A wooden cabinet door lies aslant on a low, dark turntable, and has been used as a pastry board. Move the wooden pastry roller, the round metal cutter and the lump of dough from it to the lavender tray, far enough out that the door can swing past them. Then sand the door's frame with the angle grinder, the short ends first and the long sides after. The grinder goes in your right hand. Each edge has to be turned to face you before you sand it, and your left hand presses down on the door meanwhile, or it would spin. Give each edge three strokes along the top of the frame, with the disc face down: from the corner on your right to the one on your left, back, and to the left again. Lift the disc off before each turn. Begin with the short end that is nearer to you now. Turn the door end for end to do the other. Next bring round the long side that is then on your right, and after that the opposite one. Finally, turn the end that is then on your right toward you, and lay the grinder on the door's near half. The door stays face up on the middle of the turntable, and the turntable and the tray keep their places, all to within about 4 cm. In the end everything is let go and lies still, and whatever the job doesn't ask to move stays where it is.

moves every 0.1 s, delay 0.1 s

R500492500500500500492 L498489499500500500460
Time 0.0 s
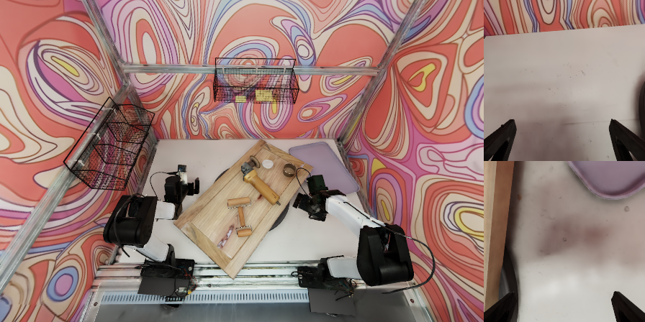C551 R575712352502595531588513455092 L435704392508542590599504490093

R500484500500500500492 L497479497500500500460
R500469501500500500495 L496463493494500500460
R500454502 L495451491487500501460
R493447516505490500500 L497463486473500502460
R487449525507480500500 L500488476459500503475
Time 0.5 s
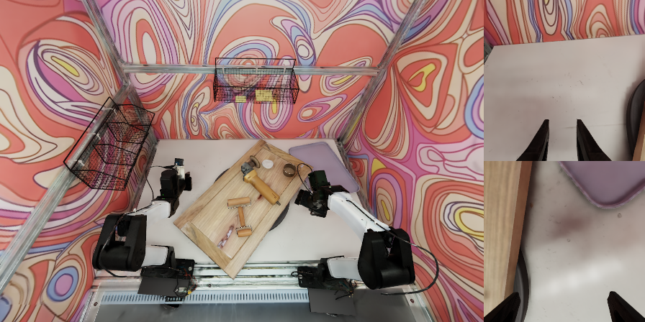C551 R574703354501594533588514456084 L435689392508543590599503490017

R479466538509467499500 L503521466447501504493
R474482547511458498500 L504536457441501504500
R470494554513452498500 L505538454440500504500
R467493561517449499500 L504531453442500504500
R466486568522448500500 L504523453446499504500
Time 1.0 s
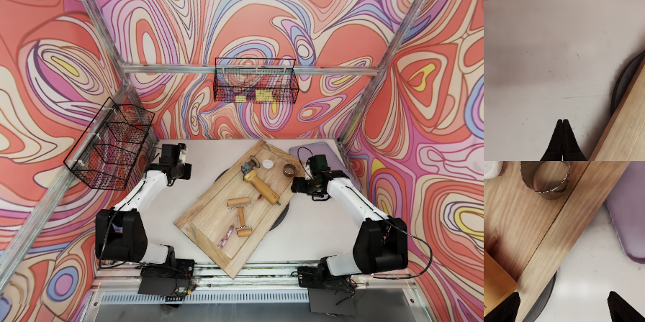C551 R567694369487591540598517495084 L437688389506583556599501487000

R465481571524448501500 L503519453448499504500
R464481569525447501500 L502514455456499504500
R464483566524447502500 L501509459463499504500
R466486557522451502500 L500504465474499503500
R469487549519455502500 L499500474484499502500
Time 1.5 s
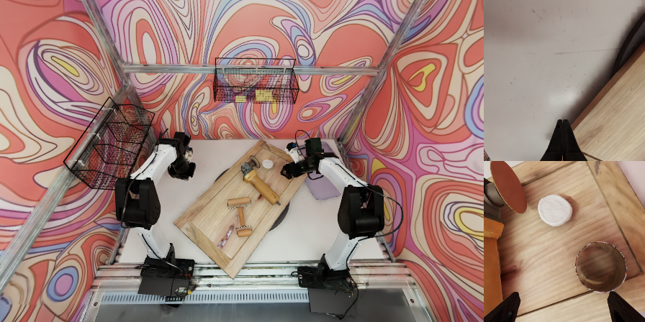C551 R555692396460580544583512554084 L438695380503600509599499488000

R475490532514464501500 L499499481490500501500
R480492521510470501500 L499498486493500501500
R487496506505480501500 L499498490495500501500
R492499499502488502500 L499498492496500501500
R496501494500493502500 L500498494497500501500
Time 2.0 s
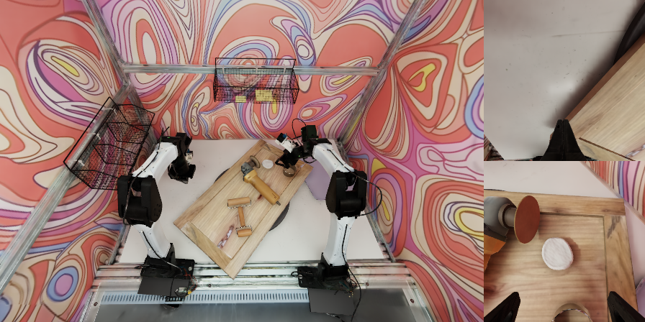C551 R548689410445573539558500582084 L438695376502600501599498488000

R497501496499496502500 L500499496
R498501496499497502500
R498501496498497502500
R499501498499498502500
hold
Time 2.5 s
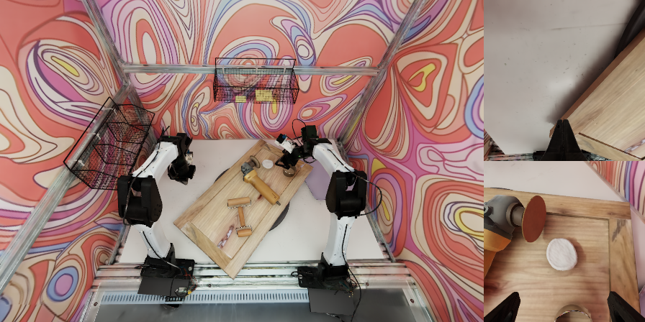C551 R547689408442573537554500584084 L438695375501600498599499488000

hold
hold
hold
hold
hold
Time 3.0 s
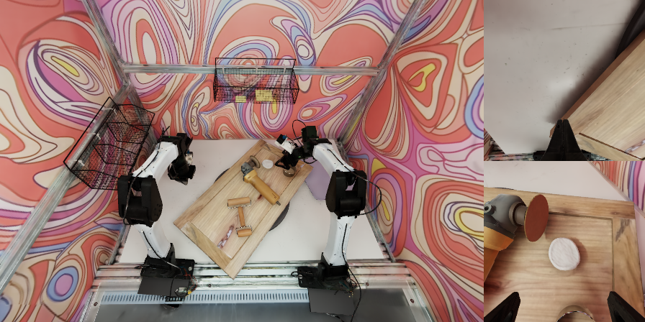C551 R547689408441572536554502584084 L438695375501600498599499488000

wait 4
R495507503
R489515506499500499500
R482526511
R475534514
R475535514
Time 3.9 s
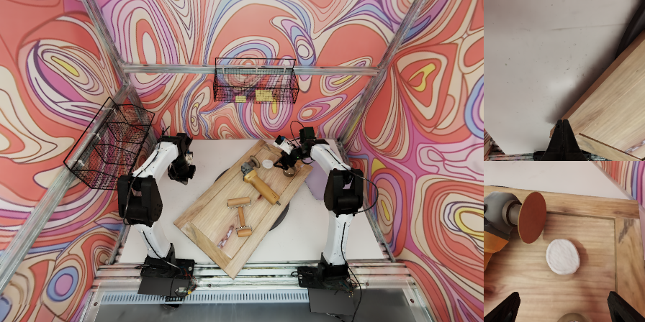C551 R545694410441573535553503585084 L438695375501600499599499488000

R478533514502502498500
R486528513502503498500
R491527511502503498500
R495526507501503498500
R495525505500503498500
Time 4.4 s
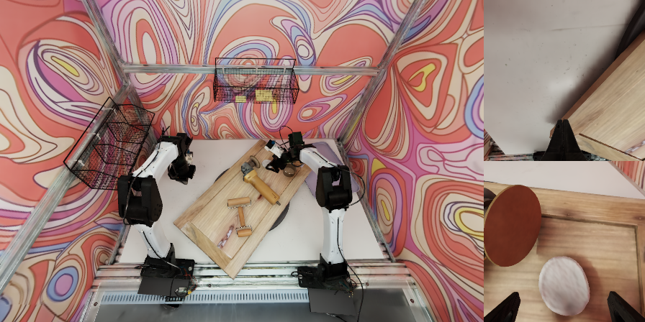C551 R538705414441572535552502585084 L438695375501600499599499488000

R496521503500502498500
R496517502
R497513500
R499511499
R499510498499502498500
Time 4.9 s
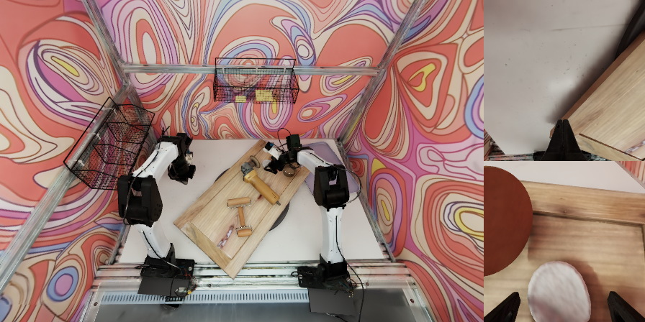C551 R536709416441572536553501585084 L438695375501600499599499488000

R499510497498502498500
R499510496498502498500
R499510496498502498500
R499509497
R500505499
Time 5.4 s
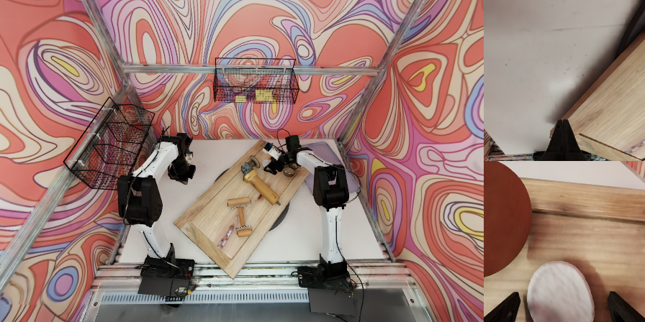C551 R536710415442573536553501585084 L438695375501600499599499488000

R501504499
R502504499
R502504498
R502504498
R503504498
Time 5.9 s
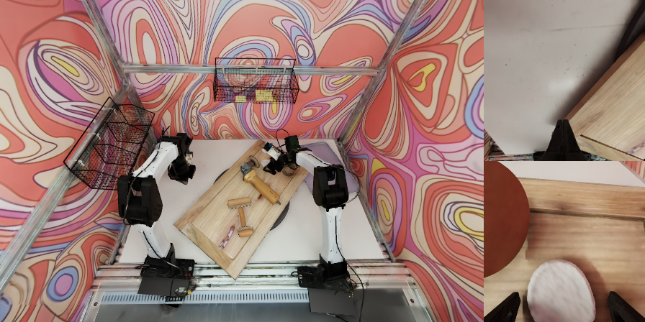C551 R535710416442573537554501584084 L438695375501600499599499488000

R502503498
R502503498
R502503498
R502503498
R502503498
R501501498499500499495
R501500498499499500495
R501500498499500500490
R501500499499500499490
R500500499499500499490
R501500499499500499490
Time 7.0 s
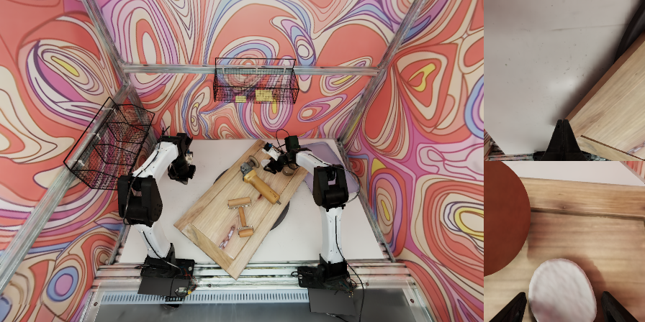C551 R535710415441572536554501584071 L438695375501600499599499488000

R502500500499500499490
R502500500499501499490
R502500500499501499490
R501500500499501500490
R501496500500501500490
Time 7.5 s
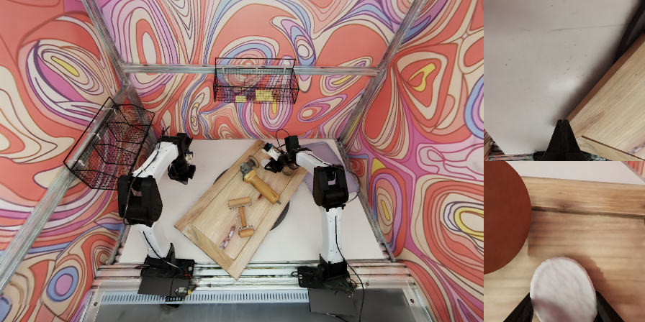C551 R535710415441573536553501585055 L438695375501600499599499488000

R501493500500501500490
R501487500500501500495
R501480500500501500495
R500475500500500500495
R499470501501500501505
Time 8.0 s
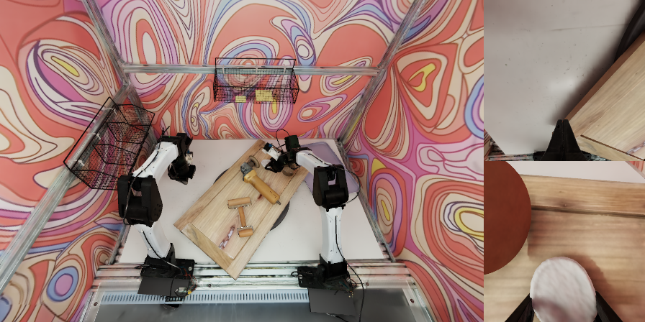C551 R536710415443574535554502584053 L438695375501600499599499488000

R498472502502499502500
R496473504504499503500
R494473506506499504500
R493473508507498504500
R494473509508498505500
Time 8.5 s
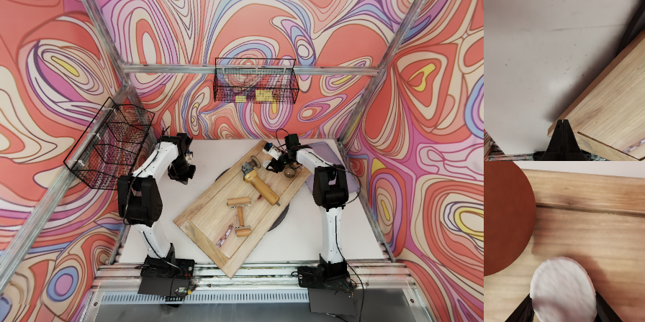C551 R537710413446578532555504583053 L438695375501600499599499488000

R494473509508499505500
R494474508507499505500
R493474508507498504500
R494476508507498504500
R495480507506499503500
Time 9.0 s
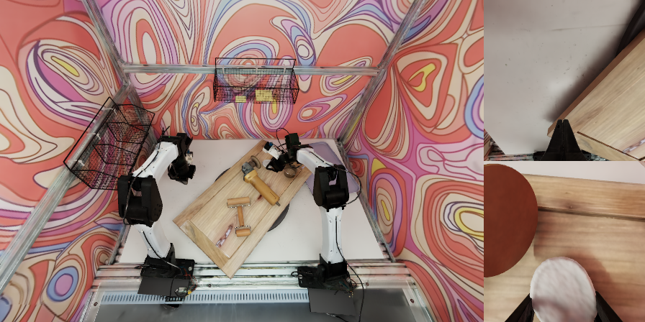C551 R537707414445577533555504584053 L438695375501600499599499488000

R497489504504499502500
R499497501
R500503500
R500505499
R500505499
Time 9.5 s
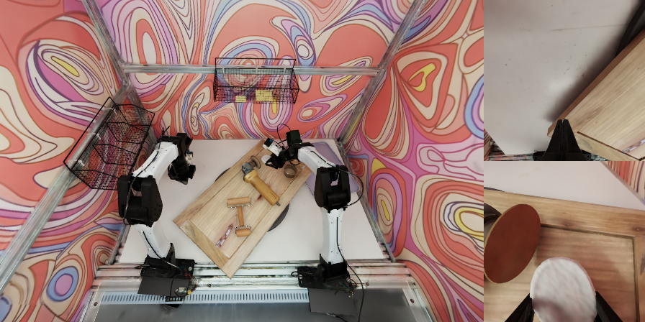C551 R536702415442573536554501584053 L438695375501600499599499488000

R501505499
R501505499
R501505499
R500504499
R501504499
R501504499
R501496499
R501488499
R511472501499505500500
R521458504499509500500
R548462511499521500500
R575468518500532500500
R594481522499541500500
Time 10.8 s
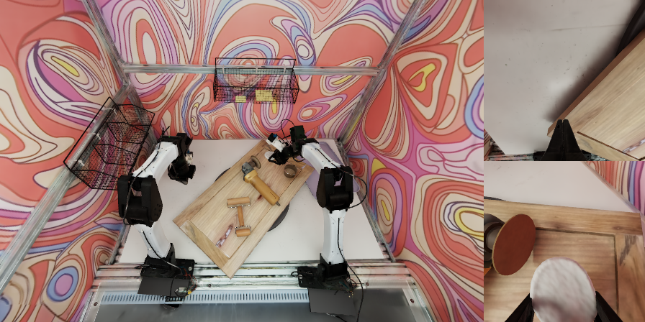C551 R542694417445573541561501579053 L438695375501600499599499488000

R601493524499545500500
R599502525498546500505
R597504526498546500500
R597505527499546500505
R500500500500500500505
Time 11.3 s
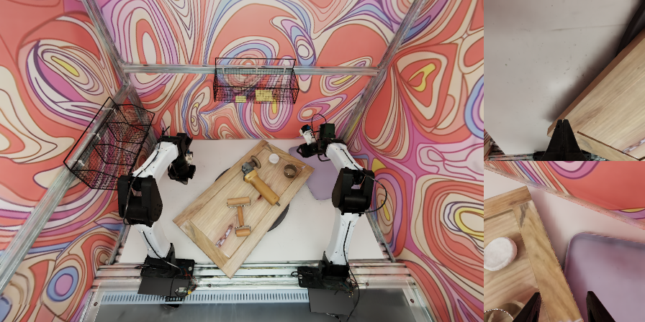C551 R581690426474573563593502537044 L438695375501600499599499488000

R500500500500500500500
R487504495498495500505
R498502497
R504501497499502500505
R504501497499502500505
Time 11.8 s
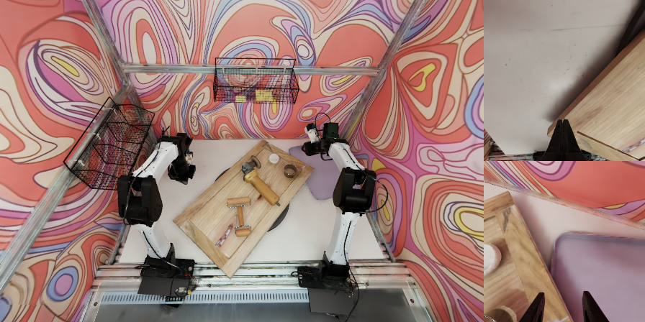C551 R584690427476573565594502533036 L438695375501600499599499488000

R503501497
R503501497499501500505
R503501497
R502501498
R501500498
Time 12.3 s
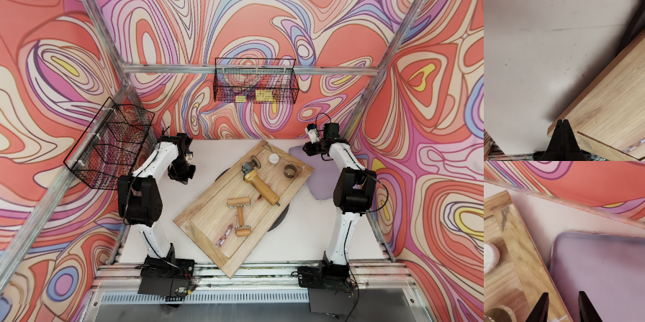C551 R585690427477573564595502532029 L438695375501600499599499488000

hold
R500498499
R500498499
hold
hold
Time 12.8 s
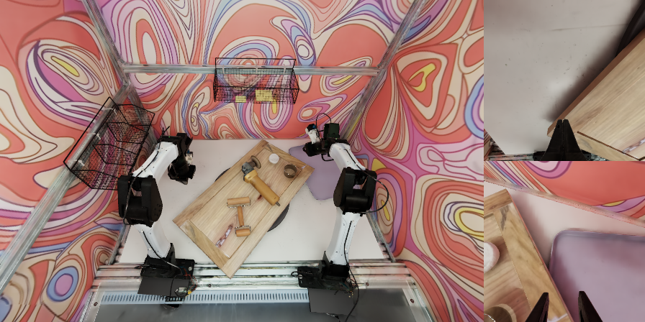C551 R585690427477573564595502532029 L438695375501600499599499488000

hold
hold
hold
R493500498498503500540
R485499496497506500540
R470498491494513500533
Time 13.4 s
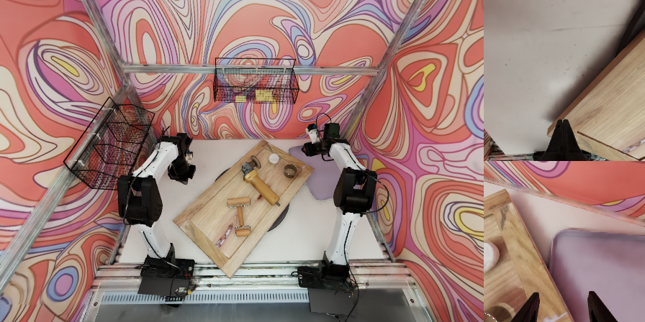C551 R585690426478574564595502530058 L438695375501600499599499488000

R454495487491518500512
R437493483488525499506
R430493479486532499500
R436491480486535499500
R446494482486537498500
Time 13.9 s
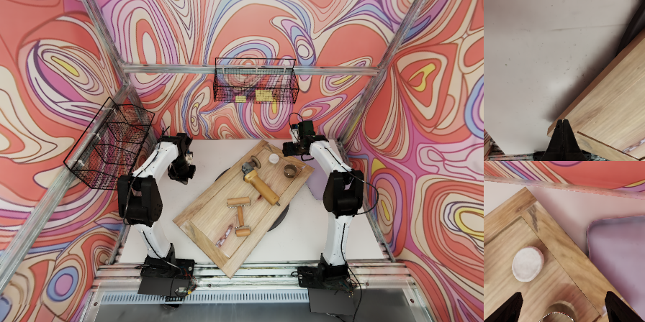C551 R560686420490581558599504511079 L438695375501600499599499488000

R466509485485533498500
R481524483483529496500
R499530484485521495500
R507525488489514495500
R509519492493508496500
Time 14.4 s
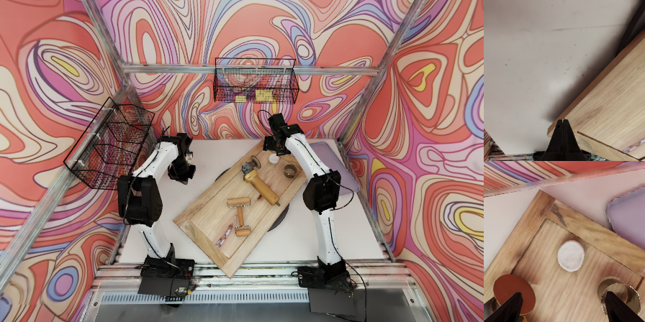C551 R543682417505587549598505482079 L438695375501600499599499488000

R506515498496505497500
R504513501498503497500
R503513502498502497500
R502513503498502497500
R501512502498501498500
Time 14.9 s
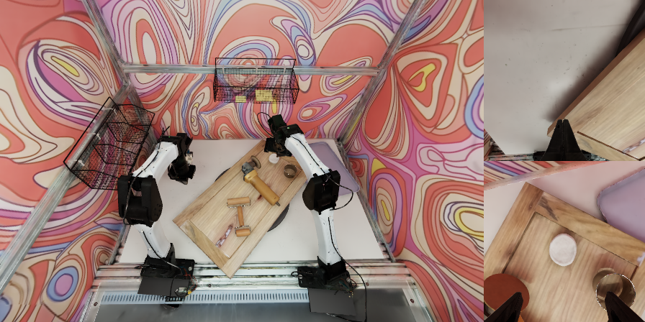C551 R545684415509588546597502477079 L438695375501600499599499488000

R500506502
hold
R499495501
R499496501
R499498500
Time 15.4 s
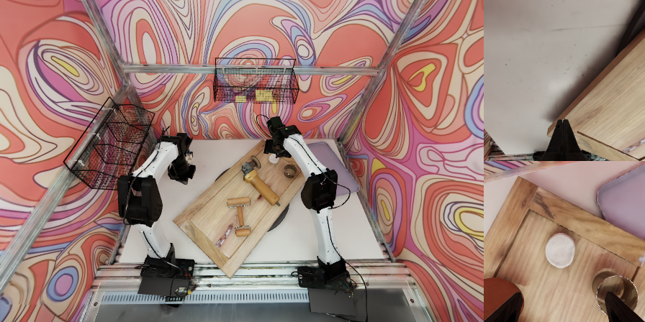C551 R545687416511589544597500476079 L438695375501600499599499488000

R499498500
R499498500
R499498500
R499498500
hold
R499498500
R499507505
R500516510
R500529518501498500500
R500544523501498500500
R501555522
R502557520
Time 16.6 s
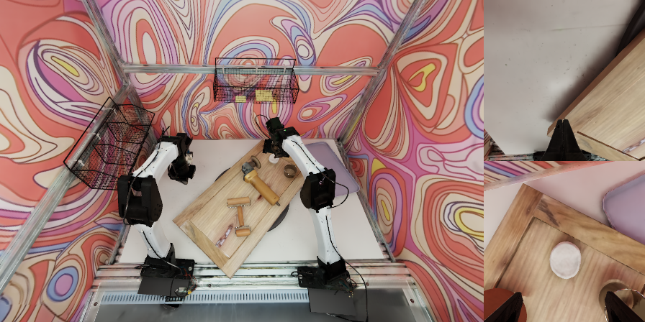C551 R544691420510588547597501477079 L438695375501600499599499488000

R503547517
R502538515
R501532512
R501530509
R501528506
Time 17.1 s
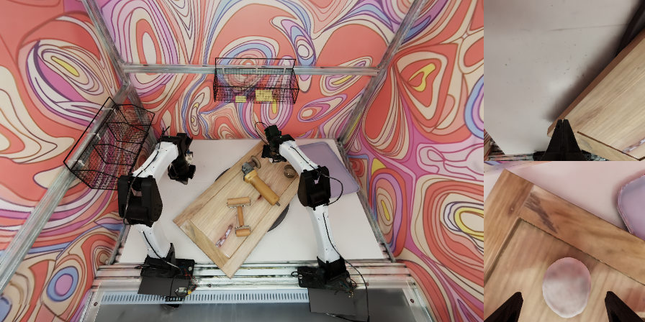C551 R545704425511587548597501477079 L438695375501600499599499488000

R502526504
R502521502
R502519500497498501500
R502517499497499501500
R503517499497499500500
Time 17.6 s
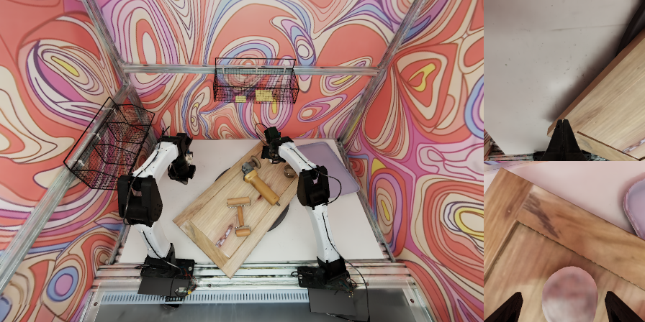C551 R545707426510587549597502477079 L438695375501600499599499488000

R503516499497499500500
R503516499497499500500
R503515498497499500500
R501511498
R500505499
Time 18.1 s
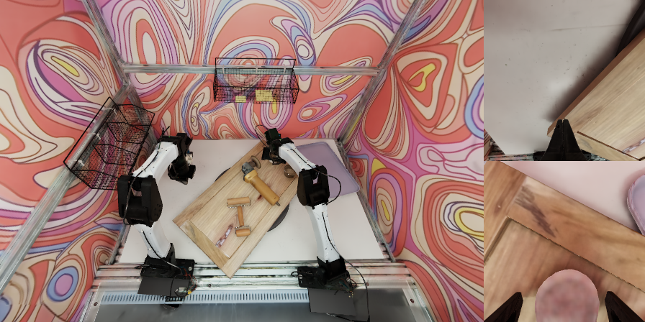C551 R545710426510587548597501477079 L438695375501600499599499488000

R500504499
R500504498
R501504498
R501504498
R501504498
R501504498
R501504498
R501504498
R501504498
R501504498
R501501498498500500495
R501498498498500500495
R500498498499500500494
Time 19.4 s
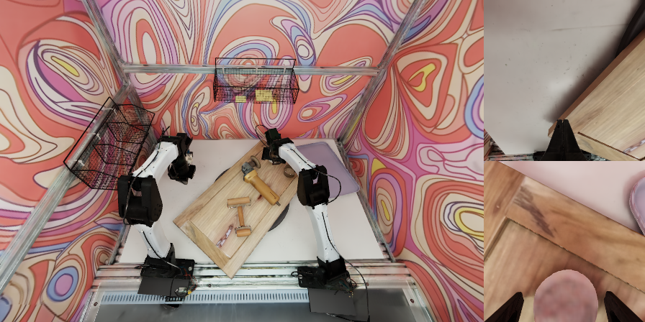C551 R545710427509587548598502478077 L438695375501600499599499488000

R499497499499500500494
R499497499499500500494
R498497498499500500494
R498497498499500500494
R498497498499500500494
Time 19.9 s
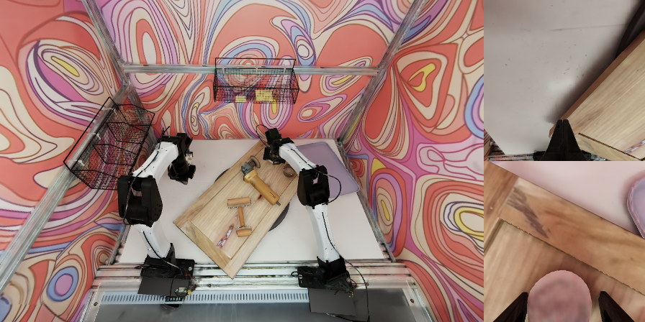C551 R546710427510587548597501478066 L438695375501600499599499488000

R497497498499500501494
R498497498499500501494
R498494499500500501494
R498490500500500501494
R498485501501500501494
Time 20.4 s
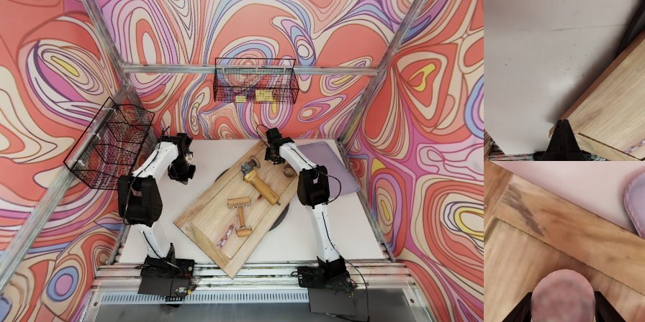C551 R547711426510588546597500477056 L438695375501600499599499488000

R498481502502500501494
R498476503503500501494
R498471506504500501494
R498471509506500501495
R498474509507500501507
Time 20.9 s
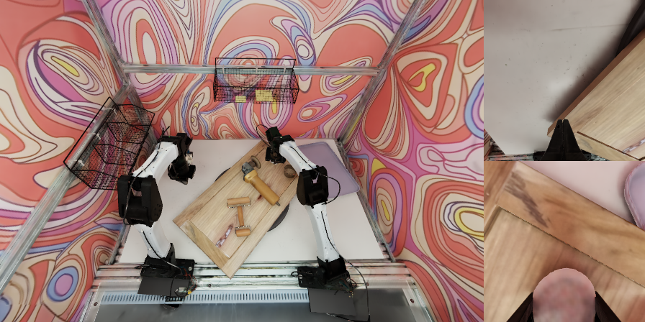C551 R547709424510591541598499478051 L438695375501600499599499488000

R498479508507500501500
R498480509507500501500
R498479510507500501500
R498479510508500501500
R498479510508500501500
R498480509507500501500
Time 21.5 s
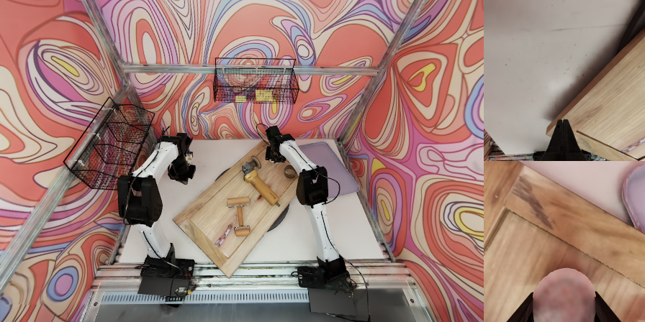C551 R546708424510591541598499478051 L438695375501600499599499488000

R499482507506501501500
R499483505505501500500
R500484504504501500500
R500486503504500500500
R499490502
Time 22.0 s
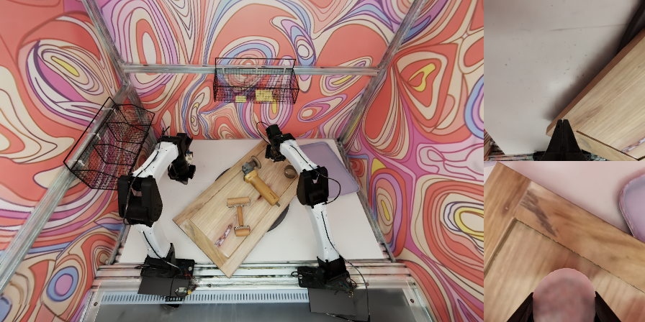C551 R546705426510589545597501478051 L438695375501600499599499488000

R499496501
R500504499
R500509498
R501509498
R501509498
R501509498
R501509498
R501509498
R501508498
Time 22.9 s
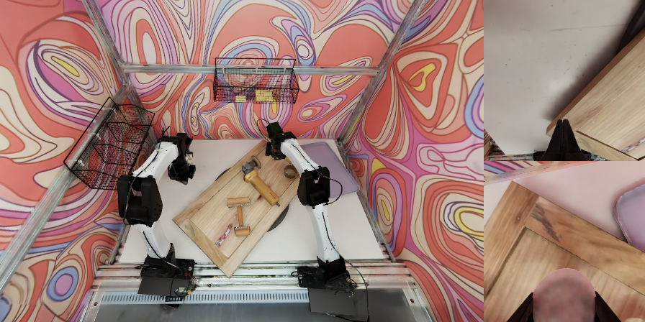C551 R546702427509587548597502478051 L438695375501600499599499488000

R500506499
R500505500
R500503500
R500503500
R500503500
R500503500
R500503500
R500503500
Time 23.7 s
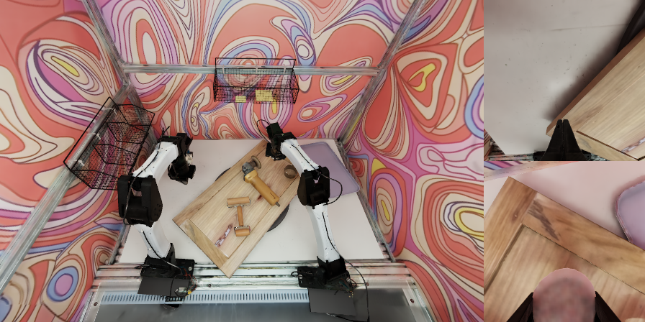C551 R546703426510588547597501478051 L438695375501600499599499488000

R500502500
hold
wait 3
R500491500
R501483499
R513468498
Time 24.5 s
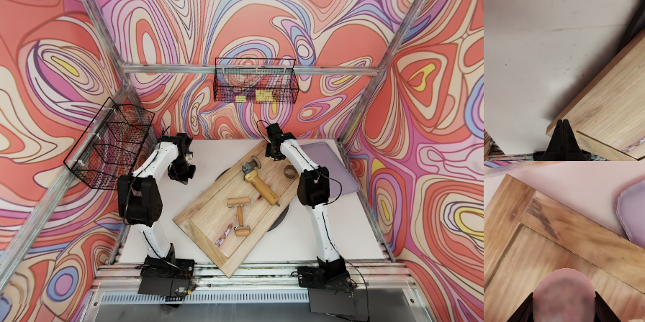C551 R546703426510588547597501478051 L438695375501600499599499488000

R527457496501501500500
R555467501503501499500
R580476506504502499500
R597479513507502499500
R599478522512501500500
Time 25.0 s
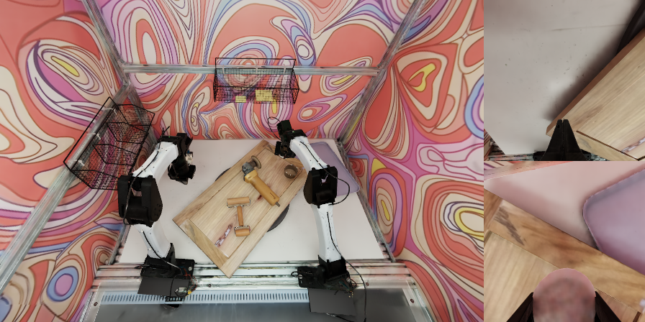C551 R563700426513589544597498474051 L438695375501600499599499488000

R592479526514498500500
R585480526514496500500
R583478528515496499500
R582483528514495499500
R570498531512495499500
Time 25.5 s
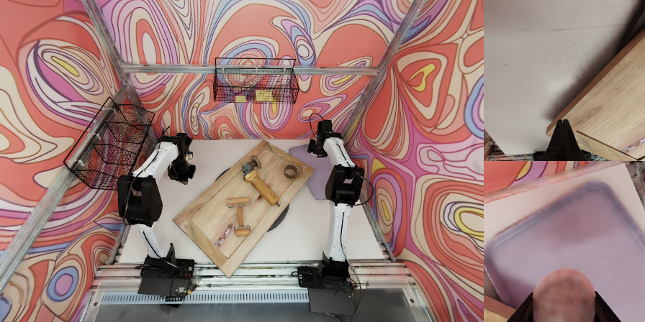C551 R605699432518584551595499467051 L438695375501600499599499488000

R558515530509495499500
R534528526506495500500
R513532523504494501500
R498524520504494501500
R495514520506495500500
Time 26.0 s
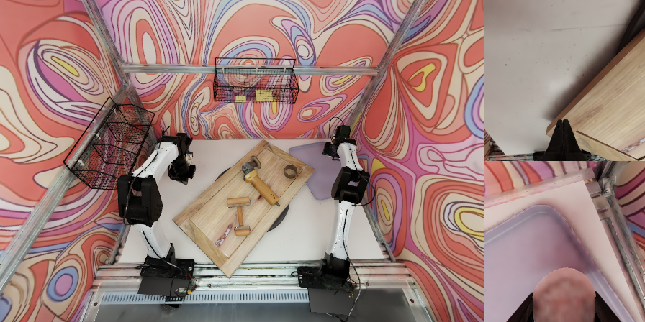C551 R627712438520582554594499467051 L438695375501600499599499488000

R496505517507496500500
R496501515507496500500
R496501512506497500500
R495504508504497501500
R495504506503497501500
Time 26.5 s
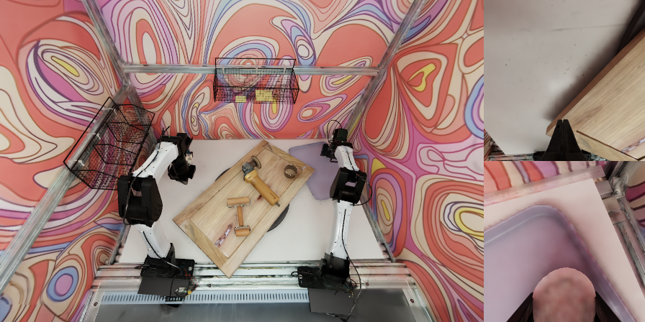C551 R627717442519580557595500468051 L438695375501600499599499488000

R495502505503497501500
R495500505502497501500
R494499504502497501500
R494497505502497501500
R494497505502497501500
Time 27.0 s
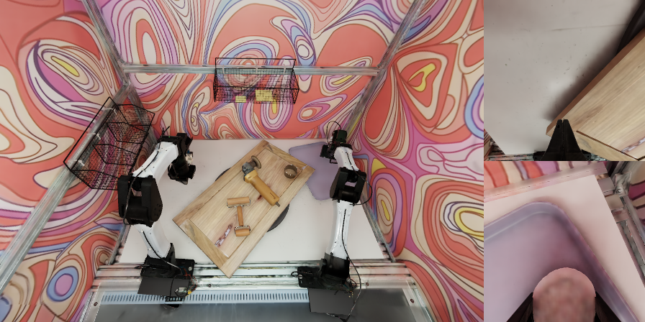C551 R627718442519579558595500469051 L438695375501600499599499488000

R495497504502498501500
R497498503
R499498502
hold
hold
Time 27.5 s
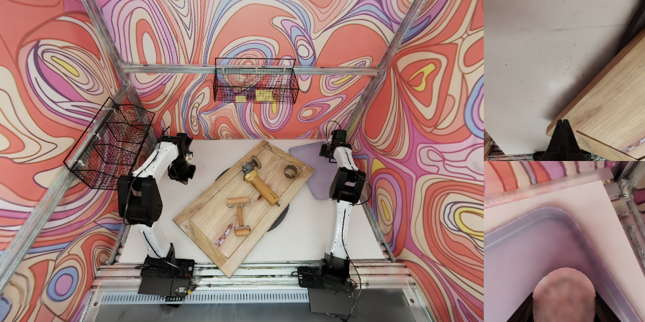C551 R626718443517578560596501471051 L438695375501600499599499488000

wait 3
R501498500
R501498500
R501498500
R501498500
R501498500
R501498500500500500540
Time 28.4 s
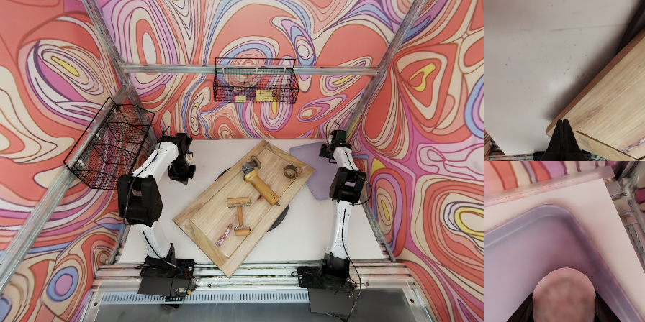C551 R626718443517579559596501471051 L438695375501600499599499488000

R501498500500500500540
R501498500500500500523
R500498500
R500498500
hold
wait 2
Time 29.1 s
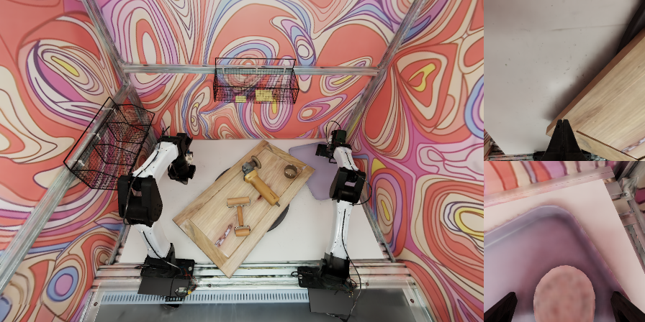C551 R626718443517579559596501471091 L438695375501600499599499488000

hold
hold
R500492500
R500484500
R500470497
R499462494
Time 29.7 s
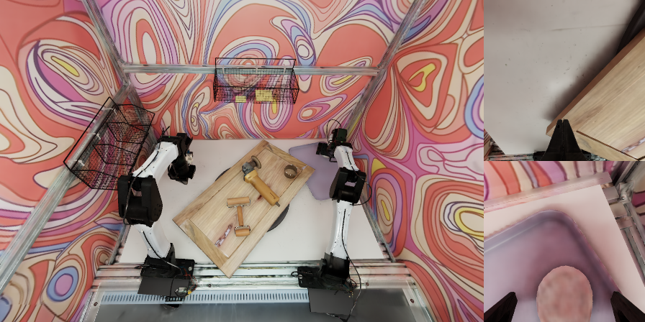C551 R626715443517578560596501471091 L438695375501600499599499488000

R493455480
R487443471
R469441457501497500500
R453443452504495499500
R435459449506492499500
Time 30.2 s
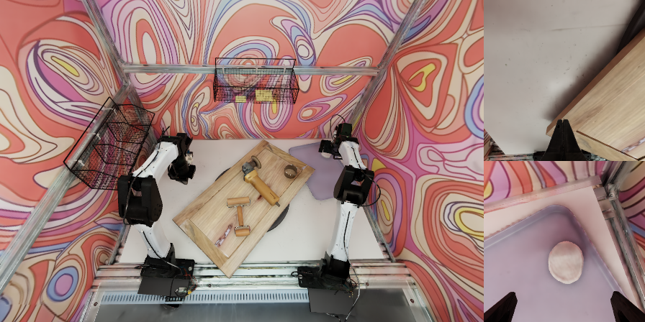C551 R621701432515581556596502472091 L438695375501600499599499488000

R428471452507491499500
R428478452508492499500
R432480452508494499500
R435478451509496499500
R436477451509496499500
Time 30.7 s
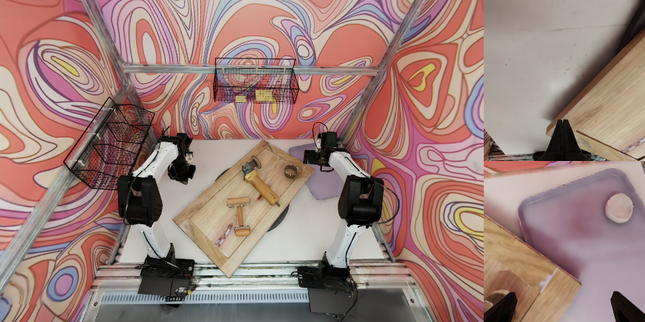C551 R590693409506581559599502487091 L438695375501600499599499488000

R443480455508497499500
R451484459506499500500
R466489469505501500500
R477494475503503500500
R491498485502504500500
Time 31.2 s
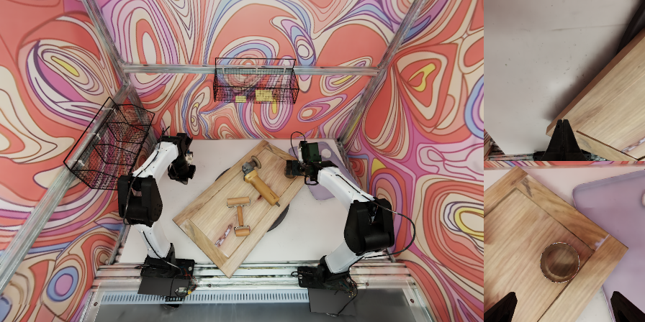C551 R565686392500577564600502498091 L438695375501600499599499488000

R499500491501504499500
R505502494501504499500
R505502495501504499500
R504502495501503500500
R503501495501503500500
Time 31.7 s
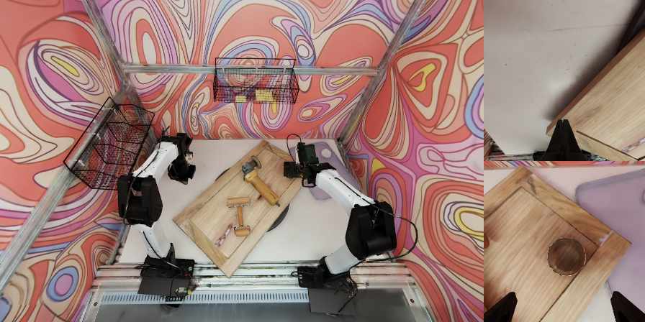C551 R563686390501576565600502496091 L438695375501600499599499488000

R502500497
hold
hold
hold
hold
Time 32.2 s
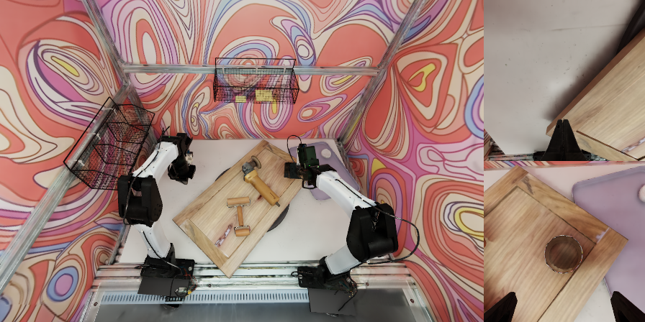C551 R564686389503576565600502494091 L438695375501600499599499488000

hold
R499507506
R500514512
R500527521
R500540527
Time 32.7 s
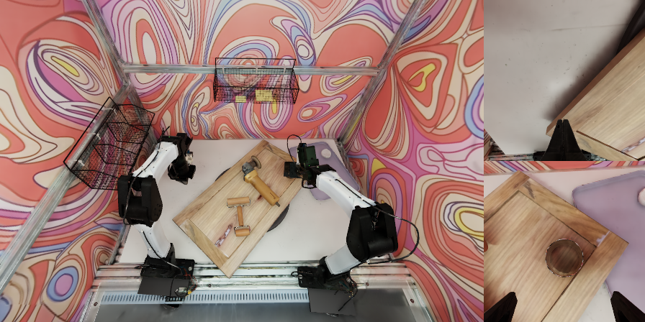C551 R564686391502574567600502494091 L438695375501600499599499488000

R500546528
R501542527
R501533523
R501528519
R500524515
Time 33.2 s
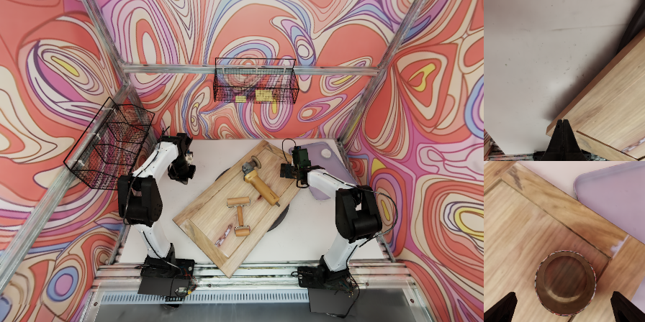C551 R564700399504576565600501493091 L438695375501600499599499488000

R500523512
R501522509
R501520506498498500500
R501517504498498500500
R501514502497498500500
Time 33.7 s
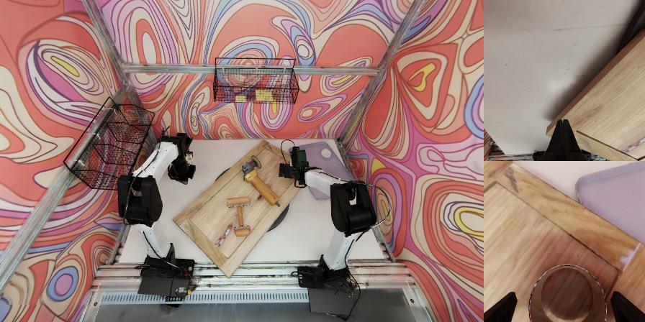C551 R564704403503574567600502493091 L438695375501600499599499488000

R501514500497498500500
R501514500496498500500
R501514500496498500500
R501513499497498500500
R501507500
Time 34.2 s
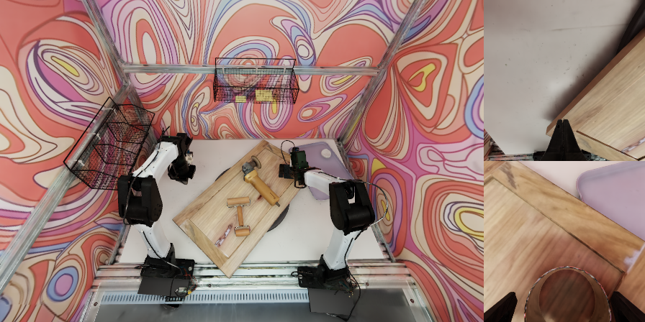C551 R564707403503575566600502493091 L438695375501600499599499488000

hold
hold
hold
hold
hold
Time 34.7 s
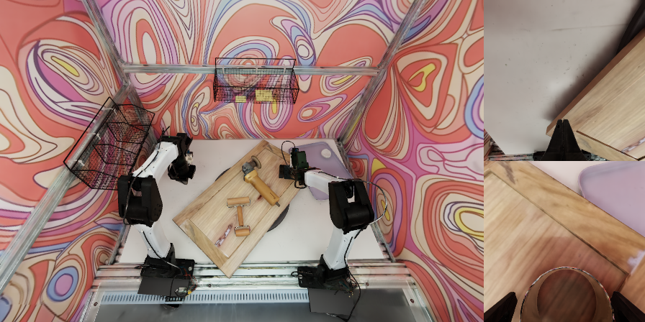C551 R564708403502575566600502495091 L438695375501600499599499488000

R500500499500500499495
R500500499500500499495
R500500499500500500490
R500500499500500500490
R500500500500500500490
R500499500500500500490
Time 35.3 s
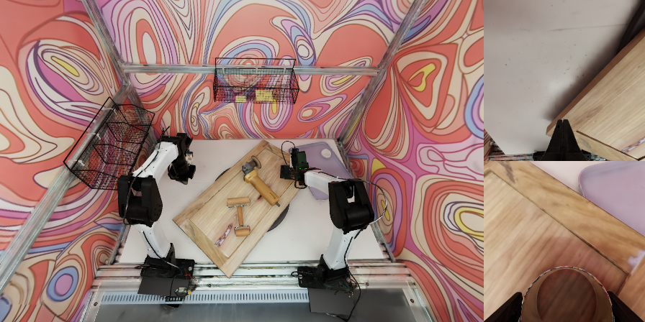C551 R564708403502575566600502495077 L438695375501600499599499488000

R500499500500500500490
R500499500500500500490
R500499500500500500490
R500499500500500500490
R500499500500500500495
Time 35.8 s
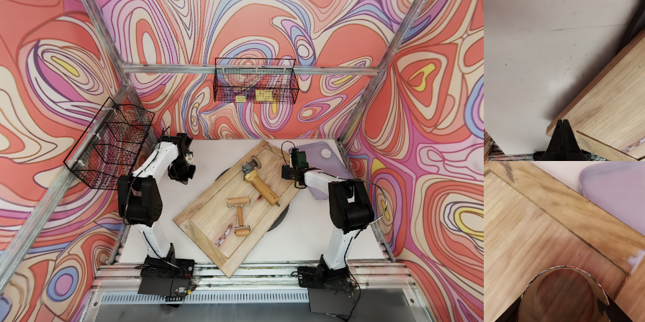C551 R564708403502575566600502495066 L438695375501600499599499488000

R500499500500500500495
R500499500500500500495
R500499500500500500505
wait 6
R500496500
R500492500
R500485500
R500478500
R500473501
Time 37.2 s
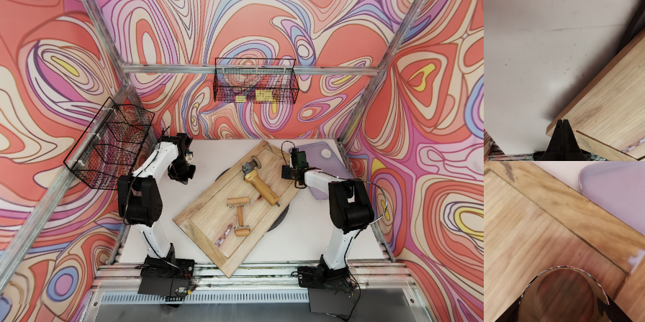C551 R564708402502576565600502495065 L438695375501600499599499488000

R500468502
R500472504503500500500
R500478503
R500485502
R500487502
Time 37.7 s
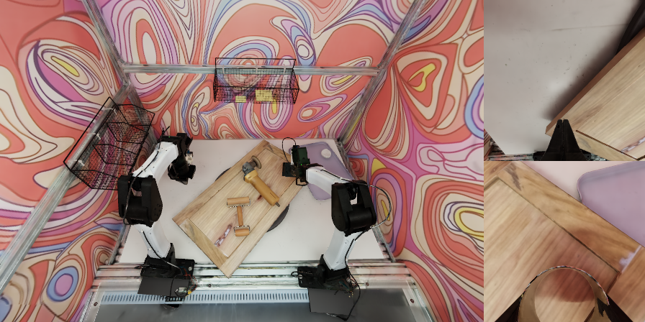C551 R564703402502577564600501495065 L438695375501600499599499488000

R500486503503501500500
R500485504504501500500
R500486504504501500500
R501488504503501500500
R501493503
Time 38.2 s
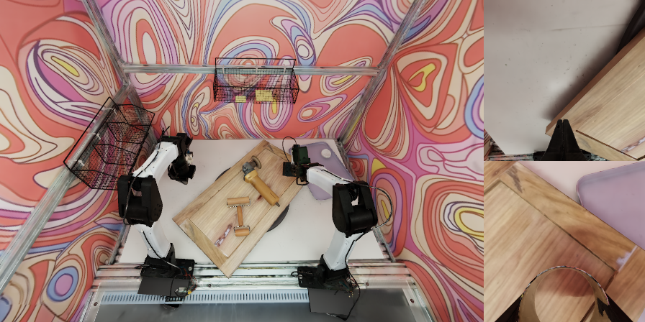C551 R564701402502576565600501495065 L438695375501600499599499488000

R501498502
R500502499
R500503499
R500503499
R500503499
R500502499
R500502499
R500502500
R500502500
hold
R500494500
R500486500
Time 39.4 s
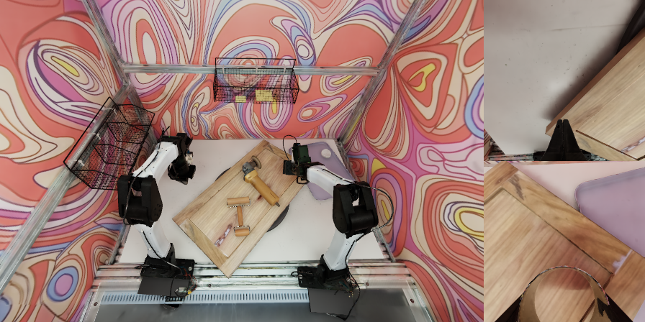C551 R564699403503576565600501494065 L438695375501600499599499488000

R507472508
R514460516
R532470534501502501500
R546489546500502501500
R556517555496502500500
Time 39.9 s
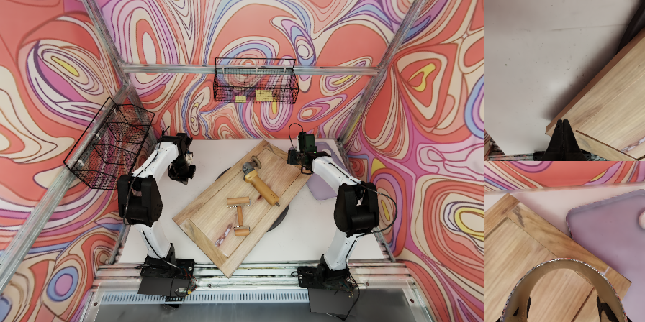C551 R571685411505572569600502491063 L438695375501600499599499488000

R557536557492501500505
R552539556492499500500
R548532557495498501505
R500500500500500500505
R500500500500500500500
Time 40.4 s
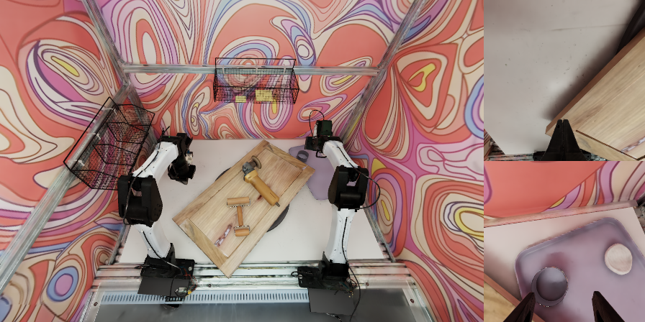C551 R597692436512573567598501482054 L438695375501600499599499488000

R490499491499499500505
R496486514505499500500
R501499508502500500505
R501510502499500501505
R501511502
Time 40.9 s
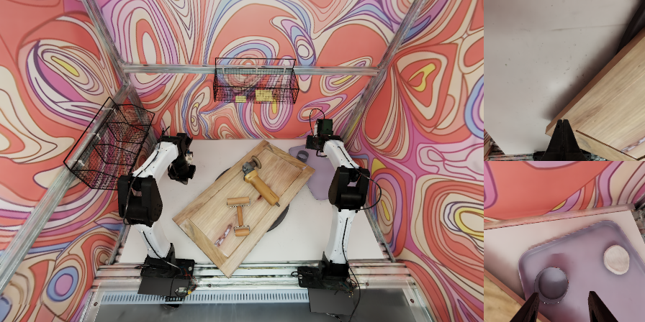C551 R595688434512572568599500483047 L438695375501600499599499488000

R501511502499500501505
R501511502
R500509502
R500506501
R499502501
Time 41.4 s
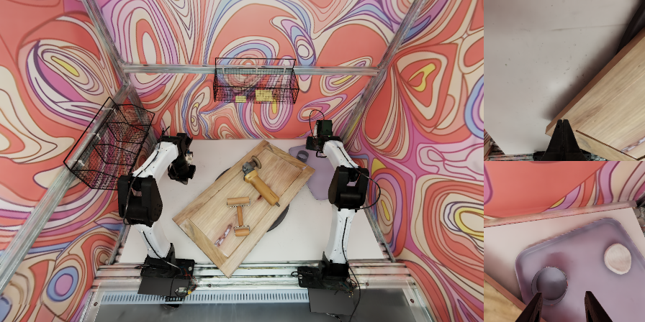C551 R595691434512573567598500483041 L438695375501600499599499488000

hold
hold
hold
R499502499
R499502499
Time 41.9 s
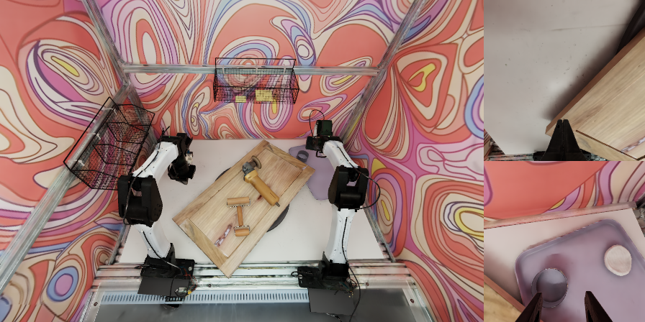C551 R595691435512573568598501482041 L438695375501600499599499488000

R495508499498507501540
R490515500497515502540
R485524501495525503529
R479529502494531503508
R481528502495531502500
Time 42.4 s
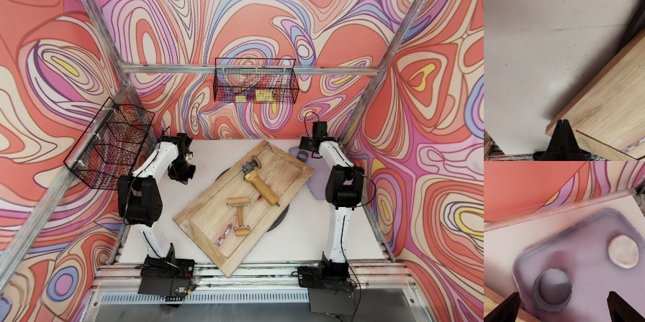C551 R593696436518575564595503469086 L438695375501600499599499488000

R489527499496530501500
R503525497497523500500
R509525498498517498500
R512523499498511497500
R511520502499507497500
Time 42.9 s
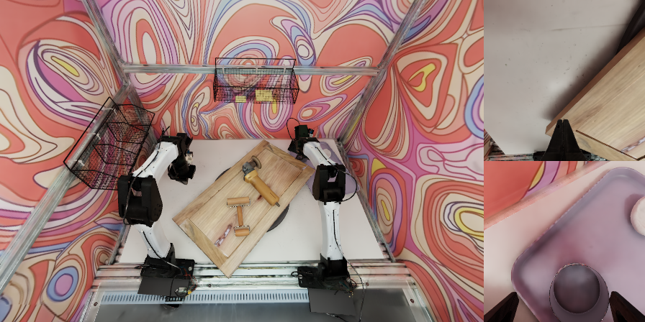C551 R587709438531578554584504446088 L438695375501600499599499488000

R509516505500504498500
R508521503499503498500
R506523501498502499500
R505525498496501499500
R504526495494501499500
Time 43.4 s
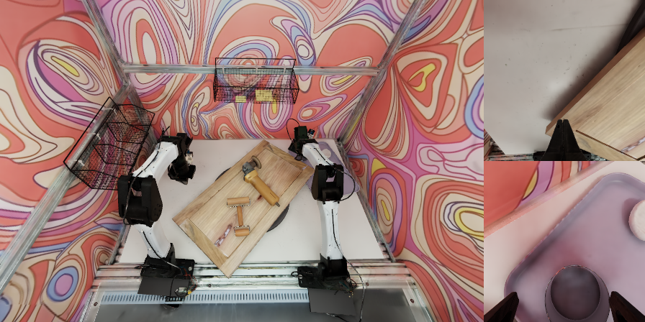C551 R589710441534575557582506443088 L438695375501600499599499488000

R503526493493500500500
R502526492493500500500
R502526491493500500500
R502526491492500500500
R502526491492500500500
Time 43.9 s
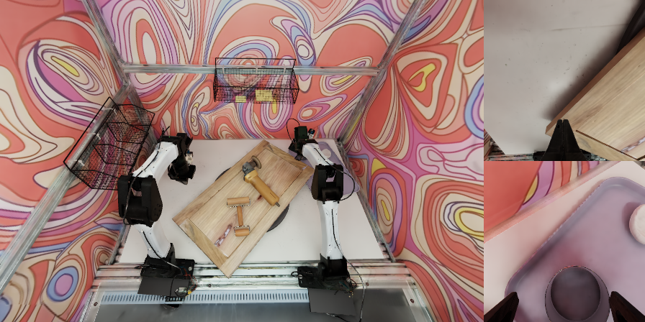C551 R589710442535574558581506442088 L438695375501600499599499488000

R501526490492500500500
R501525490492500500500
R500524490492500501500
R500523490492500501500
R500524489492499501500
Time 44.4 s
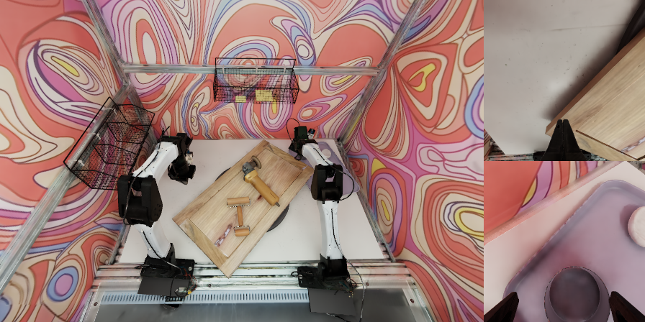C551 R590710442537573558581505442088 L438695375501600499599499488000

R499524488492499501500
R499523488492499501500
R500524488492499501500
R500524488492499501500
R499524488492499501500
R500524488492499501500
R500500500500500500500
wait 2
R500502499
R500497499
R500491498
R503488495496496500500
R505485492494492500500
R506484491493491499500
R505483490493490499500
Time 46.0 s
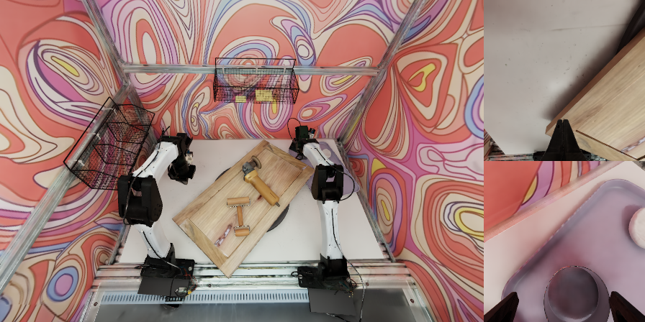C551 R591711442535575557583504444088 L438695375501600499599499488000

R503482492495492499500
R499479495498494500500
R497473502503496499500
R496471505505497498500
R497469506506498498500
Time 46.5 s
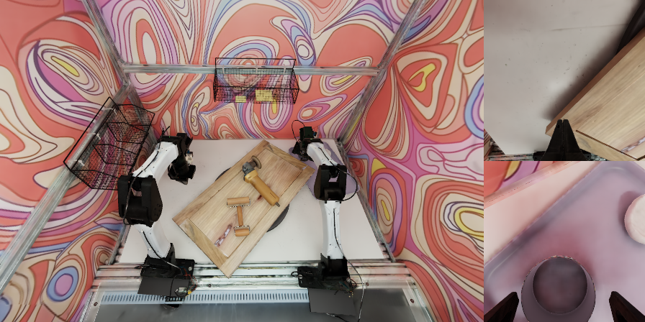C551 R593714438530581550586500448088 L438695375501600499599499488000

R497469507506498498500
R497469506506499498500
R497470506506499498500
R498470507506500499500
R499473506506500499500
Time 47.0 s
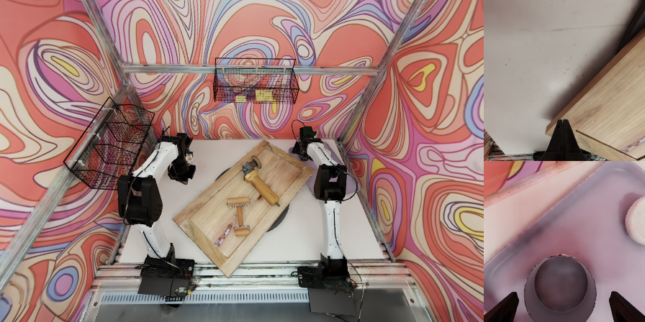C551 R593713438530581551587499450088 L438695375501600499599499488000

R501482505504501499500
R502495501
R502504500
R501509498
R500509498
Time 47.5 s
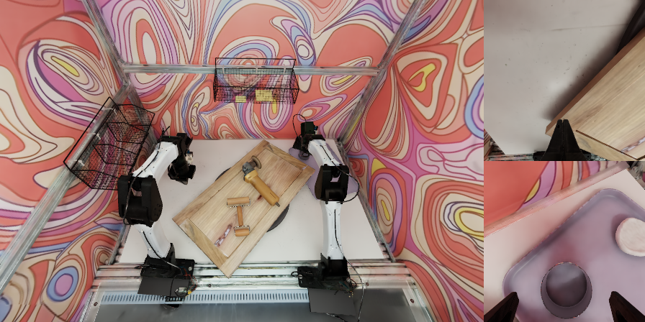C551 R592704440531578555587501450088 L438695375501600499599499488000

R500509498
R500509499
R500509499
R500509499
R500508499
R500508499
R500517500
R501525501
R501533501
R502537502
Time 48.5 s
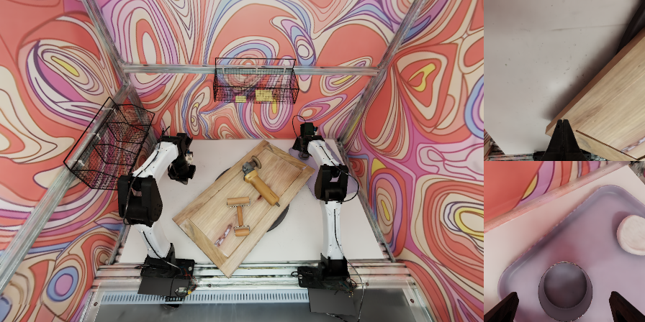C551 R593708439531578554587500450088 L438695375501600499599499488000

R503532503
R503526505
R503517506503500500500
R503513506503500500500
R503509504
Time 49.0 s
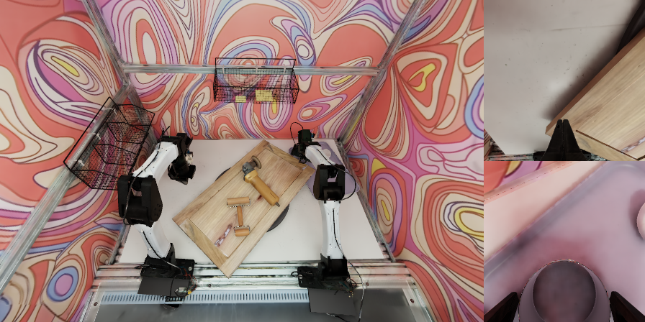C551 R593718439531579553587500450088 L438695375501600499599499488000

R503507503
R503506501
R503506501
R503506500
R503506500
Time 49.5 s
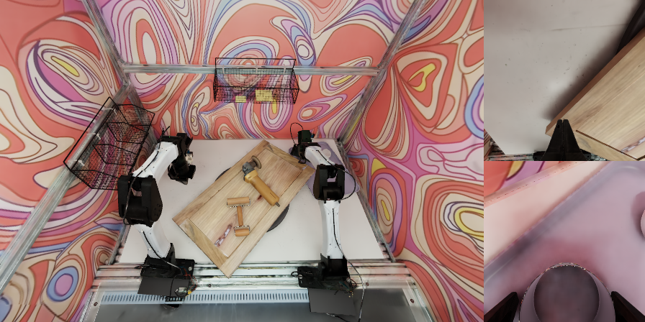C551 R593719440531578554587500450088 L438695375501600499599499488000

R503506500
R502504499
R501504499
R500504498
R500504498
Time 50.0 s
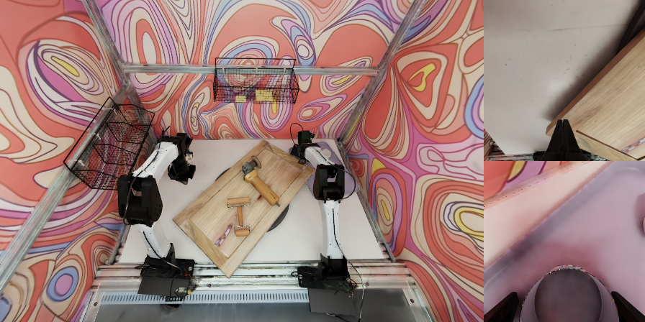C551 R593719441531577555587501450088 L438695375501600499599499488000

R500504498
R500504498
R500504498
R500503498
R500503498
R500503498
R500503498499499500495
R499503498499499500495
R500503498499499500494
R500503498499500500494
R500503498499500500494
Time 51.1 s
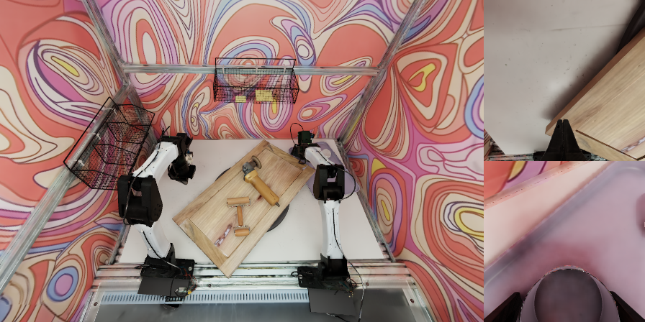C551 R593719441531577556587502450081 L438695375501600499599499488000

R500502497499500500494
R500502498499500500494
R500502498499500500494
R499502498499500501494
R499502498499500501494
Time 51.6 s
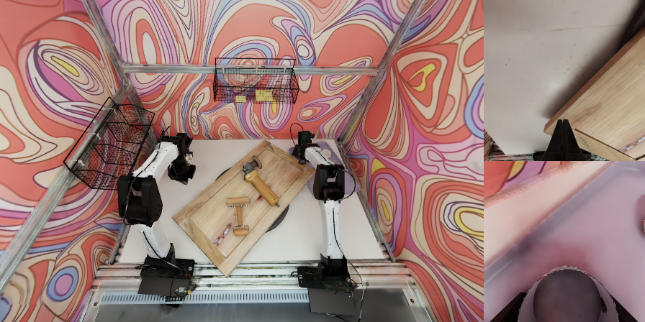C551 R593719441531577556587501451070 L438695375501600499599499488000

R499502498499500501494
R499501498499500501494
R499501498499500501494
R499501498499500501495
R499501498499500501495
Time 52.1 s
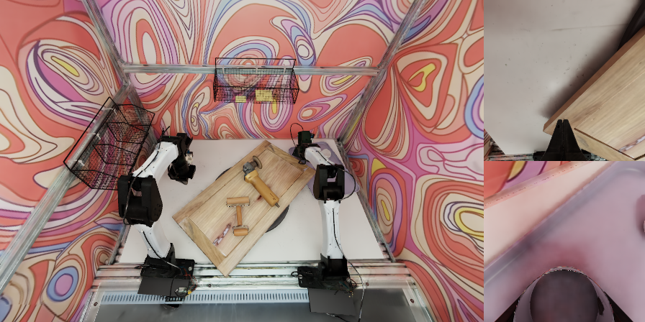C551 R593719441531577556587501451066 L438695375501600499599499488000

R499501498499500501507
hold
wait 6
R500494499
R500487499
R501476500
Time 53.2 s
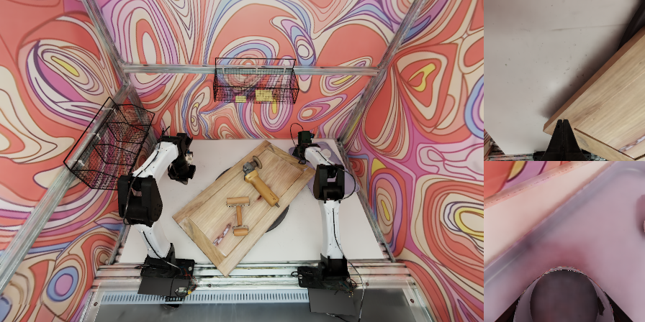C551 R593719441531577555587501451066 L438695375501600499599499488000

R503465502500499500500
R514463511502492499500
R524462523506485499500
R530469533510482498500
R531478537512481498500
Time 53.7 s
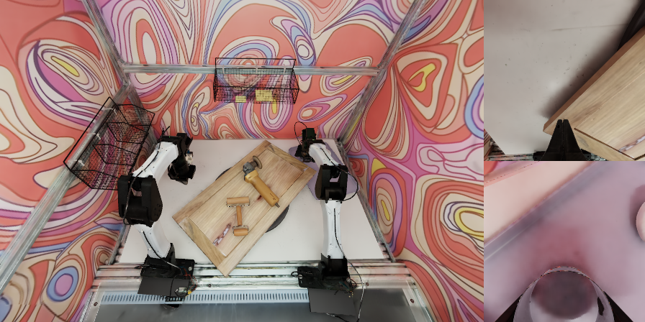C551 R596717438524584548590499457066 L438695375501600499599499488000

R517489533512485497500
R505494529512488497500
R497493527512492496500
R496497525512495496500
R497499522511496497500
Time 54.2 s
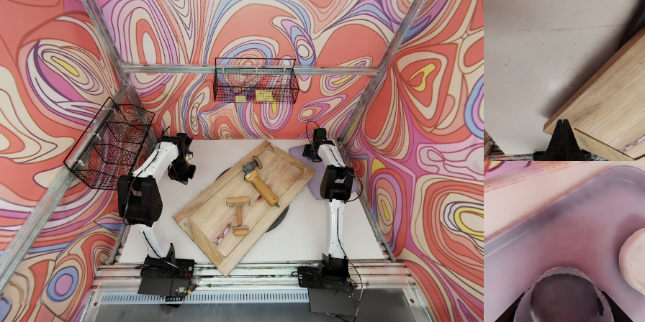C551 R604719441517583552595501467066 L438695375501600499599499488000

R497500520510497497500
R497499517508497498500
R497499515507498498500
R497500514507498498500
R497499514507498498500
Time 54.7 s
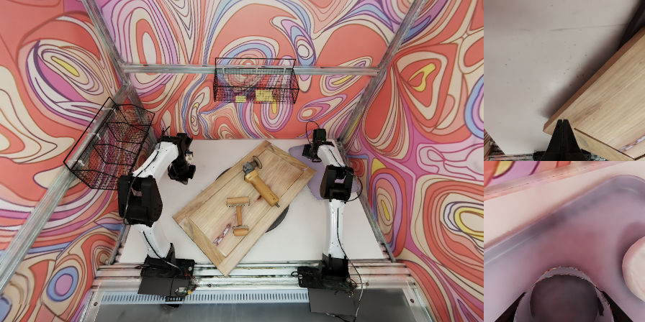C551 R604719443518582555595501468066 L438695375501600499599499488000

R497500514506498498500
R497500514506498498500
R498499513506498498500
R498499512505499499500
R498499510505499499500
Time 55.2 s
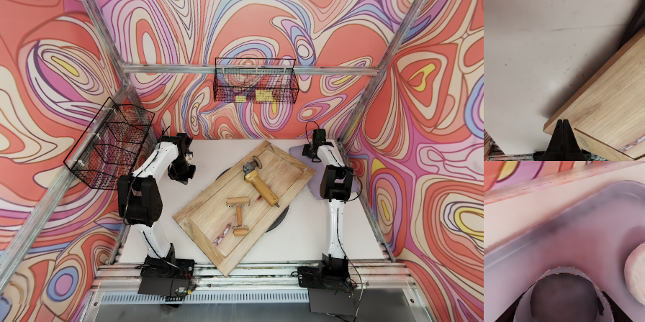C551 R604719444518580557595501469066 L438695375501600499599499488000

R498499508504499499500
R499499506
R499500503
hold
hold
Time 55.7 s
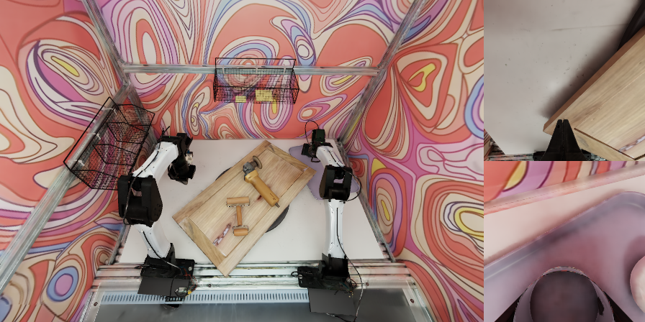C551 R604719446518578560596501470066 L438695375501600499599499488000

hold
hold
R500500499499500500524
R500500499499500500524
R502500498499501500515
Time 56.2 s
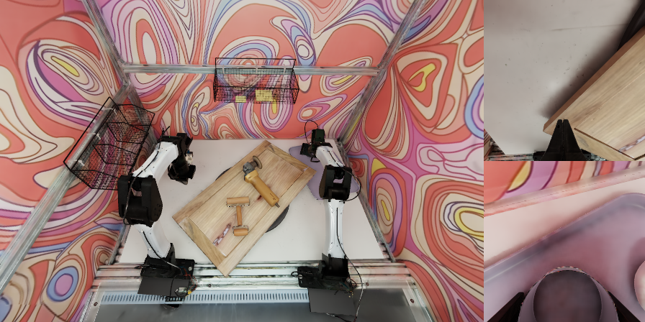C551 R602719447517577561596501472082 L438695375501600499599499488000

R506500497
R505500497
R505500497
R505499498
R505499498
R505499498
R504499498
R504499498
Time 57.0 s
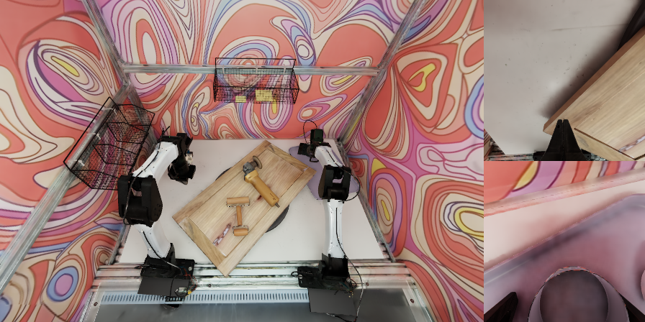C551 R601719447517577561596501473089 L438695375501600499599499488000

R503499499
R503500499
R503500499
hold
hold
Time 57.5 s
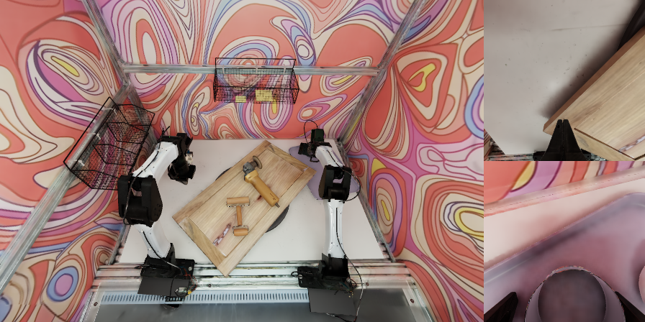C551 R602719447516578561596502472089 L438695375501600499599499488000

R501492500
R501483500
R500468498
R497453497
R490436491504498498500
R483419485506497498500
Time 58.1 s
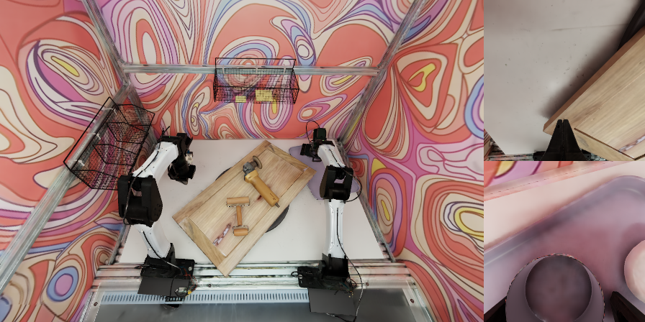C551 R604719442517583553595501469089 L438695375501600499599499488000

R465412470507495499500
R451409462510493500500
R432420454510491500500
R421433455509489501500
R419445455509489502500
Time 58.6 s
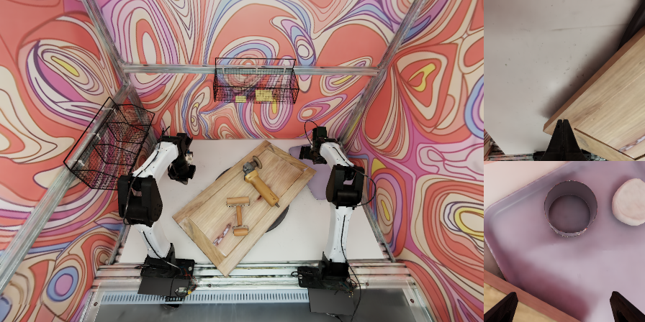C551 R592705421513589544596500473089 L438695375501600499599499488000

R422451454508490503500
R427454449507491503500
R427453448507491504500
R426454446507492505500
R426457444506492505500
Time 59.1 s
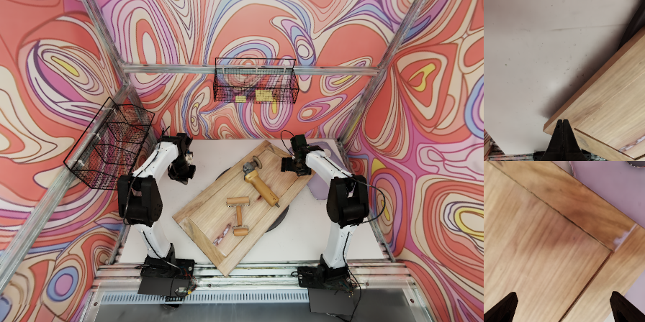C551 R562699396504592539599502486089 L438695375501600499599499488000

R427461442504493505500
R428464440503493506500
R429466438502493506500
R430467435502494507500
R431468435501494508500
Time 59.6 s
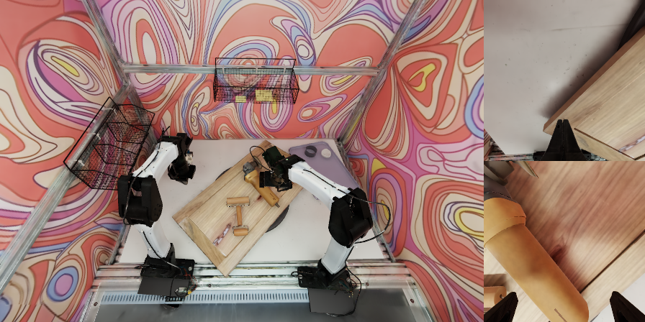C551 R533693371497595532600504498089 L438695375501600499599499488000

R432468435501495508500
R438467443502496509500
R441465451503497510500
R452469465503498510500
R461475473503498509500
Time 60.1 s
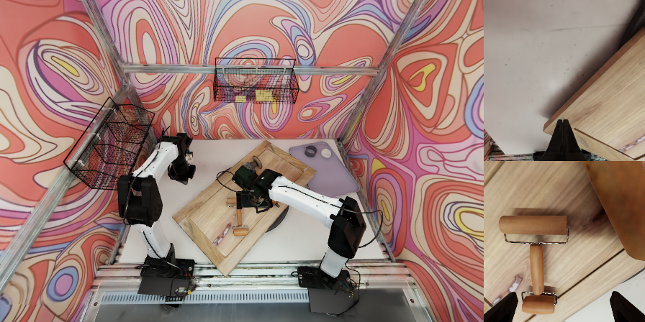C551 R509688346492597525600507507089 L438695375501600499599499488000

R473480485503499508500
R481481492504499507500
R485480498505498508500
R485480500505497508500
R484480500506497508500
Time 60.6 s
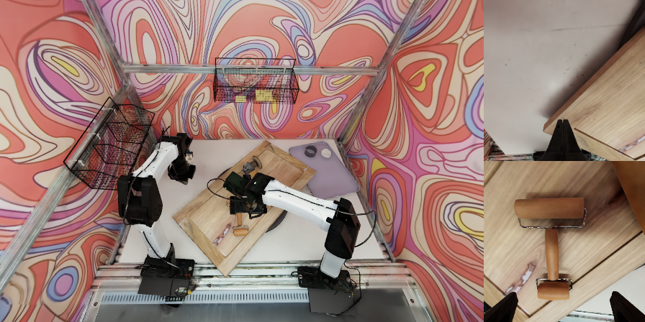C551 R505688341492597523600507504089 L438695375501600499599499488000

R484480500506496508500
R485481500505497508500
R489484501505498507500
R494486503504499506500
R497490502503499504500
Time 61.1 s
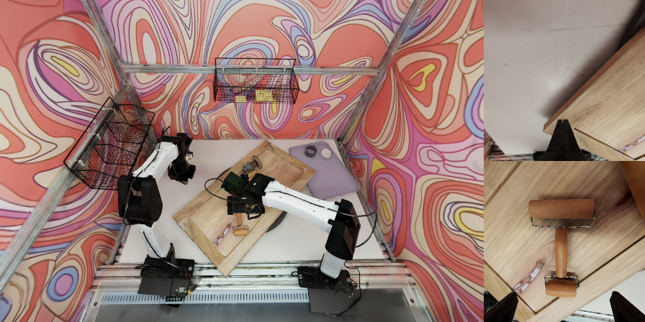C551 R502685340488596525599511507089 L438695375501600499599499488000

R498495501
hold
R500502500
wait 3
R501502500
R501502500
hold
hold
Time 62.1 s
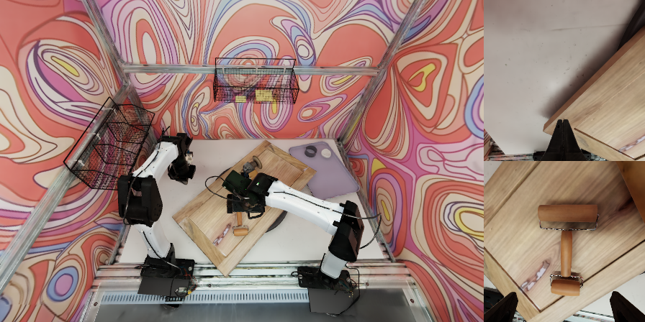C551 R501682340484595527599514508089 L438695375501600499599499488000

hold
R499511503500500499495
R497520505500500499495
R495535509500500499490
R495549511499500498490
R495553512499500498490
R493550512500500499490
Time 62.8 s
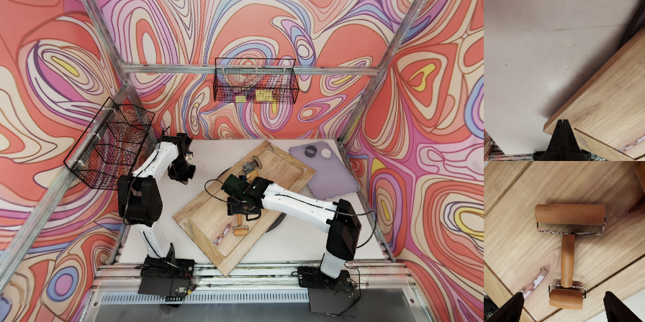C551 R499691341485595527599513509076 L438695375501600499599499488000

R494540512500500501490
R494534510500500502490
R496528508500500502490
R498526506500501501490
R499523504499501500493
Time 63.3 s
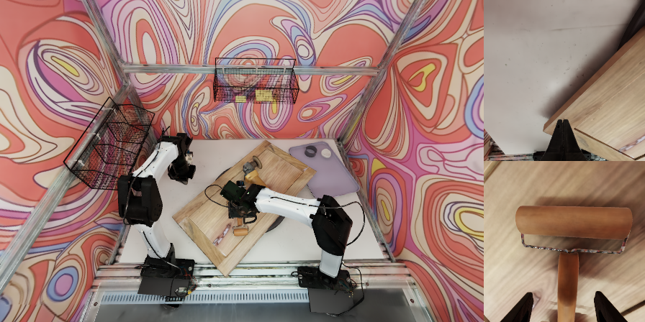C551 R497704345485595528599513510057 L438695375501600499599499488000

R501520503
R502516501
R504513500
R505511500
R506512499497501498500
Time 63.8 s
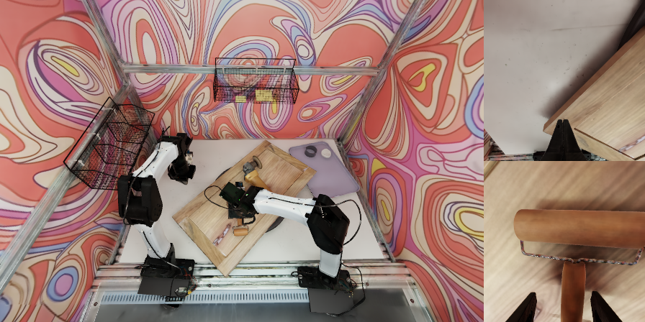C551 R496706346483594529598514510053 L438695375501600499599499488000

R506512499497501498500
R506512499497501498500
R506510499
R503506498
R500502498
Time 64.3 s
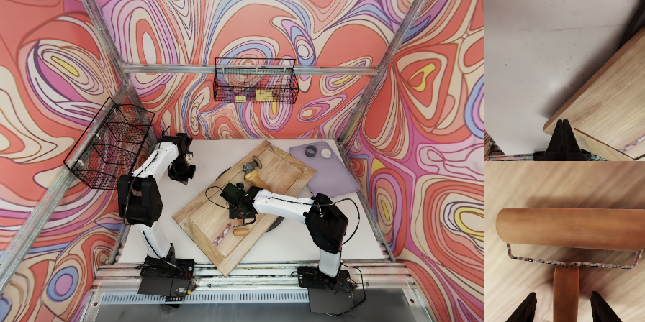C551 R497709346485595527599513509053 L438695375501600499599499488000

hold
hold
hold
R500500500500500500495
R500500500500500500495
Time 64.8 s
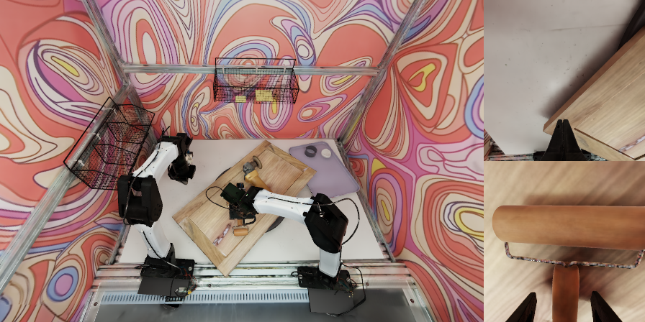C551 R497709345485595526599513509052 L438695375501600499599499488000

R500500500500500500490
R500500500500500500490
R500500500500500500490
R500500500500500500490
R500500500500500500490
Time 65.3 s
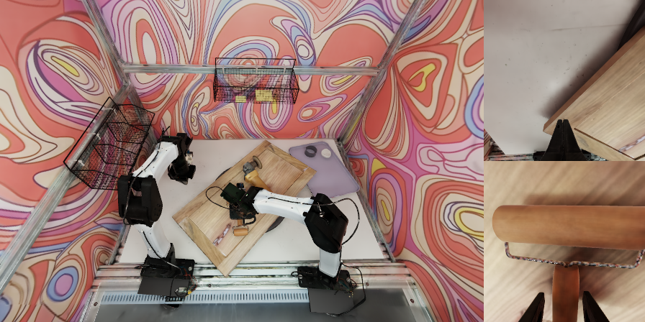C551 R497709345485595526599513509035 L438695375501600499599499488000

R500500500500500500490
R500500500500500500490
R500500500500500500490
R500500500500500500490
R500500500500500500495
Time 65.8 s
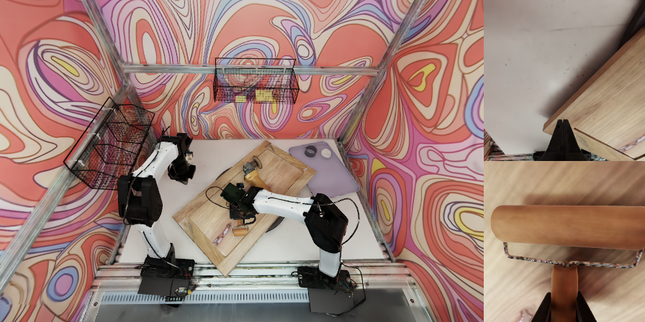C551 R497709345485595526599513509022 L438695375501600499599499488000

R500500500500500500495
R500500500500500500495
R500500500500500500505
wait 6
R500497500
R500493500
R500486500
R500478500
R499473501
R497469502
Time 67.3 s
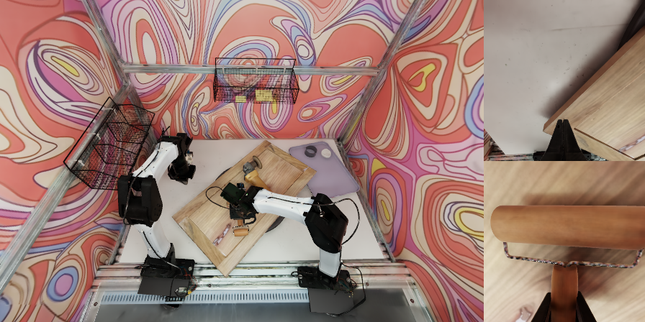C551 R498709345487596525599512509022 L438695375501600499599499488000

R496472503502500503500
R497477503503500503500
R498481502503500503500
R497481503503500503500
R496481503503500503500
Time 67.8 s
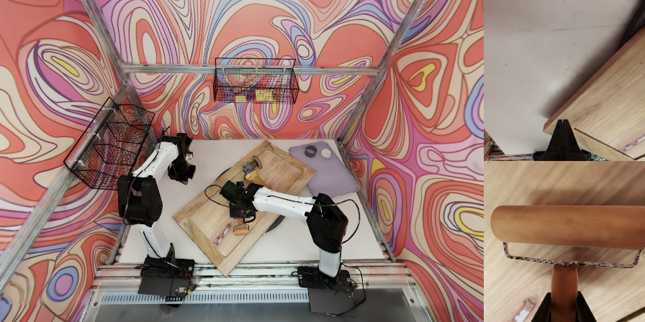C551 R498706345488596524599511508022 L438695375501600499599499488000

R496481503503500504500
R496481504503500504500
R496484504503500504500
R496489503502500502500
R499497502
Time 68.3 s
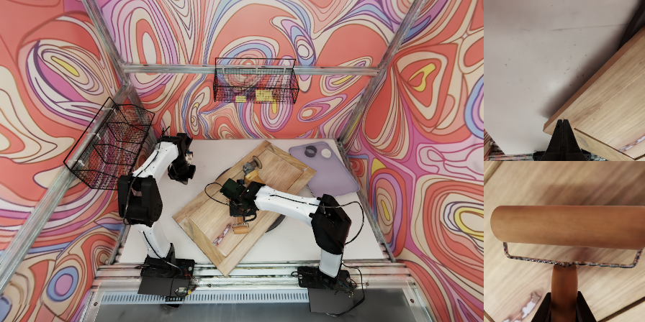C551 R497702345485595526599513509022 L438695375501600499599499488000

hold
R502503500
R501503500
R501503500
R501503500
R501503500
R501503500
R501503500
R501503500
R501503500
R500494500
R500486500
R500468501
R500452502
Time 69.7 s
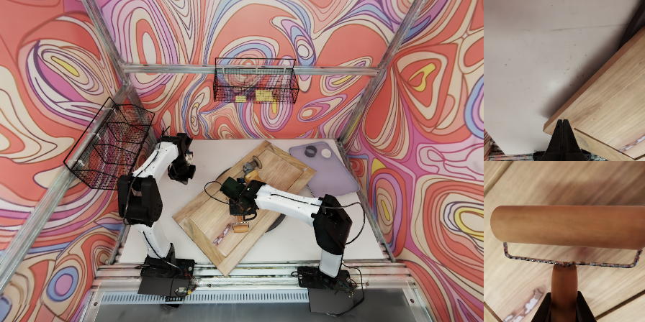C551 R497699345485595526599513509022 L438695375501600499599499488000

R518446509
R538448515
R567467525
R583479531
R587490532498497500500
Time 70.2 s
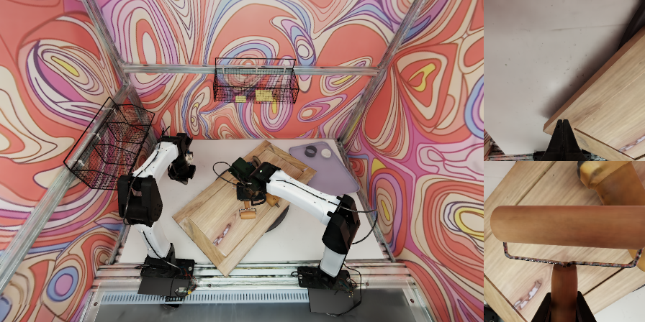C551 R509682355486595529599513505022 L438695375501600499599499488000

R584498531498494500500
R578501531498492500500
R574500532498491502500
R573499533499490503500
R572498534499490503500
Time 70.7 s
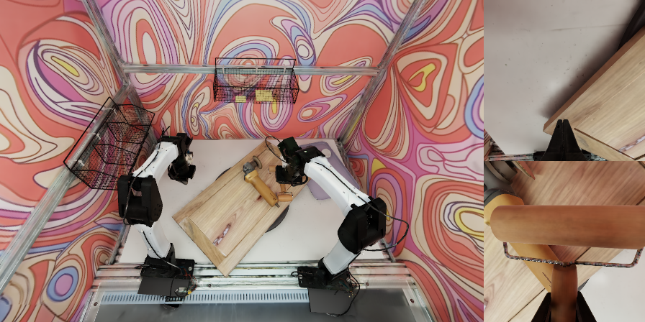C551 R548681371490595528599510500022 L438695375501600499599499488000

R570499537500490503500
R568500541500489503500
R568507540500489504500
R568512539500490504500
R567520538500491504500
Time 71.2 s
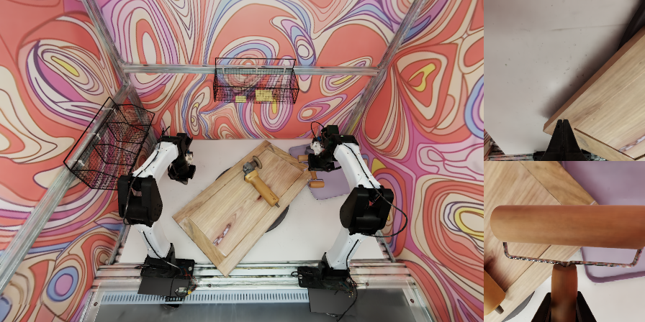C551 R584682387492596528600509500022 L438695375501600499599499488000

R565525538500491505500
R563530538500492505500
R563533538501492505500
R550539531501493506500
R537544523500493506500
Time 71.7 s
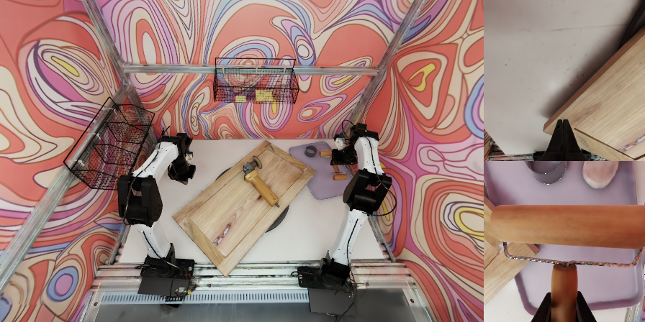C551 R617693404492596528600507502022 L438695375501600499599499488000

R514545511499494507500
R499543507500494507500
R490536505502495506500
R489532507503496506500
R491524509504497505500
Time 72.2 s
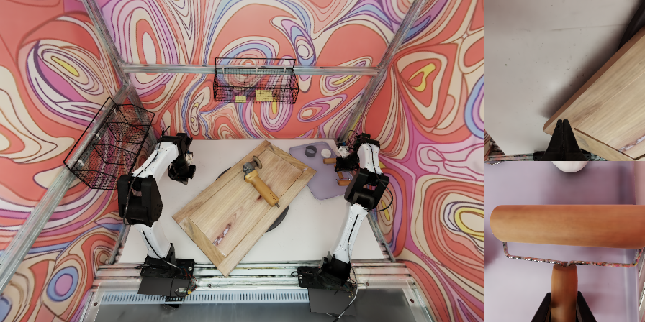C551 R627711405490597523599509505022 L438695375501600499599499488000

R492516511506498504500
R491514510505498505500
R490513506503498505500
R489506506503498505500
R489505505503498506500
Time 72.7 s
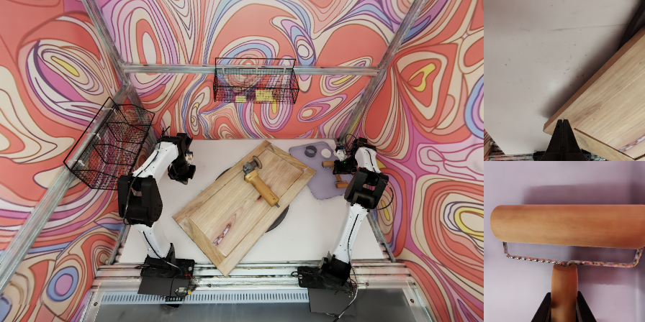C551 R628717407491596525600508506022 L438695375501600499599499488000

R488505503502498506500
R488504503502498506500
R488504502501498506500
R488504502501498506500
R489503502501499506500
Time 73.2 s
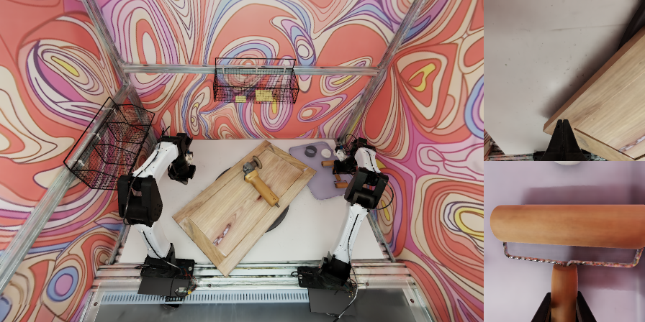C551 R627717407490596526599509506022 L438695375501600499599499488000

R491504501501499504500
R494503500
R497502500
hold
hold
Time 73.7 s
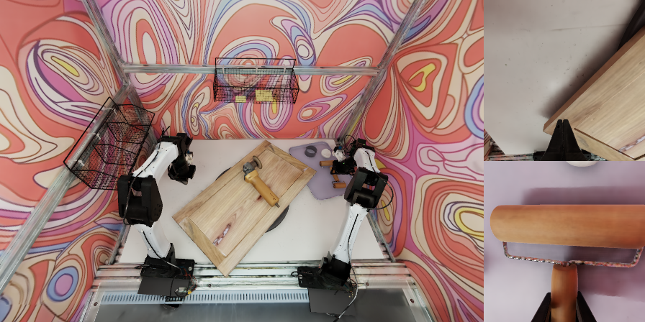C551 R625718408486595527599513507022 L438695375501600499599499488000

hold
hold
hold
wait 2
R500500499499500500540
R500500499499500500540
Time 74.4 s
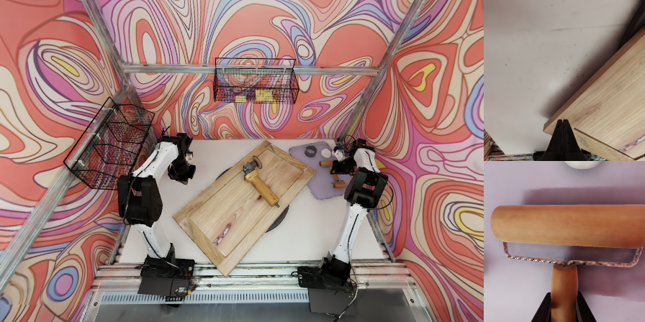C551 R625718408486595528599513507030 L438695375501600499599499488000

R501499499499500500528
R503499499499501500505
R504499499
R504499499
R504499500
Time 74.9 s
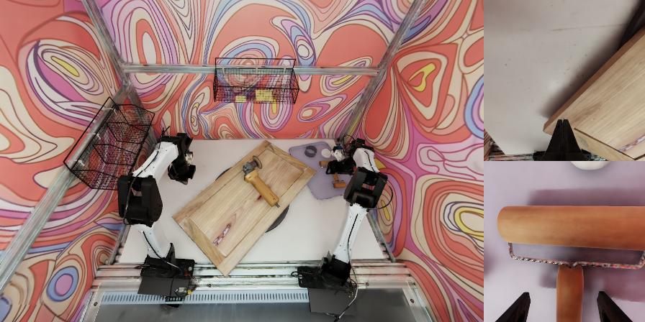C551 R624718408485595527599513508065 L438695375501600499599499488000

R504501500
R503502500
R502503500
R501505499
R501504499
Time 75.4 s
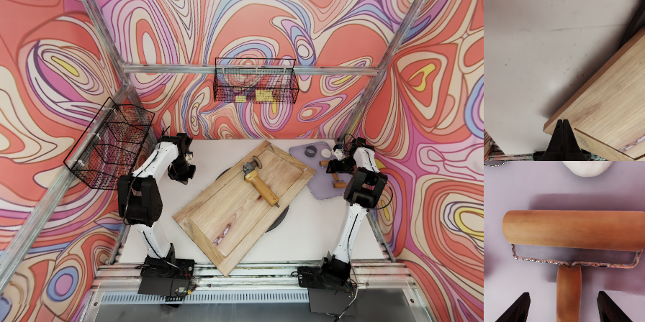C551 R624717409485595528599513508065 L438695375501600499599499488000

R501494499
R501485500
R501469500
R500459499
R489450493499499498500
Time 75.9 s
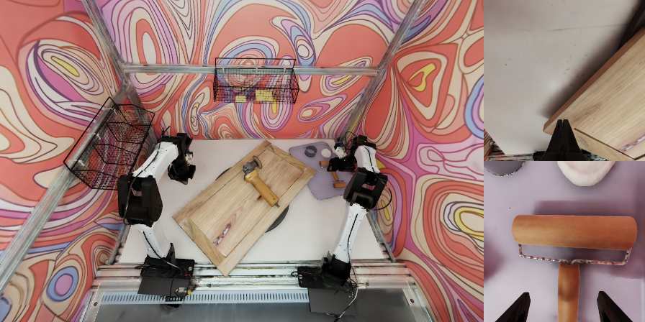C551 R625712410485595529599513508065 L438695375501600499599499488000

R478447487498497498500
R452460475497494495500
R428459470500491491500
R412460469505488488500
R412461479511488485500
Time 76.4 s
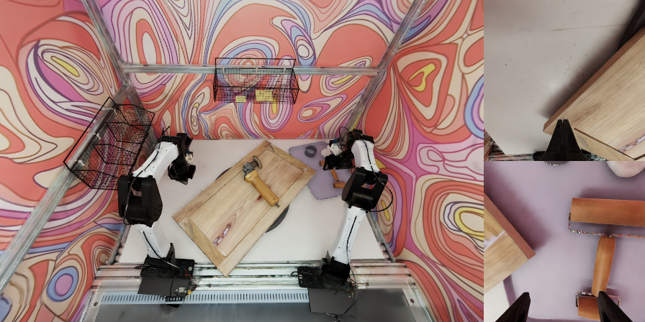C551 R609701401486597521598511515065 L438695375501600499599499488000

R420470484512490485500
R425478483511492485500
R426481481510492485500
R424480479510493485500
R424478478511493486500
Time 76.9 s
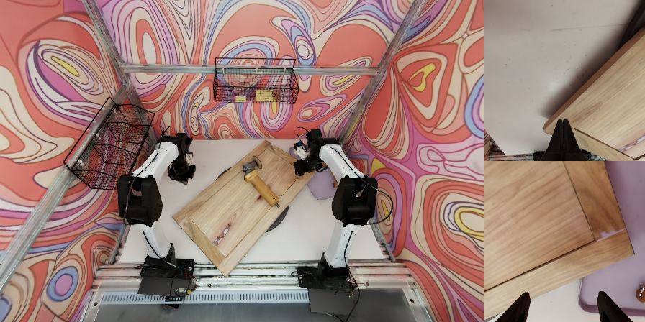C551 R570693390496597524593494537065 L438695375501600499599499488000

R424478477511494486500
R427479475510494487500
R429479475509495487500
R437479479509496488500
R445484483507498489500
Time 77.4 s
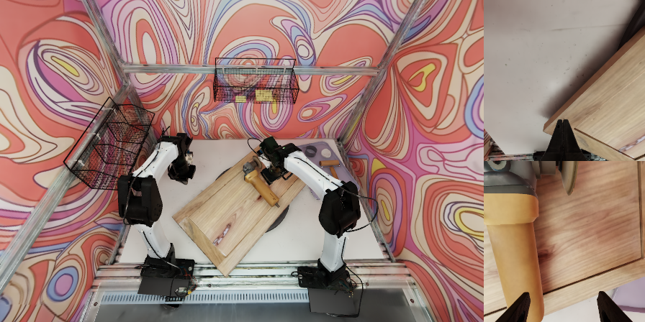C551 R532687380505594533582477552065 L438695375501600499599499488000

R463492485505500489500
R475494488504501490500
R492494494503502493500
R502493498503503495500
R507494501503503497500
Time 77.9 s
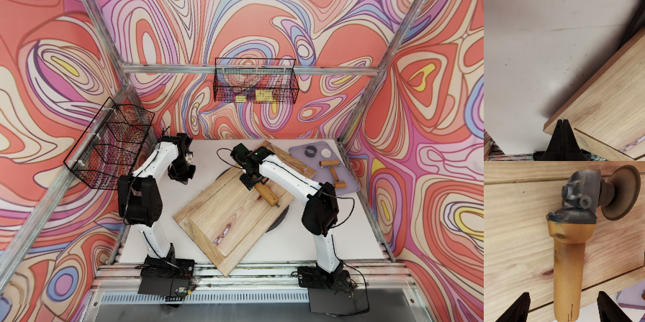C551 R515685374511592536577469556065 L438695375501600499599499488000

R507495502503503497500
R505495503503502498500
R504495503503502498500
R503496503503501499500
R502496502
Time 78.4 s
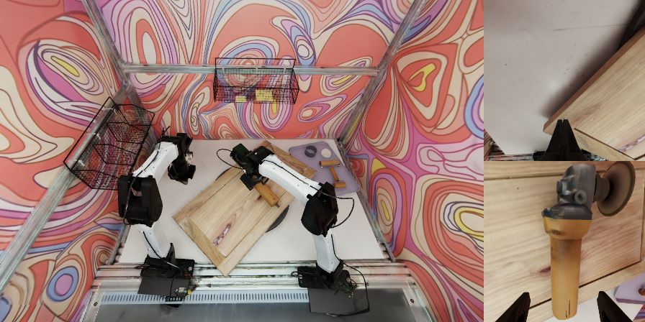C551 R516685374514592537577466554065 L438695375501600499599499488000

R501498501
R500498501
hold
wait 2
R501508502 L512504500500504500500
R502516505 L525509500500508500500
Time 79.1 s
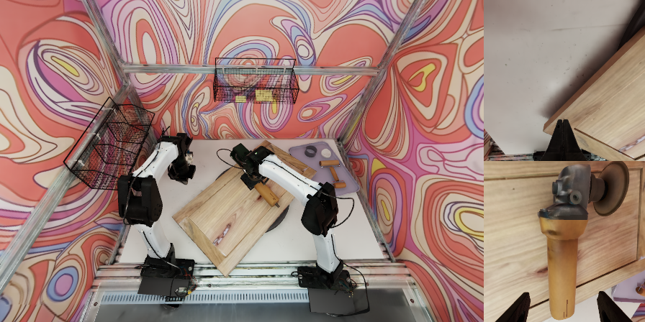C551 R516685375515591538577465553065 L438695375501600499599499488000

R504528508 L545516500500515500500
R505532513 L557523500499519500500
R504533516 L552530500499517500500
R502532517 L543533501499514500500
R499529516 L524532502500507500500
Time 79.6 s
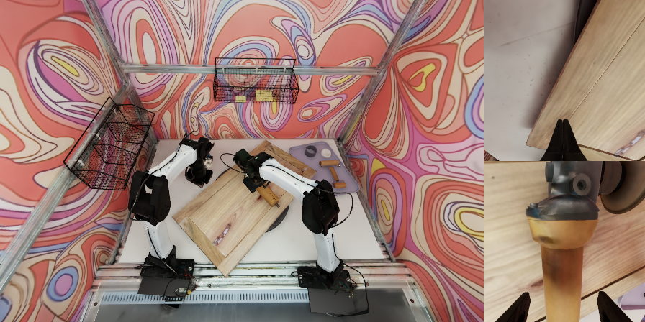C551 R520695377517591537578464552065 L457701373500600498594499466000

R498530514 L512530505501503499500
R499529511 L504526504
R500528509 L503523504
R500523506 L503519504
R499520504 L502517503
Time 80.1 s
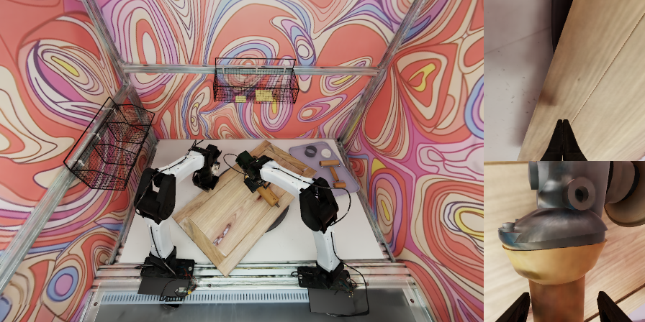C551 R521702382516590540578464551065 L461710373500600498592500462000

R498517502497498500500 L501516501
R499515500497498499500 L500516499
R500514499497498499500 L500516497
R500513499497498499500 L500515496
R500512498497499499500 L500512497
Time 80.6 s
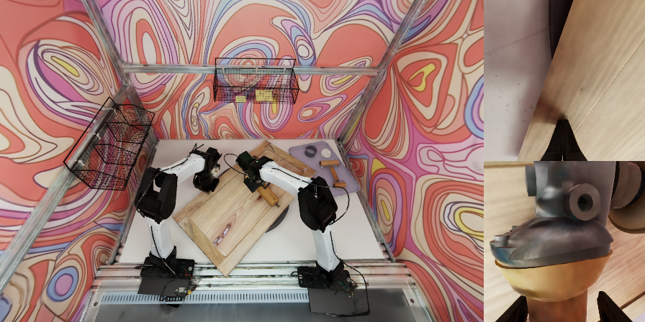C551 R520704383515590541578464551065 L461714373500600499592500462000

R500512498496499499500 L500509499
R500511498496499499500 L500509497
R500508498497499500500 L500509497
R500502498 L500509496
L500509496
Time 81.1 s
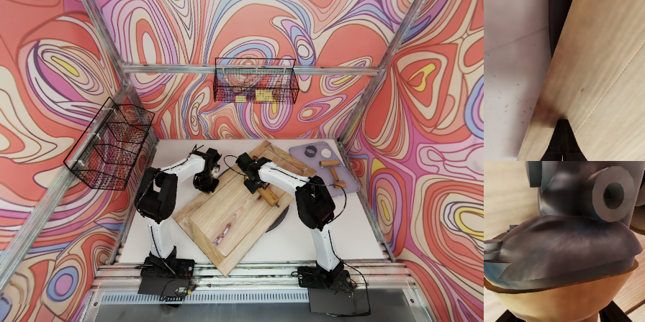C551 R520707383516591538577465552065 L461714373500600499592500462000

L500509496
L500509496
L499508497
R500498500 L500509497
R500497500 L500509496
R500497501 L500508496
R500498501 L500509496
R500497501 L499509496
R500498501501500500460 L500509496
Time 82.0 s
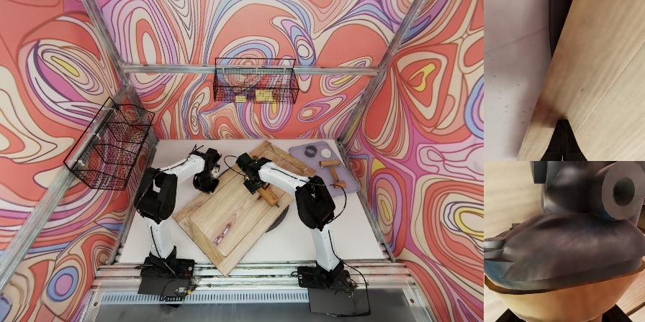C551 R520708382515591538577465553065 L461714373500600500592500462000

R500498500501500500460 L500509496
R500498501501500500460 L500509496
R500498500501500500460 L499509496
R500498500501500500460 L499508496
R500498500 L500509496
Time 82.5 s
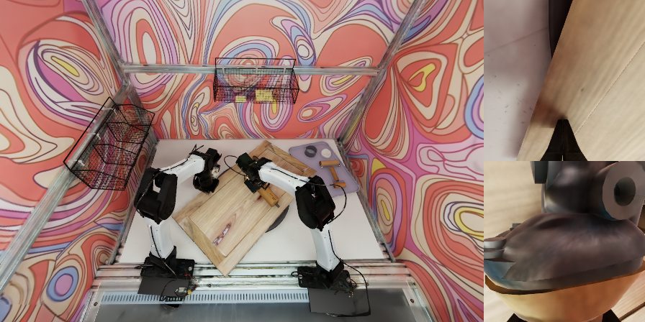C551 R520708382515591538577466553051 L461714373500600500592500462000

R500498500 L500509496
R500498500 L500509496
L500508496
R501498500 L500509496
R501498500 L500509496
R501498501 L499509496
R501498501 L499509497
R500498501 L499509496
R500498501 L500509496
R500498501 L500509496
R500498501 L500509496
R500498501 L500509496
R497481506503500502490 L500509496
R493464512506500504490 L500509496
R483444520509500516490 L499509496
R472424529513499529490 L499509496
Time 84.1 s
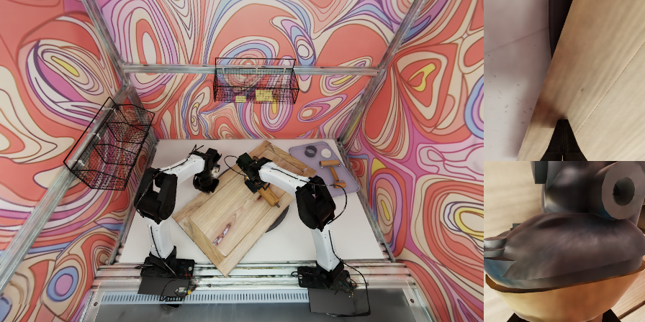C551 R521707381515592536577466554051 L461714373500600500592500462000

R464420532512498541490 L500509496
R461415531511497549490 L500509496
R460414526509495553490 L500509496
R459417521507493554490 L500509496
R460424515505491554490 L500509496
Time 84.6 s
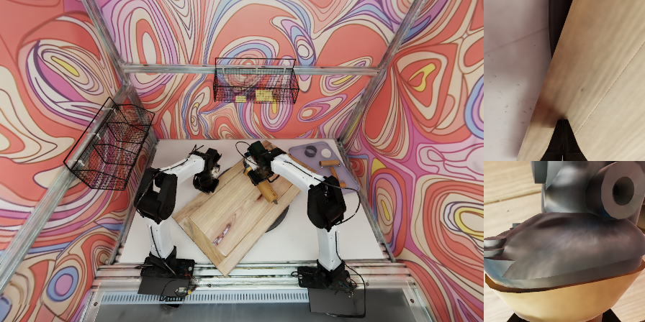C551 R518697384484594529585498553051 L461714373500600500592500462000

R461430509503489553490 L500509496
R463433503502487553490 L499509496
R463431501503485554490 L499509496
R465426500504483556490 L500509496
R466420500506482558490 L500509496
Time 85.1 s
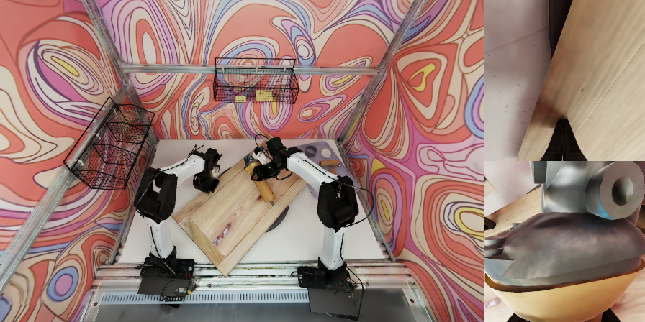C551 R518694383446583515577542547051 L461714373500600500592500462000

R469417498507481559490 L500509496
R473417495508480559490 L500509496
R477420491508479558490 L500509496
R481422488508478557490 L500509496
R485433487509478552490 L499508496
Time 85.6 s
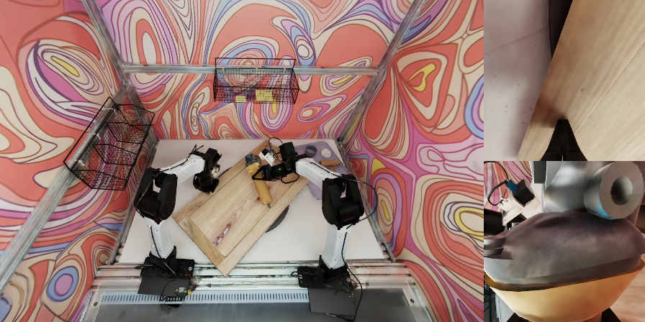C551 R517692381416553506551576540051 L461714373500600500592500462000

R489443486509478547490 L499509496
R490455490511481536490 L500509496
R491466493513484527490 L500509496
R492476495512486520490 L500509496
R493483495510488517490 L499509496
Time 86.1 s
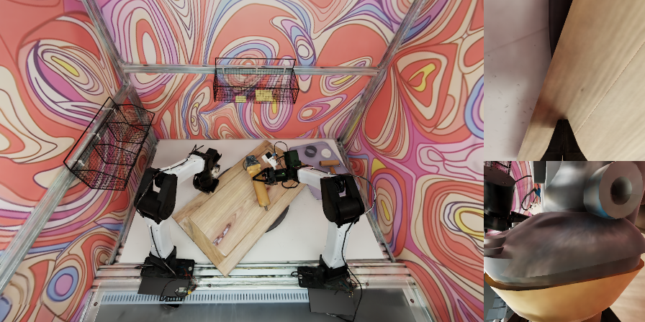C551 R516693380405531503530588536051 L461714373500600500592500462000

R494483494507489515490 L500509496
R494482494505490514490 L500509496
R495479496505492513490 L500509496
R495480497505493511490 L500509496
R496486496503494509490 L500509496
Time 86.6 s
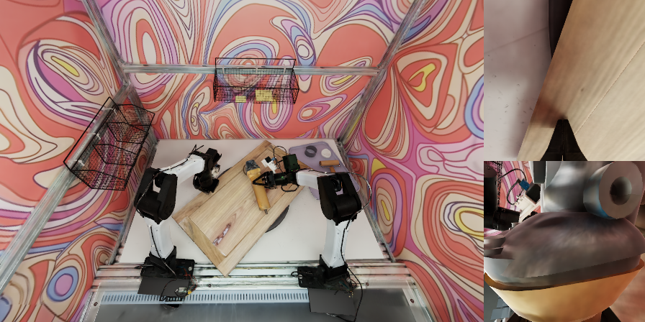C551 R516699378405532502531589533051 L461714373500600500592500462000

R497491495501495508490 L500509496
R498497494499496506490 L499509497
R499502493497497504490 L499509496
R499501494497497504490 L500508496
R499501494496497504490 L500509496
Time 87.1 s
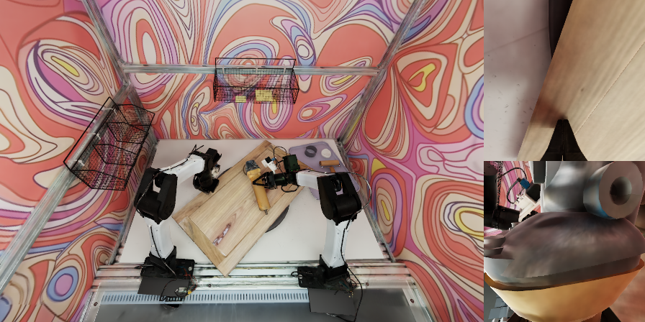C551 R517699378405532502530589534051 L461714373500600500592500462000

R499501494496497504490 L500509496
R499501494496497504490 L500509496
R499501494496497504490 L500508496
R499501494496497504490 L500509496
R499501494496497504490 L499509496
R499501494496497504490 L499509496
R499501494497498504490 L500509496
R498501494497498504490 L500509496
R498501494497498503490 L500509496
R499501496497498502490 L500509496
R499501496 L500509496
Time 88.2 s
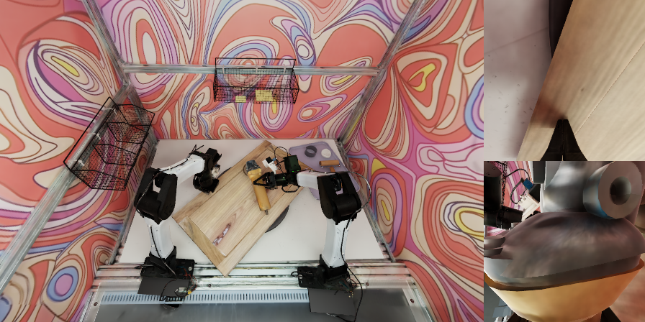C551 R517699378404529501527590533051 L461714373500600500592500462000

R498501497 L500508496
R498501497 L499509496
R498501497 L499509496
R498501498 L500509496
R498501498 L500509496
R498501498 L500509496
R498501498 L500509496
R498501498 L500509496
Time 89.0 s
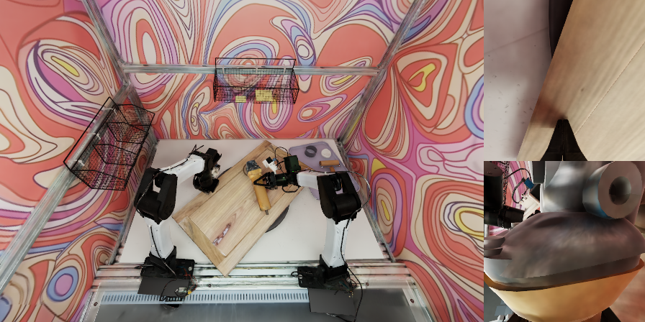C551 R517699378404528500526591533051 L461714373500600500592500462000

R498501498 L500508496
R498501499 L500509496
R499501499 L500509496
R499501499 L499509496
R499501499 L500509496
R499500499 L500509496
L500508496
L499509497
R499500499500500499531 L499509496
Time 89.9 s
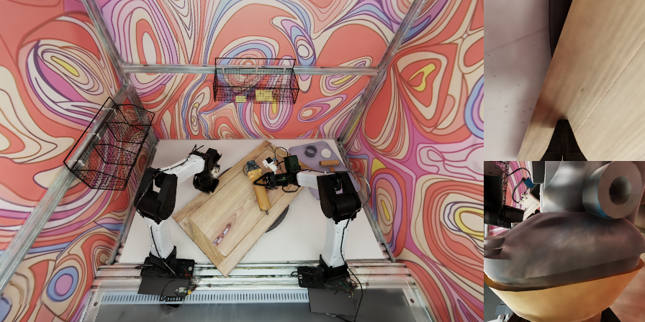C551 R517699378404528500526591533051 L461714373500600500592500462000

R499500499500500499531 L500509496
R499501500500500499527 L500508496
R506500511506504498500 L500509496
R509500515508505498500 L500509496
R509500515508505498500 L499509496
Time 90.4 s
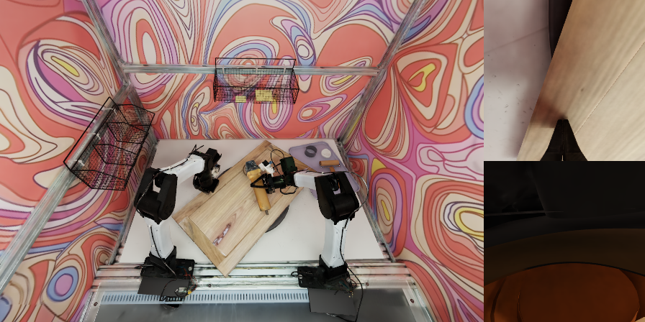C551 R514699373404526493523593527081 L461714373500600500592500462000

R506501513507504498500 L499509497
R503501508506503498500 L500509496
R501501504504501498500 L500509496
L500509496
L499509497
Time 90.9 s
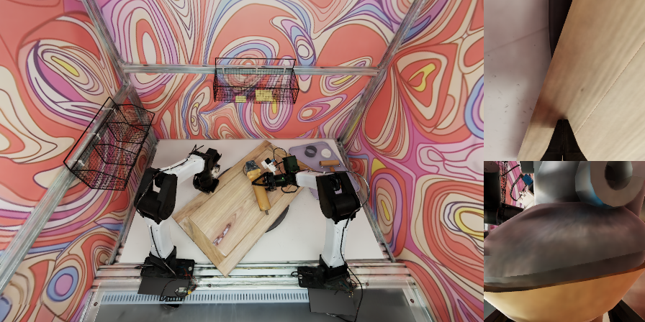C551 R516699377404528499526591531081 L461714373500600500592500462000

L500509496
R500498499 L500509496
R500498499 L500509496
R500497499 L500509497
R499497500 L500509496
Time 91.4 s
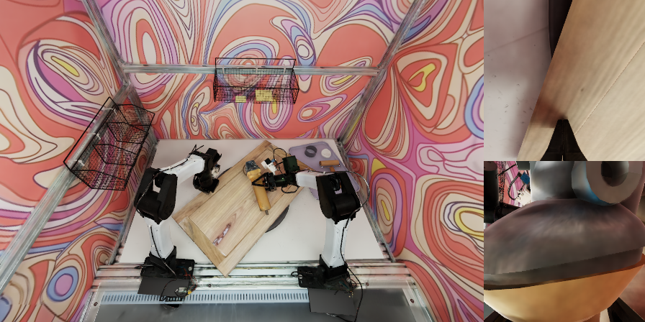C551 R516700377404529499527591532081 L461714373500600500592500462000

R499497500 L500509496
R499497501 L500509497
R499497501 L499508497
R506492501501500501511 L499509496
R513488502501500501511 L500509496
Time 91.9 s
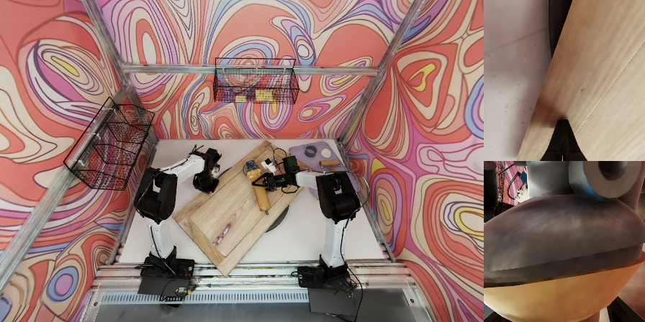C551 R516700376404529498527591531083 L461714373500600500592500462000

R525485502501500501506 L500509496
R535484501 L500509496
R540479497500499500500 L500509496
R540476493500498499500 L500509496
R527467485505498487500 L499509497
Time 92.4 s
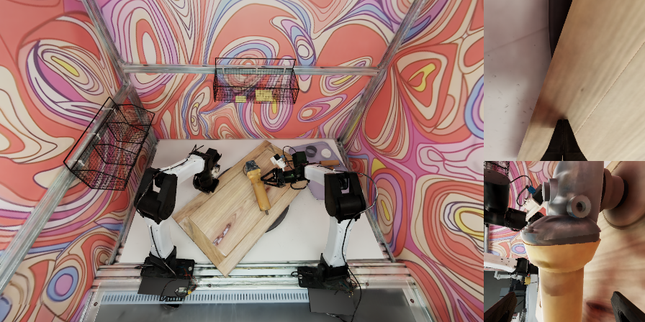C551 R528695380405531502530589534091 L461714373500600500592500462000

R515460479508498476500 L499509497
R502460476512499465500 L500508497
R494462479516500458500 L500509496
R491480481515502454500 L500509496
R492496484513506452500 L500509496
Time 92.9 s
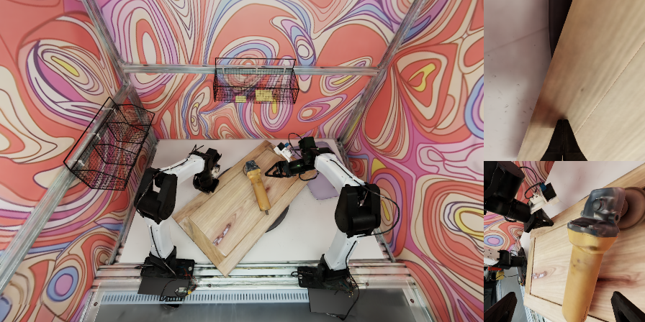C551 R530675375419557510554567551091 L461714373500600500592500462000

R494508488512509451500 L500509496
R496511492514511451500 L500509496
R500510496514511457500 L499508497
R504507500514511463500 L499509497
R511506505510511475500 L500509496
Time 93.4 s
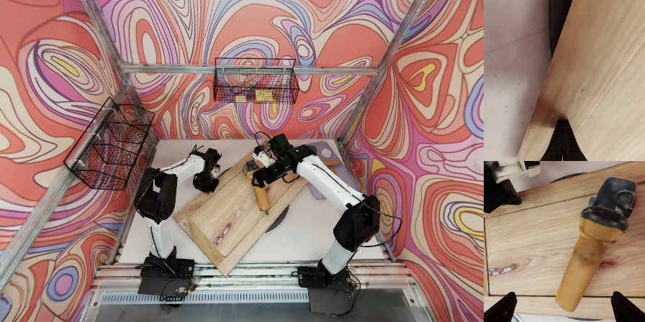C551 R519674367459588523577520561091 L461714373500600500592500462000

R514506508506510484500 L500508496
R513508509502509491500 L500509496
R508507507501506495500 L500509496
R505507505500505497500 L500509496
R503506504500504497500 L500509496
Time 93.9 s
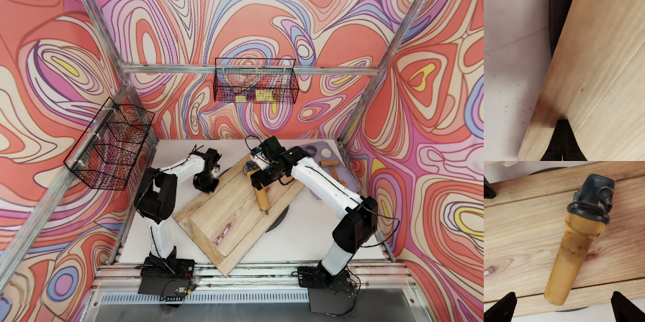C551 R521674367474591532582503557091 L461714373500600500592500462000

R502506504499503498500 L499509496
R500506503 L499509497
R500503502 L500509496
L500508496
R499497500 L500508496
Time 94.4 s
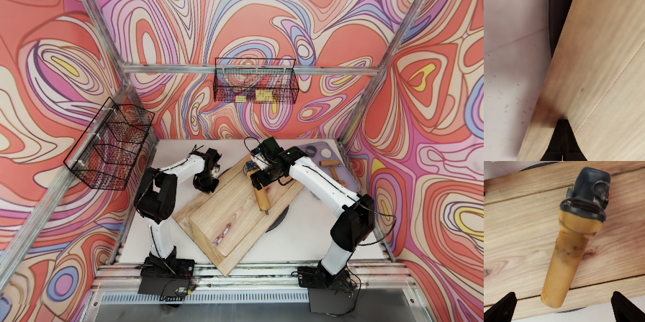C551 R522676368478592532584501555091 L461714373500600500592500462000

R499497500 L499509497
R499498500 L500509496
L500509496
L500508496
L500509496
R501508496503503502500 L500509496
R501517493507507503500 L500508497
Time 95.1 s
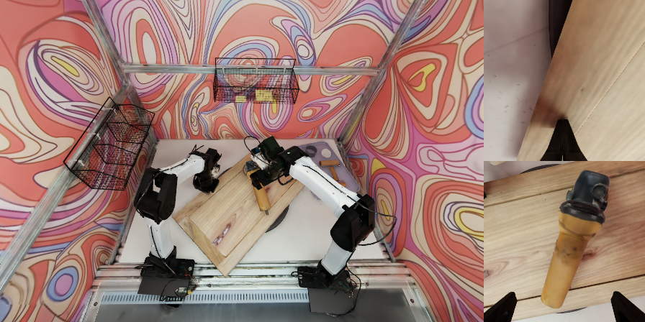C551 R522676369477592532584501554091 L461714373500600500592500462000

R503529489512512506500 L499509497
R501530489518516509500 L499509497
R498528495523519512500 L500508496
R495525502526521514500 L500509496
R492521514524519513500 L500509496
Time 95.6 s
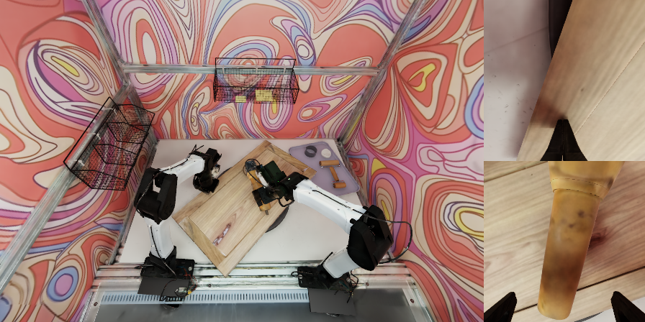C551 R525692359481588543590499543091 L461714373500600500592500462000

R491518522521516512500 L500508496
R490510529517511510500 L500508497
R490511528512507508500 L500509496
R492511523508504505500 L499508497
R494512518505503503500 L500509496
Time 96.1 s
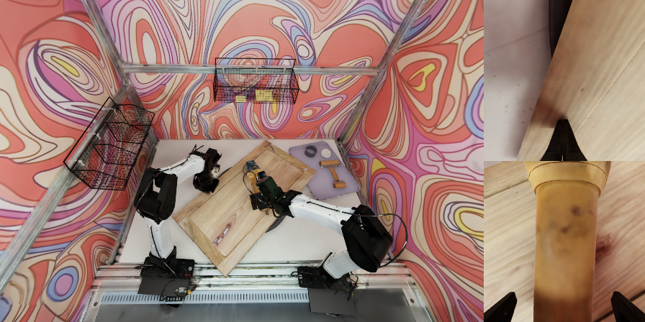C551 R523701363481578559595501530091 L461714373500600500592500462000

R498510514504502502500 L500509496
R499509511503502501500 L500508496
R500504508503501501500 L499508497
R500502505503501501500 L499509497
R501501504 L500509496
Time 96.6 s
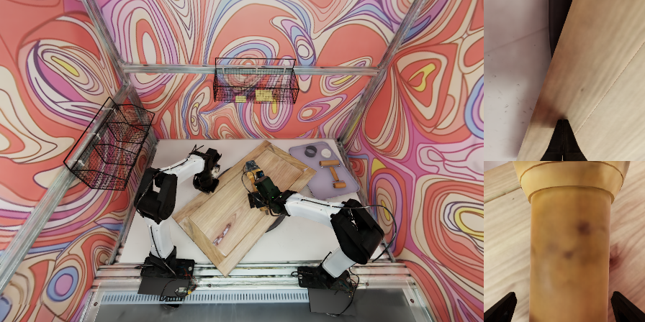C551 R521704367480577561596501529091 L461714373500600500592500462000

R502502503 L500508496
R502502503 L500508496
R503503502 L500509496
R503503501 L500509496
R503504501 L500508497
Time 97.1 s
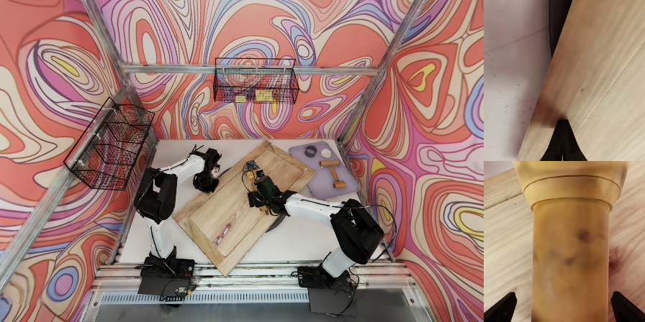C551 R521704368480575563596502529091 L461714373500600500592500462000

R502502501 L499509496
L499509497
L500509496
L500509496
L500509496
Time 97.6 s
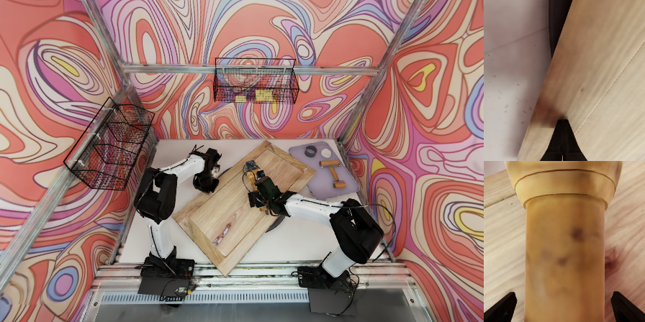C551 R521705368480575563596502528091 L461714373500600500592500462000

R500501499500500500460 L499509496
R500501499500500500460 L500509496
R500500499500500500460 L500509496
R499499500500500500460 L500509496
R499499500500499500460 L499509496
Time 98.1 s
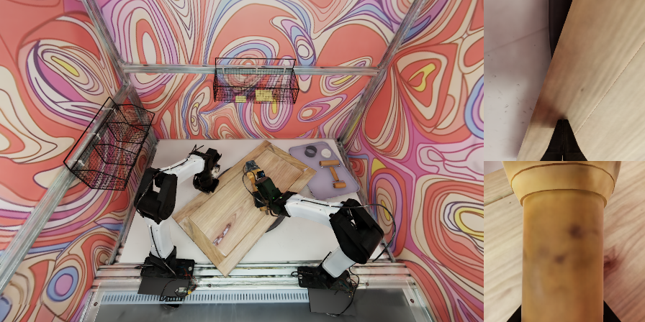C551 R522705368481575563596501528051 L461714373500600500592500462000

R499499500500499500460 L500508497
R499499500500500500460 L500509496
L500509496
L500509496
L500508497
L500509496
L499508496
L499508497
L499509496
L500509496
L500509496
L500509496
L500509496
L500509496
L500508497
R494476508504500503490 L499509497
R489453516509500505490 L500509496
R483420523513498509490 L500509496
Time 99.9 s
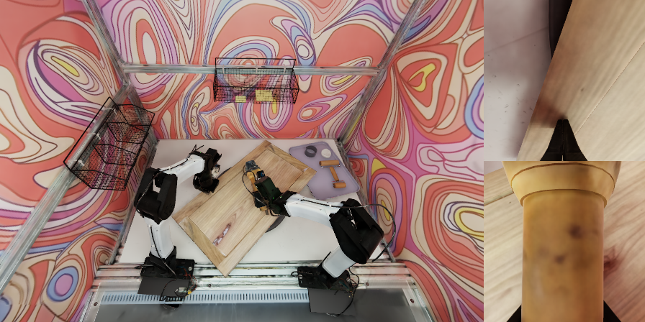C551 R522705368481576563596501528051 L461714373500600500592500462000

R477388530519496513490 L500509496
R477382528516489512490 L499509496
R477380527513483511490 L500509496
R485397519506481507490 L500509496
R491417510500480503490 L500509496
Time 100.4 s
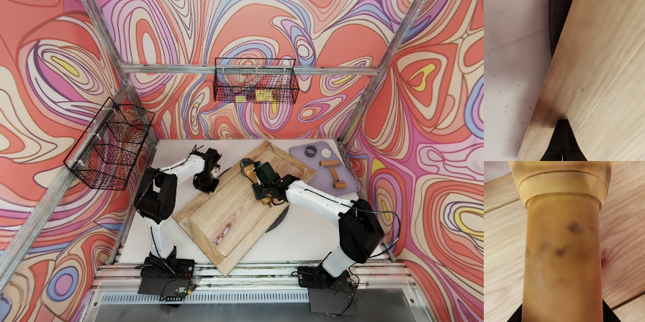C551 R521691368481584551593499537051 L461714373500600500592500462000

R495442503496482500490 L499509496
R498465497492484498490 L500509496
R498476497493488499490 L500509496
R497476501497492502490 L500509496
R491467510505495507490 L500509496
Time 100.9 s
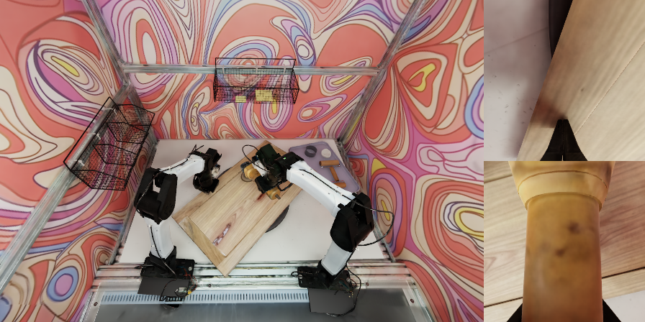C551 R525685365486596525586499552051 L461714373500600500592500462000

R485460517512497511490 L500509496
R485462517513498511490 L500509496
R484463518513498512490 L499509496
R484463518513498512490 L499509496
R483464518513498512490 L500509496
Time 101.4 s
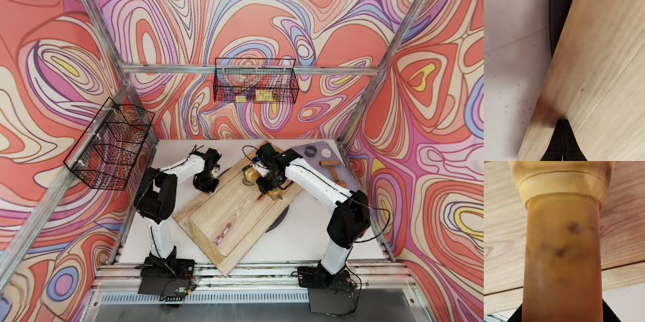C551 R526685364488597521585499553051 L461714373500600500592500462000

R484466518514498512490 L500509496
R486470517513499510490 L500509496
R489475514511499509490 L500509496
R491478512510500507490 L500509496
R493483510508500506490 L500509496
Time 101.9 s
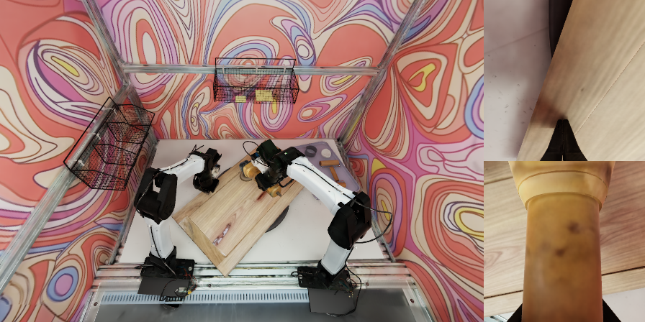C551 R524680366483595526584501555051 L461714373500600500592500462000

R494489509506500504490 L499509496
R496495507504500503490 L499509496
R497500504 L500509496
R499502502 L500509496
R500503500 L500509496
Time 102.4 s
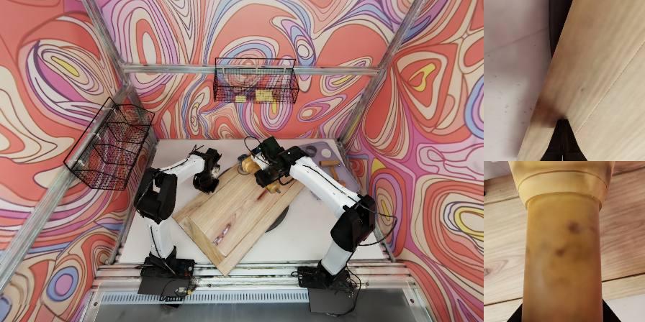C551 R522675368478592532584501555051 L461714373500600500592500462000

R500503499 L500509496
R501503499 L500509496
R501503499 L500509496
R501503499 L499509496
R501503499 L500509496
R501503499 L500509496
R501504498 L500509496
R501503498 L499509496
R501503498 L500509496
L500509496
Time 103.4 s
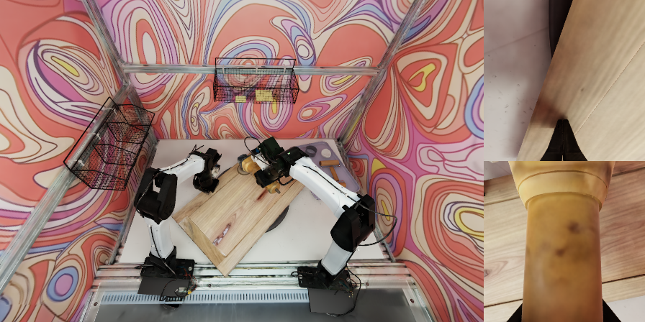C551 R522676368478592532584501555051 L461714373500600500592500462000

L500509496
L499508496
L501505495
L502501493497501500500
L502501485497503500500
L503501479498504500500
L505502469498506500500
L507502461497508501500
L509502459497509500500
L510502461498510500500
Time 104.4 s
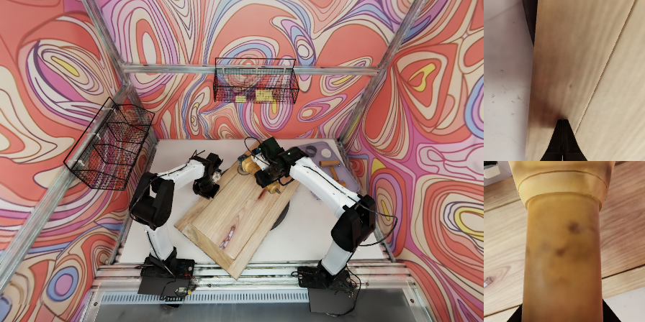C551 R522676368478592532584501555051 L463714365500600500590500457000

L511501467499510500500
L512501471499510500500
L511501478499508500500
L509501482500507500500
L507501486500506499500
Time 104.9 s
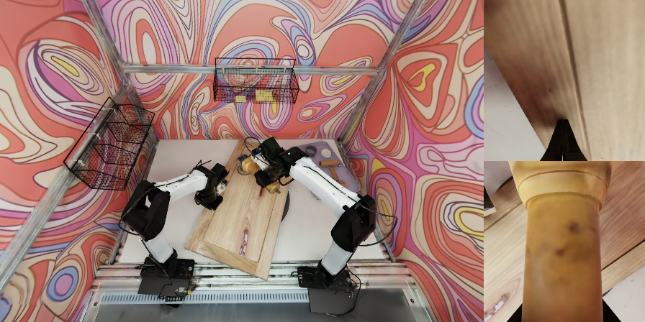C551 R522676368478592532584501555051 L467714353499600498584500445000

L506501488500505499500
L504501493500503499500
L502501496
L501501498
L501501498
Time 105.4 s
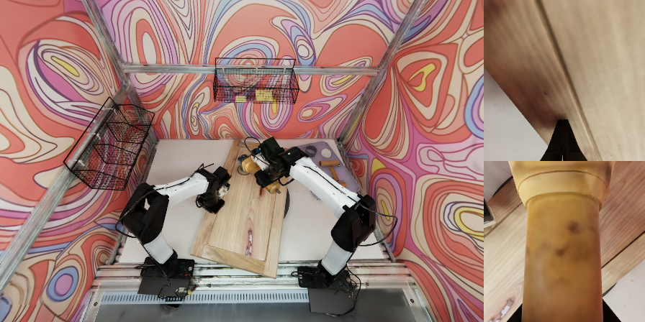C551 R522676368478592532584501555051 L469714350500600499581499442000

L501501498
L500501498
L501501498
L501501498
L501496499
L501491500
L501479500
L501468500
L501456502
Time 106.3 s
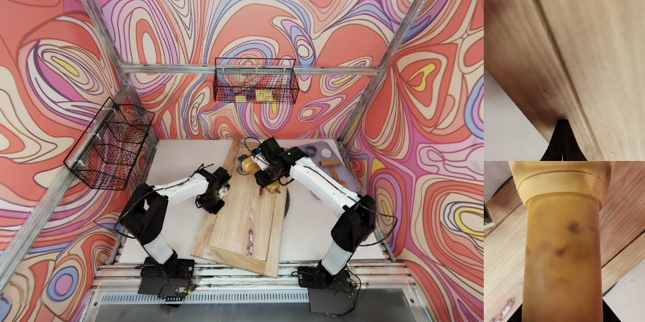C551 R522676368478592532584501555051 L469713349500600497581499441000

L500449501
L498460499
L497474497
L496487496
L497491498
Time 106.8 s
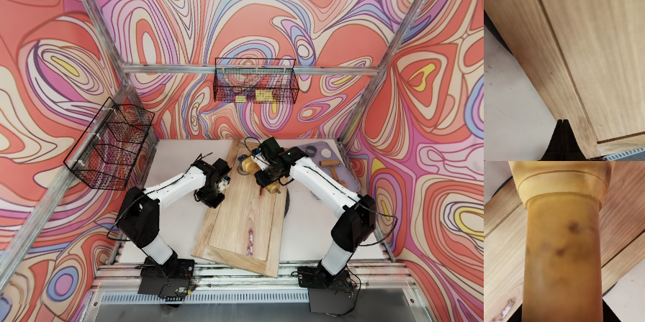C551 R522676368478592532584501555051 L470702349501600498581499441000

L499491501
L500491502
L501492503
L500495502
L500498501
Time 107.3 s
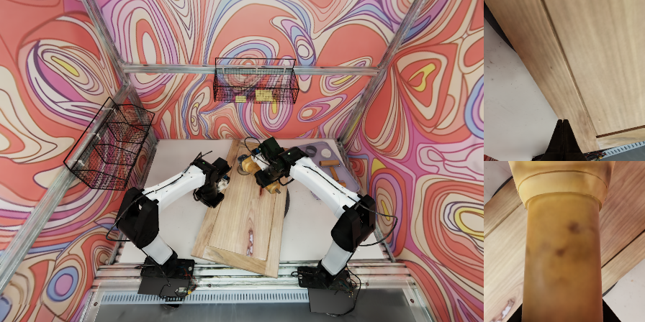C551 R522676368478592532584501555051 L469700349500600498581499441000

hold
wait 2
L504501494501505501540
L508501487502510501540
L515503472504520502540
L518506461505528502540
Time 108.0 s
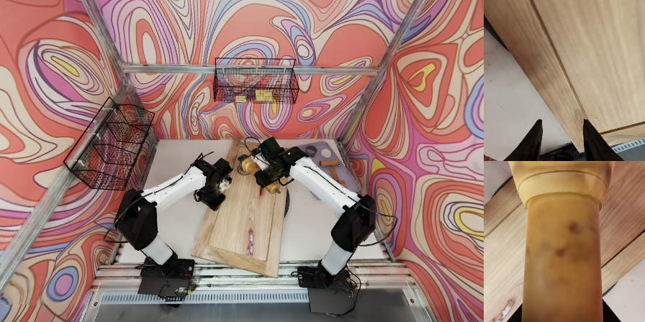C551 R522676368478592532584501555051 L472699347501600499577499436042

L523509449507537504540
L528510444509543504527
L532510440511548504511
L533511439512550504500
L531510445512546503500
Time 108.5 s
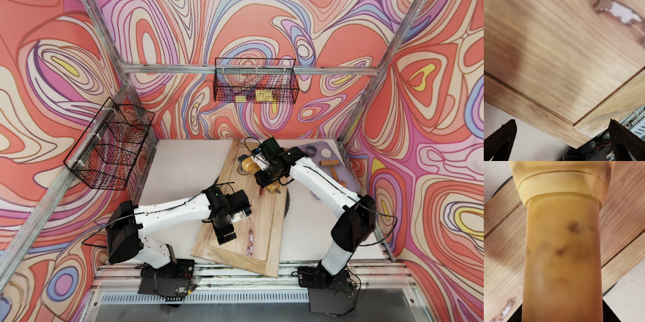C551 R522676368478592532584501555051 L485700321500600507531507405091

L529510450511542503500
L522518465514532502500
L518527475517524502500
L511532491518513500500
L506533500518506499500
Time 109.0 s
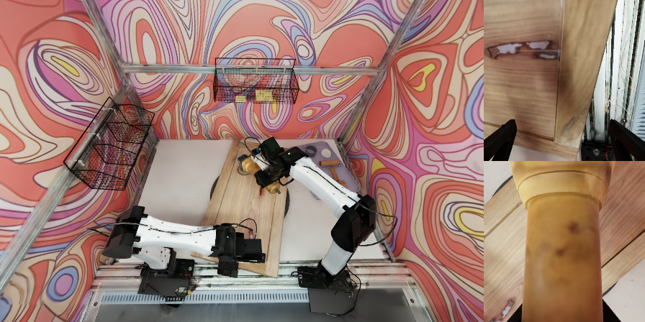C551 R522676368478592532584501555051 L494704299506598520480520404092

L504528507516500497500
L505523508514498496500
L505516507510497497500
L504511506507497498500
L502508506505497499500
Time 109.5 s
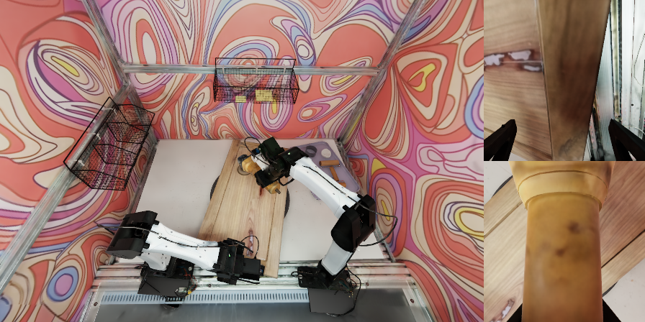C551 R522676368478592532584501555051 L495711299509594533476534409092

L500508505504498500500
L499508504504499501500
L498508504503499501500
L497507503503499502500
L498504502
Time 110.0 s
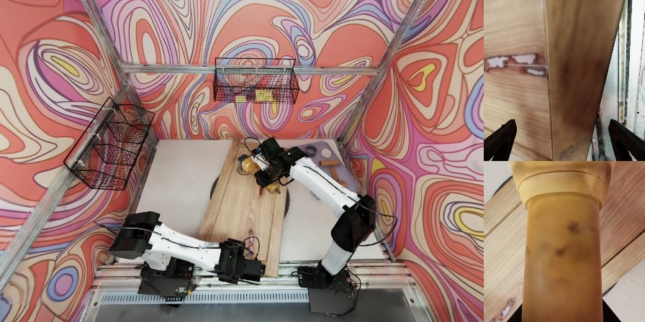C551 R522676368478592532584501555051 L496712300509593536478537410092

L500502501
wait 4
L500500504
L501500507
L502500510
L502500512
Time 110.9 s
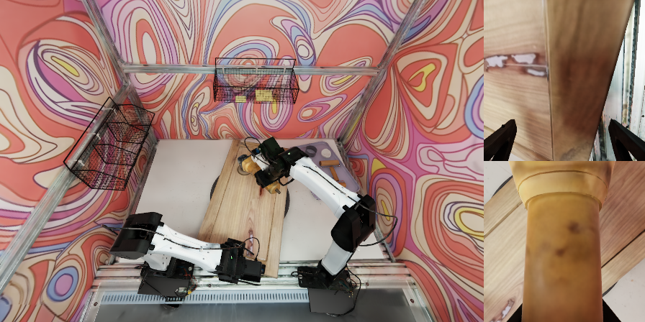C551 R522676368478592532584501555051 L496713301509592537479538410092

L504497515503500499500
L505495516506500498500
L506491519509499497500
L507488525512498496500
L508486529514497495500
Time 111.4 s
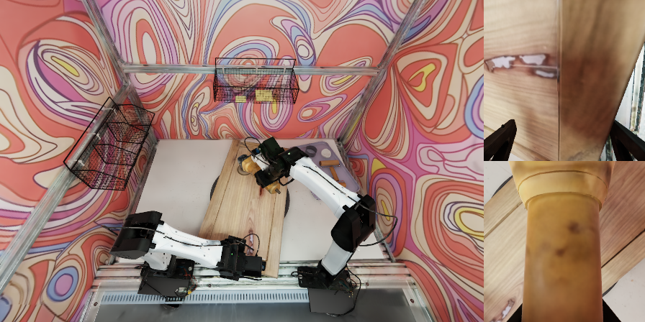C551 R522676368478592532584501555051 L496713303509592537479538410092

L509483533517496494500
L511483539517496494500
L512482545517496494500
L513482547517496494500
L513482547517496493500
L513482540517496494500
L512482534516497494500
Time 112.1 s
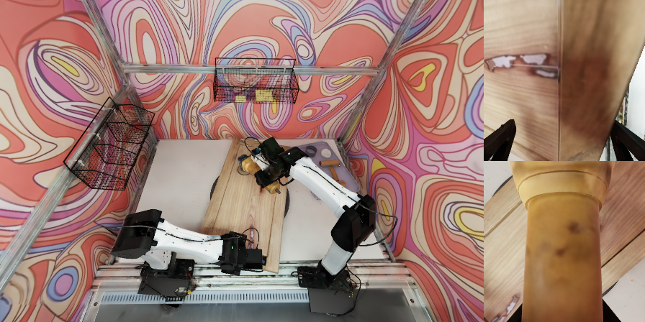C551 R522676368478592532584501555051 L497713307509592538480539410093

L509485526513498495500
L507489520509498496500
L504493513506499498500
L502496506503500499500
L499498498501501500500
L496501490498501501500
L495501484
L493500479
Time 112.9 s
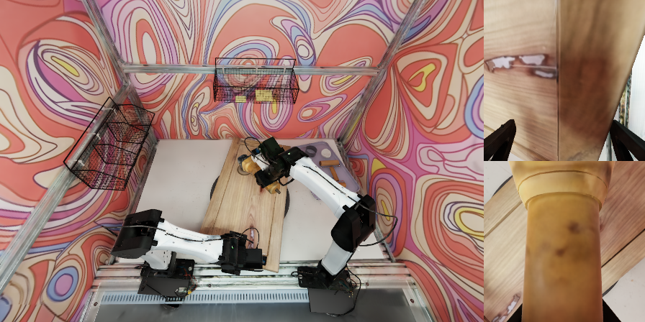C551 R522676368478592532584501555051 L498713306510592538479539410093

L494500484
L494499492
L496499498
L496499499
L497499500
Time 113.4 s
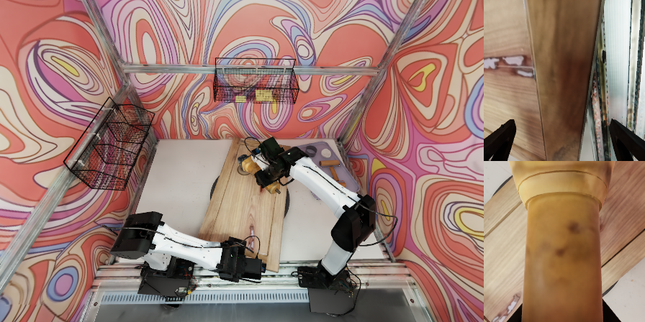C551 R522676368478592532584501555051 L497713302510592537478539410093

L497499500
L498499500
L499499499
hold
hold
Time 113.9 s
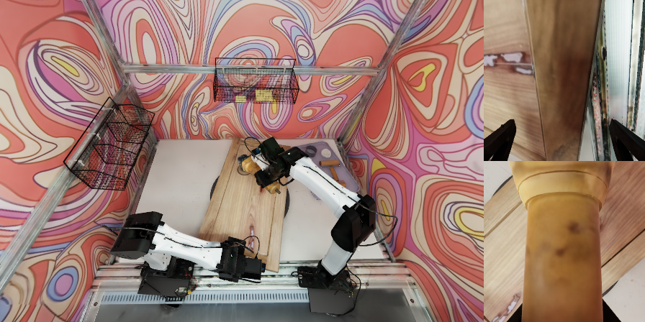C551 R522676368478592532584501555051 L496713302509592537478538410093

hold
hold
hold
hold
hold
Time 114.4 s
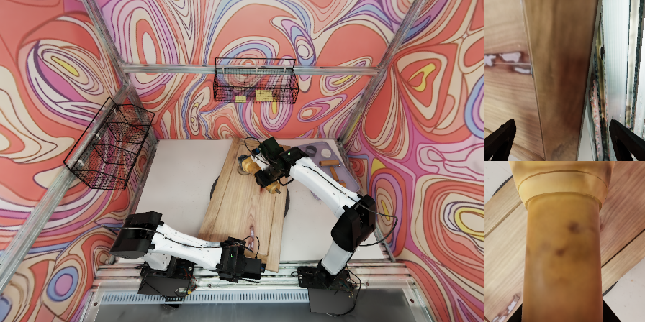C551 R522676368478592532584501555051 L496713301509593537478538410093

hold
hold
R499499501 L500487501500500500460
L500474500500500500460
L500460503499498499460
L499452506499496499460
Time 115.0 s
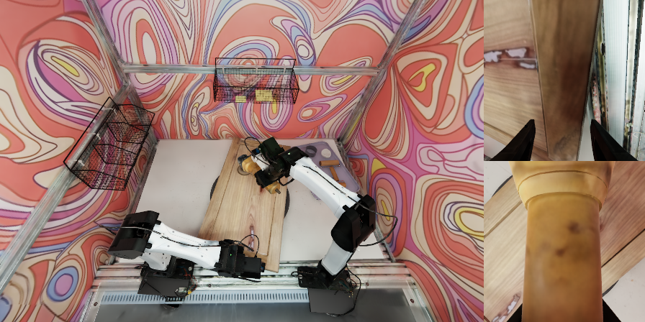C551 R522676368478592532584501555051 L496709301509593536478537410049

R499499501 L486467522495485499460
R499499501 L474484536491475500475
R499499503501501500490 L463499551487463500492
R500499505502502500490 L461506556483457498500
R501499500502504501490 L460511557481454497500
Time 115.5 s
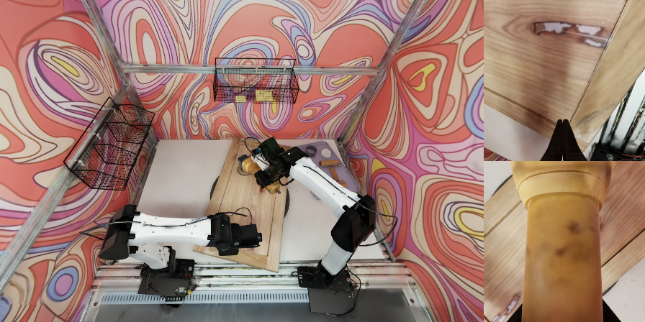C551 R522676368478592532584501555051 L490698317504595530510530405000

R501499494503507501490 L461512556480454495500
R505500477503510501490 L468511550481458494500
R508501461504513500490 L476510545482462494500
R513501443504515498490 L486511538485470493500
R517501435504517497490 L490514532488475494500
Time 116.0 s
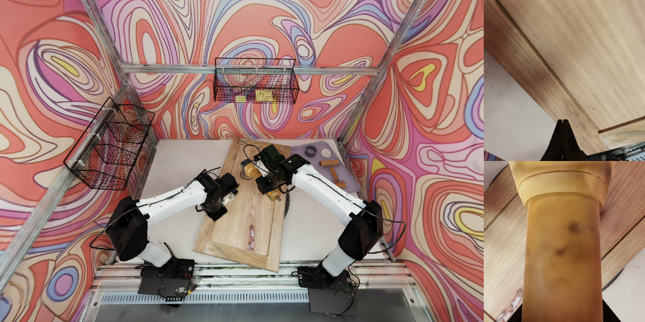C551 R524678359481593533588500548051 L472702343496600509568509427000

R521502436505519496490 L496520518491485496500
R527506439506521493490 L502524510495491497500
R532508444508523491490 L506522505498497497500
R536510447510524489490 L506523502499499498500
R539508451513523488490 L504521501
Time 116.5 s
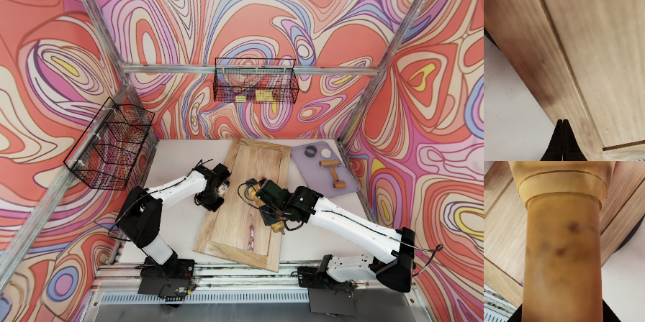C551 R525677329484591537593501538051 L469708349499600500580501440000

R542506455516523487490 L504519502
R542504461519518486490 L503517501
R542502466522513485490 L502516499
R535503466520505489490 L500516497
R527503464519498492490 L499516496
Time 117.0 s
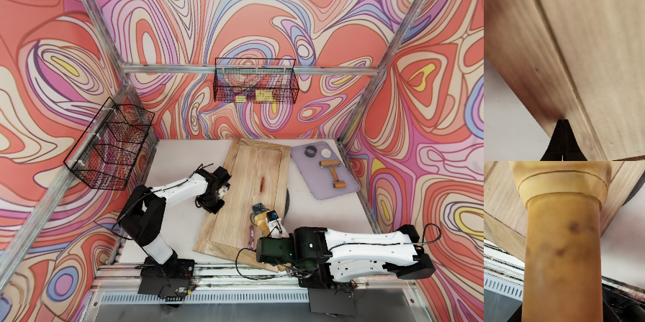C551 R528679300487591539595500531051 L469713349500600500580500440000

R520505463515490495490 L499512499498499500500
R516507462513484496490 L500508503499498499500
R512508470510484497490 L498507504498498500500
R509509476508486497490 L498507504498498500500
R509508497511493495490 L499507503
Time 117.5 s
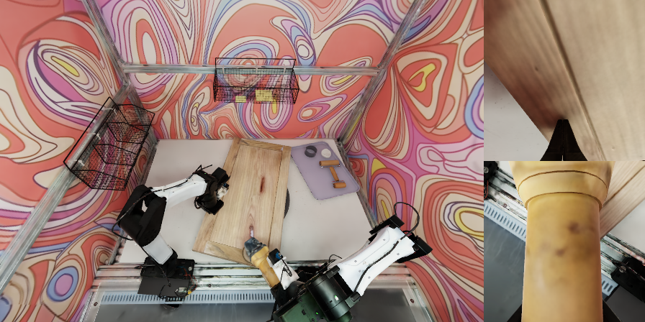C551 R527679271470592526584512553051 L468714349500600500581500442000

R511508516516498494490 L500507502
R512508528519501493490 L501507501
R513508531521502492490 L502507501
R513508532521502492490 L502507501
R513508531521502492490 L501507500
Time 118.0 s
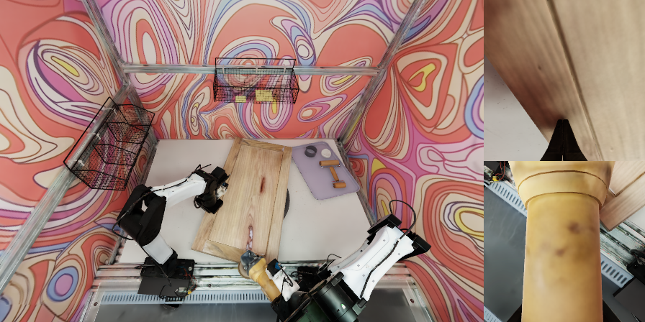C551 R527679265467592519581518556051 L467714350500600500582499443000

R513507531521501493490 L500507499
R511505530519501494490 L501507499
R508500527517501497490 L501507499
R505496524515501499490 L501507499
R502495520513500500490 L501507499
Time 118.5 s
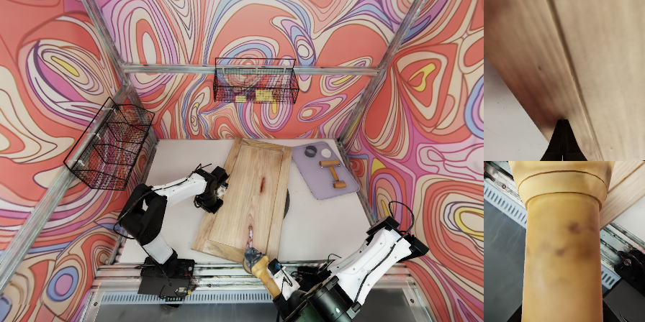C551 R529682268473593526582508556051 L467714350500600499582499443000

R501495516510500501490 L501507499
R500496511507500501490 L501507499
R500497507505500501490 L501507499
R500498504 L501507499
R500499502 L501507499
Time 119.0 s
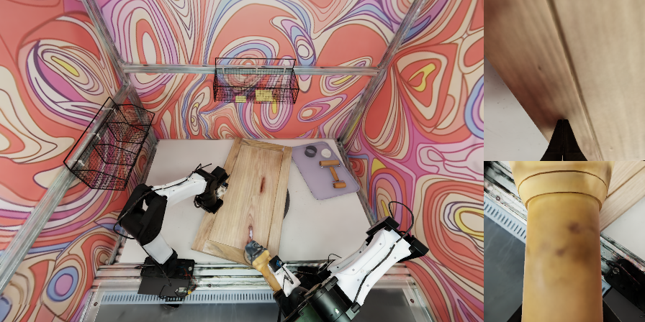C551 R530681272473590534582503556051 L467714350500600499582499443000

L501507499
L501507499
L501507499
R509506499499505498490 L501507499
R518511498498510497490 L501507499
R530520495498513495490 L501507499
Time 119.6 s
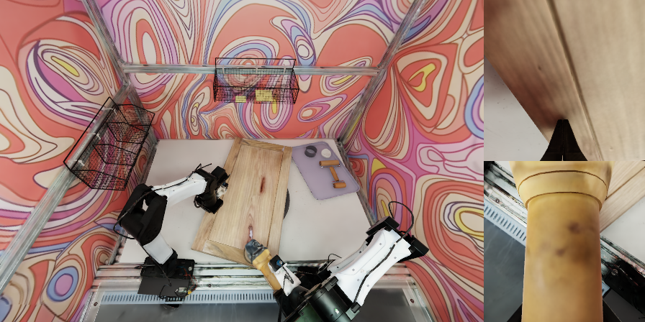C551 R530682272473590536583503555051 L467714350500600499582499443000

R540526492498515493490 L501507499
R538526490497513493490 L501507499
R534524489495512493490 L500507499
R527522493496509493490 L501507499
R523522495497507493490 L501507499
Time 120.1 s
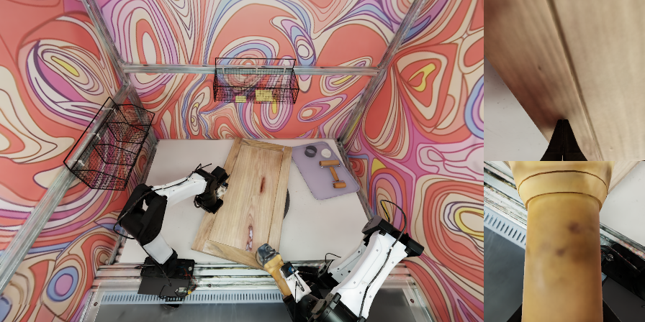C551 R539689269478590538588501547051 L467714350500600499582499443000

R518519498498504493490 L501507499
R514516500500501493490 L501507499
R508516500500496494490 L501507499
R502517499501492495490 L501507499
R490513499499487497490 L501507498
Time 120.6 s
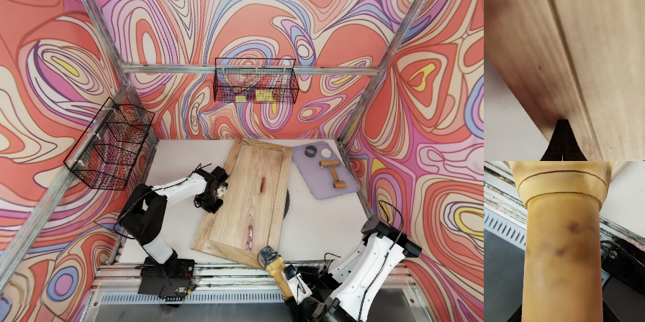C551 R540694268477589539588503547051 L467714350500600499582500443000

R479508498495484500490 L501507497
R461506498493487500490 L502507495
R449506498493491501490 L502507494497501500500
R436506497494499500490 L502507493497501500500
R426503492492505500490 L502507493497501500500
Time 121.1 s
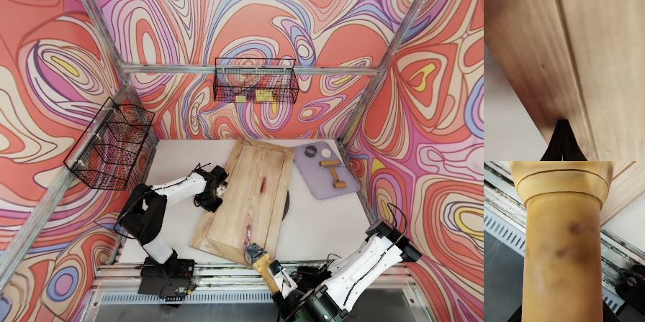C551 R528696273472588538585504553051 L467714352499600501583501444000

R420500491491506501490 L502507493496501500500
R420499491489505503490 L502507492496501500500
R425499493489502503490 L502507492496501500500
R429499495490501502490 L502507493496501500500
R429498496490498504490 L502507493497501500500
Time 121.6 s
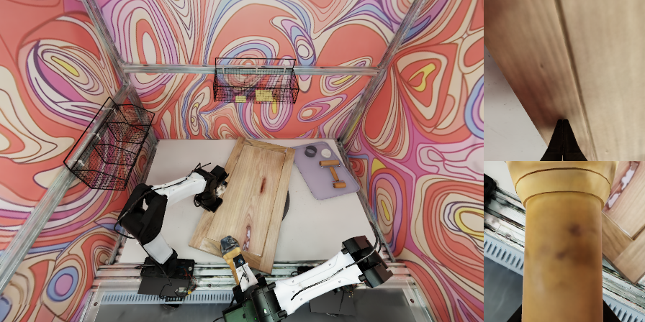C551 R500697277479588543591501542051 L467714352499600501583501444000

R428496496489496505490 L502507493497501500500
R436495497489493506490 L502507493497501500500
R442494497489491507490 L502507493497501500500
R460496496490492504490 L502507492497501500500
R474498495490494502490 L501507492497501500500
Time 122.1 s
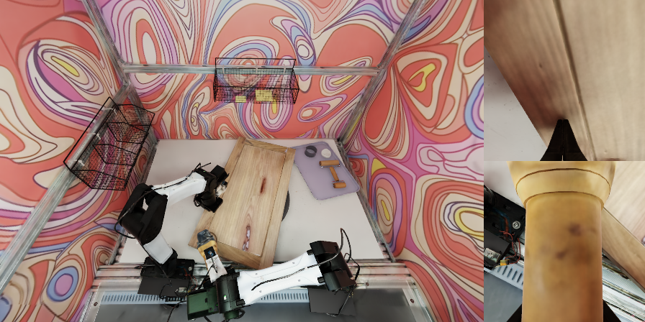C551 R478696284478588543590502543051 L467714352499600501583501444000

R493492490489498502490 L501507492497501500500
R510485486489502503490 L502507492497501500500
R523486481488505503490 L502507492497501500500
R536488477488507501490 L501507492497501500500
R548490475488507501490 L501507493497501500500
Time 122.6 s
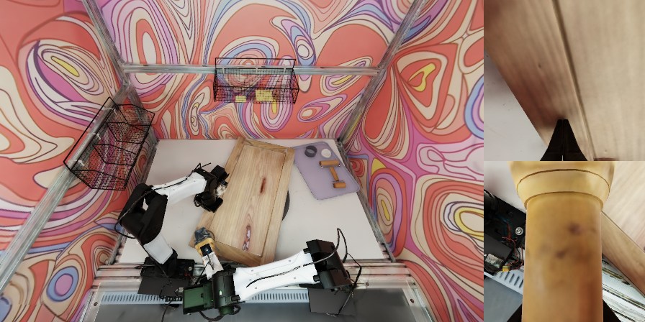C551 R478696285479588543591500542051 L467714351500600500583500444000

R554492472489505501490 L500507495
R561496472489502501490 L499507497
R567499474489500500490 L498507498
R573502478490498499490 L498507498
R578505480491497497490 L498507498
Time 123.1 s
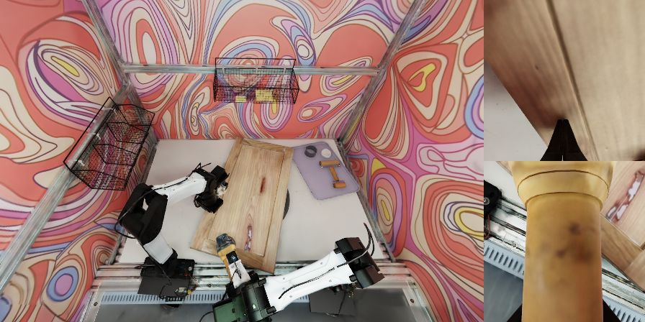C551 R500695278481588542591500542051 L468714350501600498583498444000

R582508483491495495490 L498507499
R585510486491495494490 L498507499
R585512488492498492490 L498507499
R587514490493502490490 L497507500
R575513488495509486490 L497507500
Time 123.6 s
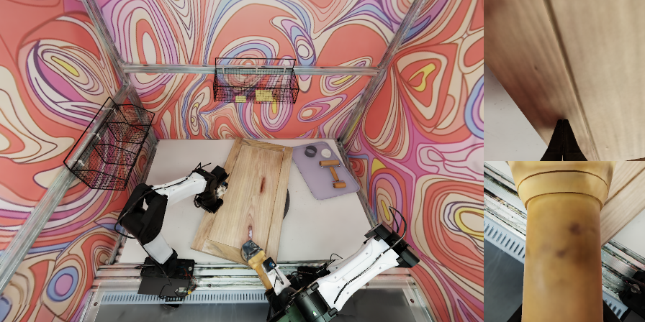C551 R528695274474588539585502552051 L468714350502600497583497444000

R565513487497515483490 L497507500
R547508488497515484490 L497507501501500503500
R536504488495513485490 L497507501501500503500
R520505492495504489490 L496507503502500503500
R506508494497495493490 L495507504502500503500
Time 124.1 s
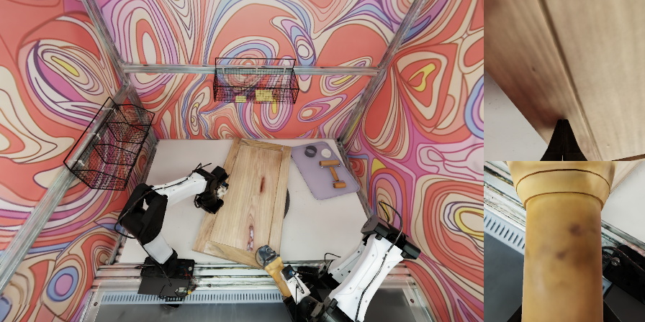C551 R539696269476588540588502548051 L469714349503600496582495443000

R492506496496489496490 L495507504502500503500
R479503496494484500490 L496507503502500503500
R461502498493488501490 L497507502502500503500
R449503498493491501490 L498507499
R436503498494499500490 L497507499
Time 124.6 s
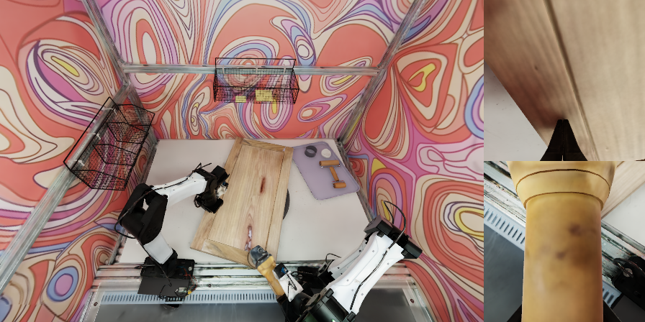C551 R532696271472589536584505554051 L468714350501600499582498443000

R426501494493505500490 L498507498
R420500491491506502490 L498507497
R419500491490505503490 L499507497
R423501493490502504490 L499507496
R425501495490501503490 L499507496
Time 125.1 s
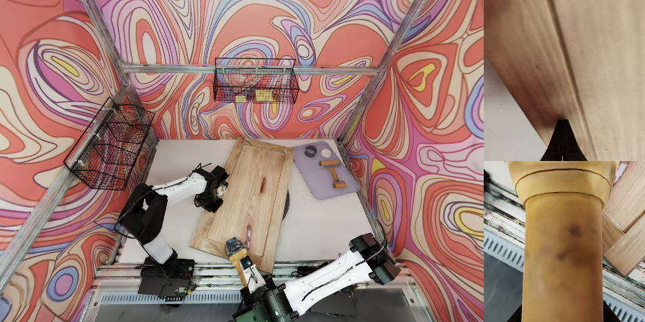C551 R505697276478588542590502544051 L467714351500600500582500443000

R428501496489498504490 L499507495
R428501496489496505490 L499507495
R437500497489492506490 L499507494
R442498496489490506490 L500507494497500500500
R461499496490491503490 L500507494497500500500
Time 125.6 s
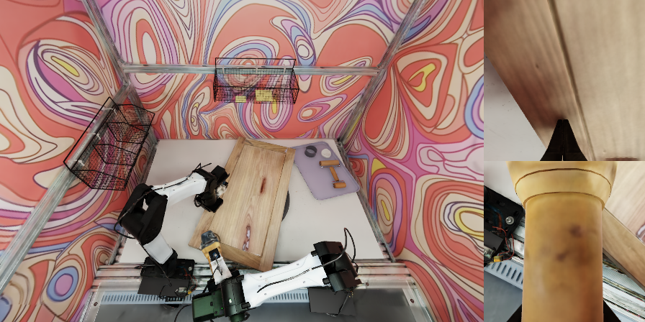C551 R481697283478587544591502542051 L467714352500600501582501443000

R476501496491493499490 L500507493497500500500
R488476494491497503490 L500507493496500500500
R494451493492500507490 L500507493496500500500
R499439490492501509490 L500507493496500500500
R501433488492501511490 L499507494497500501500
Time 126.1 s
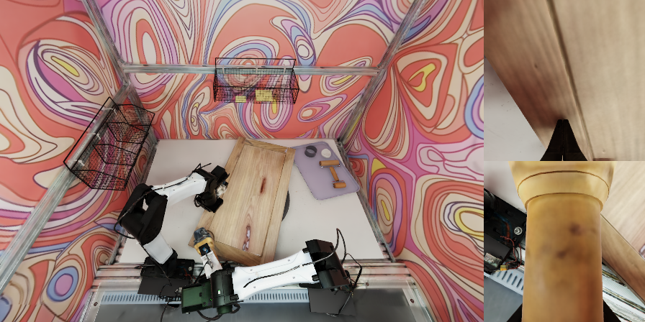C551 R477694286481588543589497545051 L468714351500600500582500443000

R511441478491499513490 L498507495
R523447470491496514490 L498507496
R536460457491493513490 L497507497
R545474450491490511490 L497507497
R551488451493490506490 L498507496
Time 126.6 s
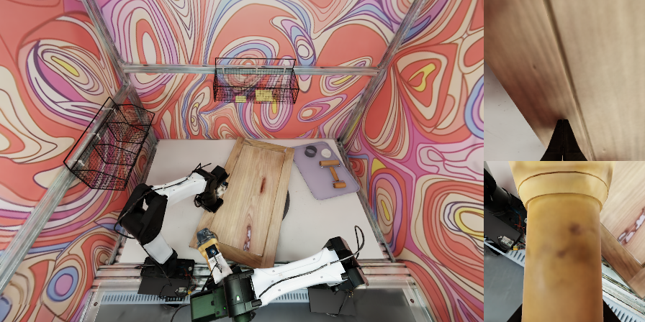C551 R486680278475588541587501550051 L468714351501600500582499443000

R553497455494491503490 L498507497
R550499459495492502490 L497507497
R548498463495492501490 L498507496
R535496468495493503490 L498507496
R525495473494494503490 L498507496
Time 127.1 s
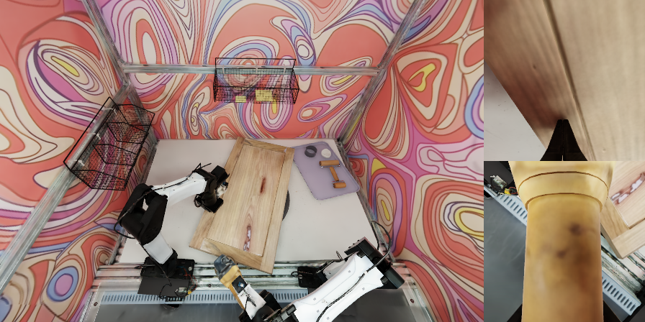C551 R507682260472589537576497565051 L468714351501600500582499443000

R513495483494498504490 L497507497
R506494491494501504490 L497507497
R503494497494503503490 L497507496
R502493498494502503490 L498507496
R502493498495502503490 L498507496
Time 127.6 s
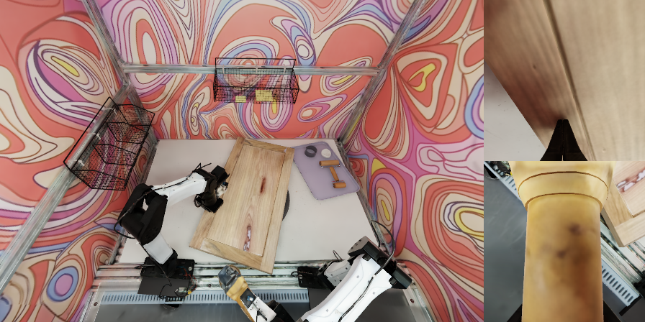C551 R512683255470589535572497569051 L468714351501600500582499443000

R502493498495502503490 L498507496
R502494498495502503490 L498507497
R501497497496501502490 L497507497
R501500497 L497507496
R500502497 L498507496
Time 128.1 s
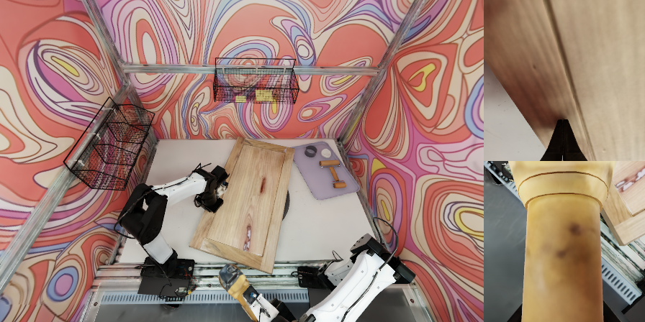C551 R512680256468589533574502568051 L468714351501600500582499443000

R500503496 L498507496
R499502496 L497507497
R499502496 L497507497
R499501497 L498507497
R500501498 L498507497
L498507497
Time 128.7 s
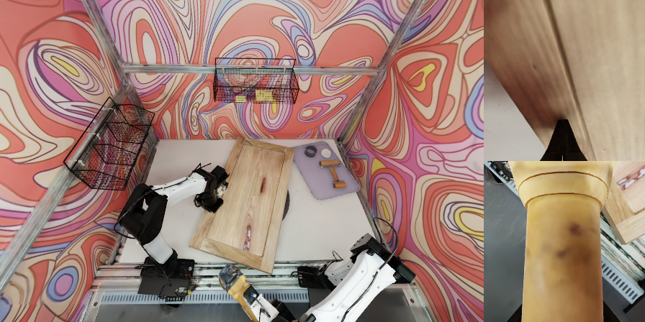C551 R512681255468589532574503567051 L468714351501600500582499443000

L498507497
L498507497
L501503494498502502500
L505500492498504502500
L510500484498508502500
L515501478499511502500
L520501473500514501500
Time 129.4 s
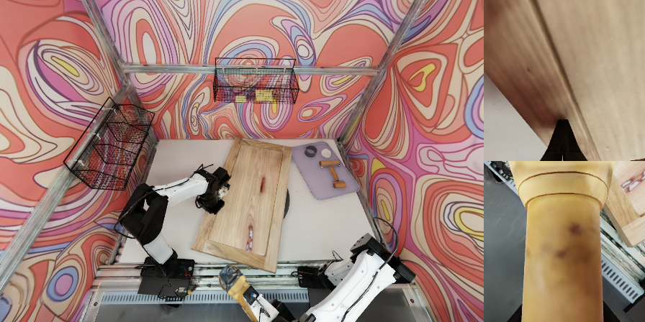C551 R512681255468589531574503567051 L470714348500600498580499440000

L524501470500516500500
L526501471500517500500
L527501472500517500500
L528500476501516501500
L529500478501516501500
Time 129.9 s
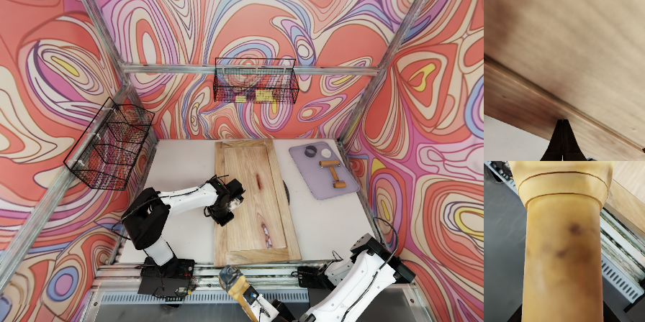C551 R512681255468589531574503567051 L481714336500600498564498423000

L532500482501514501500
L533500484501514501500
L535500487501512501500
L535500489501511502500
L535500493501510502500
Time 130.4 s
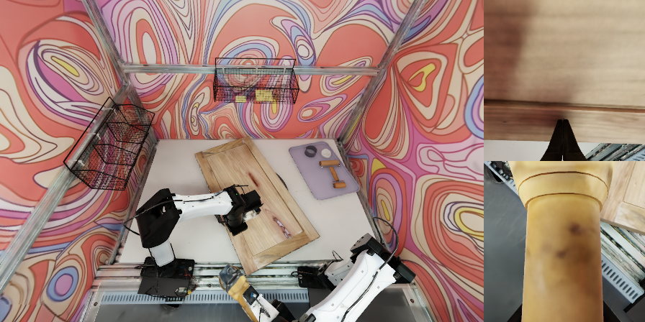C551 R512681255468589531574503567051 L497714328501600497547497412000

L535500495502509502500
L534500498502507502500
L534500500502506503500
L534500503502505503500
L534500505502504503500
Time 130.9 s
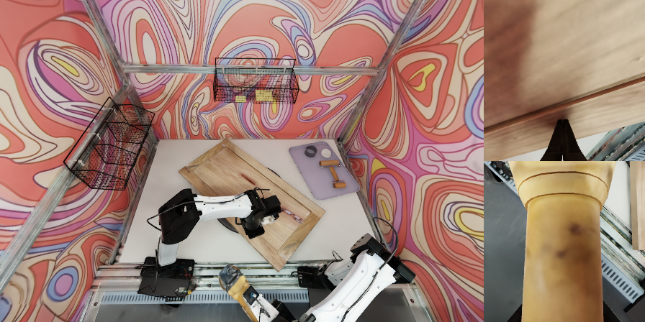C551 R512681255468589531574503567051 L514714325502600497536496407000

L533500508502503503500
L532500510502502504500
L531500513502501504500
L529501514502500504500
L526501516503500500500
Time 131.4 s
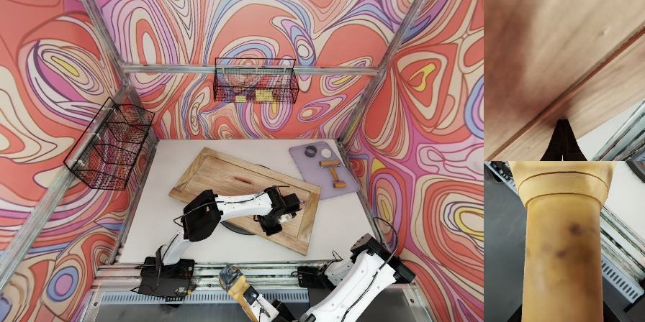C551 R512681255468589531574503567051 L531714328504600497533496406000

L524501518504499497500
L521501519505498495500
L521501519505498494500
L520501519505498494500
L519502520505498494500
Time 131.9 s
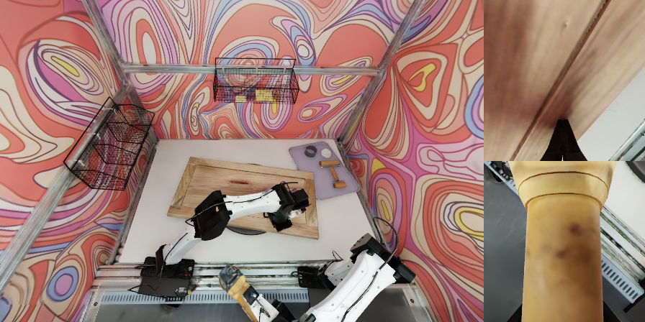C551 R512681255468589531574503567051 L542714333510599501534497406000

L516502519504498495500
L513502517504498496500
L507502512503498498500
L502503508
L499503505
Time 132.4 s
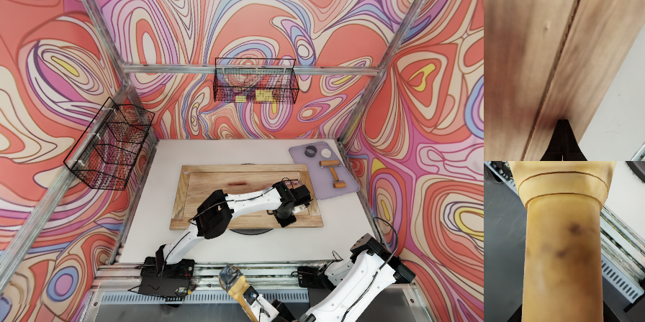C551 R512681255468589531574503567051 L548713338519598505535498406000

L497503503
L496503502
L495503502501499503500
L496503502
L497503502
L498497502501500501500
L498492502501500500500
L499485501501500498500
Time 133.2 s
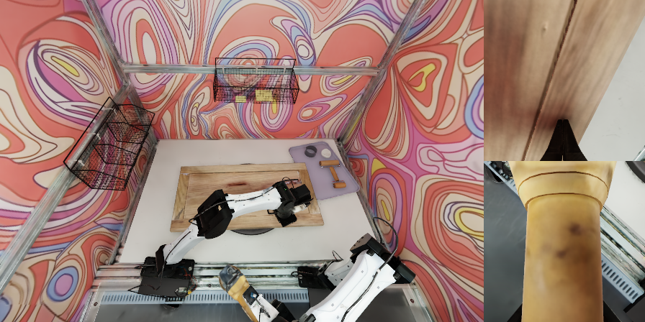C551 R512681255468589531574503567051 L549713339520598505536498407000

L499479502502500497500
L499466502503500495500
L498452501504500493500
L498439501505500490500
L499425502506500487500
L504428504507500485500
L506438505506500487500
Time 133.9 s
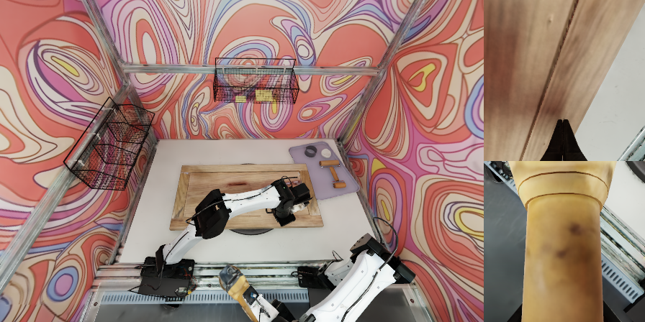C551 R512681255468589531574503567051 L546708337518598505536498407000

L507452505506500489500
L506461505505500490500
L505464505505500491500
L506464505505500491500
L505466505505500491500
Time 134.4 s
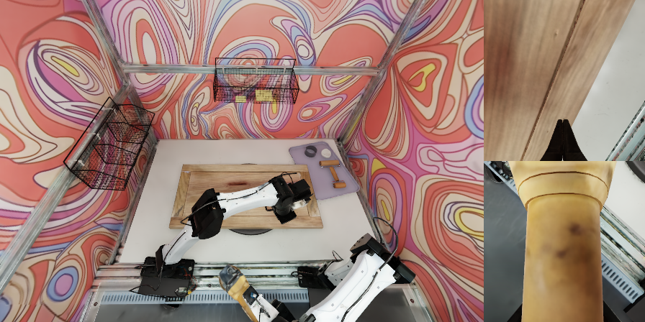C551 R512681255468589531574503567051 L546703337522597506536498407000

L505470504504500492500
L505479503503500494500
L504491503501500497500
L503501502
L501505501
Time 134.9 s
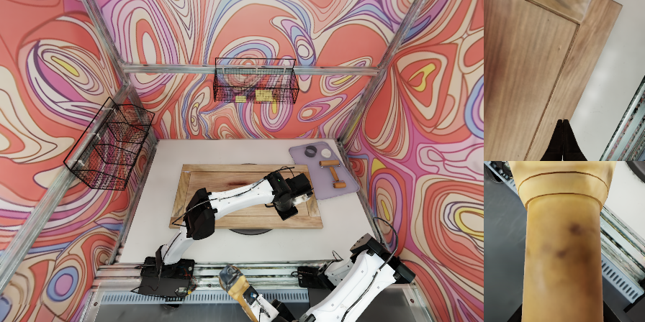C551 R512681255468589531574503567051 L548693338529595510536499407000

L501506501
L500506501
L500506501
L500506500
L501506499
L501506499
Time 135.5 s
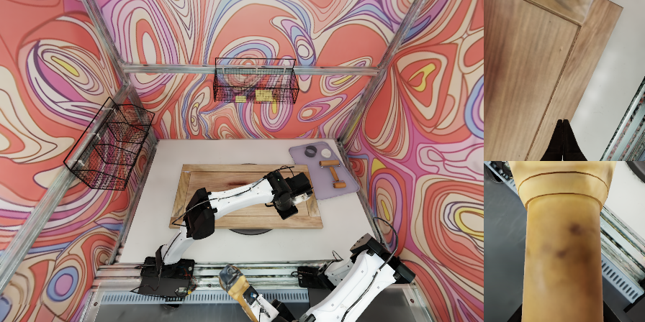C551 R512681255468589531574503567051 L548693339530595510536499407000

L501506499
L500503499
hold
hold
hold
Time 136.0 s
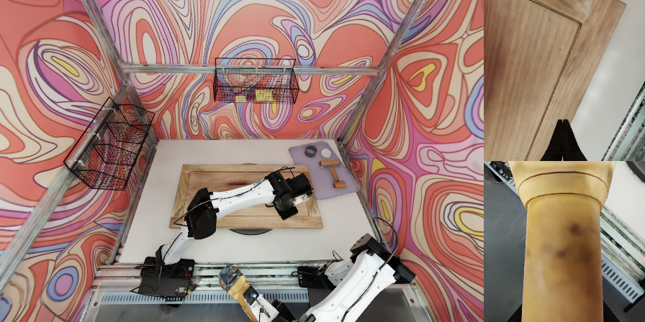C551 R512681255468589531574503567051 L548694339528595510536499407000

L489501503500497500540
L478502506499494500540
L457503512497488500540
L443494517496483498540
L428487524495477496540
L419486527495474495527
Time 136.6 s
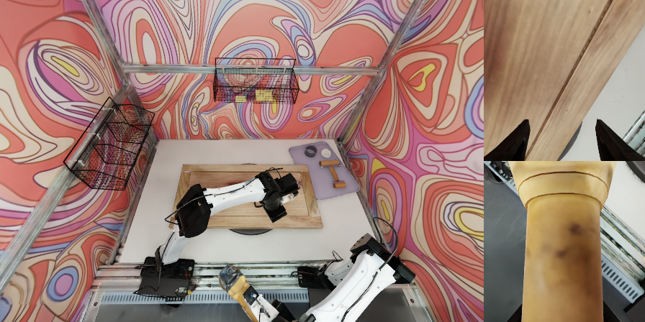C551 R512681255468589531574503567051 L533700343522597508546497412073

L411492527493471496511
L408498526492470497500
L407501524491470498500
L407502523491471498500
L406503521491472499500
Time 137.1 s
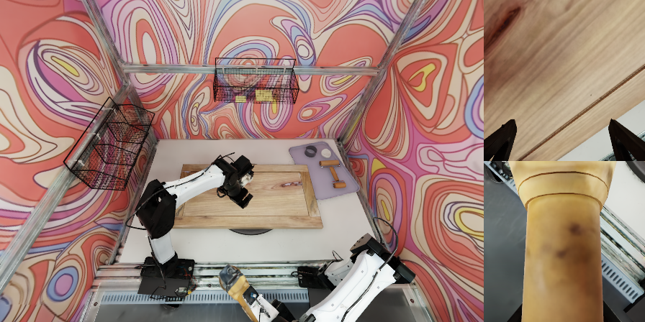C551 R512681255468589531574503567051 L494700359519598509578490438092

L405504518490473500500
L405505515489475500500
L406506513489476500500
L412507510489478500500
L419508509488480500500
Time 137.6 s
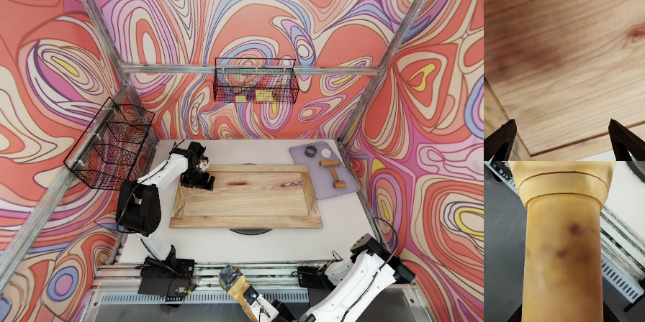C551 R512681255468589531574503567051 L452701373515599508597487479092

L440514507489486496500
L457518505492491491500
L481522497494497487500
L496523495497501484500
L506520496499503485500
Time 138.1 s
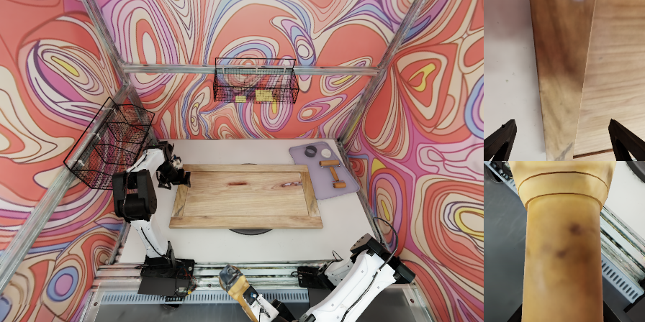C551 R512681255468589531574503567051 L427709378519598501598481501092

L509519494499503486500
L509513494499502489500
L508507493499502492500
L508503493499501495500
L507502492498501496500
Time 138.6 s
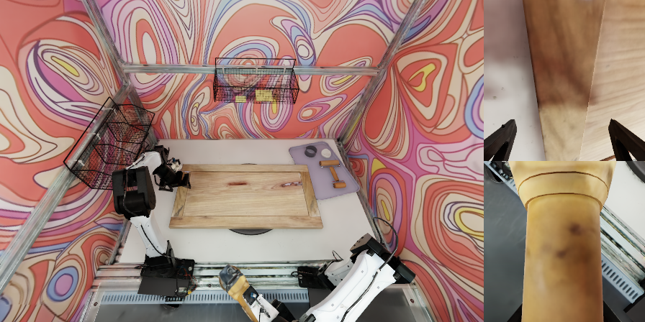C551 R512681255468589531574503567051 L428714379530595502595470499092

L506502491497501496500
L506502490497501497500
L505502490497500497500
L504501492497500498500
L502499495
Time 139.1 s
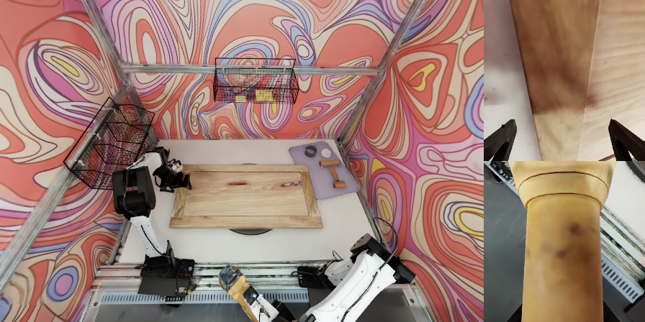C551 R512681255468589531574503567051 L429715378532595500595468499092

L501498498
hold
hold
hold
hold
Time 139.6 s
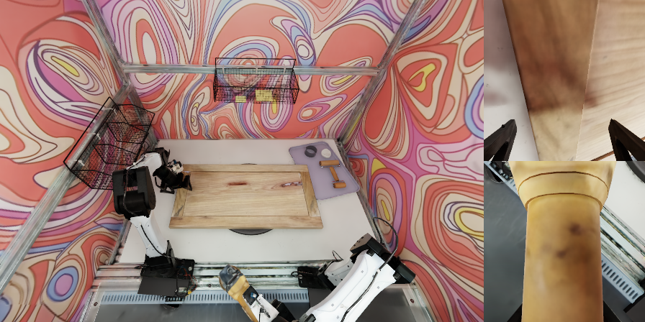C551 R512681255468589531574503567051 L430715376533594499594467499092

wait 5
L503499501
L507499501
L510499501
L511499501
L516497500501500497500
L519495500501500494500
L521494500501500491500
L524492500501500490500
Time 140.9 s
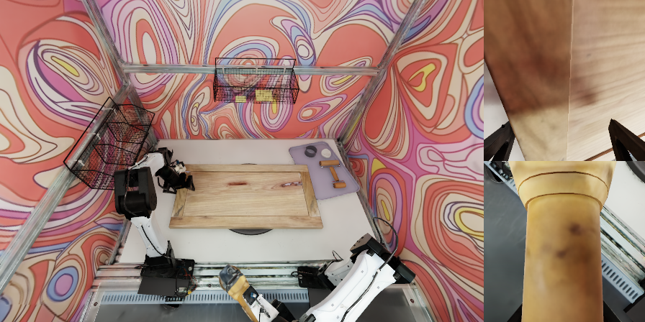C551 R512681255468589531574503567051 L433714376535594498594465499092

L528491499501501488500
L533489498500501485500
L542489499501502485500
L552489500501502485500
L558489500501502485500
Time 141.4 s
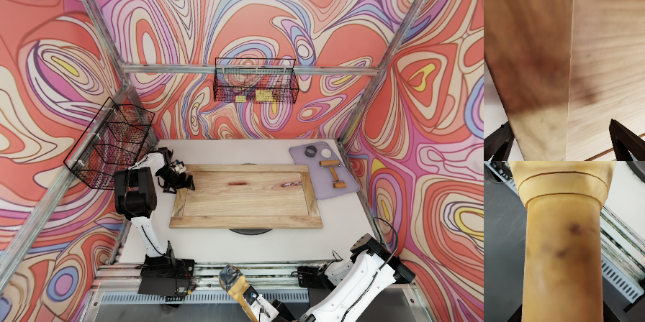C551 R512681255468589531574503567051 L434714376535594499594465499093

L562488499501503485500
L555487498501502484500
L549487498500501484500
L541487499501501484500
L537487499501501484500
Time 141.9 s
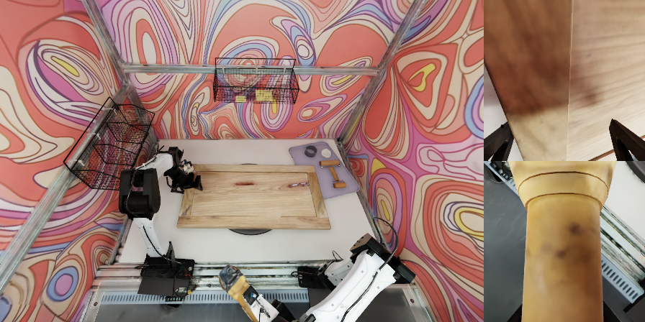C551 R512681255468589531574503567051 L442715376534594498594466498093

L529489500501501488500
L522492500501501491500
L514494500501500494500
L507496501501500497500
L498498501501499499500
L490500501501499502500
L473500501
L458499500
L463500500
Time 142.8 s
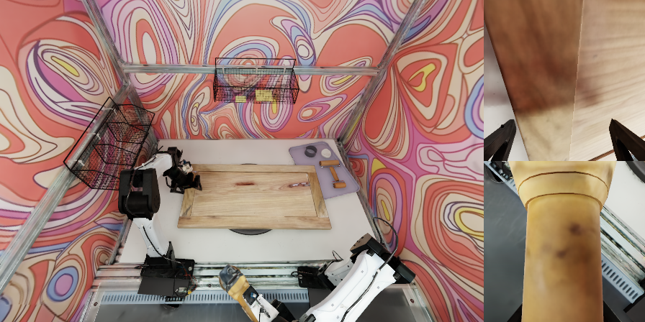C551 R512681255468589531574503567051 L439715376534594499594466500093

L479500501
L494501502500503502500
L500501502500503502500
L500501503
L499502503
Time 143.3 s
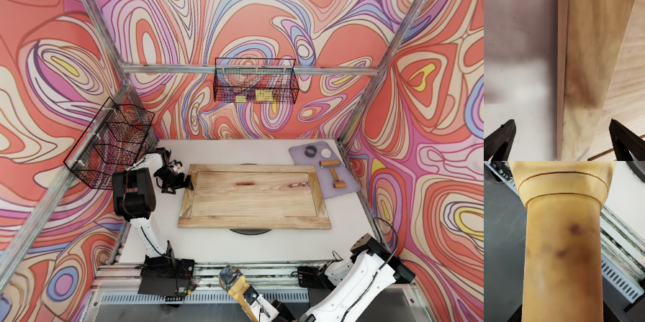C551 R512681255468589531574503567051 L432714376534594500594466501093

L499503502
L499503500
L499503500
L500501500
hold
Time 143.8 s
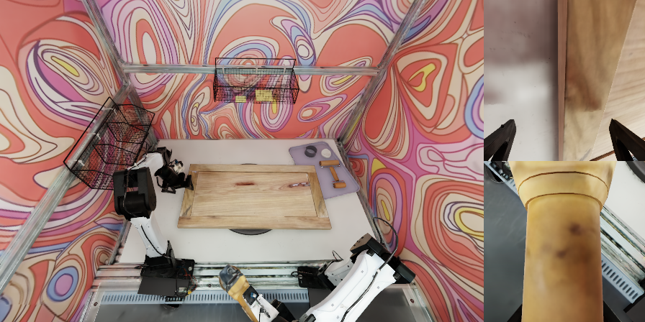C551 R512681255468589531574503567051 L431714377533595500595467500093

hold
hold
L500487500500500499460
L500474500500500499460
L503461502501500500460
L506453502501501500460
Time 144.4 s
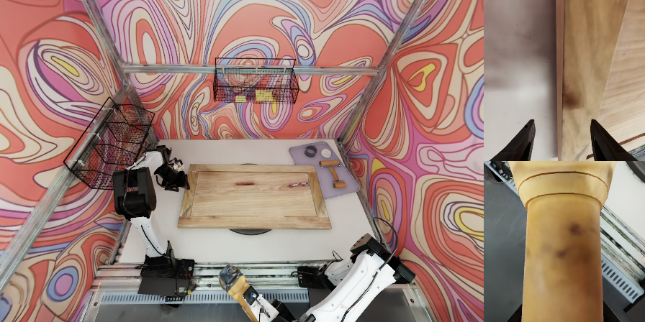C551 R512681255468589531574503567051 L431711378533595500595467500049

L527463514505505504460
L546475527508509508475
L568490544513513512492
L577500558516514514500
L571509564516512515500
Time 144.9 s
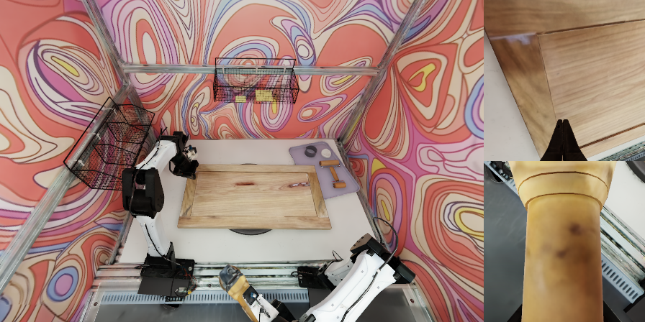C551 R512681255468589531574503567051 L449700388526597504595476481000

L564509565517510514500
L547510555515506512500
L534510545513504511500
L515516529507501508500
L504520519502499506500
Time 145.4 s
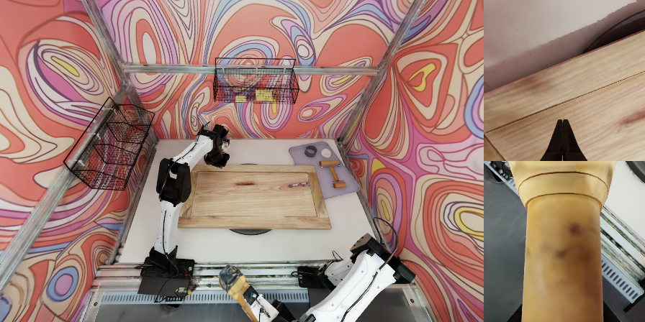C551 R512681255468589531574503567051 L477705407514598517592494460000

L497520510500498504500
L496518508499497503500
L497513506500498502500
L498511506
L497509505501498501500
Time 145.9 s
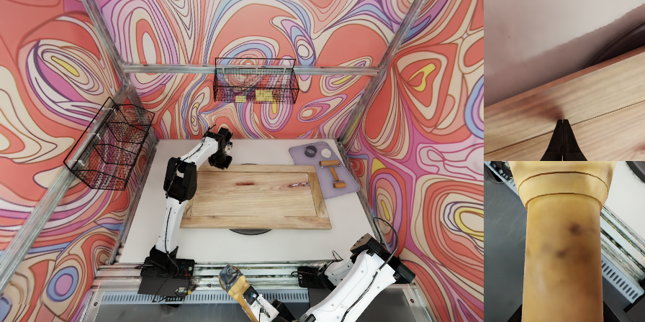C551 R512681255468589531574503567051 L477712409509599514592498460000

L497509504
L496512501
L496515499
L493512496499497501500
L489512492497497502500
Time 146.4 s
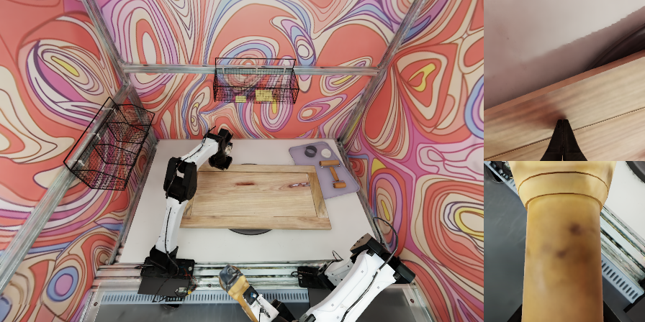C551 R512681255468589531574503567051 L478714410509598516592498460000

L483512484493496503500
L477512477490496505500
L472512468487495506500
L467512460483495507500
L465512453482495508500
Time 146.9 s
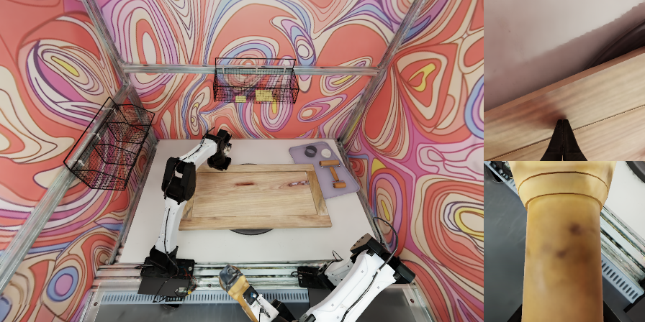C551 R512681255468589531574503567051 L476714407508599515592498461000

L466512449482495508500
L469512447486496506500
L472512447489497505500
L477511449492498504500
L482511454495499503500
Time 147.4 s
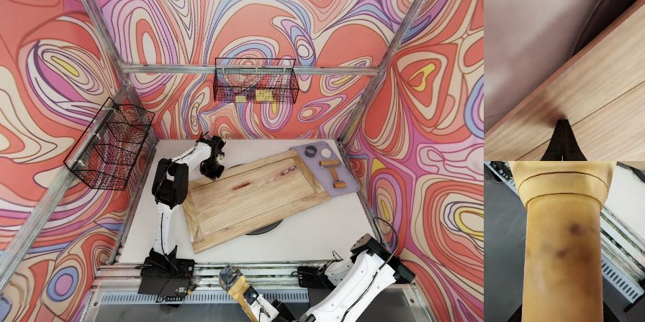C551 R512681255468589531574503567051 L466714391503600501593498463000

L487511459498500502500
L490511461499501502500
L493511463500502502500
L495510463500503502500
L498510461500505502500
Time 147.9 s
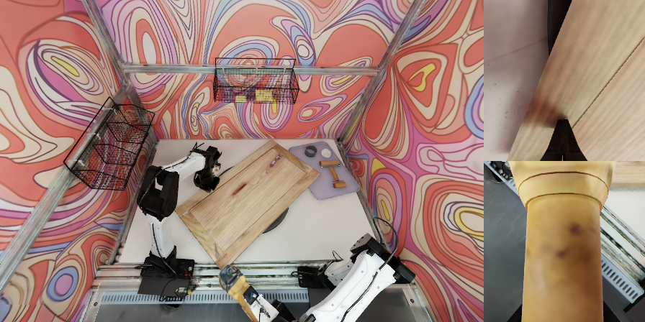C551 R512681255468589531574503567051 L462714374502600499592497461000

L500510459499506502500
L503510458498507502500
L505510458498508502500
L506510462498509502500
L507510465499509501500
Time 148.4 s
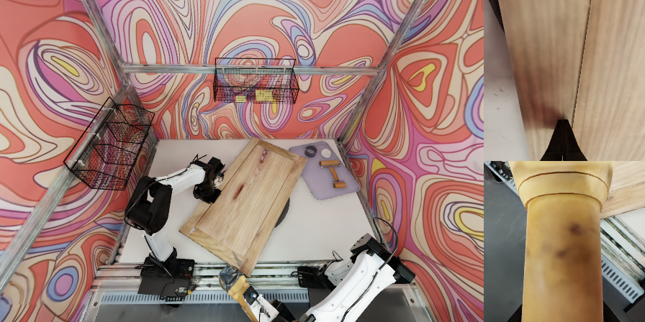C551 R512681255468589531574503567051 L465714359502600499587498451000

L506509471499507501500
L504508475499506501500
L503508481498505502500
L501508484498504502500
L499508489
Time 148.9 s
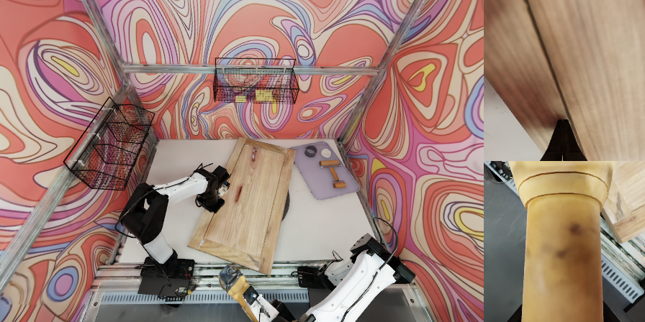C551 R512681255468589531574503567051 L469714350501600499581498441000

L496508492
L495508493
L495508494
L495508494
L495508494
L495507494
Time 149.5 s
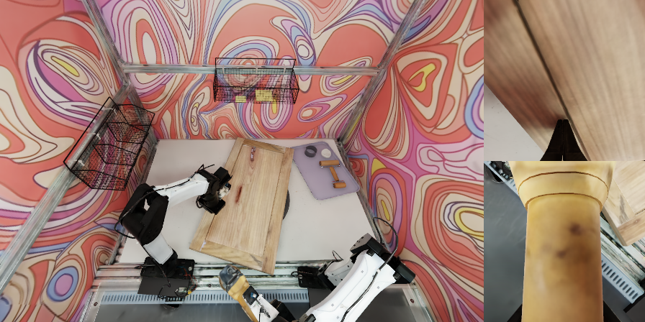C551 R512681255468589531574503567051 L470714349501600499580499440000

L495507495
L495508495
L495508495
L495508495
L495508494
L495508494
R511505504500504498490 L495508494
R522509509500507497490 L495508494
R540516518500512495490 L495508494
R557521525500515493490 L495508494
R568520530501516493490 L495508494
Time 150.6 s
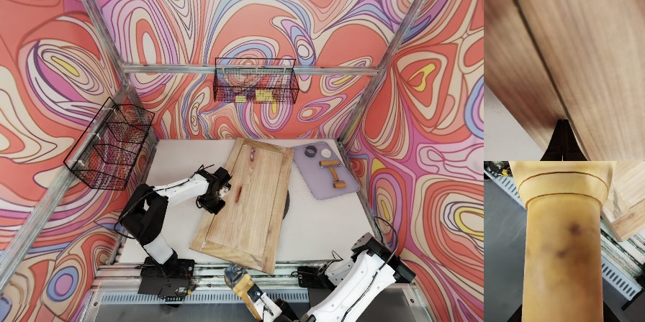C551 R517684257471590534577501564051 L470714349501600499580499440000

R572519532501517492490 L495508494
R564519528501515493490 L495508494
R556519525501513493490 L495508494
R542519518501510493490 L495508494
R532520514501507494490 L495508494
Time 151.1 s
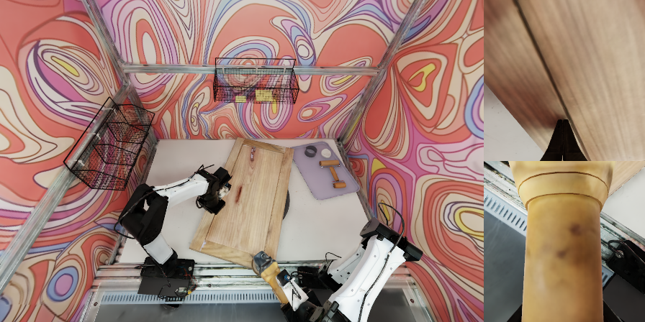C551 R537690265477591535585501553051 L470714349501600499580499440000

R523519512503503494490 L495508494
R517518511505500494490 L495508494
R509518509504496493490 L495508494
R504519508503493493490 L496508494
R492514507499489495490 L496508493
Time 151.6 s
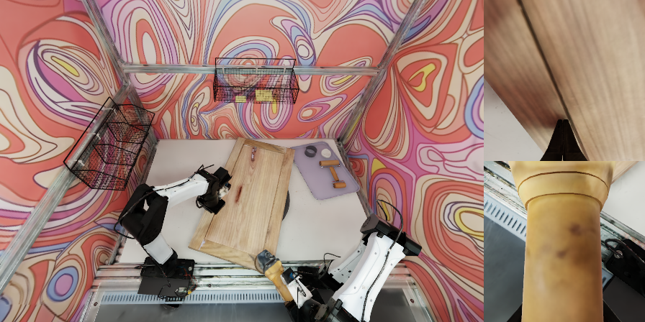C551 R539694266474590536585504553051 L470714350500600501580501440000

R481508506495486498490 L497508491496499500500
R463508505495493497490 L499508489495499499500
R450511502496499496490 L499508488495499499500
R437511499497505495490 L499508488495499499500
R429508496495507497490 L499508488495499499500
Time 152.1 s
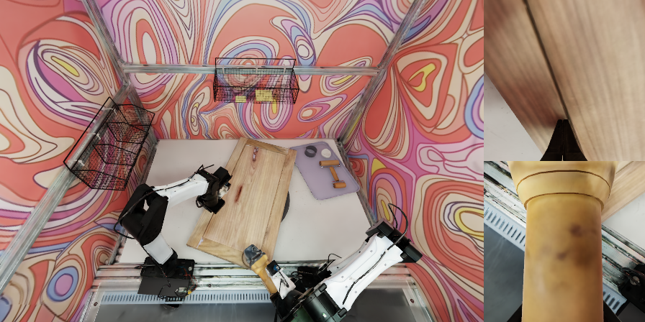C551 R526695272473590535584504554051 L469714351499600504580503440000

R428505497493506499490 L499508488494499499500
R430504499493505500490 L499508488494499499500
R433504501493503499490 L499508488494499499500
R434505502493501499490 L499508488494499499500
R435504503493497500490 L499508489494499499500
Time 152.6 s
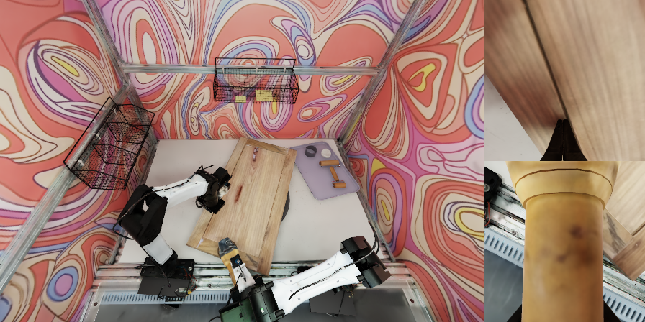C551 R498696276479590539590503543051 L469714351500600504580503440000

R437503504493494502490 L498508489494500500500
R445501504493492503490 L498508489494499500500
R450500504493491504490 L498508489494499500500
R466501503494492501490 L498508489495500500500
R478503502494495499490 L498508489495499500500
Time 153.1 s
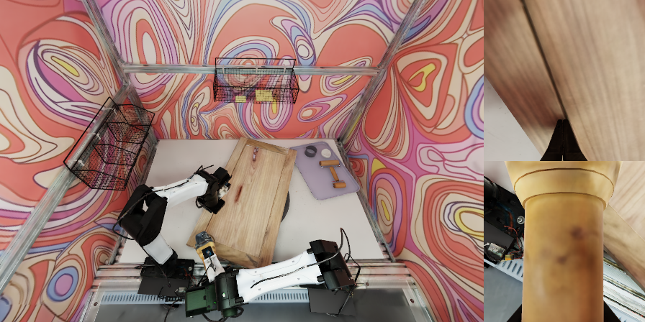C551 R477696282478590538589503545051 L469714351500600503580502440000

R498495496493499500490 L498508490495499500500
R515488492493503500490 L498508490495499500500
R529489487493506499490 L498508490495499500500
R541491483493508498490 L498508490495500500500
R553493480493509498490 L497508491495500501500
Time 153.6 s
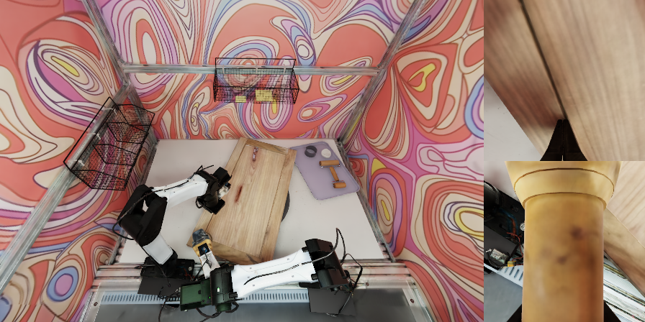C551 R477696284480590538590502544051 L470714350501600503580501440000

R559494477493508499490 L496508492496500501500
R565498477494505499490 L495507493497499502500
R568501479494502499490 L495507495497499502500
R575503483495499498490 L495508495498499503500
R580506487496498496490 L494507496498499503500
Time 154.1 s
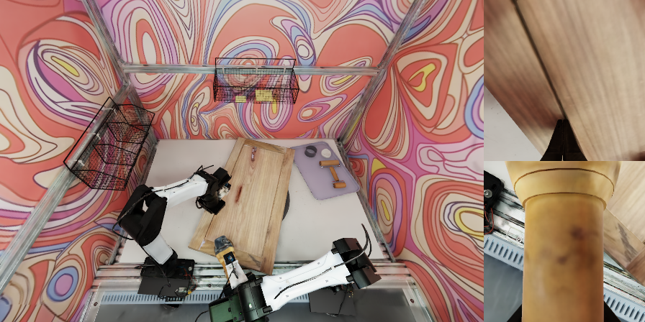C551 R499695276482591537591501542051 L470714349503600500580498440000

R584507491496496494490 L494508496498500503500
R586509494497494493490 L494508496498500503500
R588512497498494492490 L494507496498500503500
R590514499498495491490 L494507496498499503500
R578514498501503488490 L494508496498499503500
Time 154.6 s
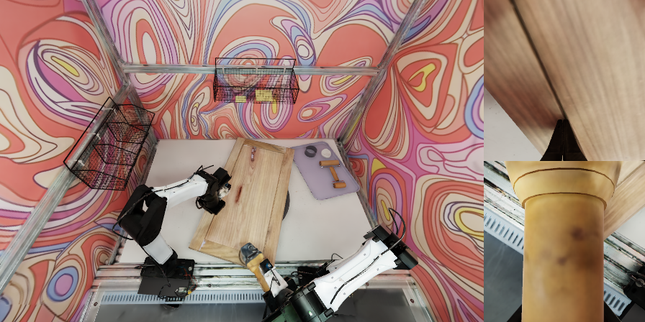C551 R527695272476591533584502554051 L471714349503600500580497440000

R566513497504512486490 L494507497498499503500
R546511496505513486490 L494508497499500503500
R535509497504511488490 L494507497499500503500
R518507501502502491490 L493507499499499504500
R505508502502494494490 L492508499499499504500
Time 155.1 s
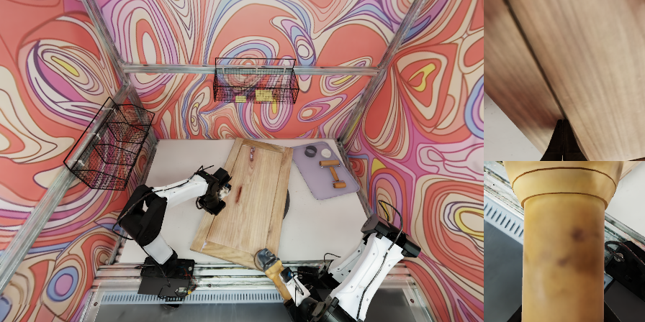C551 R540697267476590535585502553051 L471714348504600498580496440000

R490503504499489497490 L492508499500499504500
R477499504496486500490 L493507499500500504500
R459500505496493500490 L493508498499499504500
R447503505498499498490 L494507497498499503500
R436505503498505497490 L494507497498499503500
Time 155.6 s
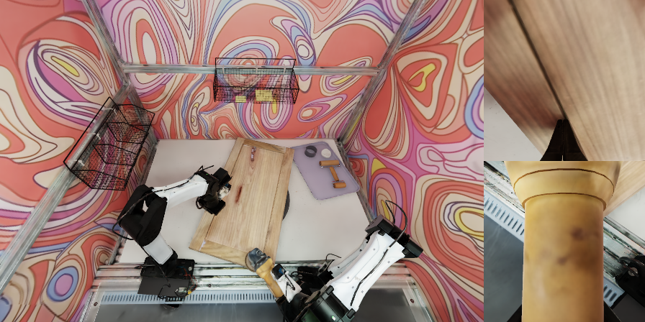C551 R531696270472591532583505556051 L471714349502600500580498440000

R427504499496508499490 L494507497498499503500
R425503499495507501490 L494507496498499503500
R427503500494505501490 L495507495497499502500
R430503502494503501490 L495507495497499502500
R431504504494501501490 L496507495497499502500
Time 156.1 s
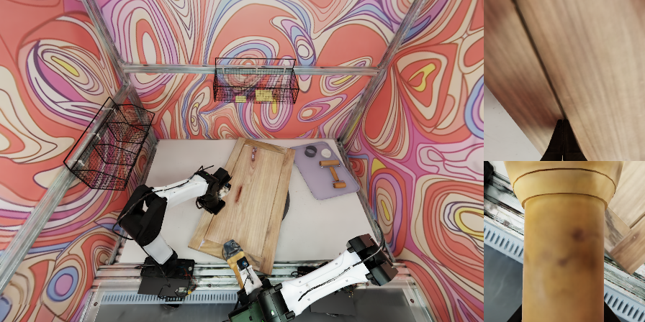C551 R503697274478590537590503544051 L470714349502600501580500440000

R434504505494497502490 L496507494497500502500
R436504506494494502490 L496507494497500501500
R444503506495492503490 L496507493496500501500
R449501506495491504490 L497507493496500501500
R468503505495492500490 L497507492496500501500
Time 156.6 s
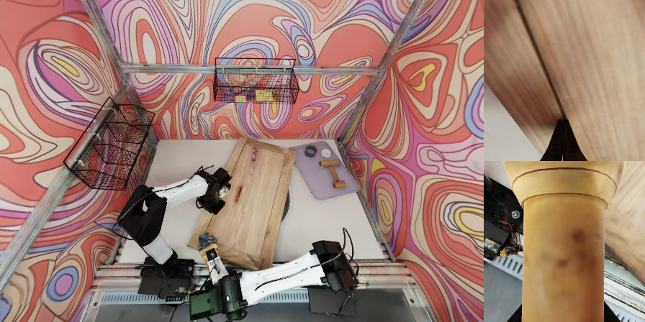C551 R479698281478590538590504544051 L470714350501600502580501440000

R483504504495494496490 L497507492496500501500
R494480502496498500490 L498507492496500501500
R501455500497501504490 L498507492495500501500
R506443497496502506490 L497507492495500501500
R506435494496503509490 L497507492496500501500
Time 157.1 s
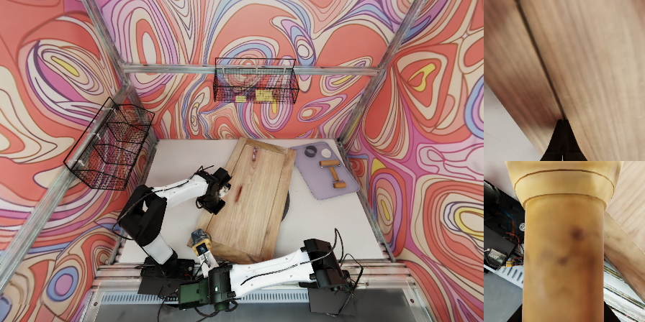C551 R475694285481590538588499547051 L470714350501600502580501440000

R515441484495500511490 L497507493496500501500
R527449475496498511490 L497507493496500502500
R540463463496494510490 L496507493496500502500
R548478456496492507490 L496507493496500502500
R554493457498492503490 L496507494496499502500
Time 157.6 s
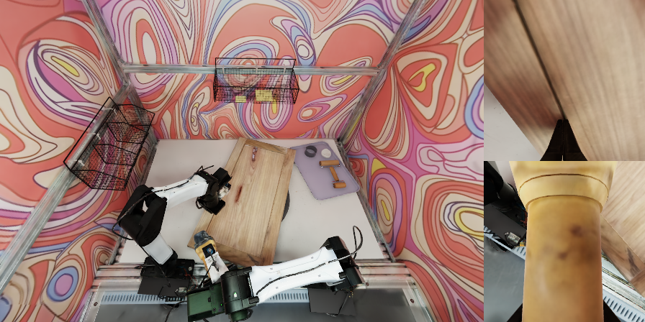C551 R484680277475590535586504551051 L470714350501600502580500440000

R554500461499493501490 L496507494496500502500
R550502465500494500490 L496507494496500502500
R547500468500494501490 L496507494497500502500
R535498474500495502490 L496507494497500502500
R525497479499496504490 L496507494497500502500
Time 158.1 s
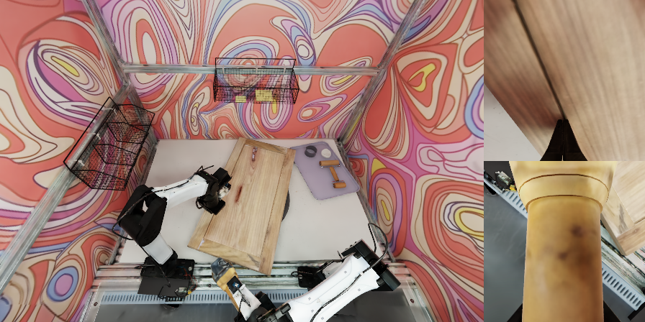C551 R505682258474591532576499565051 L470714349502600502580500440000

R513496491499499504490 L496507494497500502500
R506496500500501504490 L496507494497500502500
R502495506500503503490 L496507494497500502500
R502495506500503503490 L496507494497499502500
R502495506500503503490 L496507494497499502500
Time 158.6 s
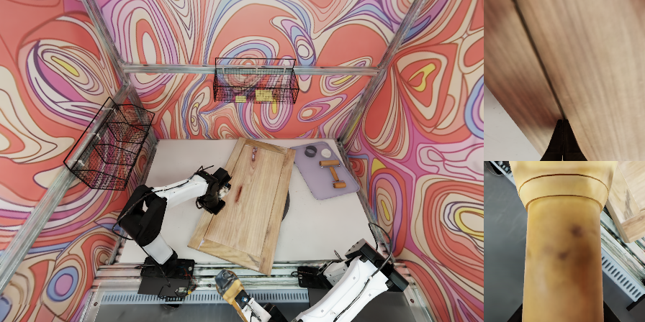C551 R509682253472591530573500568051 L470714349502600502580500440000

R502495506500502503490 L495507494497499502500
R502495506500502503490 L495507495497499502500
R501496505 L495507495497499502500
R499498503 L496507494497500502500
R499501502 L496507494497500502500
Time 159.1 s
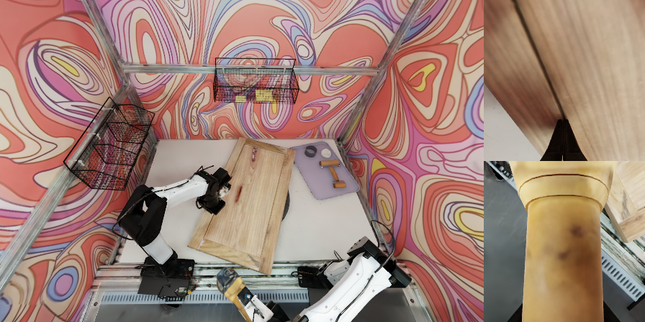C551 R510681254470591530574502567051 L470714349502600502580500440000

L496507494497500502500
L496507494497500502500
L496507494497500502500
L495507494497500502500
L495507495497499502500
L496499495497499502500
L497491495497500502500
L497478495497500502500
L496465496497500502500
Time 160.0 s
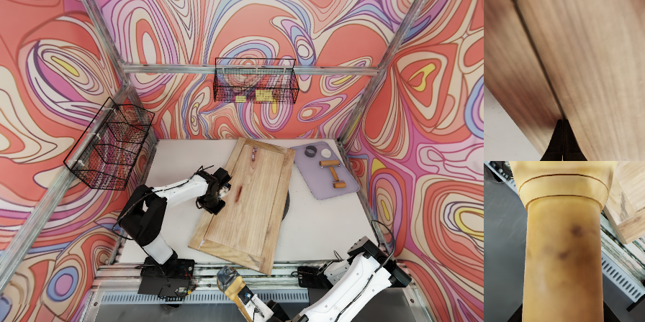C551 R510681254470591530575502566051 L470714349501600500580499440000

L506454493500504500500
L516448490502508498500
L535458470502519498500
L550468456502527498500
L557478449502531497500
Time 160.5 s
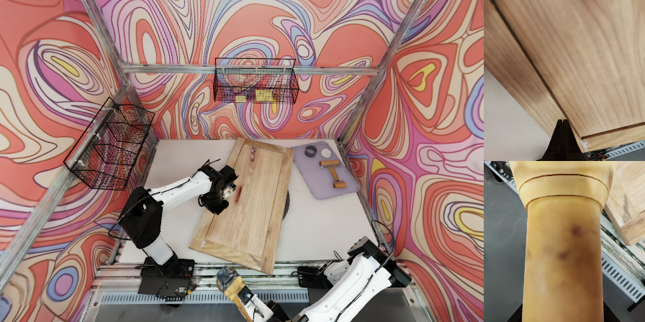C551 R510681254470590530575502566051 L476704341497600496571499430000

L556482452502529497500
L545491467503521496500
L536500478502515496500
L523507491502508496500
L516510500503503495500
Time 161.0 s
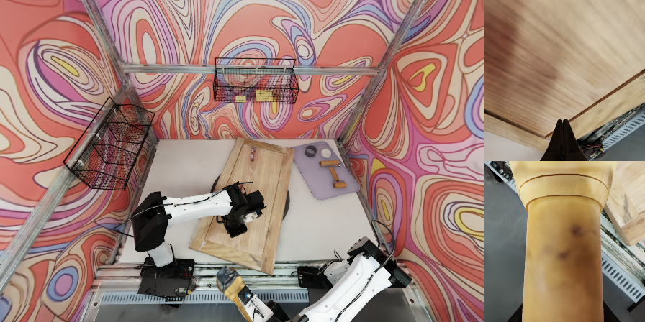C551 R510681254470590530575502566051 L493704322495600496541499409000

L512510504503501495500
L510508505503500495500
L511505506503500494500
L511503506503500494500
L510501505503500494500
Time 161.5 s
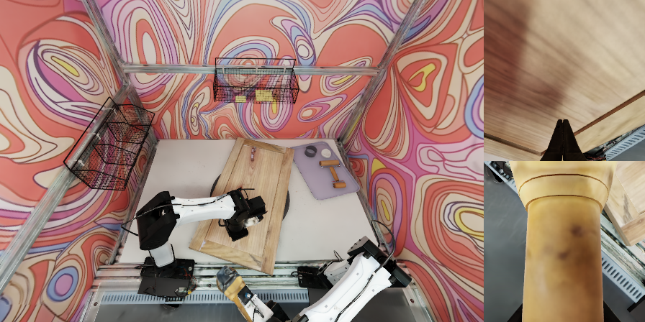C551 R510681254470590530575502566051 L494711321494600496540499408000

L510501505503500495500
L510501505503500495500
L510502505503500495500
L509502505503500495500
L508502505502500496500
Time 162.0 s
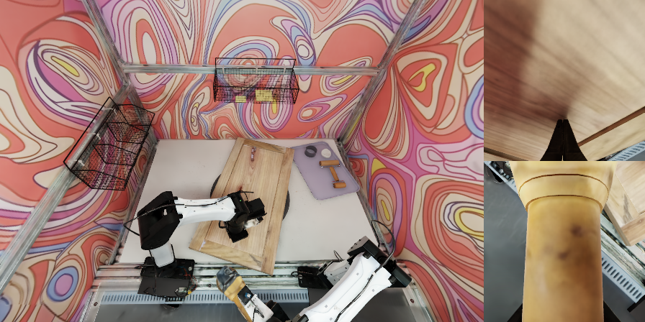C551 R510681254470590530575502566051 L494714322495600497540499408000

L503501505502499496500
L498501506502498497500
L489501509502495497500
R501501501 L481501512502493498500
R503501509501504499490 L472501517502489499500
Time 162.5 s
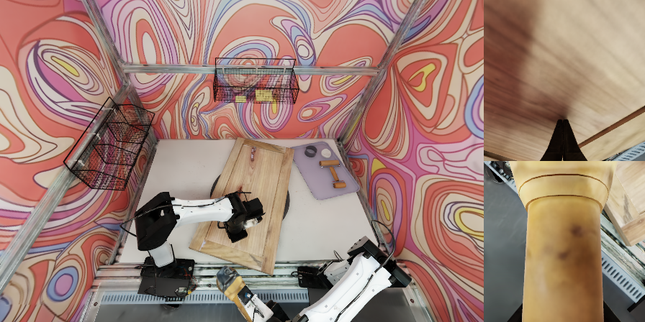C551 R510681254470590530575502566051 L494714322499600497541497409000

R504502517501507499490 L465501521502487501500
R507502535502513499490 L463501524502485501500
R511501549502518499490 L464501526503484501500
R516498562501524499490 L466501528503483501500
R519494568501527501490 L468501529503483501500
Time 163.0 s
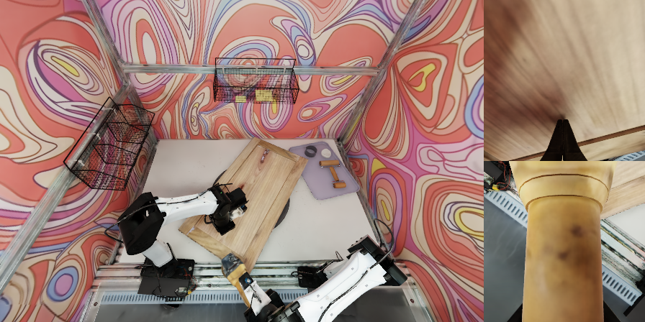C551 R510684265477591535583499555051 L481714329501600496559496419000

R527494569501528500490 L470501531503482501500
R534496567502528499490 L471501532503482501500
R543498563502529497490 L473501533503483501500
R548499559502529496490 L474501535503483502500
R556500553501530496490 L476501537502484502500
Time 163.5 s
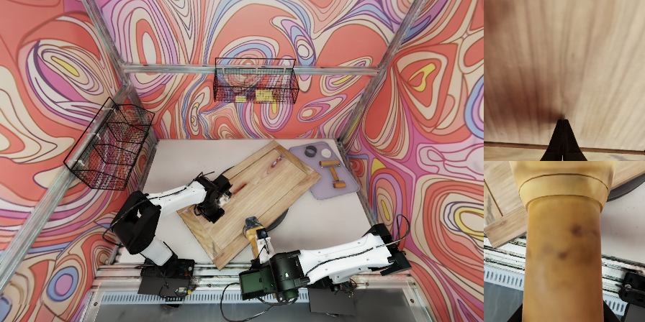C551 R519683293492591541598501517051 L469714341502600496577496437000

R561500548501531496490 L477500538502485502500
R565501538501533495490 L479500539502486502500
R565501530500534494490 L481500540502487502500
R561502519499535493490 L483500540501488502500
R558502512498535493490 L485500541501489502500
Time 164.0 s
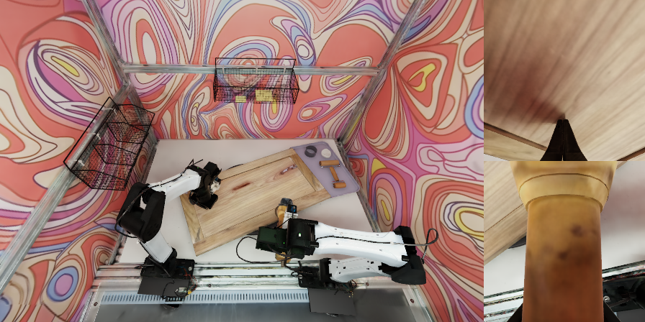C551 R540684312511591541596501471051 L461714355503600497589496455000

R551501507498535494490 L487501538501491502500
R546500504498535496490 L489501535501493503500
R540500502497534497490 L491503528500495503500
R537500500497532497490 L492505522500496503500
R528500500497525498490 L493506516499497502500
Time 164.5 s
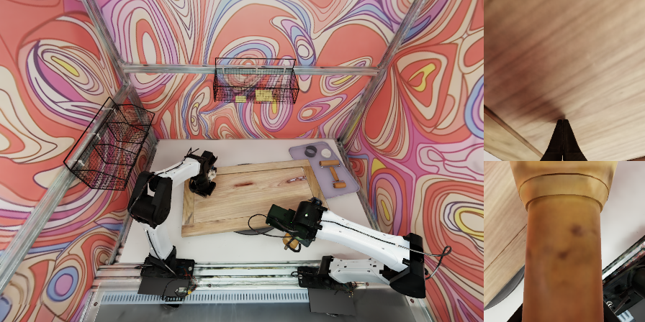C551 R555684319526591533572505431051 L458714370502600499593497464000

R520500500497518498490 L494507512499497502500
R514500496496509498490 L494507507499498502500
R509500493496504497490 L494507504
R507500491495501497490 L494507501
R506500491495501496490 L495507501498499502500
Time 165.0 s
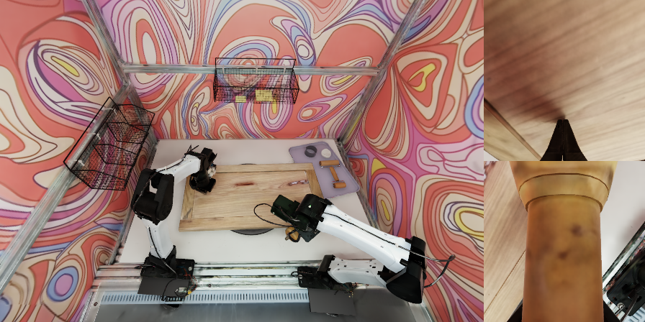C551 R560684322530591530557508418051 L458714373503600500594498466000

R507500490495500496490 L495507501498499502500
R507500490495500496490 L494507501
R508500490494500496490 L495507501
R507500491495500496490 L495507501
R506500492495500497490 L495507501
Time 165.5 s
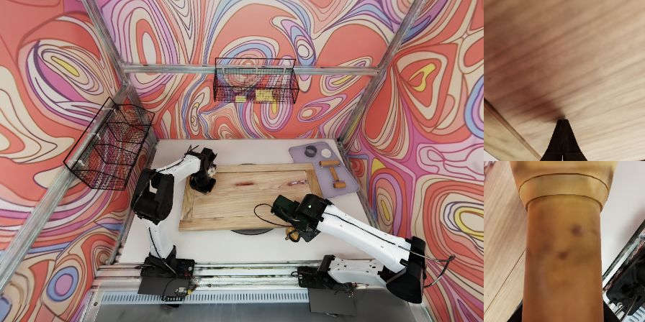C551 R560684321531591529556507418051 L458714373502600500594498466000

R503500494496500498490 L494507501
R501500496 L495507501
R499500498 L495507501
L494507501
L494507501
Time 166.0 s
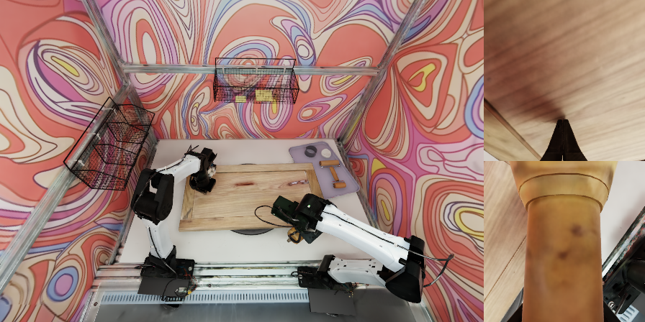C551 R561684320533591525556502417051 L458714373502600500594498466000

L494507501498498502500
L495507501
L494507501
R498514506502500502490 L494507501
R495528512504501503490 L495507501
R497536511504501503490 L495507501
R500537509503501501490 L494507501
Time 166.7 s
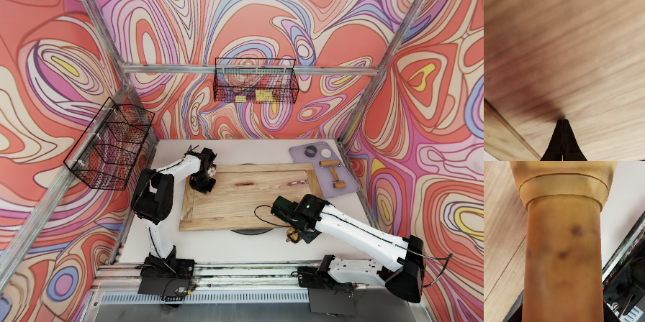C551 R561687320532591525556503417051 L458714373502600500594498466000

R498529504501501502490 L494507501
R496525501500502503490 L495507501
R490521494497499505490 L494507503
R485520486494497506490 L494507504
R471517479493487507490 L494507505
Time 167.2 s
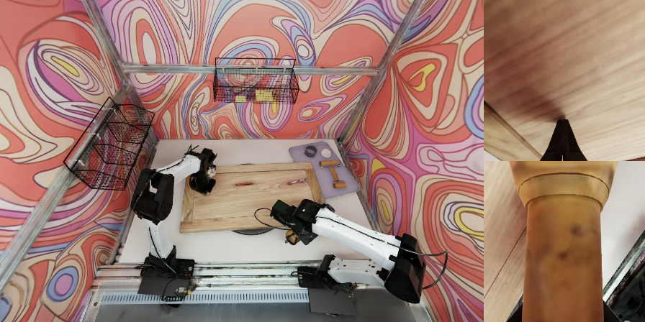C551 R562693322534590528555504417051 L458714372503600498594497466000

R459515474494478508490 L494507505
R445515469496465509490 L494507504
R440514465498455508490 L494507503
R436507466500447511490 L494507503
R434500469502443513490 L494507503
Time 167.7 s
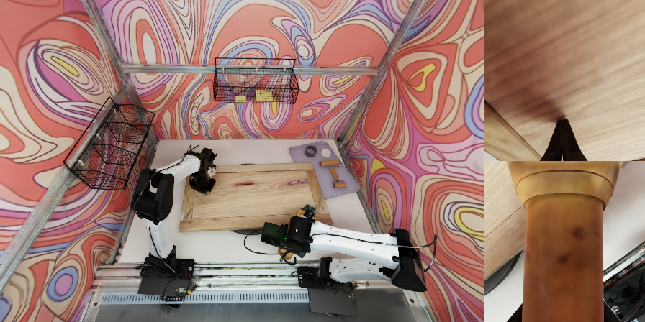C551 R548695312520591537583504445051 L458714373503600499594497466000

R425499477501450513490 L495507503
R413500483501456511490 L495507503
R393498488501467509490 L494507503
R373493490500474512490 L494507503
R355488488499475516490 L495507503
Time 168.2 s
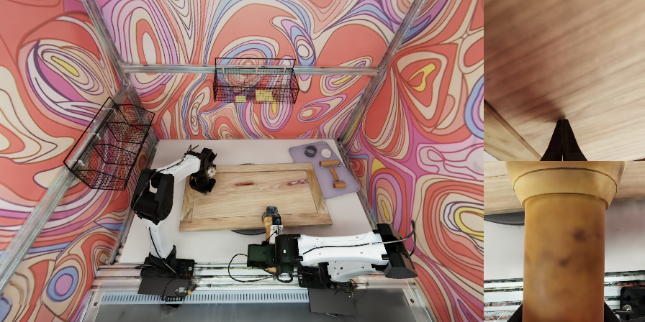C551 R525696305502591541600500495051 L458714373503600499594497466000

R350485488499475518490 L494507502
R359480493501470519490 L494507503
R368477497502465519490 L495507502
R387471504504462521490 L495507502
R398466508505461522490 L494507502
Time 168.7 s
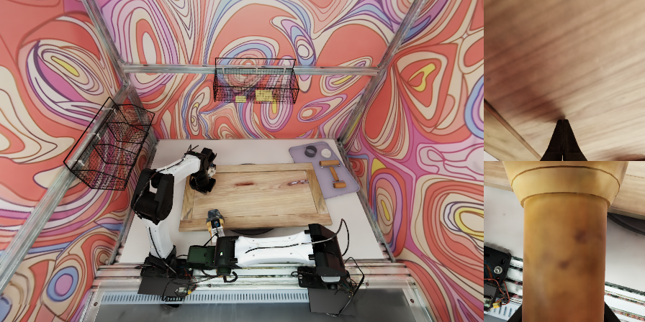C551 R477696302485592536596505528051 L458714373503600499594497466000

R415466513505468522490 L494507502
R426465516505475523490 L495507502
R445468514504487521490 L495507502
R459472511503495520490 L494507502
R476464504501506521490 L495507502
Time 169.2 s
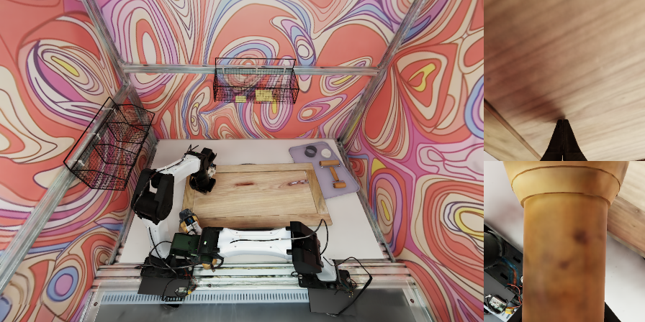C551 R462697307476592532584503555051 L458714373503600499594497466000

R491456500500513522490 L494507501
R510462496500523520490 L494507501
R530469494500530517490 L495507501
R551474493500535514490 L495507501
R562479492500537513490 L495507502
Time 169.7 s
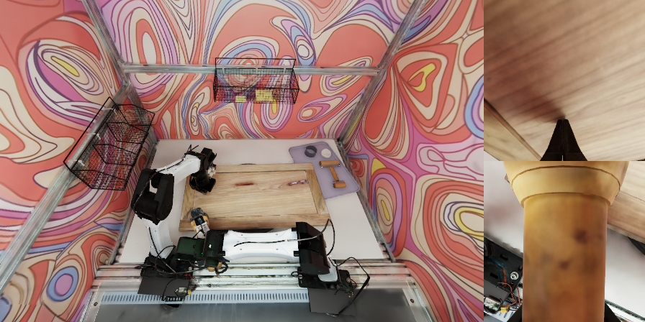C551 R472697305483592535592502538051 L458714373503600500594497466000

R578483498501533512490 L495507502
R591487503502528510490 L495507502
R603490507503524509490 L494507502
R608493509503522507490 L495507502
R603497511504525507490 L495507502
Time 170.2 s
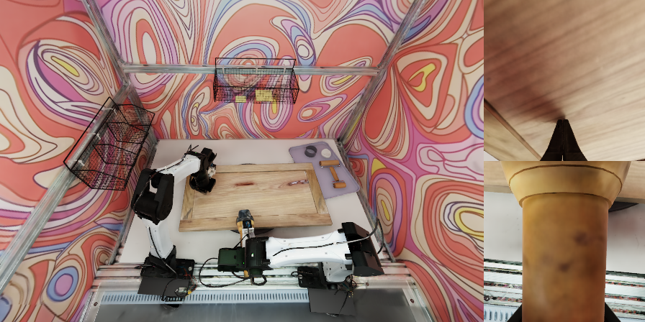C551 R512696301499593537600499507051 L458714373503600499594497466000

R596501512504528507490 L495507502
R573505515504540503490 L495507502
R554507518503550499490 L494507502
R540507527503554498490 L495507502
R536507533503552499490 L495507502
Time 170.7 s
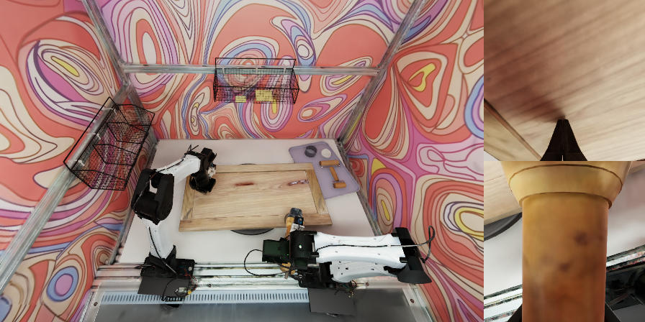C551 R547696305517593533592497462051 L458714373503600499594497466000

R535505537504544502490 L495507502
R534506537505536501490 L494507502
R526507529504525501490 L494507502
R519508523504517502490 L495507502
R508507511502508502490 L495507502
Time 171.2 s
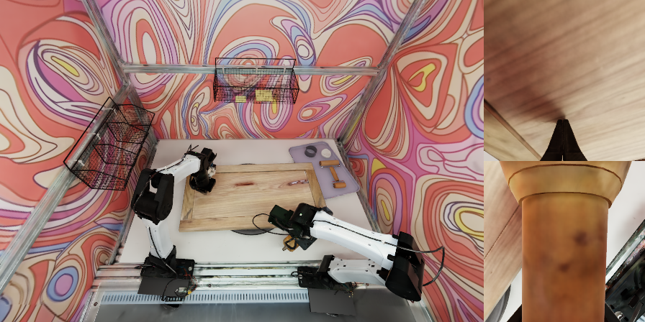C551 R560697318531592522557500418051 L458714373503600499594497466000

R501506501500503502490 L495507503
R487504491499493502490 L494507503
R476503485499486503490 L494507503
R461503478501472504490 L494507503
R452503475502463504490 L495507503
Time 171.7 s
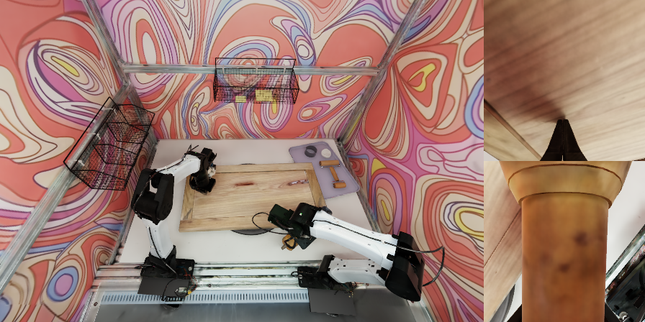C551 R558697317529593524561502421051 L458714373503600499594497466000

R445499472504453506490 L495507503
R441496472506445509490 L494507503
R434494477506445511490 L494507503
R428492483507446513490 L495507503
R408492491506460511490 L495507503
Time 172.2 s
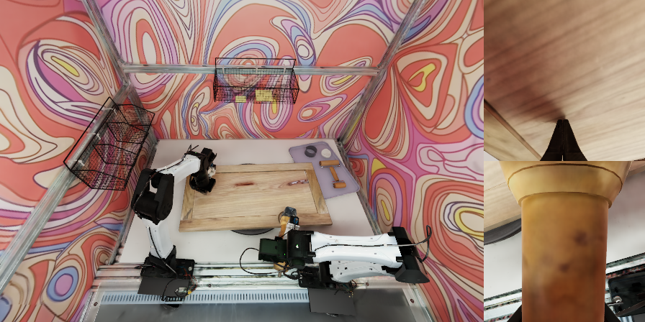C551 R538697305504593537597506475051 L458714373503600499594497466000

R387491494504471511490 L494507503
R365488496504477512490 L495507503
R354484495503477517490 L495507503
R355481494502472519490 L494507502
R362478496503469519490 L495507502
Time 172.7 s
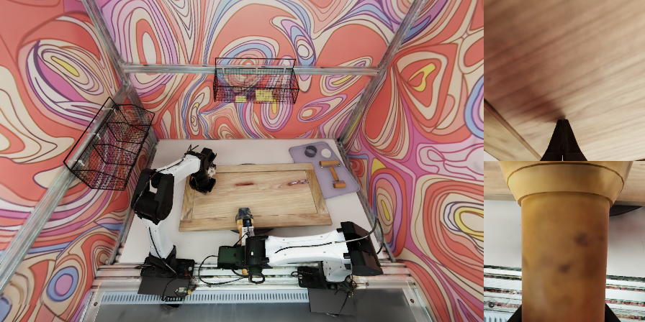C551 R500697303494592538600503509051 L458714373503600499594497466000

R377474502504465520490 L495507502
R387470506505462522490 L494507502
R404468509505465522490 L495507502
R414465514505471523490 L495507502
R436468515504480520490 L495507502
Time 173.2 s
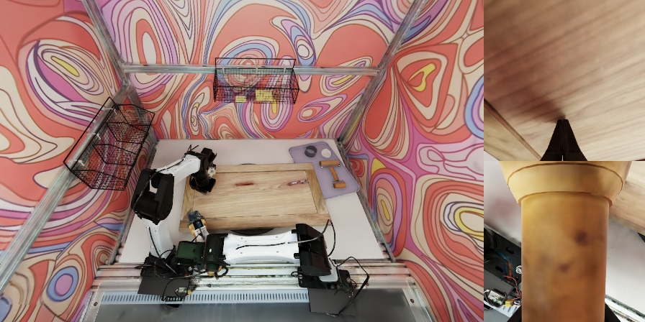C551 R466698304478592532588505547051 L458714373503600499594497466000

R452473512502486518490 L494507502
R465451510503497521490 L495507502
R470429510504505525490 L495507501
R484411502503515526490 L495507500
R495397496503523528490 L495507500
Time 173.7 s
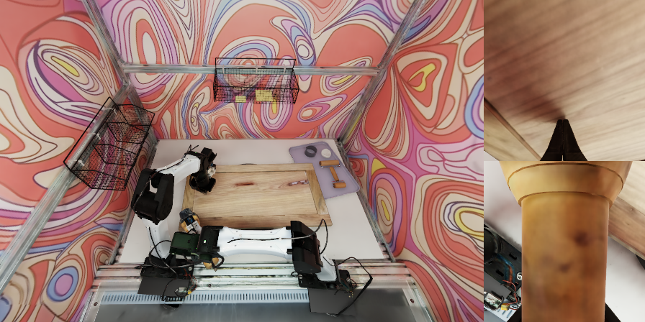C551 R464695307479593531584501554051 L458714374503600500594497466000

R522413489503529523490 L495507500
R546433481503532517490 L495507500
R566455484503530512490 L495507500
R576476492503528506490 L495507500
R565489504503521505490 L495507500
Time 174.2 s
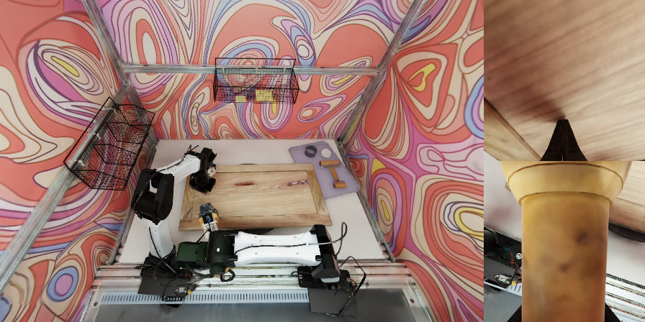C551 R482679299489592538596500528051 L458714374503600500594497466000

R549494512504514505490 L495507500
R520490513505508510490 L495507500
R499487512505505514490 L494507500
R487485510505503515490 L495507500
R486486509506502514490 L495507500
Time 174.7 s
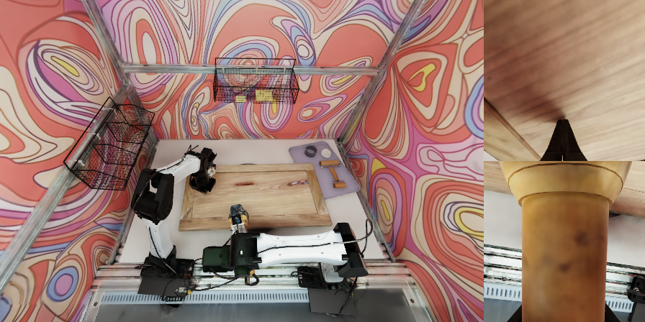C551 R501680299503593537598491515051 L458714374503600500594497466000

R487487509506502514490 L495507500
R487486509506502513490 L495507500
R488487509505502512490 L495507500
R489490507504501510490 L495507500
R490495505503501507490 L495507500
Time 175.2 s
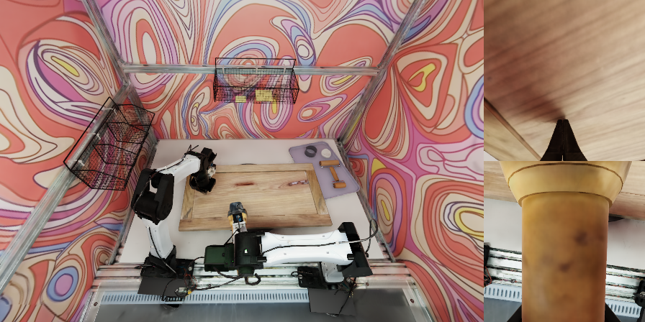C551 R500678300497591540599498514051 L458714374503600500594497466000

R493499503502500504490 L495507500
R495502501 L495507500
R497502500 L494507500
R498501499 L495507500
L495507500
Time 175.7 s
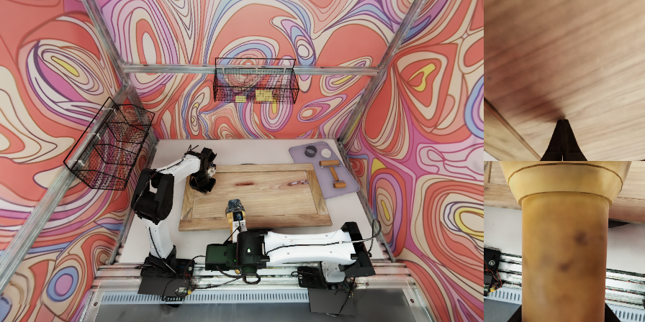C551 R498677301492590543599502513051 L458714374503600500594497466000

L495507500
R502503491498497499490 L495504498498500502500
R504505482496494499490 L496501495
R512507466495489498490 L497501486498502502500
R519506451493484498490 L498501476498503502500
R526505437492479498490 L500501465498506502500
R530505430490477497490 L501501459498507503500
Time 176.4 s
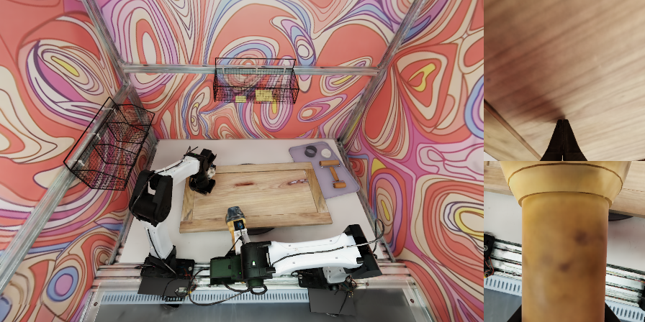C551 R501679293490590542597500523051 L458714371503600500594497465000

R531507428490477496490 L504501458498509503500
R531509428489477495490 L506501461499510503500
R531510431490478495490 L509501464500511502500
R530510435490480495490 L511501466501513502500
R525507447492484496490 L514501467501514502500
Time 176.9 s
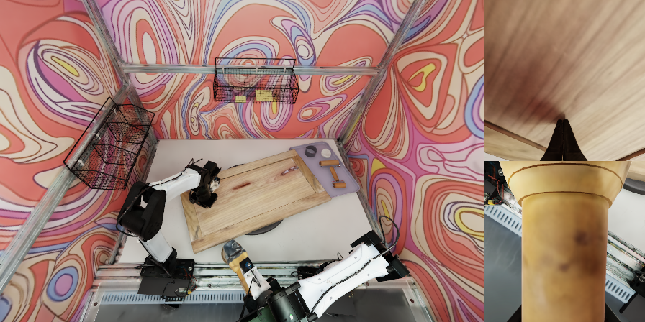C551 R511680267478592532583501555051 L462714354502600498588497453000

R519505459494487496490 L516501469501515502500
R513504475495493496490 L518501471501516501500
R510504487496497496490 L520501472501517501500
R508504493496500496490 L523501473501518501500
R508504494496500496490 L525501474501518500500
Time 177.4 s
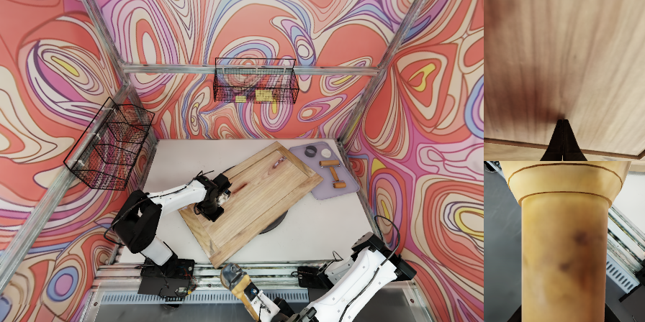C551 R515680255473593526574503567051 L470714340500600497576498434000

R508504494496500495490 L526501476501518500500
R508504494496500495490 L528501478501517500500
R507504495496500496490 L530501480501517500500
R506503496497500496490 L532500481501516500500
R505502498498500497490 L533500484501515500500
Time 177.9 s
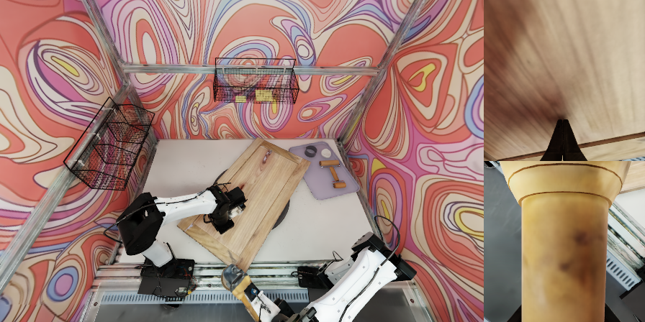C551 R515681254475594524575503567051 L482714329500600498557499418000

R504501499 L534500486501514500500
R502500500 L535500488501512500500
L537500490501511500500
L537500492501510500500
L538500493500509500500
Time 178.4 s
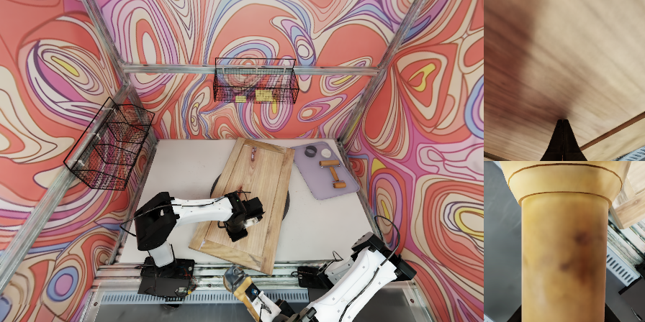C551 R516681254477595523575502567051 L497714322500600499540499409000

L538500496500507501500
L538500497500506501500
L538500499500505501500
L537500501500505501500
L536500503500504501500
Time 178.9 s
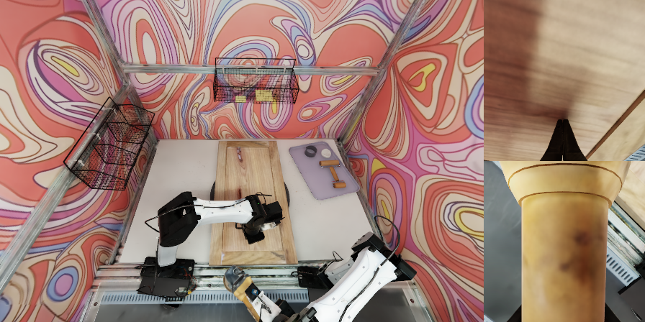C551 R517681254477595523575502567051 L513714320500600499532499405000

L536500505
L536500507
L536500509
L533500510
L529501510
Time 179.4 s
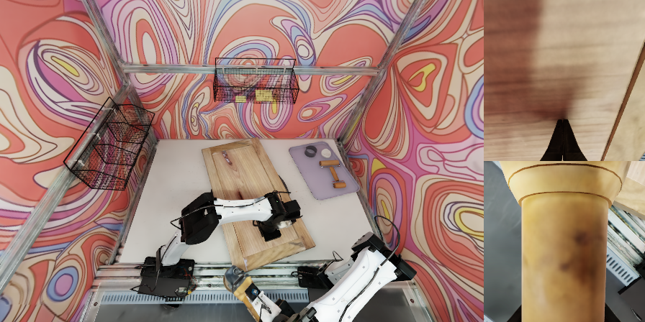C551 R517681254477595523575502567051 L529714323501600499529499404000

L522501509501500500500
L516501508501500499500
L510501506501500498500
L509501506500500498500
L508501504
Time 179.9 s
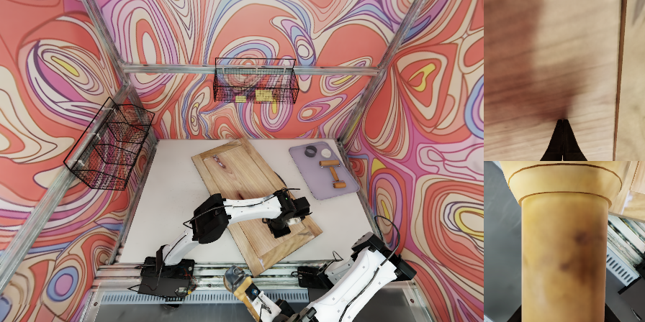C551 R517681254477595523575502567051 L537714326503600500529499404000

L508501503
L507501502
L507501502
L506501502
L504501501
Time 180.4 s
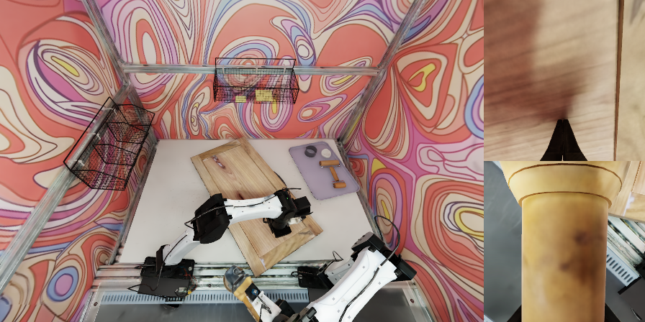C551 R517681254477595523575502567051 L538714326503600500529499404000

L503496500500500498500
L502490500501500497500
L502482500501500496500
L503474500501500494500
L502460500502500492500
L502446500503500489500
L495437514505497486500
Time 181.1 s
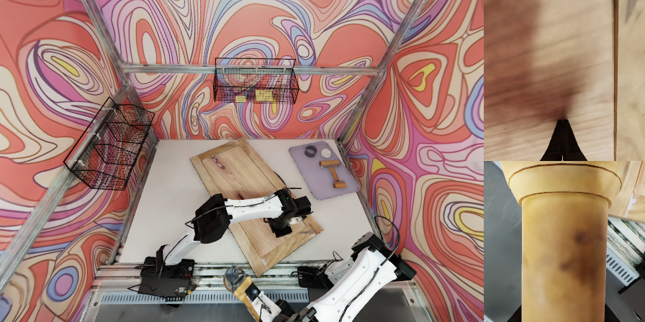C551 R517681254477595523575502567051 L539714326504600500529499404000

L488431528508494484500
L473442554509487485500
L462460574510482487500
L454475591511478488500
L453480599513477488500
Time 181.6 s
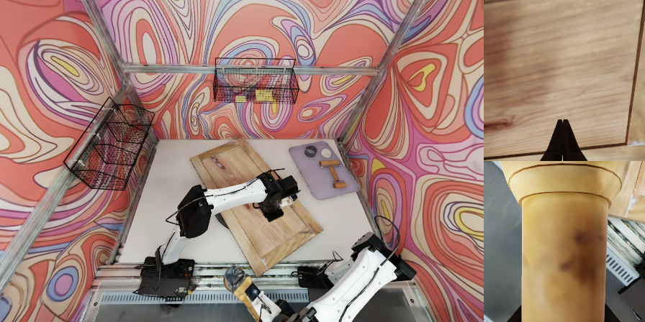C551 R517681254477595523575502567051 L530702342514599504542498409000

L454477602515477487500
L456472604517477486500
L456470604519477486500
L455471604518477487500
L456474603518477489500
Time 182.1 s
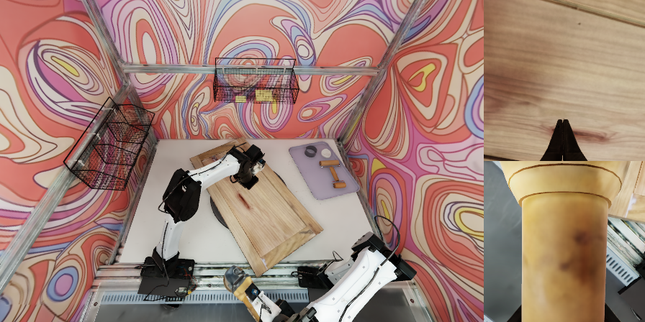C551 R517681254477595523575502567051 L508703381520596519571499429000

L458478604517477490500
L462480594515479491500
L465478583514481492500
L473476567513484493500
L478474555512486493500
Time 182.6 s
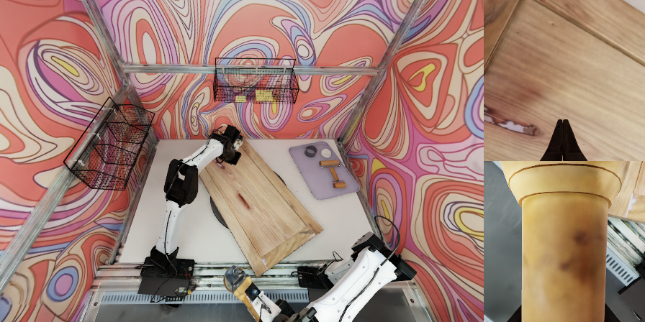C551 R517681254477595523575502567051 L490704418520591536587500452000

L488474535510491495500
L495474520508494496500
L499475511507496497500
L501475509507497497500
L501475509507497497500
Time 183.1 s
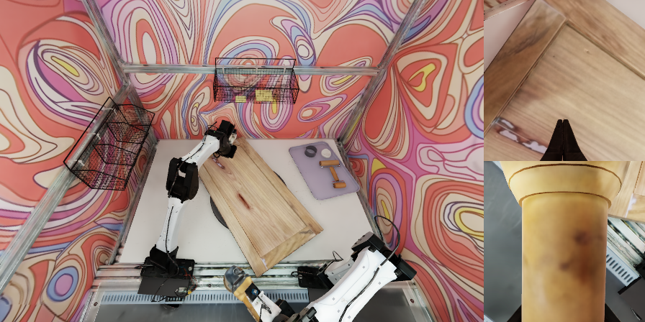C551 R517681254477595523575502567051 L486704427519589541591499458000

L501475509507497497500
L501475508506498498500
L500477507506498498500
L499482504504499499500
L498490500
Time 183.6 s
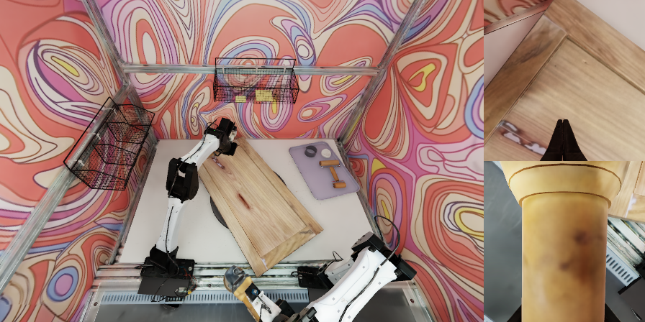C551 R517681254477595523575502567051 L487700429521587544592498460000

L498491499
L498491499
L498493499
L498497499
L498501499
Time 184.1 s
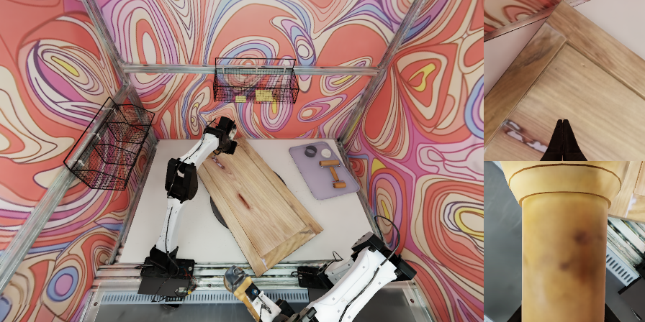C551 R517681254477595523575502567051 L487697430522586546592498460000

L498503499
L498503499
L499503500
L499502500
L499502501
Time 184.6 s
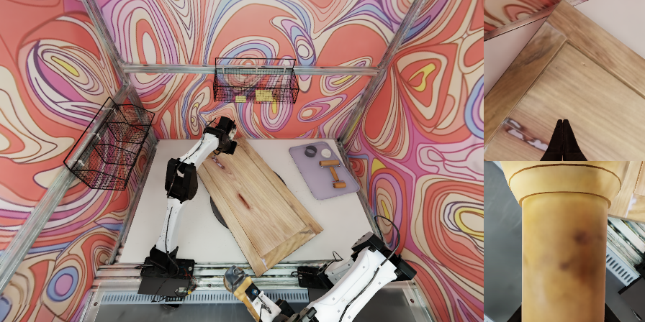C551 R516681254477595523575502567051 L487697429521587545592498460000

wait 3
L500503500
L501503500
L500503500
R503501509501504499490 L497512498497499501500
R506502518502508498490 L493522496494499502500
R509503536502515498490 L492531495492499503500
R512505551503521497490 L491539494491499504500
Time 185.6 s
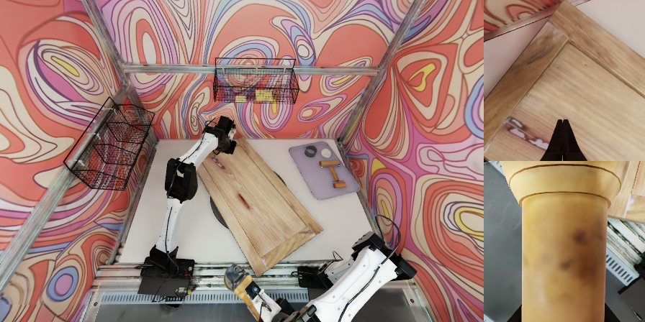C551 R516681256477595523577503564051 L486697429521587545592498461000

R518509566504527496490 L494544494490499504500
R524512572504530494490 L497544494490500504500
R531513572504532493490 L498540494491500503500
R535513569503533493490 L498534495492500503500
R542513561503534493490 L499526496494500502500
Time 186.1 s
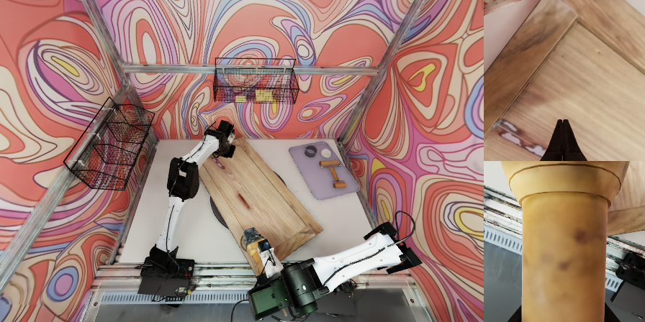C551 R522680281487595529595504530051 L484707429517590539592499462000

R547514555502534492490 L499523497495500502500
R551515545501535491490 L499523496496500501500
R553515538500536491490 L499524495496500501500
R552515528499536490490 L498526494496500501500
R550515521499536489490 L497527492496500501500
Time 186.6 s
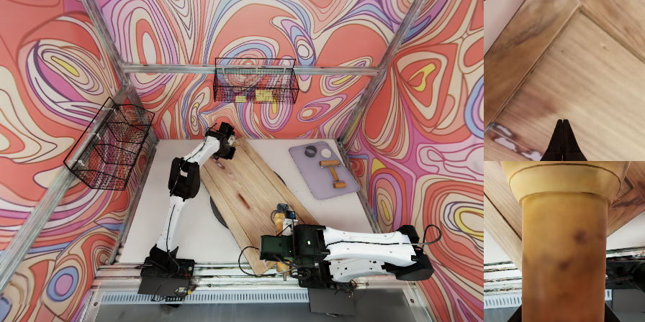C551 R537681302502595532598505481051 L484710428517591537592499462000

R543514516498535490490 L494523491496499502500
R538514514498535492490 L491516491496499502500
R534513512497534493490 L483515485493498503500
R532512510497533494490 L474515480490496504500
R524512508497525494490 L466515472486495505500
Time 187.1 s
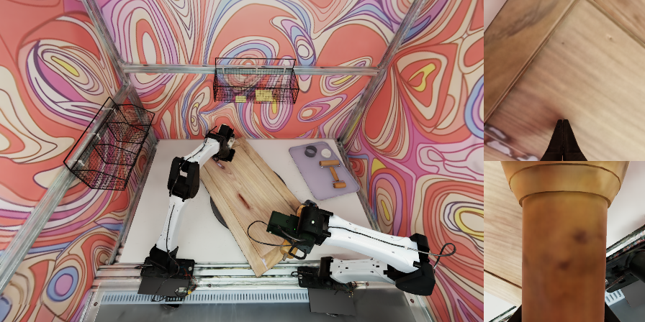C551 R549681312514595528579507439051 L482713427516592536593498462000

R518512506497518495490 L461515466483495506500
R513512501496510494490 L460515460482495507500
R510512498495505493490 L461515456481495507500
R508512495495502493490 L464514453480495507500
R508512494495501492490 L466514452480496507500
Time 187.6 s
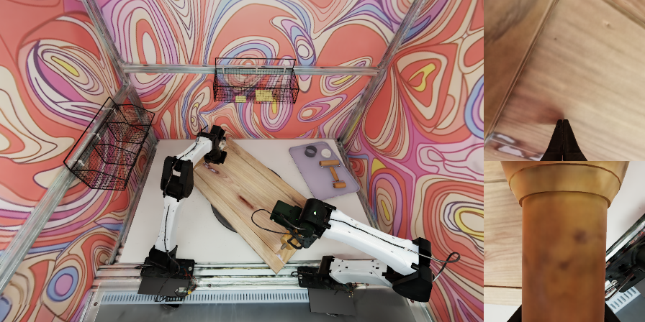C551 R552681315516595527565510425051 L470713419511596525595498469000

R509512494495501492490 L469514450479497507500
R509512494494501492490 L472513448479497507500
R509512494494500492490 L474513446480498506500
R508510494495500493490 L476512444481498506500
R507505495497500496490 L478512442484499505500
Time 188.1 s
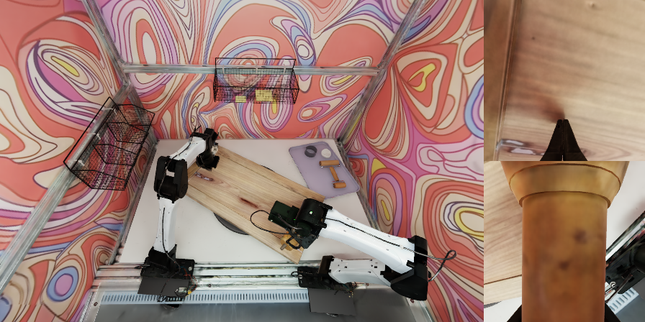C551 R553683315520595525565506424051 L460714407505599510596498473000

R505501496498500498490 L481512441487499503500
R504500496 L484512442491500502500
R503500497 L488511446493500501500
R503500497 L492511453495501501500
R502500498 L495510459496502501500
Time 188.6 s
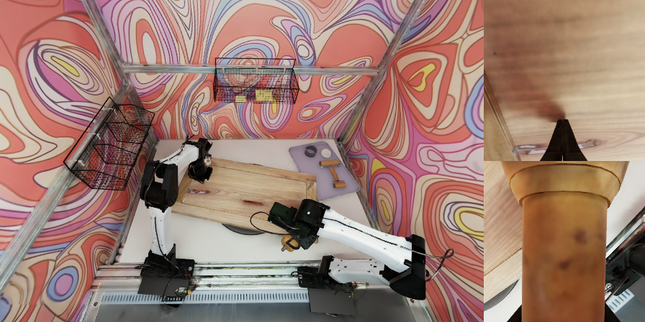C551 R554684315522595523565503424051 L453714387501600500597499475000

L498510467498502501500
L500509472498503501500
L500509476498502501500
L500508479497502501500
L500508483497502501500
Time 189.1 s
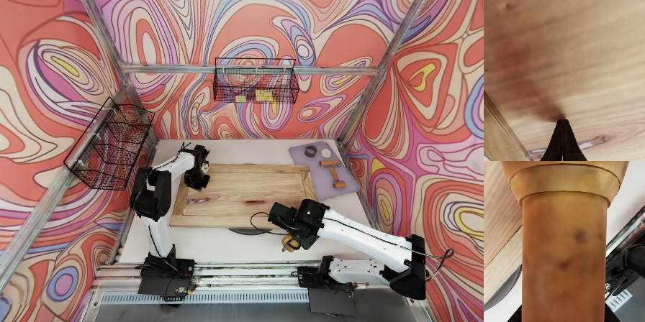C551 R554684314523595523565503424051 L451714377502600501597498475000

L500508486496502502500
L500508487496502502500
L500508487496502502500
L500508487496501501500
L500508487496501501500
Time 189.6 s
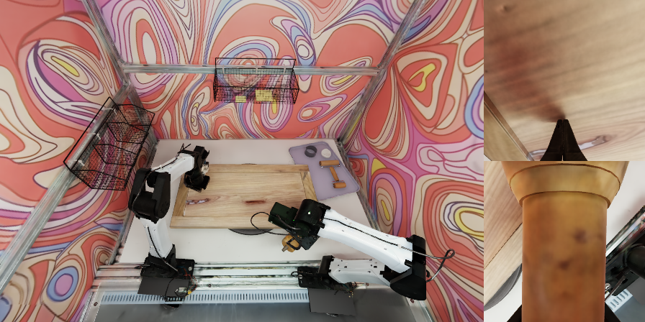C551 R555684314523595523565503424051 L451714376502600502597499474000

L500508488496501501500
L500508490495501501500
L500508492495501501500
L500508493496501500500
L500508493496501500500
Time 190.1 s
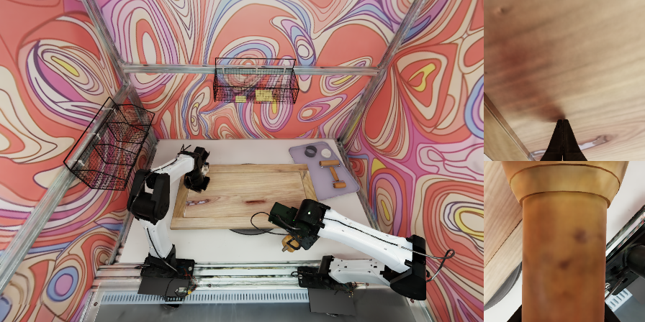C551 R555684314522595523565503424051 L451714375501600502596499473000

L500507494496501500500
L500507494496500500500
L500507494496500500500
L500507494496500500500
L500507494496500500500
L500507494496500500500
L500507494496500500500
L500507494496500500500
R496513505501500502490 L500507494496500500500
R492527511503500504490 L500507494496500500500
R493533511503501504490 L500507494496500500500
R492530511503501504490 L500507494496500500500
R490521508502501505490 L500507494496500500500
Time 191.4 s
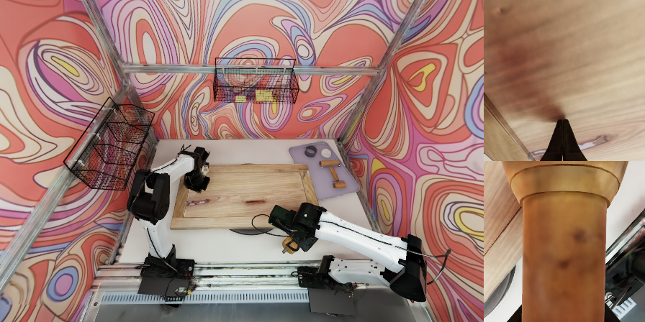C551 R556692314525595521564501423051 L451714375501600502596499473000

R489517505500501506490 L500507494496500500500
R483515498498497507490 L500507497
R475514491496493509490 L500507498
R464511483495483510490 L500507500
R453508477495473511490 L500507501
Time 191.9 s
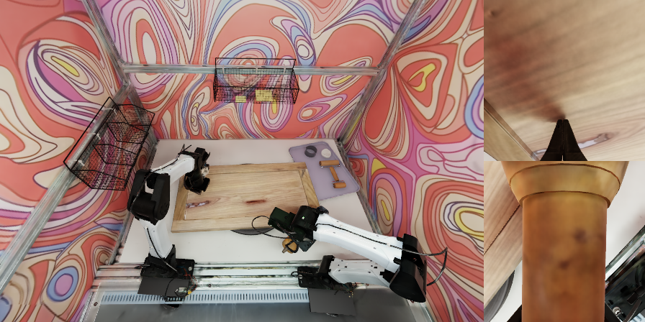C551 R557696316527593525566502425051 L451714373501600499596499473000

R438503473496459514490 L500507500
R431499471498449516490 L500507500
R422497474499447516490 L500507499
R416496478500448515490 L500507499
R395494485500458513490 L500507499
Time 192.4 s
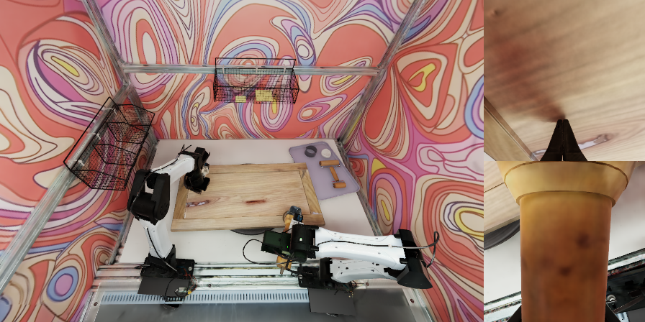C551 R542697306507595531595503469051 L451714374501600500596499473000

R371489489499465514490 L500507499
R358483493500460519490 L499507498
R360479495501452523490 L499507497
R374474501503447524490 L499507497
R384471507506446521490 L499507496
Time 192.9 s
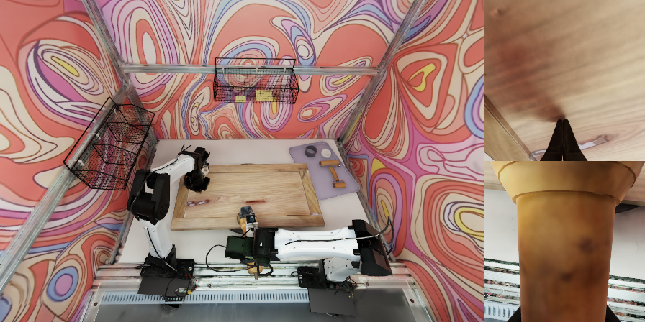C551 R507697304492595529598503518051 L451714375501600501596500473000

R381470514506446522490 L499507496497500500500
R374466521506447524490 L499507496497500500500
R376464523505452525490 L499507496497500500500
R382464522504456525490 L499507495497500500500
R396463517502465525490 L499507495497500500500
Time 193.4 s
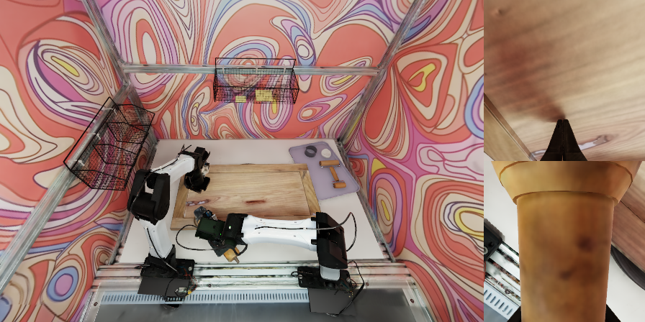C551 R478697313479596521574502567051 L451714375501600502596500473000

R408462514501472525490 L499507495496500500500
R426463511501484526490 L499507495496500500500
R437463510502493527490 L499507495496500500500
R458452502501503529490 L499507495496499500500
R471441498501510532490 L499507494496499500500
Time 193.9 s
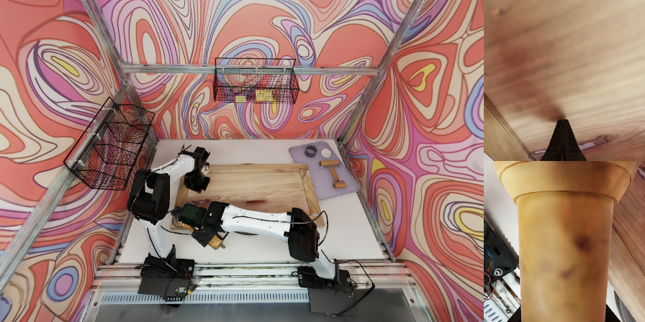C551 R463698319474595516558502581051 L451714375501600502596500472000

R493448490500521530490 L499507494496499500500
R514454484498529527490 L499507494496499500500
R538463479497539522490 L499507494496499500500
R550471474497545519490 L499507495496499500500
R556476475498550516490 L499507495496499500500
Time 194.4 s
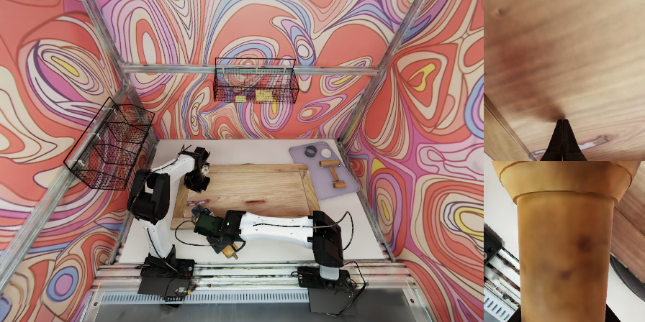C551 R482697313480595523578501562051 L451714375501600502596500472000

R559482479498553514490 L499507495496499500500
R554485487500554512490 L499507495497499500500
R552489492502554510490 L499507495497499500500
R563493499504545509490 L499507496497499500500
R577498502504535508490 L499507496497499500500
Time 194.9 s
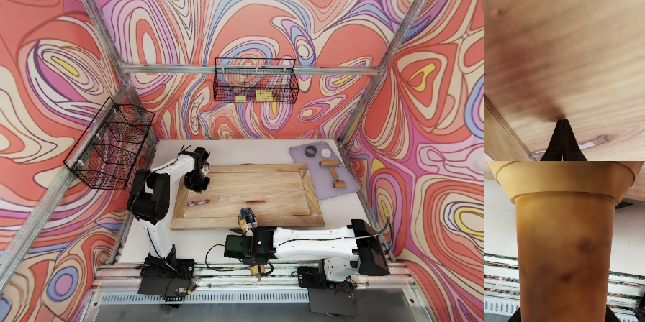C551 R514696303500596527600498510051 L451714375501600502596500472000

R584500506504535507490 L499507496497499500500
R584500508503540504490 L499507496497499500500
R560501516503548501490 L499507496497499500500
R541504521502553499490 L499507496497499500500
R524504528503549500490 L499507496497499500500
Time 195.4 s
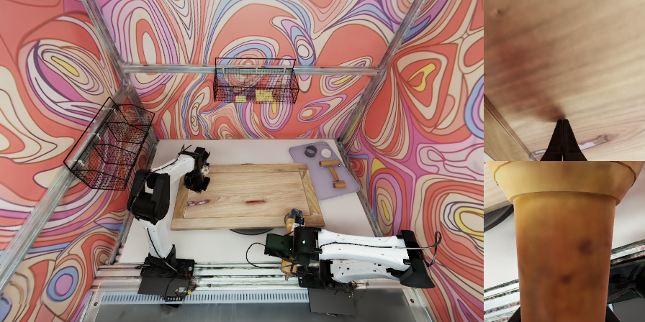C551 R548697304513596525592498461051 L451714375501600501596500472000

R517505531504543502490 L499507496497499500500
R512504527503531503490 L499507497
R507504524503522504490 L499507497
R497502514502510504490 L500507498
R490501507501503504490 L500507498
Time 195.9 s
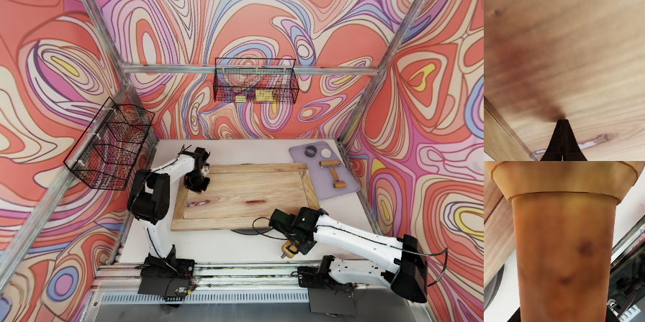C551 R557698314523596518564500423051 L451714374501600500596499472000

R477500498501491505490 L500507499
R465499493502482507490 L500507499
R453498485503467508490 L500507499
R446496480504457509490 L500507499
R438490480506448513490 L500507499
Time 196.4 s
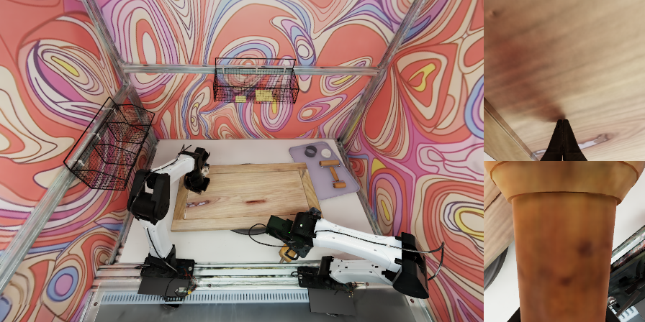C551 R551698310518596523578501437051 L451714374501600500596499472000

R433485481507444516490 L500507499
R411486487505453515490 L500507499
R389489491503462512490 L500507499
R372487497504464512490 L500507499
R362482500504460518490 L500507499
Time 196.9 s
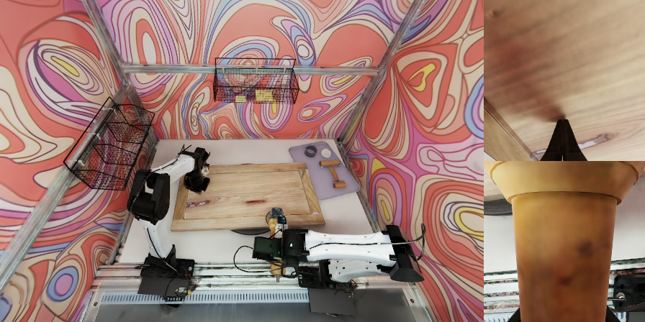C551 R529698303503596528600500492051 L451714374501600500596499472000

R368474503505452524490 L500507499
R376470506506447524490 L499507498
R381468513508447523490 L499507498
R378466519508447523490 L499507498
R377465526507452524490 L499507498
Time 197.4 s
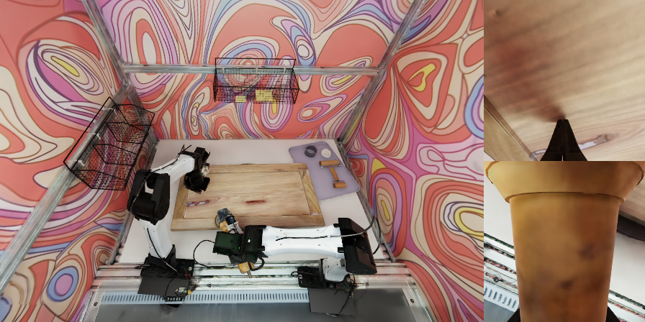C551 R494698305485596523589503546051 L451714374501600501596500472000

R377463527506455525490 L499507498
R386462524505462527490 L499507497
R395461521504468527490 L499507497
R417462514502477525490 L499507496497499500500
R432464510501485523490 L500507496497500500500
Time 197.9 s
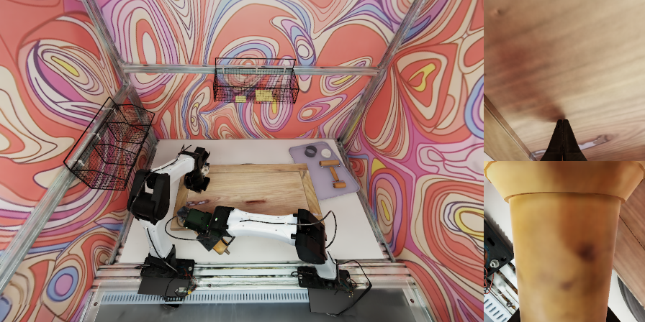C551 R467699317476596516562503579051 L451714375501600501596500472000

R446435507502495528490 L499507496497500500500
R453406505504502534490 L499507496497499500500
R469394497502512534490 L499507496497499500500
R483387490501522535490 L499507495497499500500
R510400474500537529490 L499507496497500500500
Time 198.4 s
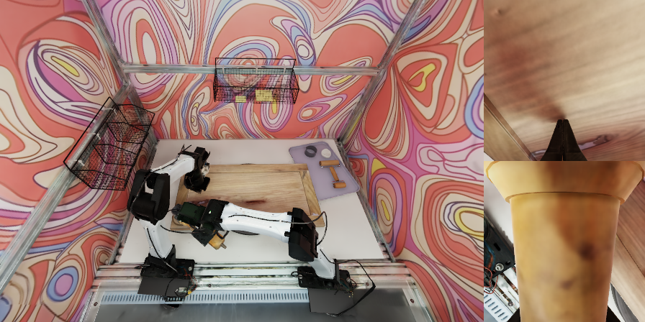C551 R466694319478596516562501578051 L451714375501600502596500472000

R531418459499549524490 L499507496497500500500
R542445456500554517490 L499507496497499500500
R548474460500557509490 L499507496497499500500
R534492480500546505490 L499507496497499500500
R521499495502534505490 L499507495497500500500
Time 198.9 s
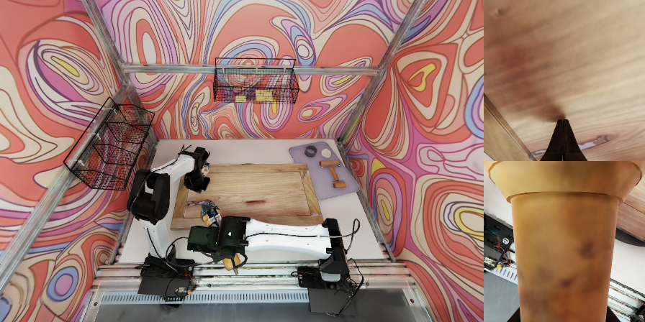C551 R487678301492596527592496539051 L451714375501600502596500472000

R503492506504521510490 L499507496497500500500
R490486509506512514490 L499507496497499500500
R482482509506507516490 L499507496497499500500
R481481509506505516490 L499507496497499500500
R482481508506504515490 L499507496497500500500
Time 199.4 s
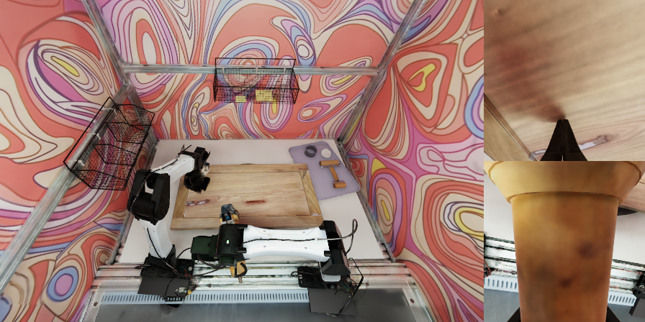C551 R494682300504596527598490519051 L451714375501600502596500472000

R482481508506504515490 L499507495497500500500
R483482508506503514490 L499507495497499500500
R485485506505501512490 L500507496497499500500
R488490504503500508490 L499507496497499500500
R491496501501500504490 L499507496497500500500
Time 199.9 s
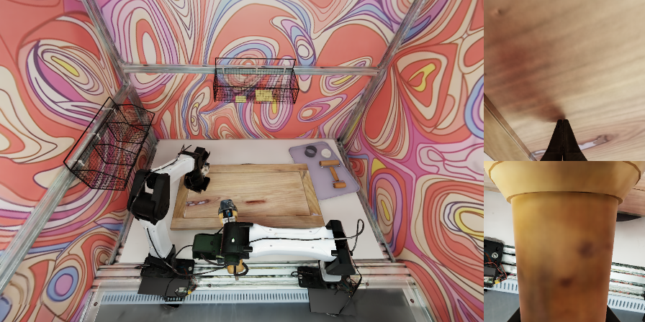C551 R492678302496595532599499515051 L451714375501600502596500472000

R494500499 L499507496497500500500
R495501498 L499507496497499500500
R495501499 L499507496497499500500
R495501499 L499507496497499500500
R496502499 L499507496497500500500
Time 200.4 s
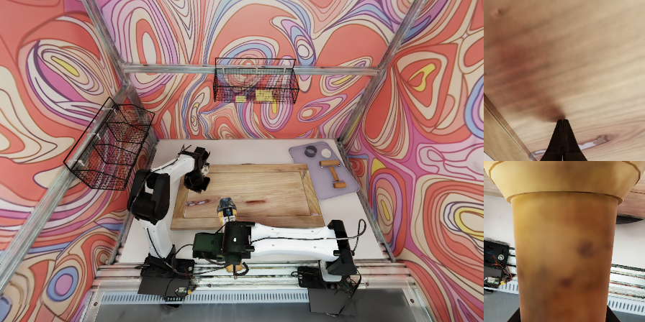C551 R491677302494594533599502515051 L451714375501600502596500472000

R498503499 L499507496497500500500
R499505499 L499507495497499500500
R500506499 L499507496497499500500
R500505499 L499507496497499500500
R500503499 L499507495497500500500
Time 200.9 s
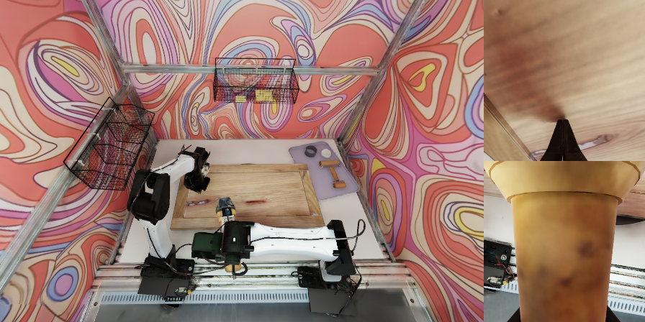C551 R490677302493594533599502515051 L451714375501600502596500472000

L499507495497500500500
L499507496497499500500
L499507496497499500500
R504504498498501501490 L500504502497499500500
R508507497497504502490 L500501508497499500500
R521511498496507502490 L501500518497498500500
R535511499495510502490 L502500525498498500500
R548506501494512503490 L504500534
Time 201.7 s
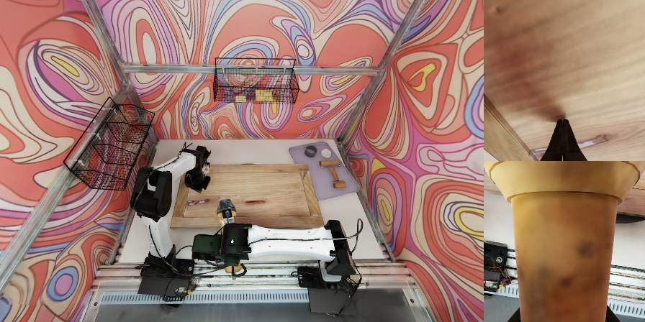C551 R492681302495595532599501513051 L451714377499600498596500472000

R553501503494514503490 L506500539500498498500
R548499504496512502490 L508500541
R541501503497509500490 L509500540
R527503499498505499490 L510501537
R517503497498503499490 L510501533
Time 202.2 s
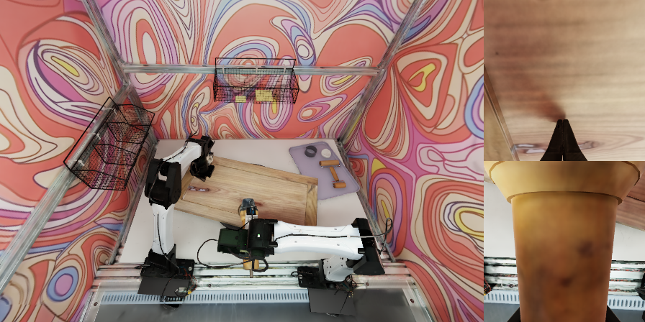C551 R508682304497595530600503500051 L455714394500600501596501473000

R510502497 L512501530501500498500
R509502497 L513501528505501498500
R509502497 L516501528508501497500
R510502497 L517501531510501497500
R509501497 L523501536512502497500
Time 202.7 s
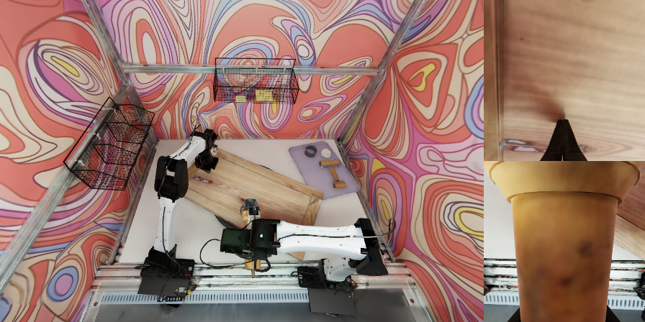C551 R509683304497595530600503499051 L460714405503600505596499473000

R507500497 L527501539514503496500
R505500498 L530501539515504495500
R504501499 L531502537515504495500
R503502499 L532502534513504495500
R502501500 L533502533512504495500
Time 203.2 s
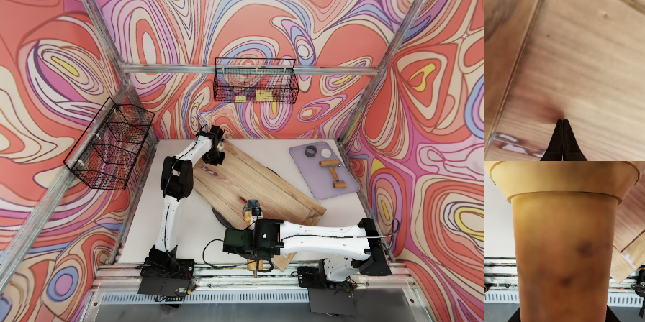C551 R511683304498596528600503498051 L470713418508597522595500468000

L534503530511504495500
L535503527511504495500
L535503524510504495500
L536504522510505495500
L537504519509505495500
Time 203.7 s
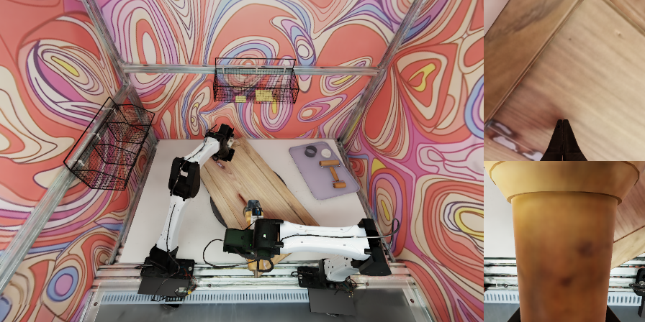C551 R511683304498596528600503497051 L483713428515592536592500462000

L538504518508505495500
L539505515508505495500
L539505513507505495500
L539505510507505495500
L538505509506505496500
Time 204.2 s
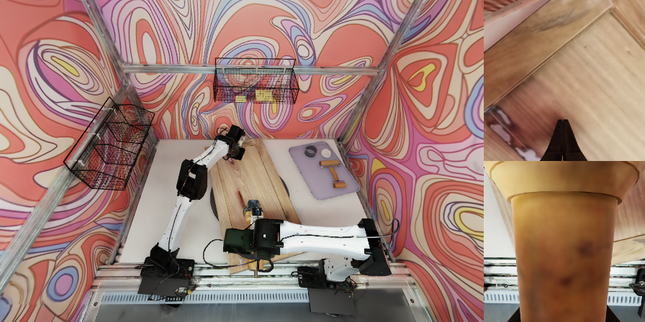C551 R511683304498596528600503497051 L499712434523586546589500454000

L536506506505505496500
L533507504504504496500
L526509501503503497500
L520511499502503497500
L514512498
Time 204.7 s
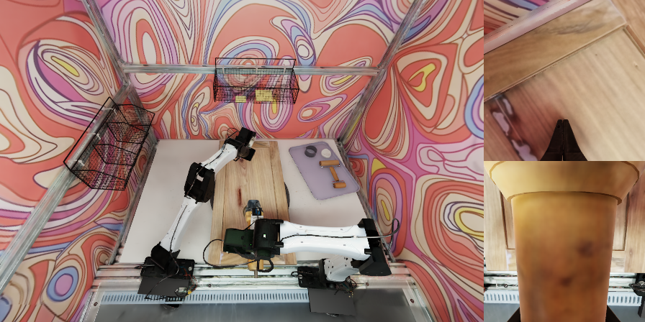C551 R511683304498596528600503497051 L513712435531580552585501448000

L511513497
L505513497
L501513498
L498513499497499500500
L497513499497499501500
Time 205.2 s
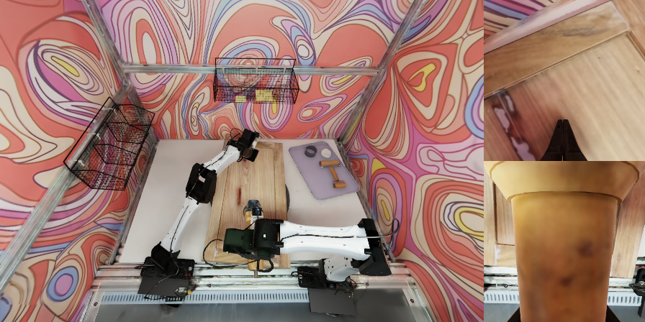C551 R511683304498596528600503497051 L517712435534578553584500446000

L498513498497499501500
L498513498497500501500
L498513498497500501500
L498513498497500501500
L498513497497500501500
L497513497497499502500
L496513496496499502500
L494513497496499502500
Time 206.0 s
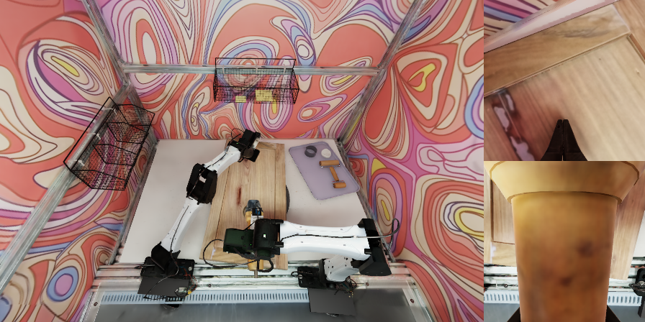C551 R511683304498596528600503497051 L520712435536577553583499445000

L494512497497499502500
L494511498497499503500
L493512497497499503500
R495503509504499500490 L493512497497499503500
R490506519509499500490 L493512497497499503500
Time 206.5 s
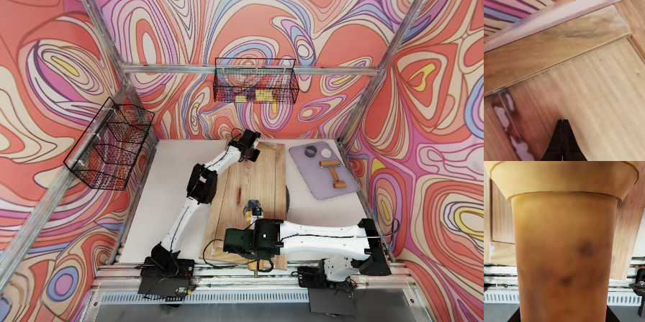C551 R511683304498596528600503497051 L520712435536577552583498445000

R486512534515500499490 L493512497497499503500
R483518546521500497490 L493512497497499503500
R483523554524501495490 L493512497497499503500
R482523557525502494490 L493512497497499503500
R484523550523502496490 L493512497497499503500
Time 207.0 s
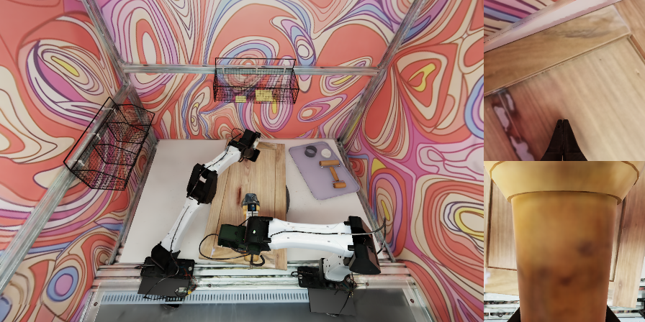C551 R508689314503592539600498496051 L520712435536577552583498445000

R487523543520502497490 L493512497497499503500
R491522530516501498490 L493512497497499503500
R494521522512501499490 L493512497497499503500
R496517516510500499490 L493512497497499503500
R497515513509500499490 L493512497497499503500
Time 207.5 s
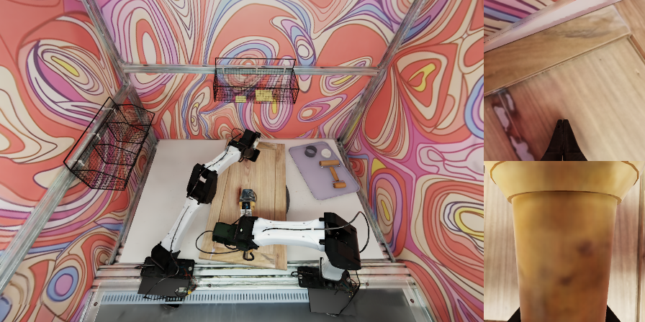C551 R506701323509587548600494494051 L520712435536577552583498445000

R498511511508500499490 L493512497497499503500
R498509510507500500490 L493512497497499503500
R499506508506500499490 L493512497497499503500
R500506506505500499490 L493512497497499503500
R501506505504500498490 L493512497497499503500
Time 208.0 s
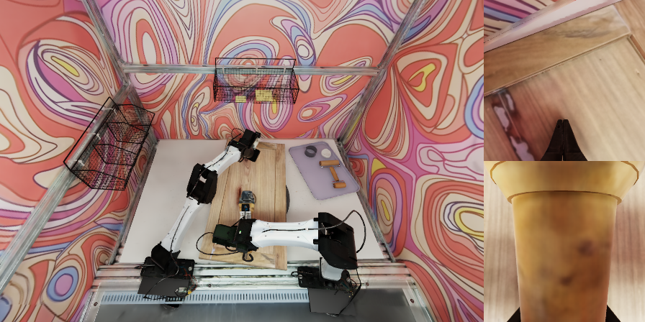C551 R505704324508587549600494494051 L520712435536577552583498445000

R501507503503499498490 L493512497497499503500
R501507503503499498490 L493512497497499503500
R501507503503499498490 L493512497497499503500
R501507503503500498490 L493512497497499503500
R501506503502500498490 L493512497497499503500
R502506503502500498490 L493512497497499503500
R502506503502500498490 L493512497497499503500
R502506502 L493512497497499503500
R502504501 L493512497497499503500
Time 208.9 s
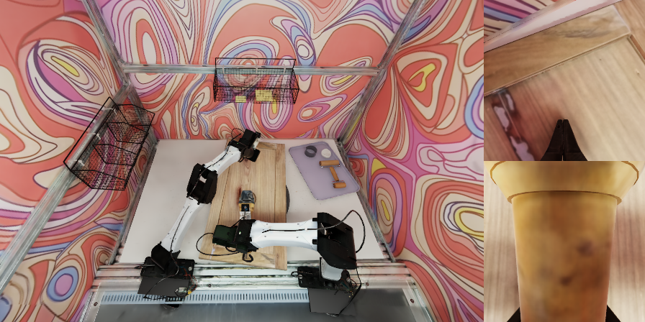C551 R505705324509586551600494494051 L520712435537577552583498445000

R502504500 L493512497497499503500
R502504500 L493512497497499503500
R502503500 L493512497497499503500
R501503500 L493512497497499503500
R502503500 L493513497497499503500
R501503500 L493512497497499503500
R501503500 L493512497497499503500
R501503500 L493512497497499503500
R501503500 L493512497497499503500
R501503500 L493512497497499503500
R501503500499500499540 L493512497497499503500
R501503500499500499540 L493513497497499503500
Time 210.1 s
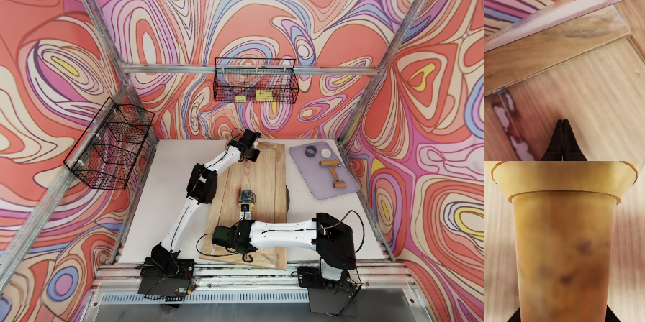C551 R505705325509585552600493494054 L520712435537577552583498445000

R501503498498500499535 L493512497497499503500
R500503491494499500500 L493513497497499503500
R500503489493499501500 L493513497497499503500
R500503489493499501500 L493513497497499503500
R500503489493499501500 L493513497497499503500
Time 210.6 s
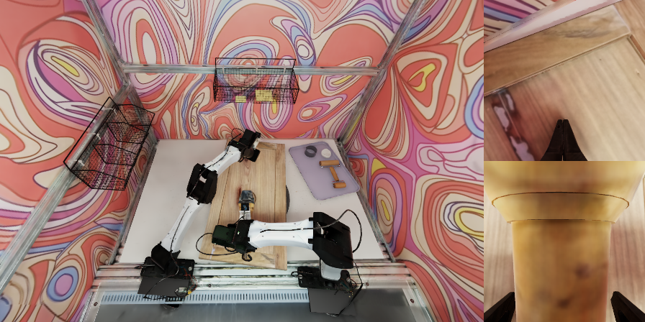C551 R506705327511582556599492493091 L520712435537577552583498445000

R500502490494499501500 L493513497497499503500
R501501493496499501500 L493512497497499503500
R501499496 L493513497497499503500
R501498498 L493513497497499503500
R501498499 L493512497497499503500
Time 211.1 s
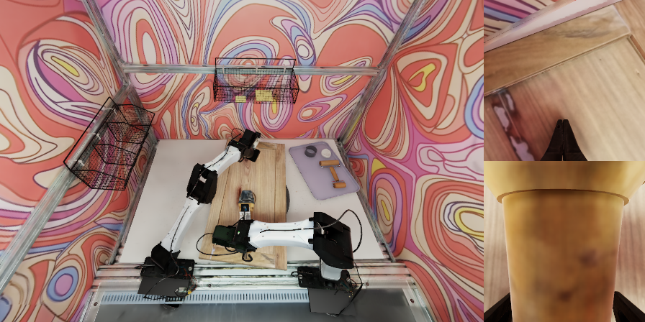C551 R506706325510585552599492493091 L520712435537577552583498445000

L493512497497499503500
L493512497497499503500
R500492497 L493513497497499503500
R498484493 L493513497497499503500
R497471487 L493512497497499503500
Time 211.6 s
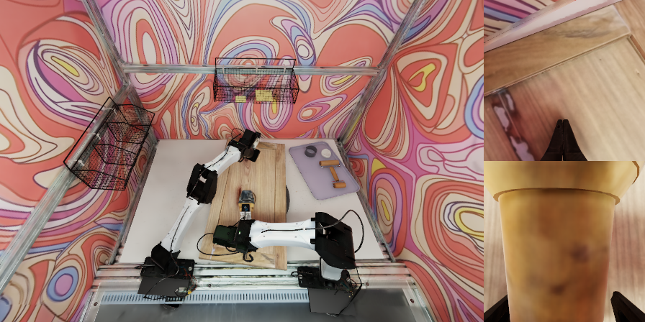C551 R506706324511585551599491494091 L520712435537577552583498445000

R493459483 L493512497497499503500
R493449483 L489524492492499506500
R497445483501503501500 L486535487488499508500
R502443485500503499500 L484545483484499510500
R505441485500503498500 L480556478481498513500
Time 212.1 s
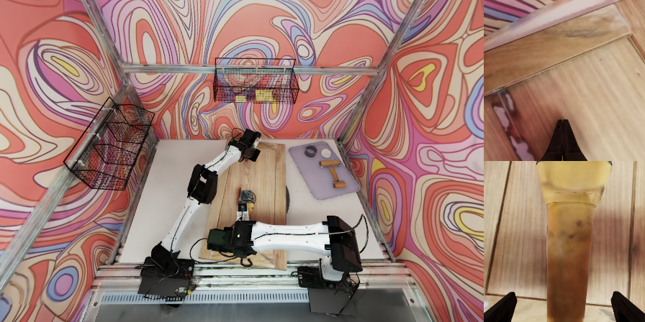C551 R502690318507585552600494496091 L520712435536578551583498444000

R507448487500503497500 L475567473478498515500
R508457489500503496500 L471578468475498518500
R509478493500503495500 L469578469475498517500
R508493497500503495500 L467577469476497517500
R505504499500503495500 L466575470478497517500
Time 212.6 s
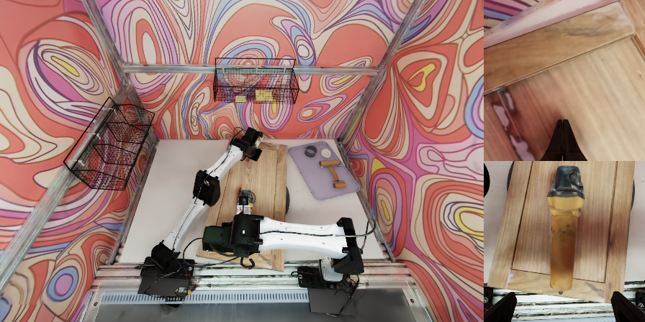C551 R503671314506585552600496496091 L523712435537580548582496443000

R501505500500502496500 L465574470478497517500
R498505500500502498500 L465574470478497517500
R497505500 L465574470478497517500
R496504500 L465574470478497517500
R497501500 L465574470478497517500
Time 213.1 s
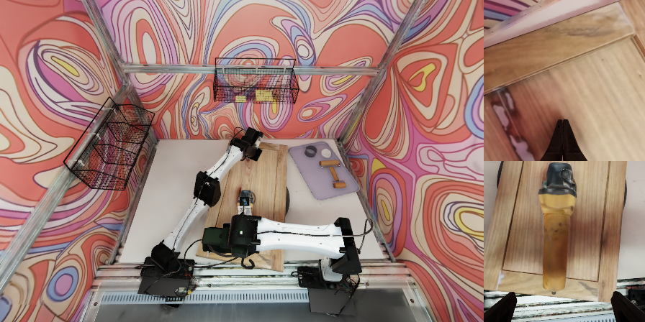C551 R504672314510585551599492494091 L523712434537580548582496443000

R497499500 L465574470478497517500
R498498500 L465574470478497517500
L465574470478497517500
L465574470478497517500
L465574470478497517500
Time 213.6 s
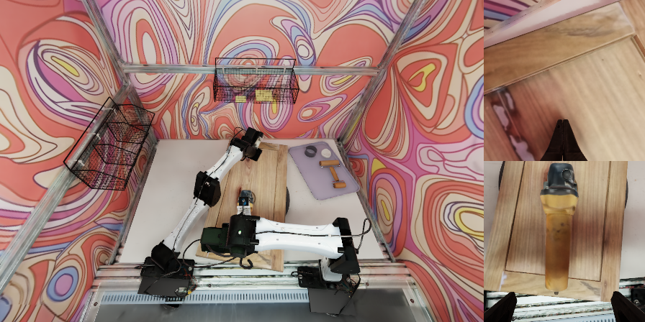C551 R503672314510585551599493493091 L523712434537580548582496443000

L500500500500500500500
hold
L498505499
L498506498
L497506498
L497510498499499503500
L497510497501499502500
L496513496503498502500
L494516495503498502500
L492516495503498502500
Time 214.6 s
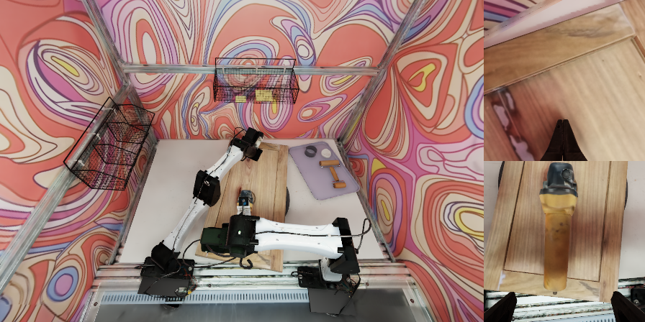C551 R503672314510585551599493493091 L523712434538578549582496443000

L490517497500498503500
L488518497497498504500
L481517498496497505500
L473518498494496506500
L468518498493495506500
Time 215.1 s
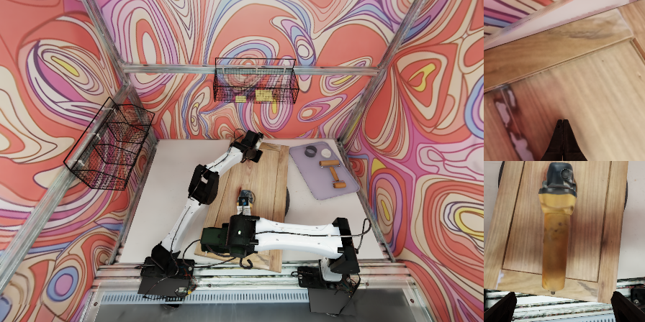C551 R503672314510585551599493493091 L524712434539576553582497443000

L464518498493494507500
L464518498492494507500
L467517497492495507500
L473517496493496506500
L477517496494497506500
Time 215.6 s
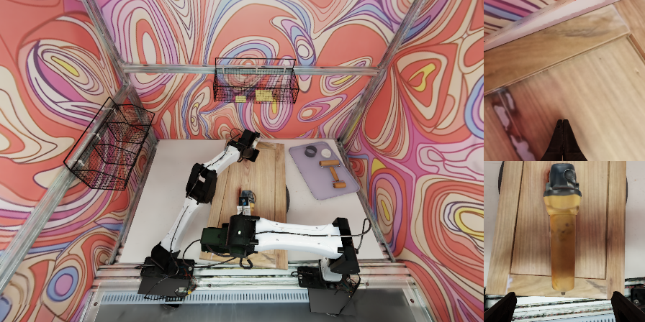C551 R503672314510585551599493493091 L519712435537577552584497445000

L480517495494497506500
L480517495494497506500
L480517495494497506500
L480517495494497506500
L481512496495497505500
L481506497496497505500
L481501497496497504500
L481495498497497504500
L482490498498497504500
L483484499498497503500
L485472499501497502500
L488459500504498500500
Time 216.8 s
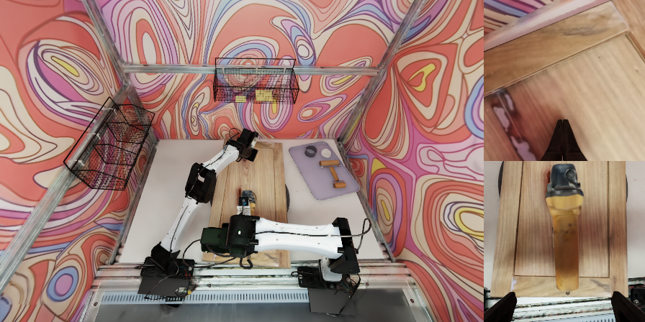C551 R503672314510585551599493493091 L516712435535578551585498447000

L487447491504499499500
L485435482503499499500
L479431468499500501500
L476428462497500502500
L475423460498500502500
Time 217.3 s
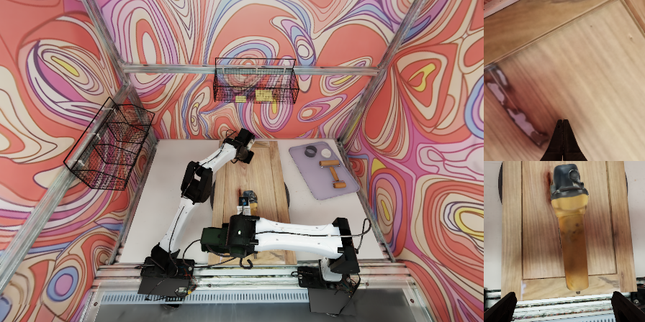C551 R503672314510585551599493493091 L509712426527587542586498448000

L475420460499500501500
L478425466500500501500
L481432471502500500500
L489443485505500498500
L494449495508500497500
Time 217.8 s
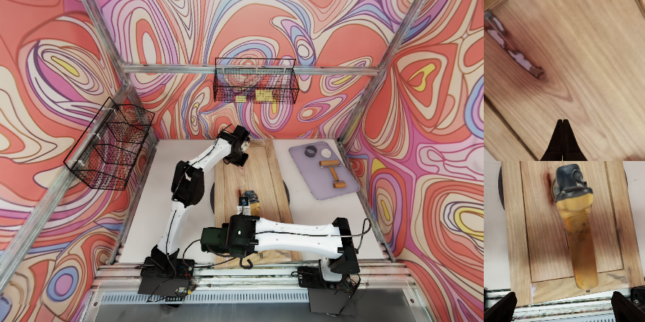C551 R503672314510585551599493493091 L499702409519594527586498449000

L500450504511500495500
L502450508512500494500
L503449510513500493500
L504448511514500493500
L504449511514500493500
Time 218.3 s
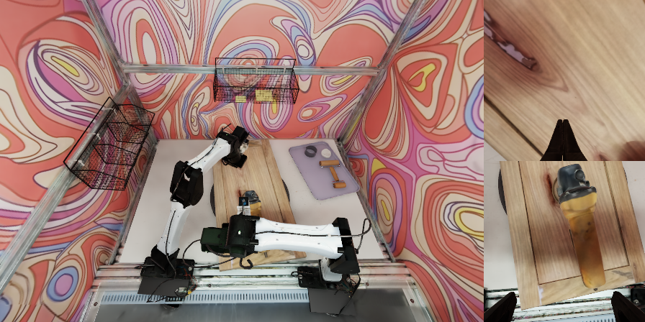C551 R503672314510585551599493493091 L497702406517596524586498449000

L504454510513500494500
L503466508509501495500
L502482506505501497500
L501496504
L500503501
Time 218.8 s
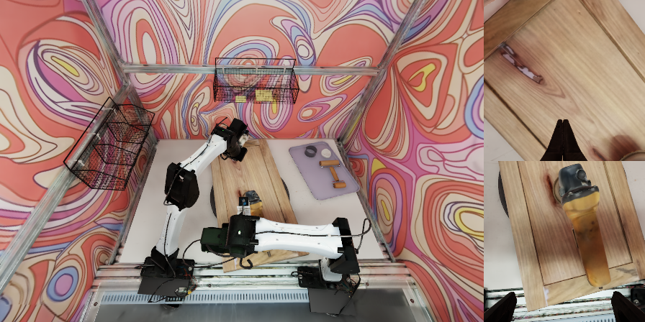C551 R503672314510585551599493493091 L498689409522591535586499449000

L499504500
L500504500
L500504499
L500504499
L500504499
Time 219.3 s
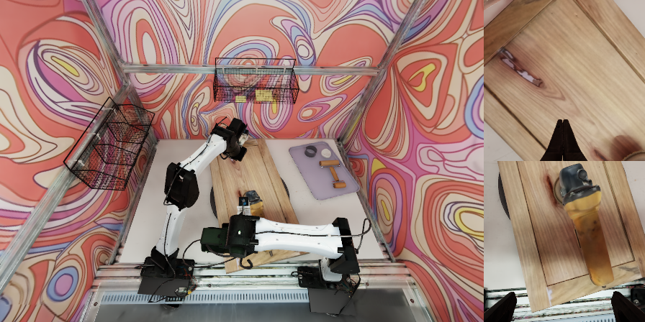C551 R503672314510585551599493493091 L498689410522591536586499448000

L500504499
L500504499
L500504499
L500504499
L497504493497494501500
L493505486494489501500
L487505472489478501500
L482502460484470501500
L475497447481460502500
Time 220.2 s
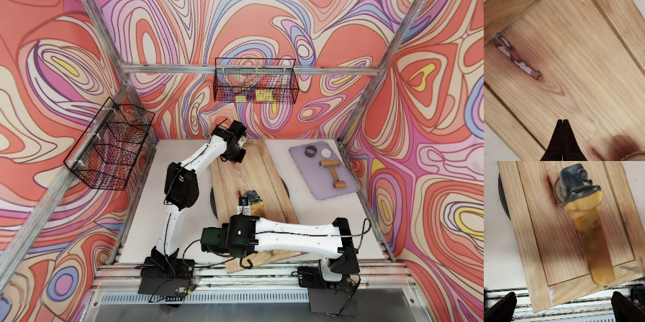C551 R503672314510585551599493493091 L496693407518593531591496458000

L472493438479454502500
L469497423477452503500
L467502414475452504500
L470509406478462505500
L477512403482472504500
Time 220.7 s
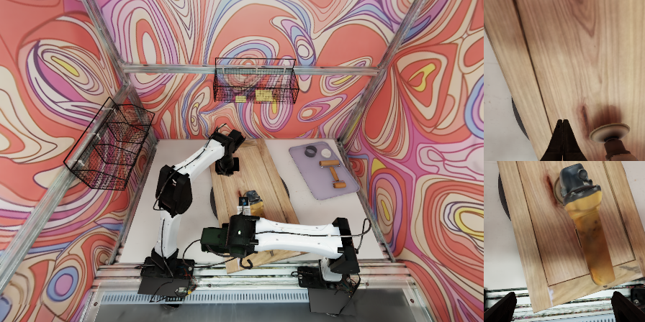C551 R503672314510585551599493493091 L484695383505599511599494509000

L487516404489487503500
L496517412495499501500
L501520434499504499500
L503522453500504499500
L503523476
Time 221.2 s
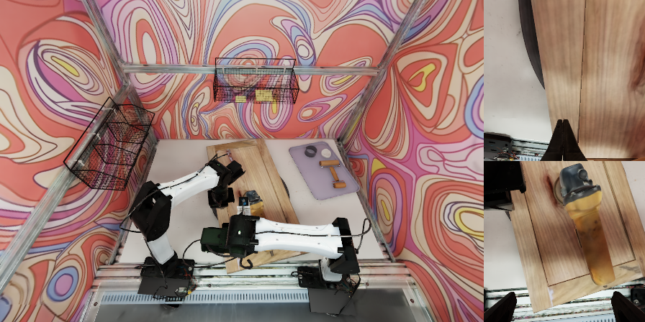C551 R503672314510585551599493493091 L479704347499600498599501516000

L502523489
L501518496
L501515497
L501512497
L500510495
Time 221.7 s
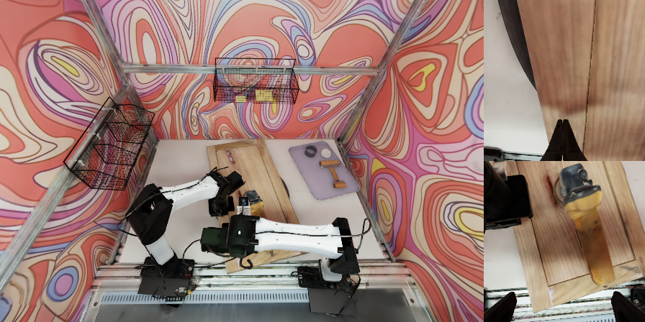C551 R503672314510585551599493493091 L479712344501600500599499515000

L498510494
L496512492498500502500
L493514489497500503500
L492516488497500503500
L490513492497498503500
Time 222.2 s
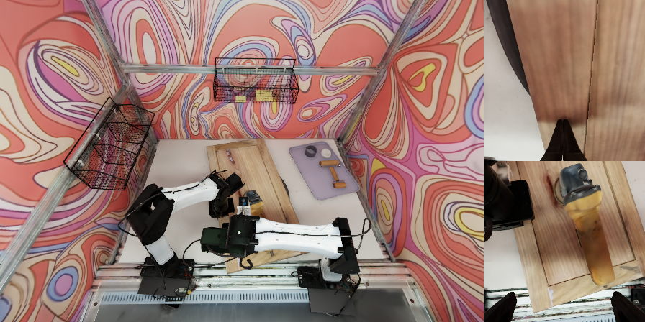C551 R503672314510585551599493493091 L479714344503600501599497516000

L486513494496496504500
L483513497495494505500
L479513500495493505500
L477513504496491506500
L476513506496491506500
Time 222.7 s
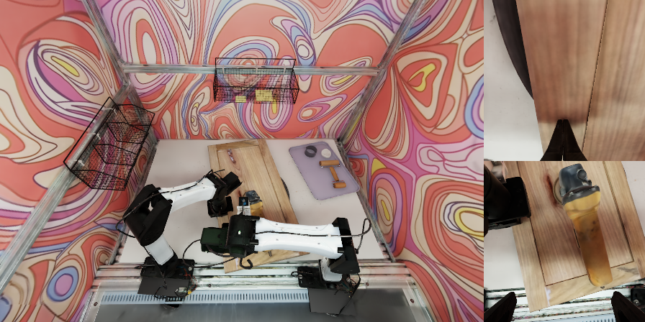C551 R503672314510585551599493493091 L478714345506600501598494520000

L477513506496492507500
L479513505496492507500
L481513503495493507500
L484513502495494507500
L486512498495496507500
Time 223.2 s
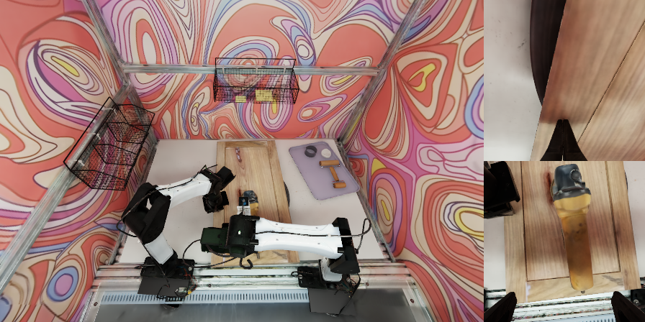C551 R503672314510585551599493493091 L473714351506600503595493529000

L488513494495498507500
L490513492495498507500
L491513491495499506500
L491513491495499506500
L491513491495499506500
L491513490494499506500
L490513490494499506500
L491509491494499506500
L492505493494499506500
L494501495495499506500
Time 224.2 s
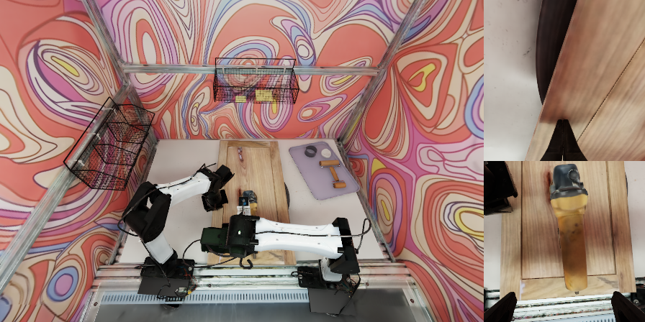C551 R503672314510585551599493493091 L473714353506600503595493531000

L495497497495499506500
L495487497496499505500
L495478497497499505500
L494469495497499505500
L493463493497499505500
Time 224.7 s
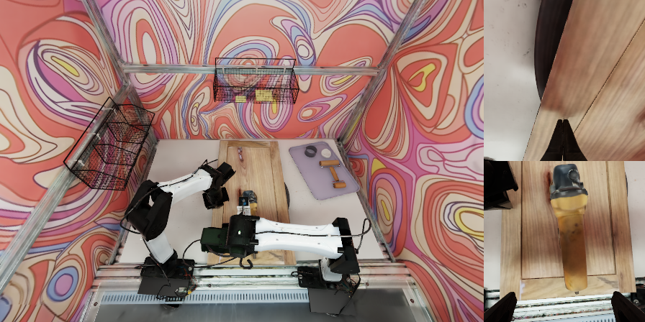C551 R503672314510585551599493493091 L473711354505600502595495531000

L492461491497499505500
L490459490497499505500
L490470489497499505500
L489482488497499505500
L489492488496499505500
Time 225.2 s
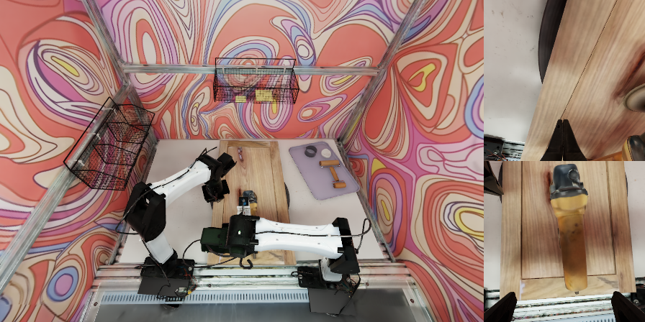C551 R503672314510585551599493493091 L474699355505600502595495531000

L490494490497499505500
L492494492498499504500
L493494493499499504500
L494494495499499503500
L496495497
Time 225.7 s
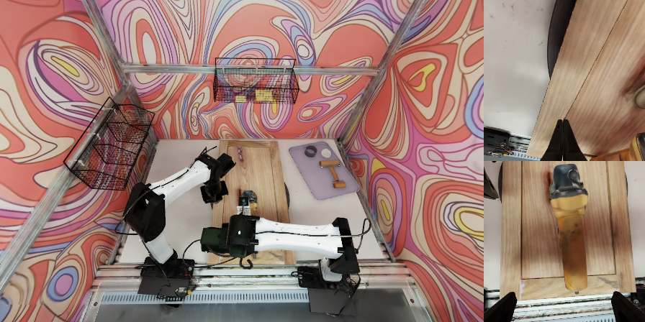C551 R503672314510585551599493493091 L472698352502600499595499531000

L498496499
hold
hold
hold
hold
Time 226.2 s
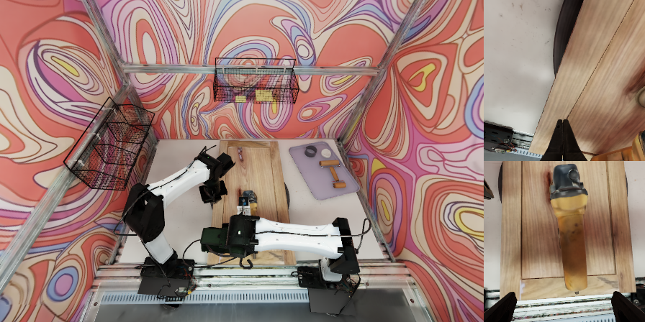C551 R503672314510585551599493493091 L471697352500600498595501532000

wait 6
L501501501501500499540
L501500501501500499540
L501500501500500500540
L500501500500500500540
L500501500500500500540
L500501500500500500528
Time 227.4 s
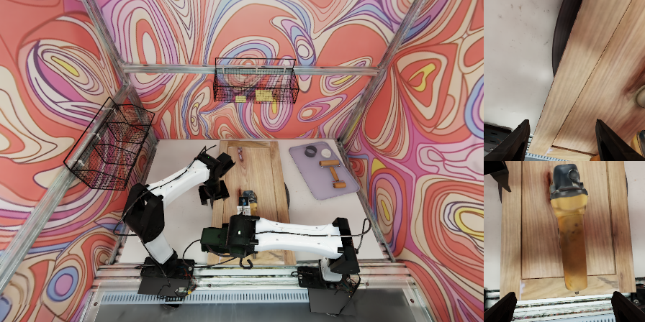C551 R503672314510585551599493493091 L471697352500600499595500532073

L500501500500500500511
hold
hold
hold
hold
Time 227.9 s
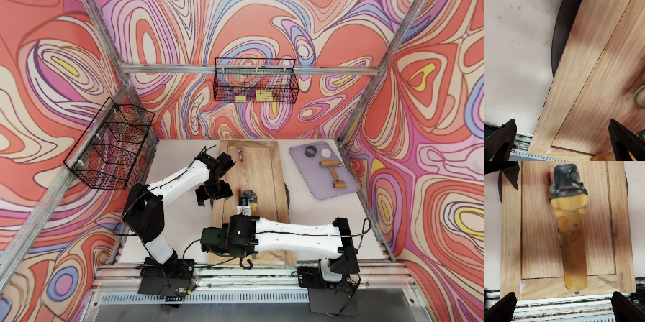C551 R503672314510585551599493493091 L471697352501600499595500532092

hold
hold
hold
hold
hold
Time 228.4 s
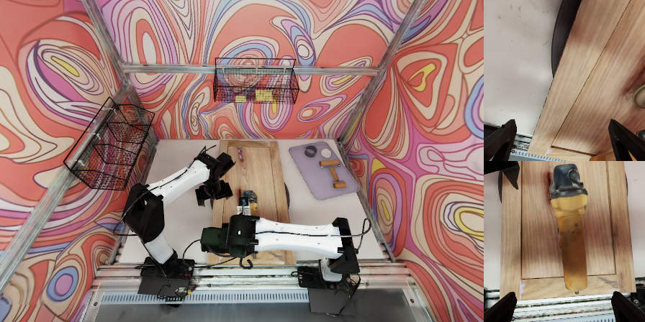C551 R503672314510585551599493493091 L471697352501600499595500532092

hold
hold
hold
hold
hold
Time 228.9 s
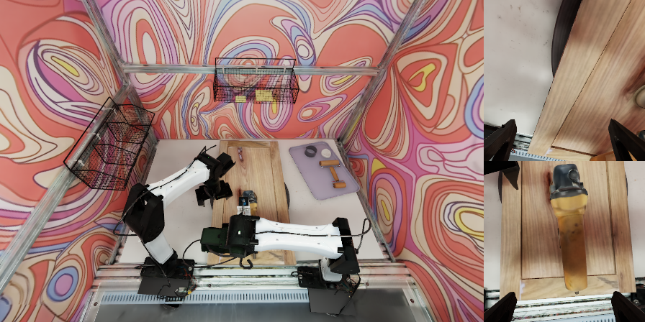C551 R503672314510585551599493493091 L471697352501600499595500532092

done
